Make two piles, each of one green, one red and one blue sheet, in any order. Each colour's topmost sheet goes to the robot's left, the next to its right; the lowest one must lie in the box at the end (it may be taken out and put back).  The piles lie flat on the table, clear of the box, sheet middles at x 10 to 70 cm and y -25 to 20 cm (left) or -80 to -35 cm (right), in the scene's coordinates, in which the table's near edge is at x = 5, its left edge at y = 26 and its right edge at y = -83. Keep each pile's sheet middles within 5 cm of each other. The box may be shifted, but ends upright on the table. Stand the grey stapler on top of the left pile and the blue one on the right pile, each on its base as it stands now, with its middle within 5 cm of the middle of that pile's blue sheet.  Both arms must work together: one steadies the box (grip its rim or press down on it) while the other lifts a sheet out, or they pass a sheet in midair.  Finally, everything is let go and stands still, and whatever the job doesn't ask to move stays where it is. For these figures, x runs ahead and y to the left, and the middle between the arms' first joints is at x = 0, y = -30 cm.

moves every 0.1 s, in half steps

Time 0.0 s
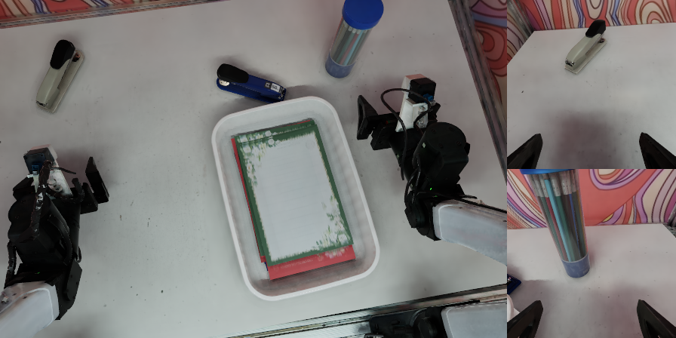C575 R562667330479531593598508519092 L414676300473545585596511525092

R497490479488498498500 L525486493492500497500
R494480459476496497500 L550470489483500494500
R493472451472494496500 L558460488481498493500
R492474442466494495500 L558452488479494493500
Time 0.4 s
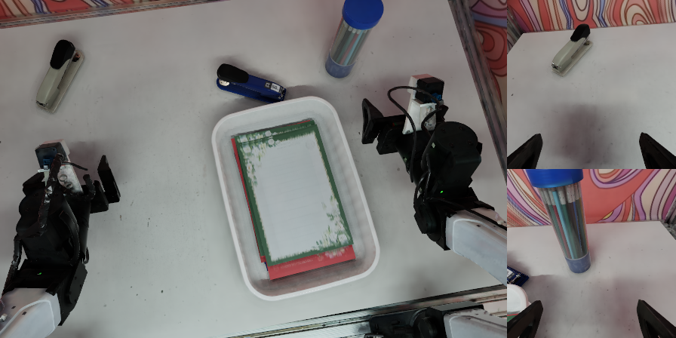C575 R563661326479537591598508519092 L423670300478549585597509521092

R487494436456492494500 L554472473469490492500
R485508435454492494500 L547488466465490493500
R485508431452490495500 L549486464463488493500
R486512425450490495500 L552482463463486493500
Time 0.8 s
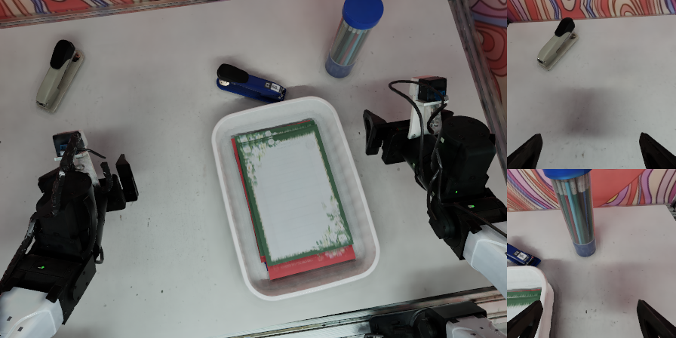C575 R562658318478553582598509520092 L434665298480560577598508519092

R486510429454492496500 L549482464466488495500
R484508425456490496500 L552488463466488495500
R485510421454490496500 L554498459462486495500
R488508428458492496500 L552504461464488497500
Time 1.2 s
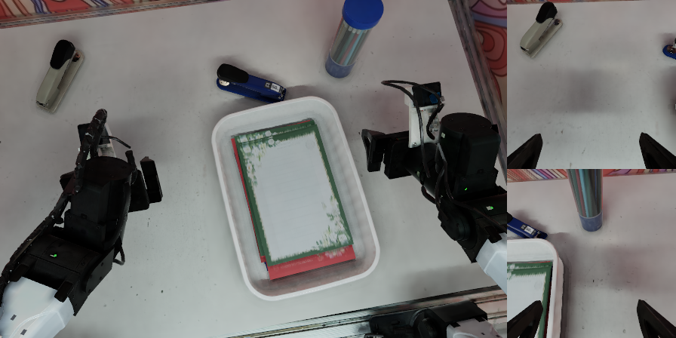C575 R560658310477568569597511522092 L446660295483571568598506519092

R486506425458492496500 L556508461462488495500
R485508421456492498500 L556512459462488497500
R486506425460492498500 L551512465466488497500
R486504423460492498500 L558512462464490497500
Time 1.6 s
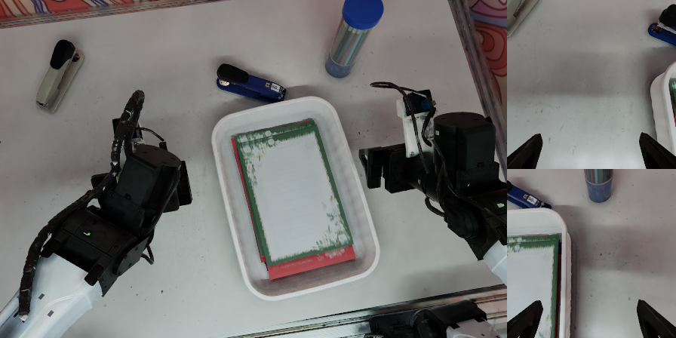C575 R559659301477581554597512523092 L458661291485581556598505519092

R487504419458492498500 L560514460464488495500
R488502426462494499500 L558512464466490495500
R488502424460494498500 L562514462465492493500
R489506420458494498500 L564514458462492495500
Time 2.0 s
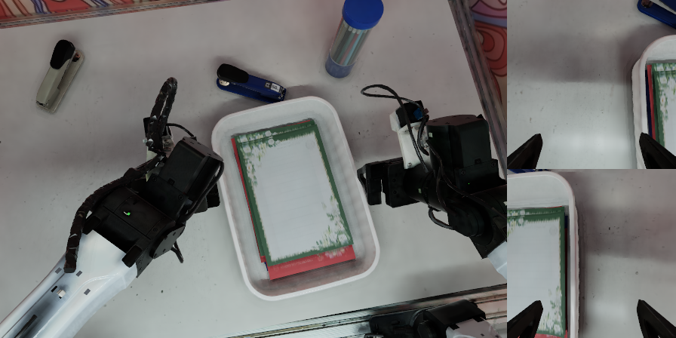C575 R557659293477589539596514523092 L470662288487589544598504520092

R488506426460494498500 L560510464464492495500
R489506422458494498500 L566512461464492495500
R489506418456494498500 L565512456462492495500
R488504424458494498500 L558510458464492497500
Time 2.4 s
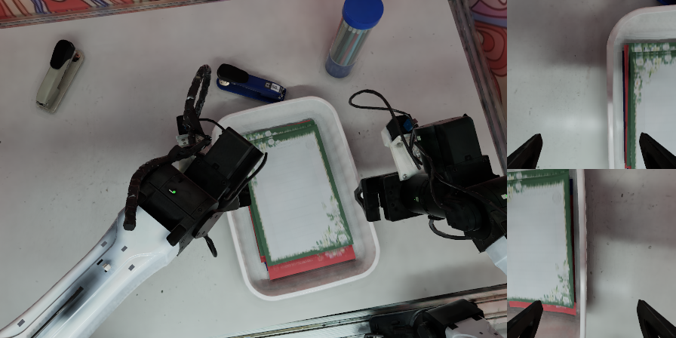C575 R556660284478595522596517523092 L483662286492595531598502521092

R489512422458494498500 L563512456462494497500
R489518420456494496500 L561512456462494497500
R491518422458494496500 L556512457462494497500
R494528439468496498500 L546512458466494499500
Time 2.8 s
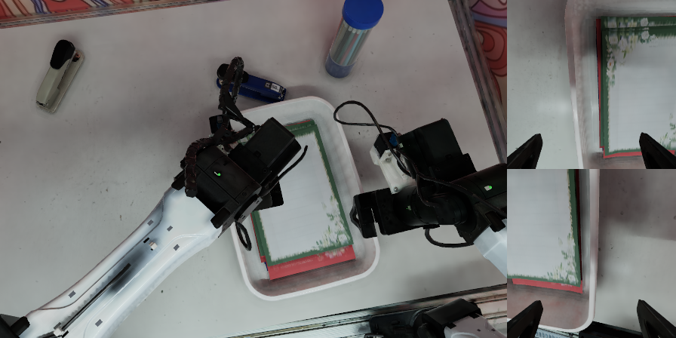C575 R554663276480598505595519523092 L495663283497598518598499521092

R496532455478498501500 L532510460469494502500
R497538463484498502500 L523508465473496502500
R496538469486498500500 L517506468477496505500
R495532479490498501500 L512506471479496505500
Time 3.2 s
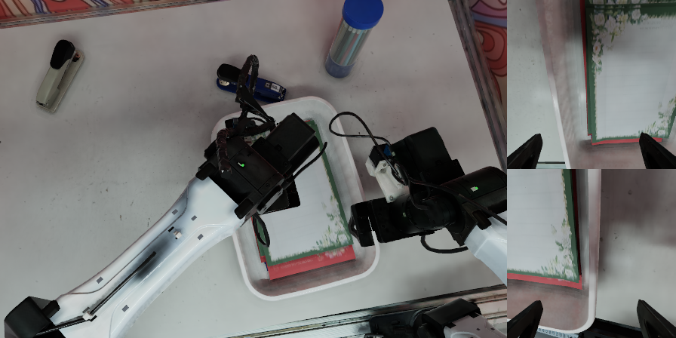C575 R554668272481598499595519523092 L501663281500600509598498522092

R494526485492500503500 L508508473481496505500
R494522485492500503500 L504508474483498506500
R496522483492500503500 L503508476485498506500
R497522481492500501500 L505506478485498506500
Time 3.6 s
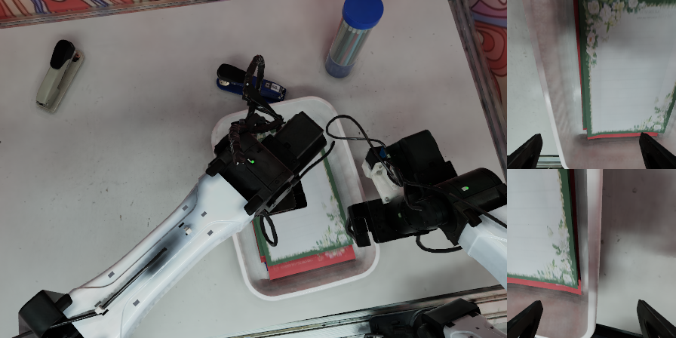C575 R554671272480598498595520523092 L504663279501600505597498523092

R497522481492500501500 L505508478485498506500
R497516481492500501500 L499508480487498506500
R496510483492498501500 L493508481489498509500
R496506483492498501500 L490506483491498509500
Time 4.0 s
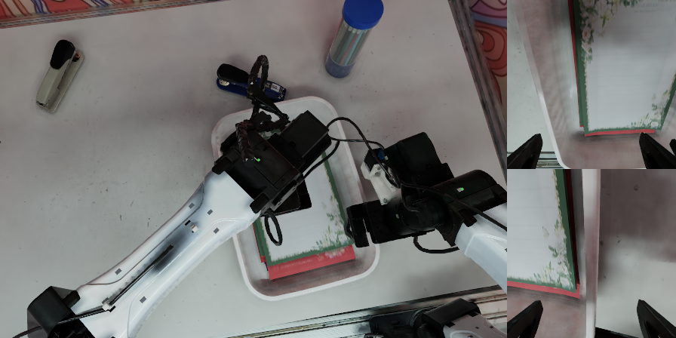C575 R554673272480598498595520522092 L505663279501600503597498523092

R499504482492498501500 L492506485491498507500
R499504482492498501500 L492508485491498507500
R499502482492498501500 L492508487491498507500
R498502484494498501500 L491506489493498507500
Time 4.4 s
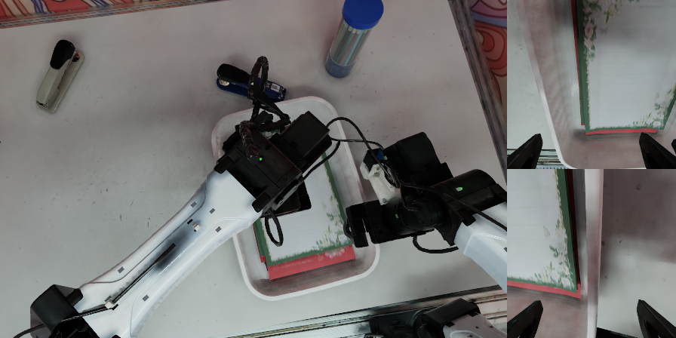C575 R553673272479598497595521522092 L505664278500600501597500523092

R500502486 L493504491495500505500
R502502488 L495500493
R501500492
R501500496
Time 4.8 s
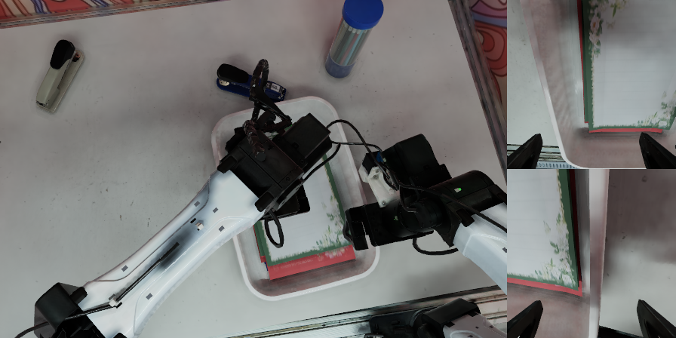C575 R553674271479598495595521522092 L504664276498600499597503523092

hold
hold
hold
R501502508500500500494
R502504516500500500494
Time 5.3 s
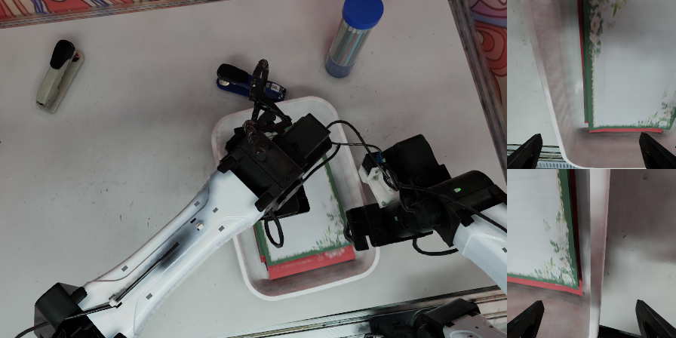C575 R553674270480598494595521522088 L504664276498600499597503523092

R501506520500500500488
R498504526502498500488
R497500534506498501488
R496496540508498503488
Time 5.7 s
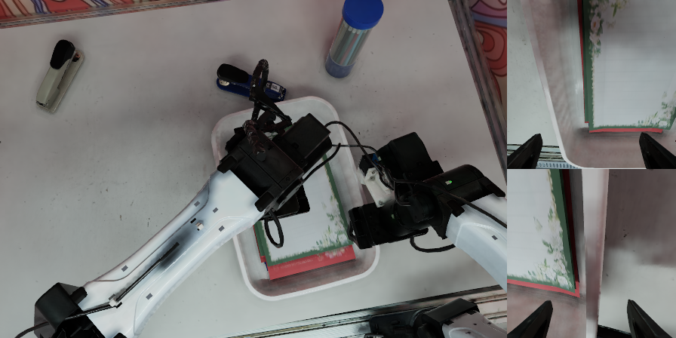C575 R554676270481598490595521523070 L504664276498600499597503523092

R496494544510500503488
R497494538510500503488
R496492532510500503488
R496492528510500503488
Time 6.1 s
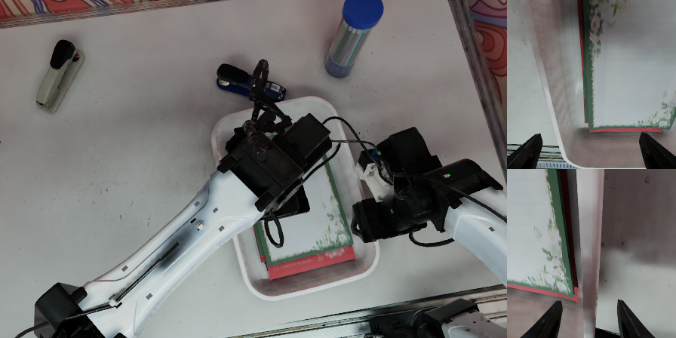C575 R553677272481598491595521523052 L504664276498600499597503523092

R496492526510500503488
R496492526510500503488
R499492524508500503488
R499492522508500503488
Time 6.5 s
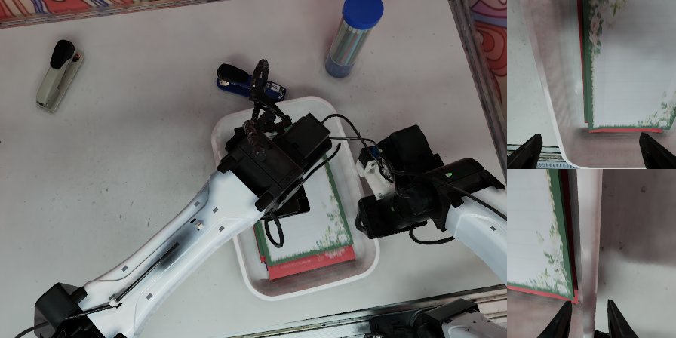C575 R553676274480598493595521524033 L504664277498600499597503523092

R498494516504500501488
R497498506502500500488
R500500502500500500488
R500500498500500500488
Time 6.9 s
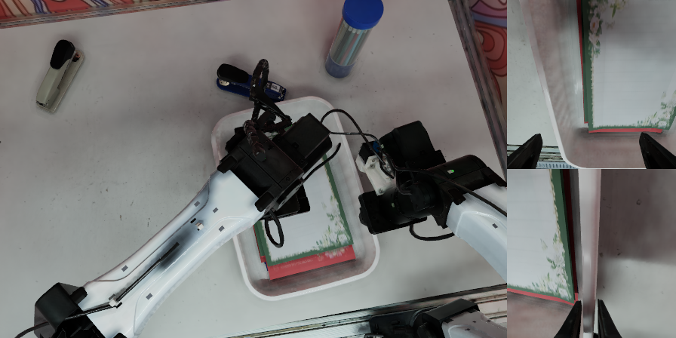C575 R553675276480598495595521524015 L504664277498600499597502523092

R500500498500500500490
R500500498500500500493
R500500498500500500495
R502500498500500500495
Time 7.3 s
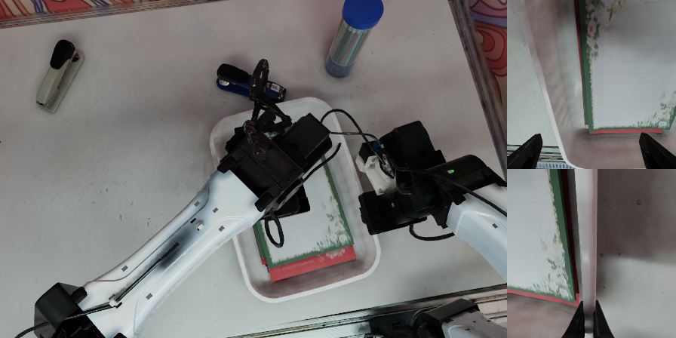C575 R553675276479598495595521524009 L504664277498600499597503523092

R500502498500500500495
R496500487500500500504
R491500477
R488502468
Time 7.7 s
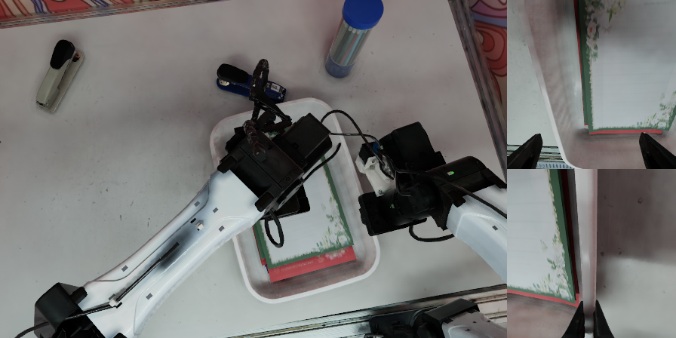C575 R553675275479598495595521524009 L504664277498600499597503523092

R487502464
R485502464
R485500464
R485500464
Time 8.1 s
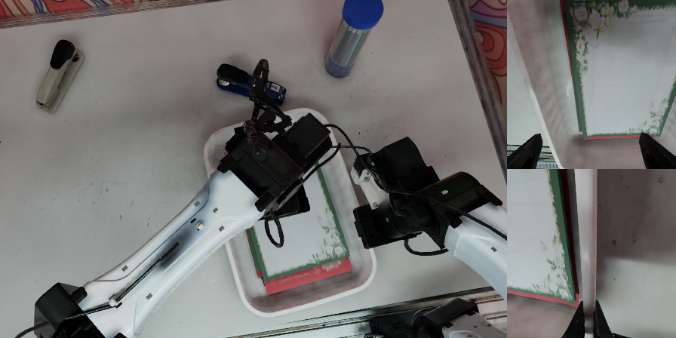C575 R550675270480598495595521525009 L504664277498600499597503523092

R485500464
R485500464
R485500466
R489500474
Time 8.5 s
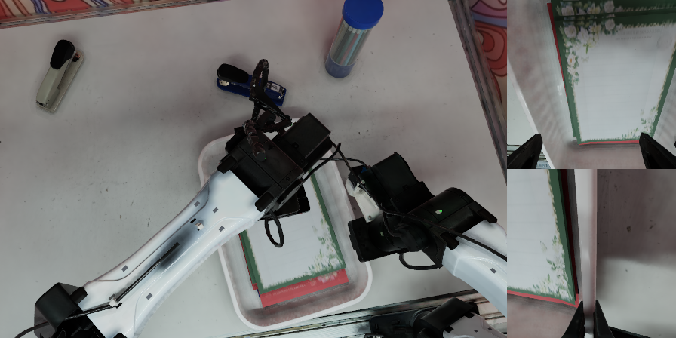C575 R548675265480598495595521525009 L504664277498600499597503523092

R491500479
R491500481
R489500476
R491500479
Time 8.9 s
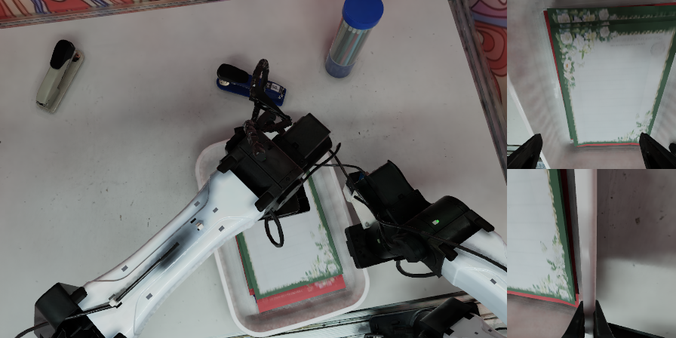C575 R547675262480598495595520525009 L504664277498600499597503523092

R500500486
R509500493
R509500495
R505500495
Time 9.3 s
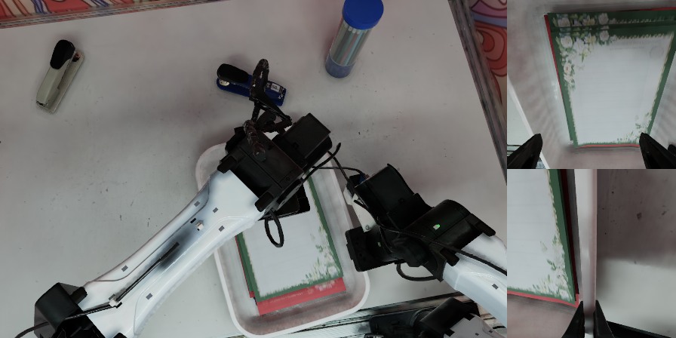C575 R547675261480598495595520524009 L504664277498600499597503523092

R503500494
R503500494
R503500494
R503500496
hold
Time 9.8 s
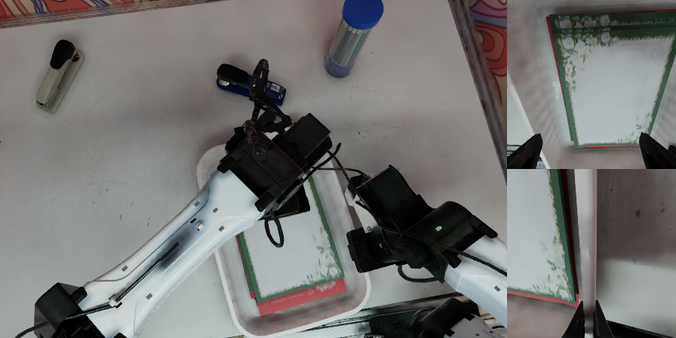C575 R548675261480598495595521524009 L504664277498600499597503523092

hold
hold
hold
L497522481499496506500
L491544460496494514500
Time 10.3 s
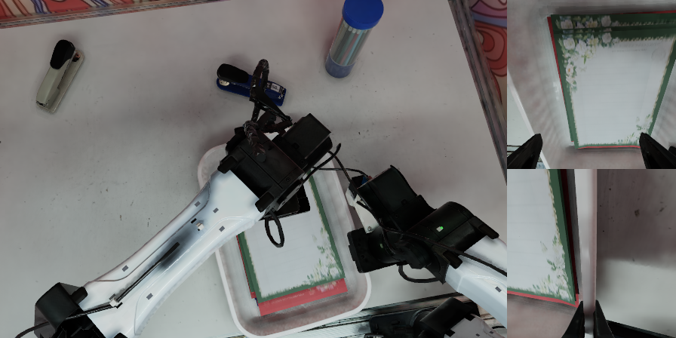C575 R548675261480598495595521524009 L504666276496600499597504524092

L488560444495494520500
L490566454498494516500
L495560477501494506500
L495554493504494501500
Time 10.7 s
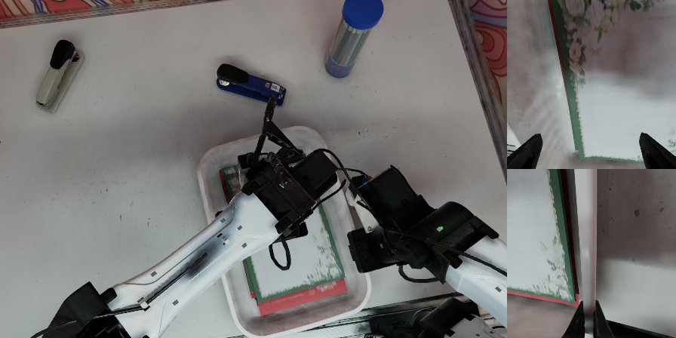C575 R548675261480598495595521524009 L503677268488599495596513523092

L498546502504494499500
L498536502504496499500
L500530502
L496530497
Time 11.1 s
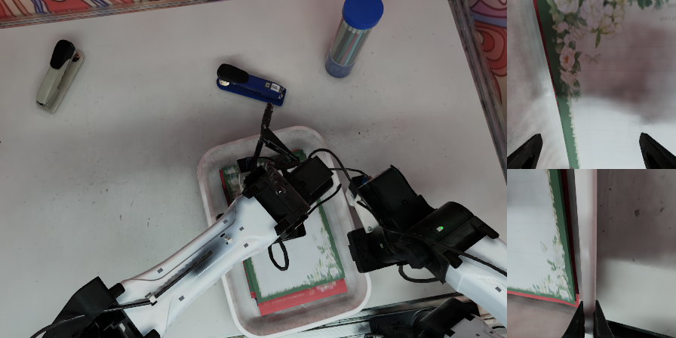C575 R548675261480598495595521524009 L503682268489599497596512524092

L494524497
L493524495
L493526495
L491530493
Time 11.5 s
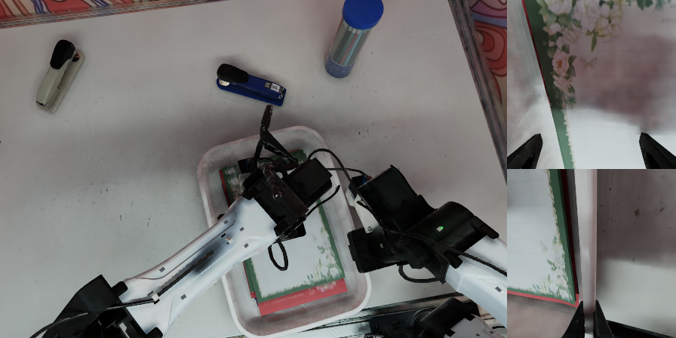C575 R548675261480598495595521524009 L504684269490599498596510525092

L491532493497496506500
L491526493497496506500
L489524492497496506500
L487524492497498506500
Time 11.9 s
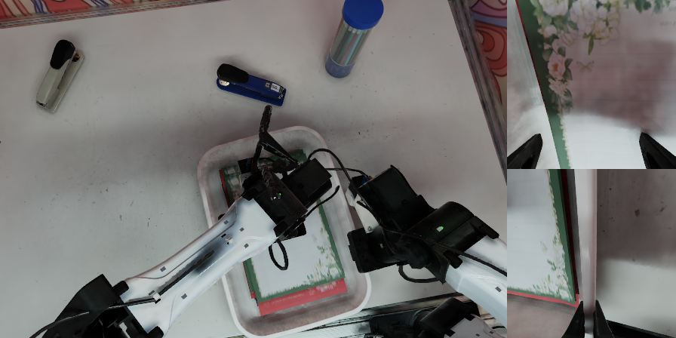C575 R548675261480598495595521524009 L504685269491600499596509526092

L485524490495498507500
L487522490495498507500
L487520490495498507500
L487520490495498507500
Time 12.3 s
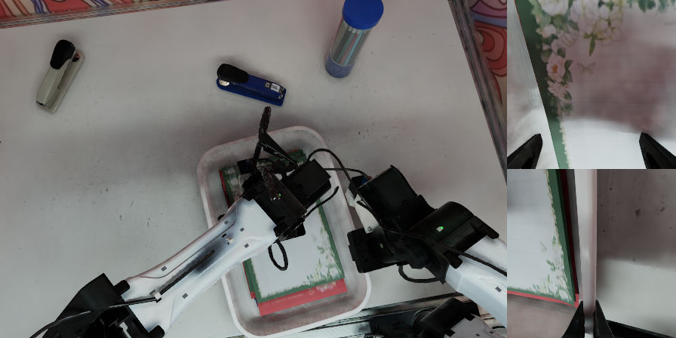C575 R548675261480598495595521524009 L504686269490600498596510526092

L489518492495498505500
L491516493495500505500
L491514493495500505500
L491514493495500505500
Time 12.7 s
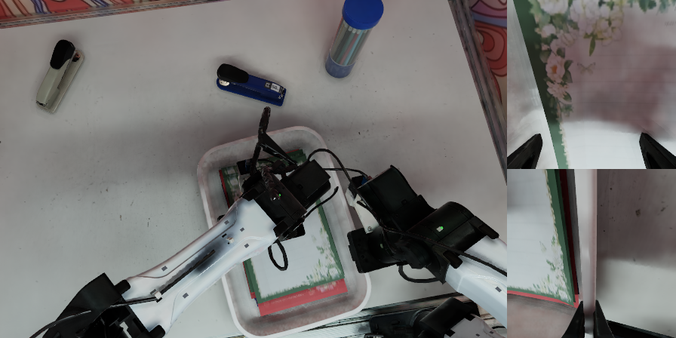C575 R548675261480598495595521524009 L504686269490600498596510526092

L491514493495500505500
L491514493
L491512493
L491512493
L491512493
L493512491
L493512491
L491512493
L491512493
L489508492
L489506490
L489512492501500492500
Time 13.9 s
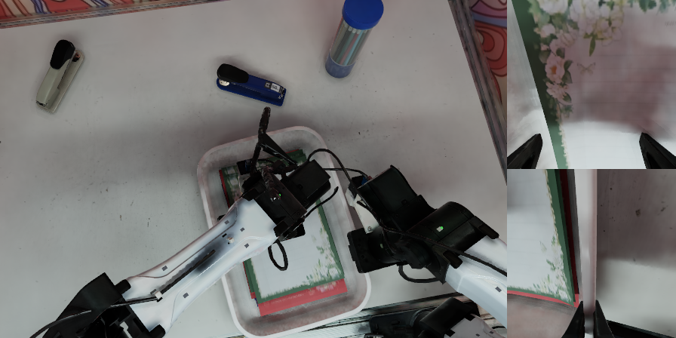C575 R548675261480598495595521524009 L503686269490600499596510526092

L489518490505500478500
L491516491503500478500
L495514495500502488500
L500510500497504495500
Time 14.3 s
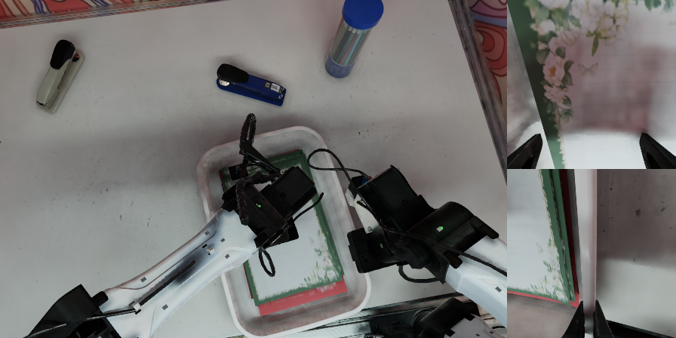C575 R548675261480598495595521524009 L503687268499600501596501528092

L498508500
L496508499
L496508499
L496508499
L496508499
L496508499
L496508499
L496508499
L496508499
L496508499
L496508499
L486508496498502500494
L477508493498502500494
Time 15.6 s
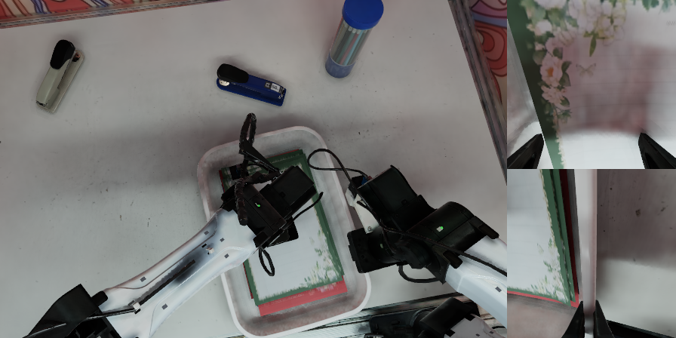C575 R548675261480598495595521524009 L503687268501600502596499527088

L467506491497502504488
L459504488495502509488
L454498485488502527488
L450494483484502542488
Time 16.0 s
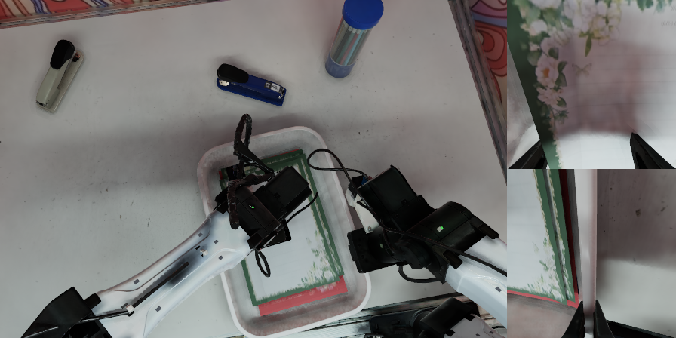C575 R548675261480598495595521524009 L502687268500600501596500528071

L448490483480502556488
L446490482481504564488
L446492478481502564488
L445492474479502564488
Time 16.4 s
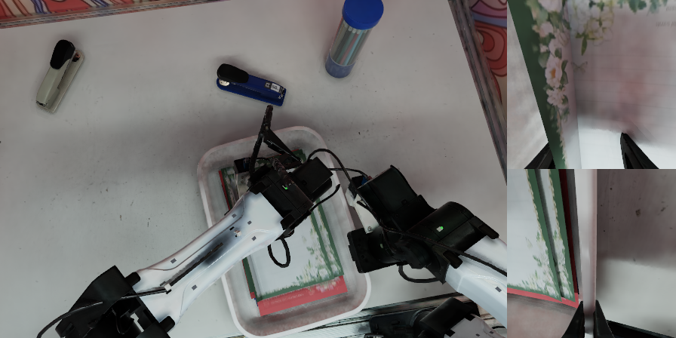C575 R548675261480598495595521524009 L500686269478597495594522526053

L457498478483500546488
L472504482488500529488
L493510489498500500488
L514516498505500477488
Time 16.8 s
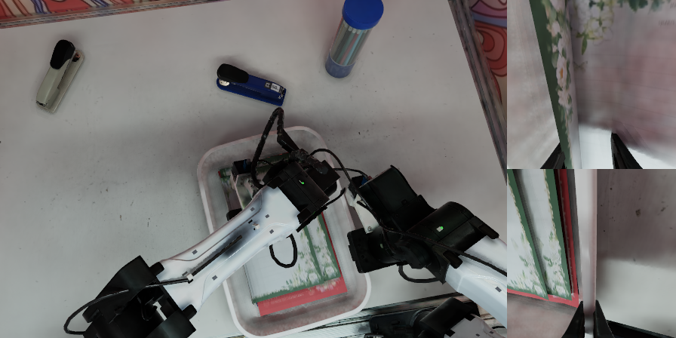C575 R548675261480598495595521524009 L495686267464593491590537525036

L528516502510500457488
L543516512514500441488
L546514517515502437488
L546512520515502437488
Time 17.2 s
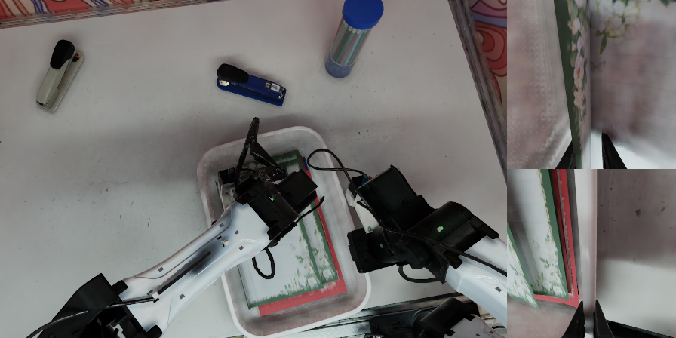C575 R548675261480598495595521524009 L492688264477597495593523527018

L548502521513502449489
L549494523512504459491
L555488526511504467493
L547490523508504473494
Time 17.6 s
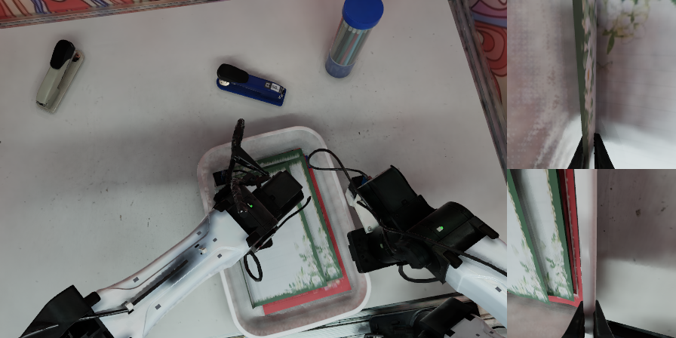C575 R548675261480598495595521524009 L493688264488599497595512528006

L538458519510504469495
L534422519511504463500
L526394514512504459500
L522362513514504458500
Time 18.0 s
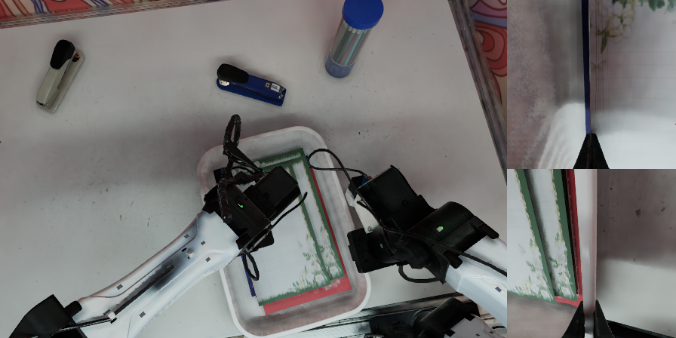C575 R548675261480598495595521524009 L496683265499600498596502528001

L521336511516504456500
L515328508516504456504
L517366508513504465500
L515406506510506473500
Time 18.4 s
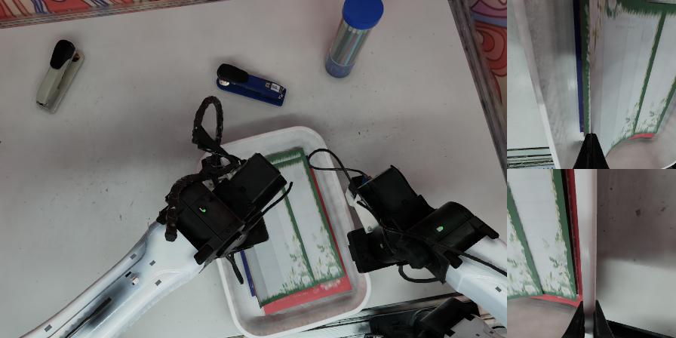C575 R548675261480598495595521524009 L496666266512599503595488529001

L514438504509506481500
L514448504508506483500
L515448508510504483500
L515448508510504483500
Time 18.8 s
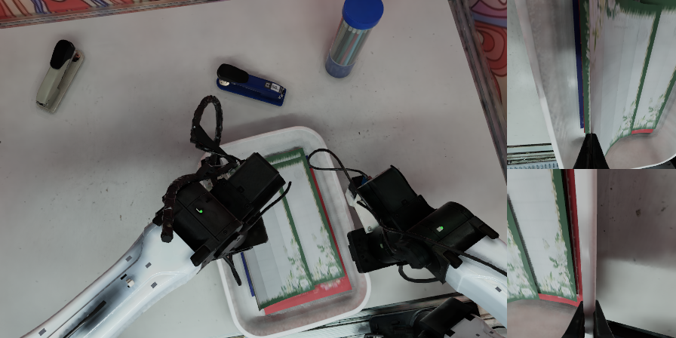C575 R548675261480598495595521524009 L496665266513599502595487528001

L515450510510504485500
L513458510510502487500
L507476507505502493500
L502496502
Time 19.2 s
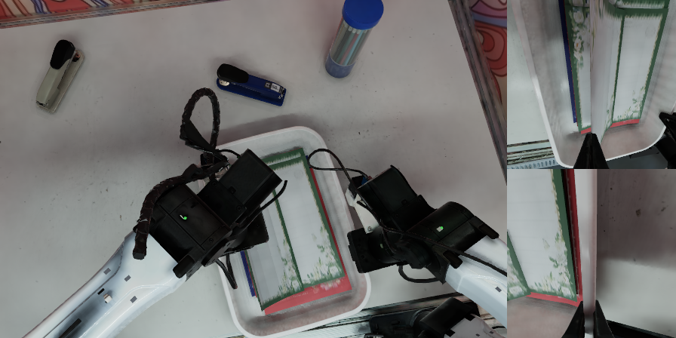C575 R548675261480598495595521524009 L498659267519598506595480526001

L502504502
L502504502
L502504502
L502504502
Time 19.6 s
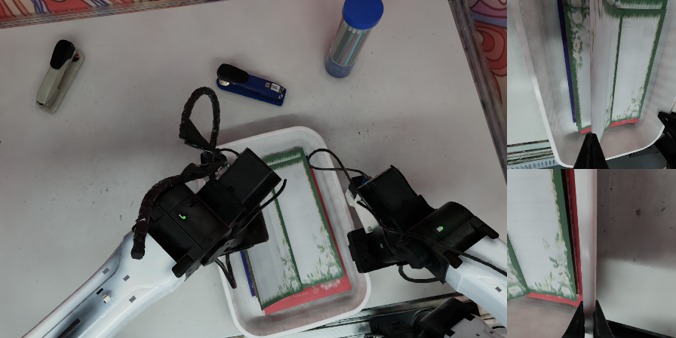C575 R548675261480598495595521524009 L498658267520598506594479525001

L500506502
L500508500
L500508500
L498508500
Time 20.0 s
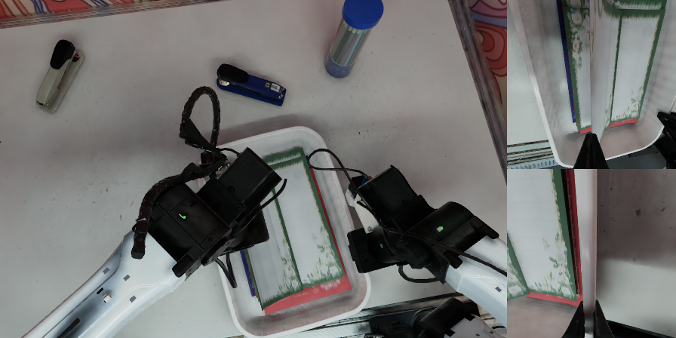C575 R548675261480598495595521524009 L498658267520598506595479525001

L498506500
hold
hold
hold
L492456497504500486500
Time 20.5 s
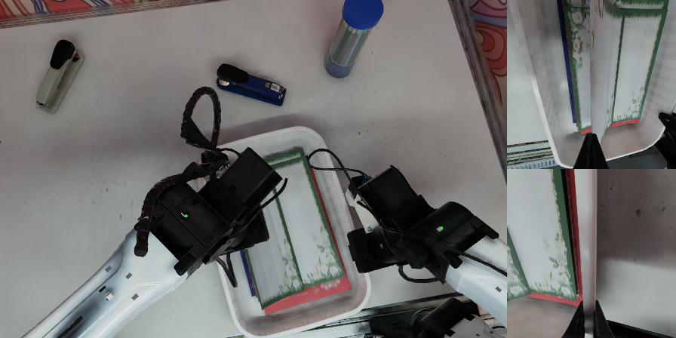C575 R548675261480598495595521524009 L498659267519598506595480526001

L484408496508500473500
L463372491511500463500
L448348485516500456500
L431386476513502465500
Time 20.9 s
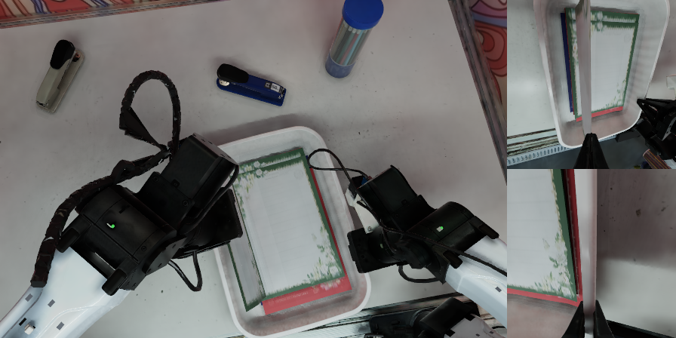C575 R548675261480598495595521524009 L491643268534593512589464527001

L424436469507506479500
L422480467501508490500
L446504468497510495500
L447514472499510496500
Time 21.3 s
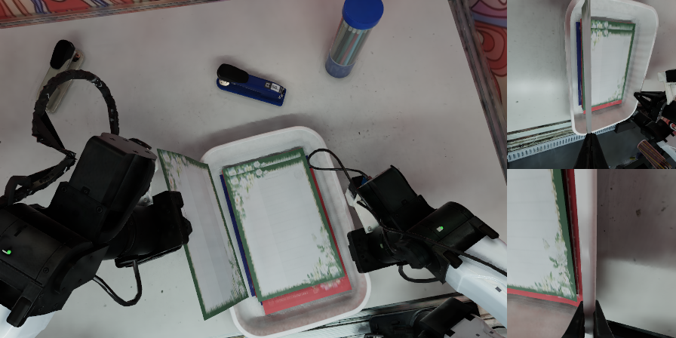C575 R548675261480598495595521524009 L479638266539591513587459527001

L443518474501510494500
L427526474501508496500
L449514477503508496500
L457522478505510495500
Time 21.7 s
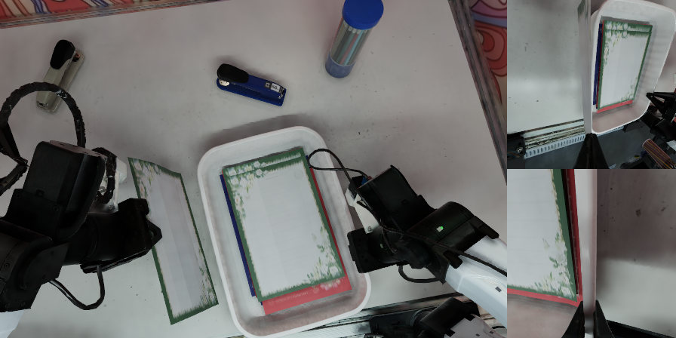C575 R548675261480598495595521524009 L467642263539591511587460528001

L457534478505510495500
L442548480505508495500
L459532490509508495500
L467534493511510495500
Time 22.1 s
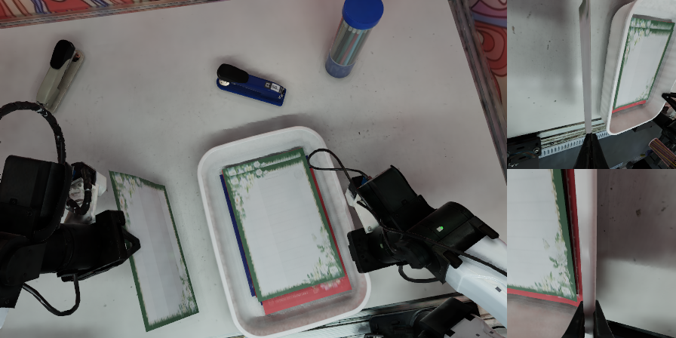C575 R548675261480598495595521524009 L458650261539592509587460529001

L465540493511510493500
L453554489509508495500
L467538493511508495500
L473540494513510496500
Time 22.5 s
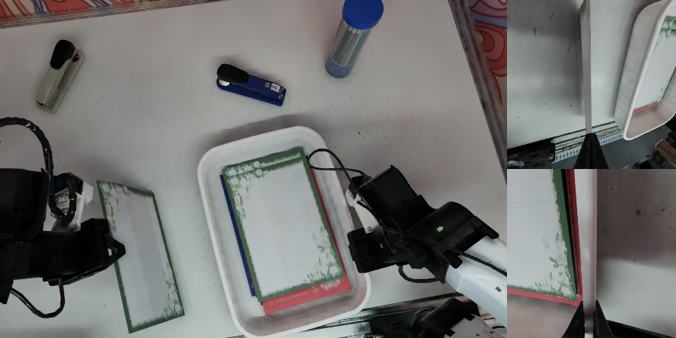C575 R548675261480598495595521524009 L450658259539592508587460529001

L471546494513510496500
L459560490511506495500
L473544494511506495500
L476548497510508497500
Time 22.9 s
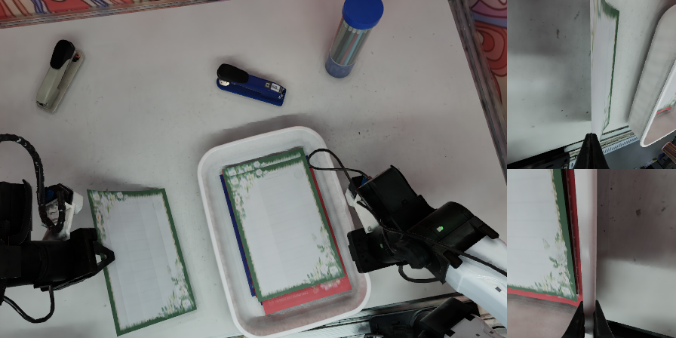C575 R548675261480598495595521524009 L443667257540591509587459529001

L476556499510510499500
L471570494506508501500
L478558495506506503500
L484550500507506505500
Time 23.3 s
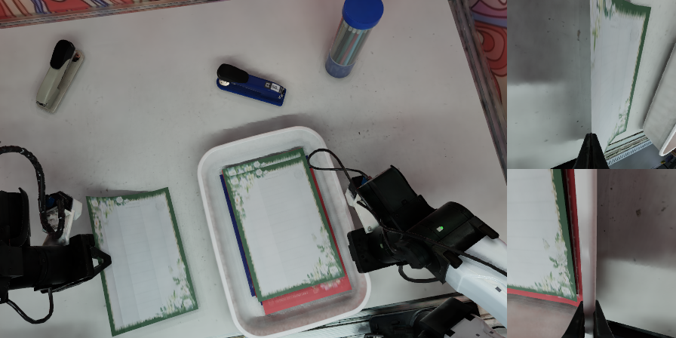C575 R548675261480598495595521524009 L439676255540591509587460527001

L485544504509506507500
L484546502505504507500
L486542500503502506500
L488534500503502506500
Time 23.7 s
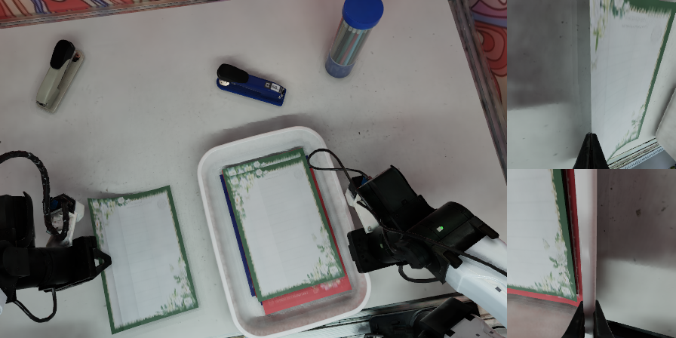C575 R548675261480598495595521524009 L437682255537592509589462526001

L492528501505502507500
L492526499503502505500
L492524497
L492524497501500504500
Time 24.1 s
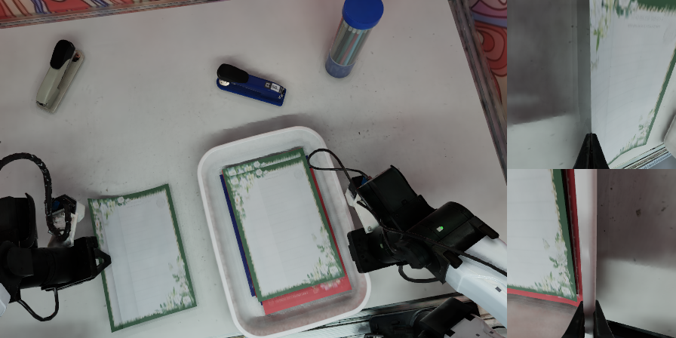C575 R548675261480598495595521524009 L436685255536593510589463525001

L495524495
L497520495
L499514496
L501508496
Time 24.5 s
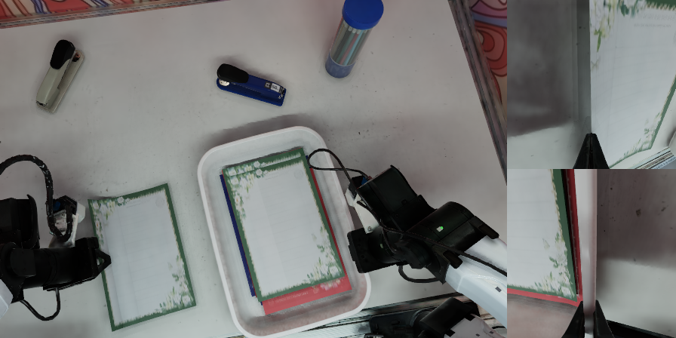C575 R548675261480598495595521524009 L435687256534593510590464525001

L501506496
L501506494
L501506494
L501506494
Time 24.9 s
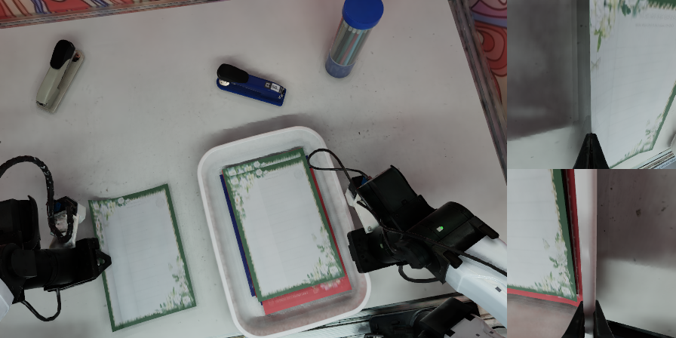C575 R548675261480598495595521524009 L435688255534593510590464525001

hold
hold
hold
hold
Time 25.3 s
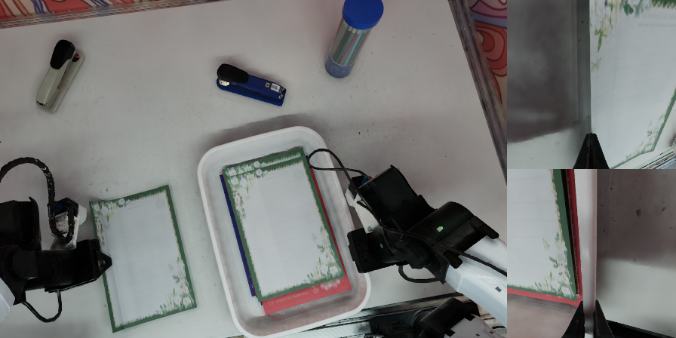C575 R548675261480598495595521524009 L435688255534593510590464525001

hold
hold
hold
hold
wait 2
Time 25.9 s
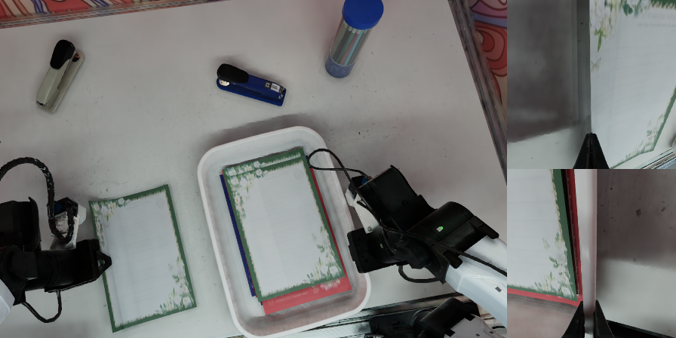C575 R548675261480598495595521524009 L435688255534593511590464525001

R500492500500500500540 L488488496500500500540
R500484500500500500540 L477476493500500500540
R489448509501500496540 L471454490498502500540
R482416516503500492526 L471436494500504500540
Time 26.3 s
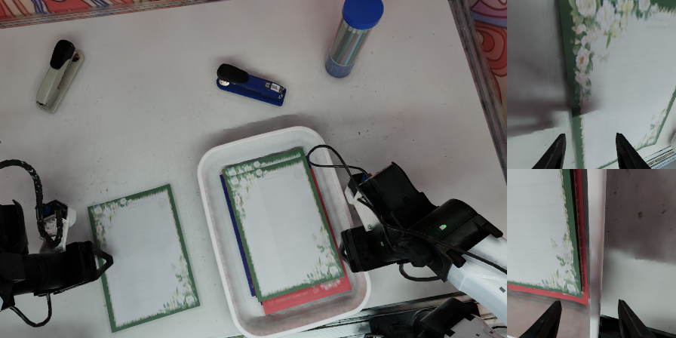C575 R546671262478597495594523524062 L431685254534593512590464526057

R462428529504500486518 L490430499500506500540
R455462532501500476505 L509434495498504500526
R457498530498502469500 L523442493494504497510
R456508538502506468500 L531446496492502503500
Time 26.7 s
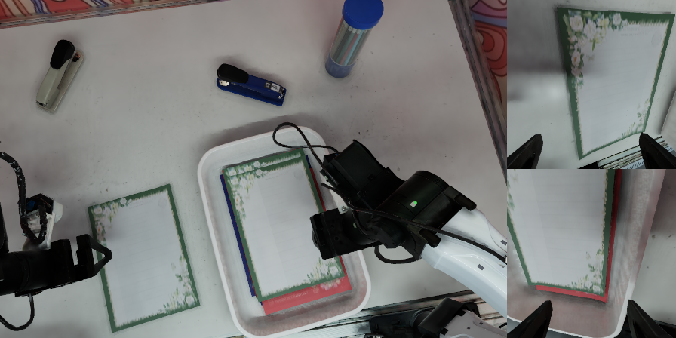C575 R535664267483598494595518527073 L431675255533594513591465524091

R453502548508506471500 L534450503491500507500
R450498552510506473500 L536454505492498511500
R471524550513504465500 L535460509492494517500
R491548547514502456500 L537464511491490523500
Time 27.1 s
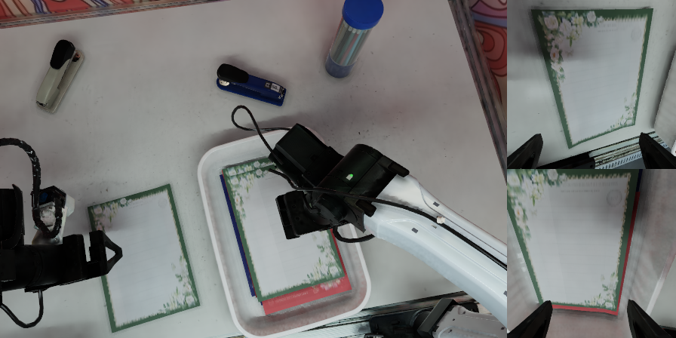C575 R524665275494600497596507527073 L437669256527596510594471521091

R514574530512502459500 L533470513492490525500
R521578523512502471500 L522476513495486523500
R522570517512502484500 L513484510495486522500
R518562513512500488500 L509486509496486518500
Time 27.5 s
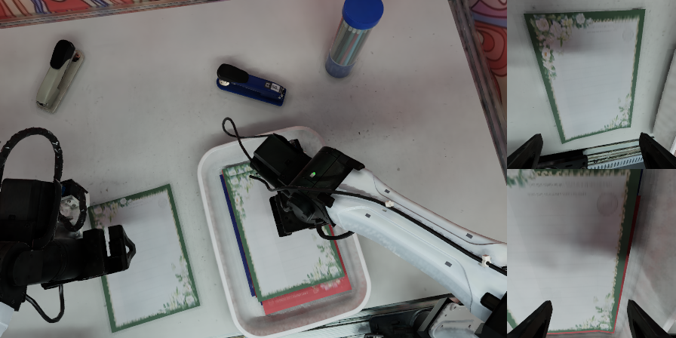C575 R525676276505600498596495526073 L442666257517598508596481522091

R512550514510500489500 L514486512495490520500
R510540514507500491500 L518486515495490522500
R511530510507500491500 L518486517495492522500
R513522506507500491500 L511490512496490516500
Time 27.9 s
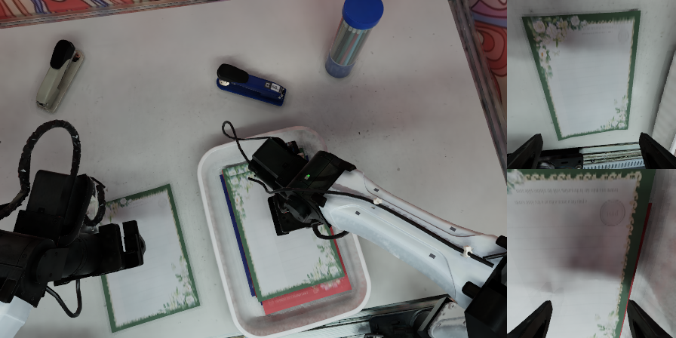C575 R524680278505600500596495526073 L446665258509599507597490523091

R516522504505500491500 L505492511496490514500
R518524502506498489500 L507492509496492514500
R518526502504498488500 L513490510498494516500
R518526500504498488500 L515488510498494516500
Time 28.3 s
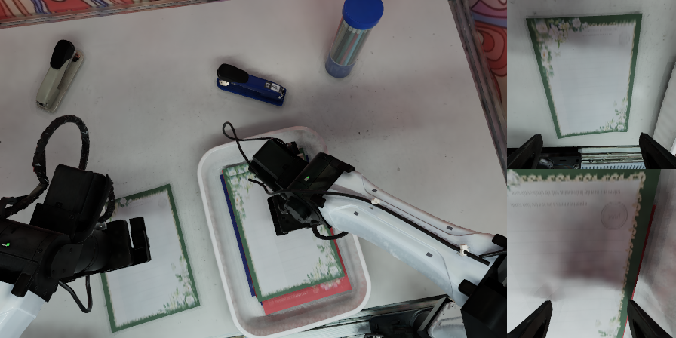C575 R524682278505600501596495526073 L447664259503600506597495524091

R518526502504498488500 L513488510498494516500
R518522500504498488500 L507490509498494512500
R518518500504498488500 L501494506499494510500
R518516500504498488500 L497496504497494506500
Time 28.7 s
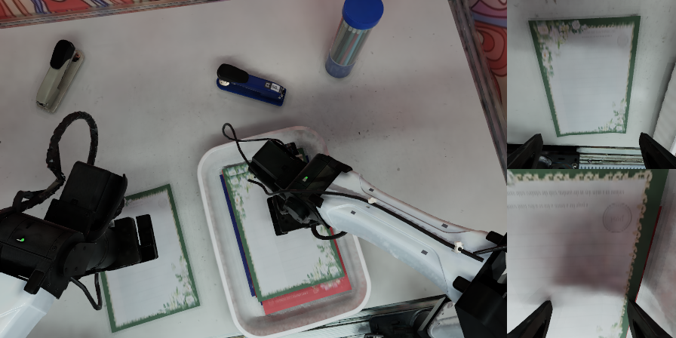C575 R524683278505600501596495526073 L448664260499600506597499525091

R520514501504498488500 L499496504497496506500
R520514501504498488500 L501496506
R520514499504498488500 L501496506
R516512498501498490500 L501496504
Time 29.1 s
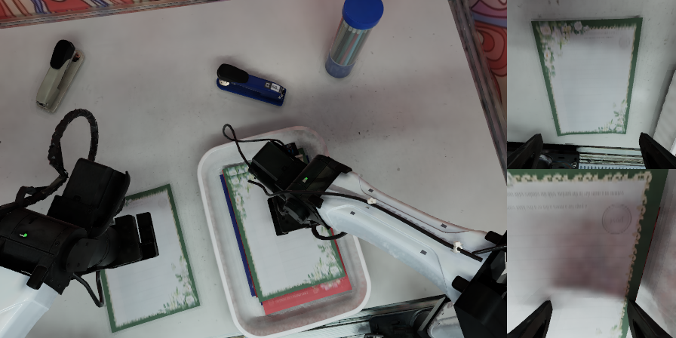C575 R525683278506600502596494526073 L448663260498600505596501526091

R516510498501500490500
R514510498501500492500
R514510498501500492500
R514510498499500492500
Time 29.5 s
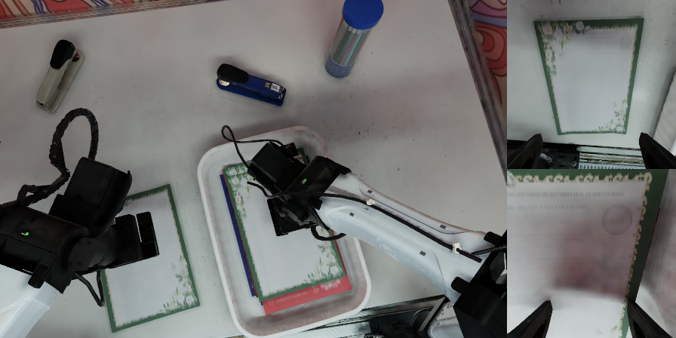C575 R525683278506600503596493527073 L448663260497600504596502527091

R514510498499500494500
R514510498499502494500
R514508498499500494500
R514508498499500494500
R514510498499500494500
R514510498499502494500
R512504498499502494518
R510500497499502494518
R507500495499502494510
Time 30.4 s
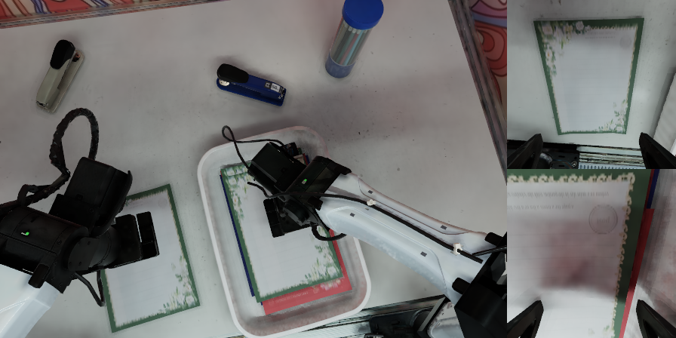C575 R525683278508600503596492527090 L448663260497600504596502527091

R505502495
R505508495495502505500
R505514495492500515500
R505518495489500523500
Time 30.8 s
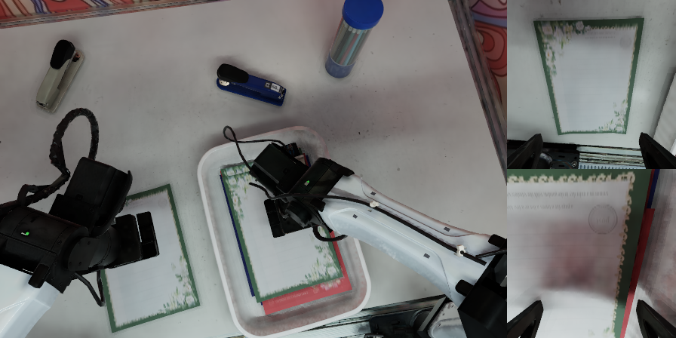C575 R525684278504600504596495526091 L448663260497600504596502527091

R501518492489500519500
R501514492490498511500
R501510492493498505500
R503510492494498503500
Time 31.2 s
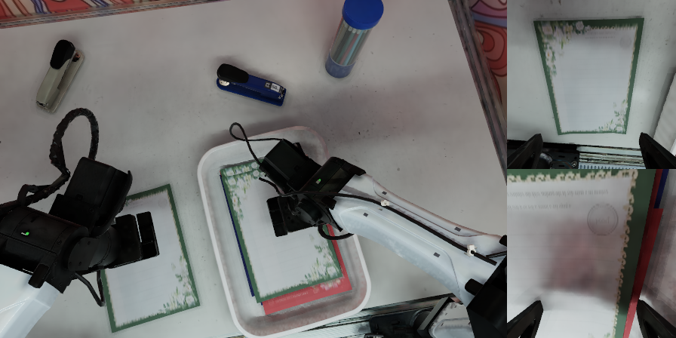C575 R525684278499600502596501527091 L448663260497600504596502527091

R503510492494500503500
R503508492494500501500
R505508493
R503508492
R505508493
R505508493
R503508492
R505508493
R505508493
R515508496494500501494
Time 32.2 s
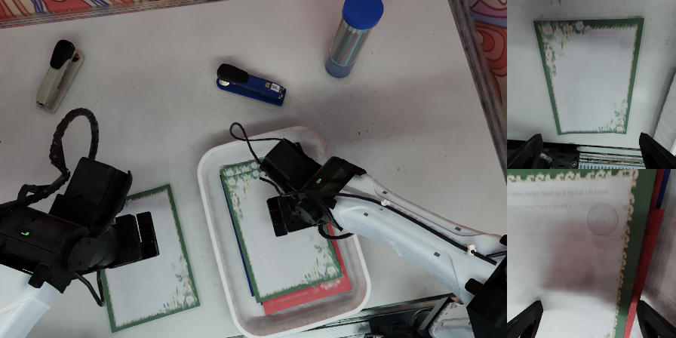C575 R525684278498600501596502527090 L448663260497600504596502527091

R524508499494500501494
R532508500494500499488
R540506502496500497488
R540504502500500486488
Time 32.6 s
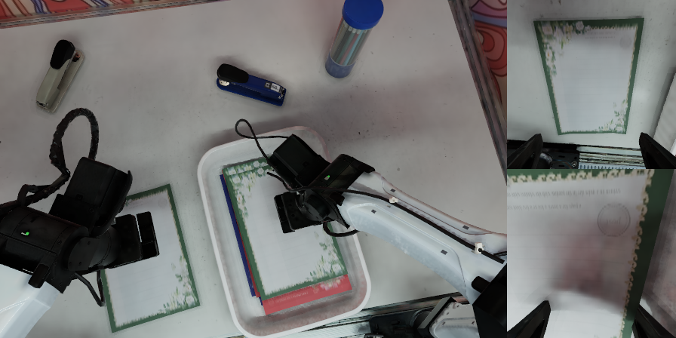C575 R527685279495600500596505527075 L448663260497600504596502527091

R542500500502500474488
R544496500506500458488
R546492502510502445488
R546492502513502437488
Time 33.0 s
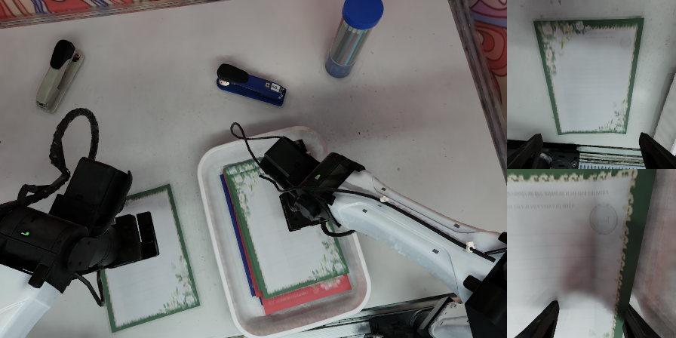C575 R528683280509600505596490528058 L448663260497600504596502527091

R548494501513504435488
R542498500512506443488
R533500494509506451488
R518508488501506478488
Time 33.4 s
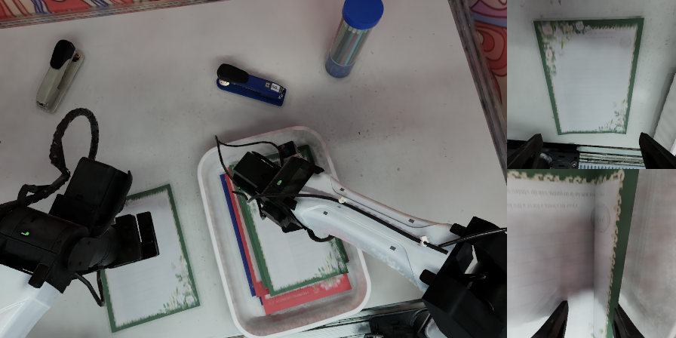C575 R530682281533594513590465527040 L448663260497600504596502527091

R500512484491506505488
R486516482484508530488
R473518478480506546488
R466518481475506561488
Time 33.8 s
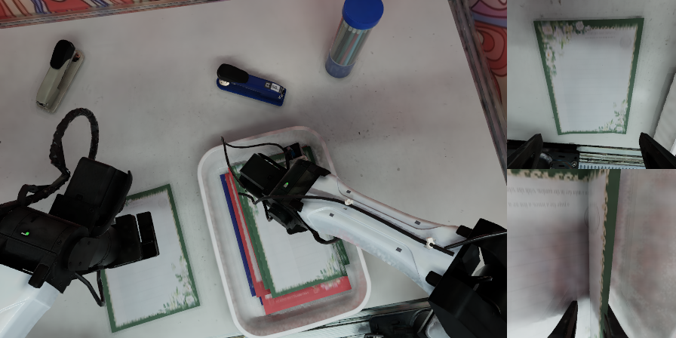C575 R532683280529595511592469526022 L448663260497600504596502527091

R464518485473502567488
R465510487476500559489
R467502489482498546491
R467500489487496533493
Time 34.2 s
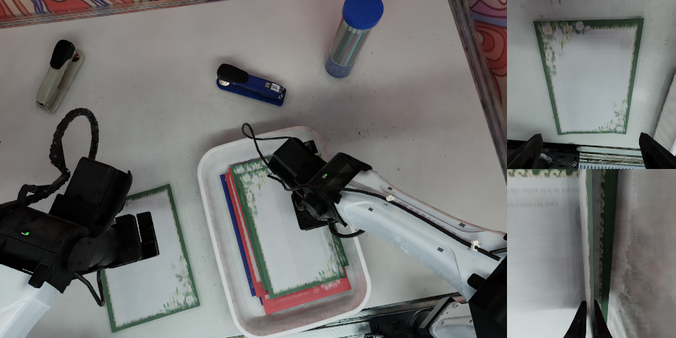C575 R533684280510599503596490525006 L448663260497600504596502527091

R469498490490496525495
R475462492490498527500
R481430493488498531500
R485394494487498537500
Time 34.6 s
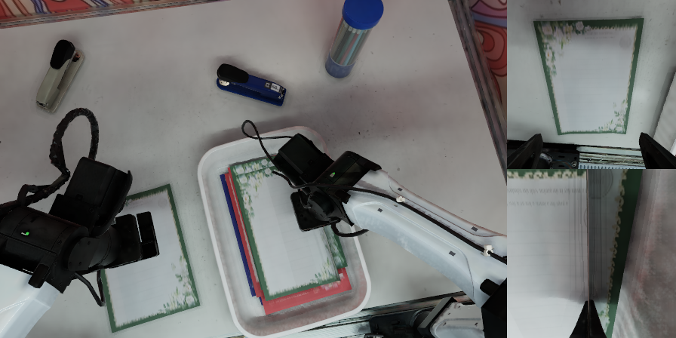C575 R532682279501600499597499526001 L448663260497600504596502527091

R484364498488498541500
R482348500492498543500
R487350492490496541500
R492394485488496529500
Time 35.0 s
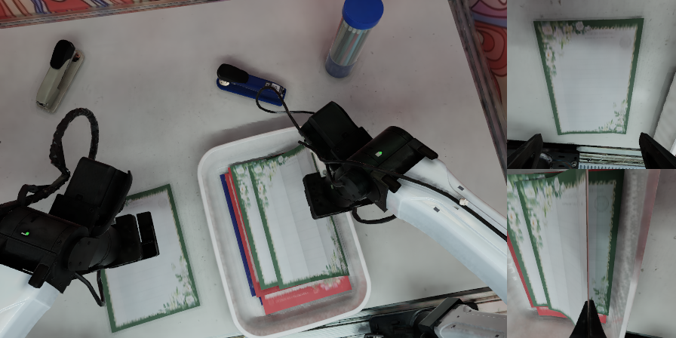C575 R531663281486599498596514525001 L448663260497600504596502527091

R493432481489496521500
R493462481492496515500
R490468486496496514500
R489468494500498514500
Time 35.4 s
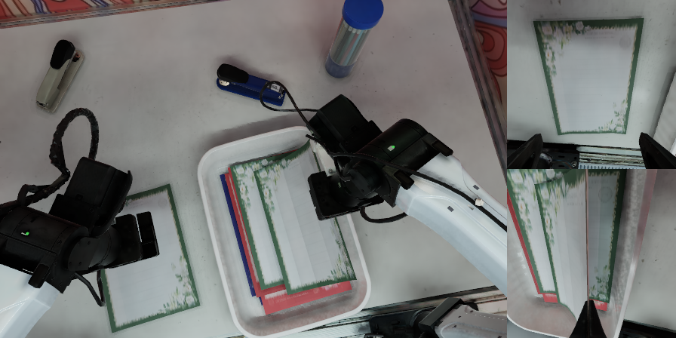C575 R532660279484599493595517525001 L448663260497600504596502527091

R488468496500498514500
R488470500502500512500
R490476503503500510500
R494486503501500506500
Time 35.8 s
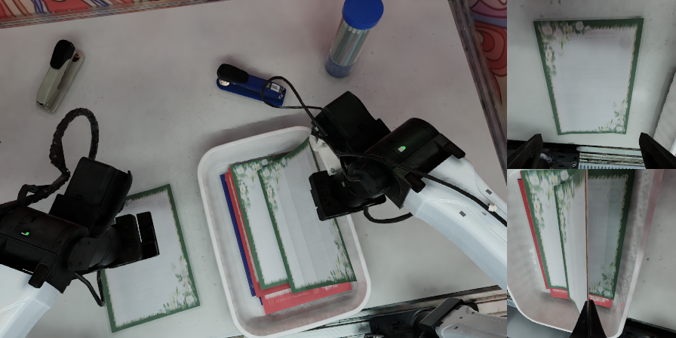C575 R531657279479598493594522526001 L448663260497600504596502527091

R498496502
hold
hold
hold
hold
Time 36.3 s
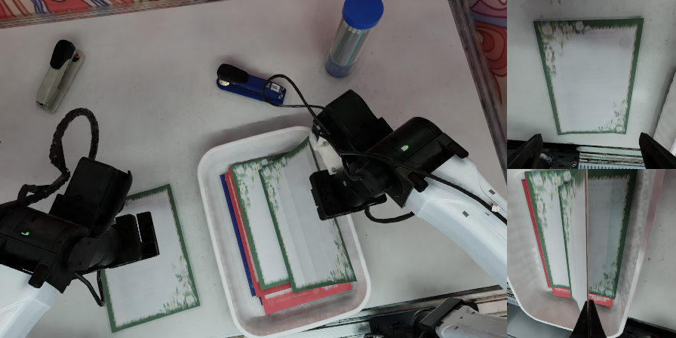C575 R530656279478597493594523526001 L448663260497600504596502527091

R504472503499500508500
R508442503496500516500
R510418503495500523500
R507434495495500520500
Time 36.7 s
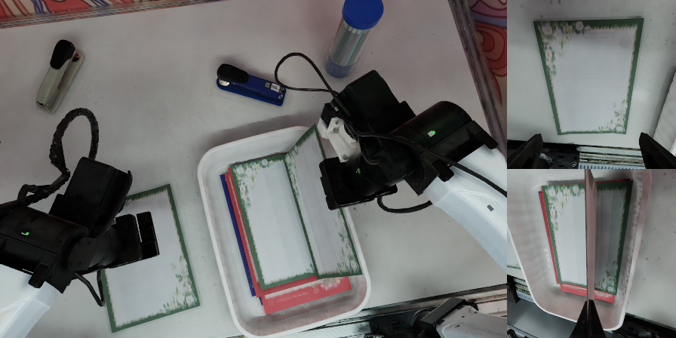C575 R532648282470595494592530524001 L448663260497600504596502527091

R518436486493496519500
R530438484491496521500
R540426491490496525500
R528444490493496519500
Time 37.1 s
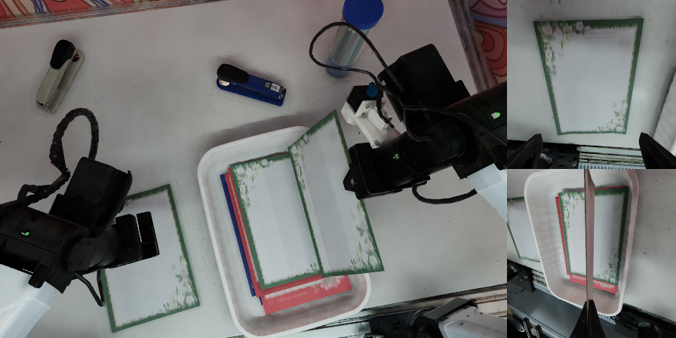C575 R537638284461592493589540521001 L448663260497600504596502527091

R538466485498492516500
R557488486500492512500
R578494493503492510500
R558500492501492506500
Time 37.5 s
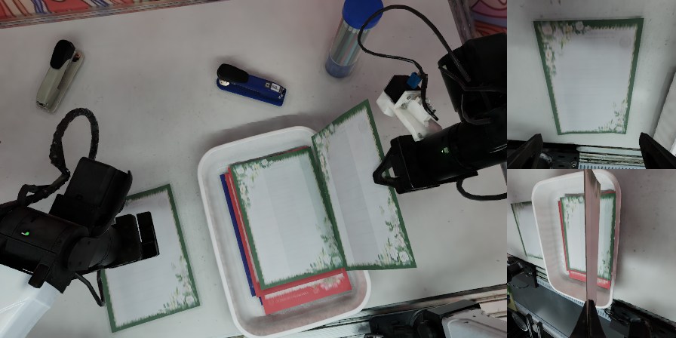C575 R548634285456589496587544522001 L448663260497600504596502527091

R552516489499488506500
R554530489497488504500
R572538492497492504500
R554530491499492504500
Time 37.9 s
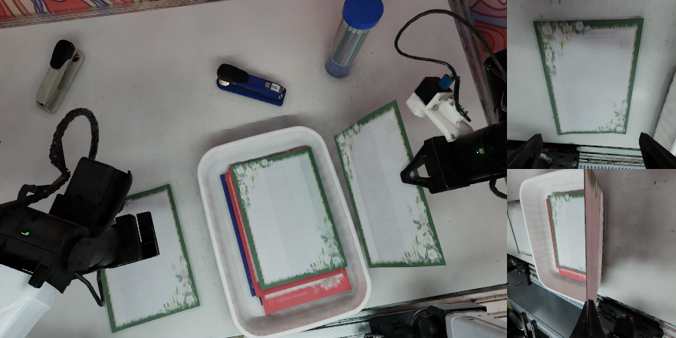C575 R558637285455589496587545522001 L448663260497600504596502527091

R546538490496490501500 L527502506
R547550492494490501500 L557502512
R557564494490490501500 L580502517
R547556496490494501500 L559502514
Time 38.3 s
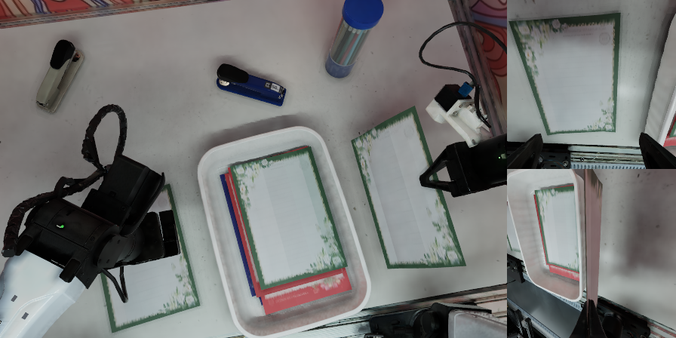C575 R567642285454589495586546523001 L458663262497600504597502522091

R542562500490492499500 L555502514498492500500
R546566500492492497500 L561502514498490500500
R556578502490492497500 L574502516498492500500
R546566500490494497500 L558504506496494499500
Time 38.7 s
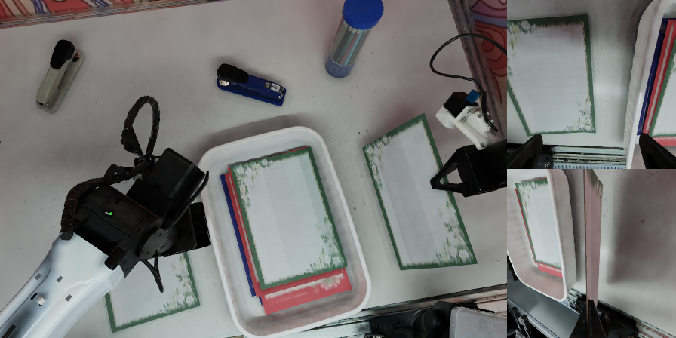C575 R575651286454589491586546522001 L469664265498600504597501523091

R542570504492492497500 L555504508496492499500
R542572504496492497500 L561502511496492499500
R552584505494494497500 L575504512496492501500
R540570502494496497500 L556506502496494501500
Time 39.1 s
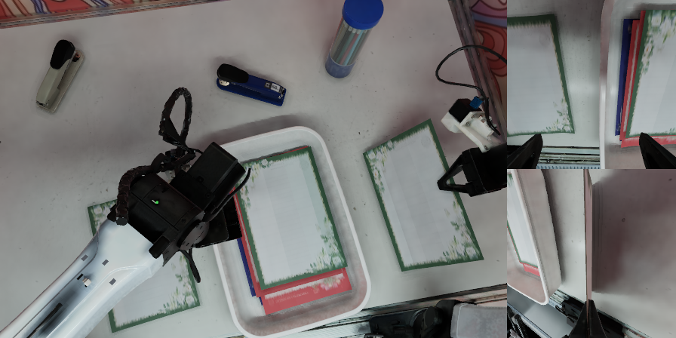C575 R582660288455589489586546522001 L481664268499600504597500523091

R536574505497494495500 L550506501494494503500
R534578503499494494500 L554504503494494503500
R538588503499496494500 L565504511494494503500
R532576500497496495500 L552508501494496503500
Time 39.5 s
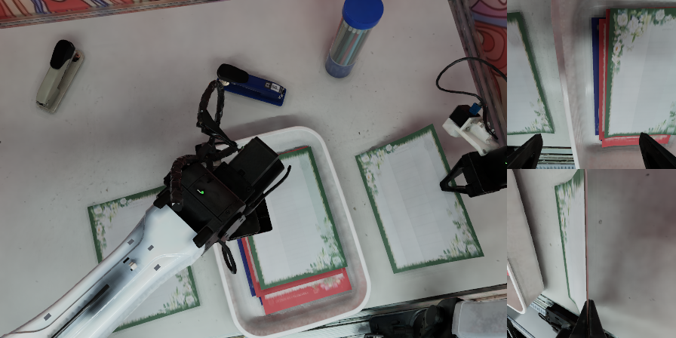C575 R587669289457590490587544523001 L492664270500600504597499524091

R526570502499496494500 L539510495493494505500
R518562499499496492500 L529506496493494505500
R515560494497498494500 L528504500493494505500
R513556492495498493500 L525508497493496505500
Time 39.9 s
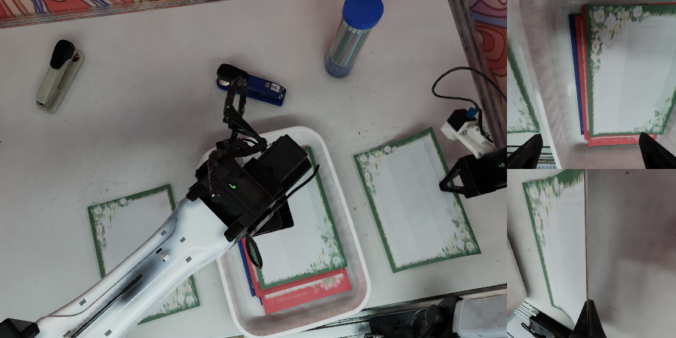C575 R590676291460591491588541524001 L499664272500600503597499525091

R511550491495498495500 L517510494493496505500
R508544489495498495500 L511508491493496505500
R506540489494498497500 L509508493493498505500
R506538487494500497500 L509506493493498505500
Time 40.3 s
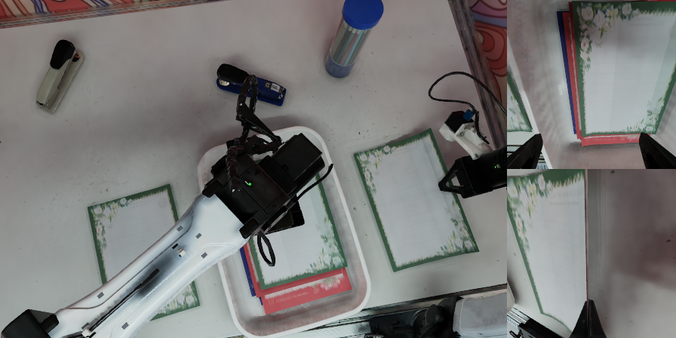C575 R592680292463592492589538525001 L503664272501600502597499525091

R504538484494500499500 L507508493493498505500
R504538484492500499500 L507510493493498507500
R502532484492498499500 L503510492495498507500
R500526484492498499500 L497510492495498505500
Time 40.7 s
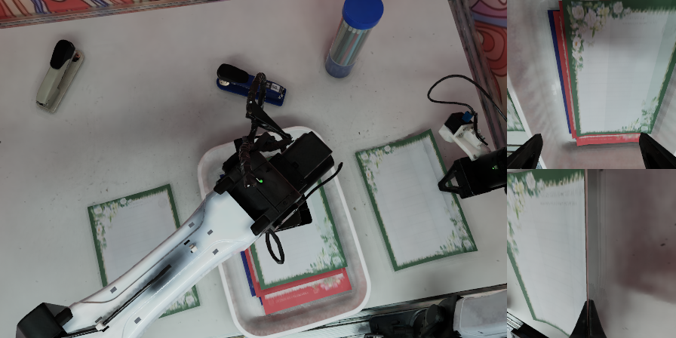C575 R593683292464593493589537525001 L505664272501600502597499525091

R499522482492498501500 L491508491495498505500
R497520479492500501500 L489508492495496505500
R495520479490500501500 L489508492495496505500
R495520479490500501500 L489508492495498505500
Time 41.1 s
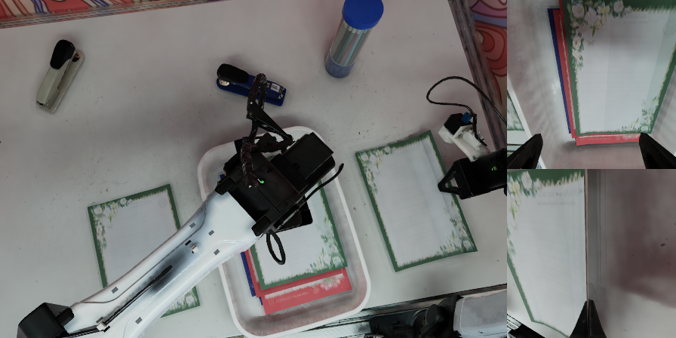C575 R593684292464593492589537525001 L505664272500600502597499525091

R496514483492500501500 L491508493495498505500
R497508490 L491508495495498505500
R499504496 L495506495
R498502498 L496506497
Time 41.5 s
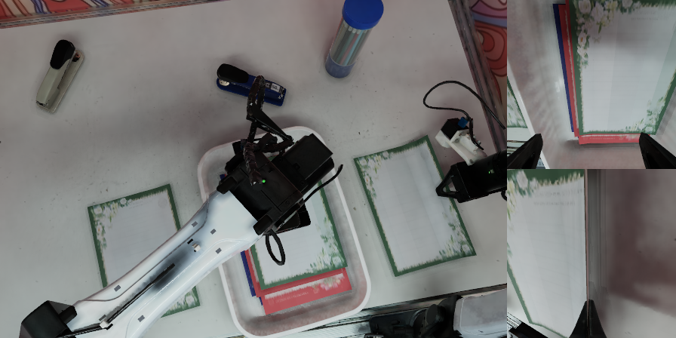C575 R593686290464593490589538525001 L504665271498600499597502526091

hold
hold
hold
hold
R510488503500500500540 L499516508499500506500
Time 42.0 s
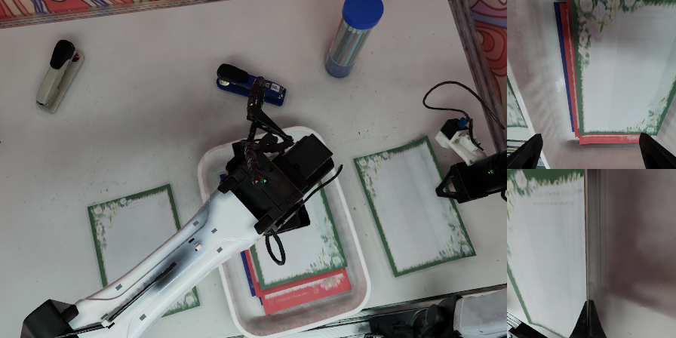C575 R593686290464593490589538524008 L504665271498600499596503526091

R522476505500500500540 L498534514498502512500
R531454508500500500540 L496552518498502516500
R537434511500500500540 L493558519498502516500
R510420501500498500540 L496548518501502510500
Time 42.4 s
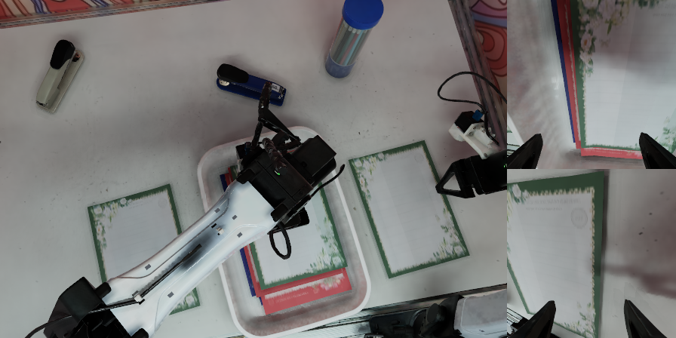C575 R597680292465593492590536523075 L504674272490599495596511526091

R482412487498496500525 L500542516503502506500
R465414477498496498509 L502534516506502503500
R448412479506498485500 L498544512506502503500
R442422484511500475500 L497554508
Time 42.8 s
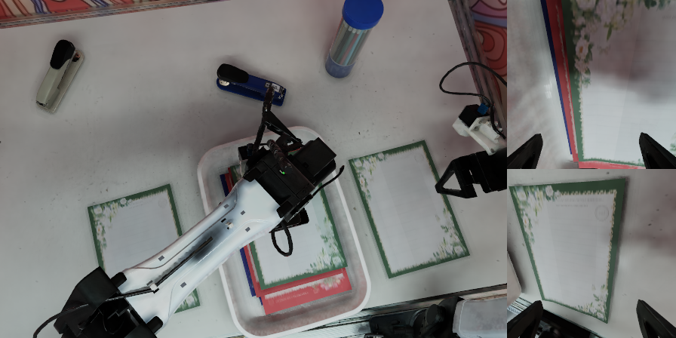C575 R593670291468595492591532526091 L504679273488599495596513526091

R452442485509502477500 L497546508
R460462482507506477500 L501538510
R468478483506508475500 L502526512506502499500
R470480486508508473500 L501524510
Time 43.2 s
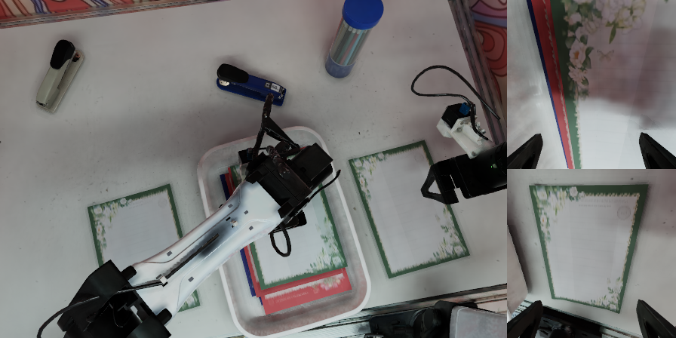C575 R584664288480598494594521528091 L504684273488599495596513526091

R480480497511506479500 L499518508
R489480505513508482500 L497518506
R491484505512508484500 L497516506
R487484504512506484500 L495516505
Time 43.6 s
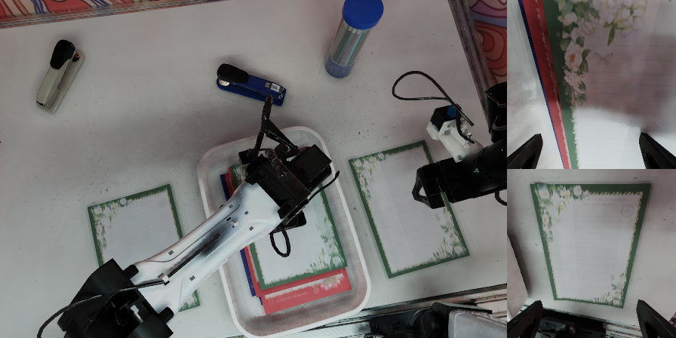C575 R581663287488599497595512527091 L504686273489599496596512526091

R485482504514504486500 L497516506
R487480506514504486500 L495516505
R487482506514504486500 L495518503
R489482507514504488500 L494516503
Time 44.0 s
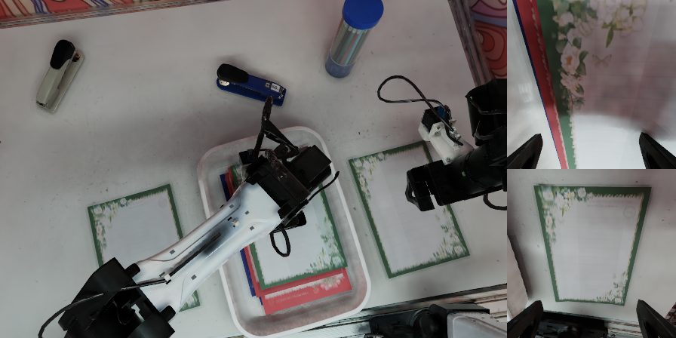C575 R578662286495600500596505528091 L504687273489599496596511526091

R495486507511504491500 L495514503
R499486508511504493500 L495512503
R501488508509502495500 L494512503
R501488508510502497500 L494512503
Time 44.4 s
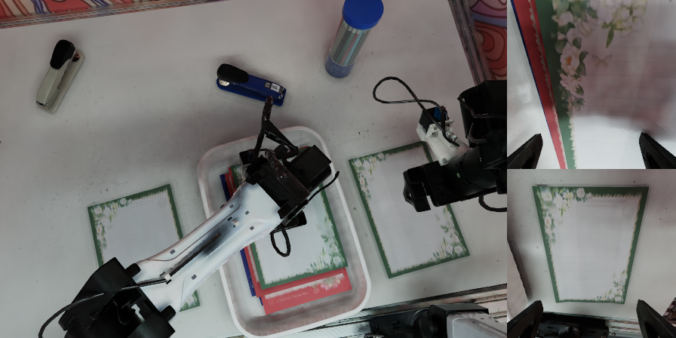C575 R577661286497600500596502526091 L504687273490599496596511526091

R501488508510500499500 L494512503
R499488508510500499500 L494512503
R499490508508500499500 L494510501
R499494506 L494510501
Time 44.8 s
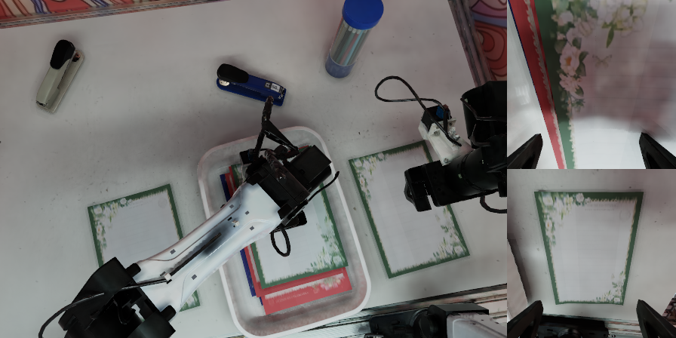C575 R577660287498600504597501526091 L504687274490599497596511526091

R499498504 L492510501
L492510499
L492510499
L492508499
L492508499
L492508499
L492508499
L496508499499502504494
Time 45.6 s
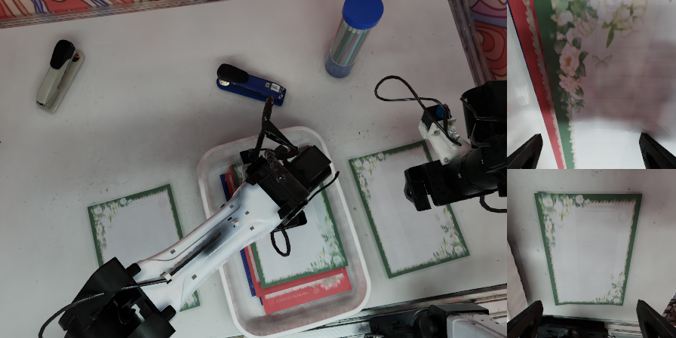C575 R577660287498600504597501526091 L505687274490599497596510526090

L502506502499502504494
L500512500503502490490
L498518500505500477493
L496516497505500478500
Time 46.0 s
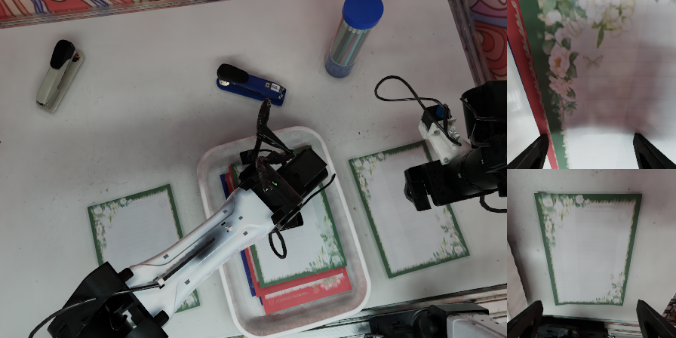C575 R577660287498600504597501526091 L505688274497600501597503526080

L496512497500500486500
L500508500497502494500
L498508498
L497508495
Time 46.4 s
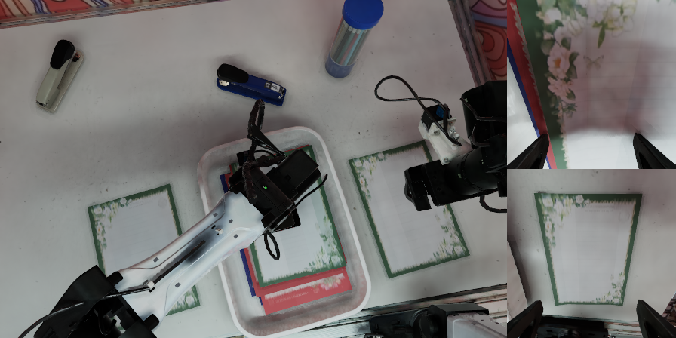C575 R577660287498600504597501526091 L505688275500600502597499525079

L495506495
L495506495
L495506495
L495506495
L495506495
L495506495
L495506495
L495506495
L485506492496500501494
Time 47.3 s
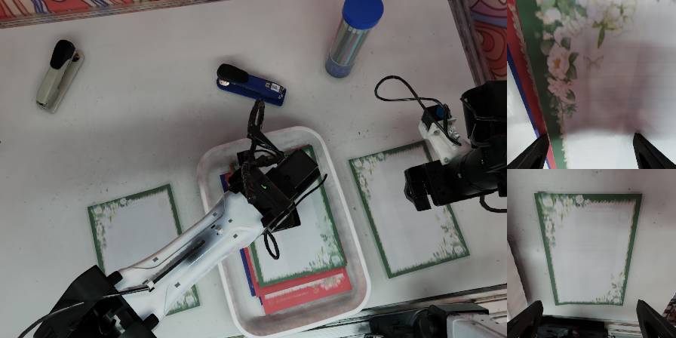C575 R577660287498600504597501526091 L506689275501600502597498525078

L473506488495498503494
L466502485492498513488
L458498484489498525488
L452496481484498540488
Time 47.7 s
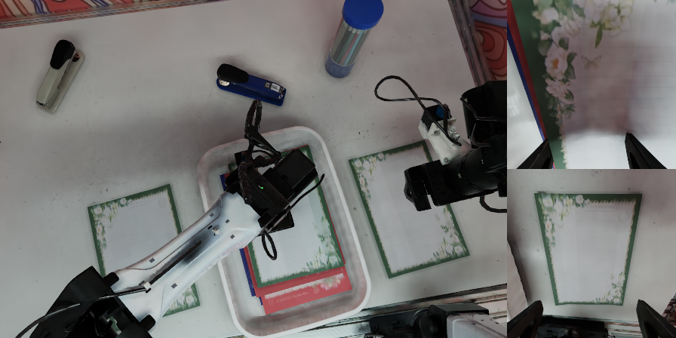C575 R577660287498600504597501526091 L504688275499600501597500525063

L454492483483498552488
L454492482480500560488
L451492477481498566488
L459496474482498558488
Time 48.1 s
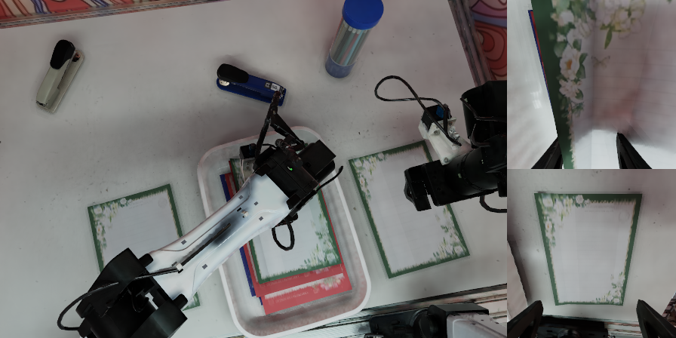C575 R577660287498600504597501526091 L502687276478597496594523525046

L465500475483498550488
L479508479491498521488
L492512483497498494488
L508516489504498472488
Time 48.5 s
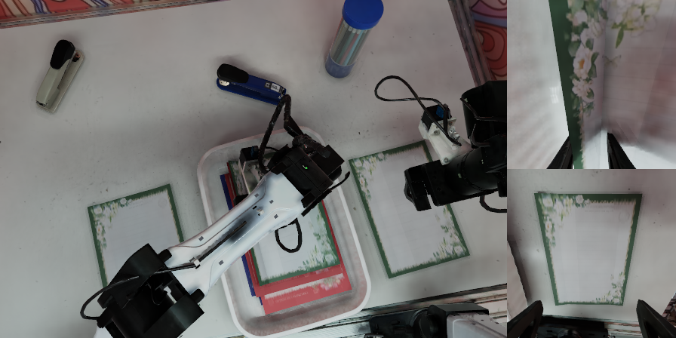C575 R577660287498600504597501526091 L498687273467594493591533523028

L533518498508498455488
L541516510512498443488
L543516512512498439488
L541512512509500451489
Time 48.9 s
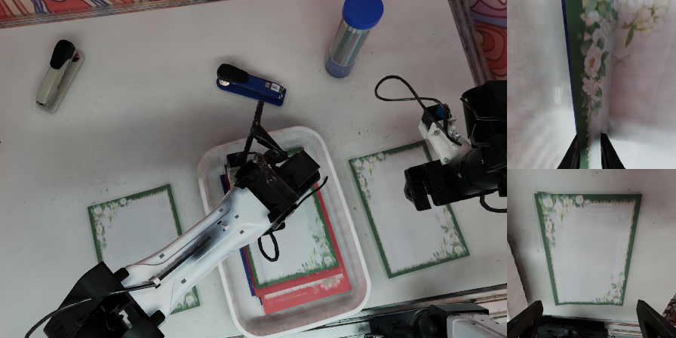C575 R577660287498600505597501526091 L497687272485599499595515526018

L541510512505502464490
L539474509504502468491
L533438507505502466492
L526406504505502464493
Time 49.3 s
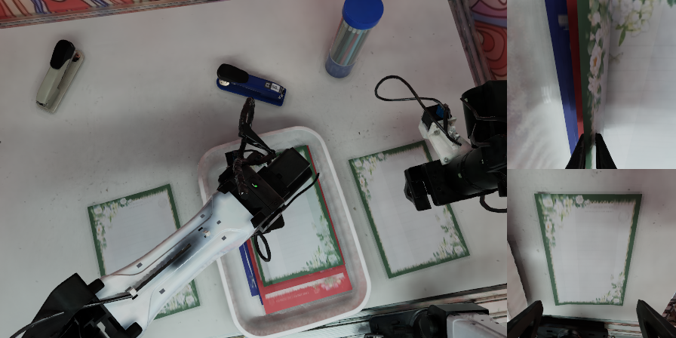C575 R577660287498600505597501526091 L500684273497600501597502526007

L522380503507502461495
L512362500509502463500
L508346497509502461500
L507376495508502471500
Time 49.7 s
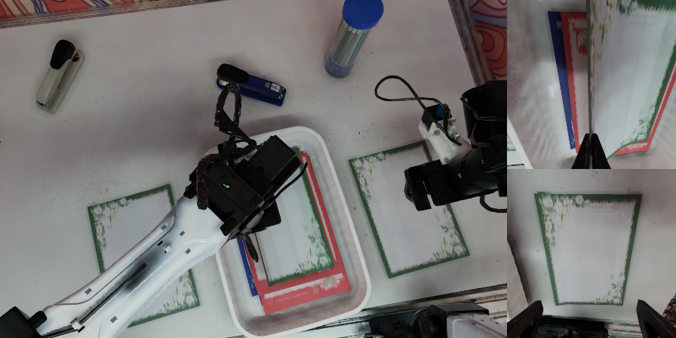C575 R577660287498600505597501526091 L501669274511599504596488526003

L510412497505502477500
L510444497504502484500
L510458497502502488500
L510458501504502488500
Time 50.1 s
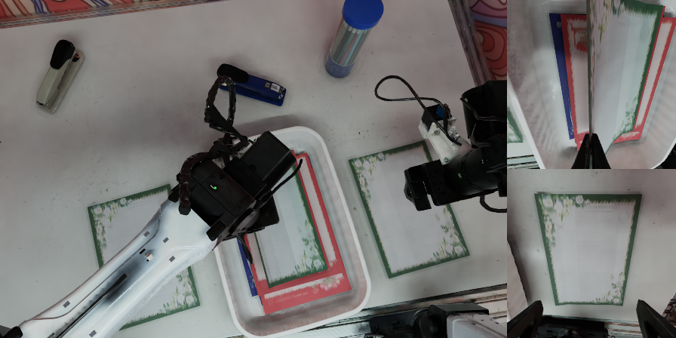C575 R577660287498600505597501526091 L501665273514599504595485526002

L512458502504502488500
L512460504506502489500
L507466505505502491500
L504478503505500495500
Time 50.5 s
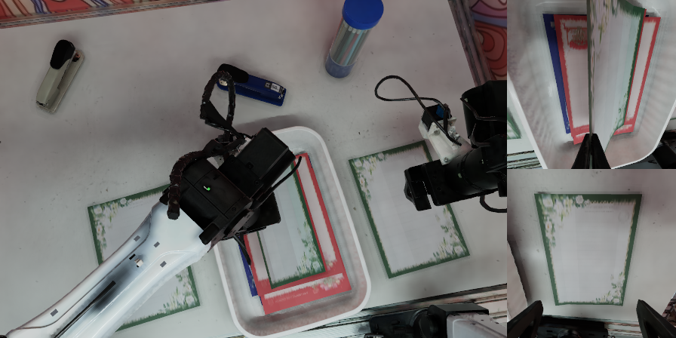C575 R577660287498600505597501526091 L502661273519598505595481525002

L502490502
hold
hold
L502504500
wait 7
L492532499497500508500
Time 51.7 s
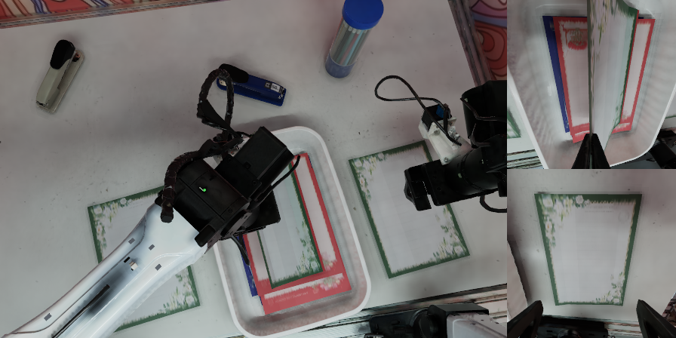C575 R577660287498600505597501526091 L502660274519598506595480525002

L484562496494500517500
L480570495493502519500
L478592495492502525500
L480592495493502523500
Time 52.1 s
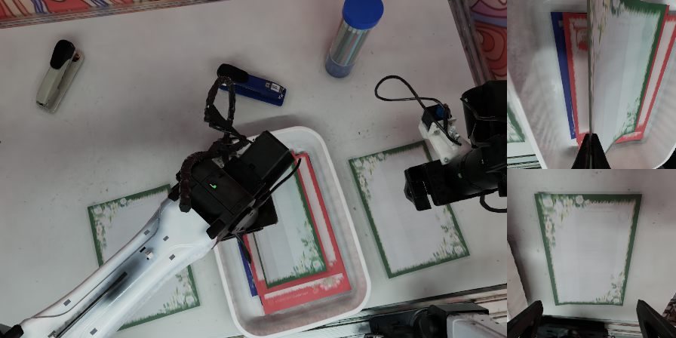C575 R577660287498600505597501526091 L500667273512599503596487526002

L484588498495502522500
L486566498498502518500
L490556499498502516500
L490550497498502514500
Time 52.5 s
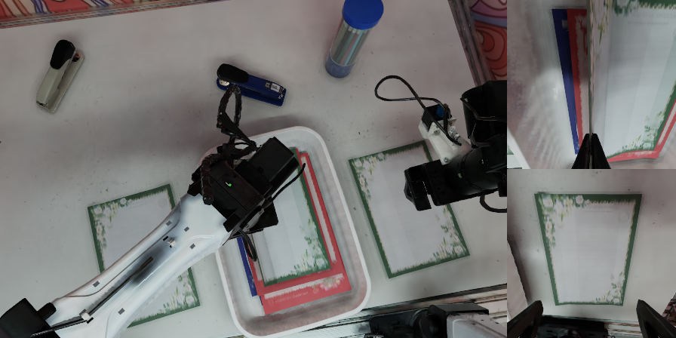C575 R577660287498600505597501526091 L499675273507600502597493525002

L490554497498502514500
L489554494496500514500
L489550494496500512500
L489546494496500512500
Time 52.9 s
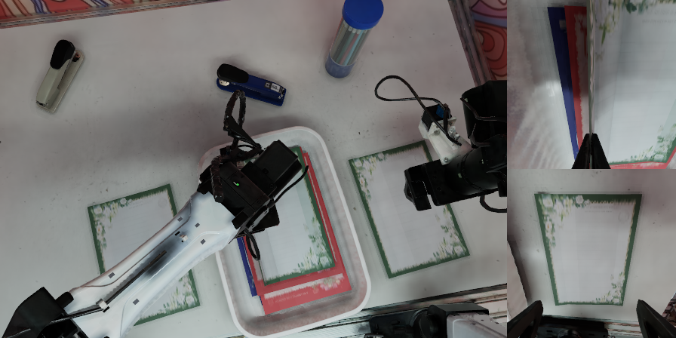C575 R577660287498600505597501526091 L499679274504600501597496525002

L489544492496500512500
L489544492496500512500
L489544490496500512500
L487538490496500512500
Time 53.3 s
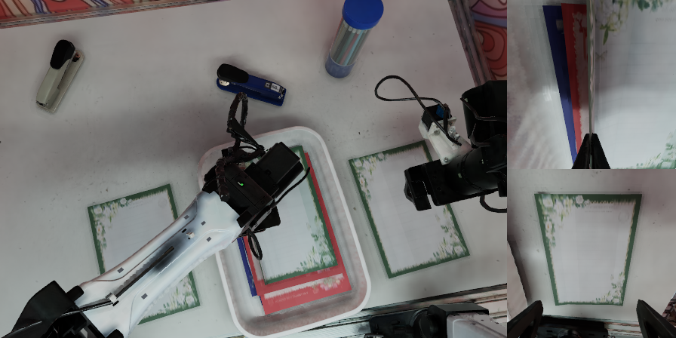C575 R577660287498600505597501526091 L500682274502600501597497525002

L487532490497500510500
L485530490497500510500
L485528490497500510500
L485528490495500509500
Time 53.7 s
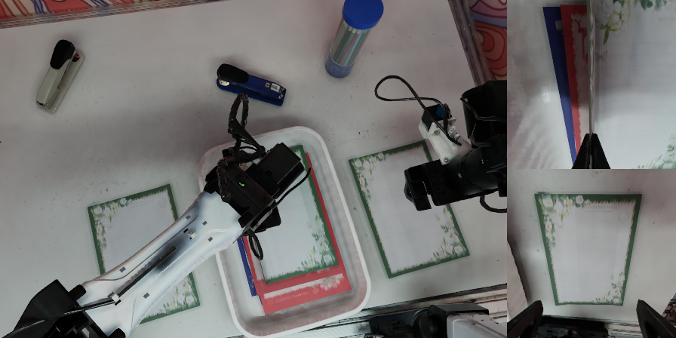C575 R577660287498600505597501526091 L500682274502600502597497525002

L485528490495500509500
L485528490495500509500
L485526490495500509500
L485526490495500509500
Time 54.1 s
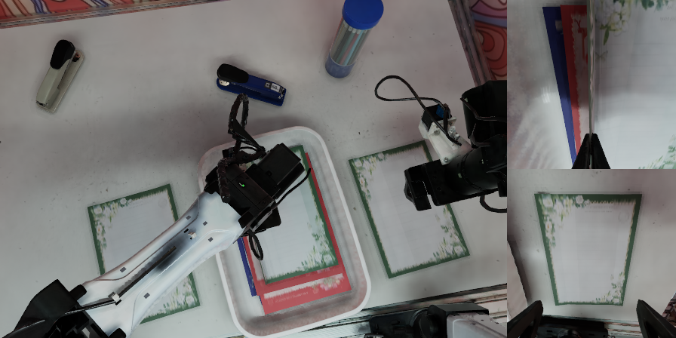C575 R577660287498600505597501526091 L500683274502600502597497525002

L485524490495500509500
L485524490495500509500
L485524490495500509500
L485524490495500509500
L485524490495500509500
L485524490495500507500
L485524490495500507500
L485524490495500507500
L485524490495500507500
L485518490495500507540
L485514490495500509540
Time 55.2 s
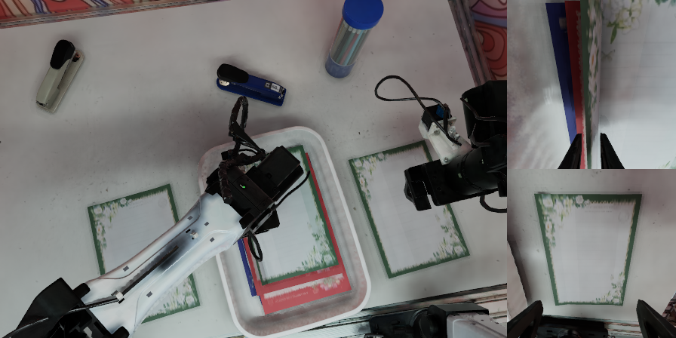C575 R577660287498600505596501526091 L498685273499600500597501525029

L493488495495500505532
L504452503500500498510
L509406505503500494505
L511370508505500493500
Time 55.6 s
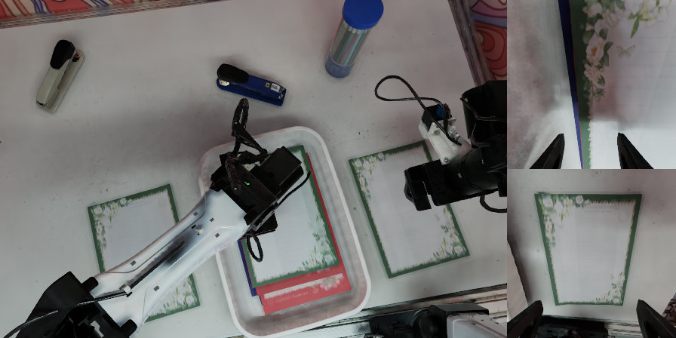C575 R577660287498600505596501526091 L497684272495600497597505525050

L530362502505500493500
L546366490505500495500
L535400483
L515440482
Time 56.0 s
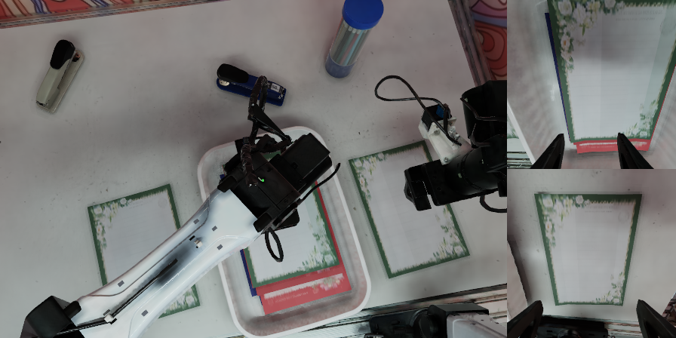C575 R577660287498600505596501526091 L505667273499600502597500523050

L490478486494498503500
L488484496
L494480501
L497476506
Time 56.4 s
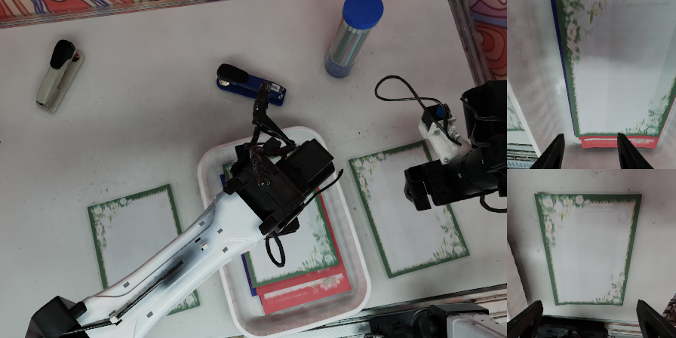C575 R577660287498600505596501526091 L504668270496600499597505523050

L501476506503498494500
L503478506503498494500
L504484501
L502488500
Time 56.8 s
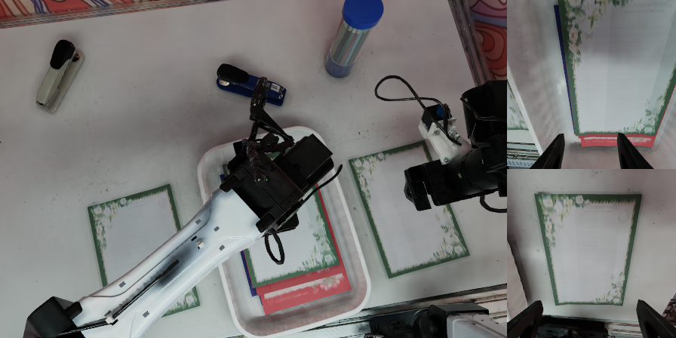C575 R577660287498600505596501526091 L504666271496600499597504524050

L502490498
L502490500
L502490500
L502490500
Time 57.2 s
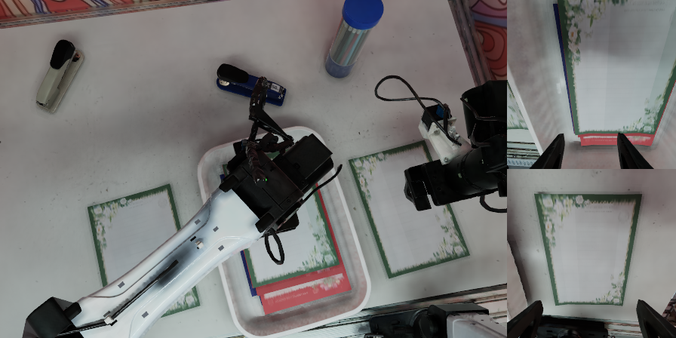C575 R577660287498600505596501526091 L504666271497600499597503524050

L502492500
L500496500
hold
hold
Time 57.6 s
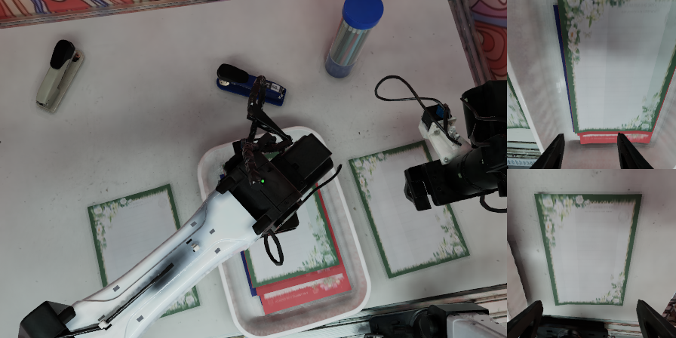C575 R577660287498600505596501526091 L504665271498600500597502524050

hold
hold
L493530509500500500540
L483558518500498498540
L476578525500498498524
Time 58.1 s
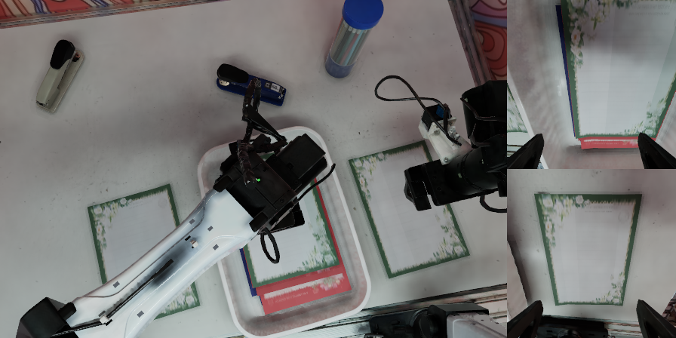C575 R577660287498600505596501526091 L502669272497600499596503526090

L485584522
L499574520503504494500
L510566514505506495500
L511560512503506494500
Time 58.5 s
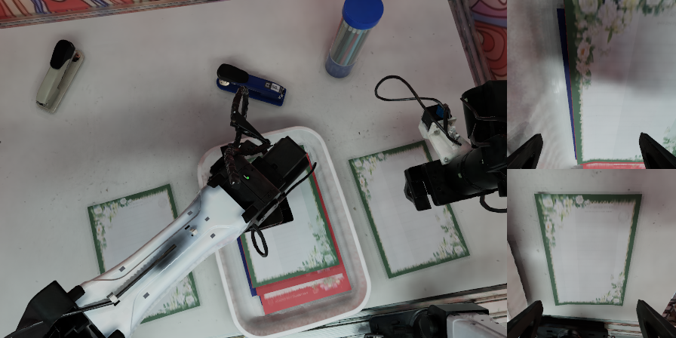C575 R577660287498600505596501526091 L499679274499600499596501528091

L507556509
L503550506
L502548502
L500548500
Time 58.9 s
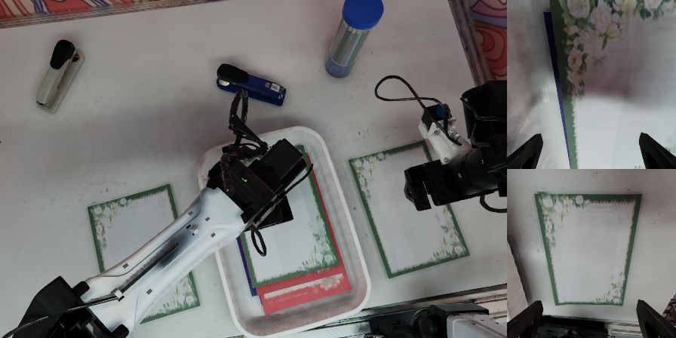C575 R577660287498600505596501526091 L500682275502600502596498527091

L498550498497504504500
L498550498495504505500
L497552495495504505500
L497552495495504505500
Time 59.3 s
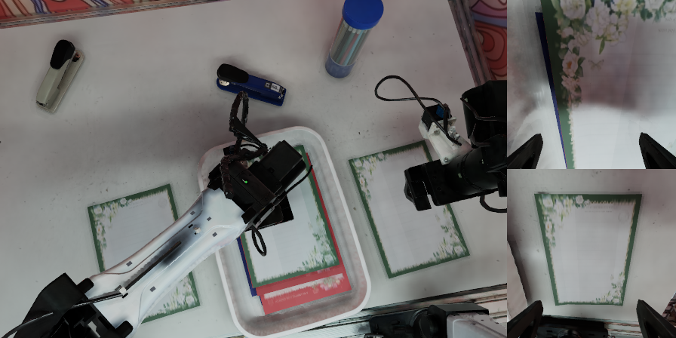C575 R577660287498600505596501526091 L501684276502600502596497527091

L495548493495504505500
L495544493493504507500
L495540493493504507500
L495538493493504507500
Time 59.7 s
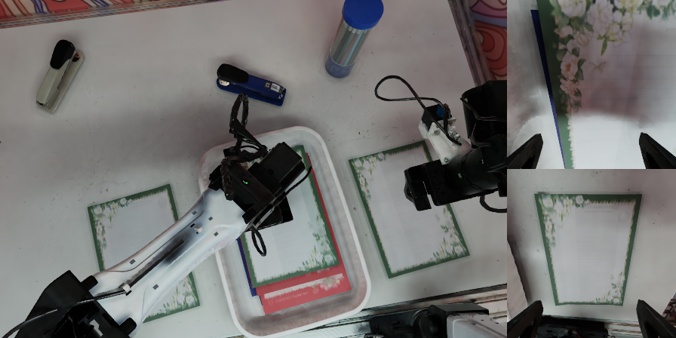C575 R577660287498600505596501526091 L501686276502600502596497527091

L495534493495504505500
L495532495495504505500
L495530493495504505500
L495522495495502505500
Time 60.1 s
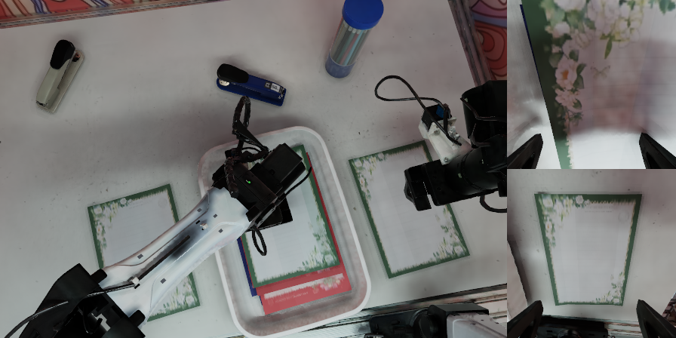C575 R577660287498600505596501526091 L501688276501600501596499526091

L497512495
L495510495
L495510495
L495510495
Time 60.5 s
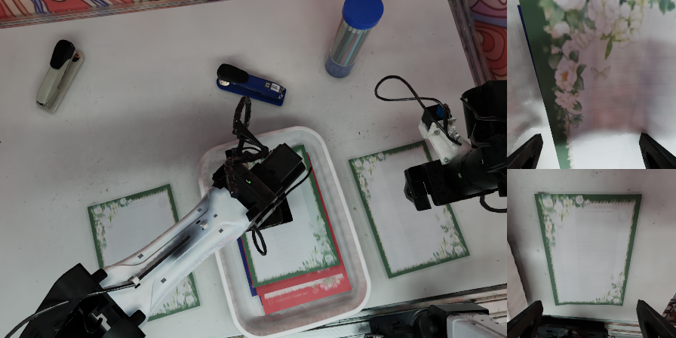C575 R577660287498600505596501526091 L501689276501600501597499526091

L495510495
L495508495
L495508495
L495508493
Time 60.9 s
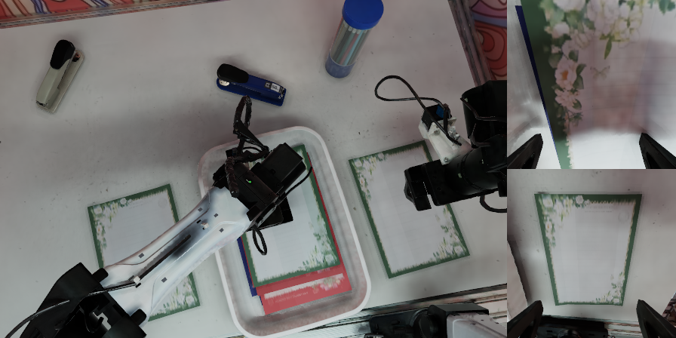C575 R577660287498600505596501526091 L501689276501600501597499526091

L495508493
L493508493
L483508492497500504494
L473506488497500504494
L466506485497500504488
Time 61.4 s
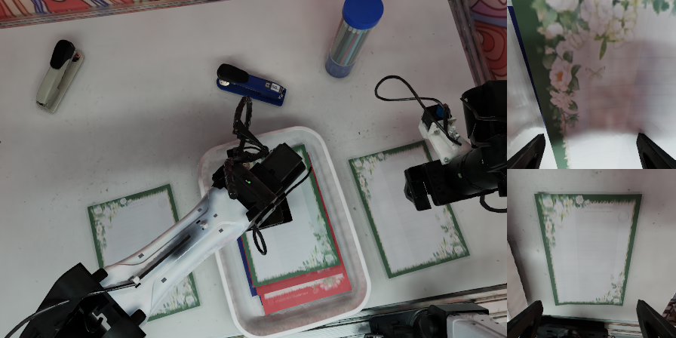C575 R577660287498600505596501526091 L501689276503600502597496525084

L458506482497500506488
L452502481494498515488
L450500481490498525488
L446496478486498541488
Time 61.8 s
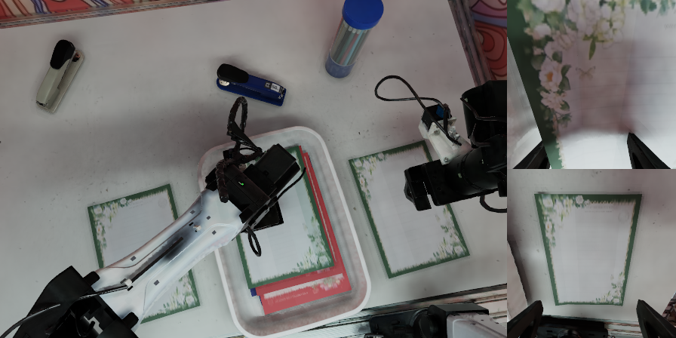C575 R577660287498600505596501526091 L500689276502600501597497525066

L444492478482498554488
L444492478481498564488
L441492476482498570488
L443494472482498568488
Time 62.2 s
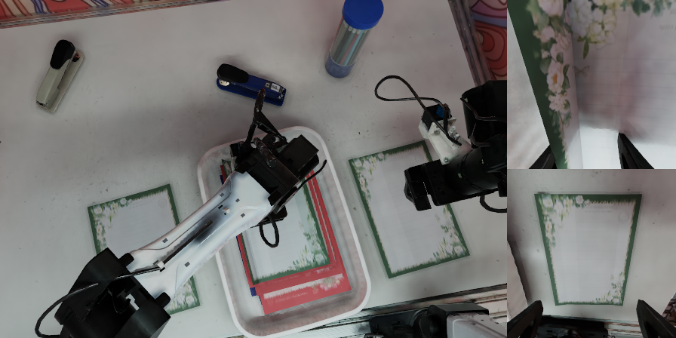C575 R577660287498600505596501526091 L499687277482598496595518524048

L444496470483496566488
L455502472488496541488
L471508476494496515488
L490514483500496488488
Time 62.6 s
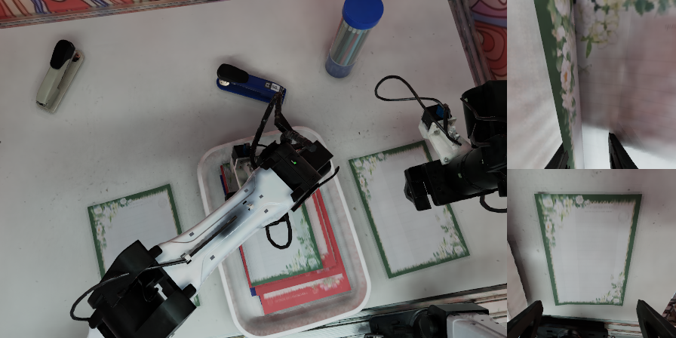C575 R577660287498600505596501526091 L495687274466594492591535523031

L513516494507496467488
L526516504513496449488
L533516511516496440488
L539508513516498444489
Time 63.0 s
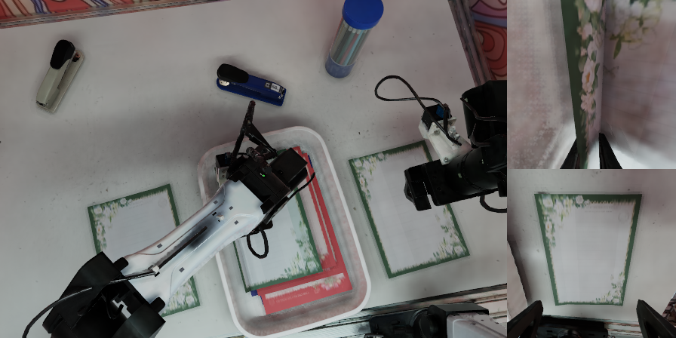C575 R577660287498600505596501526091 L490689271478597494594523525014

L544496518515500450492
L549490523514502459493
L542494520512502471494
L534460517510500471495
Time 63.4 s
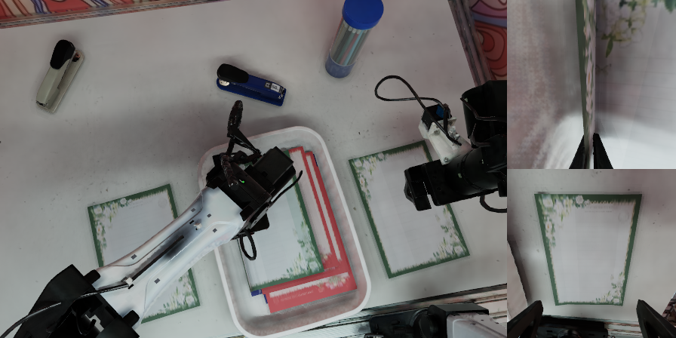C575 R577660287498600505596501526091 L493688272492600497596509525004

L526426514513498467500
L521398511513498465500
L513368508513500463500
L513340510518500460500
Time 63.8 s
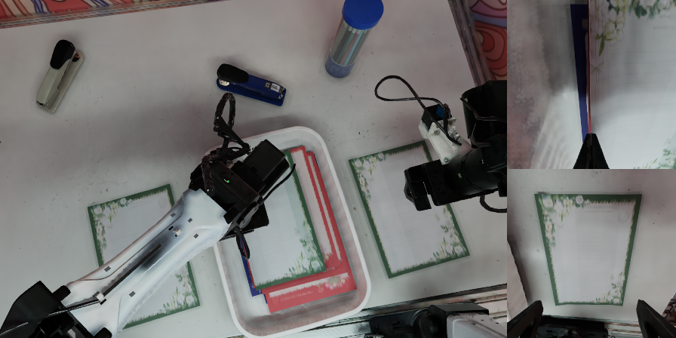C575 R577660287498600505596501526091 L495680273504600499596497526001

L509328507518500460500
L509366505515500468504
L508408501511500477500
L506444497506502485500
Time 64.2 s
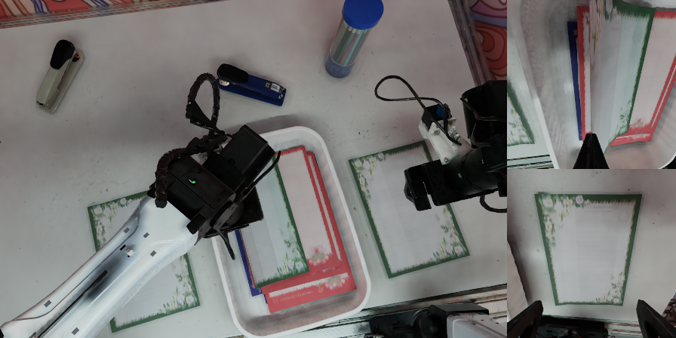C575 R577660287498600505596501526091 L495666274514599503595486526001

L506456499506500489500
L508456503508500489500
L507454505510500489500
L507456507510500489500
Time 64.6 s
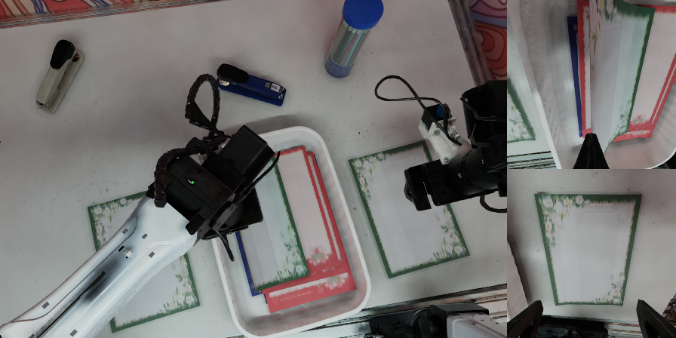C575 R577660287498600505596501526091 L495664273516599502595484526001

L507460507510500489500
L503476505507500493500
L502494502
L502504502
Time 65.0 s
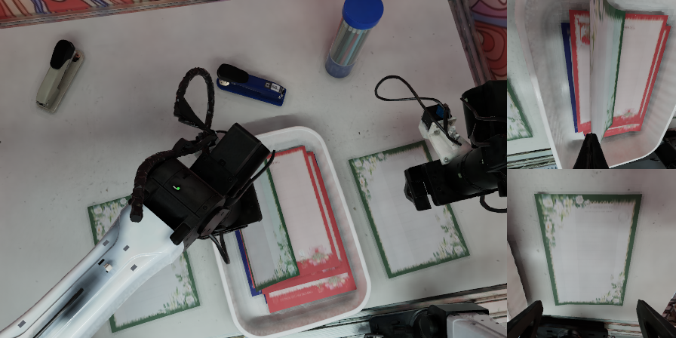C575 R577660287498600505596501526091 L496659274520598506595479525001

L500508500
L500508500
L500508500
L500508500
L500508500
L500506500
L500506500
L500506500
L494458499502500488500
L488410496506502475500
L466372495509502465500
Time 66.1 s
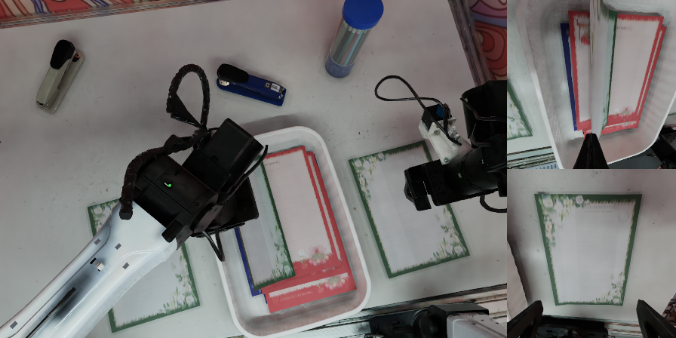C575 R577660287498600505596501526091 L494656275524597506593475526001

L452338493514502458500
L435370491513504467500
L427418490507508479500
L421462489499510490500
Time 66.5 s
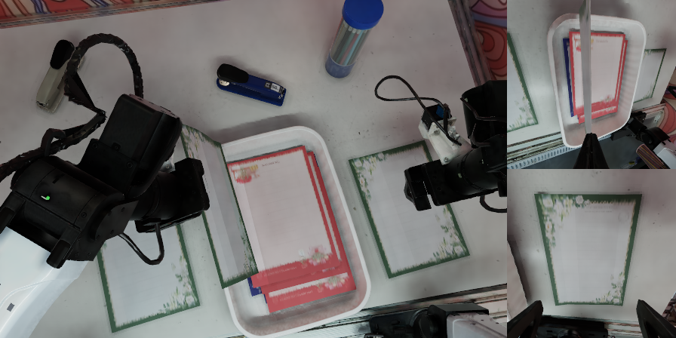C575 R577660287498600505596501526091 L483638277539591514588459525001

L445484488497510494500
L449490501501514496500
L448490513503518494500
L435490529505518495500
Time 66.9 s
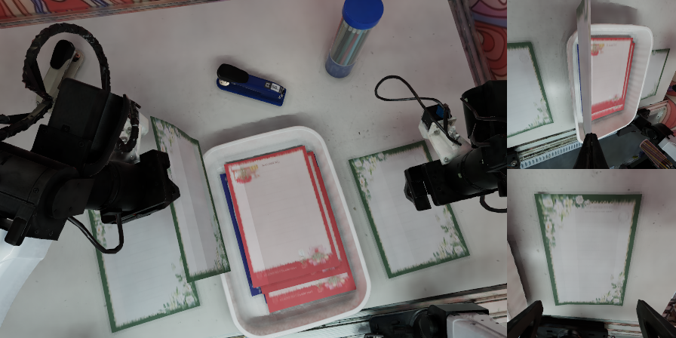C575 R577660287498600505596501526091 L472637279540591512588458523001

L452490526505516497500
L470496538506522497500
L479498550506526497500
L475498567509526495500
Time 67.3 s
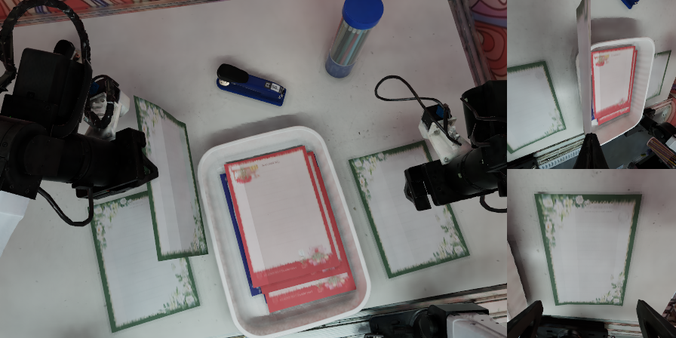C575 R577660287498600505596501526091 L465638287541590511589457515001

L474498555507520495500
L477500549507522495500
L480496554509524495500
L477498567511526495500
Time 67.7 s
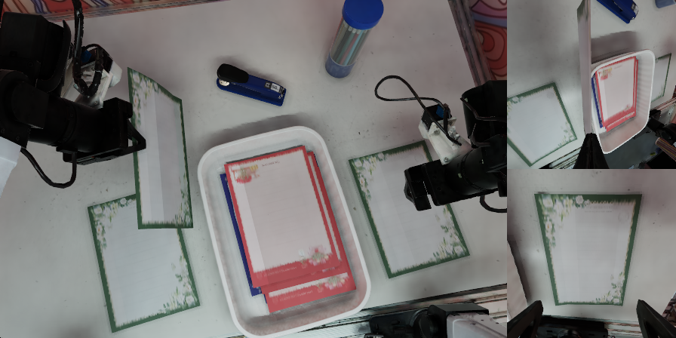C575 R577660287498600505596501526091 L460639298543590512590457506001

L481502552507520495500
L481510548507518495500
L481512550509518495500
L479516566511516495500
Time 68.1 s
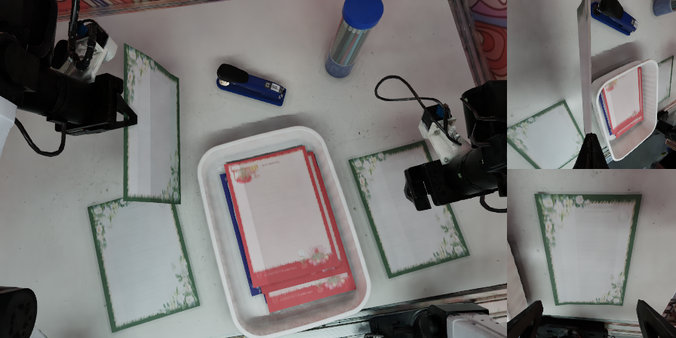C575 R577660287498600505596501526091 L455641309544589513590456497001

L483514552509514495500
L485524550509510495500
L487528551513508496500
L483534564517506494500
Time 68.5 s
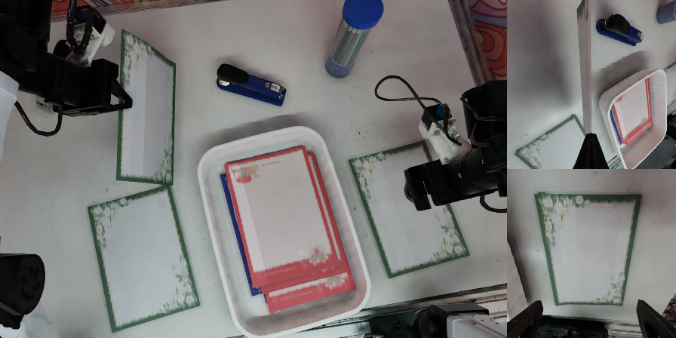C575 R577660287498600505596501526091 L451647317544589514590457492001

L486526559517504494500
L483532562517504494500
L481534566519504495500
L476542573521504495500
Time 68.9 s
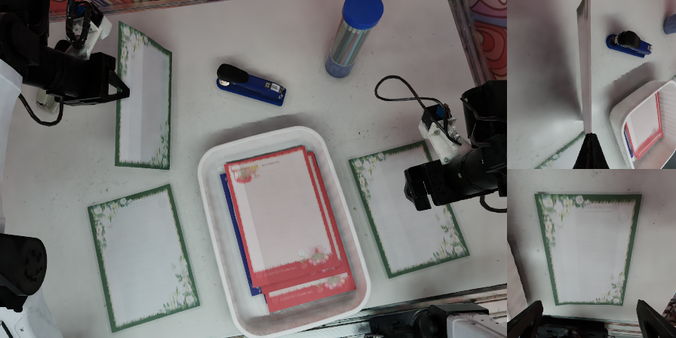C575 R577660287498600505596501526091 L447654325545588519590457489001

L482534560517502496500
L473540547510502497500
L469544534506502499500
L459554531502502500500
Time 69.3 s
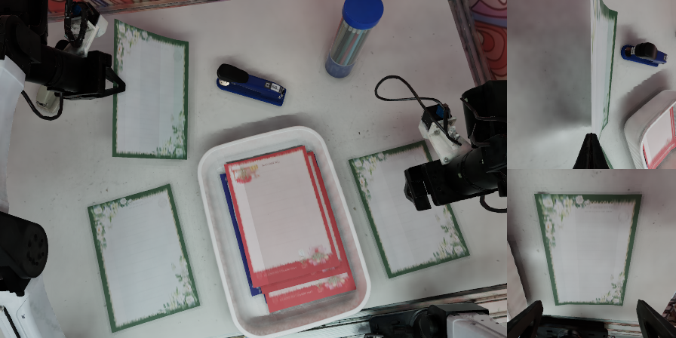C575 R577660287498600505596501526091 L442662331544587521590458488001

L467546522
L466554515498502502500
L466558511495502503500
L462566509493502505500
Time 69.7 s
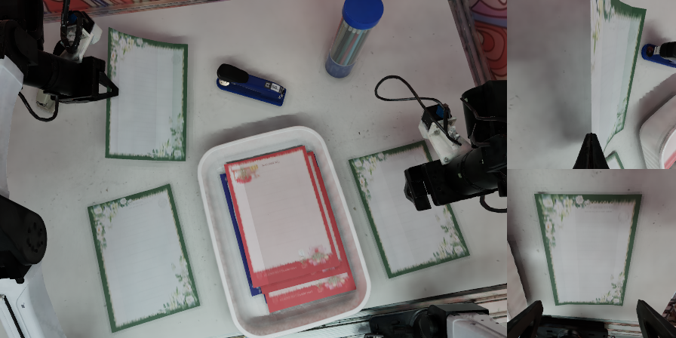C575 R577660287498600505596501526091 L437671332543588518590458489001

L467562507493502507500
L471558506493500507500
L479544507497500508500
L483538508499500508500
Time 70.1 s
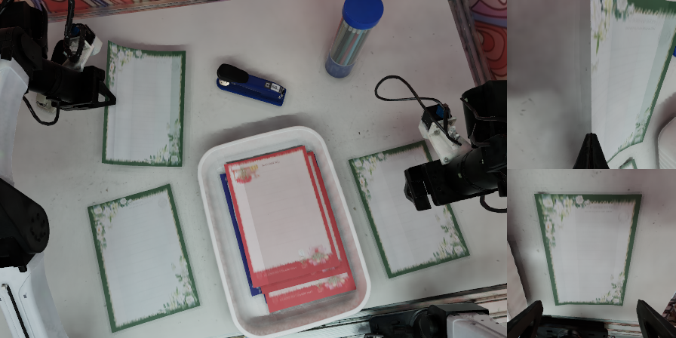C575 R577660287498600505596501526091 L432680332540590514591460492001

L485536508499500508500
L485538504497500506500
L488540500495500505500
L488538498494500503500
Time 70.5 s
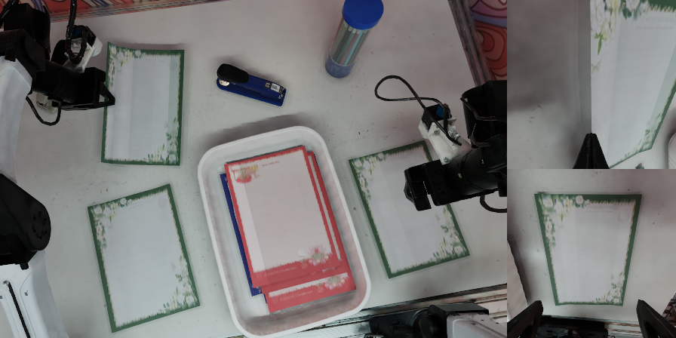C575 R577660287498600505596501526091 L431683333538592514593463491001

L488536498494500503500
L490534499495500503500
L490528501495500503500
L492520501
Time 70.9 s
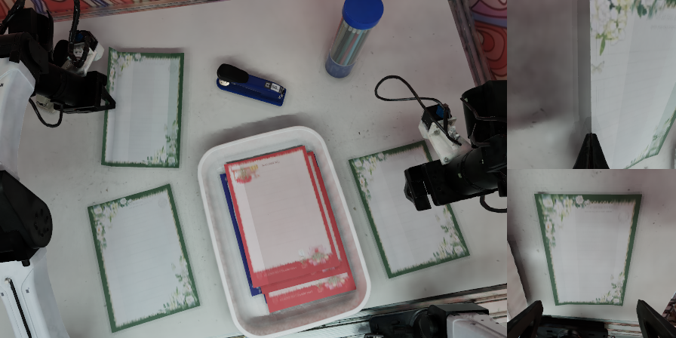C575 R577660287498600505596501526091 L430686332537592512593464492001

L492518503
L492518503
L492518503
L492518501
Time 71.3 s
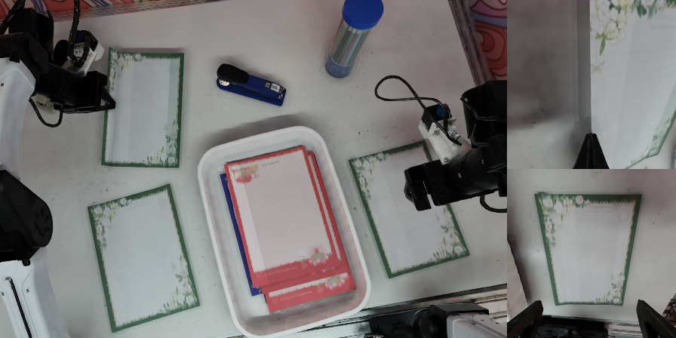C575 R577660287498600505596501526091 L430687332537592512593464492001

L492518501
L494518501
L494516503
L495512503
L495506503
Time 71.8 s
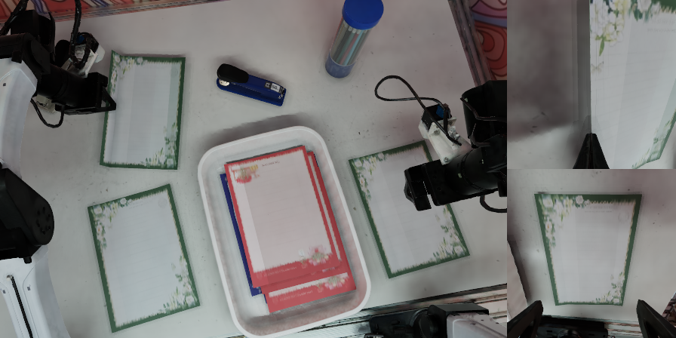C575 R577660287498600505596501526091 L430688332537592511593463493001

L498502502
hold
hold
hold
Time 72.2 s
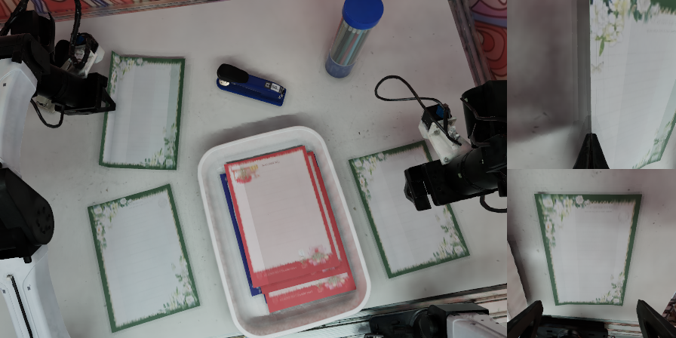C575 R577660287498600505596501526091 L429689332537592511593464493001

hold
L488486502504500501540
L477474503506500501540
L472452498508498499540
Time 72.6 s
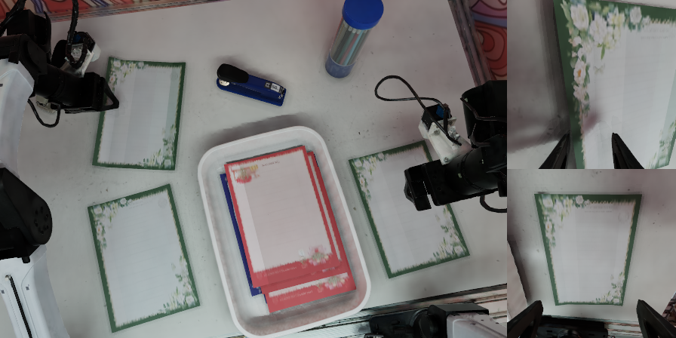C575 R577660287498600505596501526091 L426689334534593513594467491043

L475430494512498498540
L512390489514496498540
L545354484514494500526
L548366487512494500510
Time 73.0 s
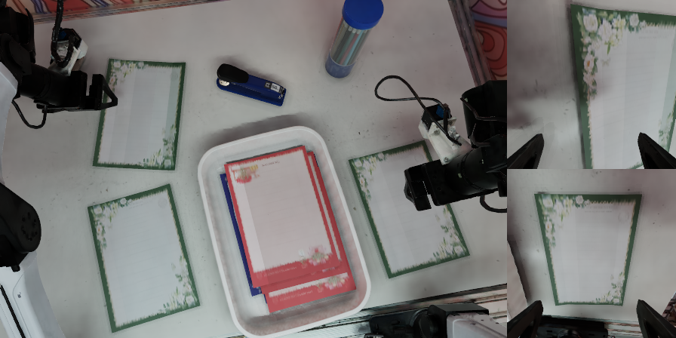C575 R577660287498600505596501526091 L423682333532593519595470490090

L566386473503488505500
L582420451491482509500
L583444439482476512500
L583444439482472514500
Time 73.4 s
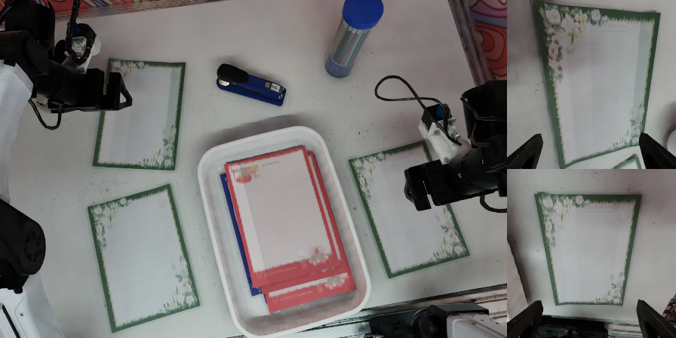C575 R577660287498600505596501526091 L434675328524596516597476494091

L577440440483468518500
L565440442486468516500
L565440436483466518500
L566444428479464519500
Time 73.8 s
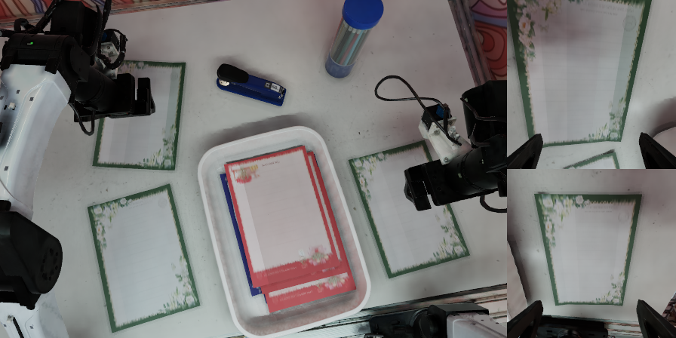C575 R577660287498600505596501526091 L444673323512599512599487505091

L561448428479466517500
L563446422482468516500
L563442422484468514500
L568440421486470514500
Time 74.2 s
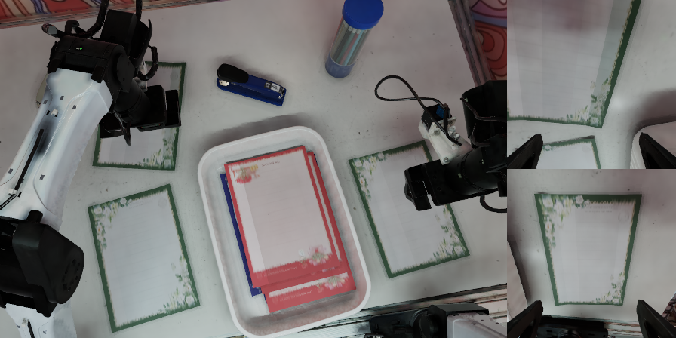C575 R577660287498600505596501526091 L455673315502600503599497515091

L550442434490474511500
L552446432493480505500
L554446431498482502500
L561448422498484500500
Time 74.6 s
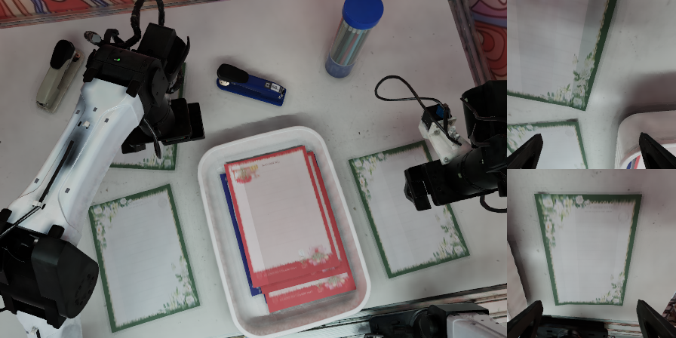C575 R577660287498600505596501526091 L464672307498600499598502520091

L551450436500486500500
L561454438502488498500
L561460438502488498500
L567462426500488498500
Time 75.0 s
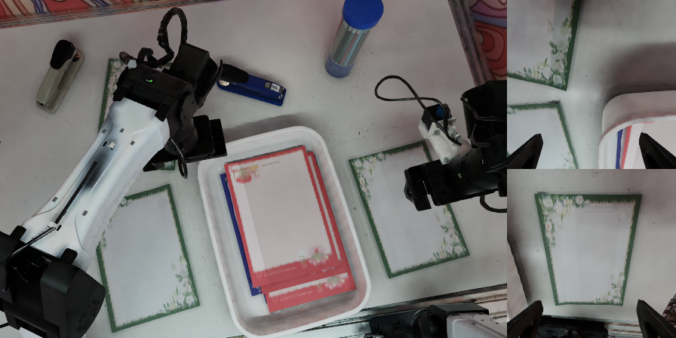C575 R577660287498600505596501526091 L473672300497600498598503521091

L552458443503488496500
L557458441503488496500
L557458437503488496500
L564460428501488496500
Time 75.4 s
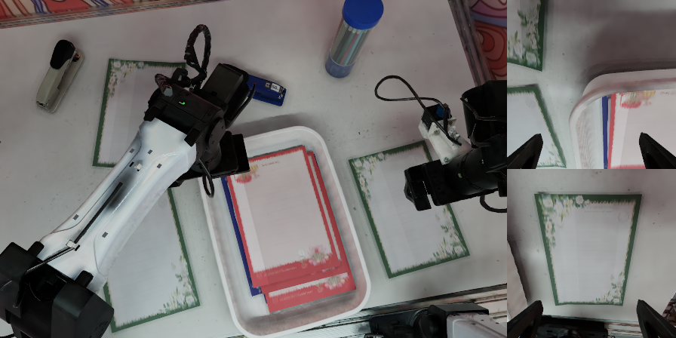C575 R577660287498600505596501526091 L483672293497600499598503521091

L551460438500490498500
L555460437501490496500
L555462435500488498500
L561462428500486498500
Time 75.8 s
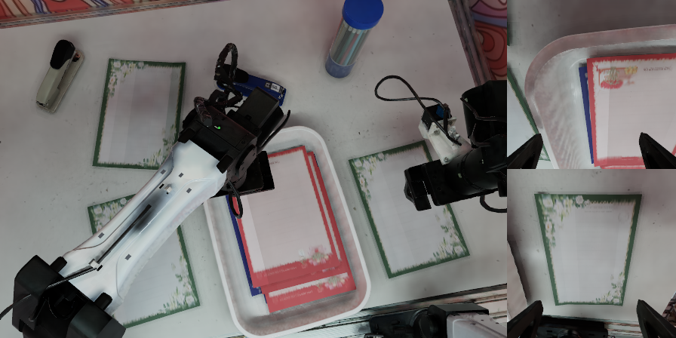C575 R577660287498600505596501526091 L493672286497600500598503520091

L547462438500488498500
L536486442501490496500
L526510447499490496500
L519518452499490496500
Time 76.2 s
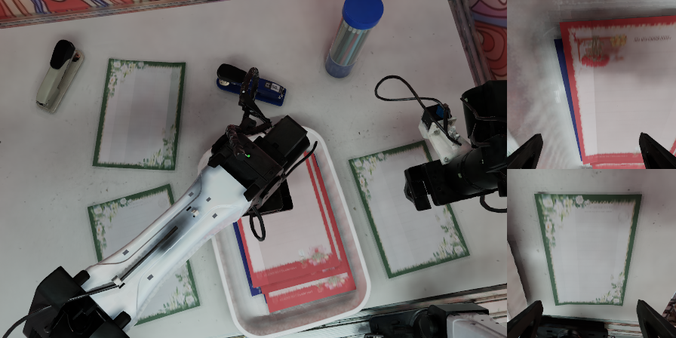C575 R577660287498600505596501526091 L499677279496600499598504520091

L519522466501492494500
L517520476503492492500
L510520483503492492500
L508514487501492492500
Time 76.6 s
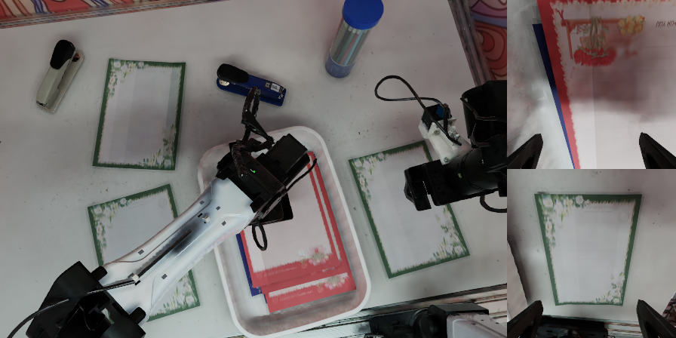C575 R577660287498600505596501526091 L500685277497600500598503520091

L508508489501494492500
L508502487499494494500
L506500483499494496500
L505498480496494497500
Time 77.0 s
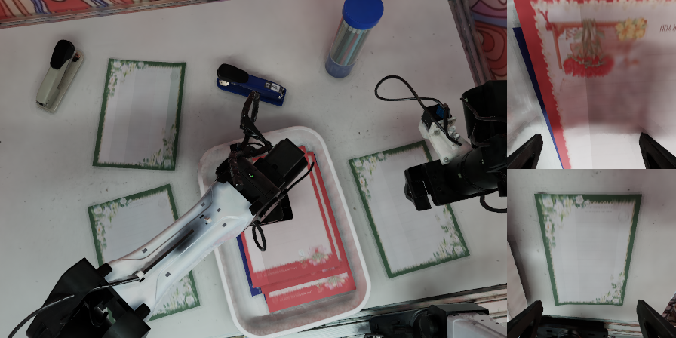C575 R577660287498600505596501526091 L501689278500600502598500520091

L503500478494494499500
L499504478494494501500
L496508473492494501500
L494512471492494503500
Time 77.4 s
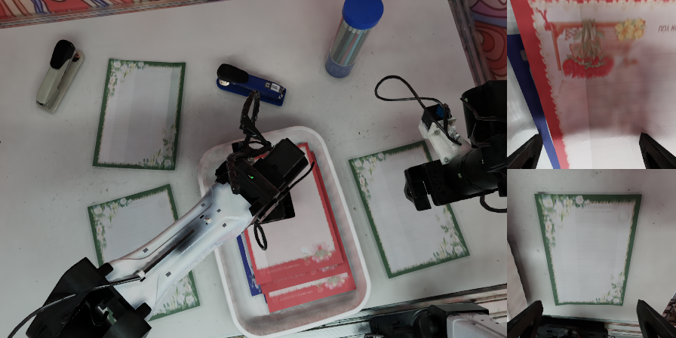C575 R577660287498600505596501526091 L502689279502600505598497520091

L490510468489494505500
L487508466489494507500
L483508465487494508500
L483508465487494508500
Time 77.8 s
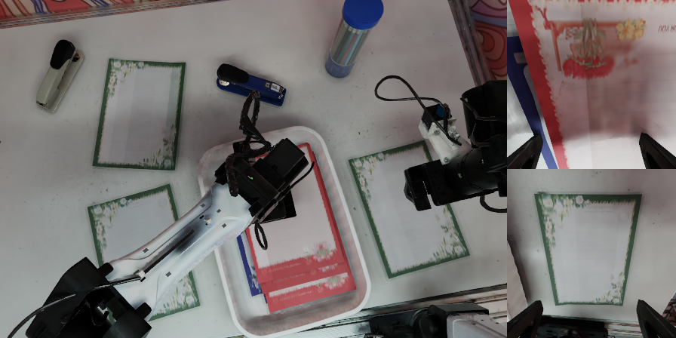C575 R577660287498600505596501526091 L503690280503600505598496520091

L483508465487494508500
L485508464487494508500
L483508465487494508500
L482508467487494508500
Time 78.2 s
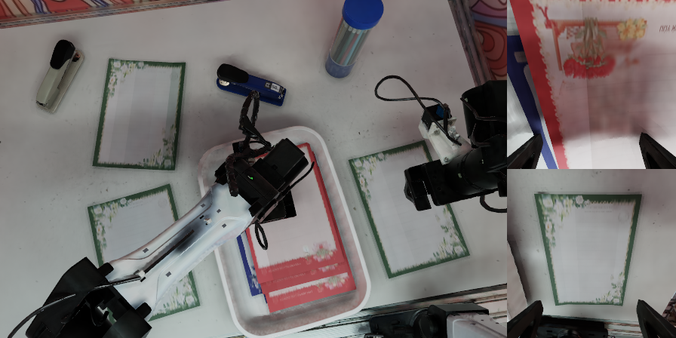C575 R577660287498600505596501526091 L503690280503600505598495521091

L482508467487494508500
L482508467487496508500
L482508467487496508500
L482508467487496508500
L482506467489496509500
L473506464487496508494
L461504462487496508494
L455504459486496510488
L451502457486496512488
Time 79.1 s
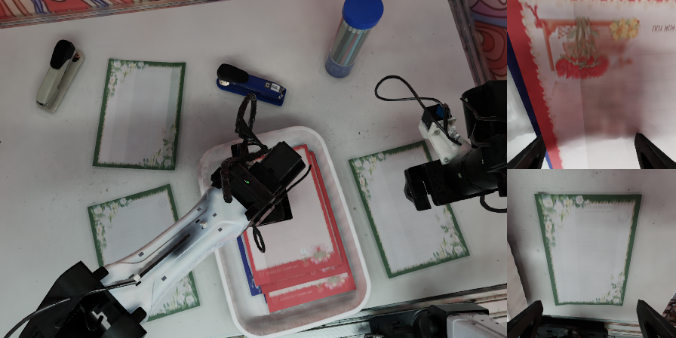C575 R577660287498600505596501526091 L503690279505600506598493521079

L449500461485496522488
L445498462481496532488
L441494461477496547488
L440492463476496559488
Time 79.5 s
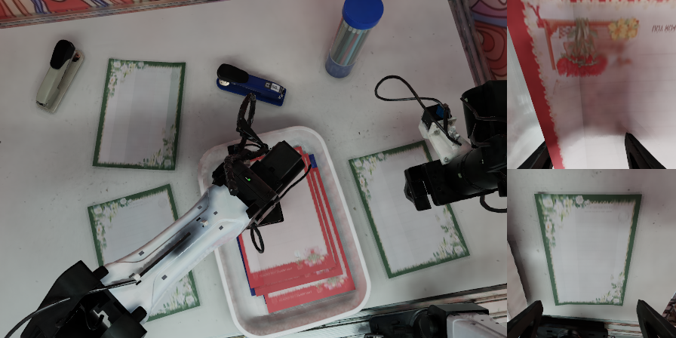C575 R577660287498600505596501526091 L500689278498600503598502522062

L444490464477496567488
L439490459476494573488
L441494458476494569488
L443496458477494565488
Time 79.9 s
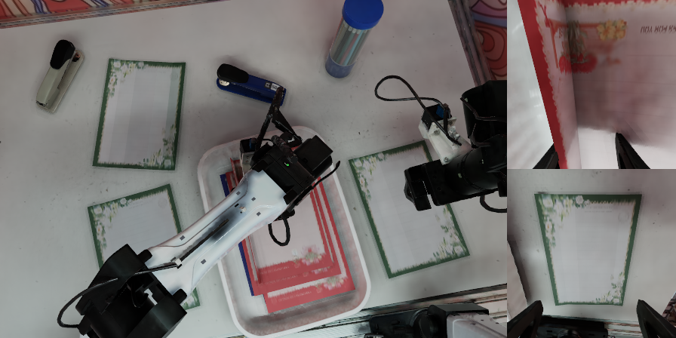C575 R577660287498600505596501526091 L501688279477597499595523521044

L453502457480494540488
L465508461485494518488
L481512465491494493488
L500516474496494473488
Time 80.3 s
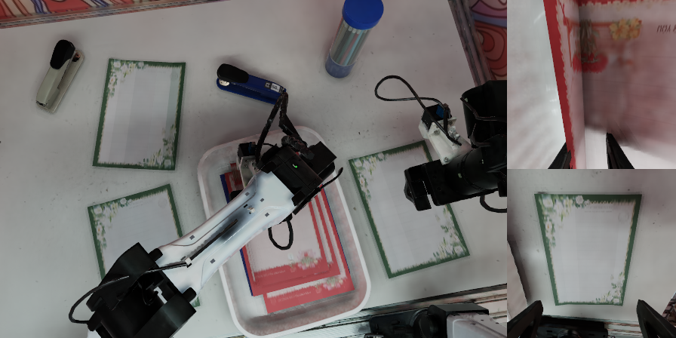C575 R577660287498600505596501526091 L497688276470595498593530521027

L508516483500496458488
L514516488503496448488
L514508490502498454489
L515502492501498462491
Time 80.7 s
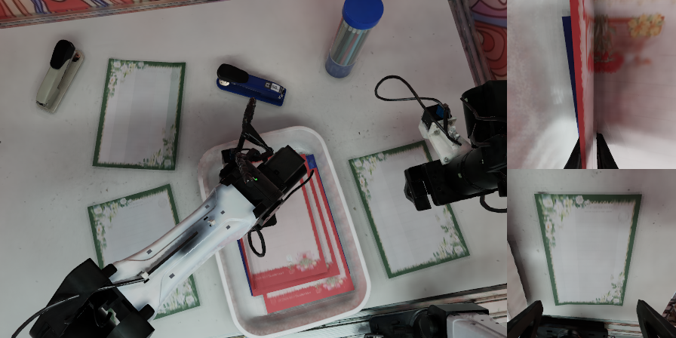C575 R577660287498600505596501526091 L495689275488599500597511523009

L519498495499500476494
L519496493498500484495
L515462492499500482500
L508428487499500478500
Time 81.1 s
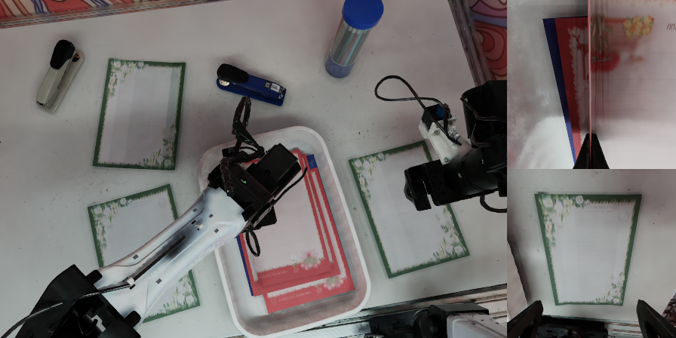C575 R577660287498600505596501526091 L497688276498600502598502522001

L502394486500498474500
L502360488502498468500
L500342488505498466500
L498340486505500466500
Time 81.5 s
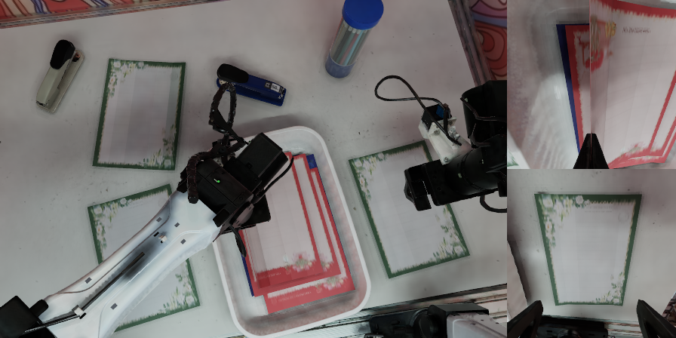C575 R577660287498600505596501526091 L497674276510599505597489523000

L500380486502500474500
L500420482498500484500
L501454480495500489500
L502464482497500494500
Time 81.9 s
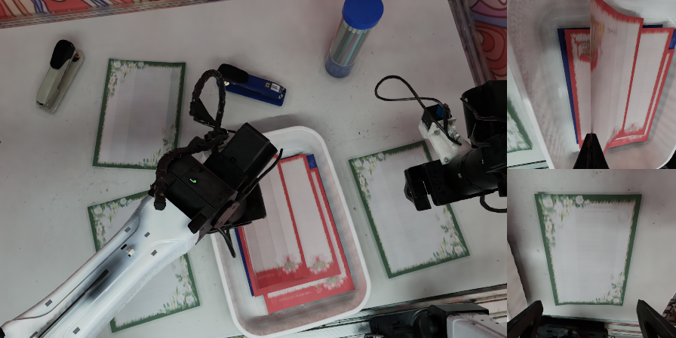C575 R577660287498600505596501526091 L497665276516598506596483522000

L502464486499500494500
L502464488499500494500
L503464490501500492500
L505468495503500492500
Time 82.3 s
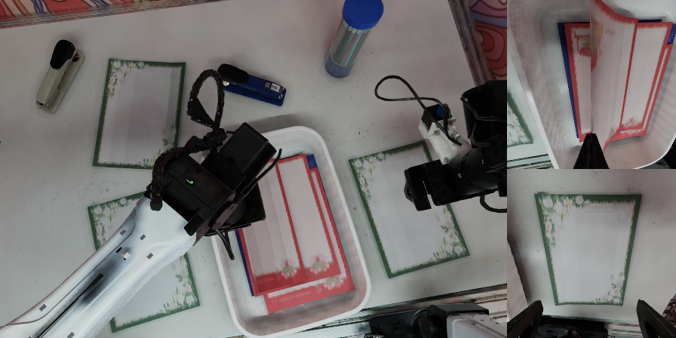C575 R577660287498600505596501526091 L497663274518598504596481522001

L502478498
L502492500
hold
L500506500
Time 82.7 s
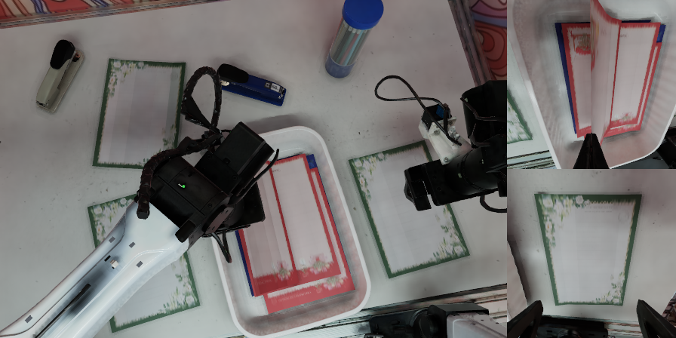C575 R577660287498600505596501526091 L497660274520598506595479522001

L500506502
L500506502
L500506500
L500506500
L500506500
L498506500
L498506500
L498506500
L494476497501498494500
L488446496502498486500
L484418496505498478500
L486416498507498479500
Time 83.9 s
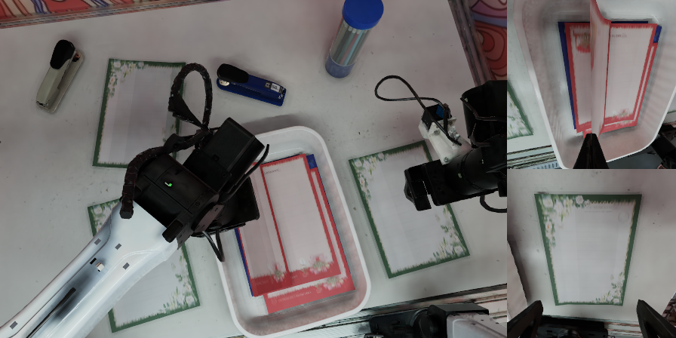C575 R577660287498600505596501526091 L495656274524597505594475524001

L483406494510500475500
L475408489510502475500
L466406485508502473500
L474424486507502479500
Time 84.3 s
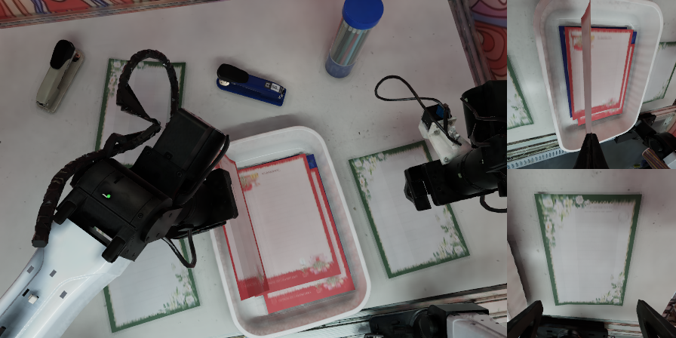C575 R577660287498600505596501526091 L491644273534594509590465526001

L461444478506504483500
L447466472506506489500
L426476467503504490500
L441482472503506492500
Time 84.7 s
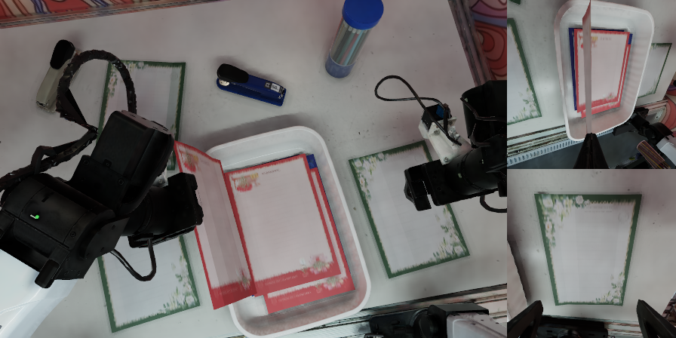C575 R577660287498600505596501526091 L481638271539591512587459527001

L444498470503508494500
L442514470503510496500
L428526466500508498500
L447514474503508496500
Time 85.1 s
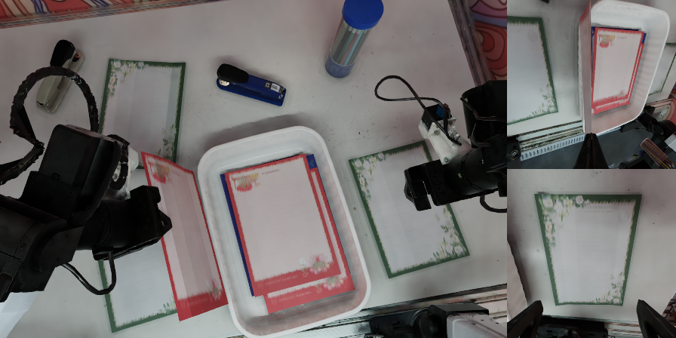C575 R577660287498600505596501526091 L470641267539591511587459528001

R472500496 L453520475505508495500
R445502490 L453534475505510495500
R423502487498502500500 L443548474505508497500
R441502488498506500500 L460532484509508495500
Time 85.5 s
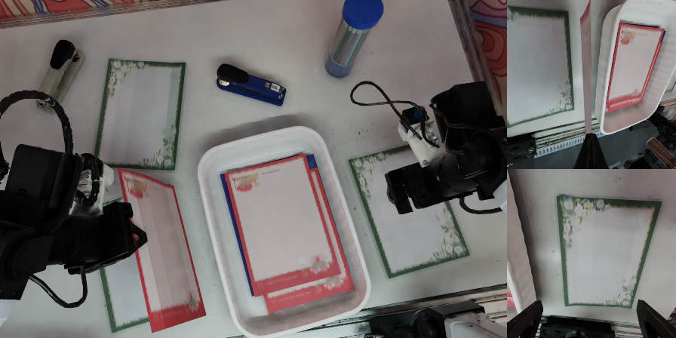C575 R568660286498600504595501531091 L460648262539592509587460530001

R445504488496510499500 L465532489511510495500
R439504488496512499500 L461538491513510494500
R425504488496510499500 L451552487511508495500
R441502492496510499500 L463538491511508495500
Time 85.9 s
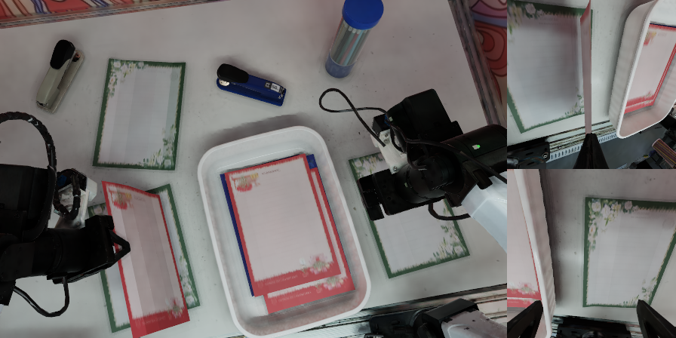C575 R558660283498600503595501531091 L452656259539591509586460530001

R442500496498512500500 L469538494511510495500
R436502493498512500500 L468544498513510496500
R422502491496510499500 L459560492510510497500
R440502494496510499500 L470546496510510497500
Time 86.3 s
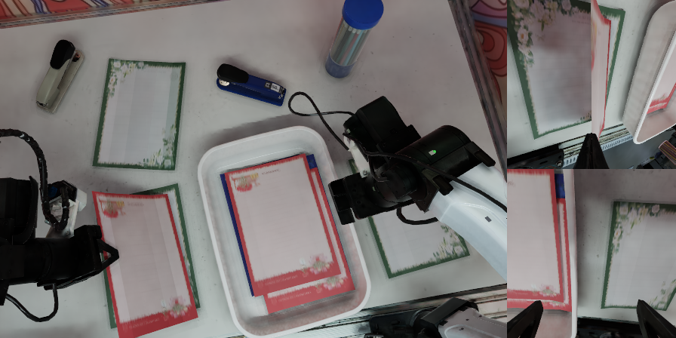C575 R547661282498600502595501530091 L445664257540591509586460530001

R442502496498512500500 L472548498512510500500
R436502493498510500500 L472556500512510500500
R425502490498508500500 L466568497508508501500
R438504493496508499500 L472556500506508501500
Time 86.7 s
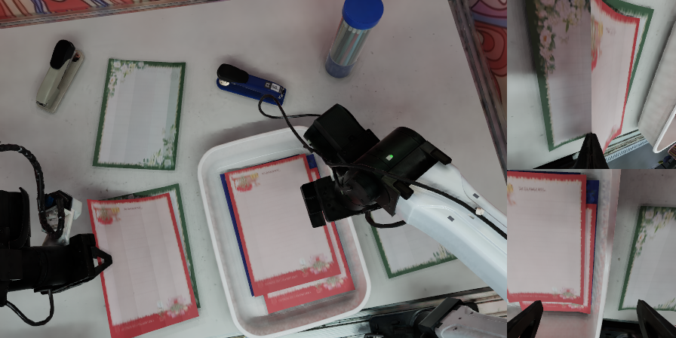C575 R536661280499600501596501529091 L440673255539591509587460529001

R450504495496510497500 L479550505508508503500
R456502496496510499500 L483546506507508507500
R456502494496508499500 L485546504505506507500
R465502493496506497500 L486540502505504507500
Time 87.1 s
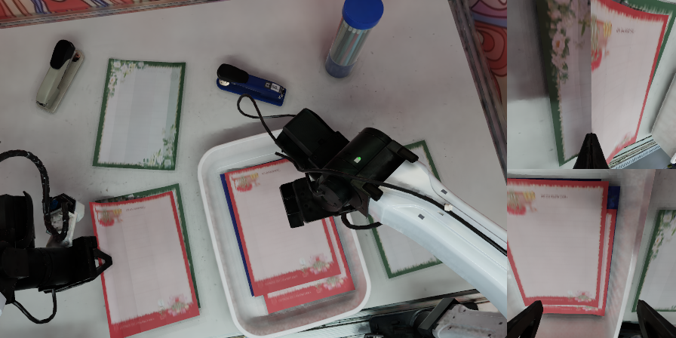C575 R529661280499600501596501527091 L438680255538592509588461526001

R473504492496506497500 L485534504505504507500
R479504493496504497500 L485528504505504507500
R481504493496504497500 L488526502503504505500
R482504496 L490524501
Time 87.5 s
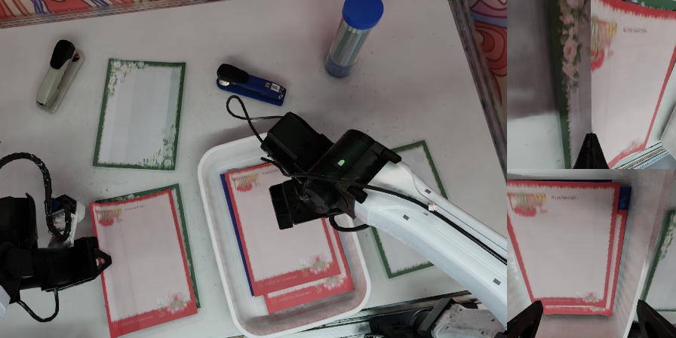C575 R525661279499600501596501526091 L436684255536593510589463526001

R482504496 L490524499501502504500
R483504494 L492524499
R486502496 L492520499
R492502497 L494514497
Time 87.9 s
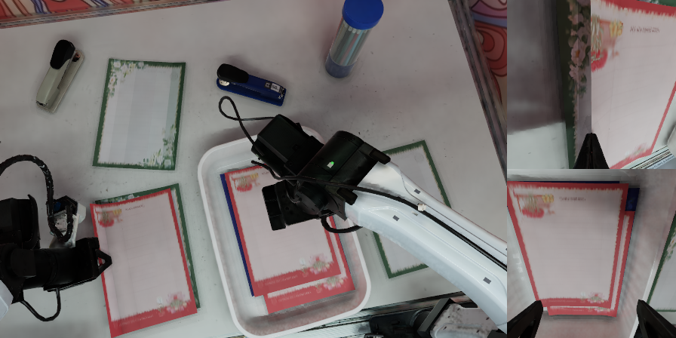C575 R522661279499600501596501526091 L435687255535593510590464526001

R496504497 L496508497
R499504496 L498506498
R499504496 L499506496
R499504496 L499506496
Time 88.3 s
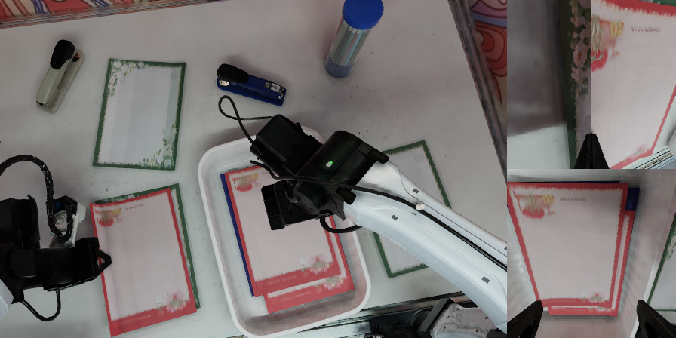C575 R522661279499600501597501526091 L435687255535593510590464525001

R498504498 L499506496
hold
hold
hold
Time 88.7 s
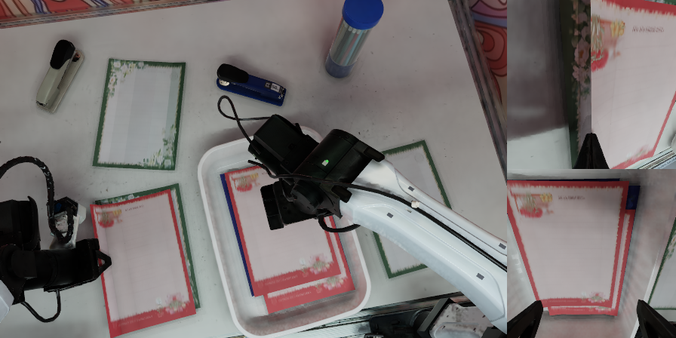C575 R522662279500600500597500525091 L435688255534593510590464524001

hold
R508520501501500494494 L488488496500500500540
R516540500502500488494 L477476493500500500540
R520558501504500486488 L471454490498500500540
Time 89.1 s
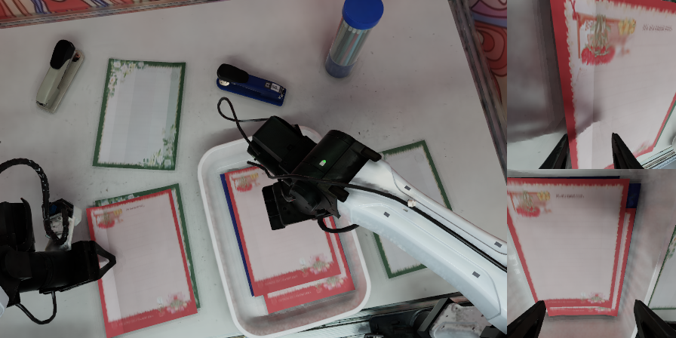C575 R523664278502600499597498525084 L433687254535593510590464526043

R524572501504500482488 L471434494500502500540
R517568506506500487488 L495414503501504504540
R511562512509500491494 L520408503501504506526
R506552513509500495500 L535416499497504506510
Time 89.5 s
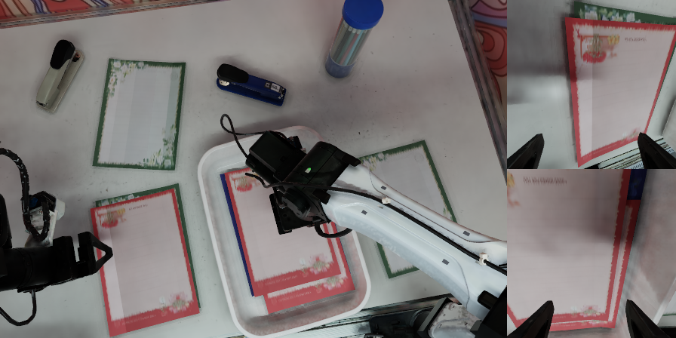C575 R525673277509600499596492525070 L431676256532594512591466523090

R505556511508500497500 L550428501492500515500
R503560510506500499500 L554442503489494525500
R505550509 L542458504491492523500
R503540508 L531464508494484527500
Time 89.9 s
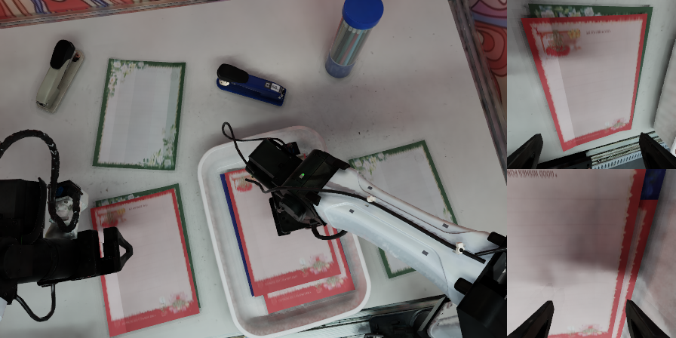C575 R525681277510600499596491525070 L440669257524597507595475519091

R503528510506500501500 L521470511494482529500
R505526509 L526470514496486530500
R507522505 L516478512497486522500
R510522503 L507484509497486520500
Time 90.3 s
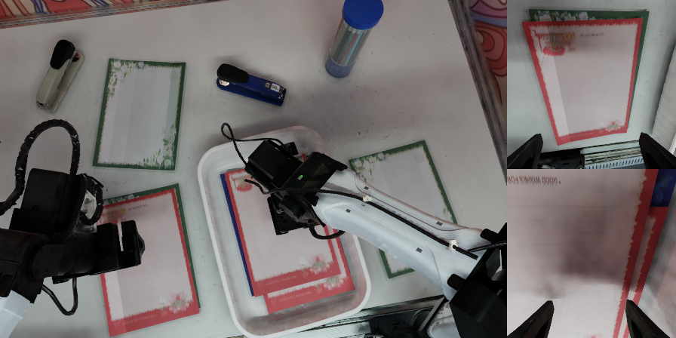C575 R525683278508600500596492525070 L445666258512599506597487521091

R510520503 L507486507498488518500
R510518501 L511482510500490518500
R512518502 L515482510500492516500
R512518502 L511482510500492516500
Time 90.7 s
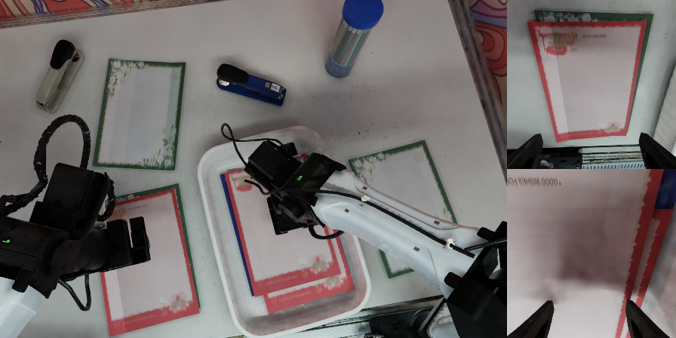C575 R524684278508600501597492525070 L447665259504600505597495523091

R512518502 L511482510500492516500
R512518502 L511482508500492514500
R512516502 L505484505501494510500
R512514502 L500486502501494508500
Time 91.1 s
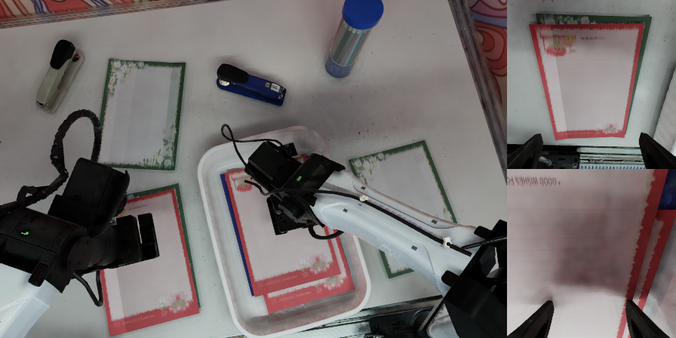C575 R524684278508600501597492525070 L449664260499600504597500525091

R512514502 L498488502501494506500
R512512502 L500488502501496504500
R512510502 L501488504
R510508501 L501488504
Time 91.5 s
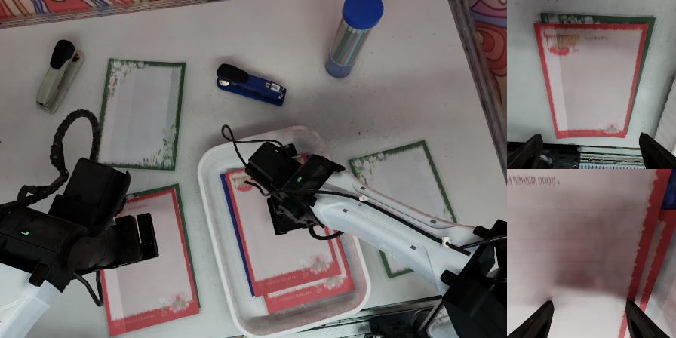C575 R524685278508600501597492525070 L448664260498600504597501526091

R510508501 L501490504
R510508499 L500496500
R510508499
R510508499
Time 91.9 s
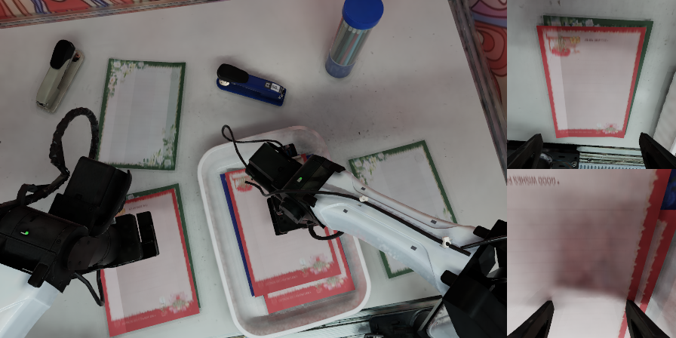C575 R524685278508600501597492525070 L448663260497600504596502527091

R510508499
R510506501
R510506501
R510506501
R510506499
R510506499
R508504499503500496512
R506500499503500496512
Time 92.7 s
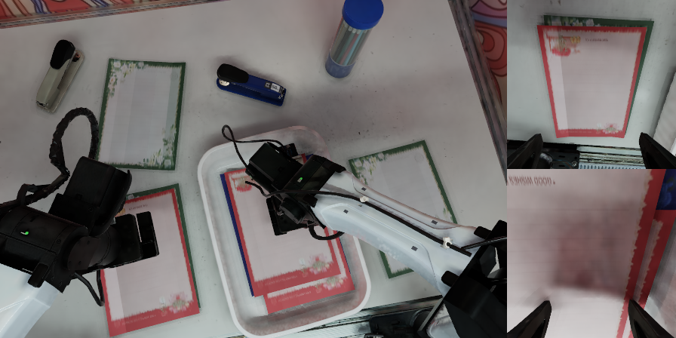C575 R525685278508600502596492525078 L448663260497600504596502527091

R506506499497500508507
R504514499494500517500
R503518496490500525500
R501516496491498521500
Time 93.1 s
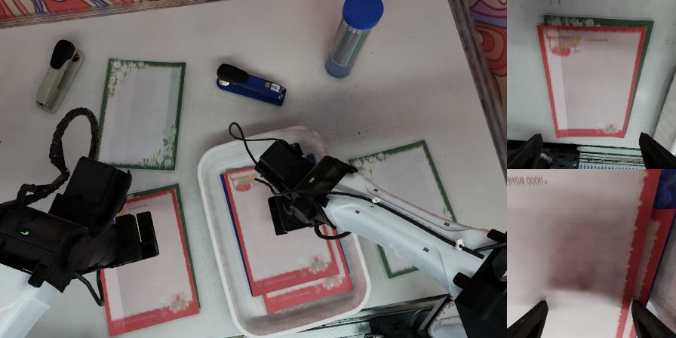C575 R525686279500600500597500524082 L448663260497600504596502527091

R501512496494498511500
R501508496497496504500
R501508494
R503508494
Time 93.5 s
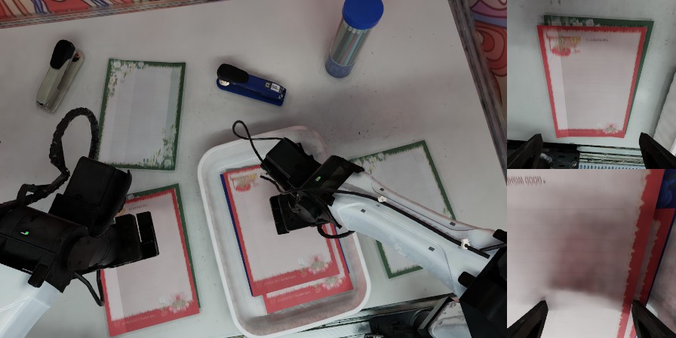C575 R525686279498600500597502524082 L448663260497600504596502527091

R503508494
R503508494
R503508494
R503508494
R503508494
R503508494
R503508494
R503508494
R513508496496498499494
R524508499496498499494
R530506500499498490488
R534502503502498482488
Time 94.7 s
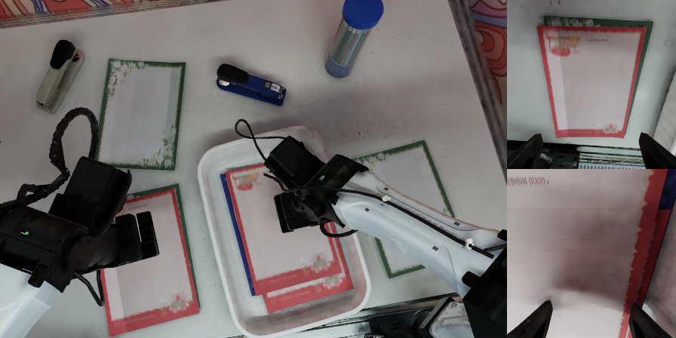C575 R526686279497600500597503524070 L448663260497600504596502527091

R538498503507498465488
R540494504509498451488
R544492506512498439488
R546494504515500435488
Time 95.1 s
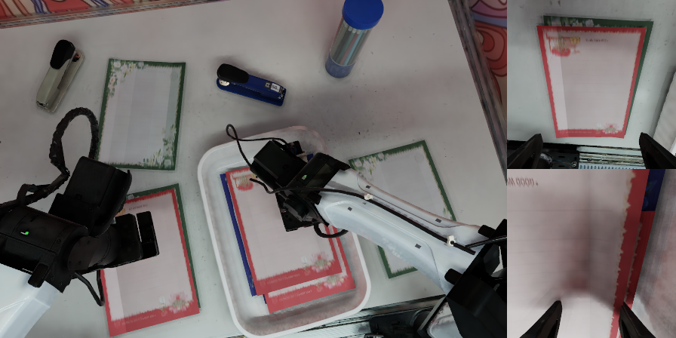C575 R528685280514599504596485526052 L448663260497600504596502527091

R540496504514502441488
R534498501512504445488
R521506497504504472488
R507512493496504499488
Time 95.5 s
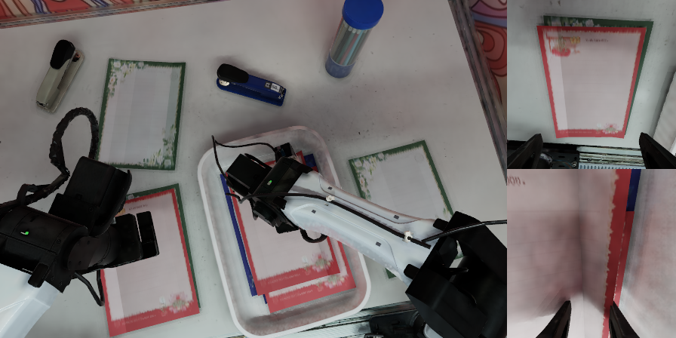C575 R529684280533594511590465525035 L448663260497600504596502527091

R492516487489504525488
R476518483484504542488
R470518484480502556488
R466518483477500563488
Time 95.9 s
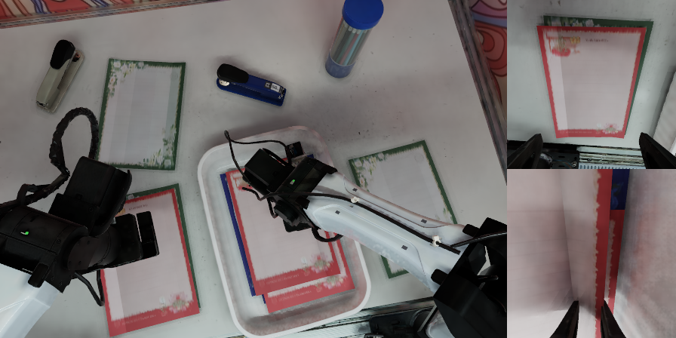C575 R531684280521597509595477523020 L448663260497600504596502527091

R470514486478498554488
R474512486480496542490
R476512485484494526491
R478514487487496518492
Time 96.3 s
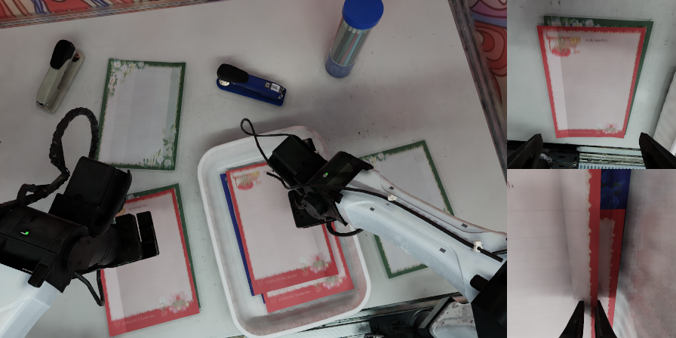C575 R531684280506600503597493523011 L448663260497600504596502527091

R478478487489496523493
R480444487486496528494
R480412485485496532495
R489386490485496532500
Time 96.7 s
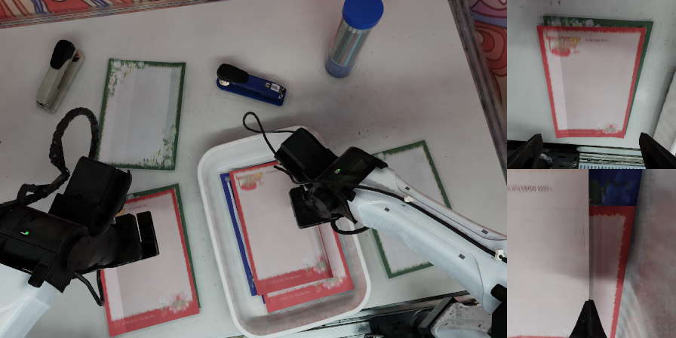C575 R530678280496600499597504524001 L448663260497600504596502527091

R491364495489496537500
R493354493489496539500
R496394485490494529500
R497436479490494517500
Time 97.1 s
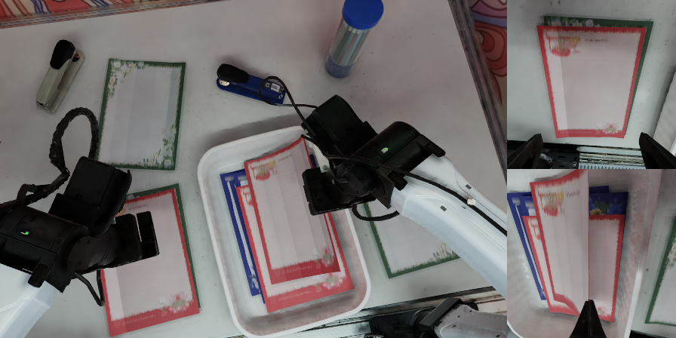C575 R530662282482598497596518522001 L448663260497600504596502527091

R495468477490494511500
R494476483495494509500
R491476493499496510500
R491476495501496510500
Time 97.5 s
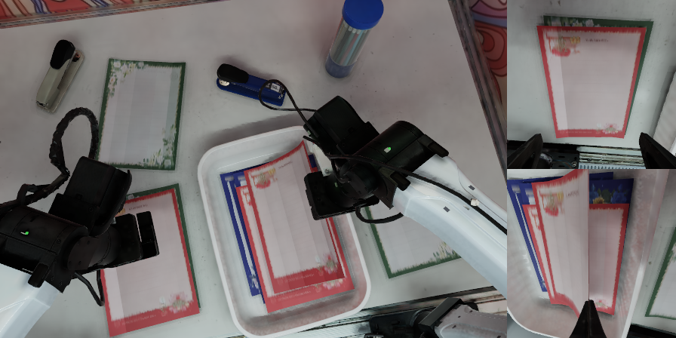C575 R530661279481598493595520523001 L448663260497600504596502527091

R492476497501498508500
R494478501503498506500
R495484503
R498494502
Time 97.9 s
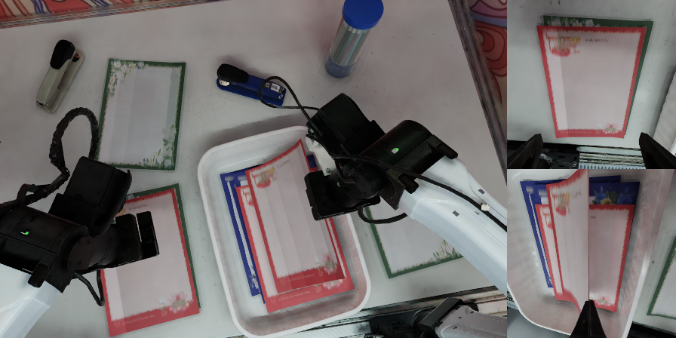C575 R529658279478597494594523525001 L448663260497600504596502527091

hold
hold
hold
R506472503497502508500
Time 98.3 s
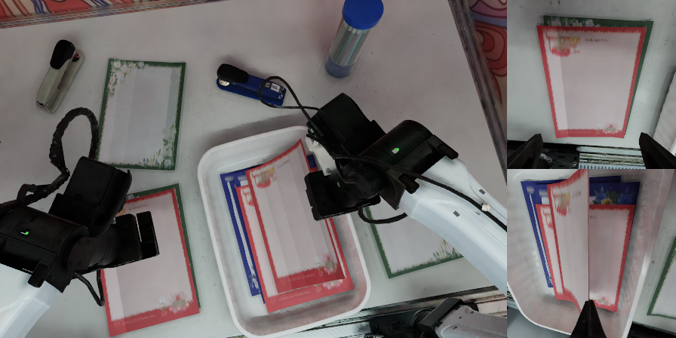C575 R529658279478597493594523525000 L448663260497600504596502527091

R512442504496502516500
R514416504495500523500
R510430497495498520500
R516434490491496519500
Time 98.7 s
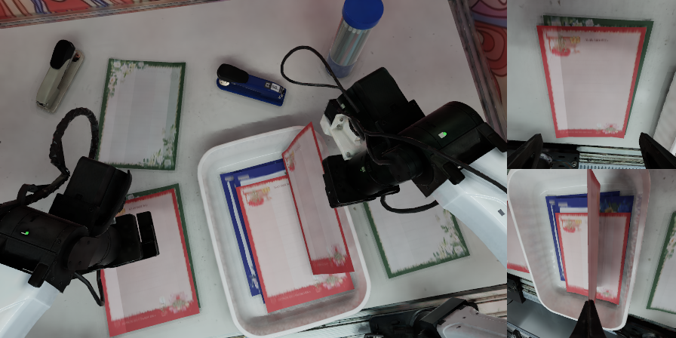C575 R531647282468595495592533522000 L448663260497600504596502527091

R526438487489494519500
R533428493491496523500
R523444491494494517500
R538464487496492514500
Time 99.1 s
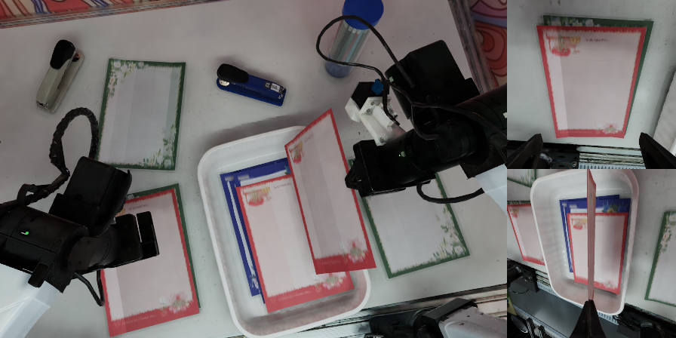C575 R537637283459591494589541521000 L448663260497600504596502527091

R556482490498492512500
R577486497500492512500
R557490496503492510500
R552508491501488506500
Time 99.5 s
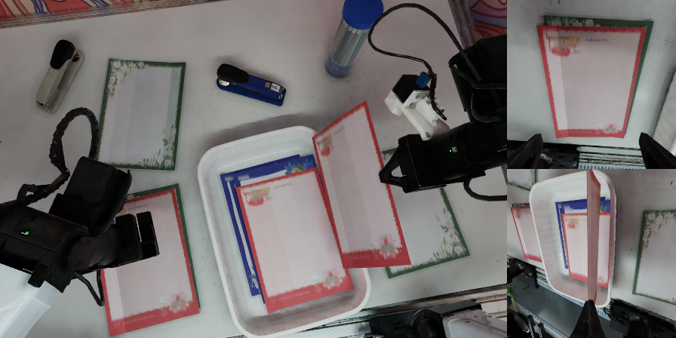C575 R549634285455589496587545521000 L448663260497600504596502527091

R556522492501488506500
R571532496499490504500
R557530496497492504500
R547538494495488503500 L527500506
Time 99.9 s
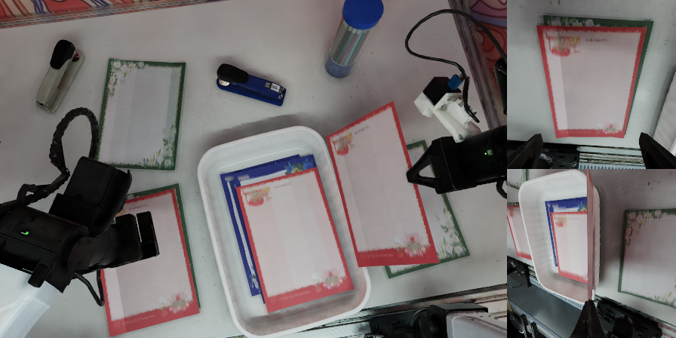C575 R560636285454589498586545522000 L449663260497600504596502526091

R547552492492488501500 L557502512
R557566494488490500500 L580500519
R547556496488492500500 L563494525
R546562500490490499500 L561488529505492497500
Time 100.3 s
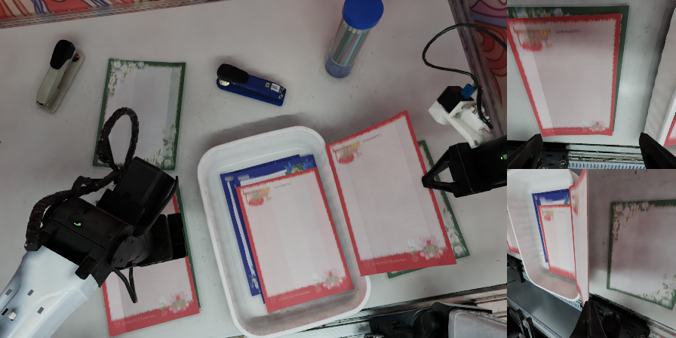C575 R568643285454588494586546522000 L459665261496600502597503522091

R548568503490490497500 L565488527505492497500
R558580502488492496500 L581490529503492496500
R548568503490492497500 L566492521502494498500
R546570504492492497500 L564492521500492498500
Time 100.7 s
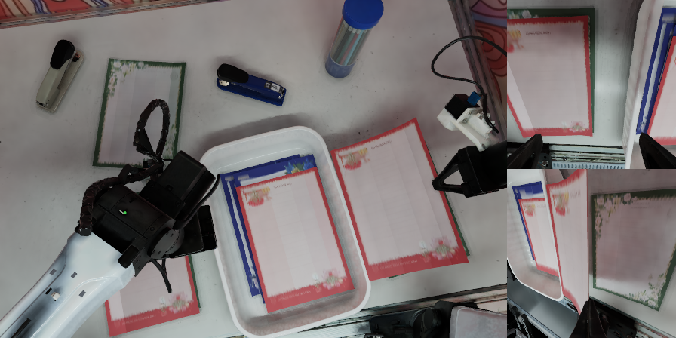C575 R576652286455589491586546522000 L470665264497600502597503522091

R545574508496492497500 L566492521500492498500
R552586507494494497500 L579492525500494498500
R542574506494494497500 L563494515
R538576505497494495500 L561494512498494500500
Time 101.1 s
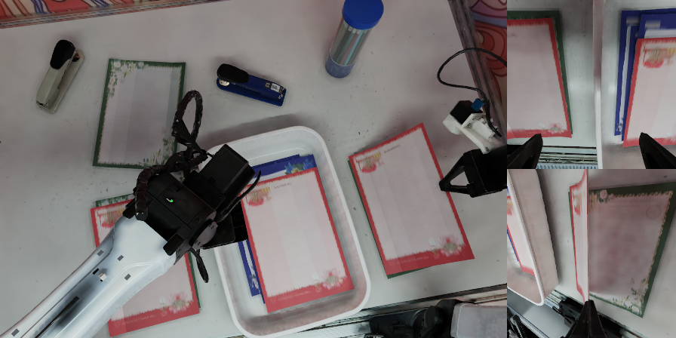C575 R583661288456589490586545522000 L482665267498600502597502522091

R537580507499494496500 L563494515498494500500
R540590505497496495500 L574494518498494500500
R534580505495496495500 L559496512
R526574502497496494500 L548496507496494501500
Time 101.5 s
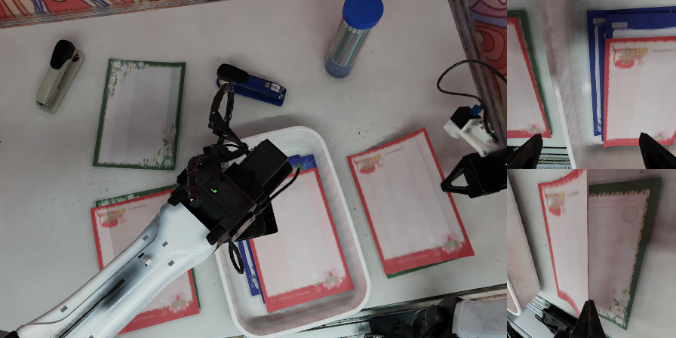C575 R588671289458590490587544523000 L493666269498600502597501523091

R520566501499496494500 L537494507496494501500
R517562496497496494500 L537494509
R515558494495498493500 L534496505
R511552493495498495500 L526496502
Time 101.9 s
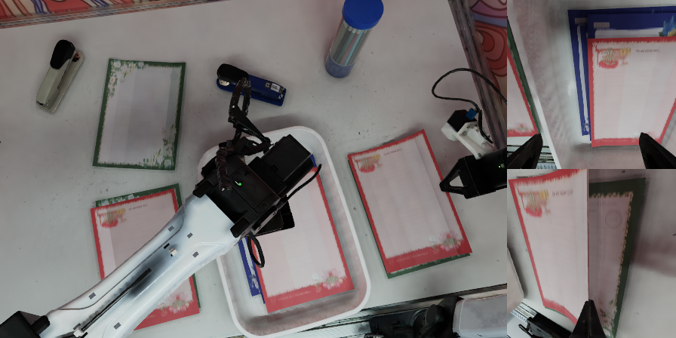C575 R591677291461592491588540524000 L499665271499600501597501524091

R509546491494498497500 L520496501
R507542491494498497500 L516496502
R506540489492498497500 L514496502
R504540486492500497500 L516496502
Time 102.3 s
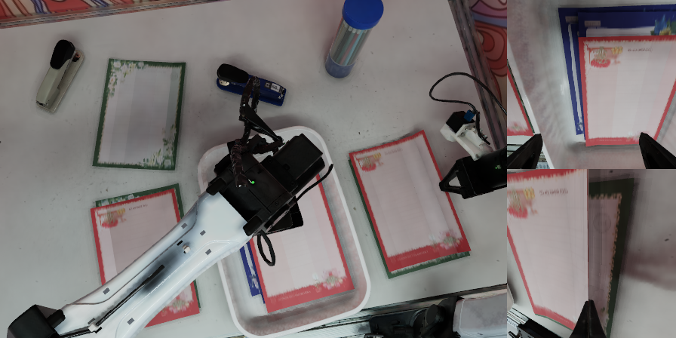C575 R592680292463593493589538525000 L502665272499600501597501524091

R504540484492500499500 L516498502
R502536484492500499500 L512498502
R502530484492500501500 L506498501
R500524484490498501500
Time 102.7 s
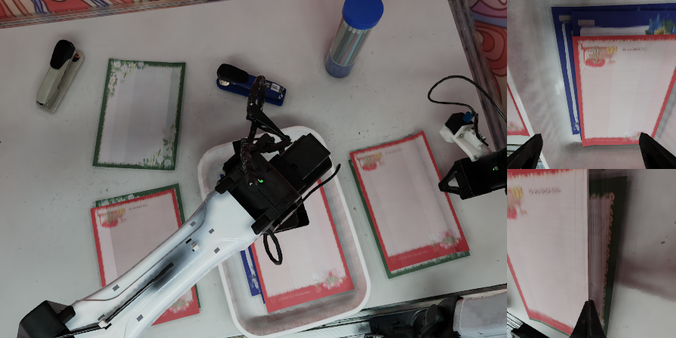C575 R593682292464593493590537525000 L504665272499600501597501524091

R498522484490498501500
R497522481490498503500
R496520483490500501500
R496518483492500501500
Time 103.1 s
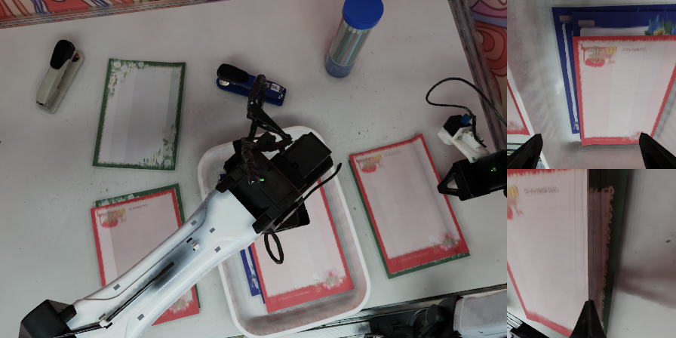C575 R593684291464593491589537525001 L504665272498600500597502525091

R498512488
R499506492
R499506492
R499506494
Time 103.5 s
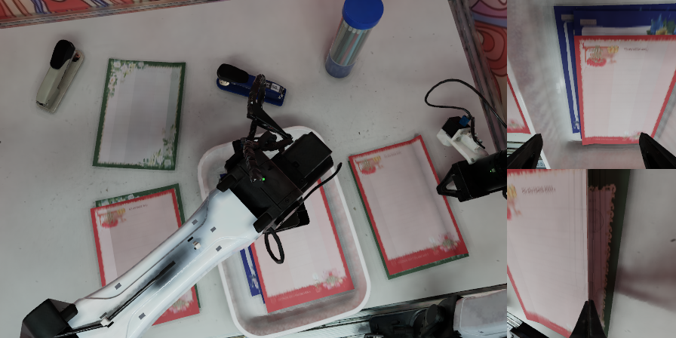C575 R593685290463593491589538525001 L504665272498600500597502525091

R499506494
R499506494
R499506494
R499506494
R499506494
R501506494
R501506494
R501506494
R501504494
R512494498496500499540 L506520487
R524482501496500499540 L512540473500500498500
R531456506498500500540 L515560464
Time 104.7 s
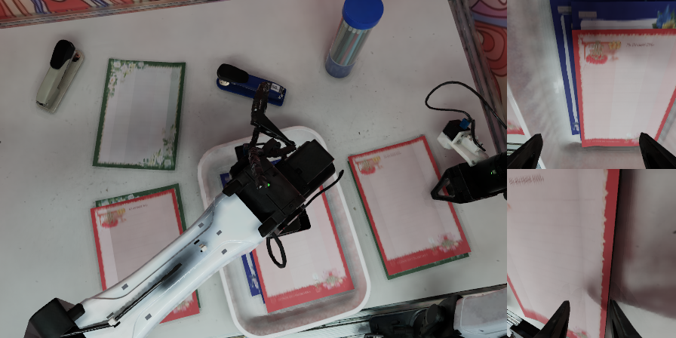C575 R594685289464592488589538523044 L504670269496600498597504524091

R534430515502498500540 L517560462501500494500
R507410511504498499540 L521548479506498489500
R478404495502498498524 L519540491508496487500
R464404485502498498508 L518528499508496487500
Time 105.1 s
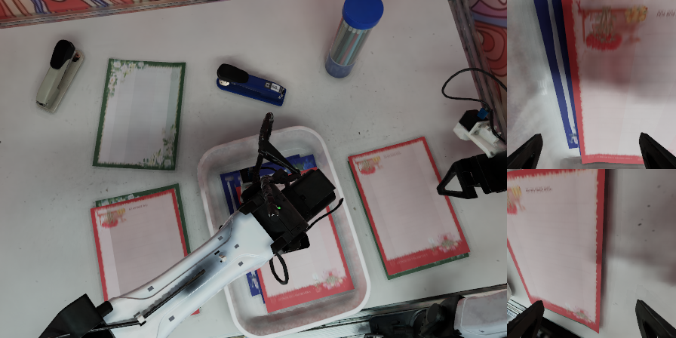C575 R597677291465593489590537523090 L506681264495600496597506524091

R447406487510500485500 L514534502508496489500
R441416492513502476500 L512540504508498489500
R449438491513504478500 L508534503505498493500
R455456488511506477500 L508526503505498493500
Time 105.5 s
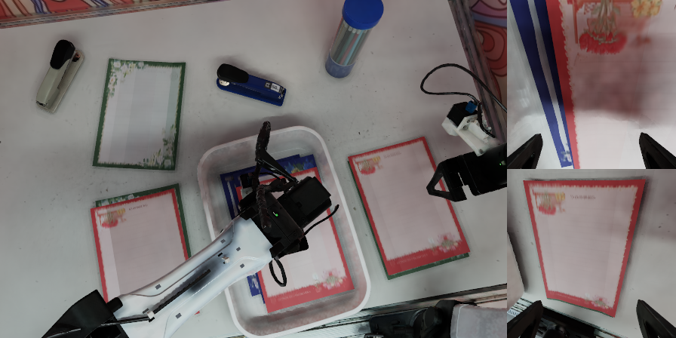C575 R588666289475597494592526529091 L507687264498600499597503525091

R463470489509510477500 L507520505505500495500
R467472493511508475500 L502522500
R477472505515508482500 L498518498
R485474508516508484500 L497518495
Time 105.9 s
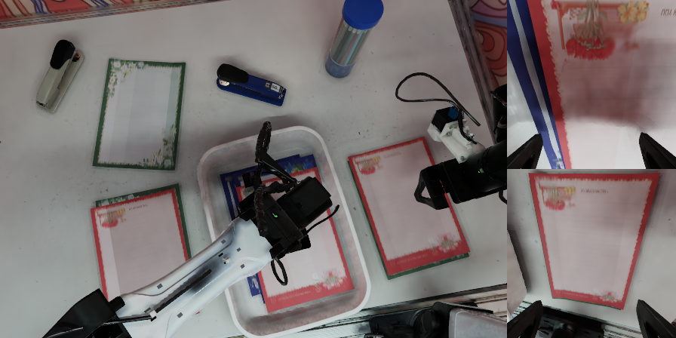C575 R583664286485599495595516528091 L508688265500600500597500525091

R487476508514508486500 L495520495
R481476507514506486500 L493520495
R481474509516506486500 L493520495
R483476510516506488500 L493518495
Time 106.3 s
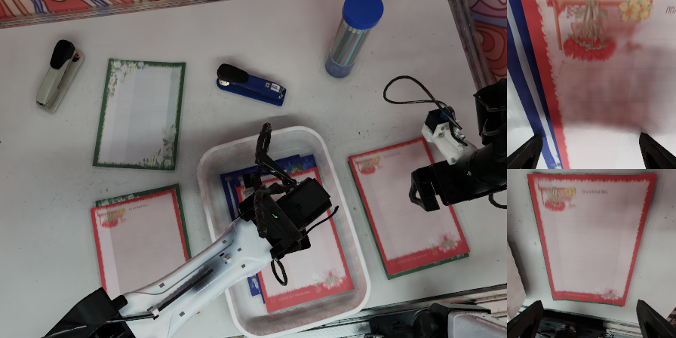C575 R580663286492600497596508528091 L508689265500600501597500525091

R484476510516506488500 L493518495
R484476510516504490500 L493518495
R490478511515504492500 L493516495
R494480511515504496500 L493514495
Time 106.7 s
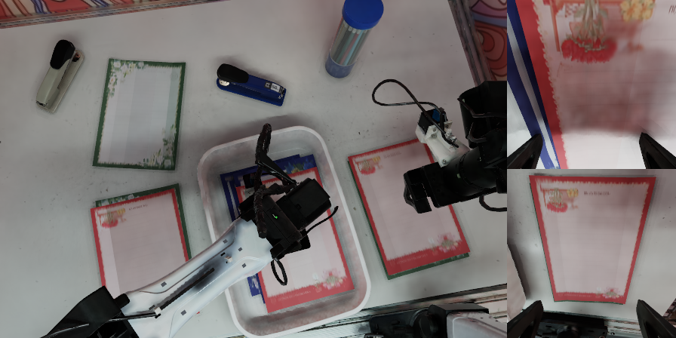C575 R578662286497600499596503528091 L508690265500600501597499525091

R496480512512504498500 L493512495
R496480512512504500500 L493512495
R494480511512502502500 L493512495
R494480511512502502500 L493512493
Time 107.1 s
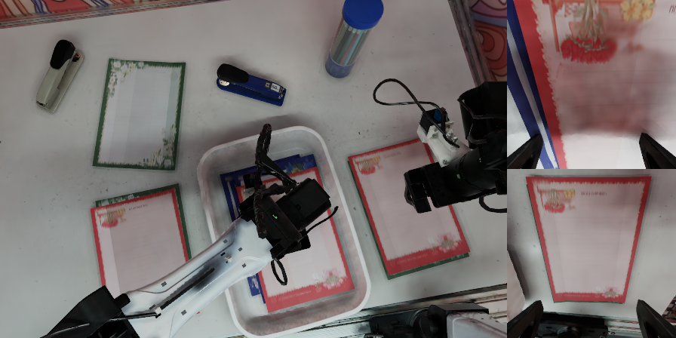C575 R578662286498600500596502526091 L508690265501600501597499525091

R494482511510500501500 L491512493
R495488509508500501500 L491510493
R497492510 L491510493
R499494508 L491510493
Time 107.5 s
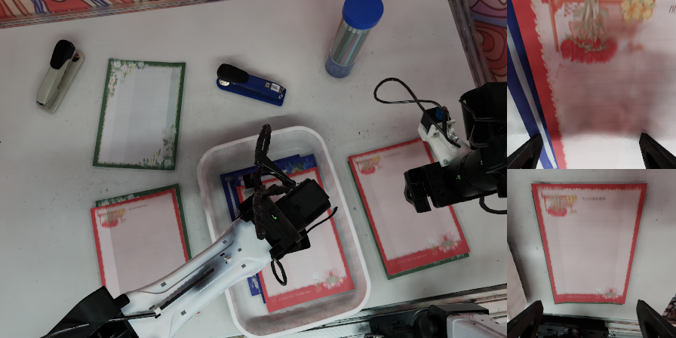C575 R578660286498600503597501526091 L508690265501600501597499525091

R499494508 L491510493
R499494506 L491510493
R499496504 L491510493
L491510493
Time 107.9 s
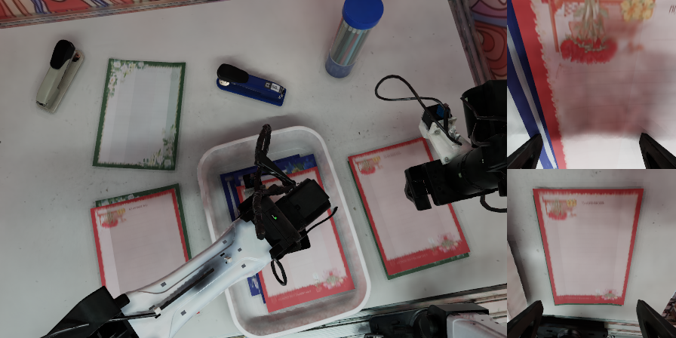C575 R577660287498600504597501526091 L508690265501600501597499525091

L491510493
L491510493
L481508491497500504494
L469506488497500504494
L464506485497500504488
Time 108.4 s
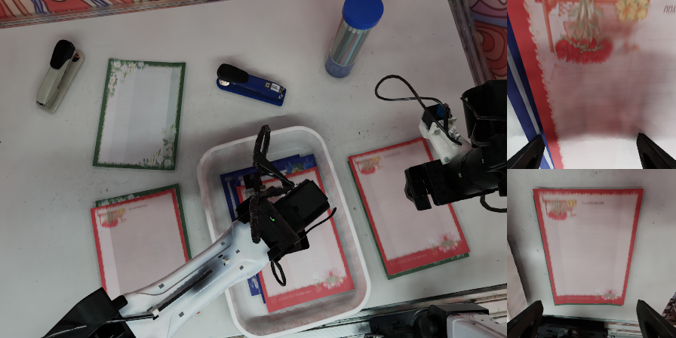C575 R577660287498600504597501526091 L509690265504600502597496525084

L454504482495500507488
L454500482491500521488
L452496483487500533488
L448494485483500548488
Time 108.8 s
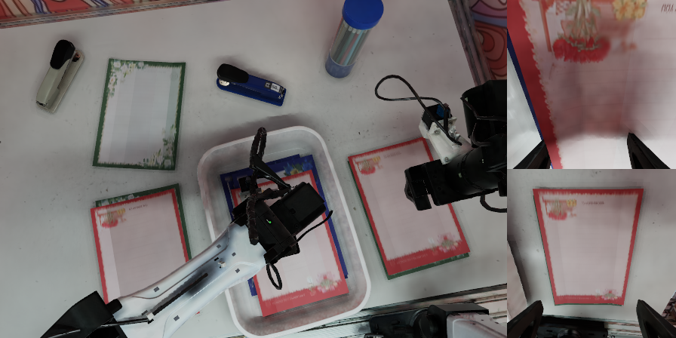C575 R577660287498600504597501526091 L506690263499600500597501525066

L449490487482500558488
L445492486483500564488
L442492482482500568488
L446496480483498562488
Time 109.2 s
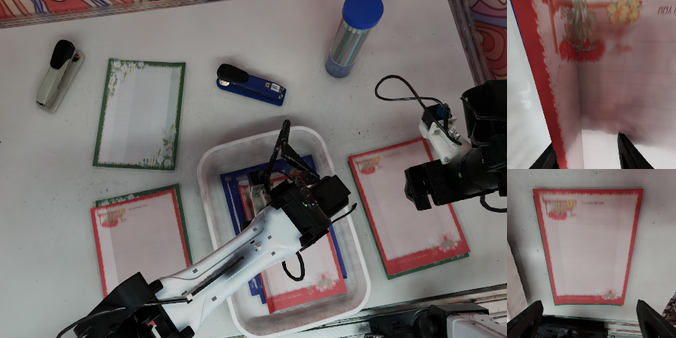C575 R577660287498600504597501526091 L506689264479598495595522524048

L450498481484498556488
L462504485490498529488
L473510488497498504488
L489514492502498482488
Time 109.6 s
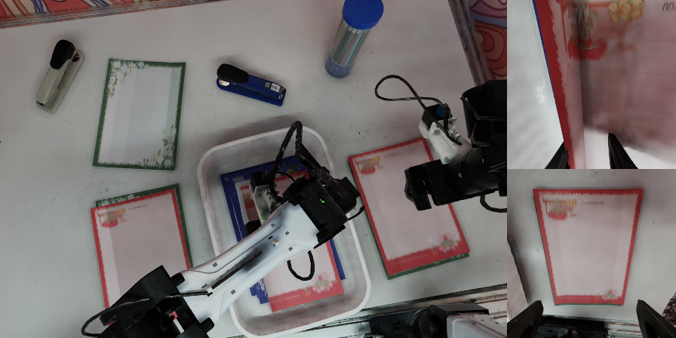C575 R577660287498600504597501526091 L504689263469595493592532523030

L510516499507500465488
L516516504511500453488
L515516506512500443488
L513510508508500455490
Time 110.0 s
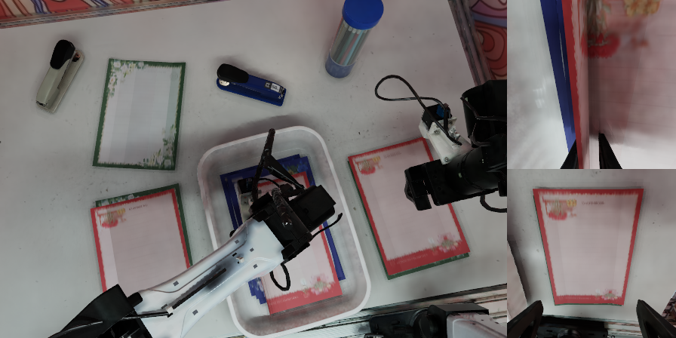C575 R577660287498600504597501526091 L502690261487599498596513526013

L511502510504502468492
L513500510502502482494
L511500510502502488495
L511464510504502484500
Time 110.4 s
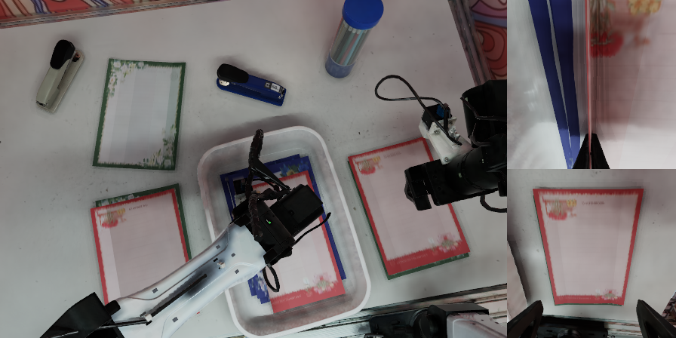C575 R577660287498600504597501526091 L503689262496600499597504526001

L505428507505502478500
L501394504506502475500
L501362506508500469500
L497350506511500465500
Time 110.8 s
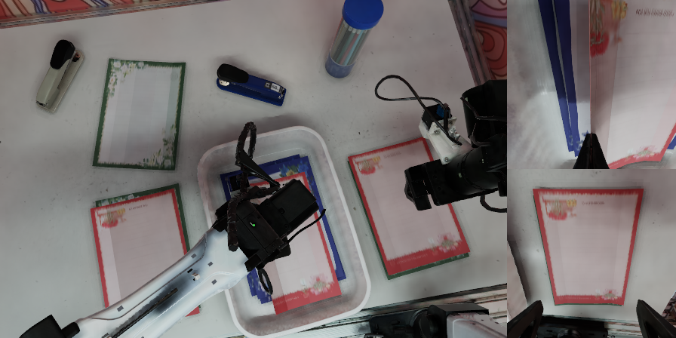C575 R577660287498600504597501526091 L504678262507600501596493526001

L495352503511502465500
L495390503508502475500
L498428502504502482500
L500460502501502490500
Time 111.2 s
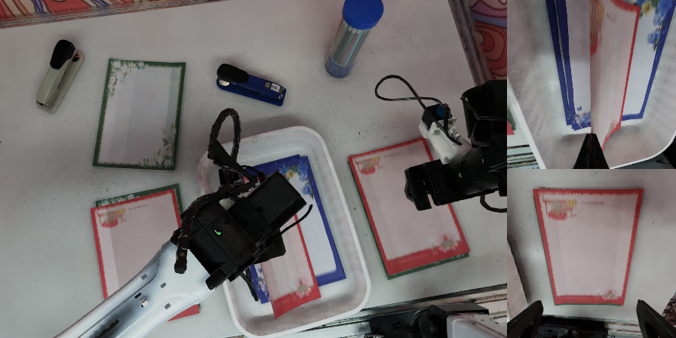C575 R577660287498600504597501526091 L504665262517599505595483526001

L500472502501502494500
L499472506503502494500
L501472508505502493500
L501474508505502493500
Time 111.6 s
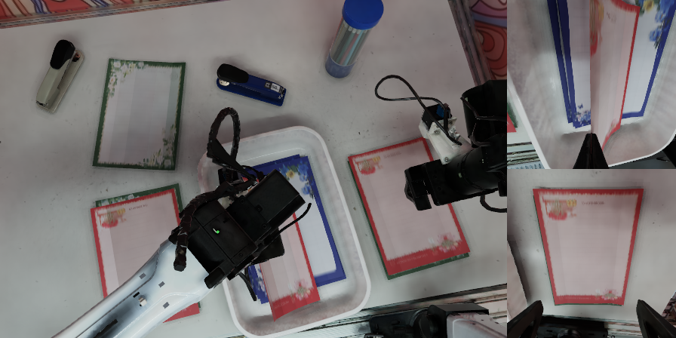C575 R577660287498600504597501526091 L503665262517598504595483525001

L503476506505500495500
L503480505505500495500
L504490503
hold
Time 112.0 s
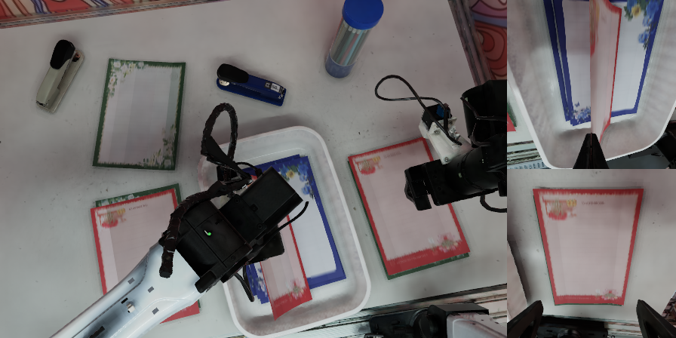C575 R577660287498600504597501526091 L504661263520598506595480525001

L500504500
L498506498
L498506498
L498506498
L498506498
L498506498
L498506498
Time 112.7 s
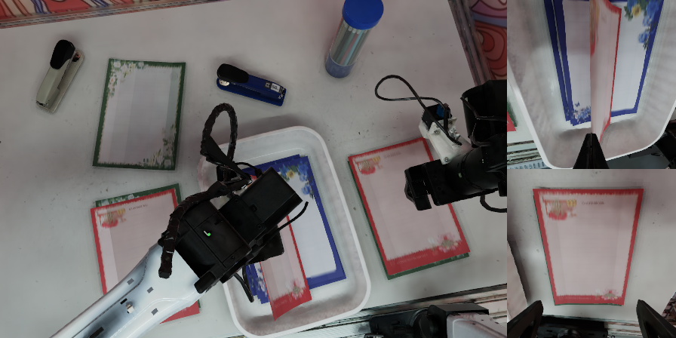C575 R577660287498600504597501526091 L503661263519598506595480525001

L498504500
hold
hold
hold
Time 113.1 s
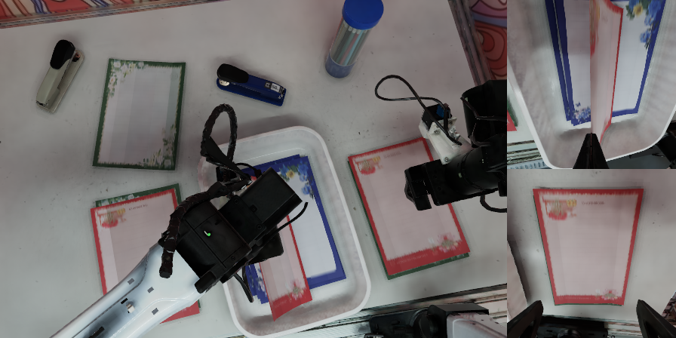C575 R577660287498600504597501526091 L503662262519598505595480525001

L488456496502500488500
L475410492505502477500
L455370492509502467500
L443354488511502463500
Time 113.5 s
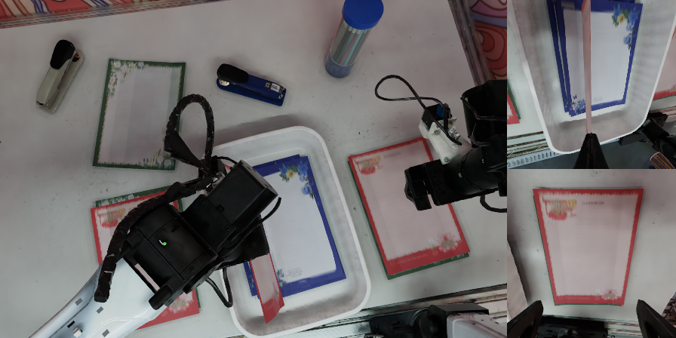C575 R577660287498600504597501526091 L499649263531595510591468525001

L433390489506504473500
L430430492502508482500
L426460496499508490500
L448478495497510494500
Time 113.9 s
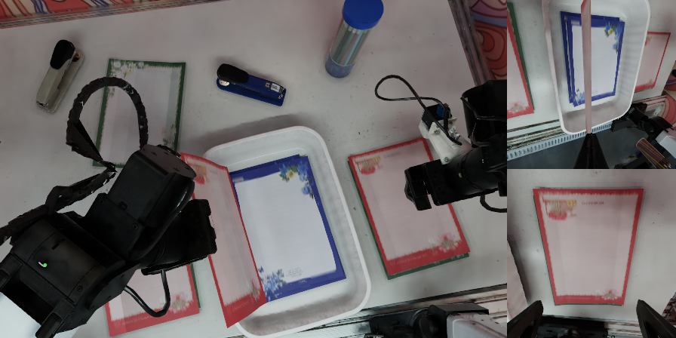C575 R577660287498600504597501526091 L486637264540591514587458526001

L449488503499512496500
L444498512498516498500
L430500527500514498500
L449500519500514498500
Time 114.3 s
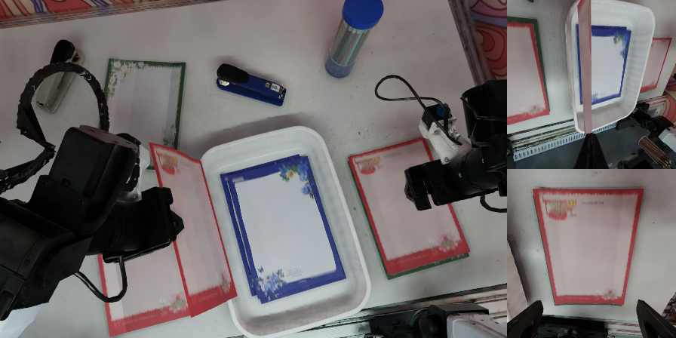C575 R577660287498600504597501526091 L475636267541590513587457525001

L467500532502520498500
L477502551502524498500
L476504573503526496500
L479502562503520496500
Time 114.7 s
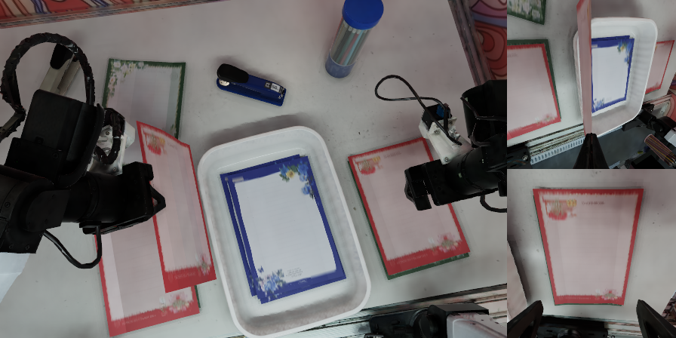C575 R577660287498600504597501526091 L469637276541591511589458519001

L484502558505524497500
L488498561505526497500
L481498580507524495500
L485504563503520496500
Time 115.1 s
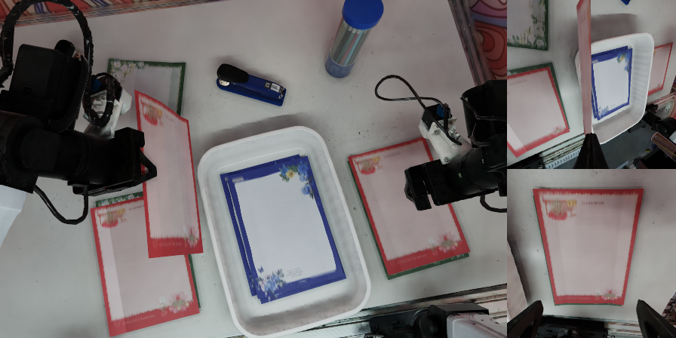C575 R577660287498600504597501526091 L465638287542590510590457510001

L486508559503520496500
L488506561505522497500
L481508576505522495500
L486512561503518496500
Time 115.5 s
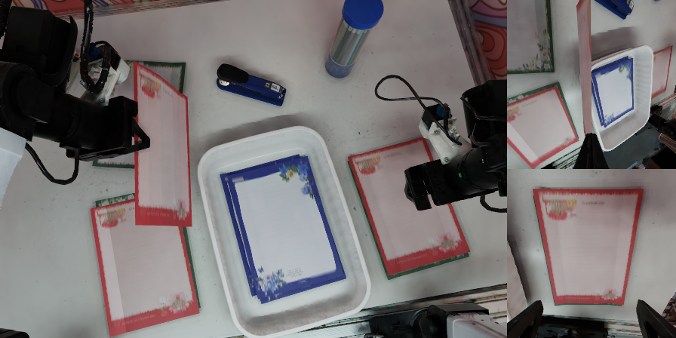C575 R577660287498600504597501526091 L462639299543590510590457502001

L486522557503516496500
L488524557505514495500
L486526573509514493500
L487524563509510495500
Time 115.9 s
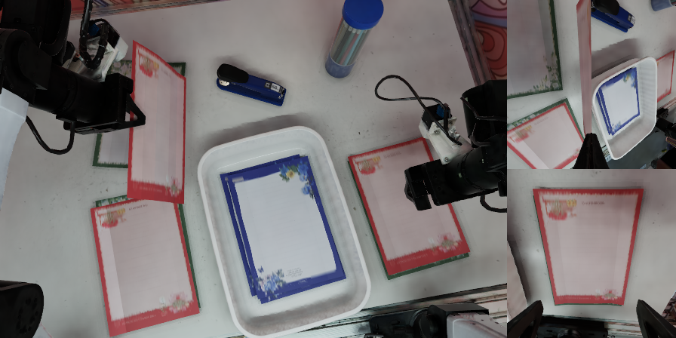C575 R577660287498600504597501526091 L458642308544589510590456496001

L488532561511508495500
L489536563513506494500
L488540583519506493500
L490536575517504492500
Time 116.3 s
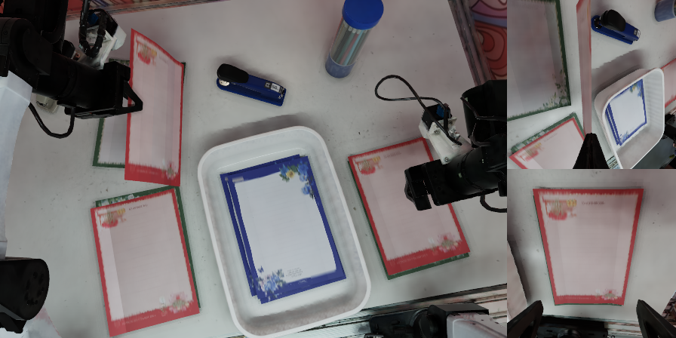C575 R577660287498600504597501526091 L455648316544589514590456492001

L488542575517504494500
L486544573517504494500
L481550582519504495500
L484542569515504494500
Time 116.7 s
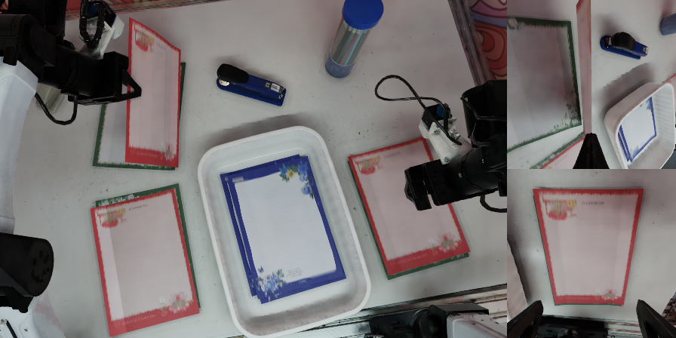C575 R577660287498600504597501526091 L452655326545587519589456490001

L474552553508504497500
L468558538502504498500
L459568533498504500500
L466558526
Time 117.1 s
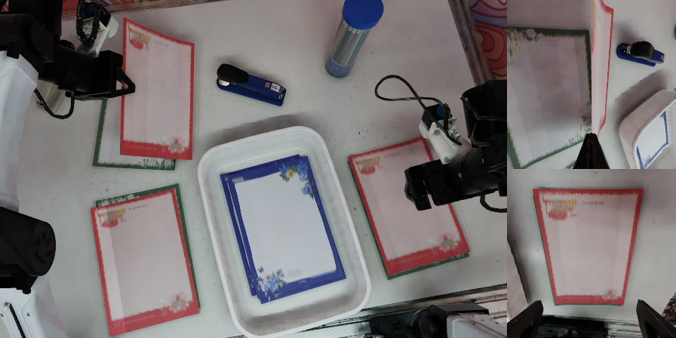C575 R577660287498600504597501526091 L446663330544588518590457490001

L467566518496502501500
L468570512494504503500
L464580509493504505500
L467580507491502505500
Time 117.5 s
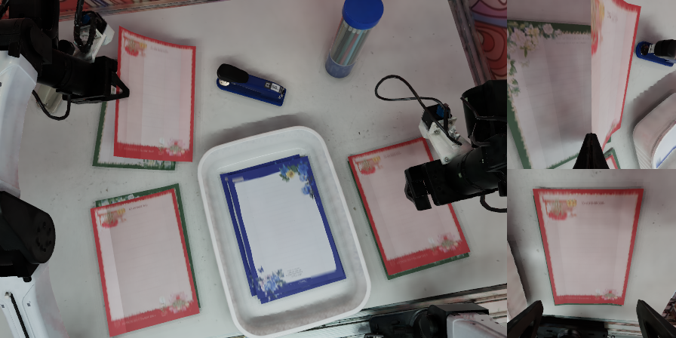C575 R577660287498600504597501526091 L441671331543589515590458491001

L469578506491502507500
L477568505493502507500
L481566503493502509500
L485562504493502507500
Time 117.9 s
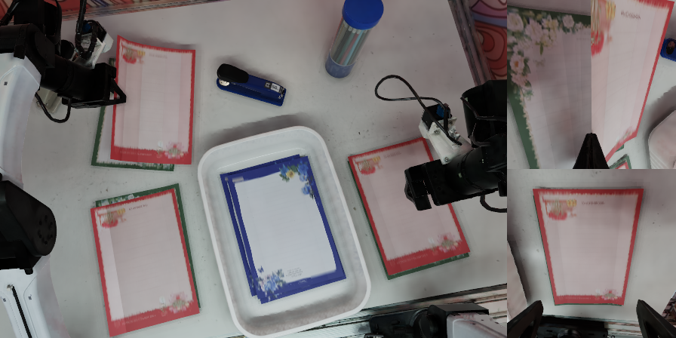C575 R577660287498600504597501526091 L438678332540591513592461492001

L486558502491500507500
L488554500491500505500
L488548500493500505500
L488540502495500503500
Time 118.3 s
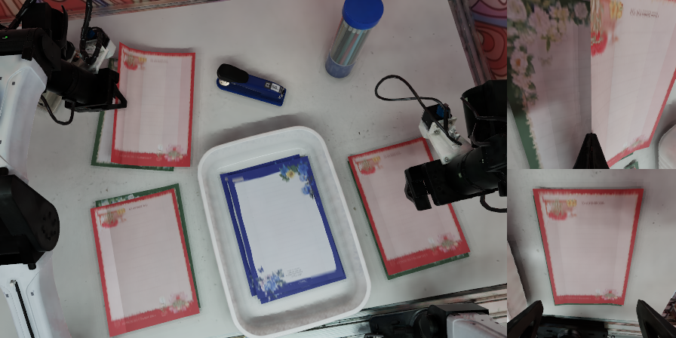C575 R577660287498600504597501526091 L437683332538592511593463493001

L487540504
L488544500494500503500
L490544499494500503500
L492538499494502503500
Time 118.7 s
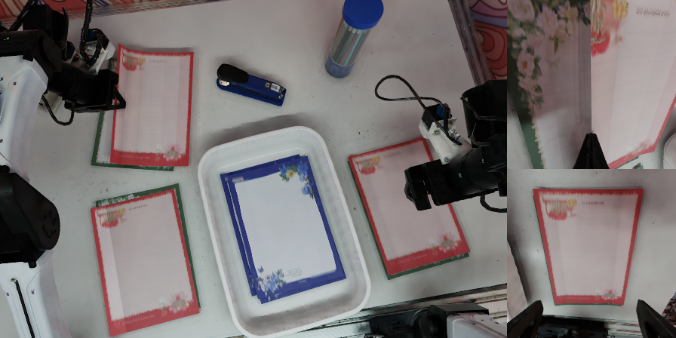C575 R577660287498600504597501526091 L436685332536593510593464494001

L494530499
L496528499
L498524502
L498522502
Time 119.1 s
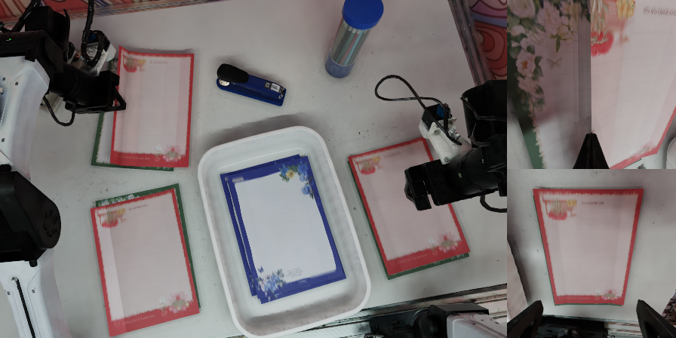C575 R577660287498600504597501526091 L436687332536593509593464493001

L498520502
L498510502
L497500504
L497498504
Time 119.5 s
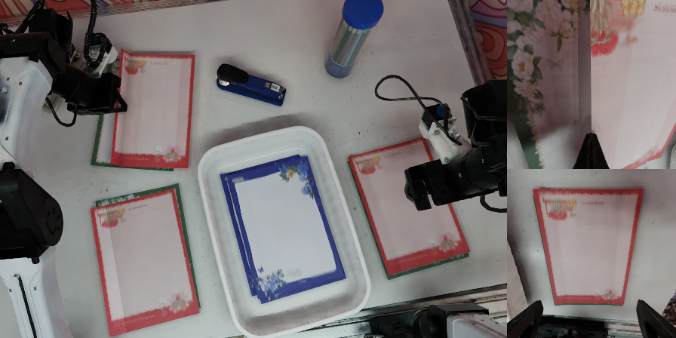C575 R577660287498600504597501526091 L435688332536593508593465493001

hold
hold
hold
hold
L488490500502498498540
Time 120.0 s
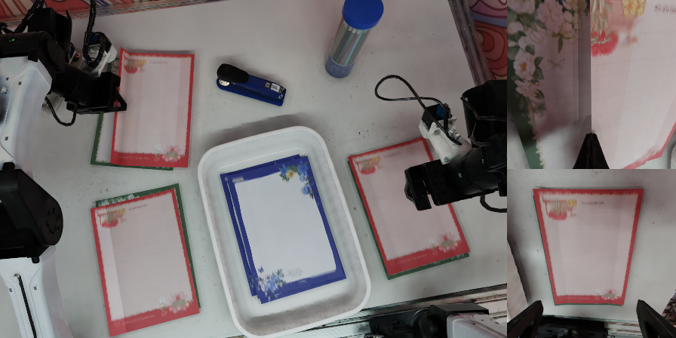C575 R577660287498600504597501526091 L435688332536593509593465493008

L476478501504498499540
L469456502510500499540
L467434502516500500540
L505398495518500502540
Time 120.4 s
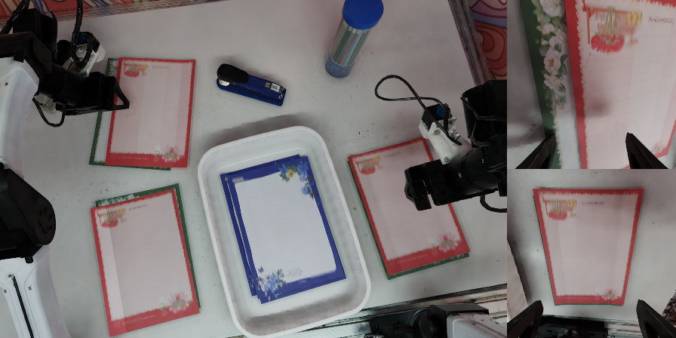C575 R577660287498600504597501526091 L430687332535593510594465494074

L542360488520498503526
L568364473512492512510
L582390459504484517500
L580432448493480519500
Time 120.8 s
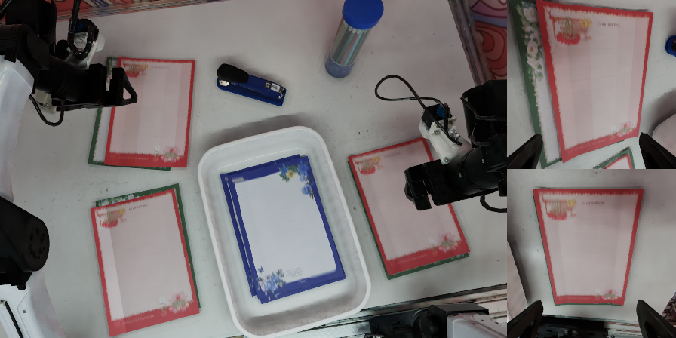C575 R577660287498600504597501526091 L438672328530594515595471494091

L570464443487474522500
L558474443484470526500
L550470446487470524500
L548458444488470527500
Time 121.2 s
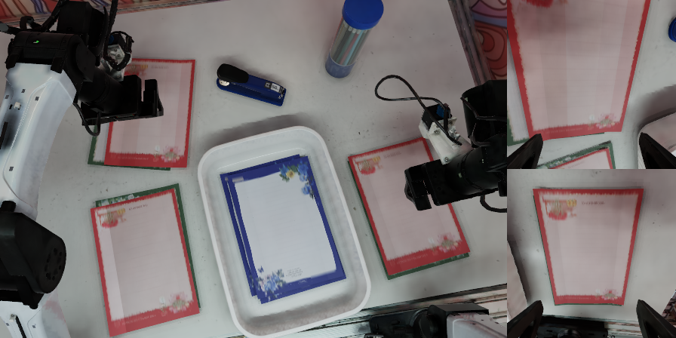C575 R577660287498600504597501526091 L449672321518598508598482505091

L553454435488468527500
L550456434487470524500
L552462429489472523500
L551466426489474521500
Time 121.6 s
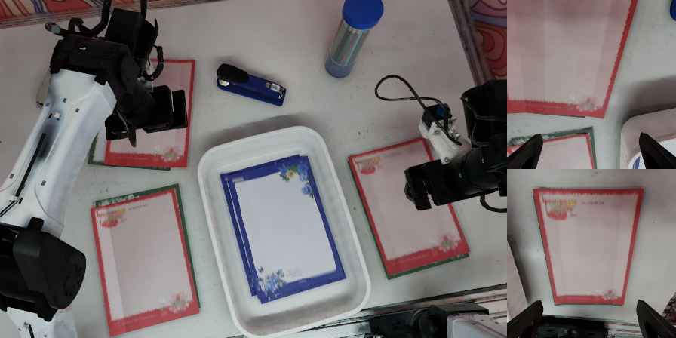C575 R577660287498600504597501526091 L459670313506600502599493515091

L555464423491476519500
L537462438494480515500
L541466437499486510500
L544470433501488506500
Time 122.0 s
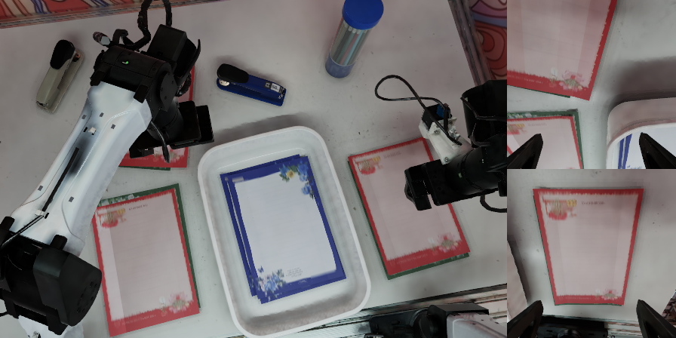C575 R577660287498600504597501526091 L468670304500600497598501521091

L553472427501490504500
L543468449506492503500
L551470453508492501500
L552476449508492501500
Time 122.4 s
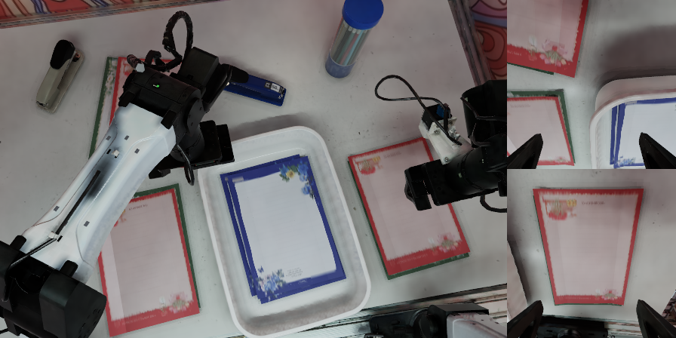C575 R577660287498600504597501526091 L476669296498600496598502522091

L557478437506492501500
L545474450508492499500
L549474450508494499500
L552474447508492499500
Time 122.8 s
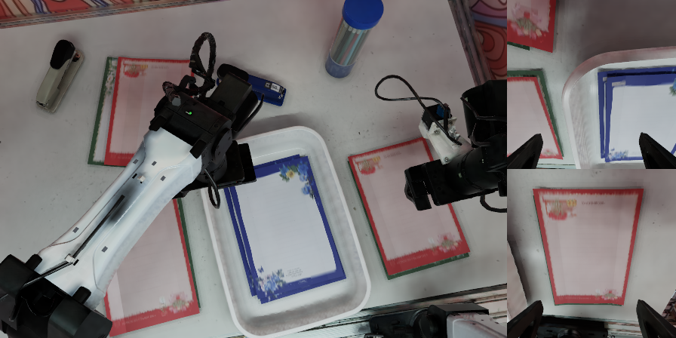C575 R577660287498600504597501526091 L485669288498600497598503522091

L559478440506492499500
L546478448506492499500
L546478446506492499500
L546476444506492499500
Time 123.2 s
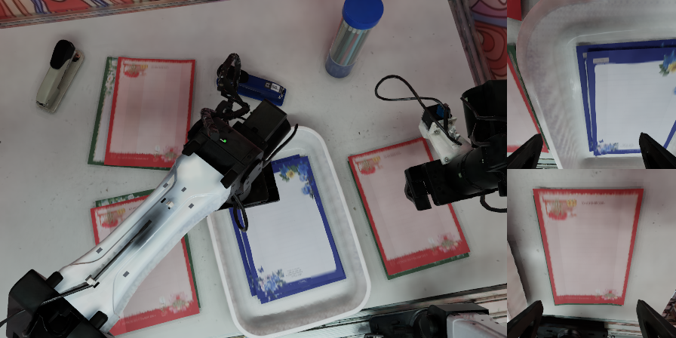C575 R577660287498600504597501526091 L494670281498600497598503522091

L555478437506492499500
L544476447504494499500
L532504456504494499500
L519530466505494497500
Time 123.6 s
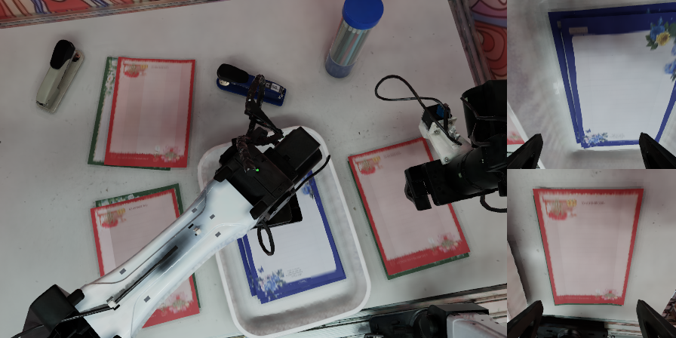C575 R577660287498600504597501526091 L502672273498600497598503521091

L514546472505494497500
L513550480507496495500
L517542490509498493500
L513540496509496493500
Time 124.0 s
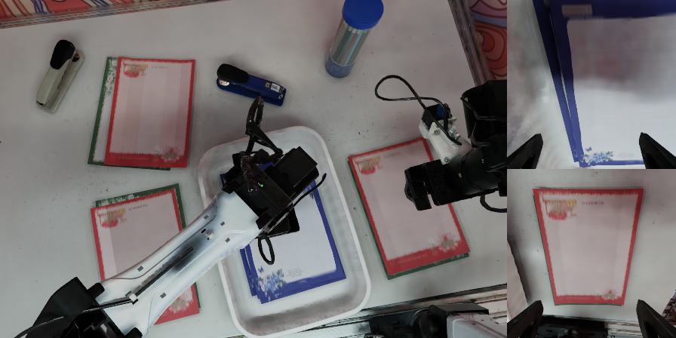C575 R577660287498600504597501526091 L502682271497600497597503522091

L508534499507496493500
L506530497505496495500
L505526495
L503522494
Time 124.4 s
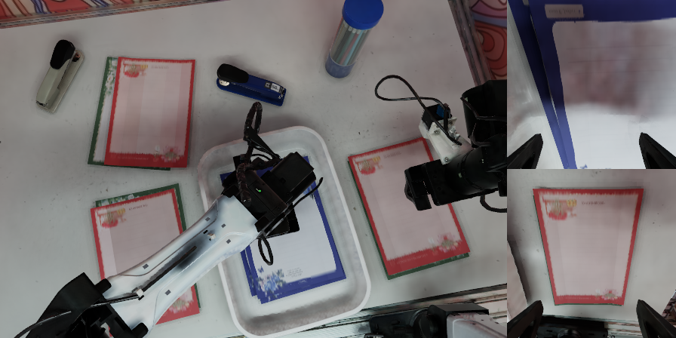C575 R577660287498600504597501526091 L503687272500600500597500523091

L499524490
L498524488
L496524485
L496524485
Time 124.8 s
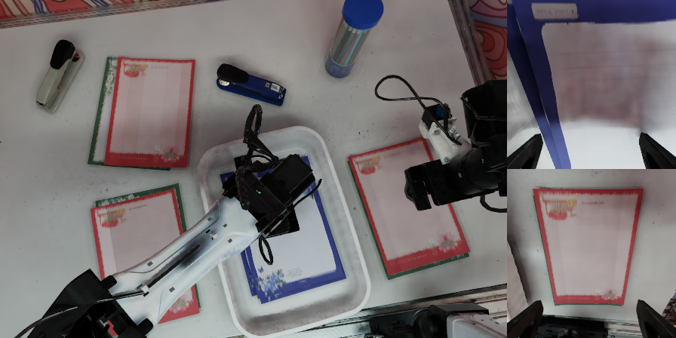C575 R577660287498600504597501526091 L504690272501600501597499523091

L496522485
L496518485
L496512485
L494510483
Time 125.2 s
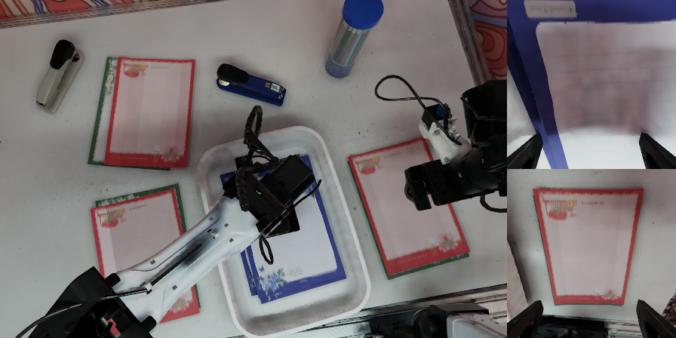C575 R577660287498600504597501526091 L504691273502600501597498523091

L492510483497498506500
L490510483497498506500
L490510483497498506500
L490510483497498506500
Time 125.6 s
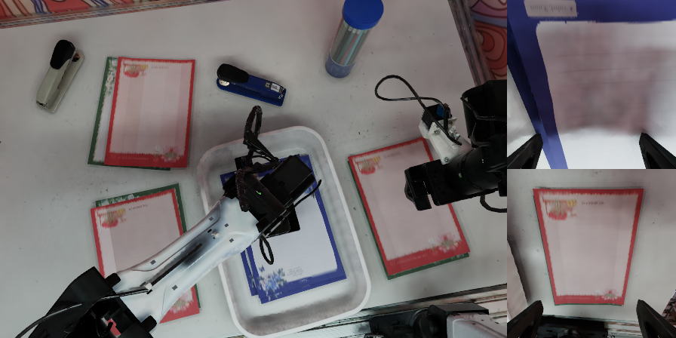C575 R577660287498600504597501526091 L504691273502600501597498523091

L490510484497498506500
L490508484495500505500
L490508484495502505500
L490508484495502505500
L490508484495502505500
L490508484495502505500
L490508484495502505500
L490508484495502505500
L490508484495502505500
L490508484495502505500
L480506483495502505494
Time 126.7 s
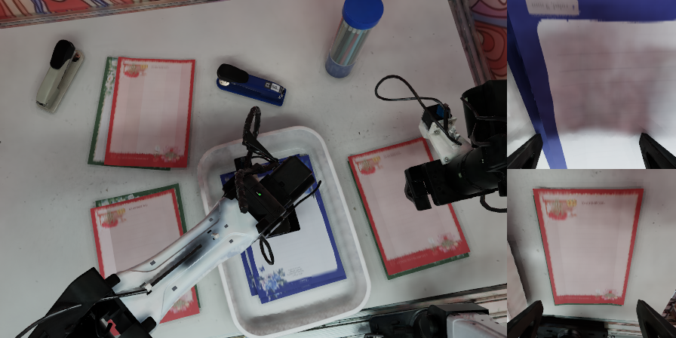C575 R577660287498600504597501526091 L504691272502600502597497524090

L471506480495502505494
L463506479495502505488
L458504480495502507488
L458500480490502525488
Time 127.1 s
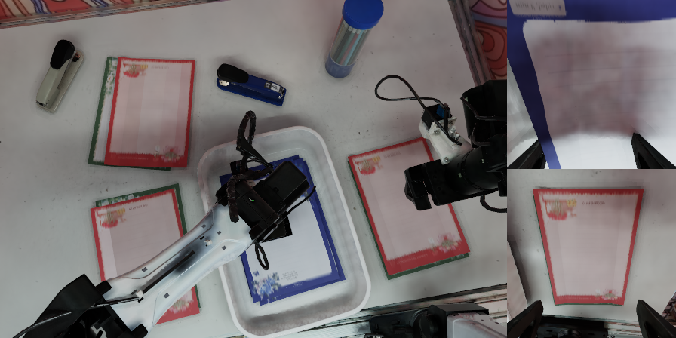C575 R577660287498600504597501526091 L503691271503600502597497524075

L458494482486502541488
L456490484482502554488
L454490485481500562488
L450492483483500566488
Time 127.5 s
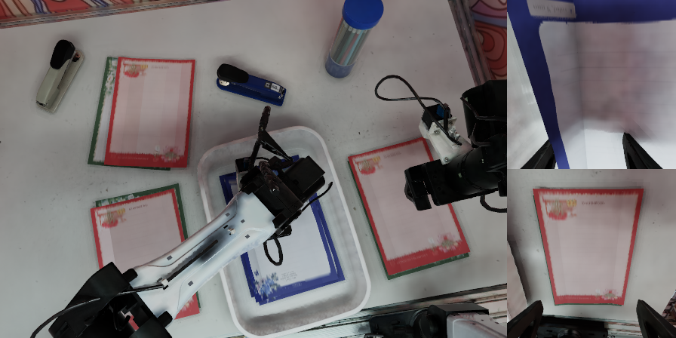C575 R577660287498600504597501526091 L501689271484599496596516523058

L446492482482500568488
L456498484485500552488
L467502487489498537488
L481510489495498507488
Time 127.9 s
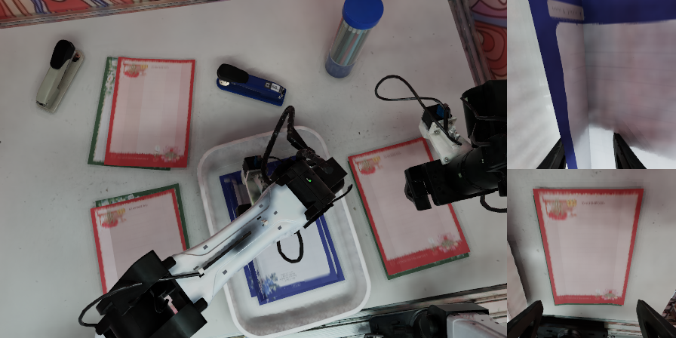C575 R577660287498600504597501526091 L500689270467594493591534522040

L499514494500498484488
L506516499505500466488
L522518503509500453488
L521516509509500447488
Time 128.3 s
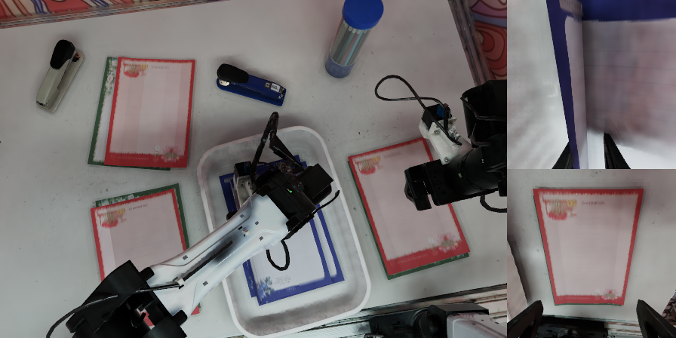C575 R577660287498600504597501526091 L498690268477597497594523524022

L521516511509502447488
L517508510506504458489
L515502510504504472491
L516500512502504482494
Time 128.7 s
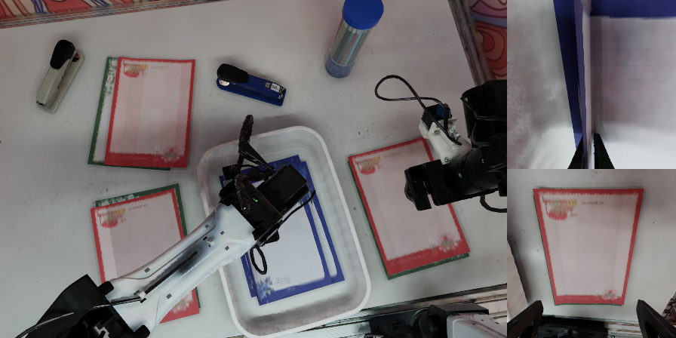C575 R577660287498600504597501526091 L497690268492600499597508525005

L517500510502504486495
L517464510502504482500
L513428510505504477500
L509394509506502473500
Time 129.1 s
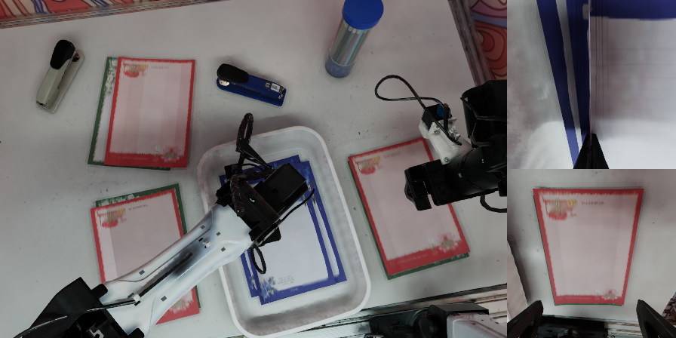C575 R577660287498600504597501526091 L499688268498600499597502524000

L507362509509502467500
L503344508511502463504
L503340508514502459500
L503380508510504469500
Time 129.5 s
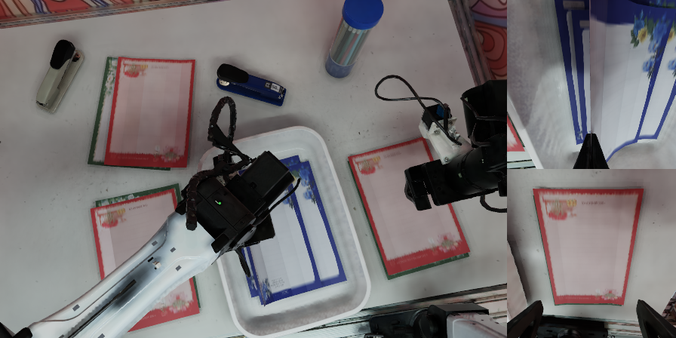C575 R577660287498600504597501526091 L499670268512599503596487525001

L505420507507504479500
L507454507504504486500
L505466507503504490500
L505466509505504491500
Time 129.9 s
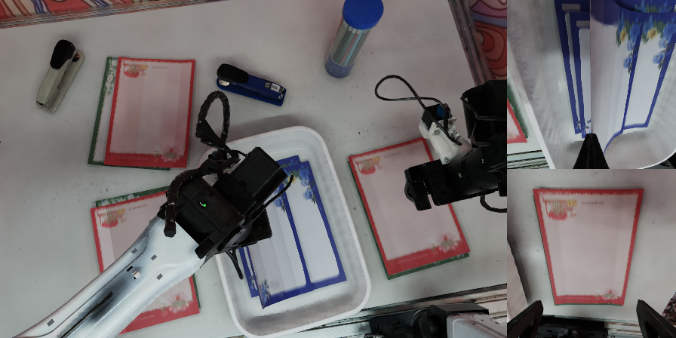C575 R577660287498600504597501526091 L499667268516599502596484524001

L507466511507502491500
L507468511507502491500
L505472509507502493500
L503478506505500495500
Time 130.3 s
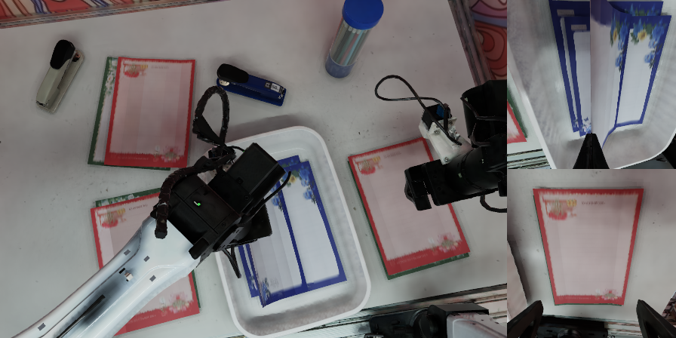C575 R577660287498600504597501526091 L499663269519598504595481523001

L501488504
hold
hold
hold
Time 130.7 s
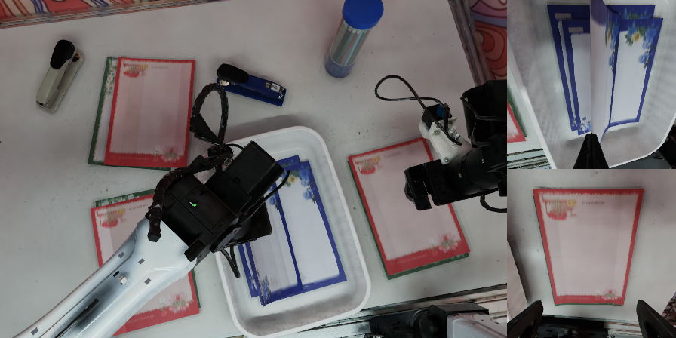C575 R577660287498600504597501526091 L499662269520598505595480523001

L494474497503500492500
L488444496504500486500
L482418496505498478500
L487428494504500482500
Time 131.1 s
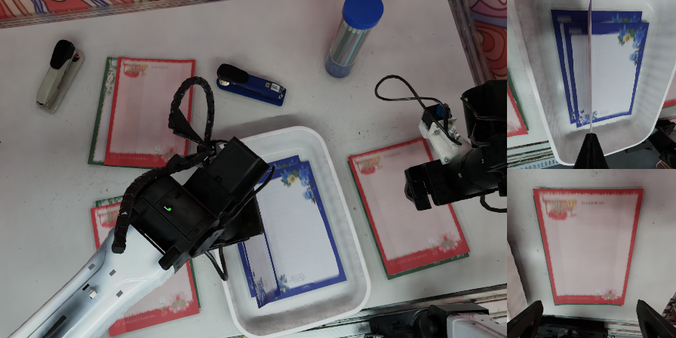C575 R577660287498600504597501526091 L497654269526596508593473524001

L483430492504500482500
L480434487502502482500
L469428488503502480500
L477440491502502482500
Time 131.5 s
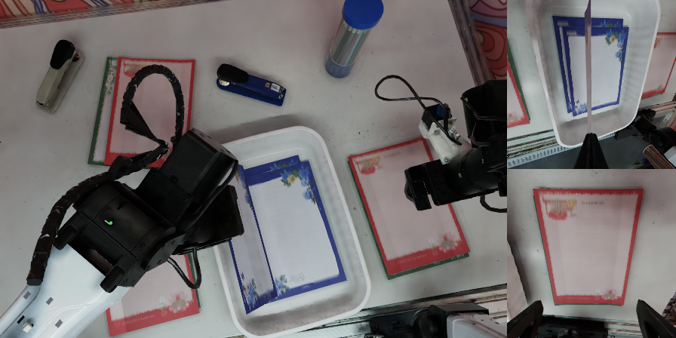C575 R577660287498600504597501526091 L493642269535593511590463524001

L464456485502502486500
L446476480499504490500
L426488478497504494500
L442498478497504495500
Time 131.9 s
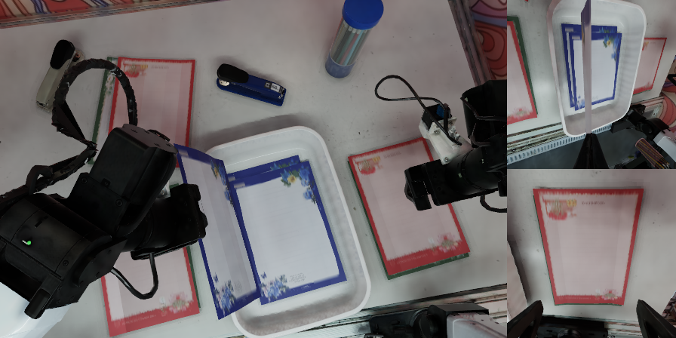C575 R577660287498600504597501526091 L483635268541590514587457525001

L447516474496506497500
L443532474496508499500
L427542476494506501500
L444530484498506500500
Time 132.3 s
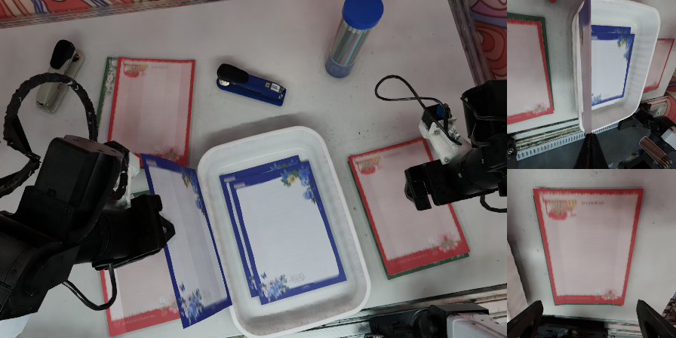C575 R577660287498600504597501526091 L472638265541590514586457527001

R473500494 L450538483498508500500
R447502491 L452550481498510500500
R425502488498502500500 L440562482498508500500
R443500490498506500500 L455548488500508498500
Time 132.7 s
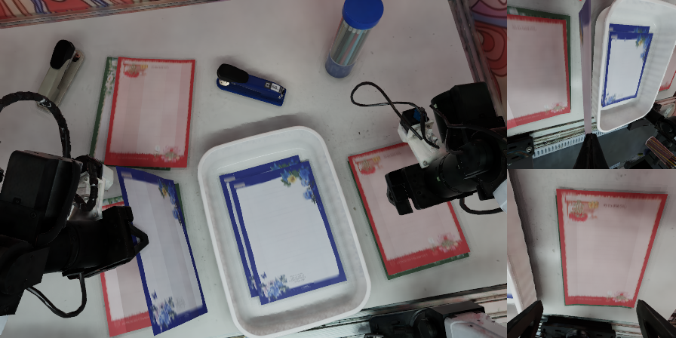C575 R568660285497600504595501531091 L461644261540591512587459528001

R447500491498510498500 L461548493503508496500
R441502492498512498500 L460554495505510497500
R427502490498510498500 L451568491503508496500
R444502496498510498500 L462554495503508496500
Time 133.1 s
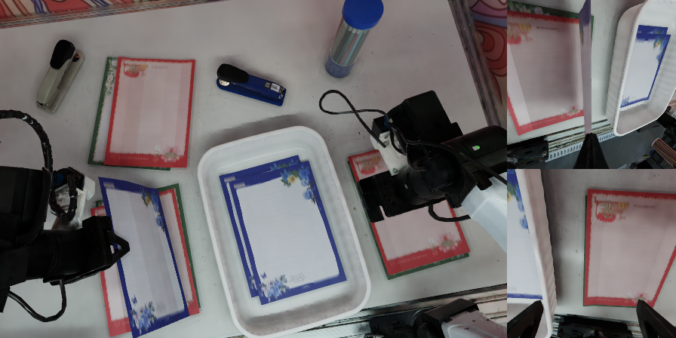C575 R558661282498600502595502531091 L453653259540591511586459528001

R445498501500512498500 L466554495505510497500
R437494503500512498500 L466560495506510497500
R421494501500510498500 L459574490505508497500
R439496504500510498500 L469560494504508499500
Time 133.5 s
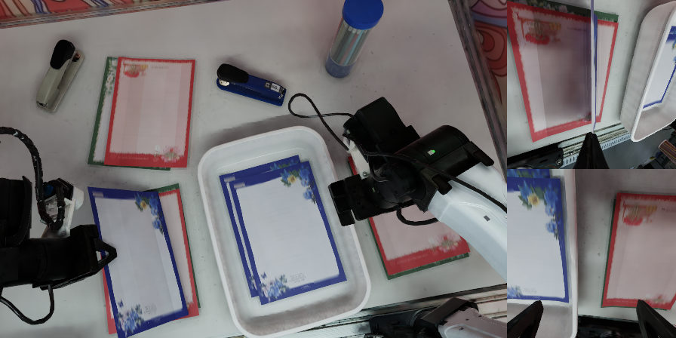C575 R547661281498600500595502530091 L445661257540591511586458528001

R441498502500512498500 L472562496504510499500
R437498499500512498500 L472568498504510501500
R424496497502508500500 L467582493502506502500
R437498499502508500500 L475572494500506502500
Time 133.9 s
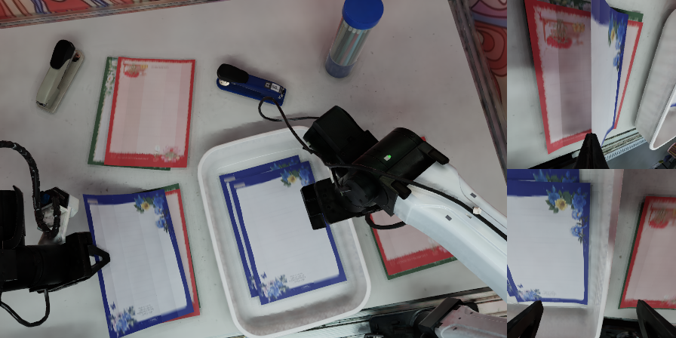C575 R536662279499600499596501529091 L440671256540591511587459527001

R449498503502510500500 L480566497501506504500
R453496506502510500500 L484560502501506506500
R453496506500508500500 L484560498499504508500
R459498504500506500500 L486554496497504508500
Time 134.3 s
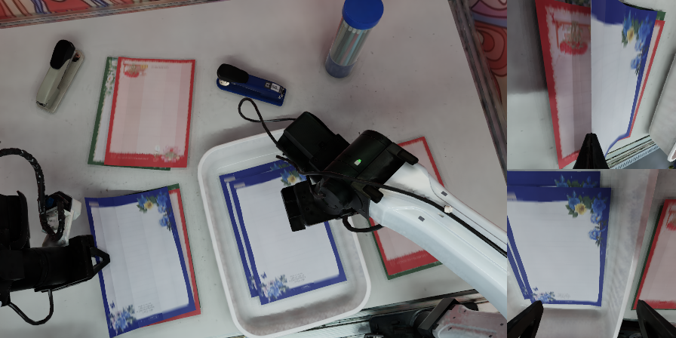C575 R529662278499600500596501527091 L438678256538592512588460525001

R467498504500506498500 L486548496497502506500
R475498503 L488542496497502506500
R477498503 L491540495
R479498503 L493536493
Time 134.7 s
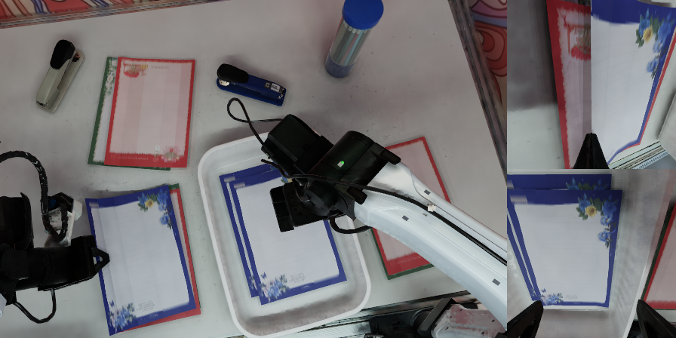C575 R525662278499600499596501526091 L436682256536593512589462524001

R479498503 L493536493495502503500
R479498503 L493536491494502503500
R483498504 L495532491494502503500
R487498504 L497528490
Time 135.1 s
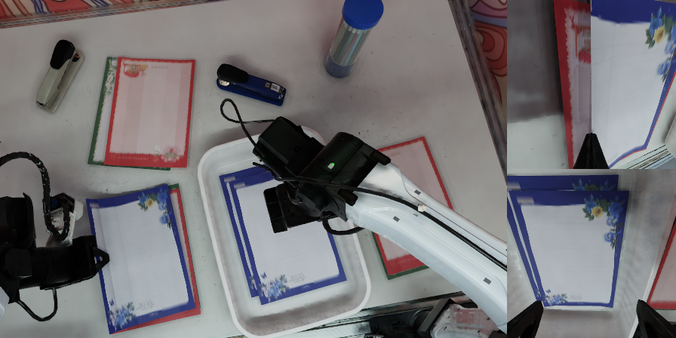C575 R523662278499600499597501526091 L435684256534593512590464524001

R493498505 L499522490
R493498505 L500520488
R495498505 L502520488
R495498507 L502520488494500499500
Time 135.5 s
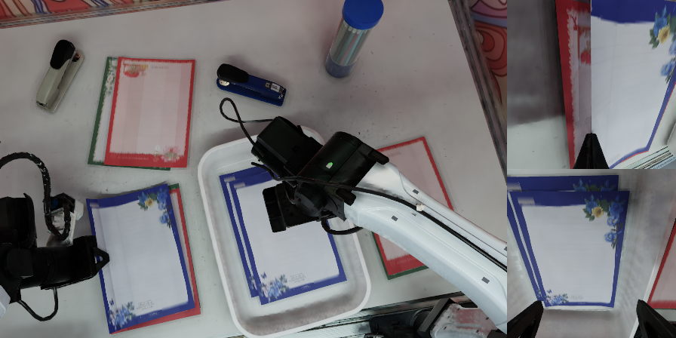C575 R523662278499600499597501525091 L435685256534593512590464524001

R495500505 L501516490
L501508494
hold
hold
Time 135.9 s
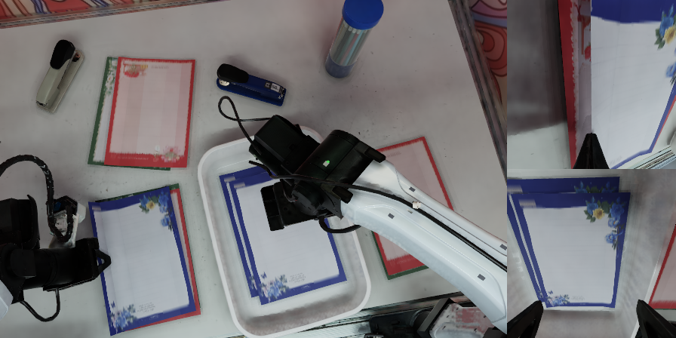C575 R522662278499600499597501525091 L435687255534593510590464524001

hold
hold
R504510499500500498494 L489488494500500500540
R509522495501500494494 L477476493500500500540
R513532492503498492488 L471454490500500500540
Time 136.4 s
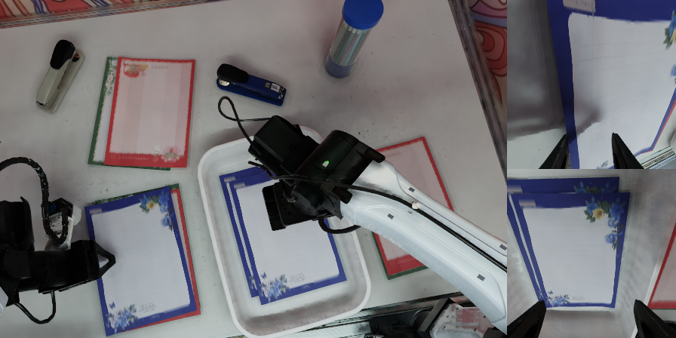C575 R522662278500600499597500525083 L433686254534593510590464526043

R516542490503498490488 L471434494500502500540
R515540492503498490488 L488416512506506503540
R510534497505500495488 L505410525507508505526
R510530501505500495488 L518414529507508505510
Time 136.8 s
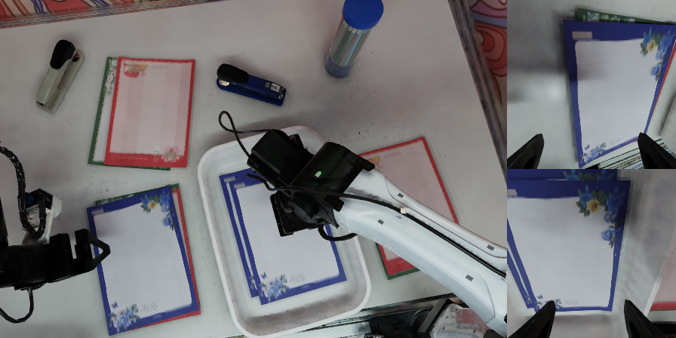C575 R524667276505600500596496526065 L430675258533594513591465523090

R510532499505500495488 L506440545511510508500
R508530499505500495490 L490466559517508510500
R508532497503500494494 L473486575520508513500
R508526499 L477492565518508513500
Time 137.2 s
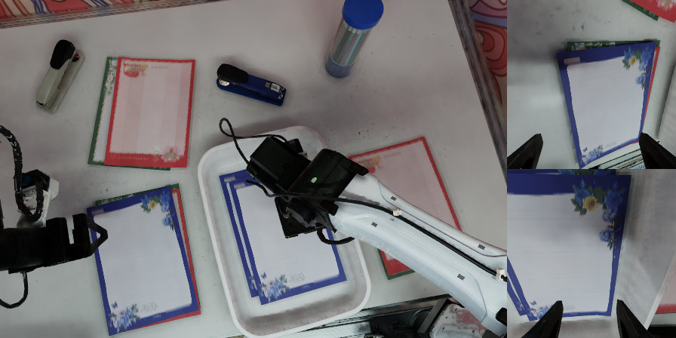C575 R525670275507600501596493526053 L428672265529594516593468518091

R508528499 L471490581524510515500
R508528499 L467488590530512518500
R508532497503498496500 L463490604534514519500
R506526499 L470490587528512516500
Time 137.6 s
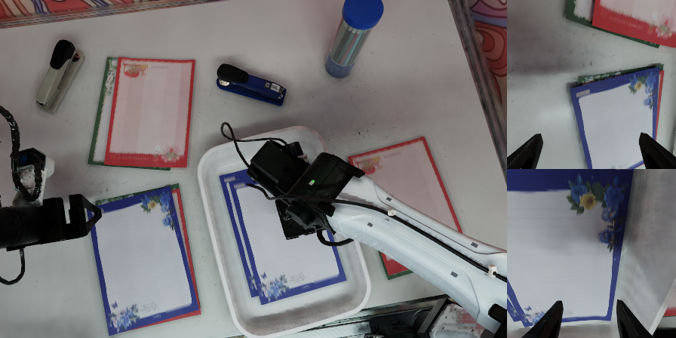C575 R526673275508600501596492527053 L424673275524594524596473511091

R506528501 L469488591530512516500
R506528501 L466486596532514519500
R508532499 L463486608536514519500
R506528499 L469484593532512517500
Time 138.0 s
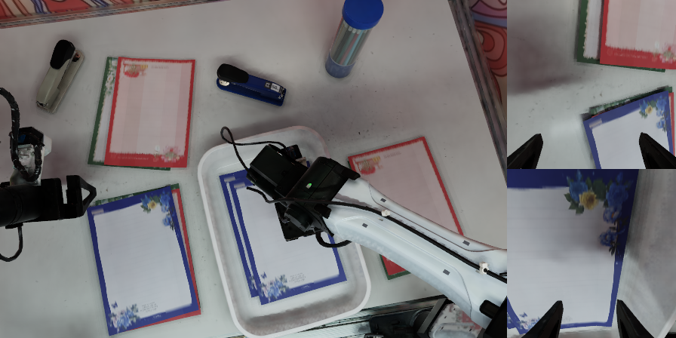C575 R526676275509600501596491527053 L419674286519593532598478503091

R506528501 L469484595532512517500
R504528503 L466482600534514519500
R506532501 L460482614535514521500
R506528501 L467482594532512517500
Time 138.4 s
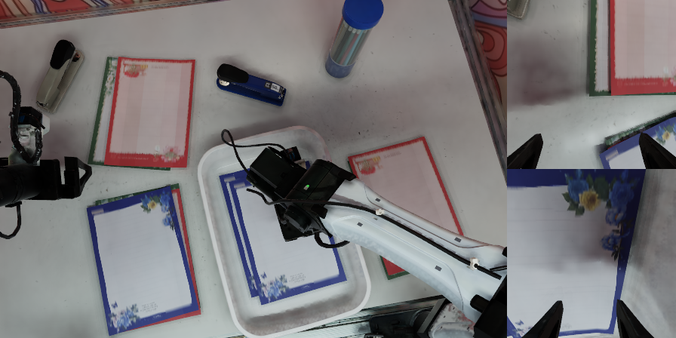C575 R526679275509600501596491527053 L415676297516590541599485495091

R506528501 L464480596532510517500
R504528501 L462478600534512517500
R506532501 L456480613536512519500
R506528499 L462478596532510517500
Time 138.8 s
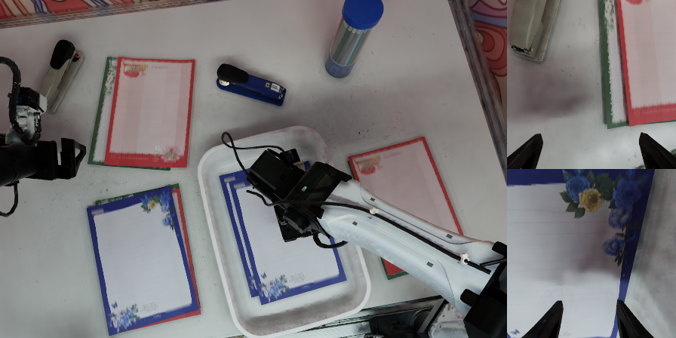C575 R526682275509600501596491527053 L410677308512586549599492489091

R506526499 L465480594528508514500
R506524501 L464480600525506511500
R506526499 L459484609525506511500
R506524499 L465486590521504509500
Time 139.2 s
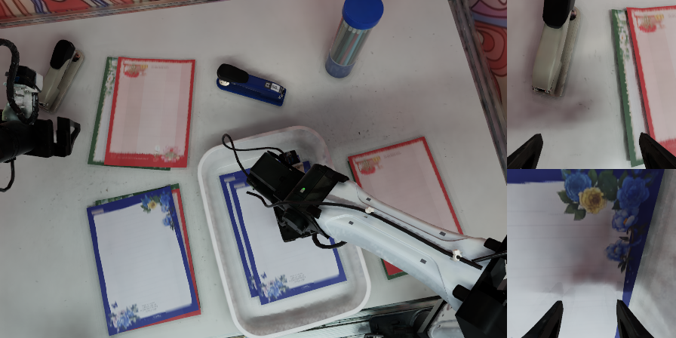C575 R526684275509600501596491527053 L405679321510583555599498485091

R506522499 L471488577517504506500
R506520499 L477486567514502504500
R508518499 L477484567514502504500
R508518497 L482486558510502501500
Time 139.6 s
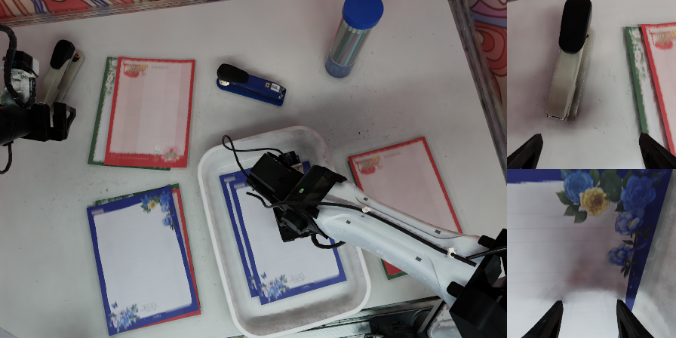C575 R525686275508600502596492527053 L402680329509581558599500485091

R508516497 L485488548508502501500
R508516497 L488488541508502501500
R508514497 L491490533506502501500
R508514497 L492492531
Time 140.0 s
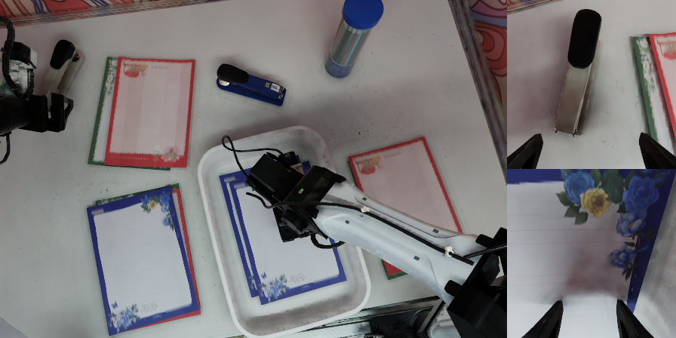C575 R525686275508600502596492527053 L400680333508581558599501484091

R510514497 L491490533
R510514497 L491492533506502499500
R508512497 L494490527
R506508499 L497490522
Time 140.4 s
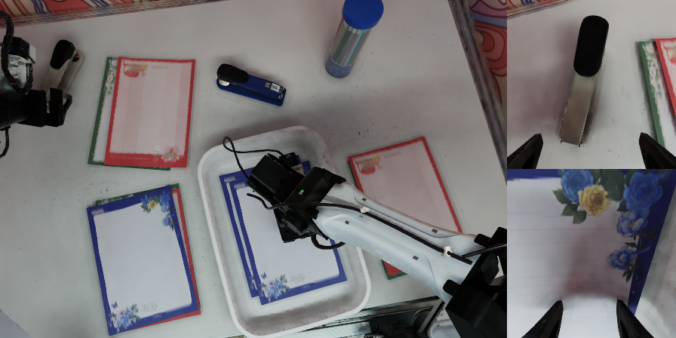C575 R526687275508600502596492527053 L399681335508581558599501484091

R506508499 L500488516
R506508499 L500486516506502499500
R506508499 L500486518506502499500
R506508499 L500488516
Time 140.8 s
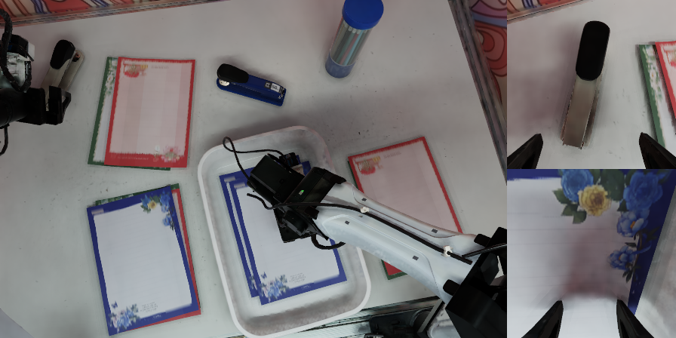C575 R526687275508600502596492527052 L399680337508580559599501484091

R506508499 L501494510
R506508499 L501498504
R506508499
R506508499
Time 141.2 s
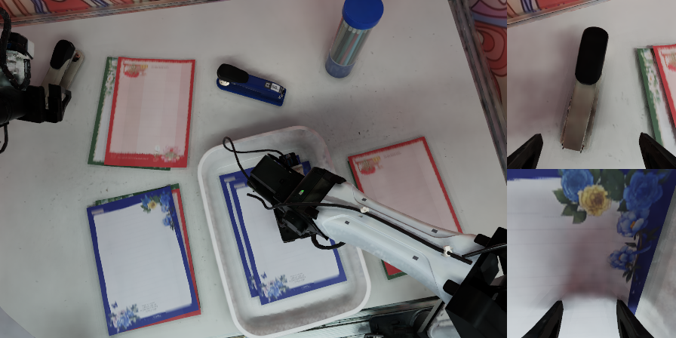C575 R526687275508600502596492527052 L399679337509579560599501484091

R506508499
R506508499
R506508499
R506508499
R506508499
R504504499501500496532
R501500496500500498532
R499500494498500498517
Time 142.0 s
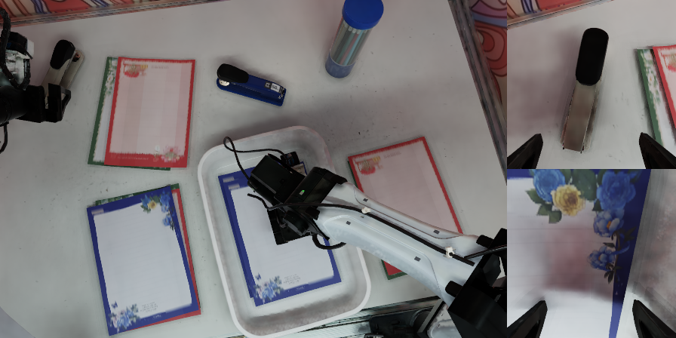C575 R526686275510599503596490527083 L399679337509579560599501484091

R497502494
R495508493494500511500
R495514493491500521500
R495518493490500527500
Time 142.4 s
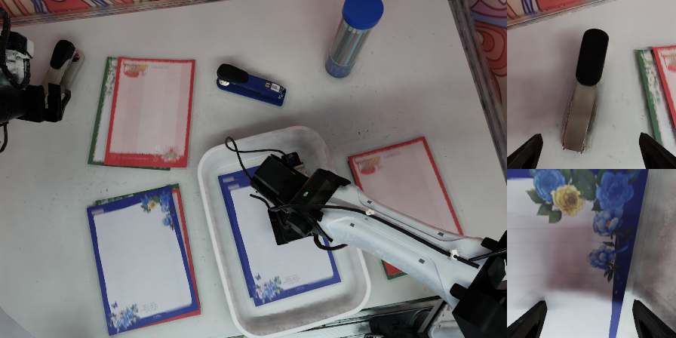C575 R526687275506600503596494526083 L399679338509579560599501484091

R493516493489498521500
R493512493492496513500
R493510493495496507500
R497510494495498505500
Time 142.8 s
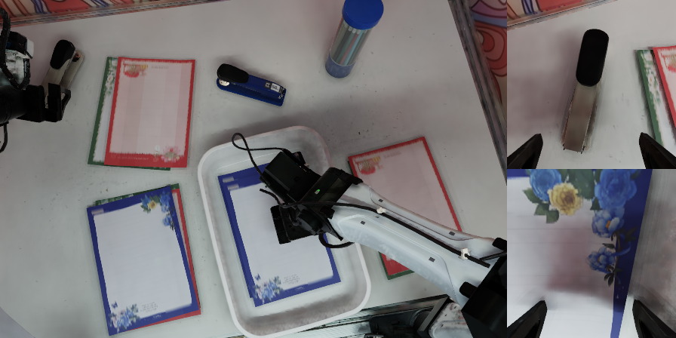C575 R526688275500600501597500526083 L399679338509579560599501484091

R499510494495498503500
R499508494495498503500
R501508494495498503500
R501508494
R501508494
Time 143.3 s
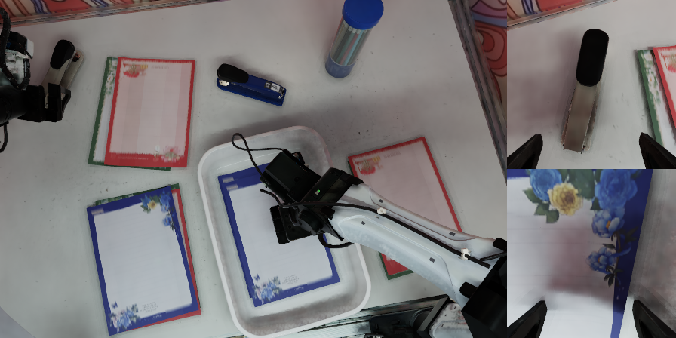C575 R526688275499600501596501526083 L399679338509579560599501484091

R501508492
R501508492
R501508492
R503508494
R512508498494498501494
R522508499496498501494
R528508500496498501488
R536506503496500497488
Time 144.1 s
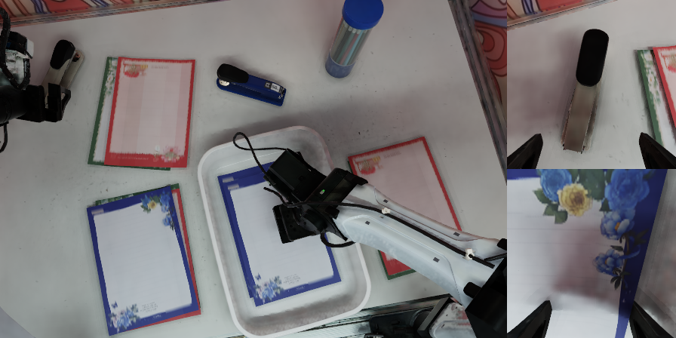C575 R526688275494600500596505527071 L399679338509579560599501484091

R542500504503500478488
R544496504507500461488
R548492505512500445488
R548492505513500437488
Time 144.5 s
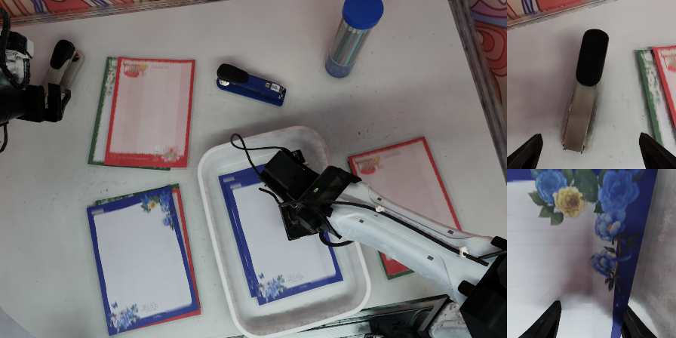C575 R527687276506600503596494528054 L399679338509579560599501484091

R552492505515502433488
R560494506516504430488
R550500501511506451488
R539506495504506474488
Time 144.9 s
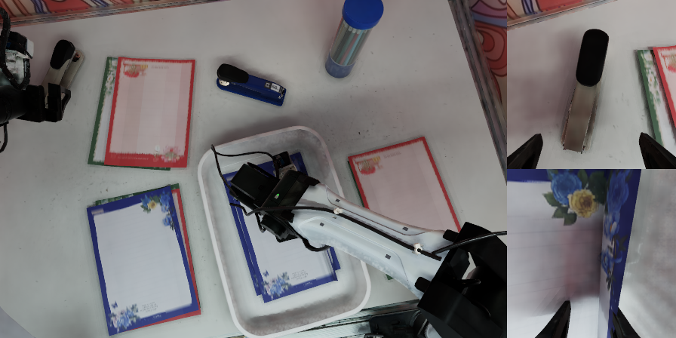C575 R527686277526596511592472528036 L399679338509579560599501484091

R526510489494506501488
R512514486485504520488
R497516481479504537488
R483516479475500547488
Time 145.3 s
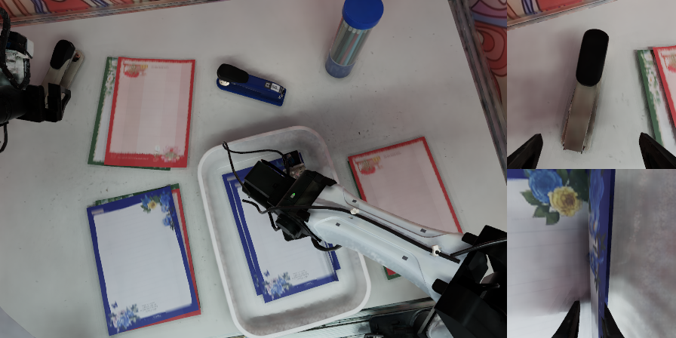C575 R530687277519598509594479525018 L399679338509579560599501484091

R482510481478498543489
R484504484480496540491
R484502484484496528494
R484502486487496520495
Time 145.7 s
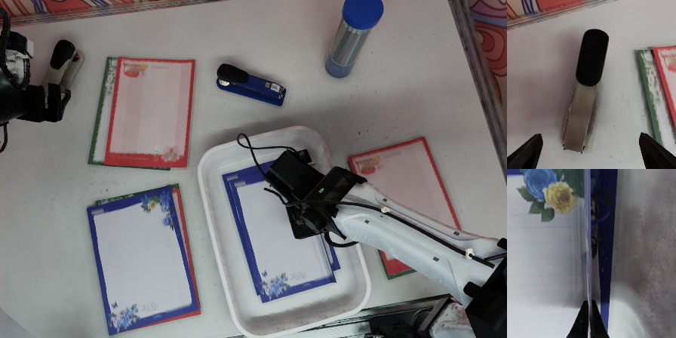C575 R530687277505600504596494526003 L399679338509579560599501484091

R486464488487496520500
R489430488487498522500
R493396491486498526500
R490366497490498531500
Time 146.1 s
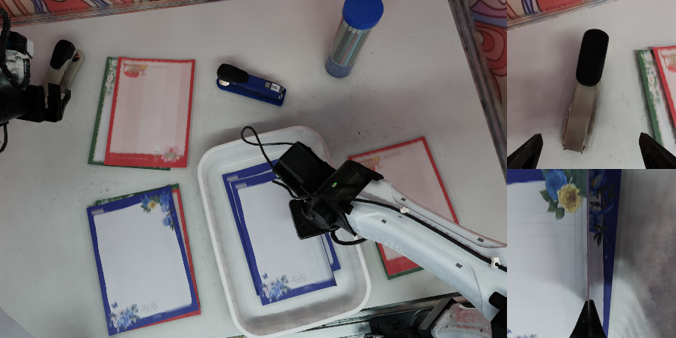C575 R530680276496600499597504526001 L399679338509579560599501484091

R492356499491498537500
R501360492487496537500
R504404484486494526500
R501442480488494516500
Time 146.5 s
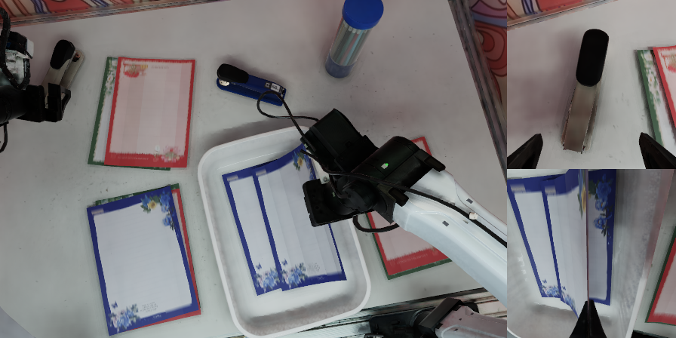C575 R530663278482598497595518525001 L399679338509579560599501484091

R499470480490494511500
R496476485495496509500
R493476493497496510500
R493476495499496510500
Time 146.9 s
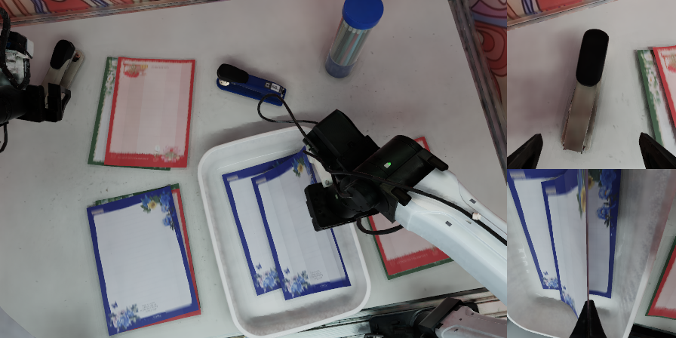C575 R530663276481598493595520526001 L399679338509579560599501484091

R494478499501498508500
R495480503503500506500
R497486504
R498494502
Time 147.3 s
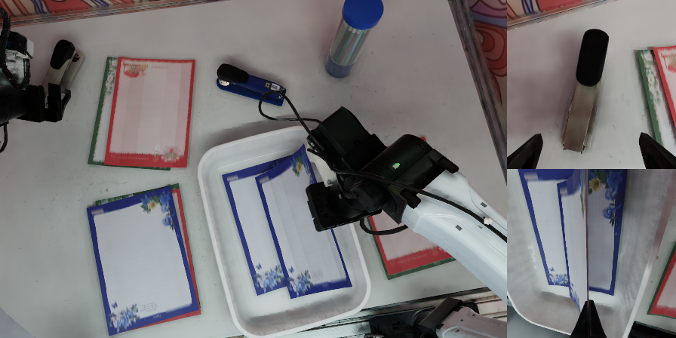C575 R530660275478597493594523526001 L399679338509579560599501484091

hold
hold
hold
R506472503497502508500 L500500500500500500494
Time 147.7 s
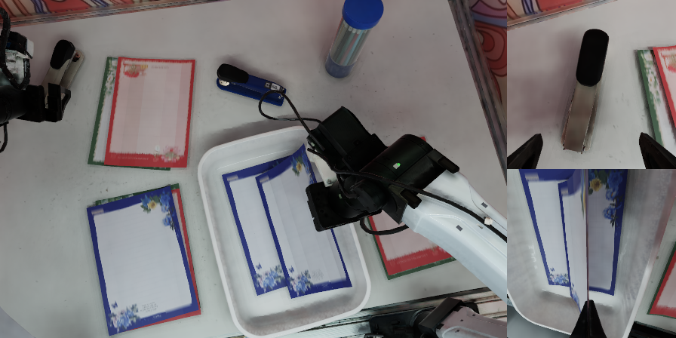C575 R530660275478597493594523526001 L399679338509579560599501484090

R512442504496502514500 L500500500500500500494
R513416506495502522500 L500500500500500500488
R510430497496500518500 L500500500500500500490
R516436490492498517500 L500500500500500500494
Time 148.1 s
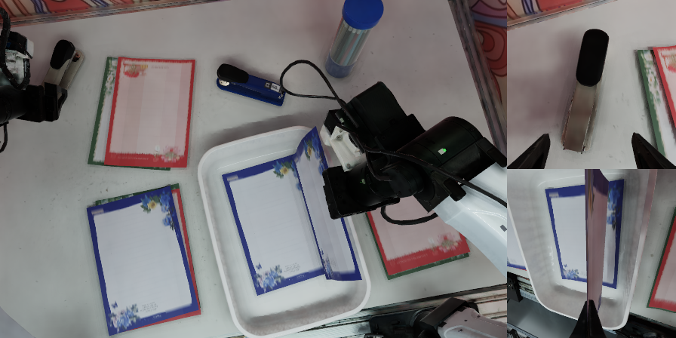C575 R532648278468595495592532523001 L399679338509579560599501484077

R524438487490496517500
R529426492489498521500
R521438491494496517500
R538456489496494516500
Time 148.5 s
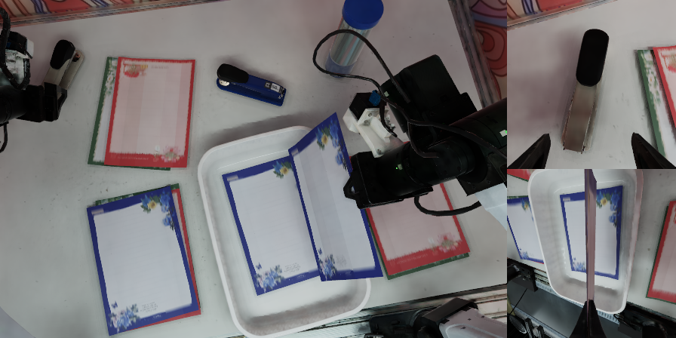C575 R536638280460591494589540521001 L399679338509579560599501484076

R556474492498492514500
R574478502502494514500
R553482499503492510500
R551496499505488509500
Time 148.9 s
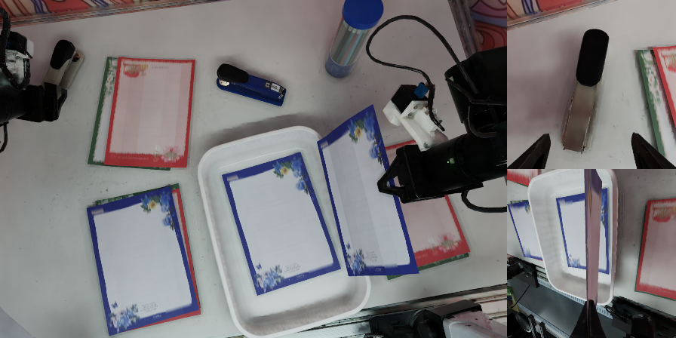C575 R548634281455589496587545520001 L399679338509579560599501484076

R554510501505486507500
R572522506505488507500
R557524500501488504500
R549538497495486503500
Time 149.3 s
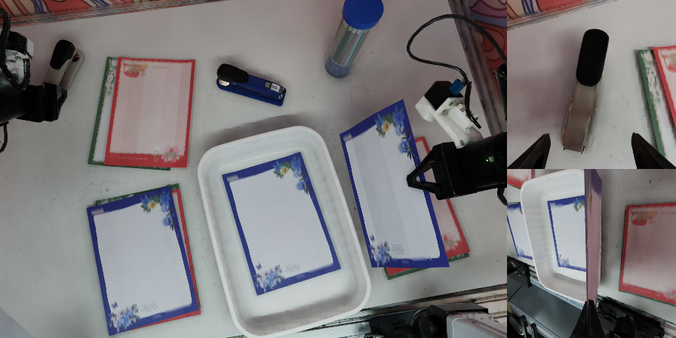C575 R559636284454589499587545522001 L399679338509579560599501484076

R549548499492486503500
R559564500488488500500
R546556500488490500500
R542562500488490498500 L501512510500498500500
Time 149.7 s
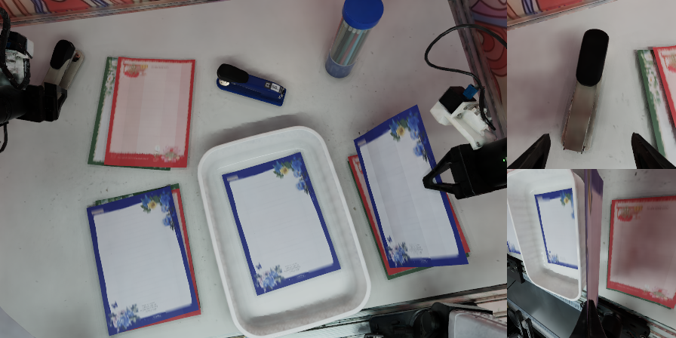C575 R568642284454589496586546523001 L399679338509579560599501484076

R546566502488490498500 L501524522
R560580506486492496500 L500536532500496500500
R548568507488492496500 L504534527
R546572506492492497500 L505534525500494500500
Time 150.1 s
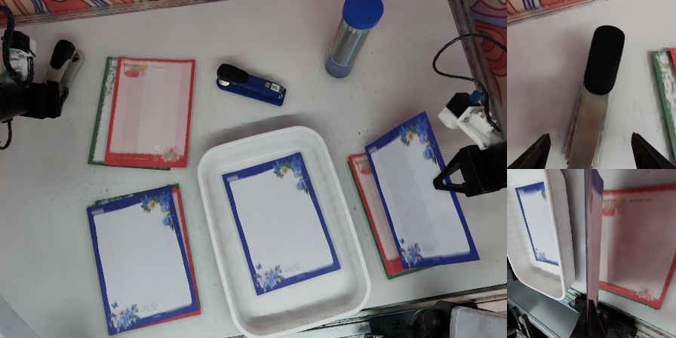C575 R575650286455589491586546522001 L397684341508580560599501486076

R546574506494492497500 L508528531
R553586507494494497500 L509530540502494500500
R542574506494494497500 L509526534
R538576505497492495500 L511524524
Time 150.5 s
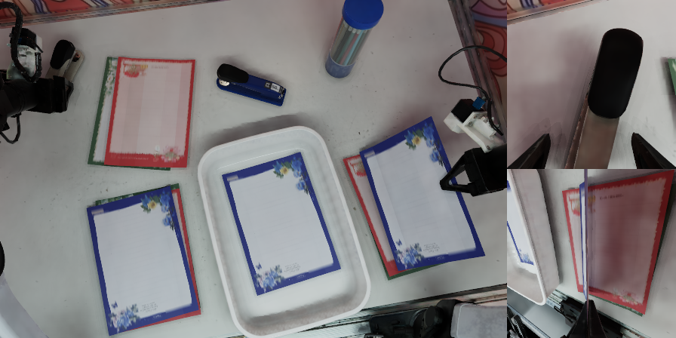C575 R583660288456589490586546522001 L397689346506579560599502488076

R538582505499492496500 L509520519
R542592506497494495500 L509516521
R536580503497496495500 L512516518
R526574502497496494500 L514516514
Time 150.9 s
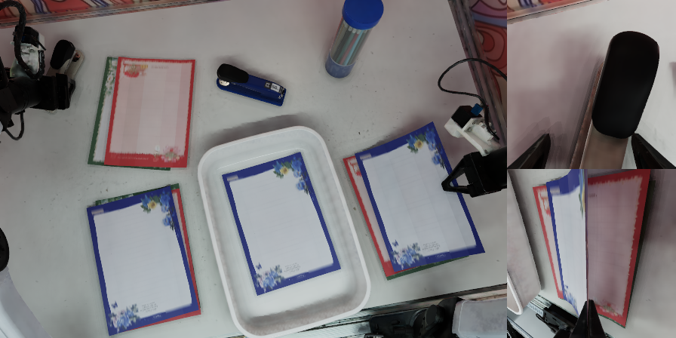C575 R588670290458590490587544523001 L397691348505579561599502489076

R518564500499496494500 L513514510
R515564496497496494500 L511512510
R515560494495498495500 L511510508
R513552492495498495500 L511510506
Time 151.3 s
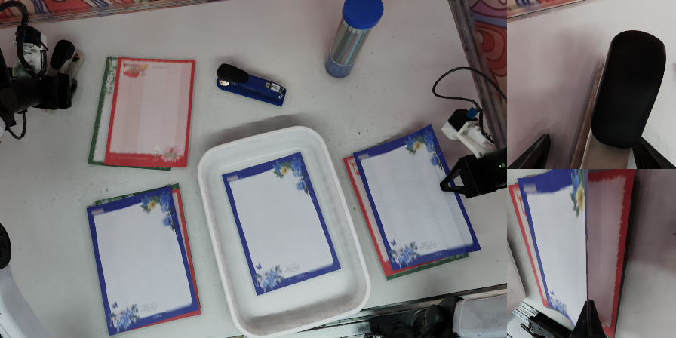C575 R591676291461592491588540524001 L397692349505579561599502489076

R509546491495498495500 L511510506
R508542489494498497500 L511510506
R506540489494498497500 L513512506
R504540486492498499500 L514512504
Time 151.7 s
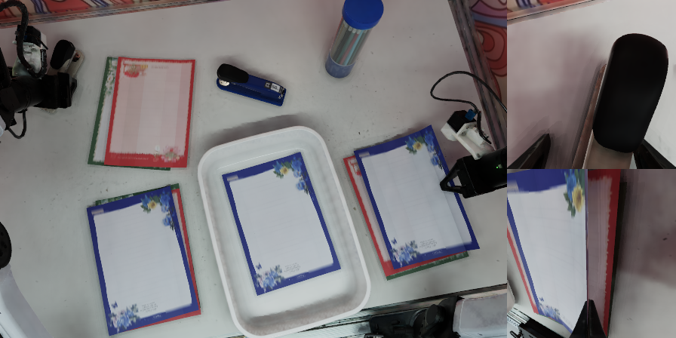C575 R592680292463593493589538525001 L397692349505579561599502489076

R504540486492498499500 L514514504
R502536484492498499500 L514514502
R500530482492498501500 L514514502
R499524482490498501500 L514514502
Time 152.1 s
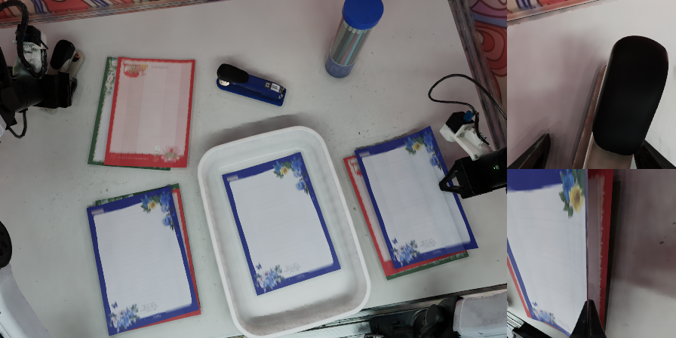C575 R593682292464593493590537525001 L397692350505579561599502489076

R499522482490498501500 L514514502
R497522481490498501500 L512514500
R497520481490498503500 L508514497
R496518483492500503500 L505514495
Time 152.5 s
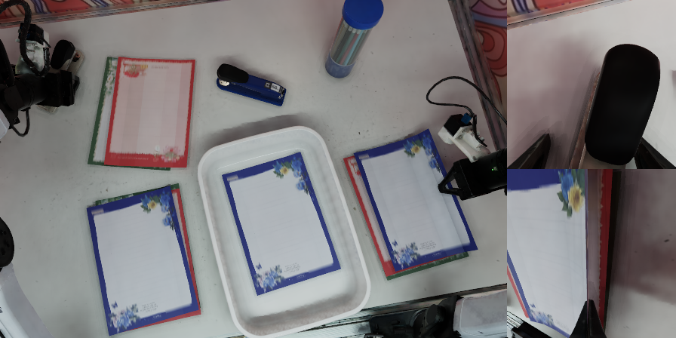C575 R593684291464593491589537525001 L398692351505578562599502489076

R497510490 L503514492
R499504494 L503512492
L503512492
L503512492
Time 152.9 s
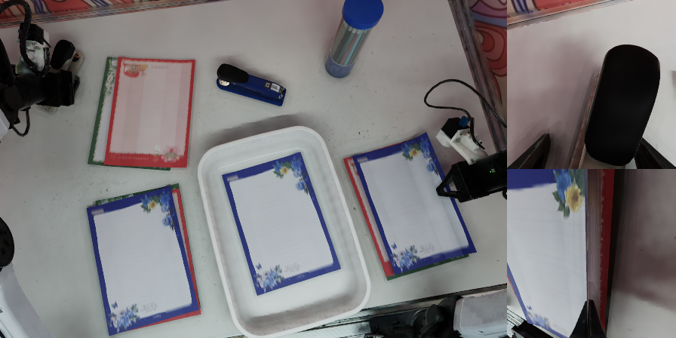C575 R593685290463592489589538524001 L398692351505578562599502489076

L503512492
L503512492
L503512492
L503512492
L503512492
R512488504500500500540 L503508492496500499494
R523476507500500500540 L503504492496500499494
R531454510500500500540 L501504492496500499488
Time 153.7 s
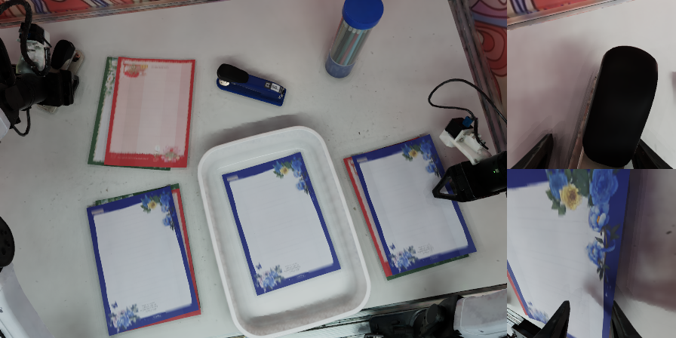C575 R595683290463592490589538523043 L398692351505578562599502489069

R533436513500498500540 L501506492496500499488
R506420501498496500540 L499506492496500499488
R481414489496496501525 L499504492496500499488
R451420489500490502509 L499504492496500499488
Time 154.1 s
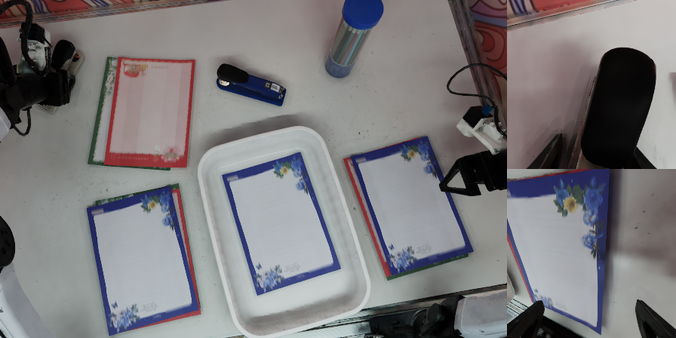C575 R597675292463593490589538524090 L398692351505578563599502488051

R431422501506486501500 L499506490496500499488
R417436519512482502500 L499506490496500499488
R413452530514482502500 L499504490496500499488
R421464533516484504500 L505480477496500499488
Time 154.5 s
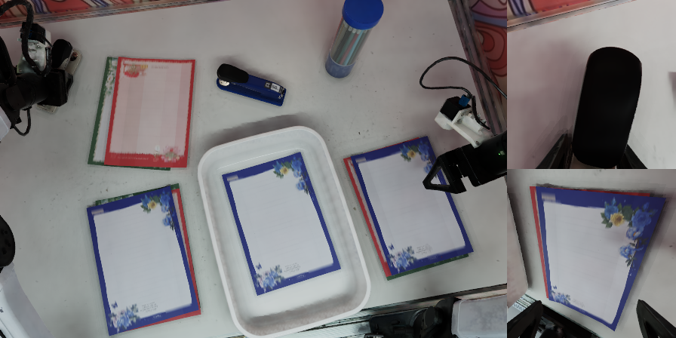C575 R586669293466593488586536536091 L398692351505578563599503488043

R428468536516486504500 L513454463496498499488
R438468540520490505500 L521434452496498497494
R441468544522490503500 L531426440498498498488
R439470544522490503500 L537418438504498501488
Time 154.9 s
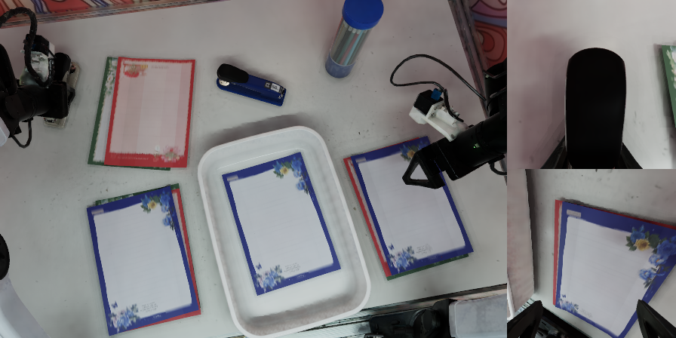C575 R577668296466593488582536544091 L402692341507583556599500488037

R437468546524488503500 L540412441512498502488
R437468548523488505500 L541406449518500502494
R437468548523488505500 L540400459524500503494
R437470548522488505500 L535392468527500506494
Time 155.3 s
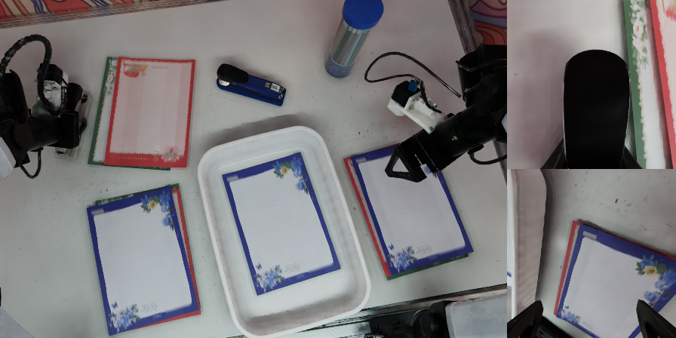C575 R568666301467594492578532554091 L410692324508587548599497488037

R435472546521488507500 L534388476531498506504
R433476545519486507500 L533382482535498507500
R433480543517486506500 L530378488540498505500
R433482545517486506500 L529378492544498506500
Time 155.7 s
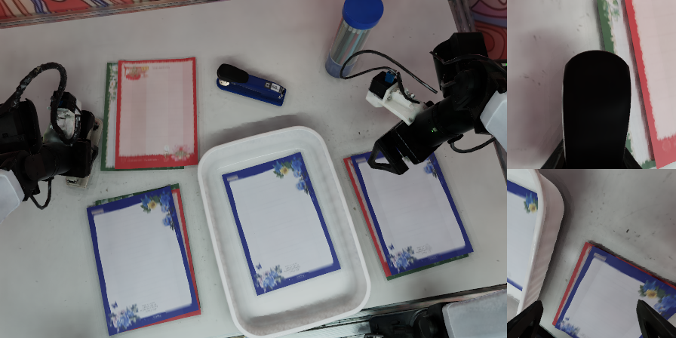C575 R560665305468594495573528563091 L418690309508590544599497488037

R431482543517486506500 L529382496546498506500
R433480543517486506500 L531386498546498506500
R431480545519486507500 L533392498546498506500
R431480545519486507500 L533394498546498504500
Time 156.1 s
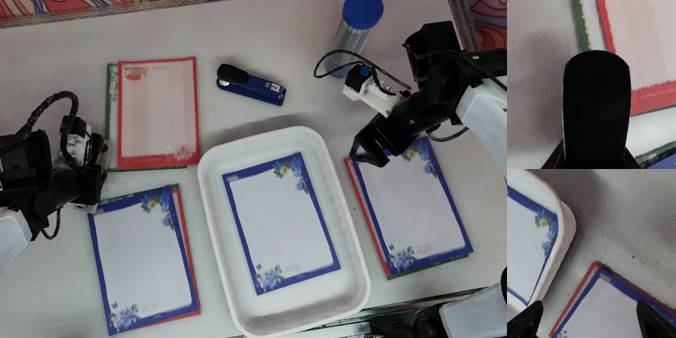C575 R551664309467594497566525570091 L425687296508589544599498487037

R431480543517486506500 L533398496546496504500
R431478543517486506500 L533400496544496504500
R431480545517486506500 L535402495544496502500
R433480543517486506500 L535406493542496502500
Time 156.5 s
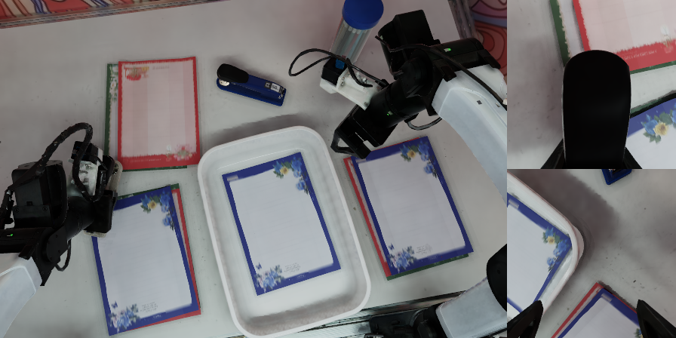C575 R542663313466594499560522577091 L432684285506588547599500486037

R433482543519484507500 L536412487540496500500
R435482546520484505500 L539418483536494499500
R435482547520482505500 L539422479536494499500
R436482552520482505500 L540428477535494497500
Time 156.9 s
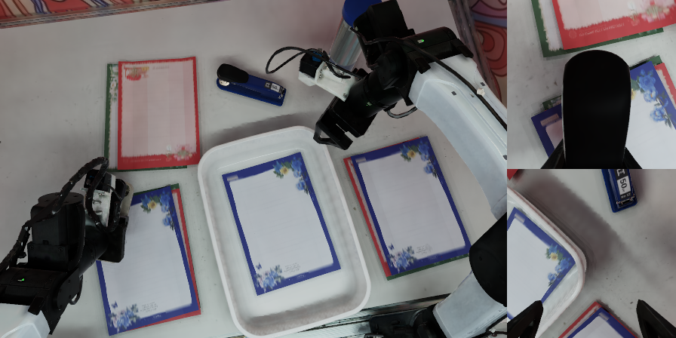C575 R534663318465594501554519582091 L439682273506587549599502484037

R438484552520480505500 L540436475535492497500
R440486552520480505500 L538442475533492494500
R438486554522478503500 L536464485531490494500
R438488556522478503500 L531484492531488492500
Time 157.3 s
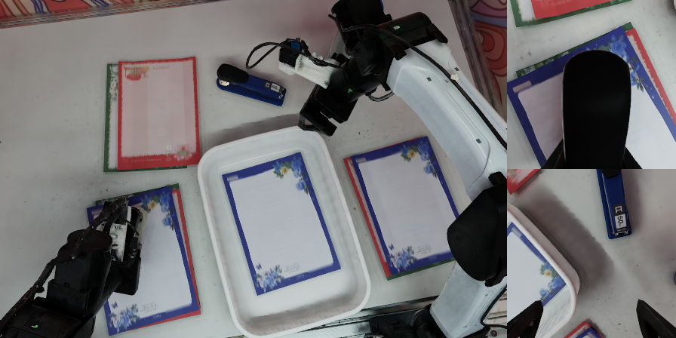C575 R527663325464593504546514588091 L445684261505587549598504482037

R443488551520480503500 L525492506531488492500
R440494556520478503500 L518484529536488489500
R435498562520476503500 L516466559540488485500
R447496545516482502500 L517456565540490485500
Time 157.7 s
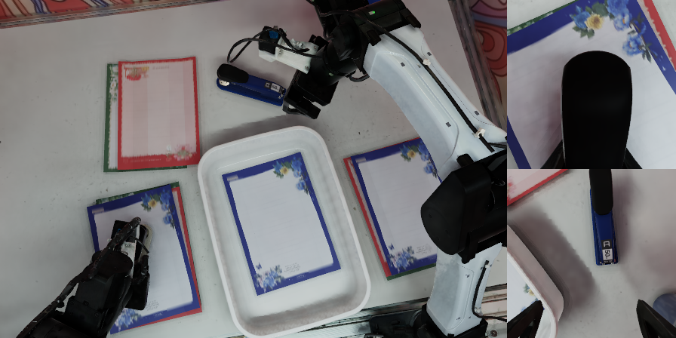C575 R519664334463593508537507593091 L446690256503587549599505484037

R455508536512484502500 L516460559536492487500
R462514529510488501500 L513466552532494488500
R459516537512490504500 L512470546530496490500
R466510528510492503500 L510468542525496491500
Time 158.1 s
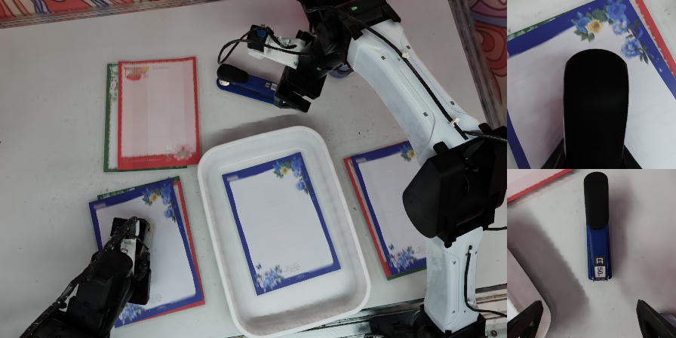C575 R516668338463593507532506594091 L447690259505584553599503486037

R468508524510494503500 L509470540525496493500
R468502524510494503500 L507472535523496493500
R468502526511496506500 L506474533521496493500
R468506524509496505500 L506476529519498495500
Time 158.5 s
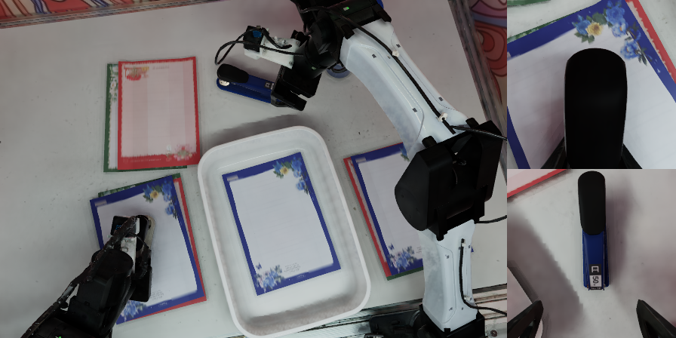C575 R514671340463593507531505595091 L448690260505583556599503487037

R471506520509496505500 L504478527519498495500
R471506520507496505500 L505478525517498494500
R471502520509496505500 L503480523517498496500
R471500522509498505500 L505482521515498496500
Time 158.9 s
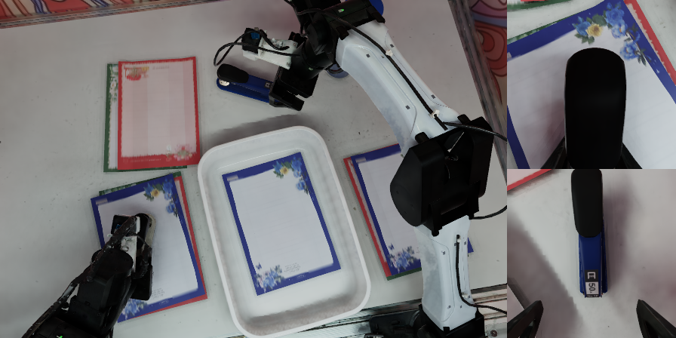C575 R514674341464593507531505595091 L448690261505582557599502487037

R471494516509498505500 L503482521515498496500
R474492515509498505500 L501482518515498496500
R474488515509498505500 L502482516513498496500
R476488513507498505500 L502482516512498498500
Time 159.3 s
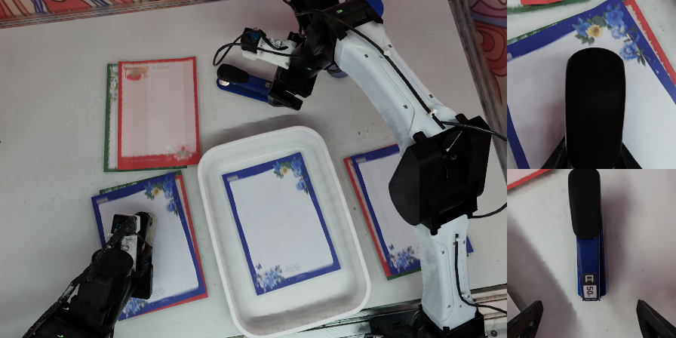C575 R513675342463593507531505595091 L448690262506582558599502487037

R476488511507498505500 L502482514512498498500
R476488511508498503500 L502484514510498497500
R479490509506498503500 L500486512508498497500
R485494508 L500486512508498499500
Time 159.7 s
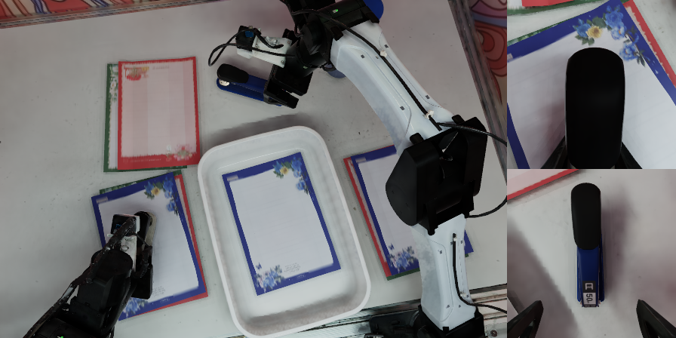C575 R510673343462592509529503596091 L448690262506581559599502487037

R495498505 L501488510508498499500
L503488510506500499500
R504502501 L503488510506500499500
R504502501 L505488511
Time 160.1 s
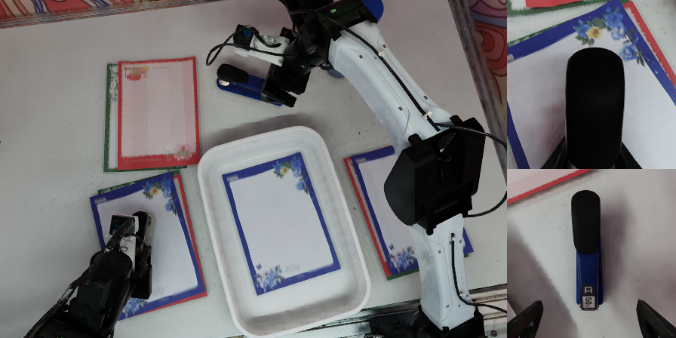C575 R510673343462592510529502596091 L448690262505580559599503488037

R504502501 L505488511
R504502501 L505488511
L505490511
L505490511
L505490511
L505490509
L507490509
L507490509
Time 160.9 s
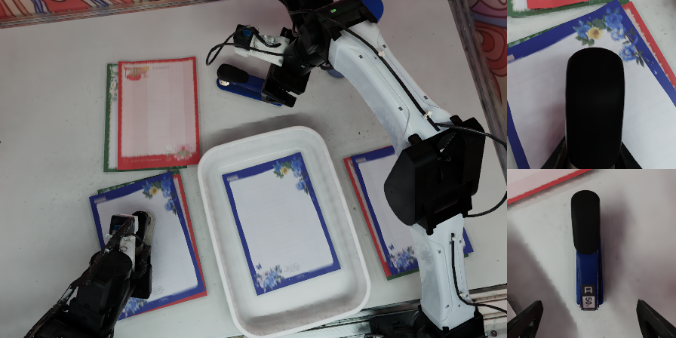C575 R510673343462592510529502596091 L448690262505580560599503488037

L505490509
L503492506
L503492506
L503494505
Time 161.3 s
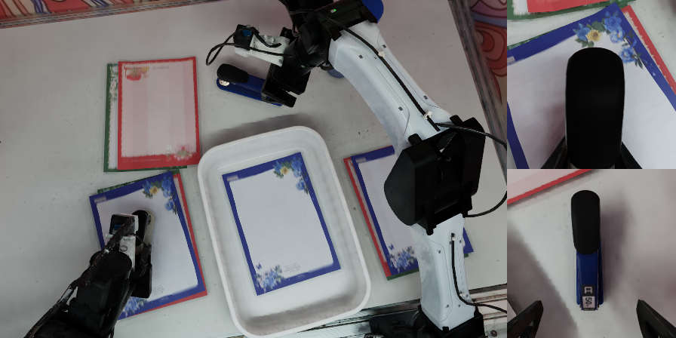C575 R510673343462592510529502596091 L448689262505580560599503488037

L503494505
L503494505
L504496503
L502496502
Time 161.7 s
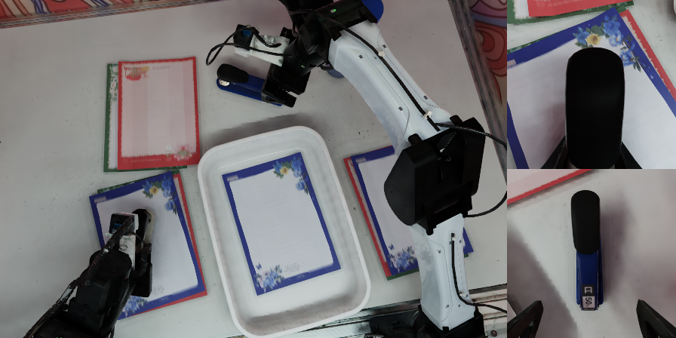C575 R510673343462592510529502596091 L448689263505579561599503488037

hold
hold
hold
hold
hold
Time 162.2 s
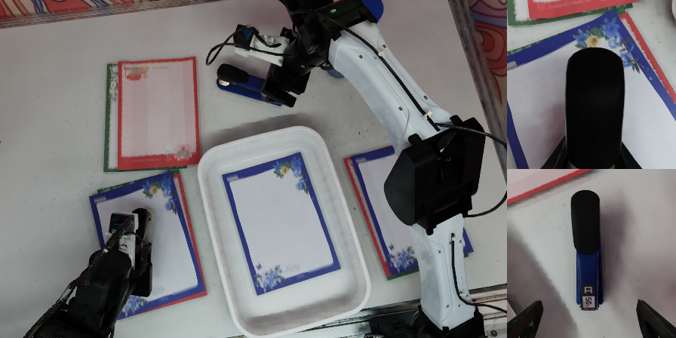C575 R510673343462592510529502596091 L448688263506579561599502488037

R500502498500500500494 L500494498498500500540
R500502500500500500494 L500484498498500500540
R500502500500500500488 L499470494496500499539
R500496502502500500488 L493472479490500503516
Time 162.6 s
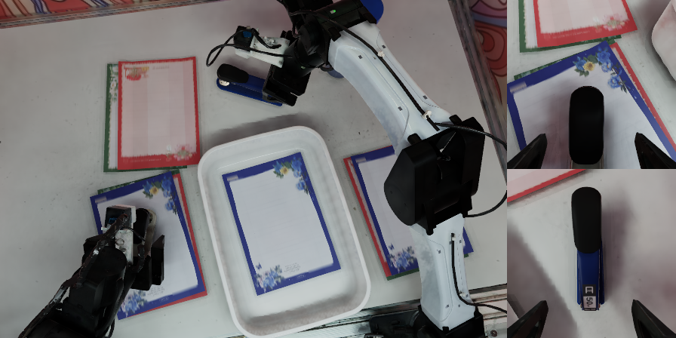C575 R510674343462592509529503596079 L450680267508574567599500488087

R498496502502500500488 L488466470483500506509
R498498502502500500490 L487462466479500507500
R500496502502500502494 L485458466477500509500
L483488461474500511500
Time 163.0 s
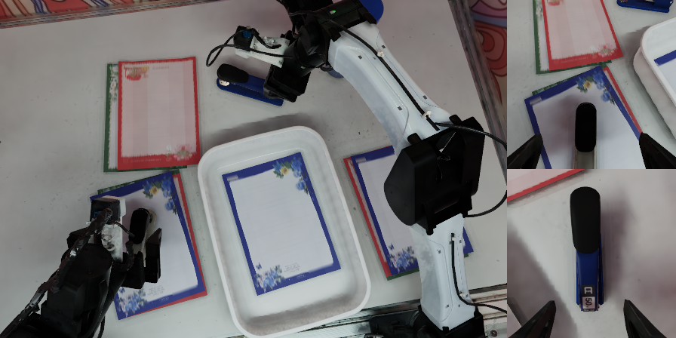C575 R510674343462592509529502596066 L451665269510571570599499488091

R500496500 L476514487466498509500
R496492499 L470534514460496511500
R498492500 L468532538460494509500
R498490500 L475540547461498505500
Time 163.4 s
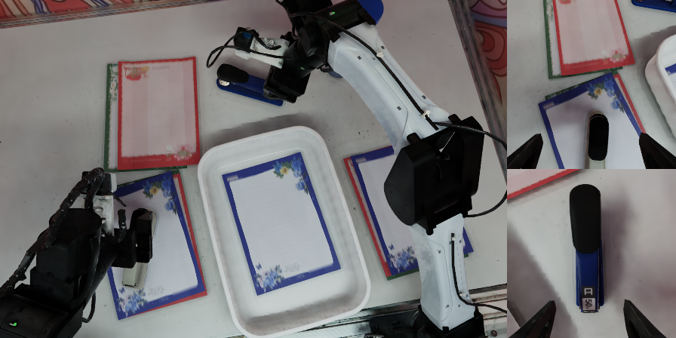C575 R510675343462592509529502596066 L447664276504578562600501493091

R498490500 L479544548465500501500
R498488500 L478544554465498501500
R498488500 L486544530472500500500
R498490500 L486544530472500500500
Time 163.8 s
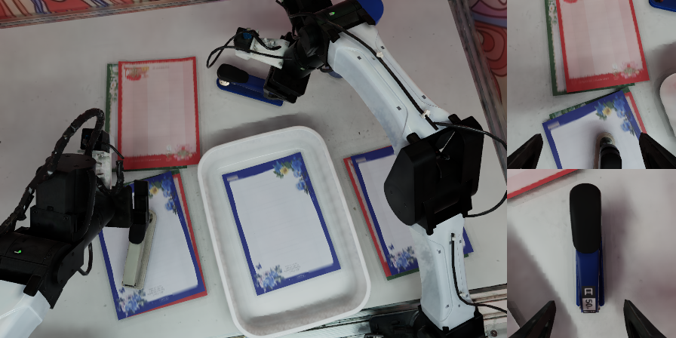C575 R510675343462592509529502596066 L444665288503584555600500495091

R498490500 L481546532470498500500
R498490500 L479548552466496499500
R498490500 L482550528468496500500
R498490500 L483552522466498499500
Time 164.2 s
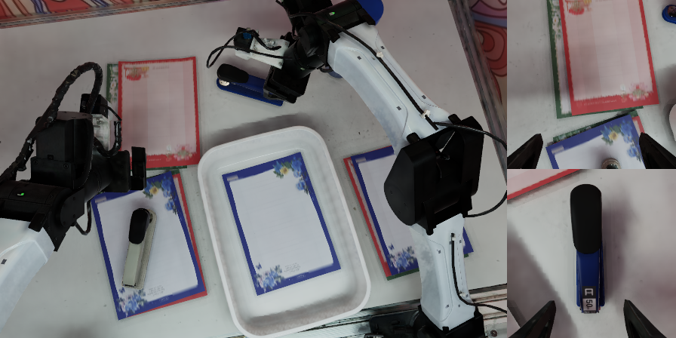C575 R510675343462592509529503596066 L442667301502587549600500497091

R500490500 L481554522464496499500
R500492500 L476556541462494499500
R500496500 L479556517464496499500
L480558511462496499500
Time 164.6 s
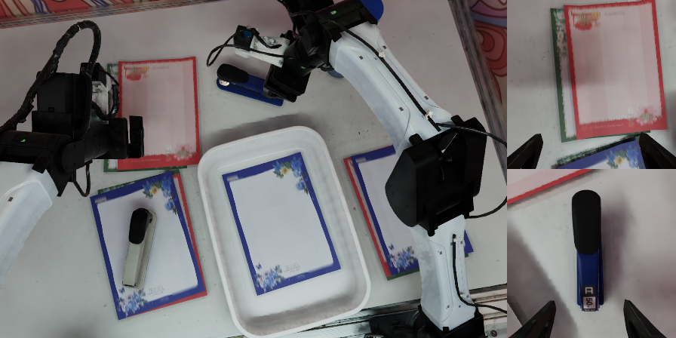C575 R510673343461592510529502596066 L439669312501590544600499500091

L482558514458496498500
L477560533458494498500
L481562509460496498500
R490518503 L480568499456494498500
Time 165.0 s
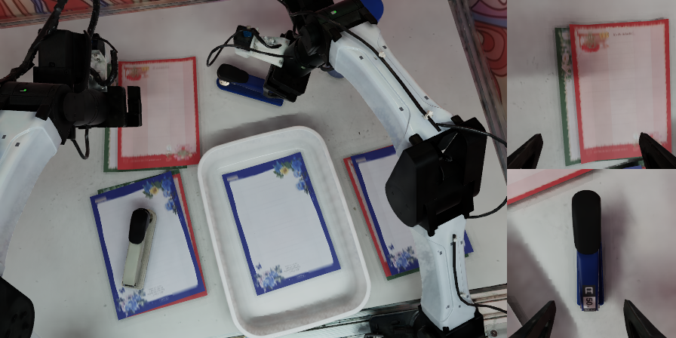C575 R510673343461592510529502596066 L437670325500593538600499502091

R477534505498498498500 L480568501454494498500
R468548510 L478568525454494498500
R470550510 L480572499456494498500
R467568506496496497500 L484594470458494498500
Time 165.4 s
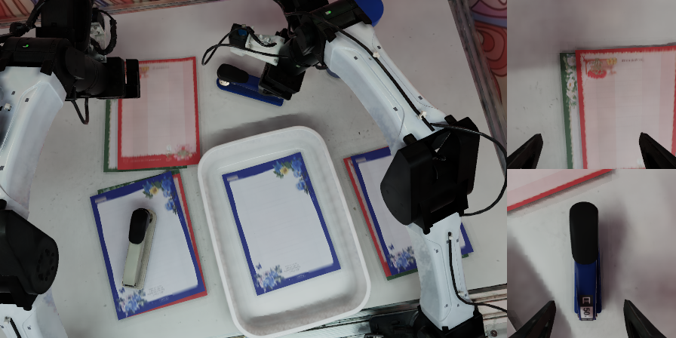C575 R507674344460591511529501596066 L434673336500595532600499504091

R469572504496496497500 L491606448460496498500
R468570510 L492608456464496497500
R470564510 L493608463468496498500
R472554510 L492596469472496498500
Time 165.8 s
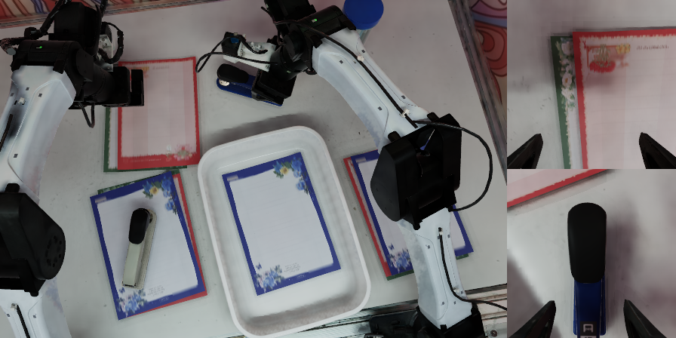C575 R504680344460591510527502596066 L434682335499597524600499504091

R477552509 L492576469476496497500
R479552507 L492564469480496497500
R481554505 L492558469480496497500
R481556503 L493560465480496497500
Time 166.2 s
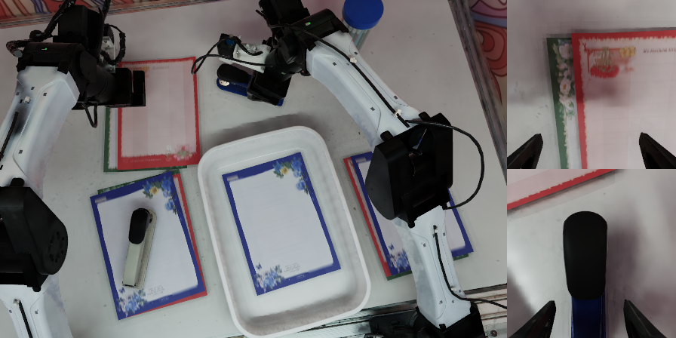C575 R502683345460591510527501596066 L434684336500597525600499505091

R483556504 L493568461478496497500
R485554504 L494574457476496499500
R485554504 L494580455474496498500
R487548504 L492576453474496498500
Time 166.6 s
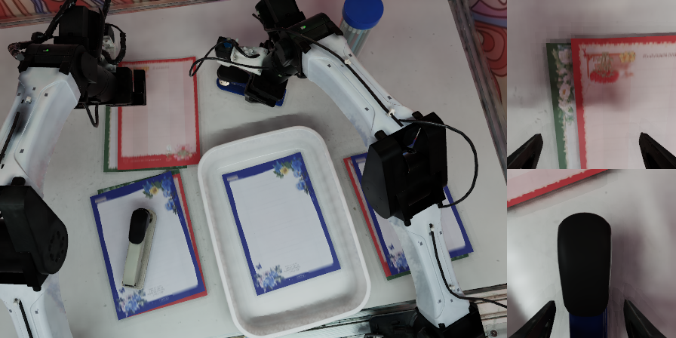C575 R501685345460591510527501596066 L434685337500596527600499505091

R490544503 L493574451474496498500
R492540501 L493570449472496498500
R492538501 L493564451474496498500
R494538501 L493562451474496498500
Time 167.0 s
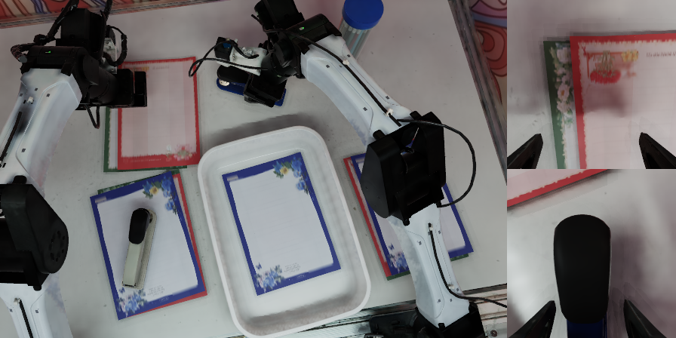C575 R500686346459591510527501596066 L434687337500597526600499505091

R494538501497500495500 L493562451474496498500
R494536499497500495500 L494556455476498499500
R498524498 L497540465480498497500
R503518494 L499520478488498498500
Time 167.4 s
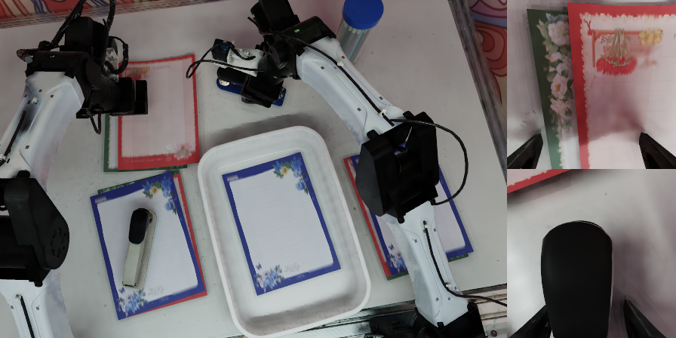C575 R499688346460591510527501596066 L433692334501598520600498505091

R505518495 L499518480490500501500
R505516495 L499518480490498501500
R505516495 L499518480490498501500
R505516495 L499518480490498501500
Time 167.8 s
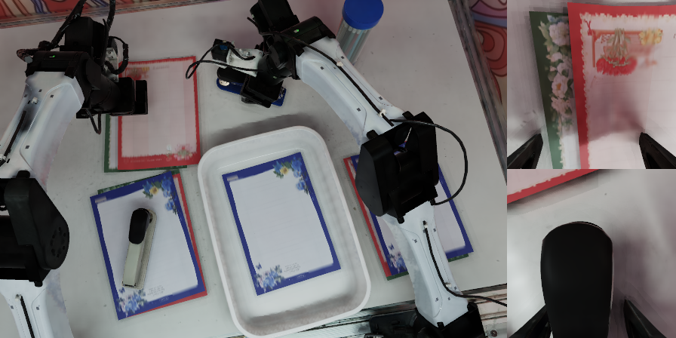C575 R499688346460591511527501596066 L433692334501598520600498505091

R505516495 L499518480490500501500
R505516495 L499518482490500501500
R505514495 L499518482490500501500
R505514495 L499518482490498501500
R505514495 L499518482490500501500
R505514495 L499516482490500501500
R505514495 L499518482490500501500
R505514495 L499518482490498501500
R505514495 L499516482490498501500
R505510495496500497494 L499516482490500501500
R505504495496500497494 L499516482492500501500
R505506493496500497488 L499516482492500501500
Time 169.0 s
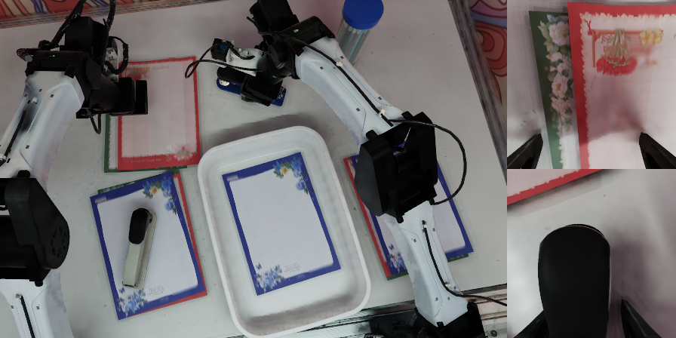C575 R498688347460591511527501596059 L433692334501598520600498506091

R507506493496500497488 L499516482492500501500
R507506493496500497488 L499516482492500501500
R507506493497500495488 L499516482492500501500
R507506493497500495488 L499516482492500501500
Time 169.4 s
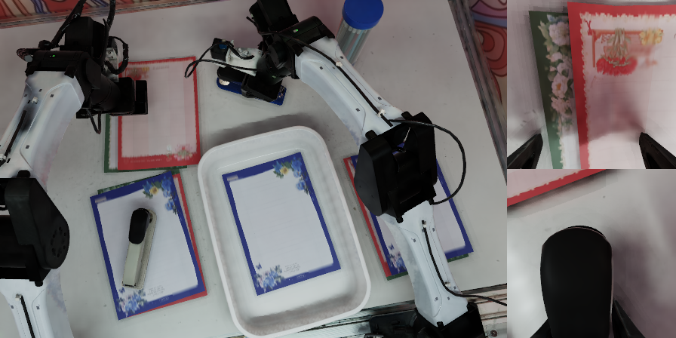C575 R498688347460591511527501596041 L433692334501598520600498506091

R507504493497500495488 L499516482492500501500
R517456492502500500488 L499516482492500501500
R526408489508500503488 L499516482492500501500
R534364489511498506494 L499516482492500501500
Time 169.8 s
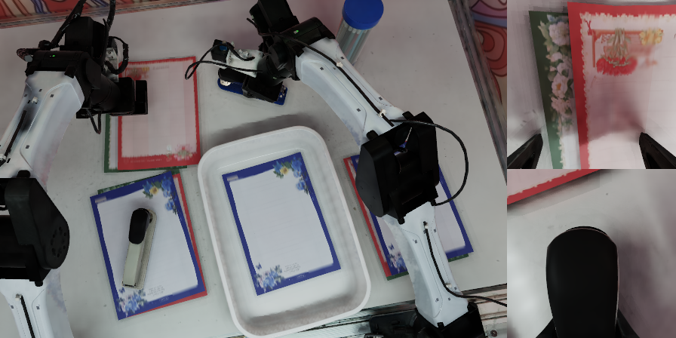C575 R499688345461591509527502596037 L433692334501598520600498506091

R538318491517498510494 L499516482492500501500
R522322503522498513494 L499516482492500501500
R510332517528498518504 L499516482492500501500
R498354526528498520500 L499516482492500501500
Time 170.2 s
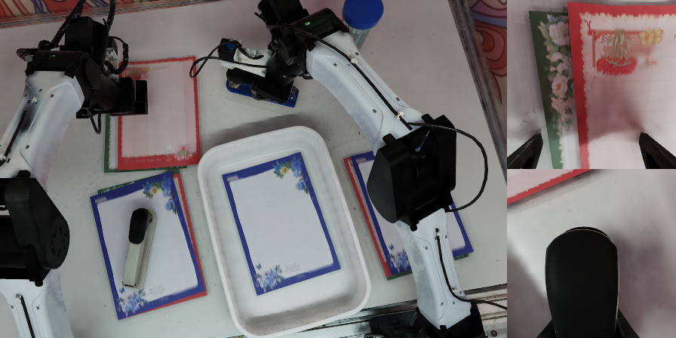C575 R503680342463593507528503596037 L433692334501598520600498506091

R517342506526502518500 L499516482492500501500
R518352504524502517500 L499516482492500499500
R515352510526502518500 L500516482492500499500
R500356528529502522500 L499516482492500501500
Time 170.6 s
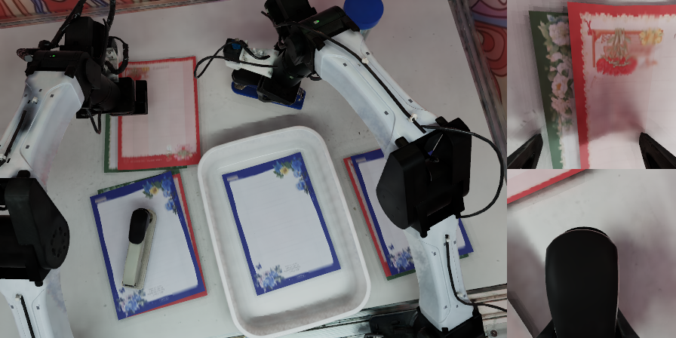C575 R506677339465593507529504596037 L433692334501598520600498506091

R518336513529506520500 L499516482492500501500
R517348508528504520500 L499516482492500501500
R512350512528504520500 L499516482492500501500
R501358524529502522500 L499516482492500501500
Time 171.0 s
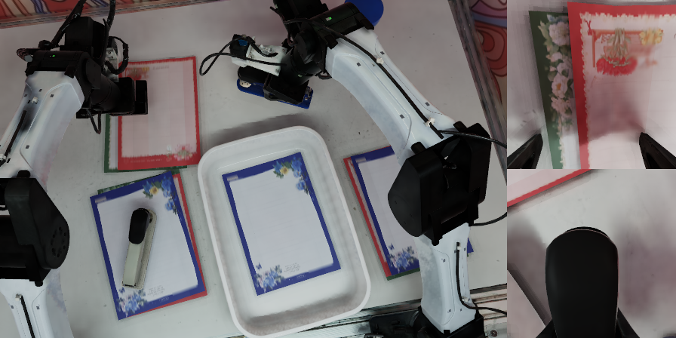C575 R509672337464593508530503595037 L433692334501598520600498506091

R518374504524508517500 L499516482492500501500
R539378483518514515500 L499516482492500501500
R557374468516518512500 L499516482492500501500
R544366486522516515500 L499516482492500501500
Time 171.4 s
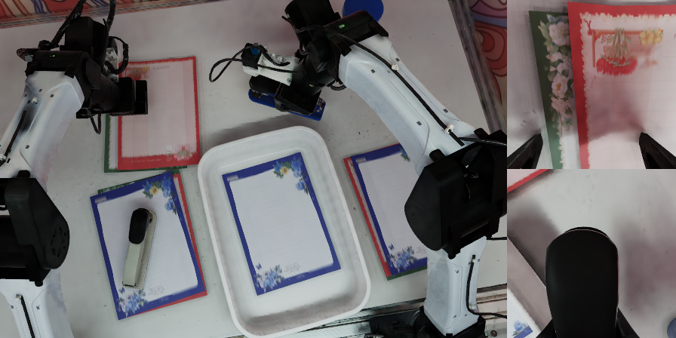C575 R516670330468595505535507593037 L433692334501598520600498506091

R546368488524518517500 L499516482492500501500
R549382483522518515500 L499516482492500501500
R559394468518520513500 L499516482492500501500
R547396482520518513500 L499516482492500501500
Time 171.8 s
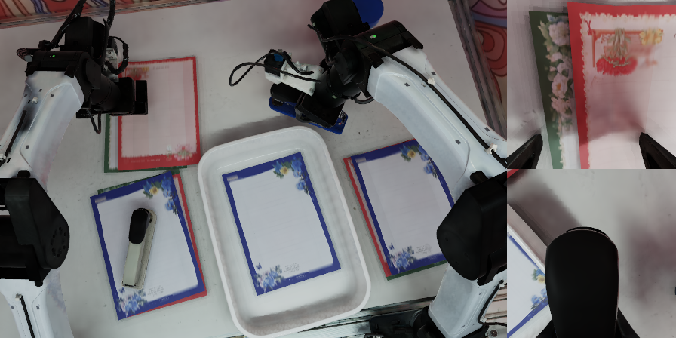C575 R525666323470595505543509590037 L433692334501598520600498506091

R547400484524518515500 L499516482492500501500
R551408483528518516500 L499516482492500501500
R562418472526518516500 L499516482492500501500
R548416488528514516500 L499516482492500501500
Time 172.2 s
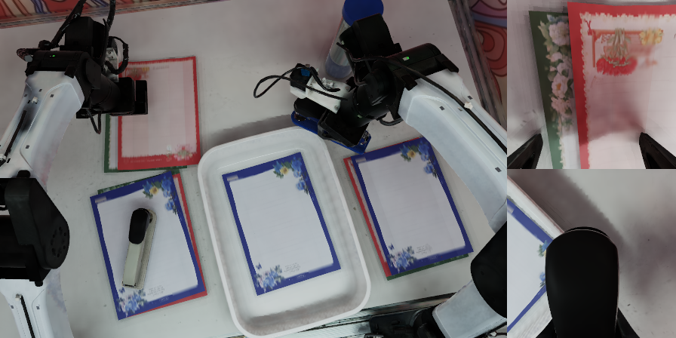C575 R536666315472596505551510585037 L433692334501598520600498506091

R545416494532514517500 L499516482492500501500
R546422492532514517500 L499516482492500499500
R558428478530516514500 L499516482492500499500
R546426490530514514500 L499516482492500501500
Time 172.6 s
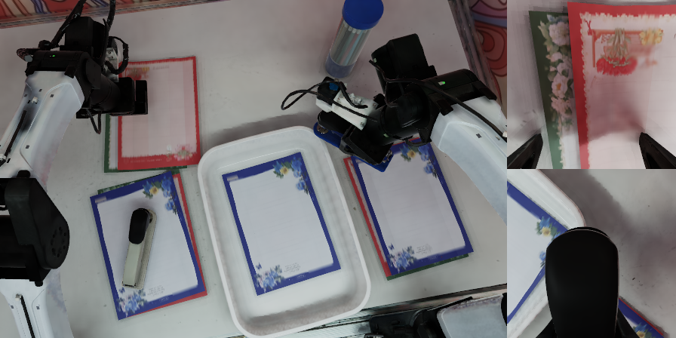C575 R545665308472596508557509581037 L433692334501598520600498506091

R546428492532514515500 L499516482492500501500
R546434490533514513500 L499516482492500501500
R558440478531516512500 L499516482492500501500
R546438488529512512500 L499516482492500501500
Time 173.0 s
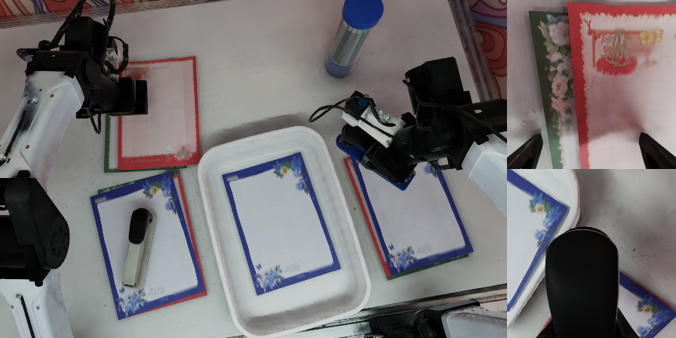C575 R555665301473596512565508576037 L433692334501598520600498506091

R546442490531510510500 L499516482492500501500
R548450487529510510500 L499516482492500501500
R558458474527510510500 L499516482492500501500
R545454484529508510500 L499516482492500501500
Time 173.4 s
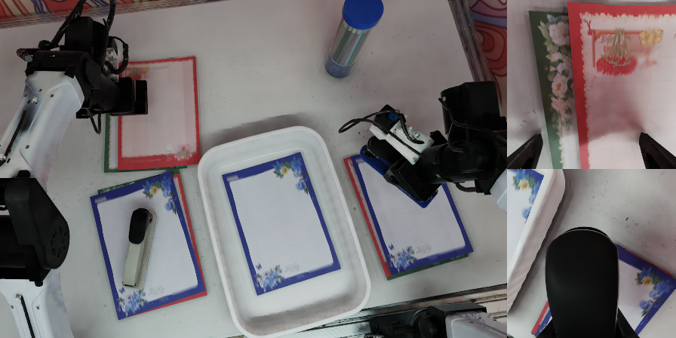C575 R565666294475596516571507570037 L433692334501598520600498506091

R536470489529504510500 L499516482492500501500
R530488488529502510500 L499516482492500501500
R536504485527504510500 L499516482492500501500
R528492500529502508500 L499516482492500501500
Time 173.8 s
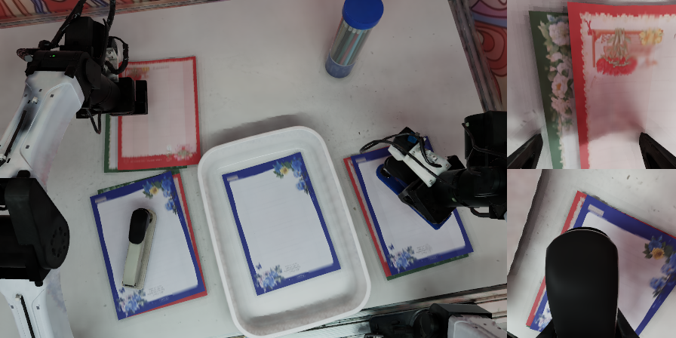C575 R573672286476596514576510565037 L433692334501598520600498506091

R518496517533500507500 L499516482492500501500
R510502528537498507500 L499516482492500501500
R511510526535498507500 L499516482492500501500
R512504530535498507500 L499516482492500501500
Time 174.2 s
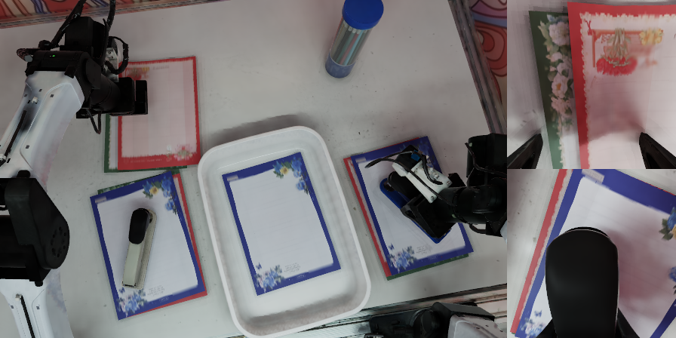C575 R576681282476596515577510563037 L433692334501598520600498506091

R506486541536498505500 L499516482492500499500
R501482549536496505500 L499516482492500499500
R497482548533496507500 L499516482492500501500
R496482544531496506500 L499516482492500501500
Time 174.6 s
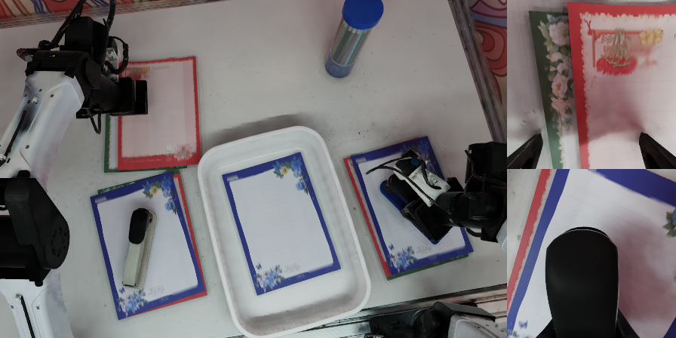C575 R577685282476595518577508563037 L433692334501598520600498506091

R494480542529496506500 L499516482492500501500
R497480538528496504500 L499516482492500501500
R497484534524498503500 L499516482492500501500
R498488528522498503500 L499516482492500501500
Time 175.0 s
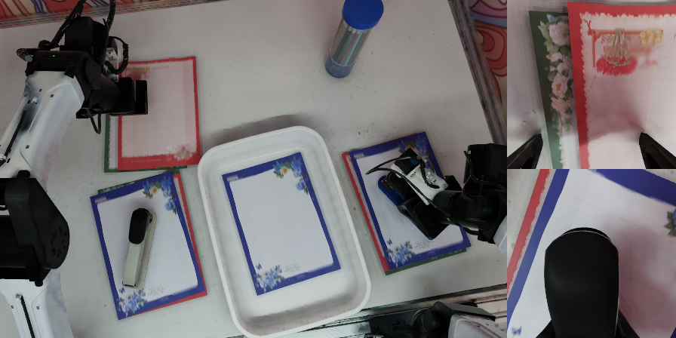C575 R576686284474594523577506564037 L433692334501598520600498506091

R501492524518498502500 L499516482492500501500
R501490520516498502500 L499516482492500501500
R502486516514498502500 L499516482492500501500
R503486510512498500500 L499516482492500501500
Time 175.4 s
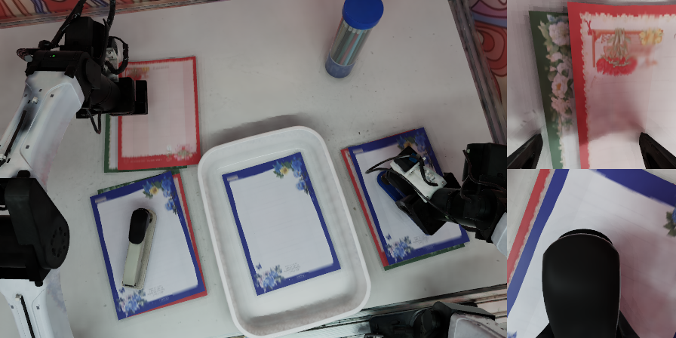C575 R576687286473593525576504565037 L433692334501598520600498506091

R501486508512500502500 L499516482492500501500
R501486508512500502500 L499516482492500501500
R501486506510500501500 L499516482492500501500
R501486506510500501500 L499516482492500501500
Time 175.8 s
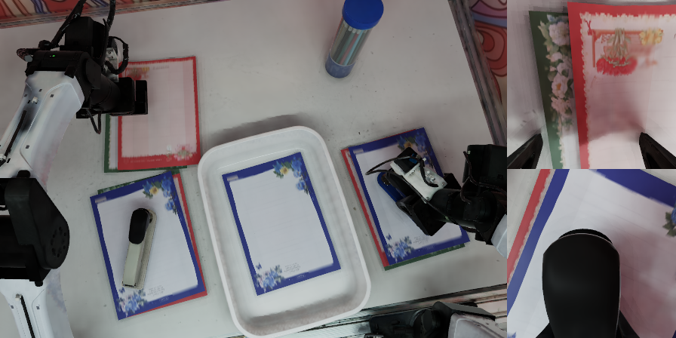C575 R576687286473593527576503565037 L433692334501598520600498506091

R501486506508500501500 L499516482492500501500
R499486508508498501500 L499516482492500501500
R497488510506498501500 L499516482492500501500
R496488512506498501500 L499516482492500499500
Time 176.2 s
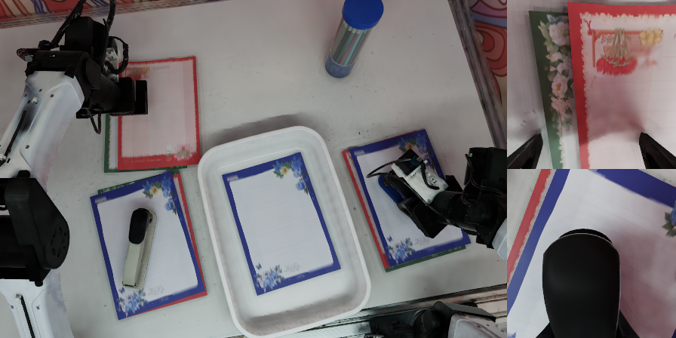C575 R577687285474593527576503565037 L433692334501598520600498506091

R498488512506498503500 L500516482492500499500
R498488512506498501500 L499516482492500501500
R498488512 L499516482492500501500
R498490512 L499516482492500501500
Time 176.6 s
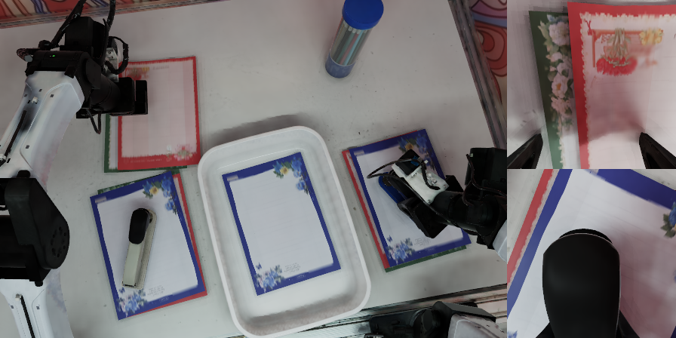C575 R577686286473592528576502565037 L433692334501598520600498506091

R499492510 L499516482492500501500
R499494510 L499516482492500501500
R499494510 L499516482492500501500
R501494510 L499516482492500501500
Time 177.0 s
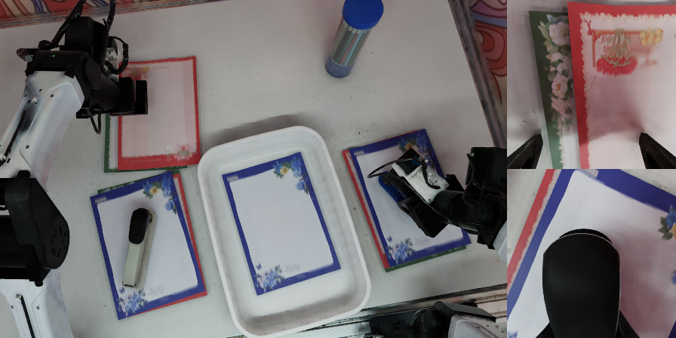C575 R577686286473592528576502565037 L433692334501598520600498506091

R501496508 L499516482492500501500
L499516482492500501500
L499516482492500501500
L499516482492500501500
L502516482492500501494
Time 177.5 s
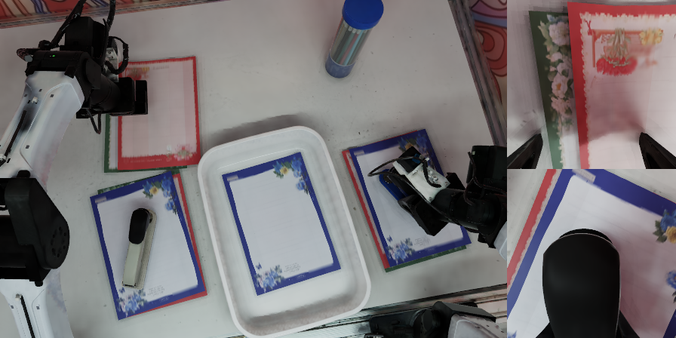C575 R577685287473592529576502565037 L433692334501598520600498506090

L504514482492500501494
L506512483491500507488
L510508485492500515488
L514504486490500529488
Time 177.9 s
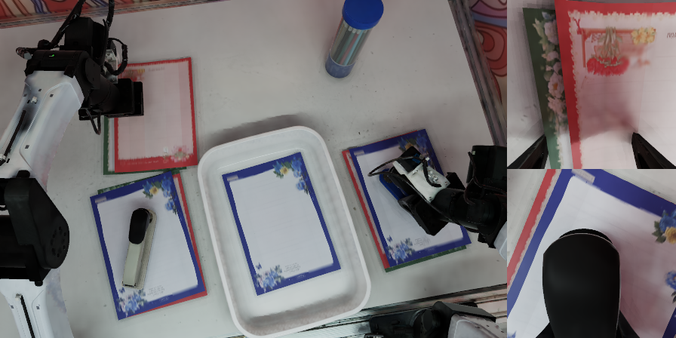C575 R577685287473592529576501565037 L433692332499598517600500508075

L511500491492500541488
L513498496493502552488
L515500496495504554488
L512502498495504548488
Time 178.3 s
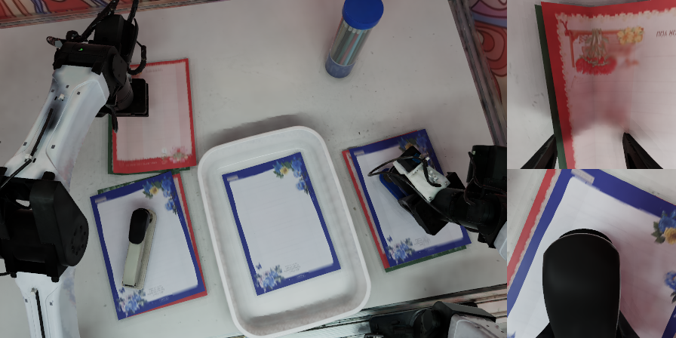C575 R577685287473592530576501565037 L434690332476596514597523507058

L510506497497502538488
L506514499498502514488
L502518498501500492488
L502522498502502470488
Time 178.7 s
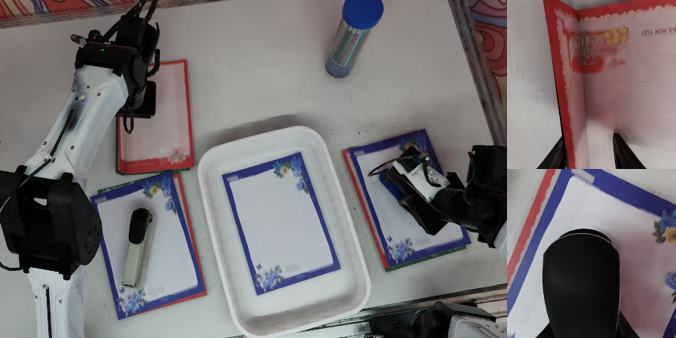C575 R577685287473592529576501565037 L435690331468594514595531507040

L496524499502502456488
L494524503503502448488
L495522505503506448488
L499520506505508464488
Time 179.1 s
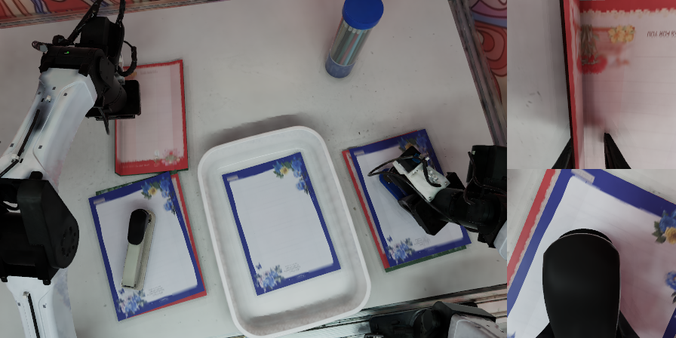C575 R577685287473592529576501565037 L433691331492599514599507510023

L497518506505508480488
L493512505503508494489
L491506505502508500491
L493506505502508500493
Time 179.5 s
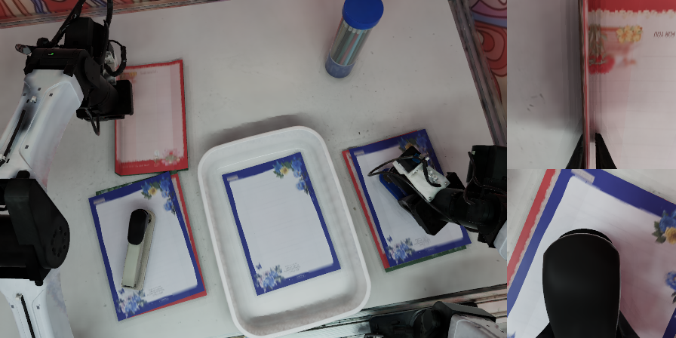C575 R577685287473592529576501565037 L432691331498599514600501510007

L497506506504508503495
L511460508510508489500
L523412509515510478500
L533366509521510467500
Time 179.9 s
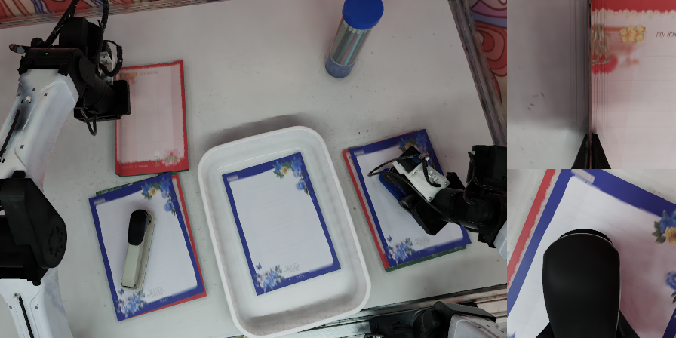C575 R577685287473592529576501565037 L432691329503599512599496510002

L539320513528510461500
L535326525532508470500
L527344538539508481500
L532330535541508479500
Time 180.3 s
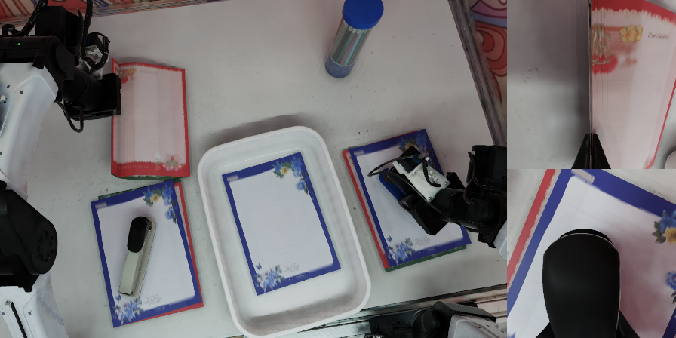C575 R577685287473592529576501565037 L435680327516598511598483510002

L526354534537508483500
L532320535542506476500
L524338534543504482500
L518358531540504487500
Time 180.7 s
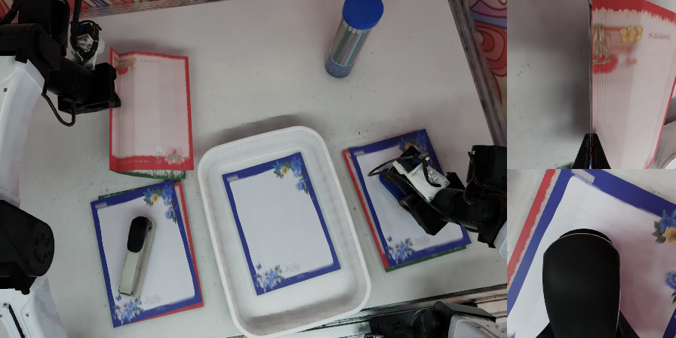C575 R577685287473592529576501565037 L438671327525596514596474509002

L527342508536500487500
L525358510534500489500
L533326494532498484500
L530340504536500487500
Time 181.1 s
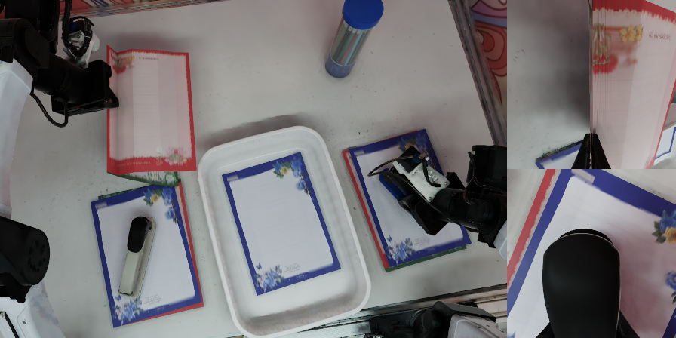C575 R577685287473592529576501565037 L440662324529595513594469512002

L525360511536500491500
L535358481529498492500
L547346454521494491500
L544352462523494491500
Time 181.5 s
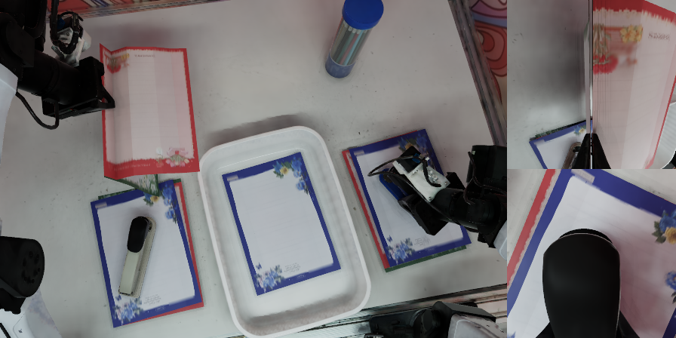C575 R577685287473592529576501565037 L442653318531594512593467516002

L556362457525496491500
L564382460525496493500
L573396454523496493500
L561404470527498494500
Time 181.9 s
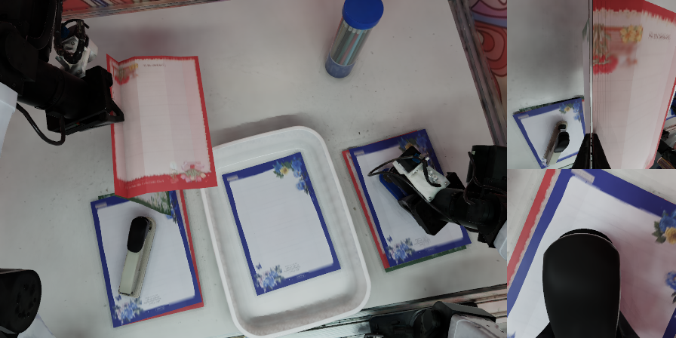C575 R577685287473592529576501565037 L450645308532594509592466520002

L564412475529496496500
L569418479533496496500
L578426475533496496500
L568424489537498497500
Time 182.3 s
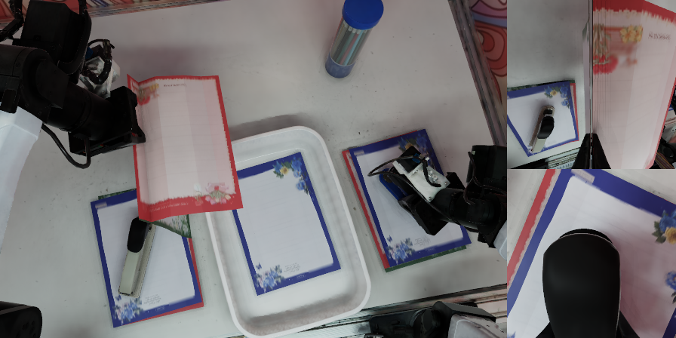C575 R577685287473592529576501565037 L460644299532595506592468522002

L568422493539496495500
L570424493539494495500
L577428484537494495500
L568426493537496495500
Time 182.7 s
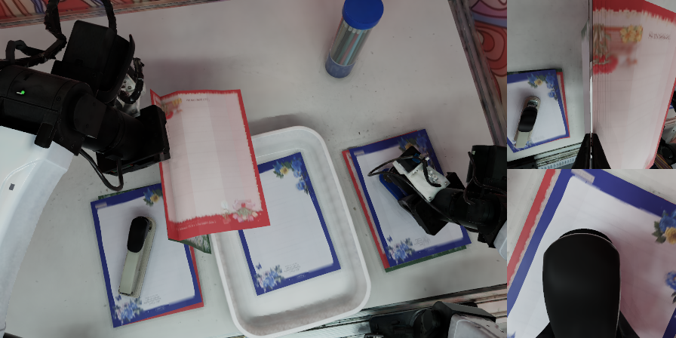C575 R577685287473592529576501565037 L470644293529595506593470523002

L569426495537496493500
L570428493537494493500
L579430485536492491500
L568426489536494489500
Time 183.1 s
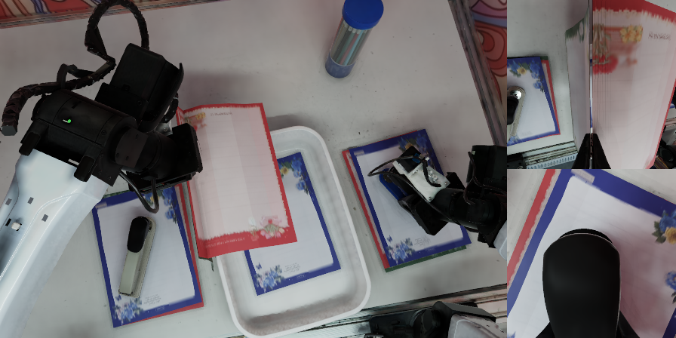C575 R577685287473592529576501565037 L480644287526596507593473523002

L570424490536494487500
L572424490536492487500
L581426483534492487500
L572426488534496485500
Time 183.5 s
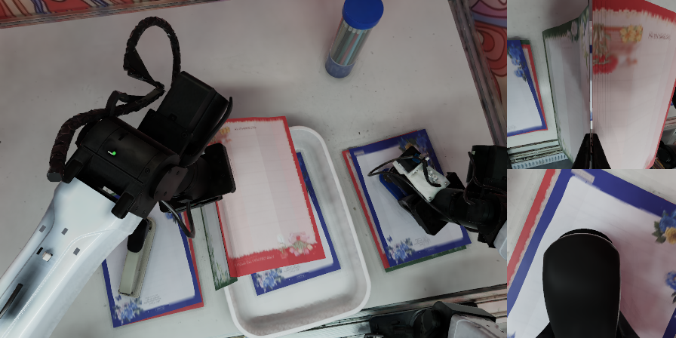C575 R577685287473592529576501565037 L490644280524597509594474524002

L572426488532494484500
L575426486532492484500
L583426481533492482500
L576424488533494480500
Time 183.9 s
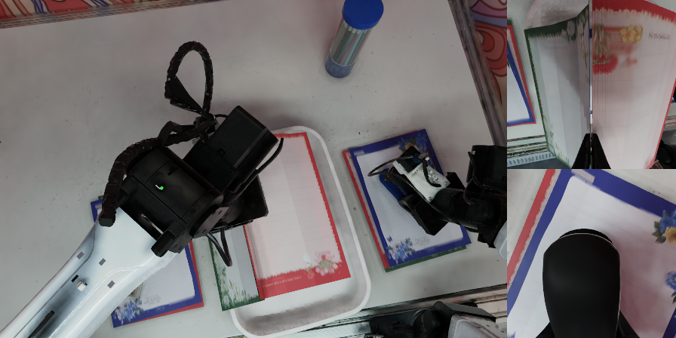C575 R577685287473592529576501565037 L499644273521597510594477524002

L574442494531494482500
L571462496529492484500
L576480492528492486500
L565480499524496485500
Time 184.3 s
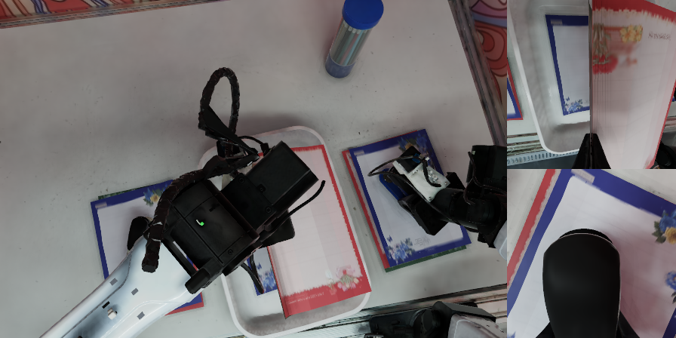C575 R577685287473592529576501565037 L507646267519597513594479525002

L545500510522496487500
L529512522522496489500
L519528525521496491500
L527506526522500487500
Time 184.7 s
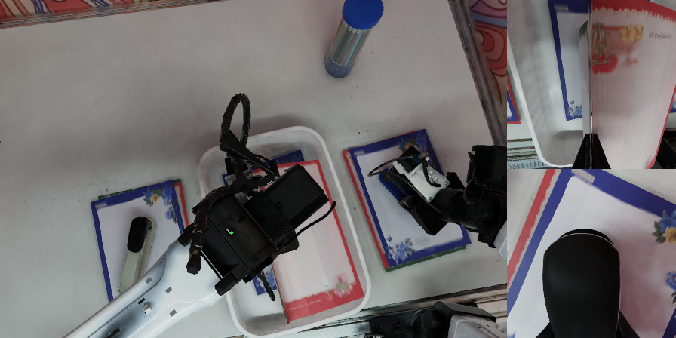C575 R577685287473592529576501565037 L506658265512599511595486527002

L524508528522502489500
L520514527521502491500
L511530522521502495500
L517518523521504493500
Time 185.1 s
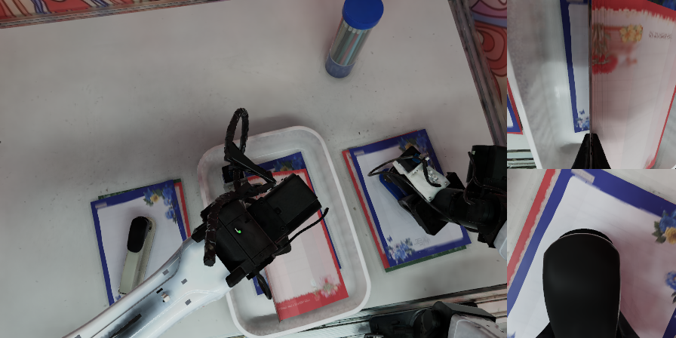C575 R577685287473592529576501565037 L502668264505599509596493528002

L515516526521504495500
L512516528521504497500
L505526525518504500500
L507518523518506499500
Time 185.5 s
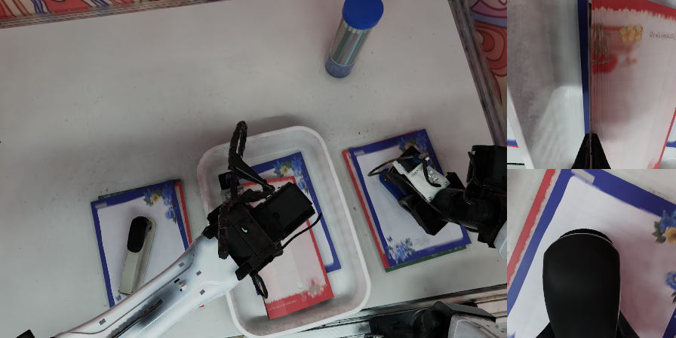C575 R577685287473592529576501565037 L498678263497600507596501528002

L517514527519506495500
L526504530521506493500
L530504532521506491500
L530500532519506491500
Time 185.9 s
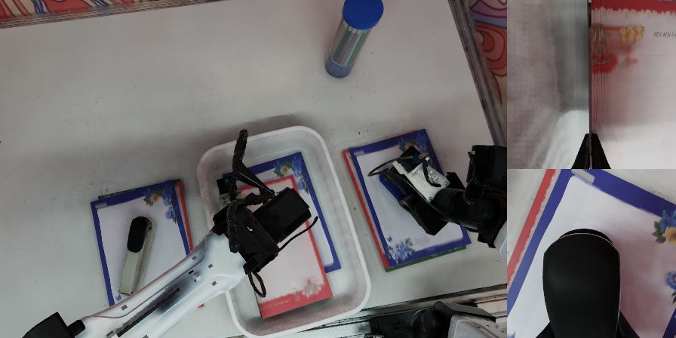C575 R577685287473592529576501565037 L496686263491599506596507528002

L530496530520506489500
L534488531520506489500
L534486529520506487500
L534484531520506489500
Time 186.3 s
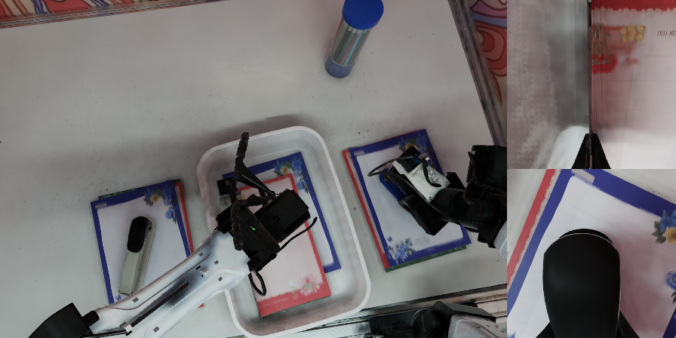C575 R577685287473592529576501565037 L495689263489599507596509528002

L533488527518506488500
L531492523516506490500
L531490521514506488500
L531490521514506488500
L531490521514506488500
L531490521514506488500
L531490521514506488500
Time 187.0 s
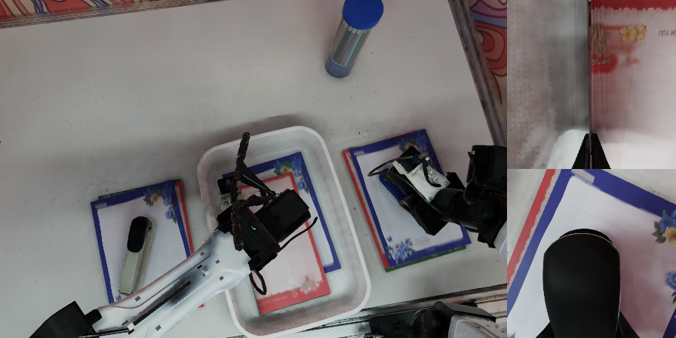C575 R577685287473592529576501565037 L495689264489599509596508528002

L530490518514506490500
L526490518512504489500
L518488515509502493500
L514490514509502493500
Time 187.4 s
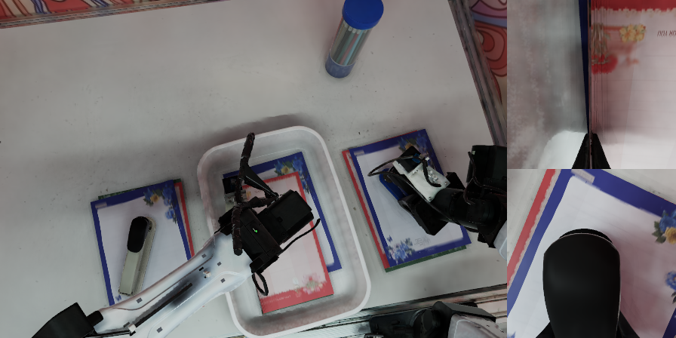C575 R577685287473592529576501565037 L498689265491599511596506526002

L512490512507500495500
L507490509506500497500
L503490506
L501490506
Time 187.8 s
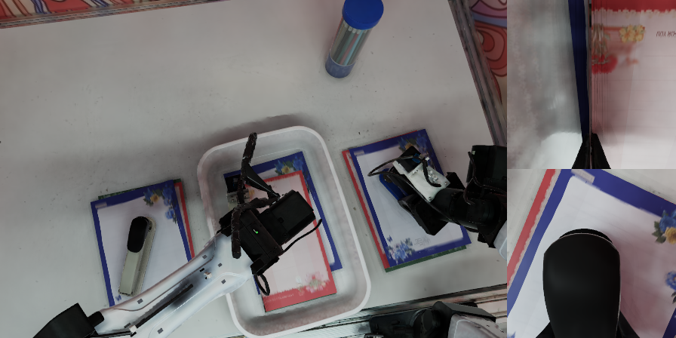C575 R577685287473592529576501565037 L499689266493599513597504525002

L499490504
L497490504
L497490504
L497490504
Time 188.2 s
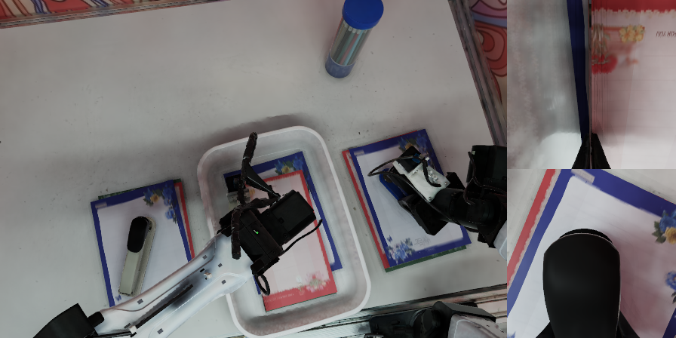C575 R577685287473592529576501565037 L499689266493599514597503525002

L500490502
L500492502
L500494500
L502494498
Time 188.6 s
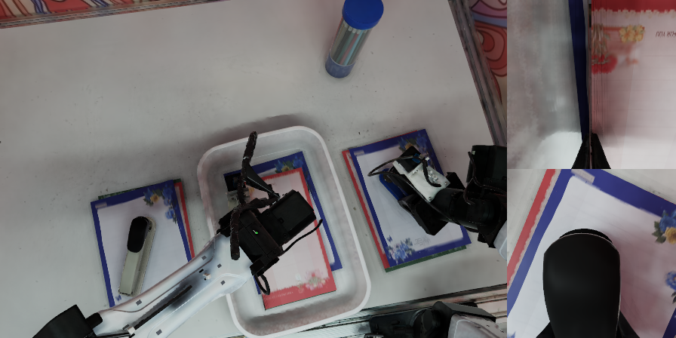C575 R577685287473592529576501565037 L499689267492599515597503525002

L502496498
L503496496
L503496496
L503498496
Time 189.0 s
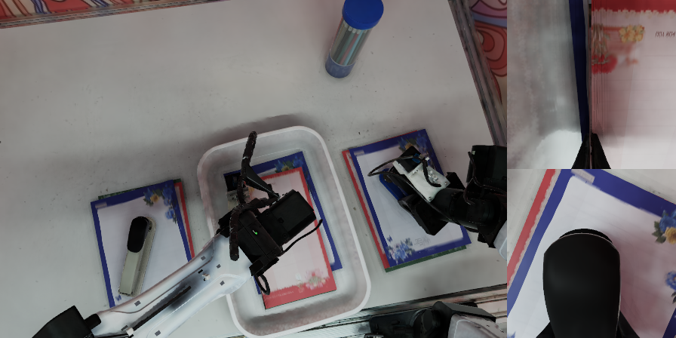C575 R577685287473592529576501565037 L499688267493598516597503526002

L503498496
L503500496
L503500496
hold
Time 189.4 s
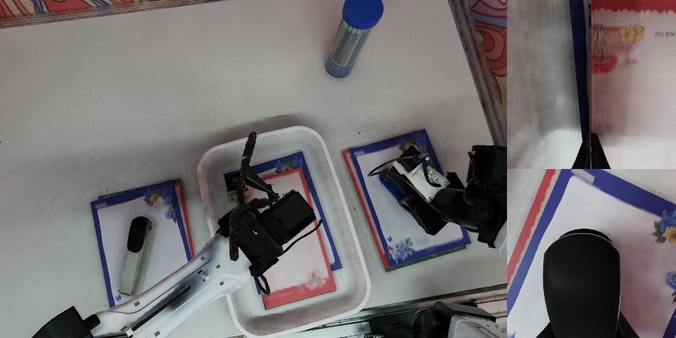C575 R577685287473592529576501565037 L499688266493599515597503526002

hold
hold
hold
hold
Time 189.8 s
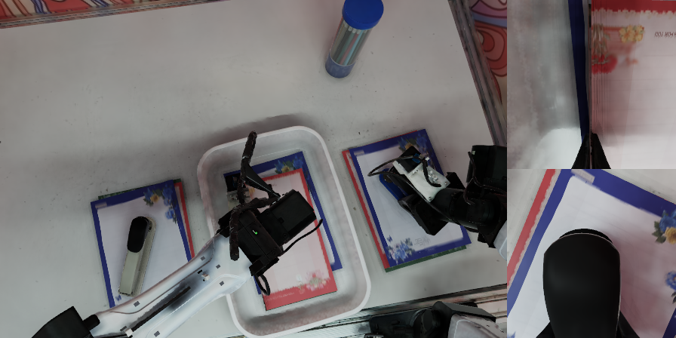C575 R577685287473592529576501565037 L499688266493599514597503526002

hold
hold
R500492498500500502540 L500496500500500500540
R500482498500500502540 L500492500500500500540
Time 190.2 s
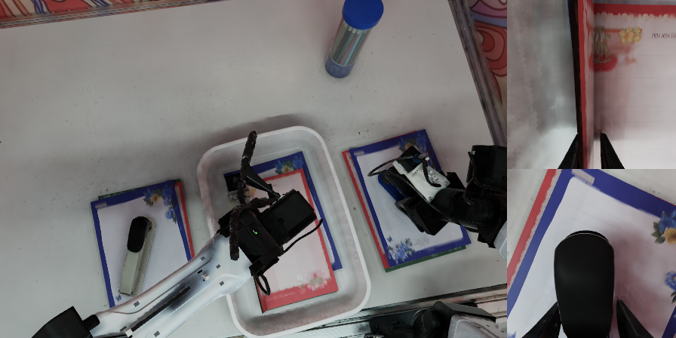C575 R577685287473592529576501565064 L499688266493599514597503526029

R500462500500500500539 L500476500500500500532
R500442500500500500516 L498464500500500500510
R500440500500500500508 L498438500500500500505
R499450492 L496418497
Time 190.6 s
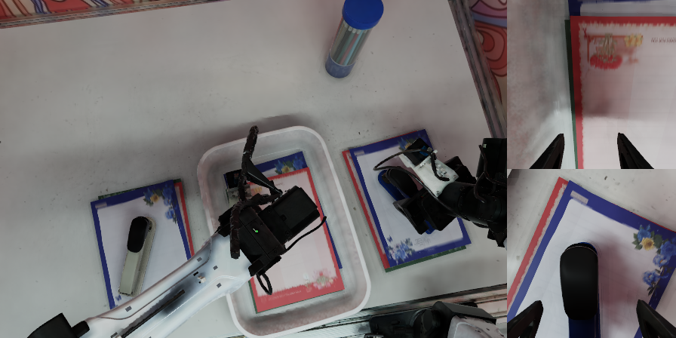C575 R577677289474591533576499565091 L500682267494599515597502525050

R498464484492500501500 L495408495
R499478482492502503500 L489436490
R498474486494502501500 L466448483495500505500
R500470488 L445454476491500507500
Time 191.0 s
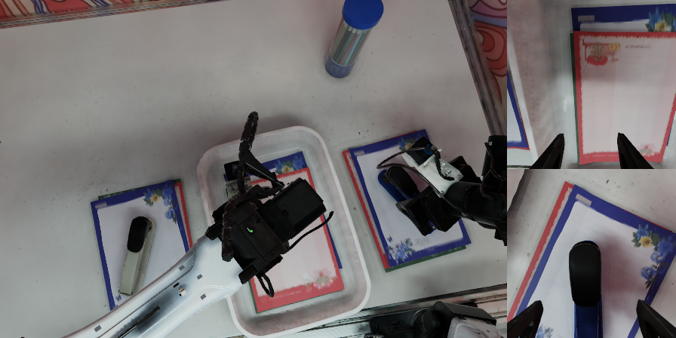C575 R577674288473591531576500565091 L500670267496599516597500525050

R499462492 L435446477491500505500
R501460494 L420454479494500503500
R499462492 L408472477494502503500
R499466490 L405492471491504505500
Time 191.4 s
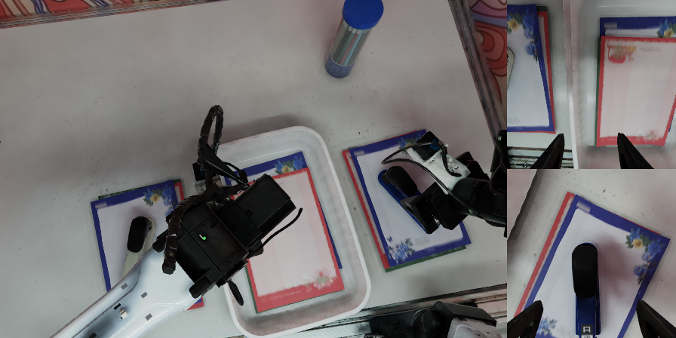C575 R577669288473591531576500565091 L489661265497599515596499528050

R499474490 L429506476489506507500
R499476490 L444508480491506505500
R499478490 L454510483492506503500
R499476492 L452510483494506503500
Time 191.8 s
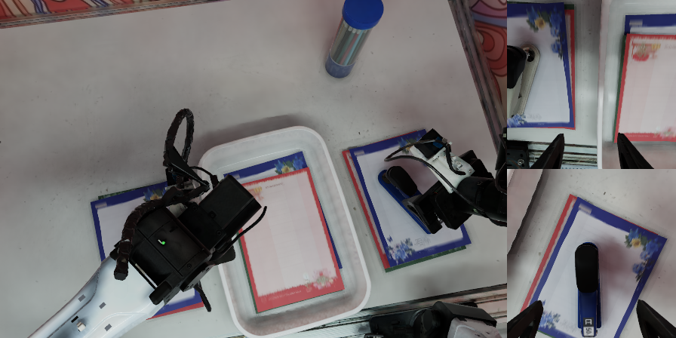C575 R577666288473591530576501565091 L480660262496599512596501527050

R499478494 L458506486494504503500
R499480494 L463508489495504503500
R499484494 L469510488494504503500
R501484494 L471512488494504503500
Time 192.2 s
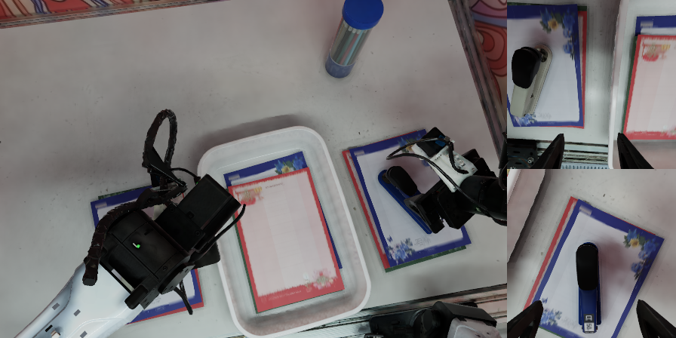C575 R577665288473591530576501565091 L475659261496599512596500527050

R501484494 L473510488495504503500
R501482496 L473510490495504503500
R501482496 L473510490495504503500
R501484496 L479512491495504503500
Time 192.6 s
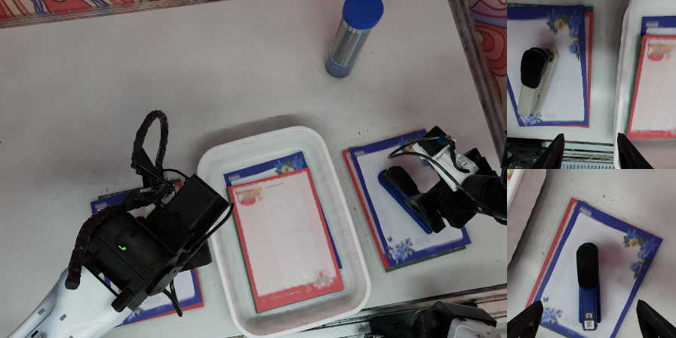C575 R577663288473591530576501565091 L473659261496599512596500526050

R501488494 L485514492495504503500
R499490494 L489514492495502503500
R501490496 L491514495
R501492496 L489512494
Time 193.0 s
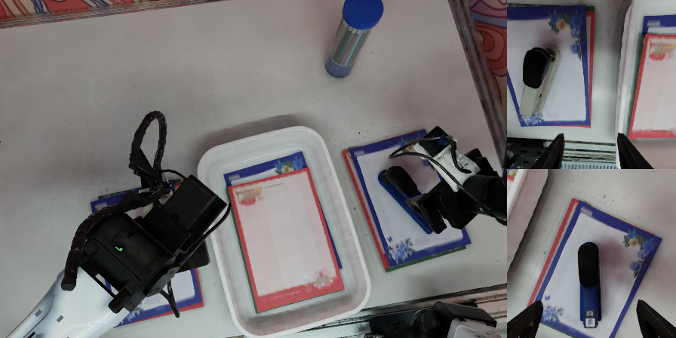C575 R577663287473591530576501565091 L472659260496599511597501526050

R500494498 L491512495
L493510495
L496506497
L498504498
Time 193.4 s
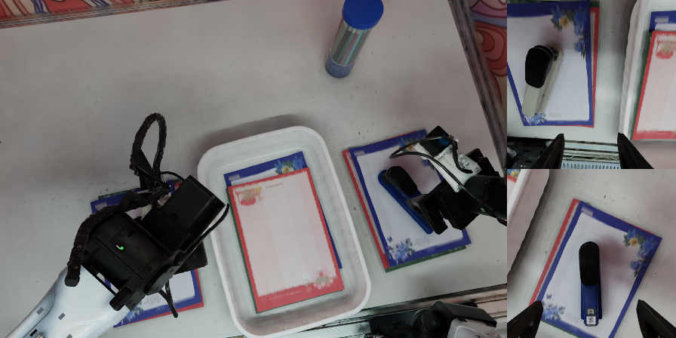C575 R577662287473592530576502564091 L471660260495599510597502525050

hold
hold
hold
hold
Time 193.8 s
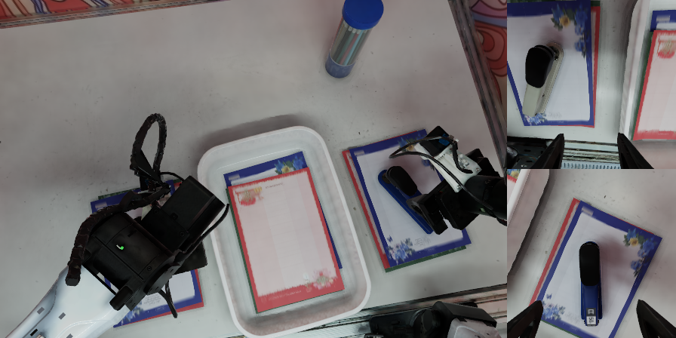C575 R577662287473592530576502564091 L471660259495599510597503525050

hold
hold
hold
hold
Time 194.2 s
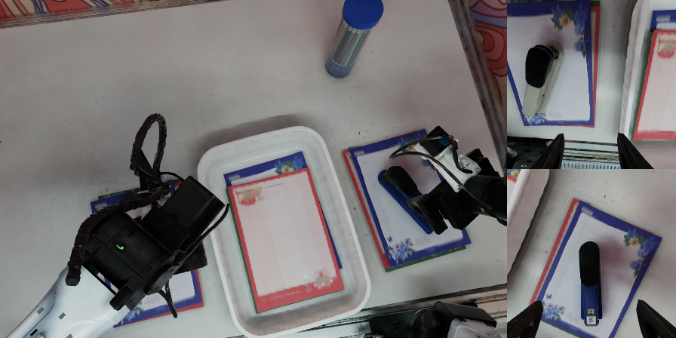C575 R577662287473592530576502564091 L471660259495599510597503525050

hold
hold
hold
hold
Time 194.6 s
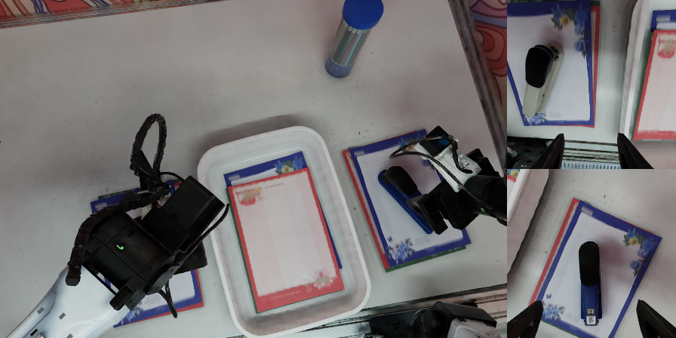C575 R577662287473592530576502564091 L471660259495599510597503525050

done
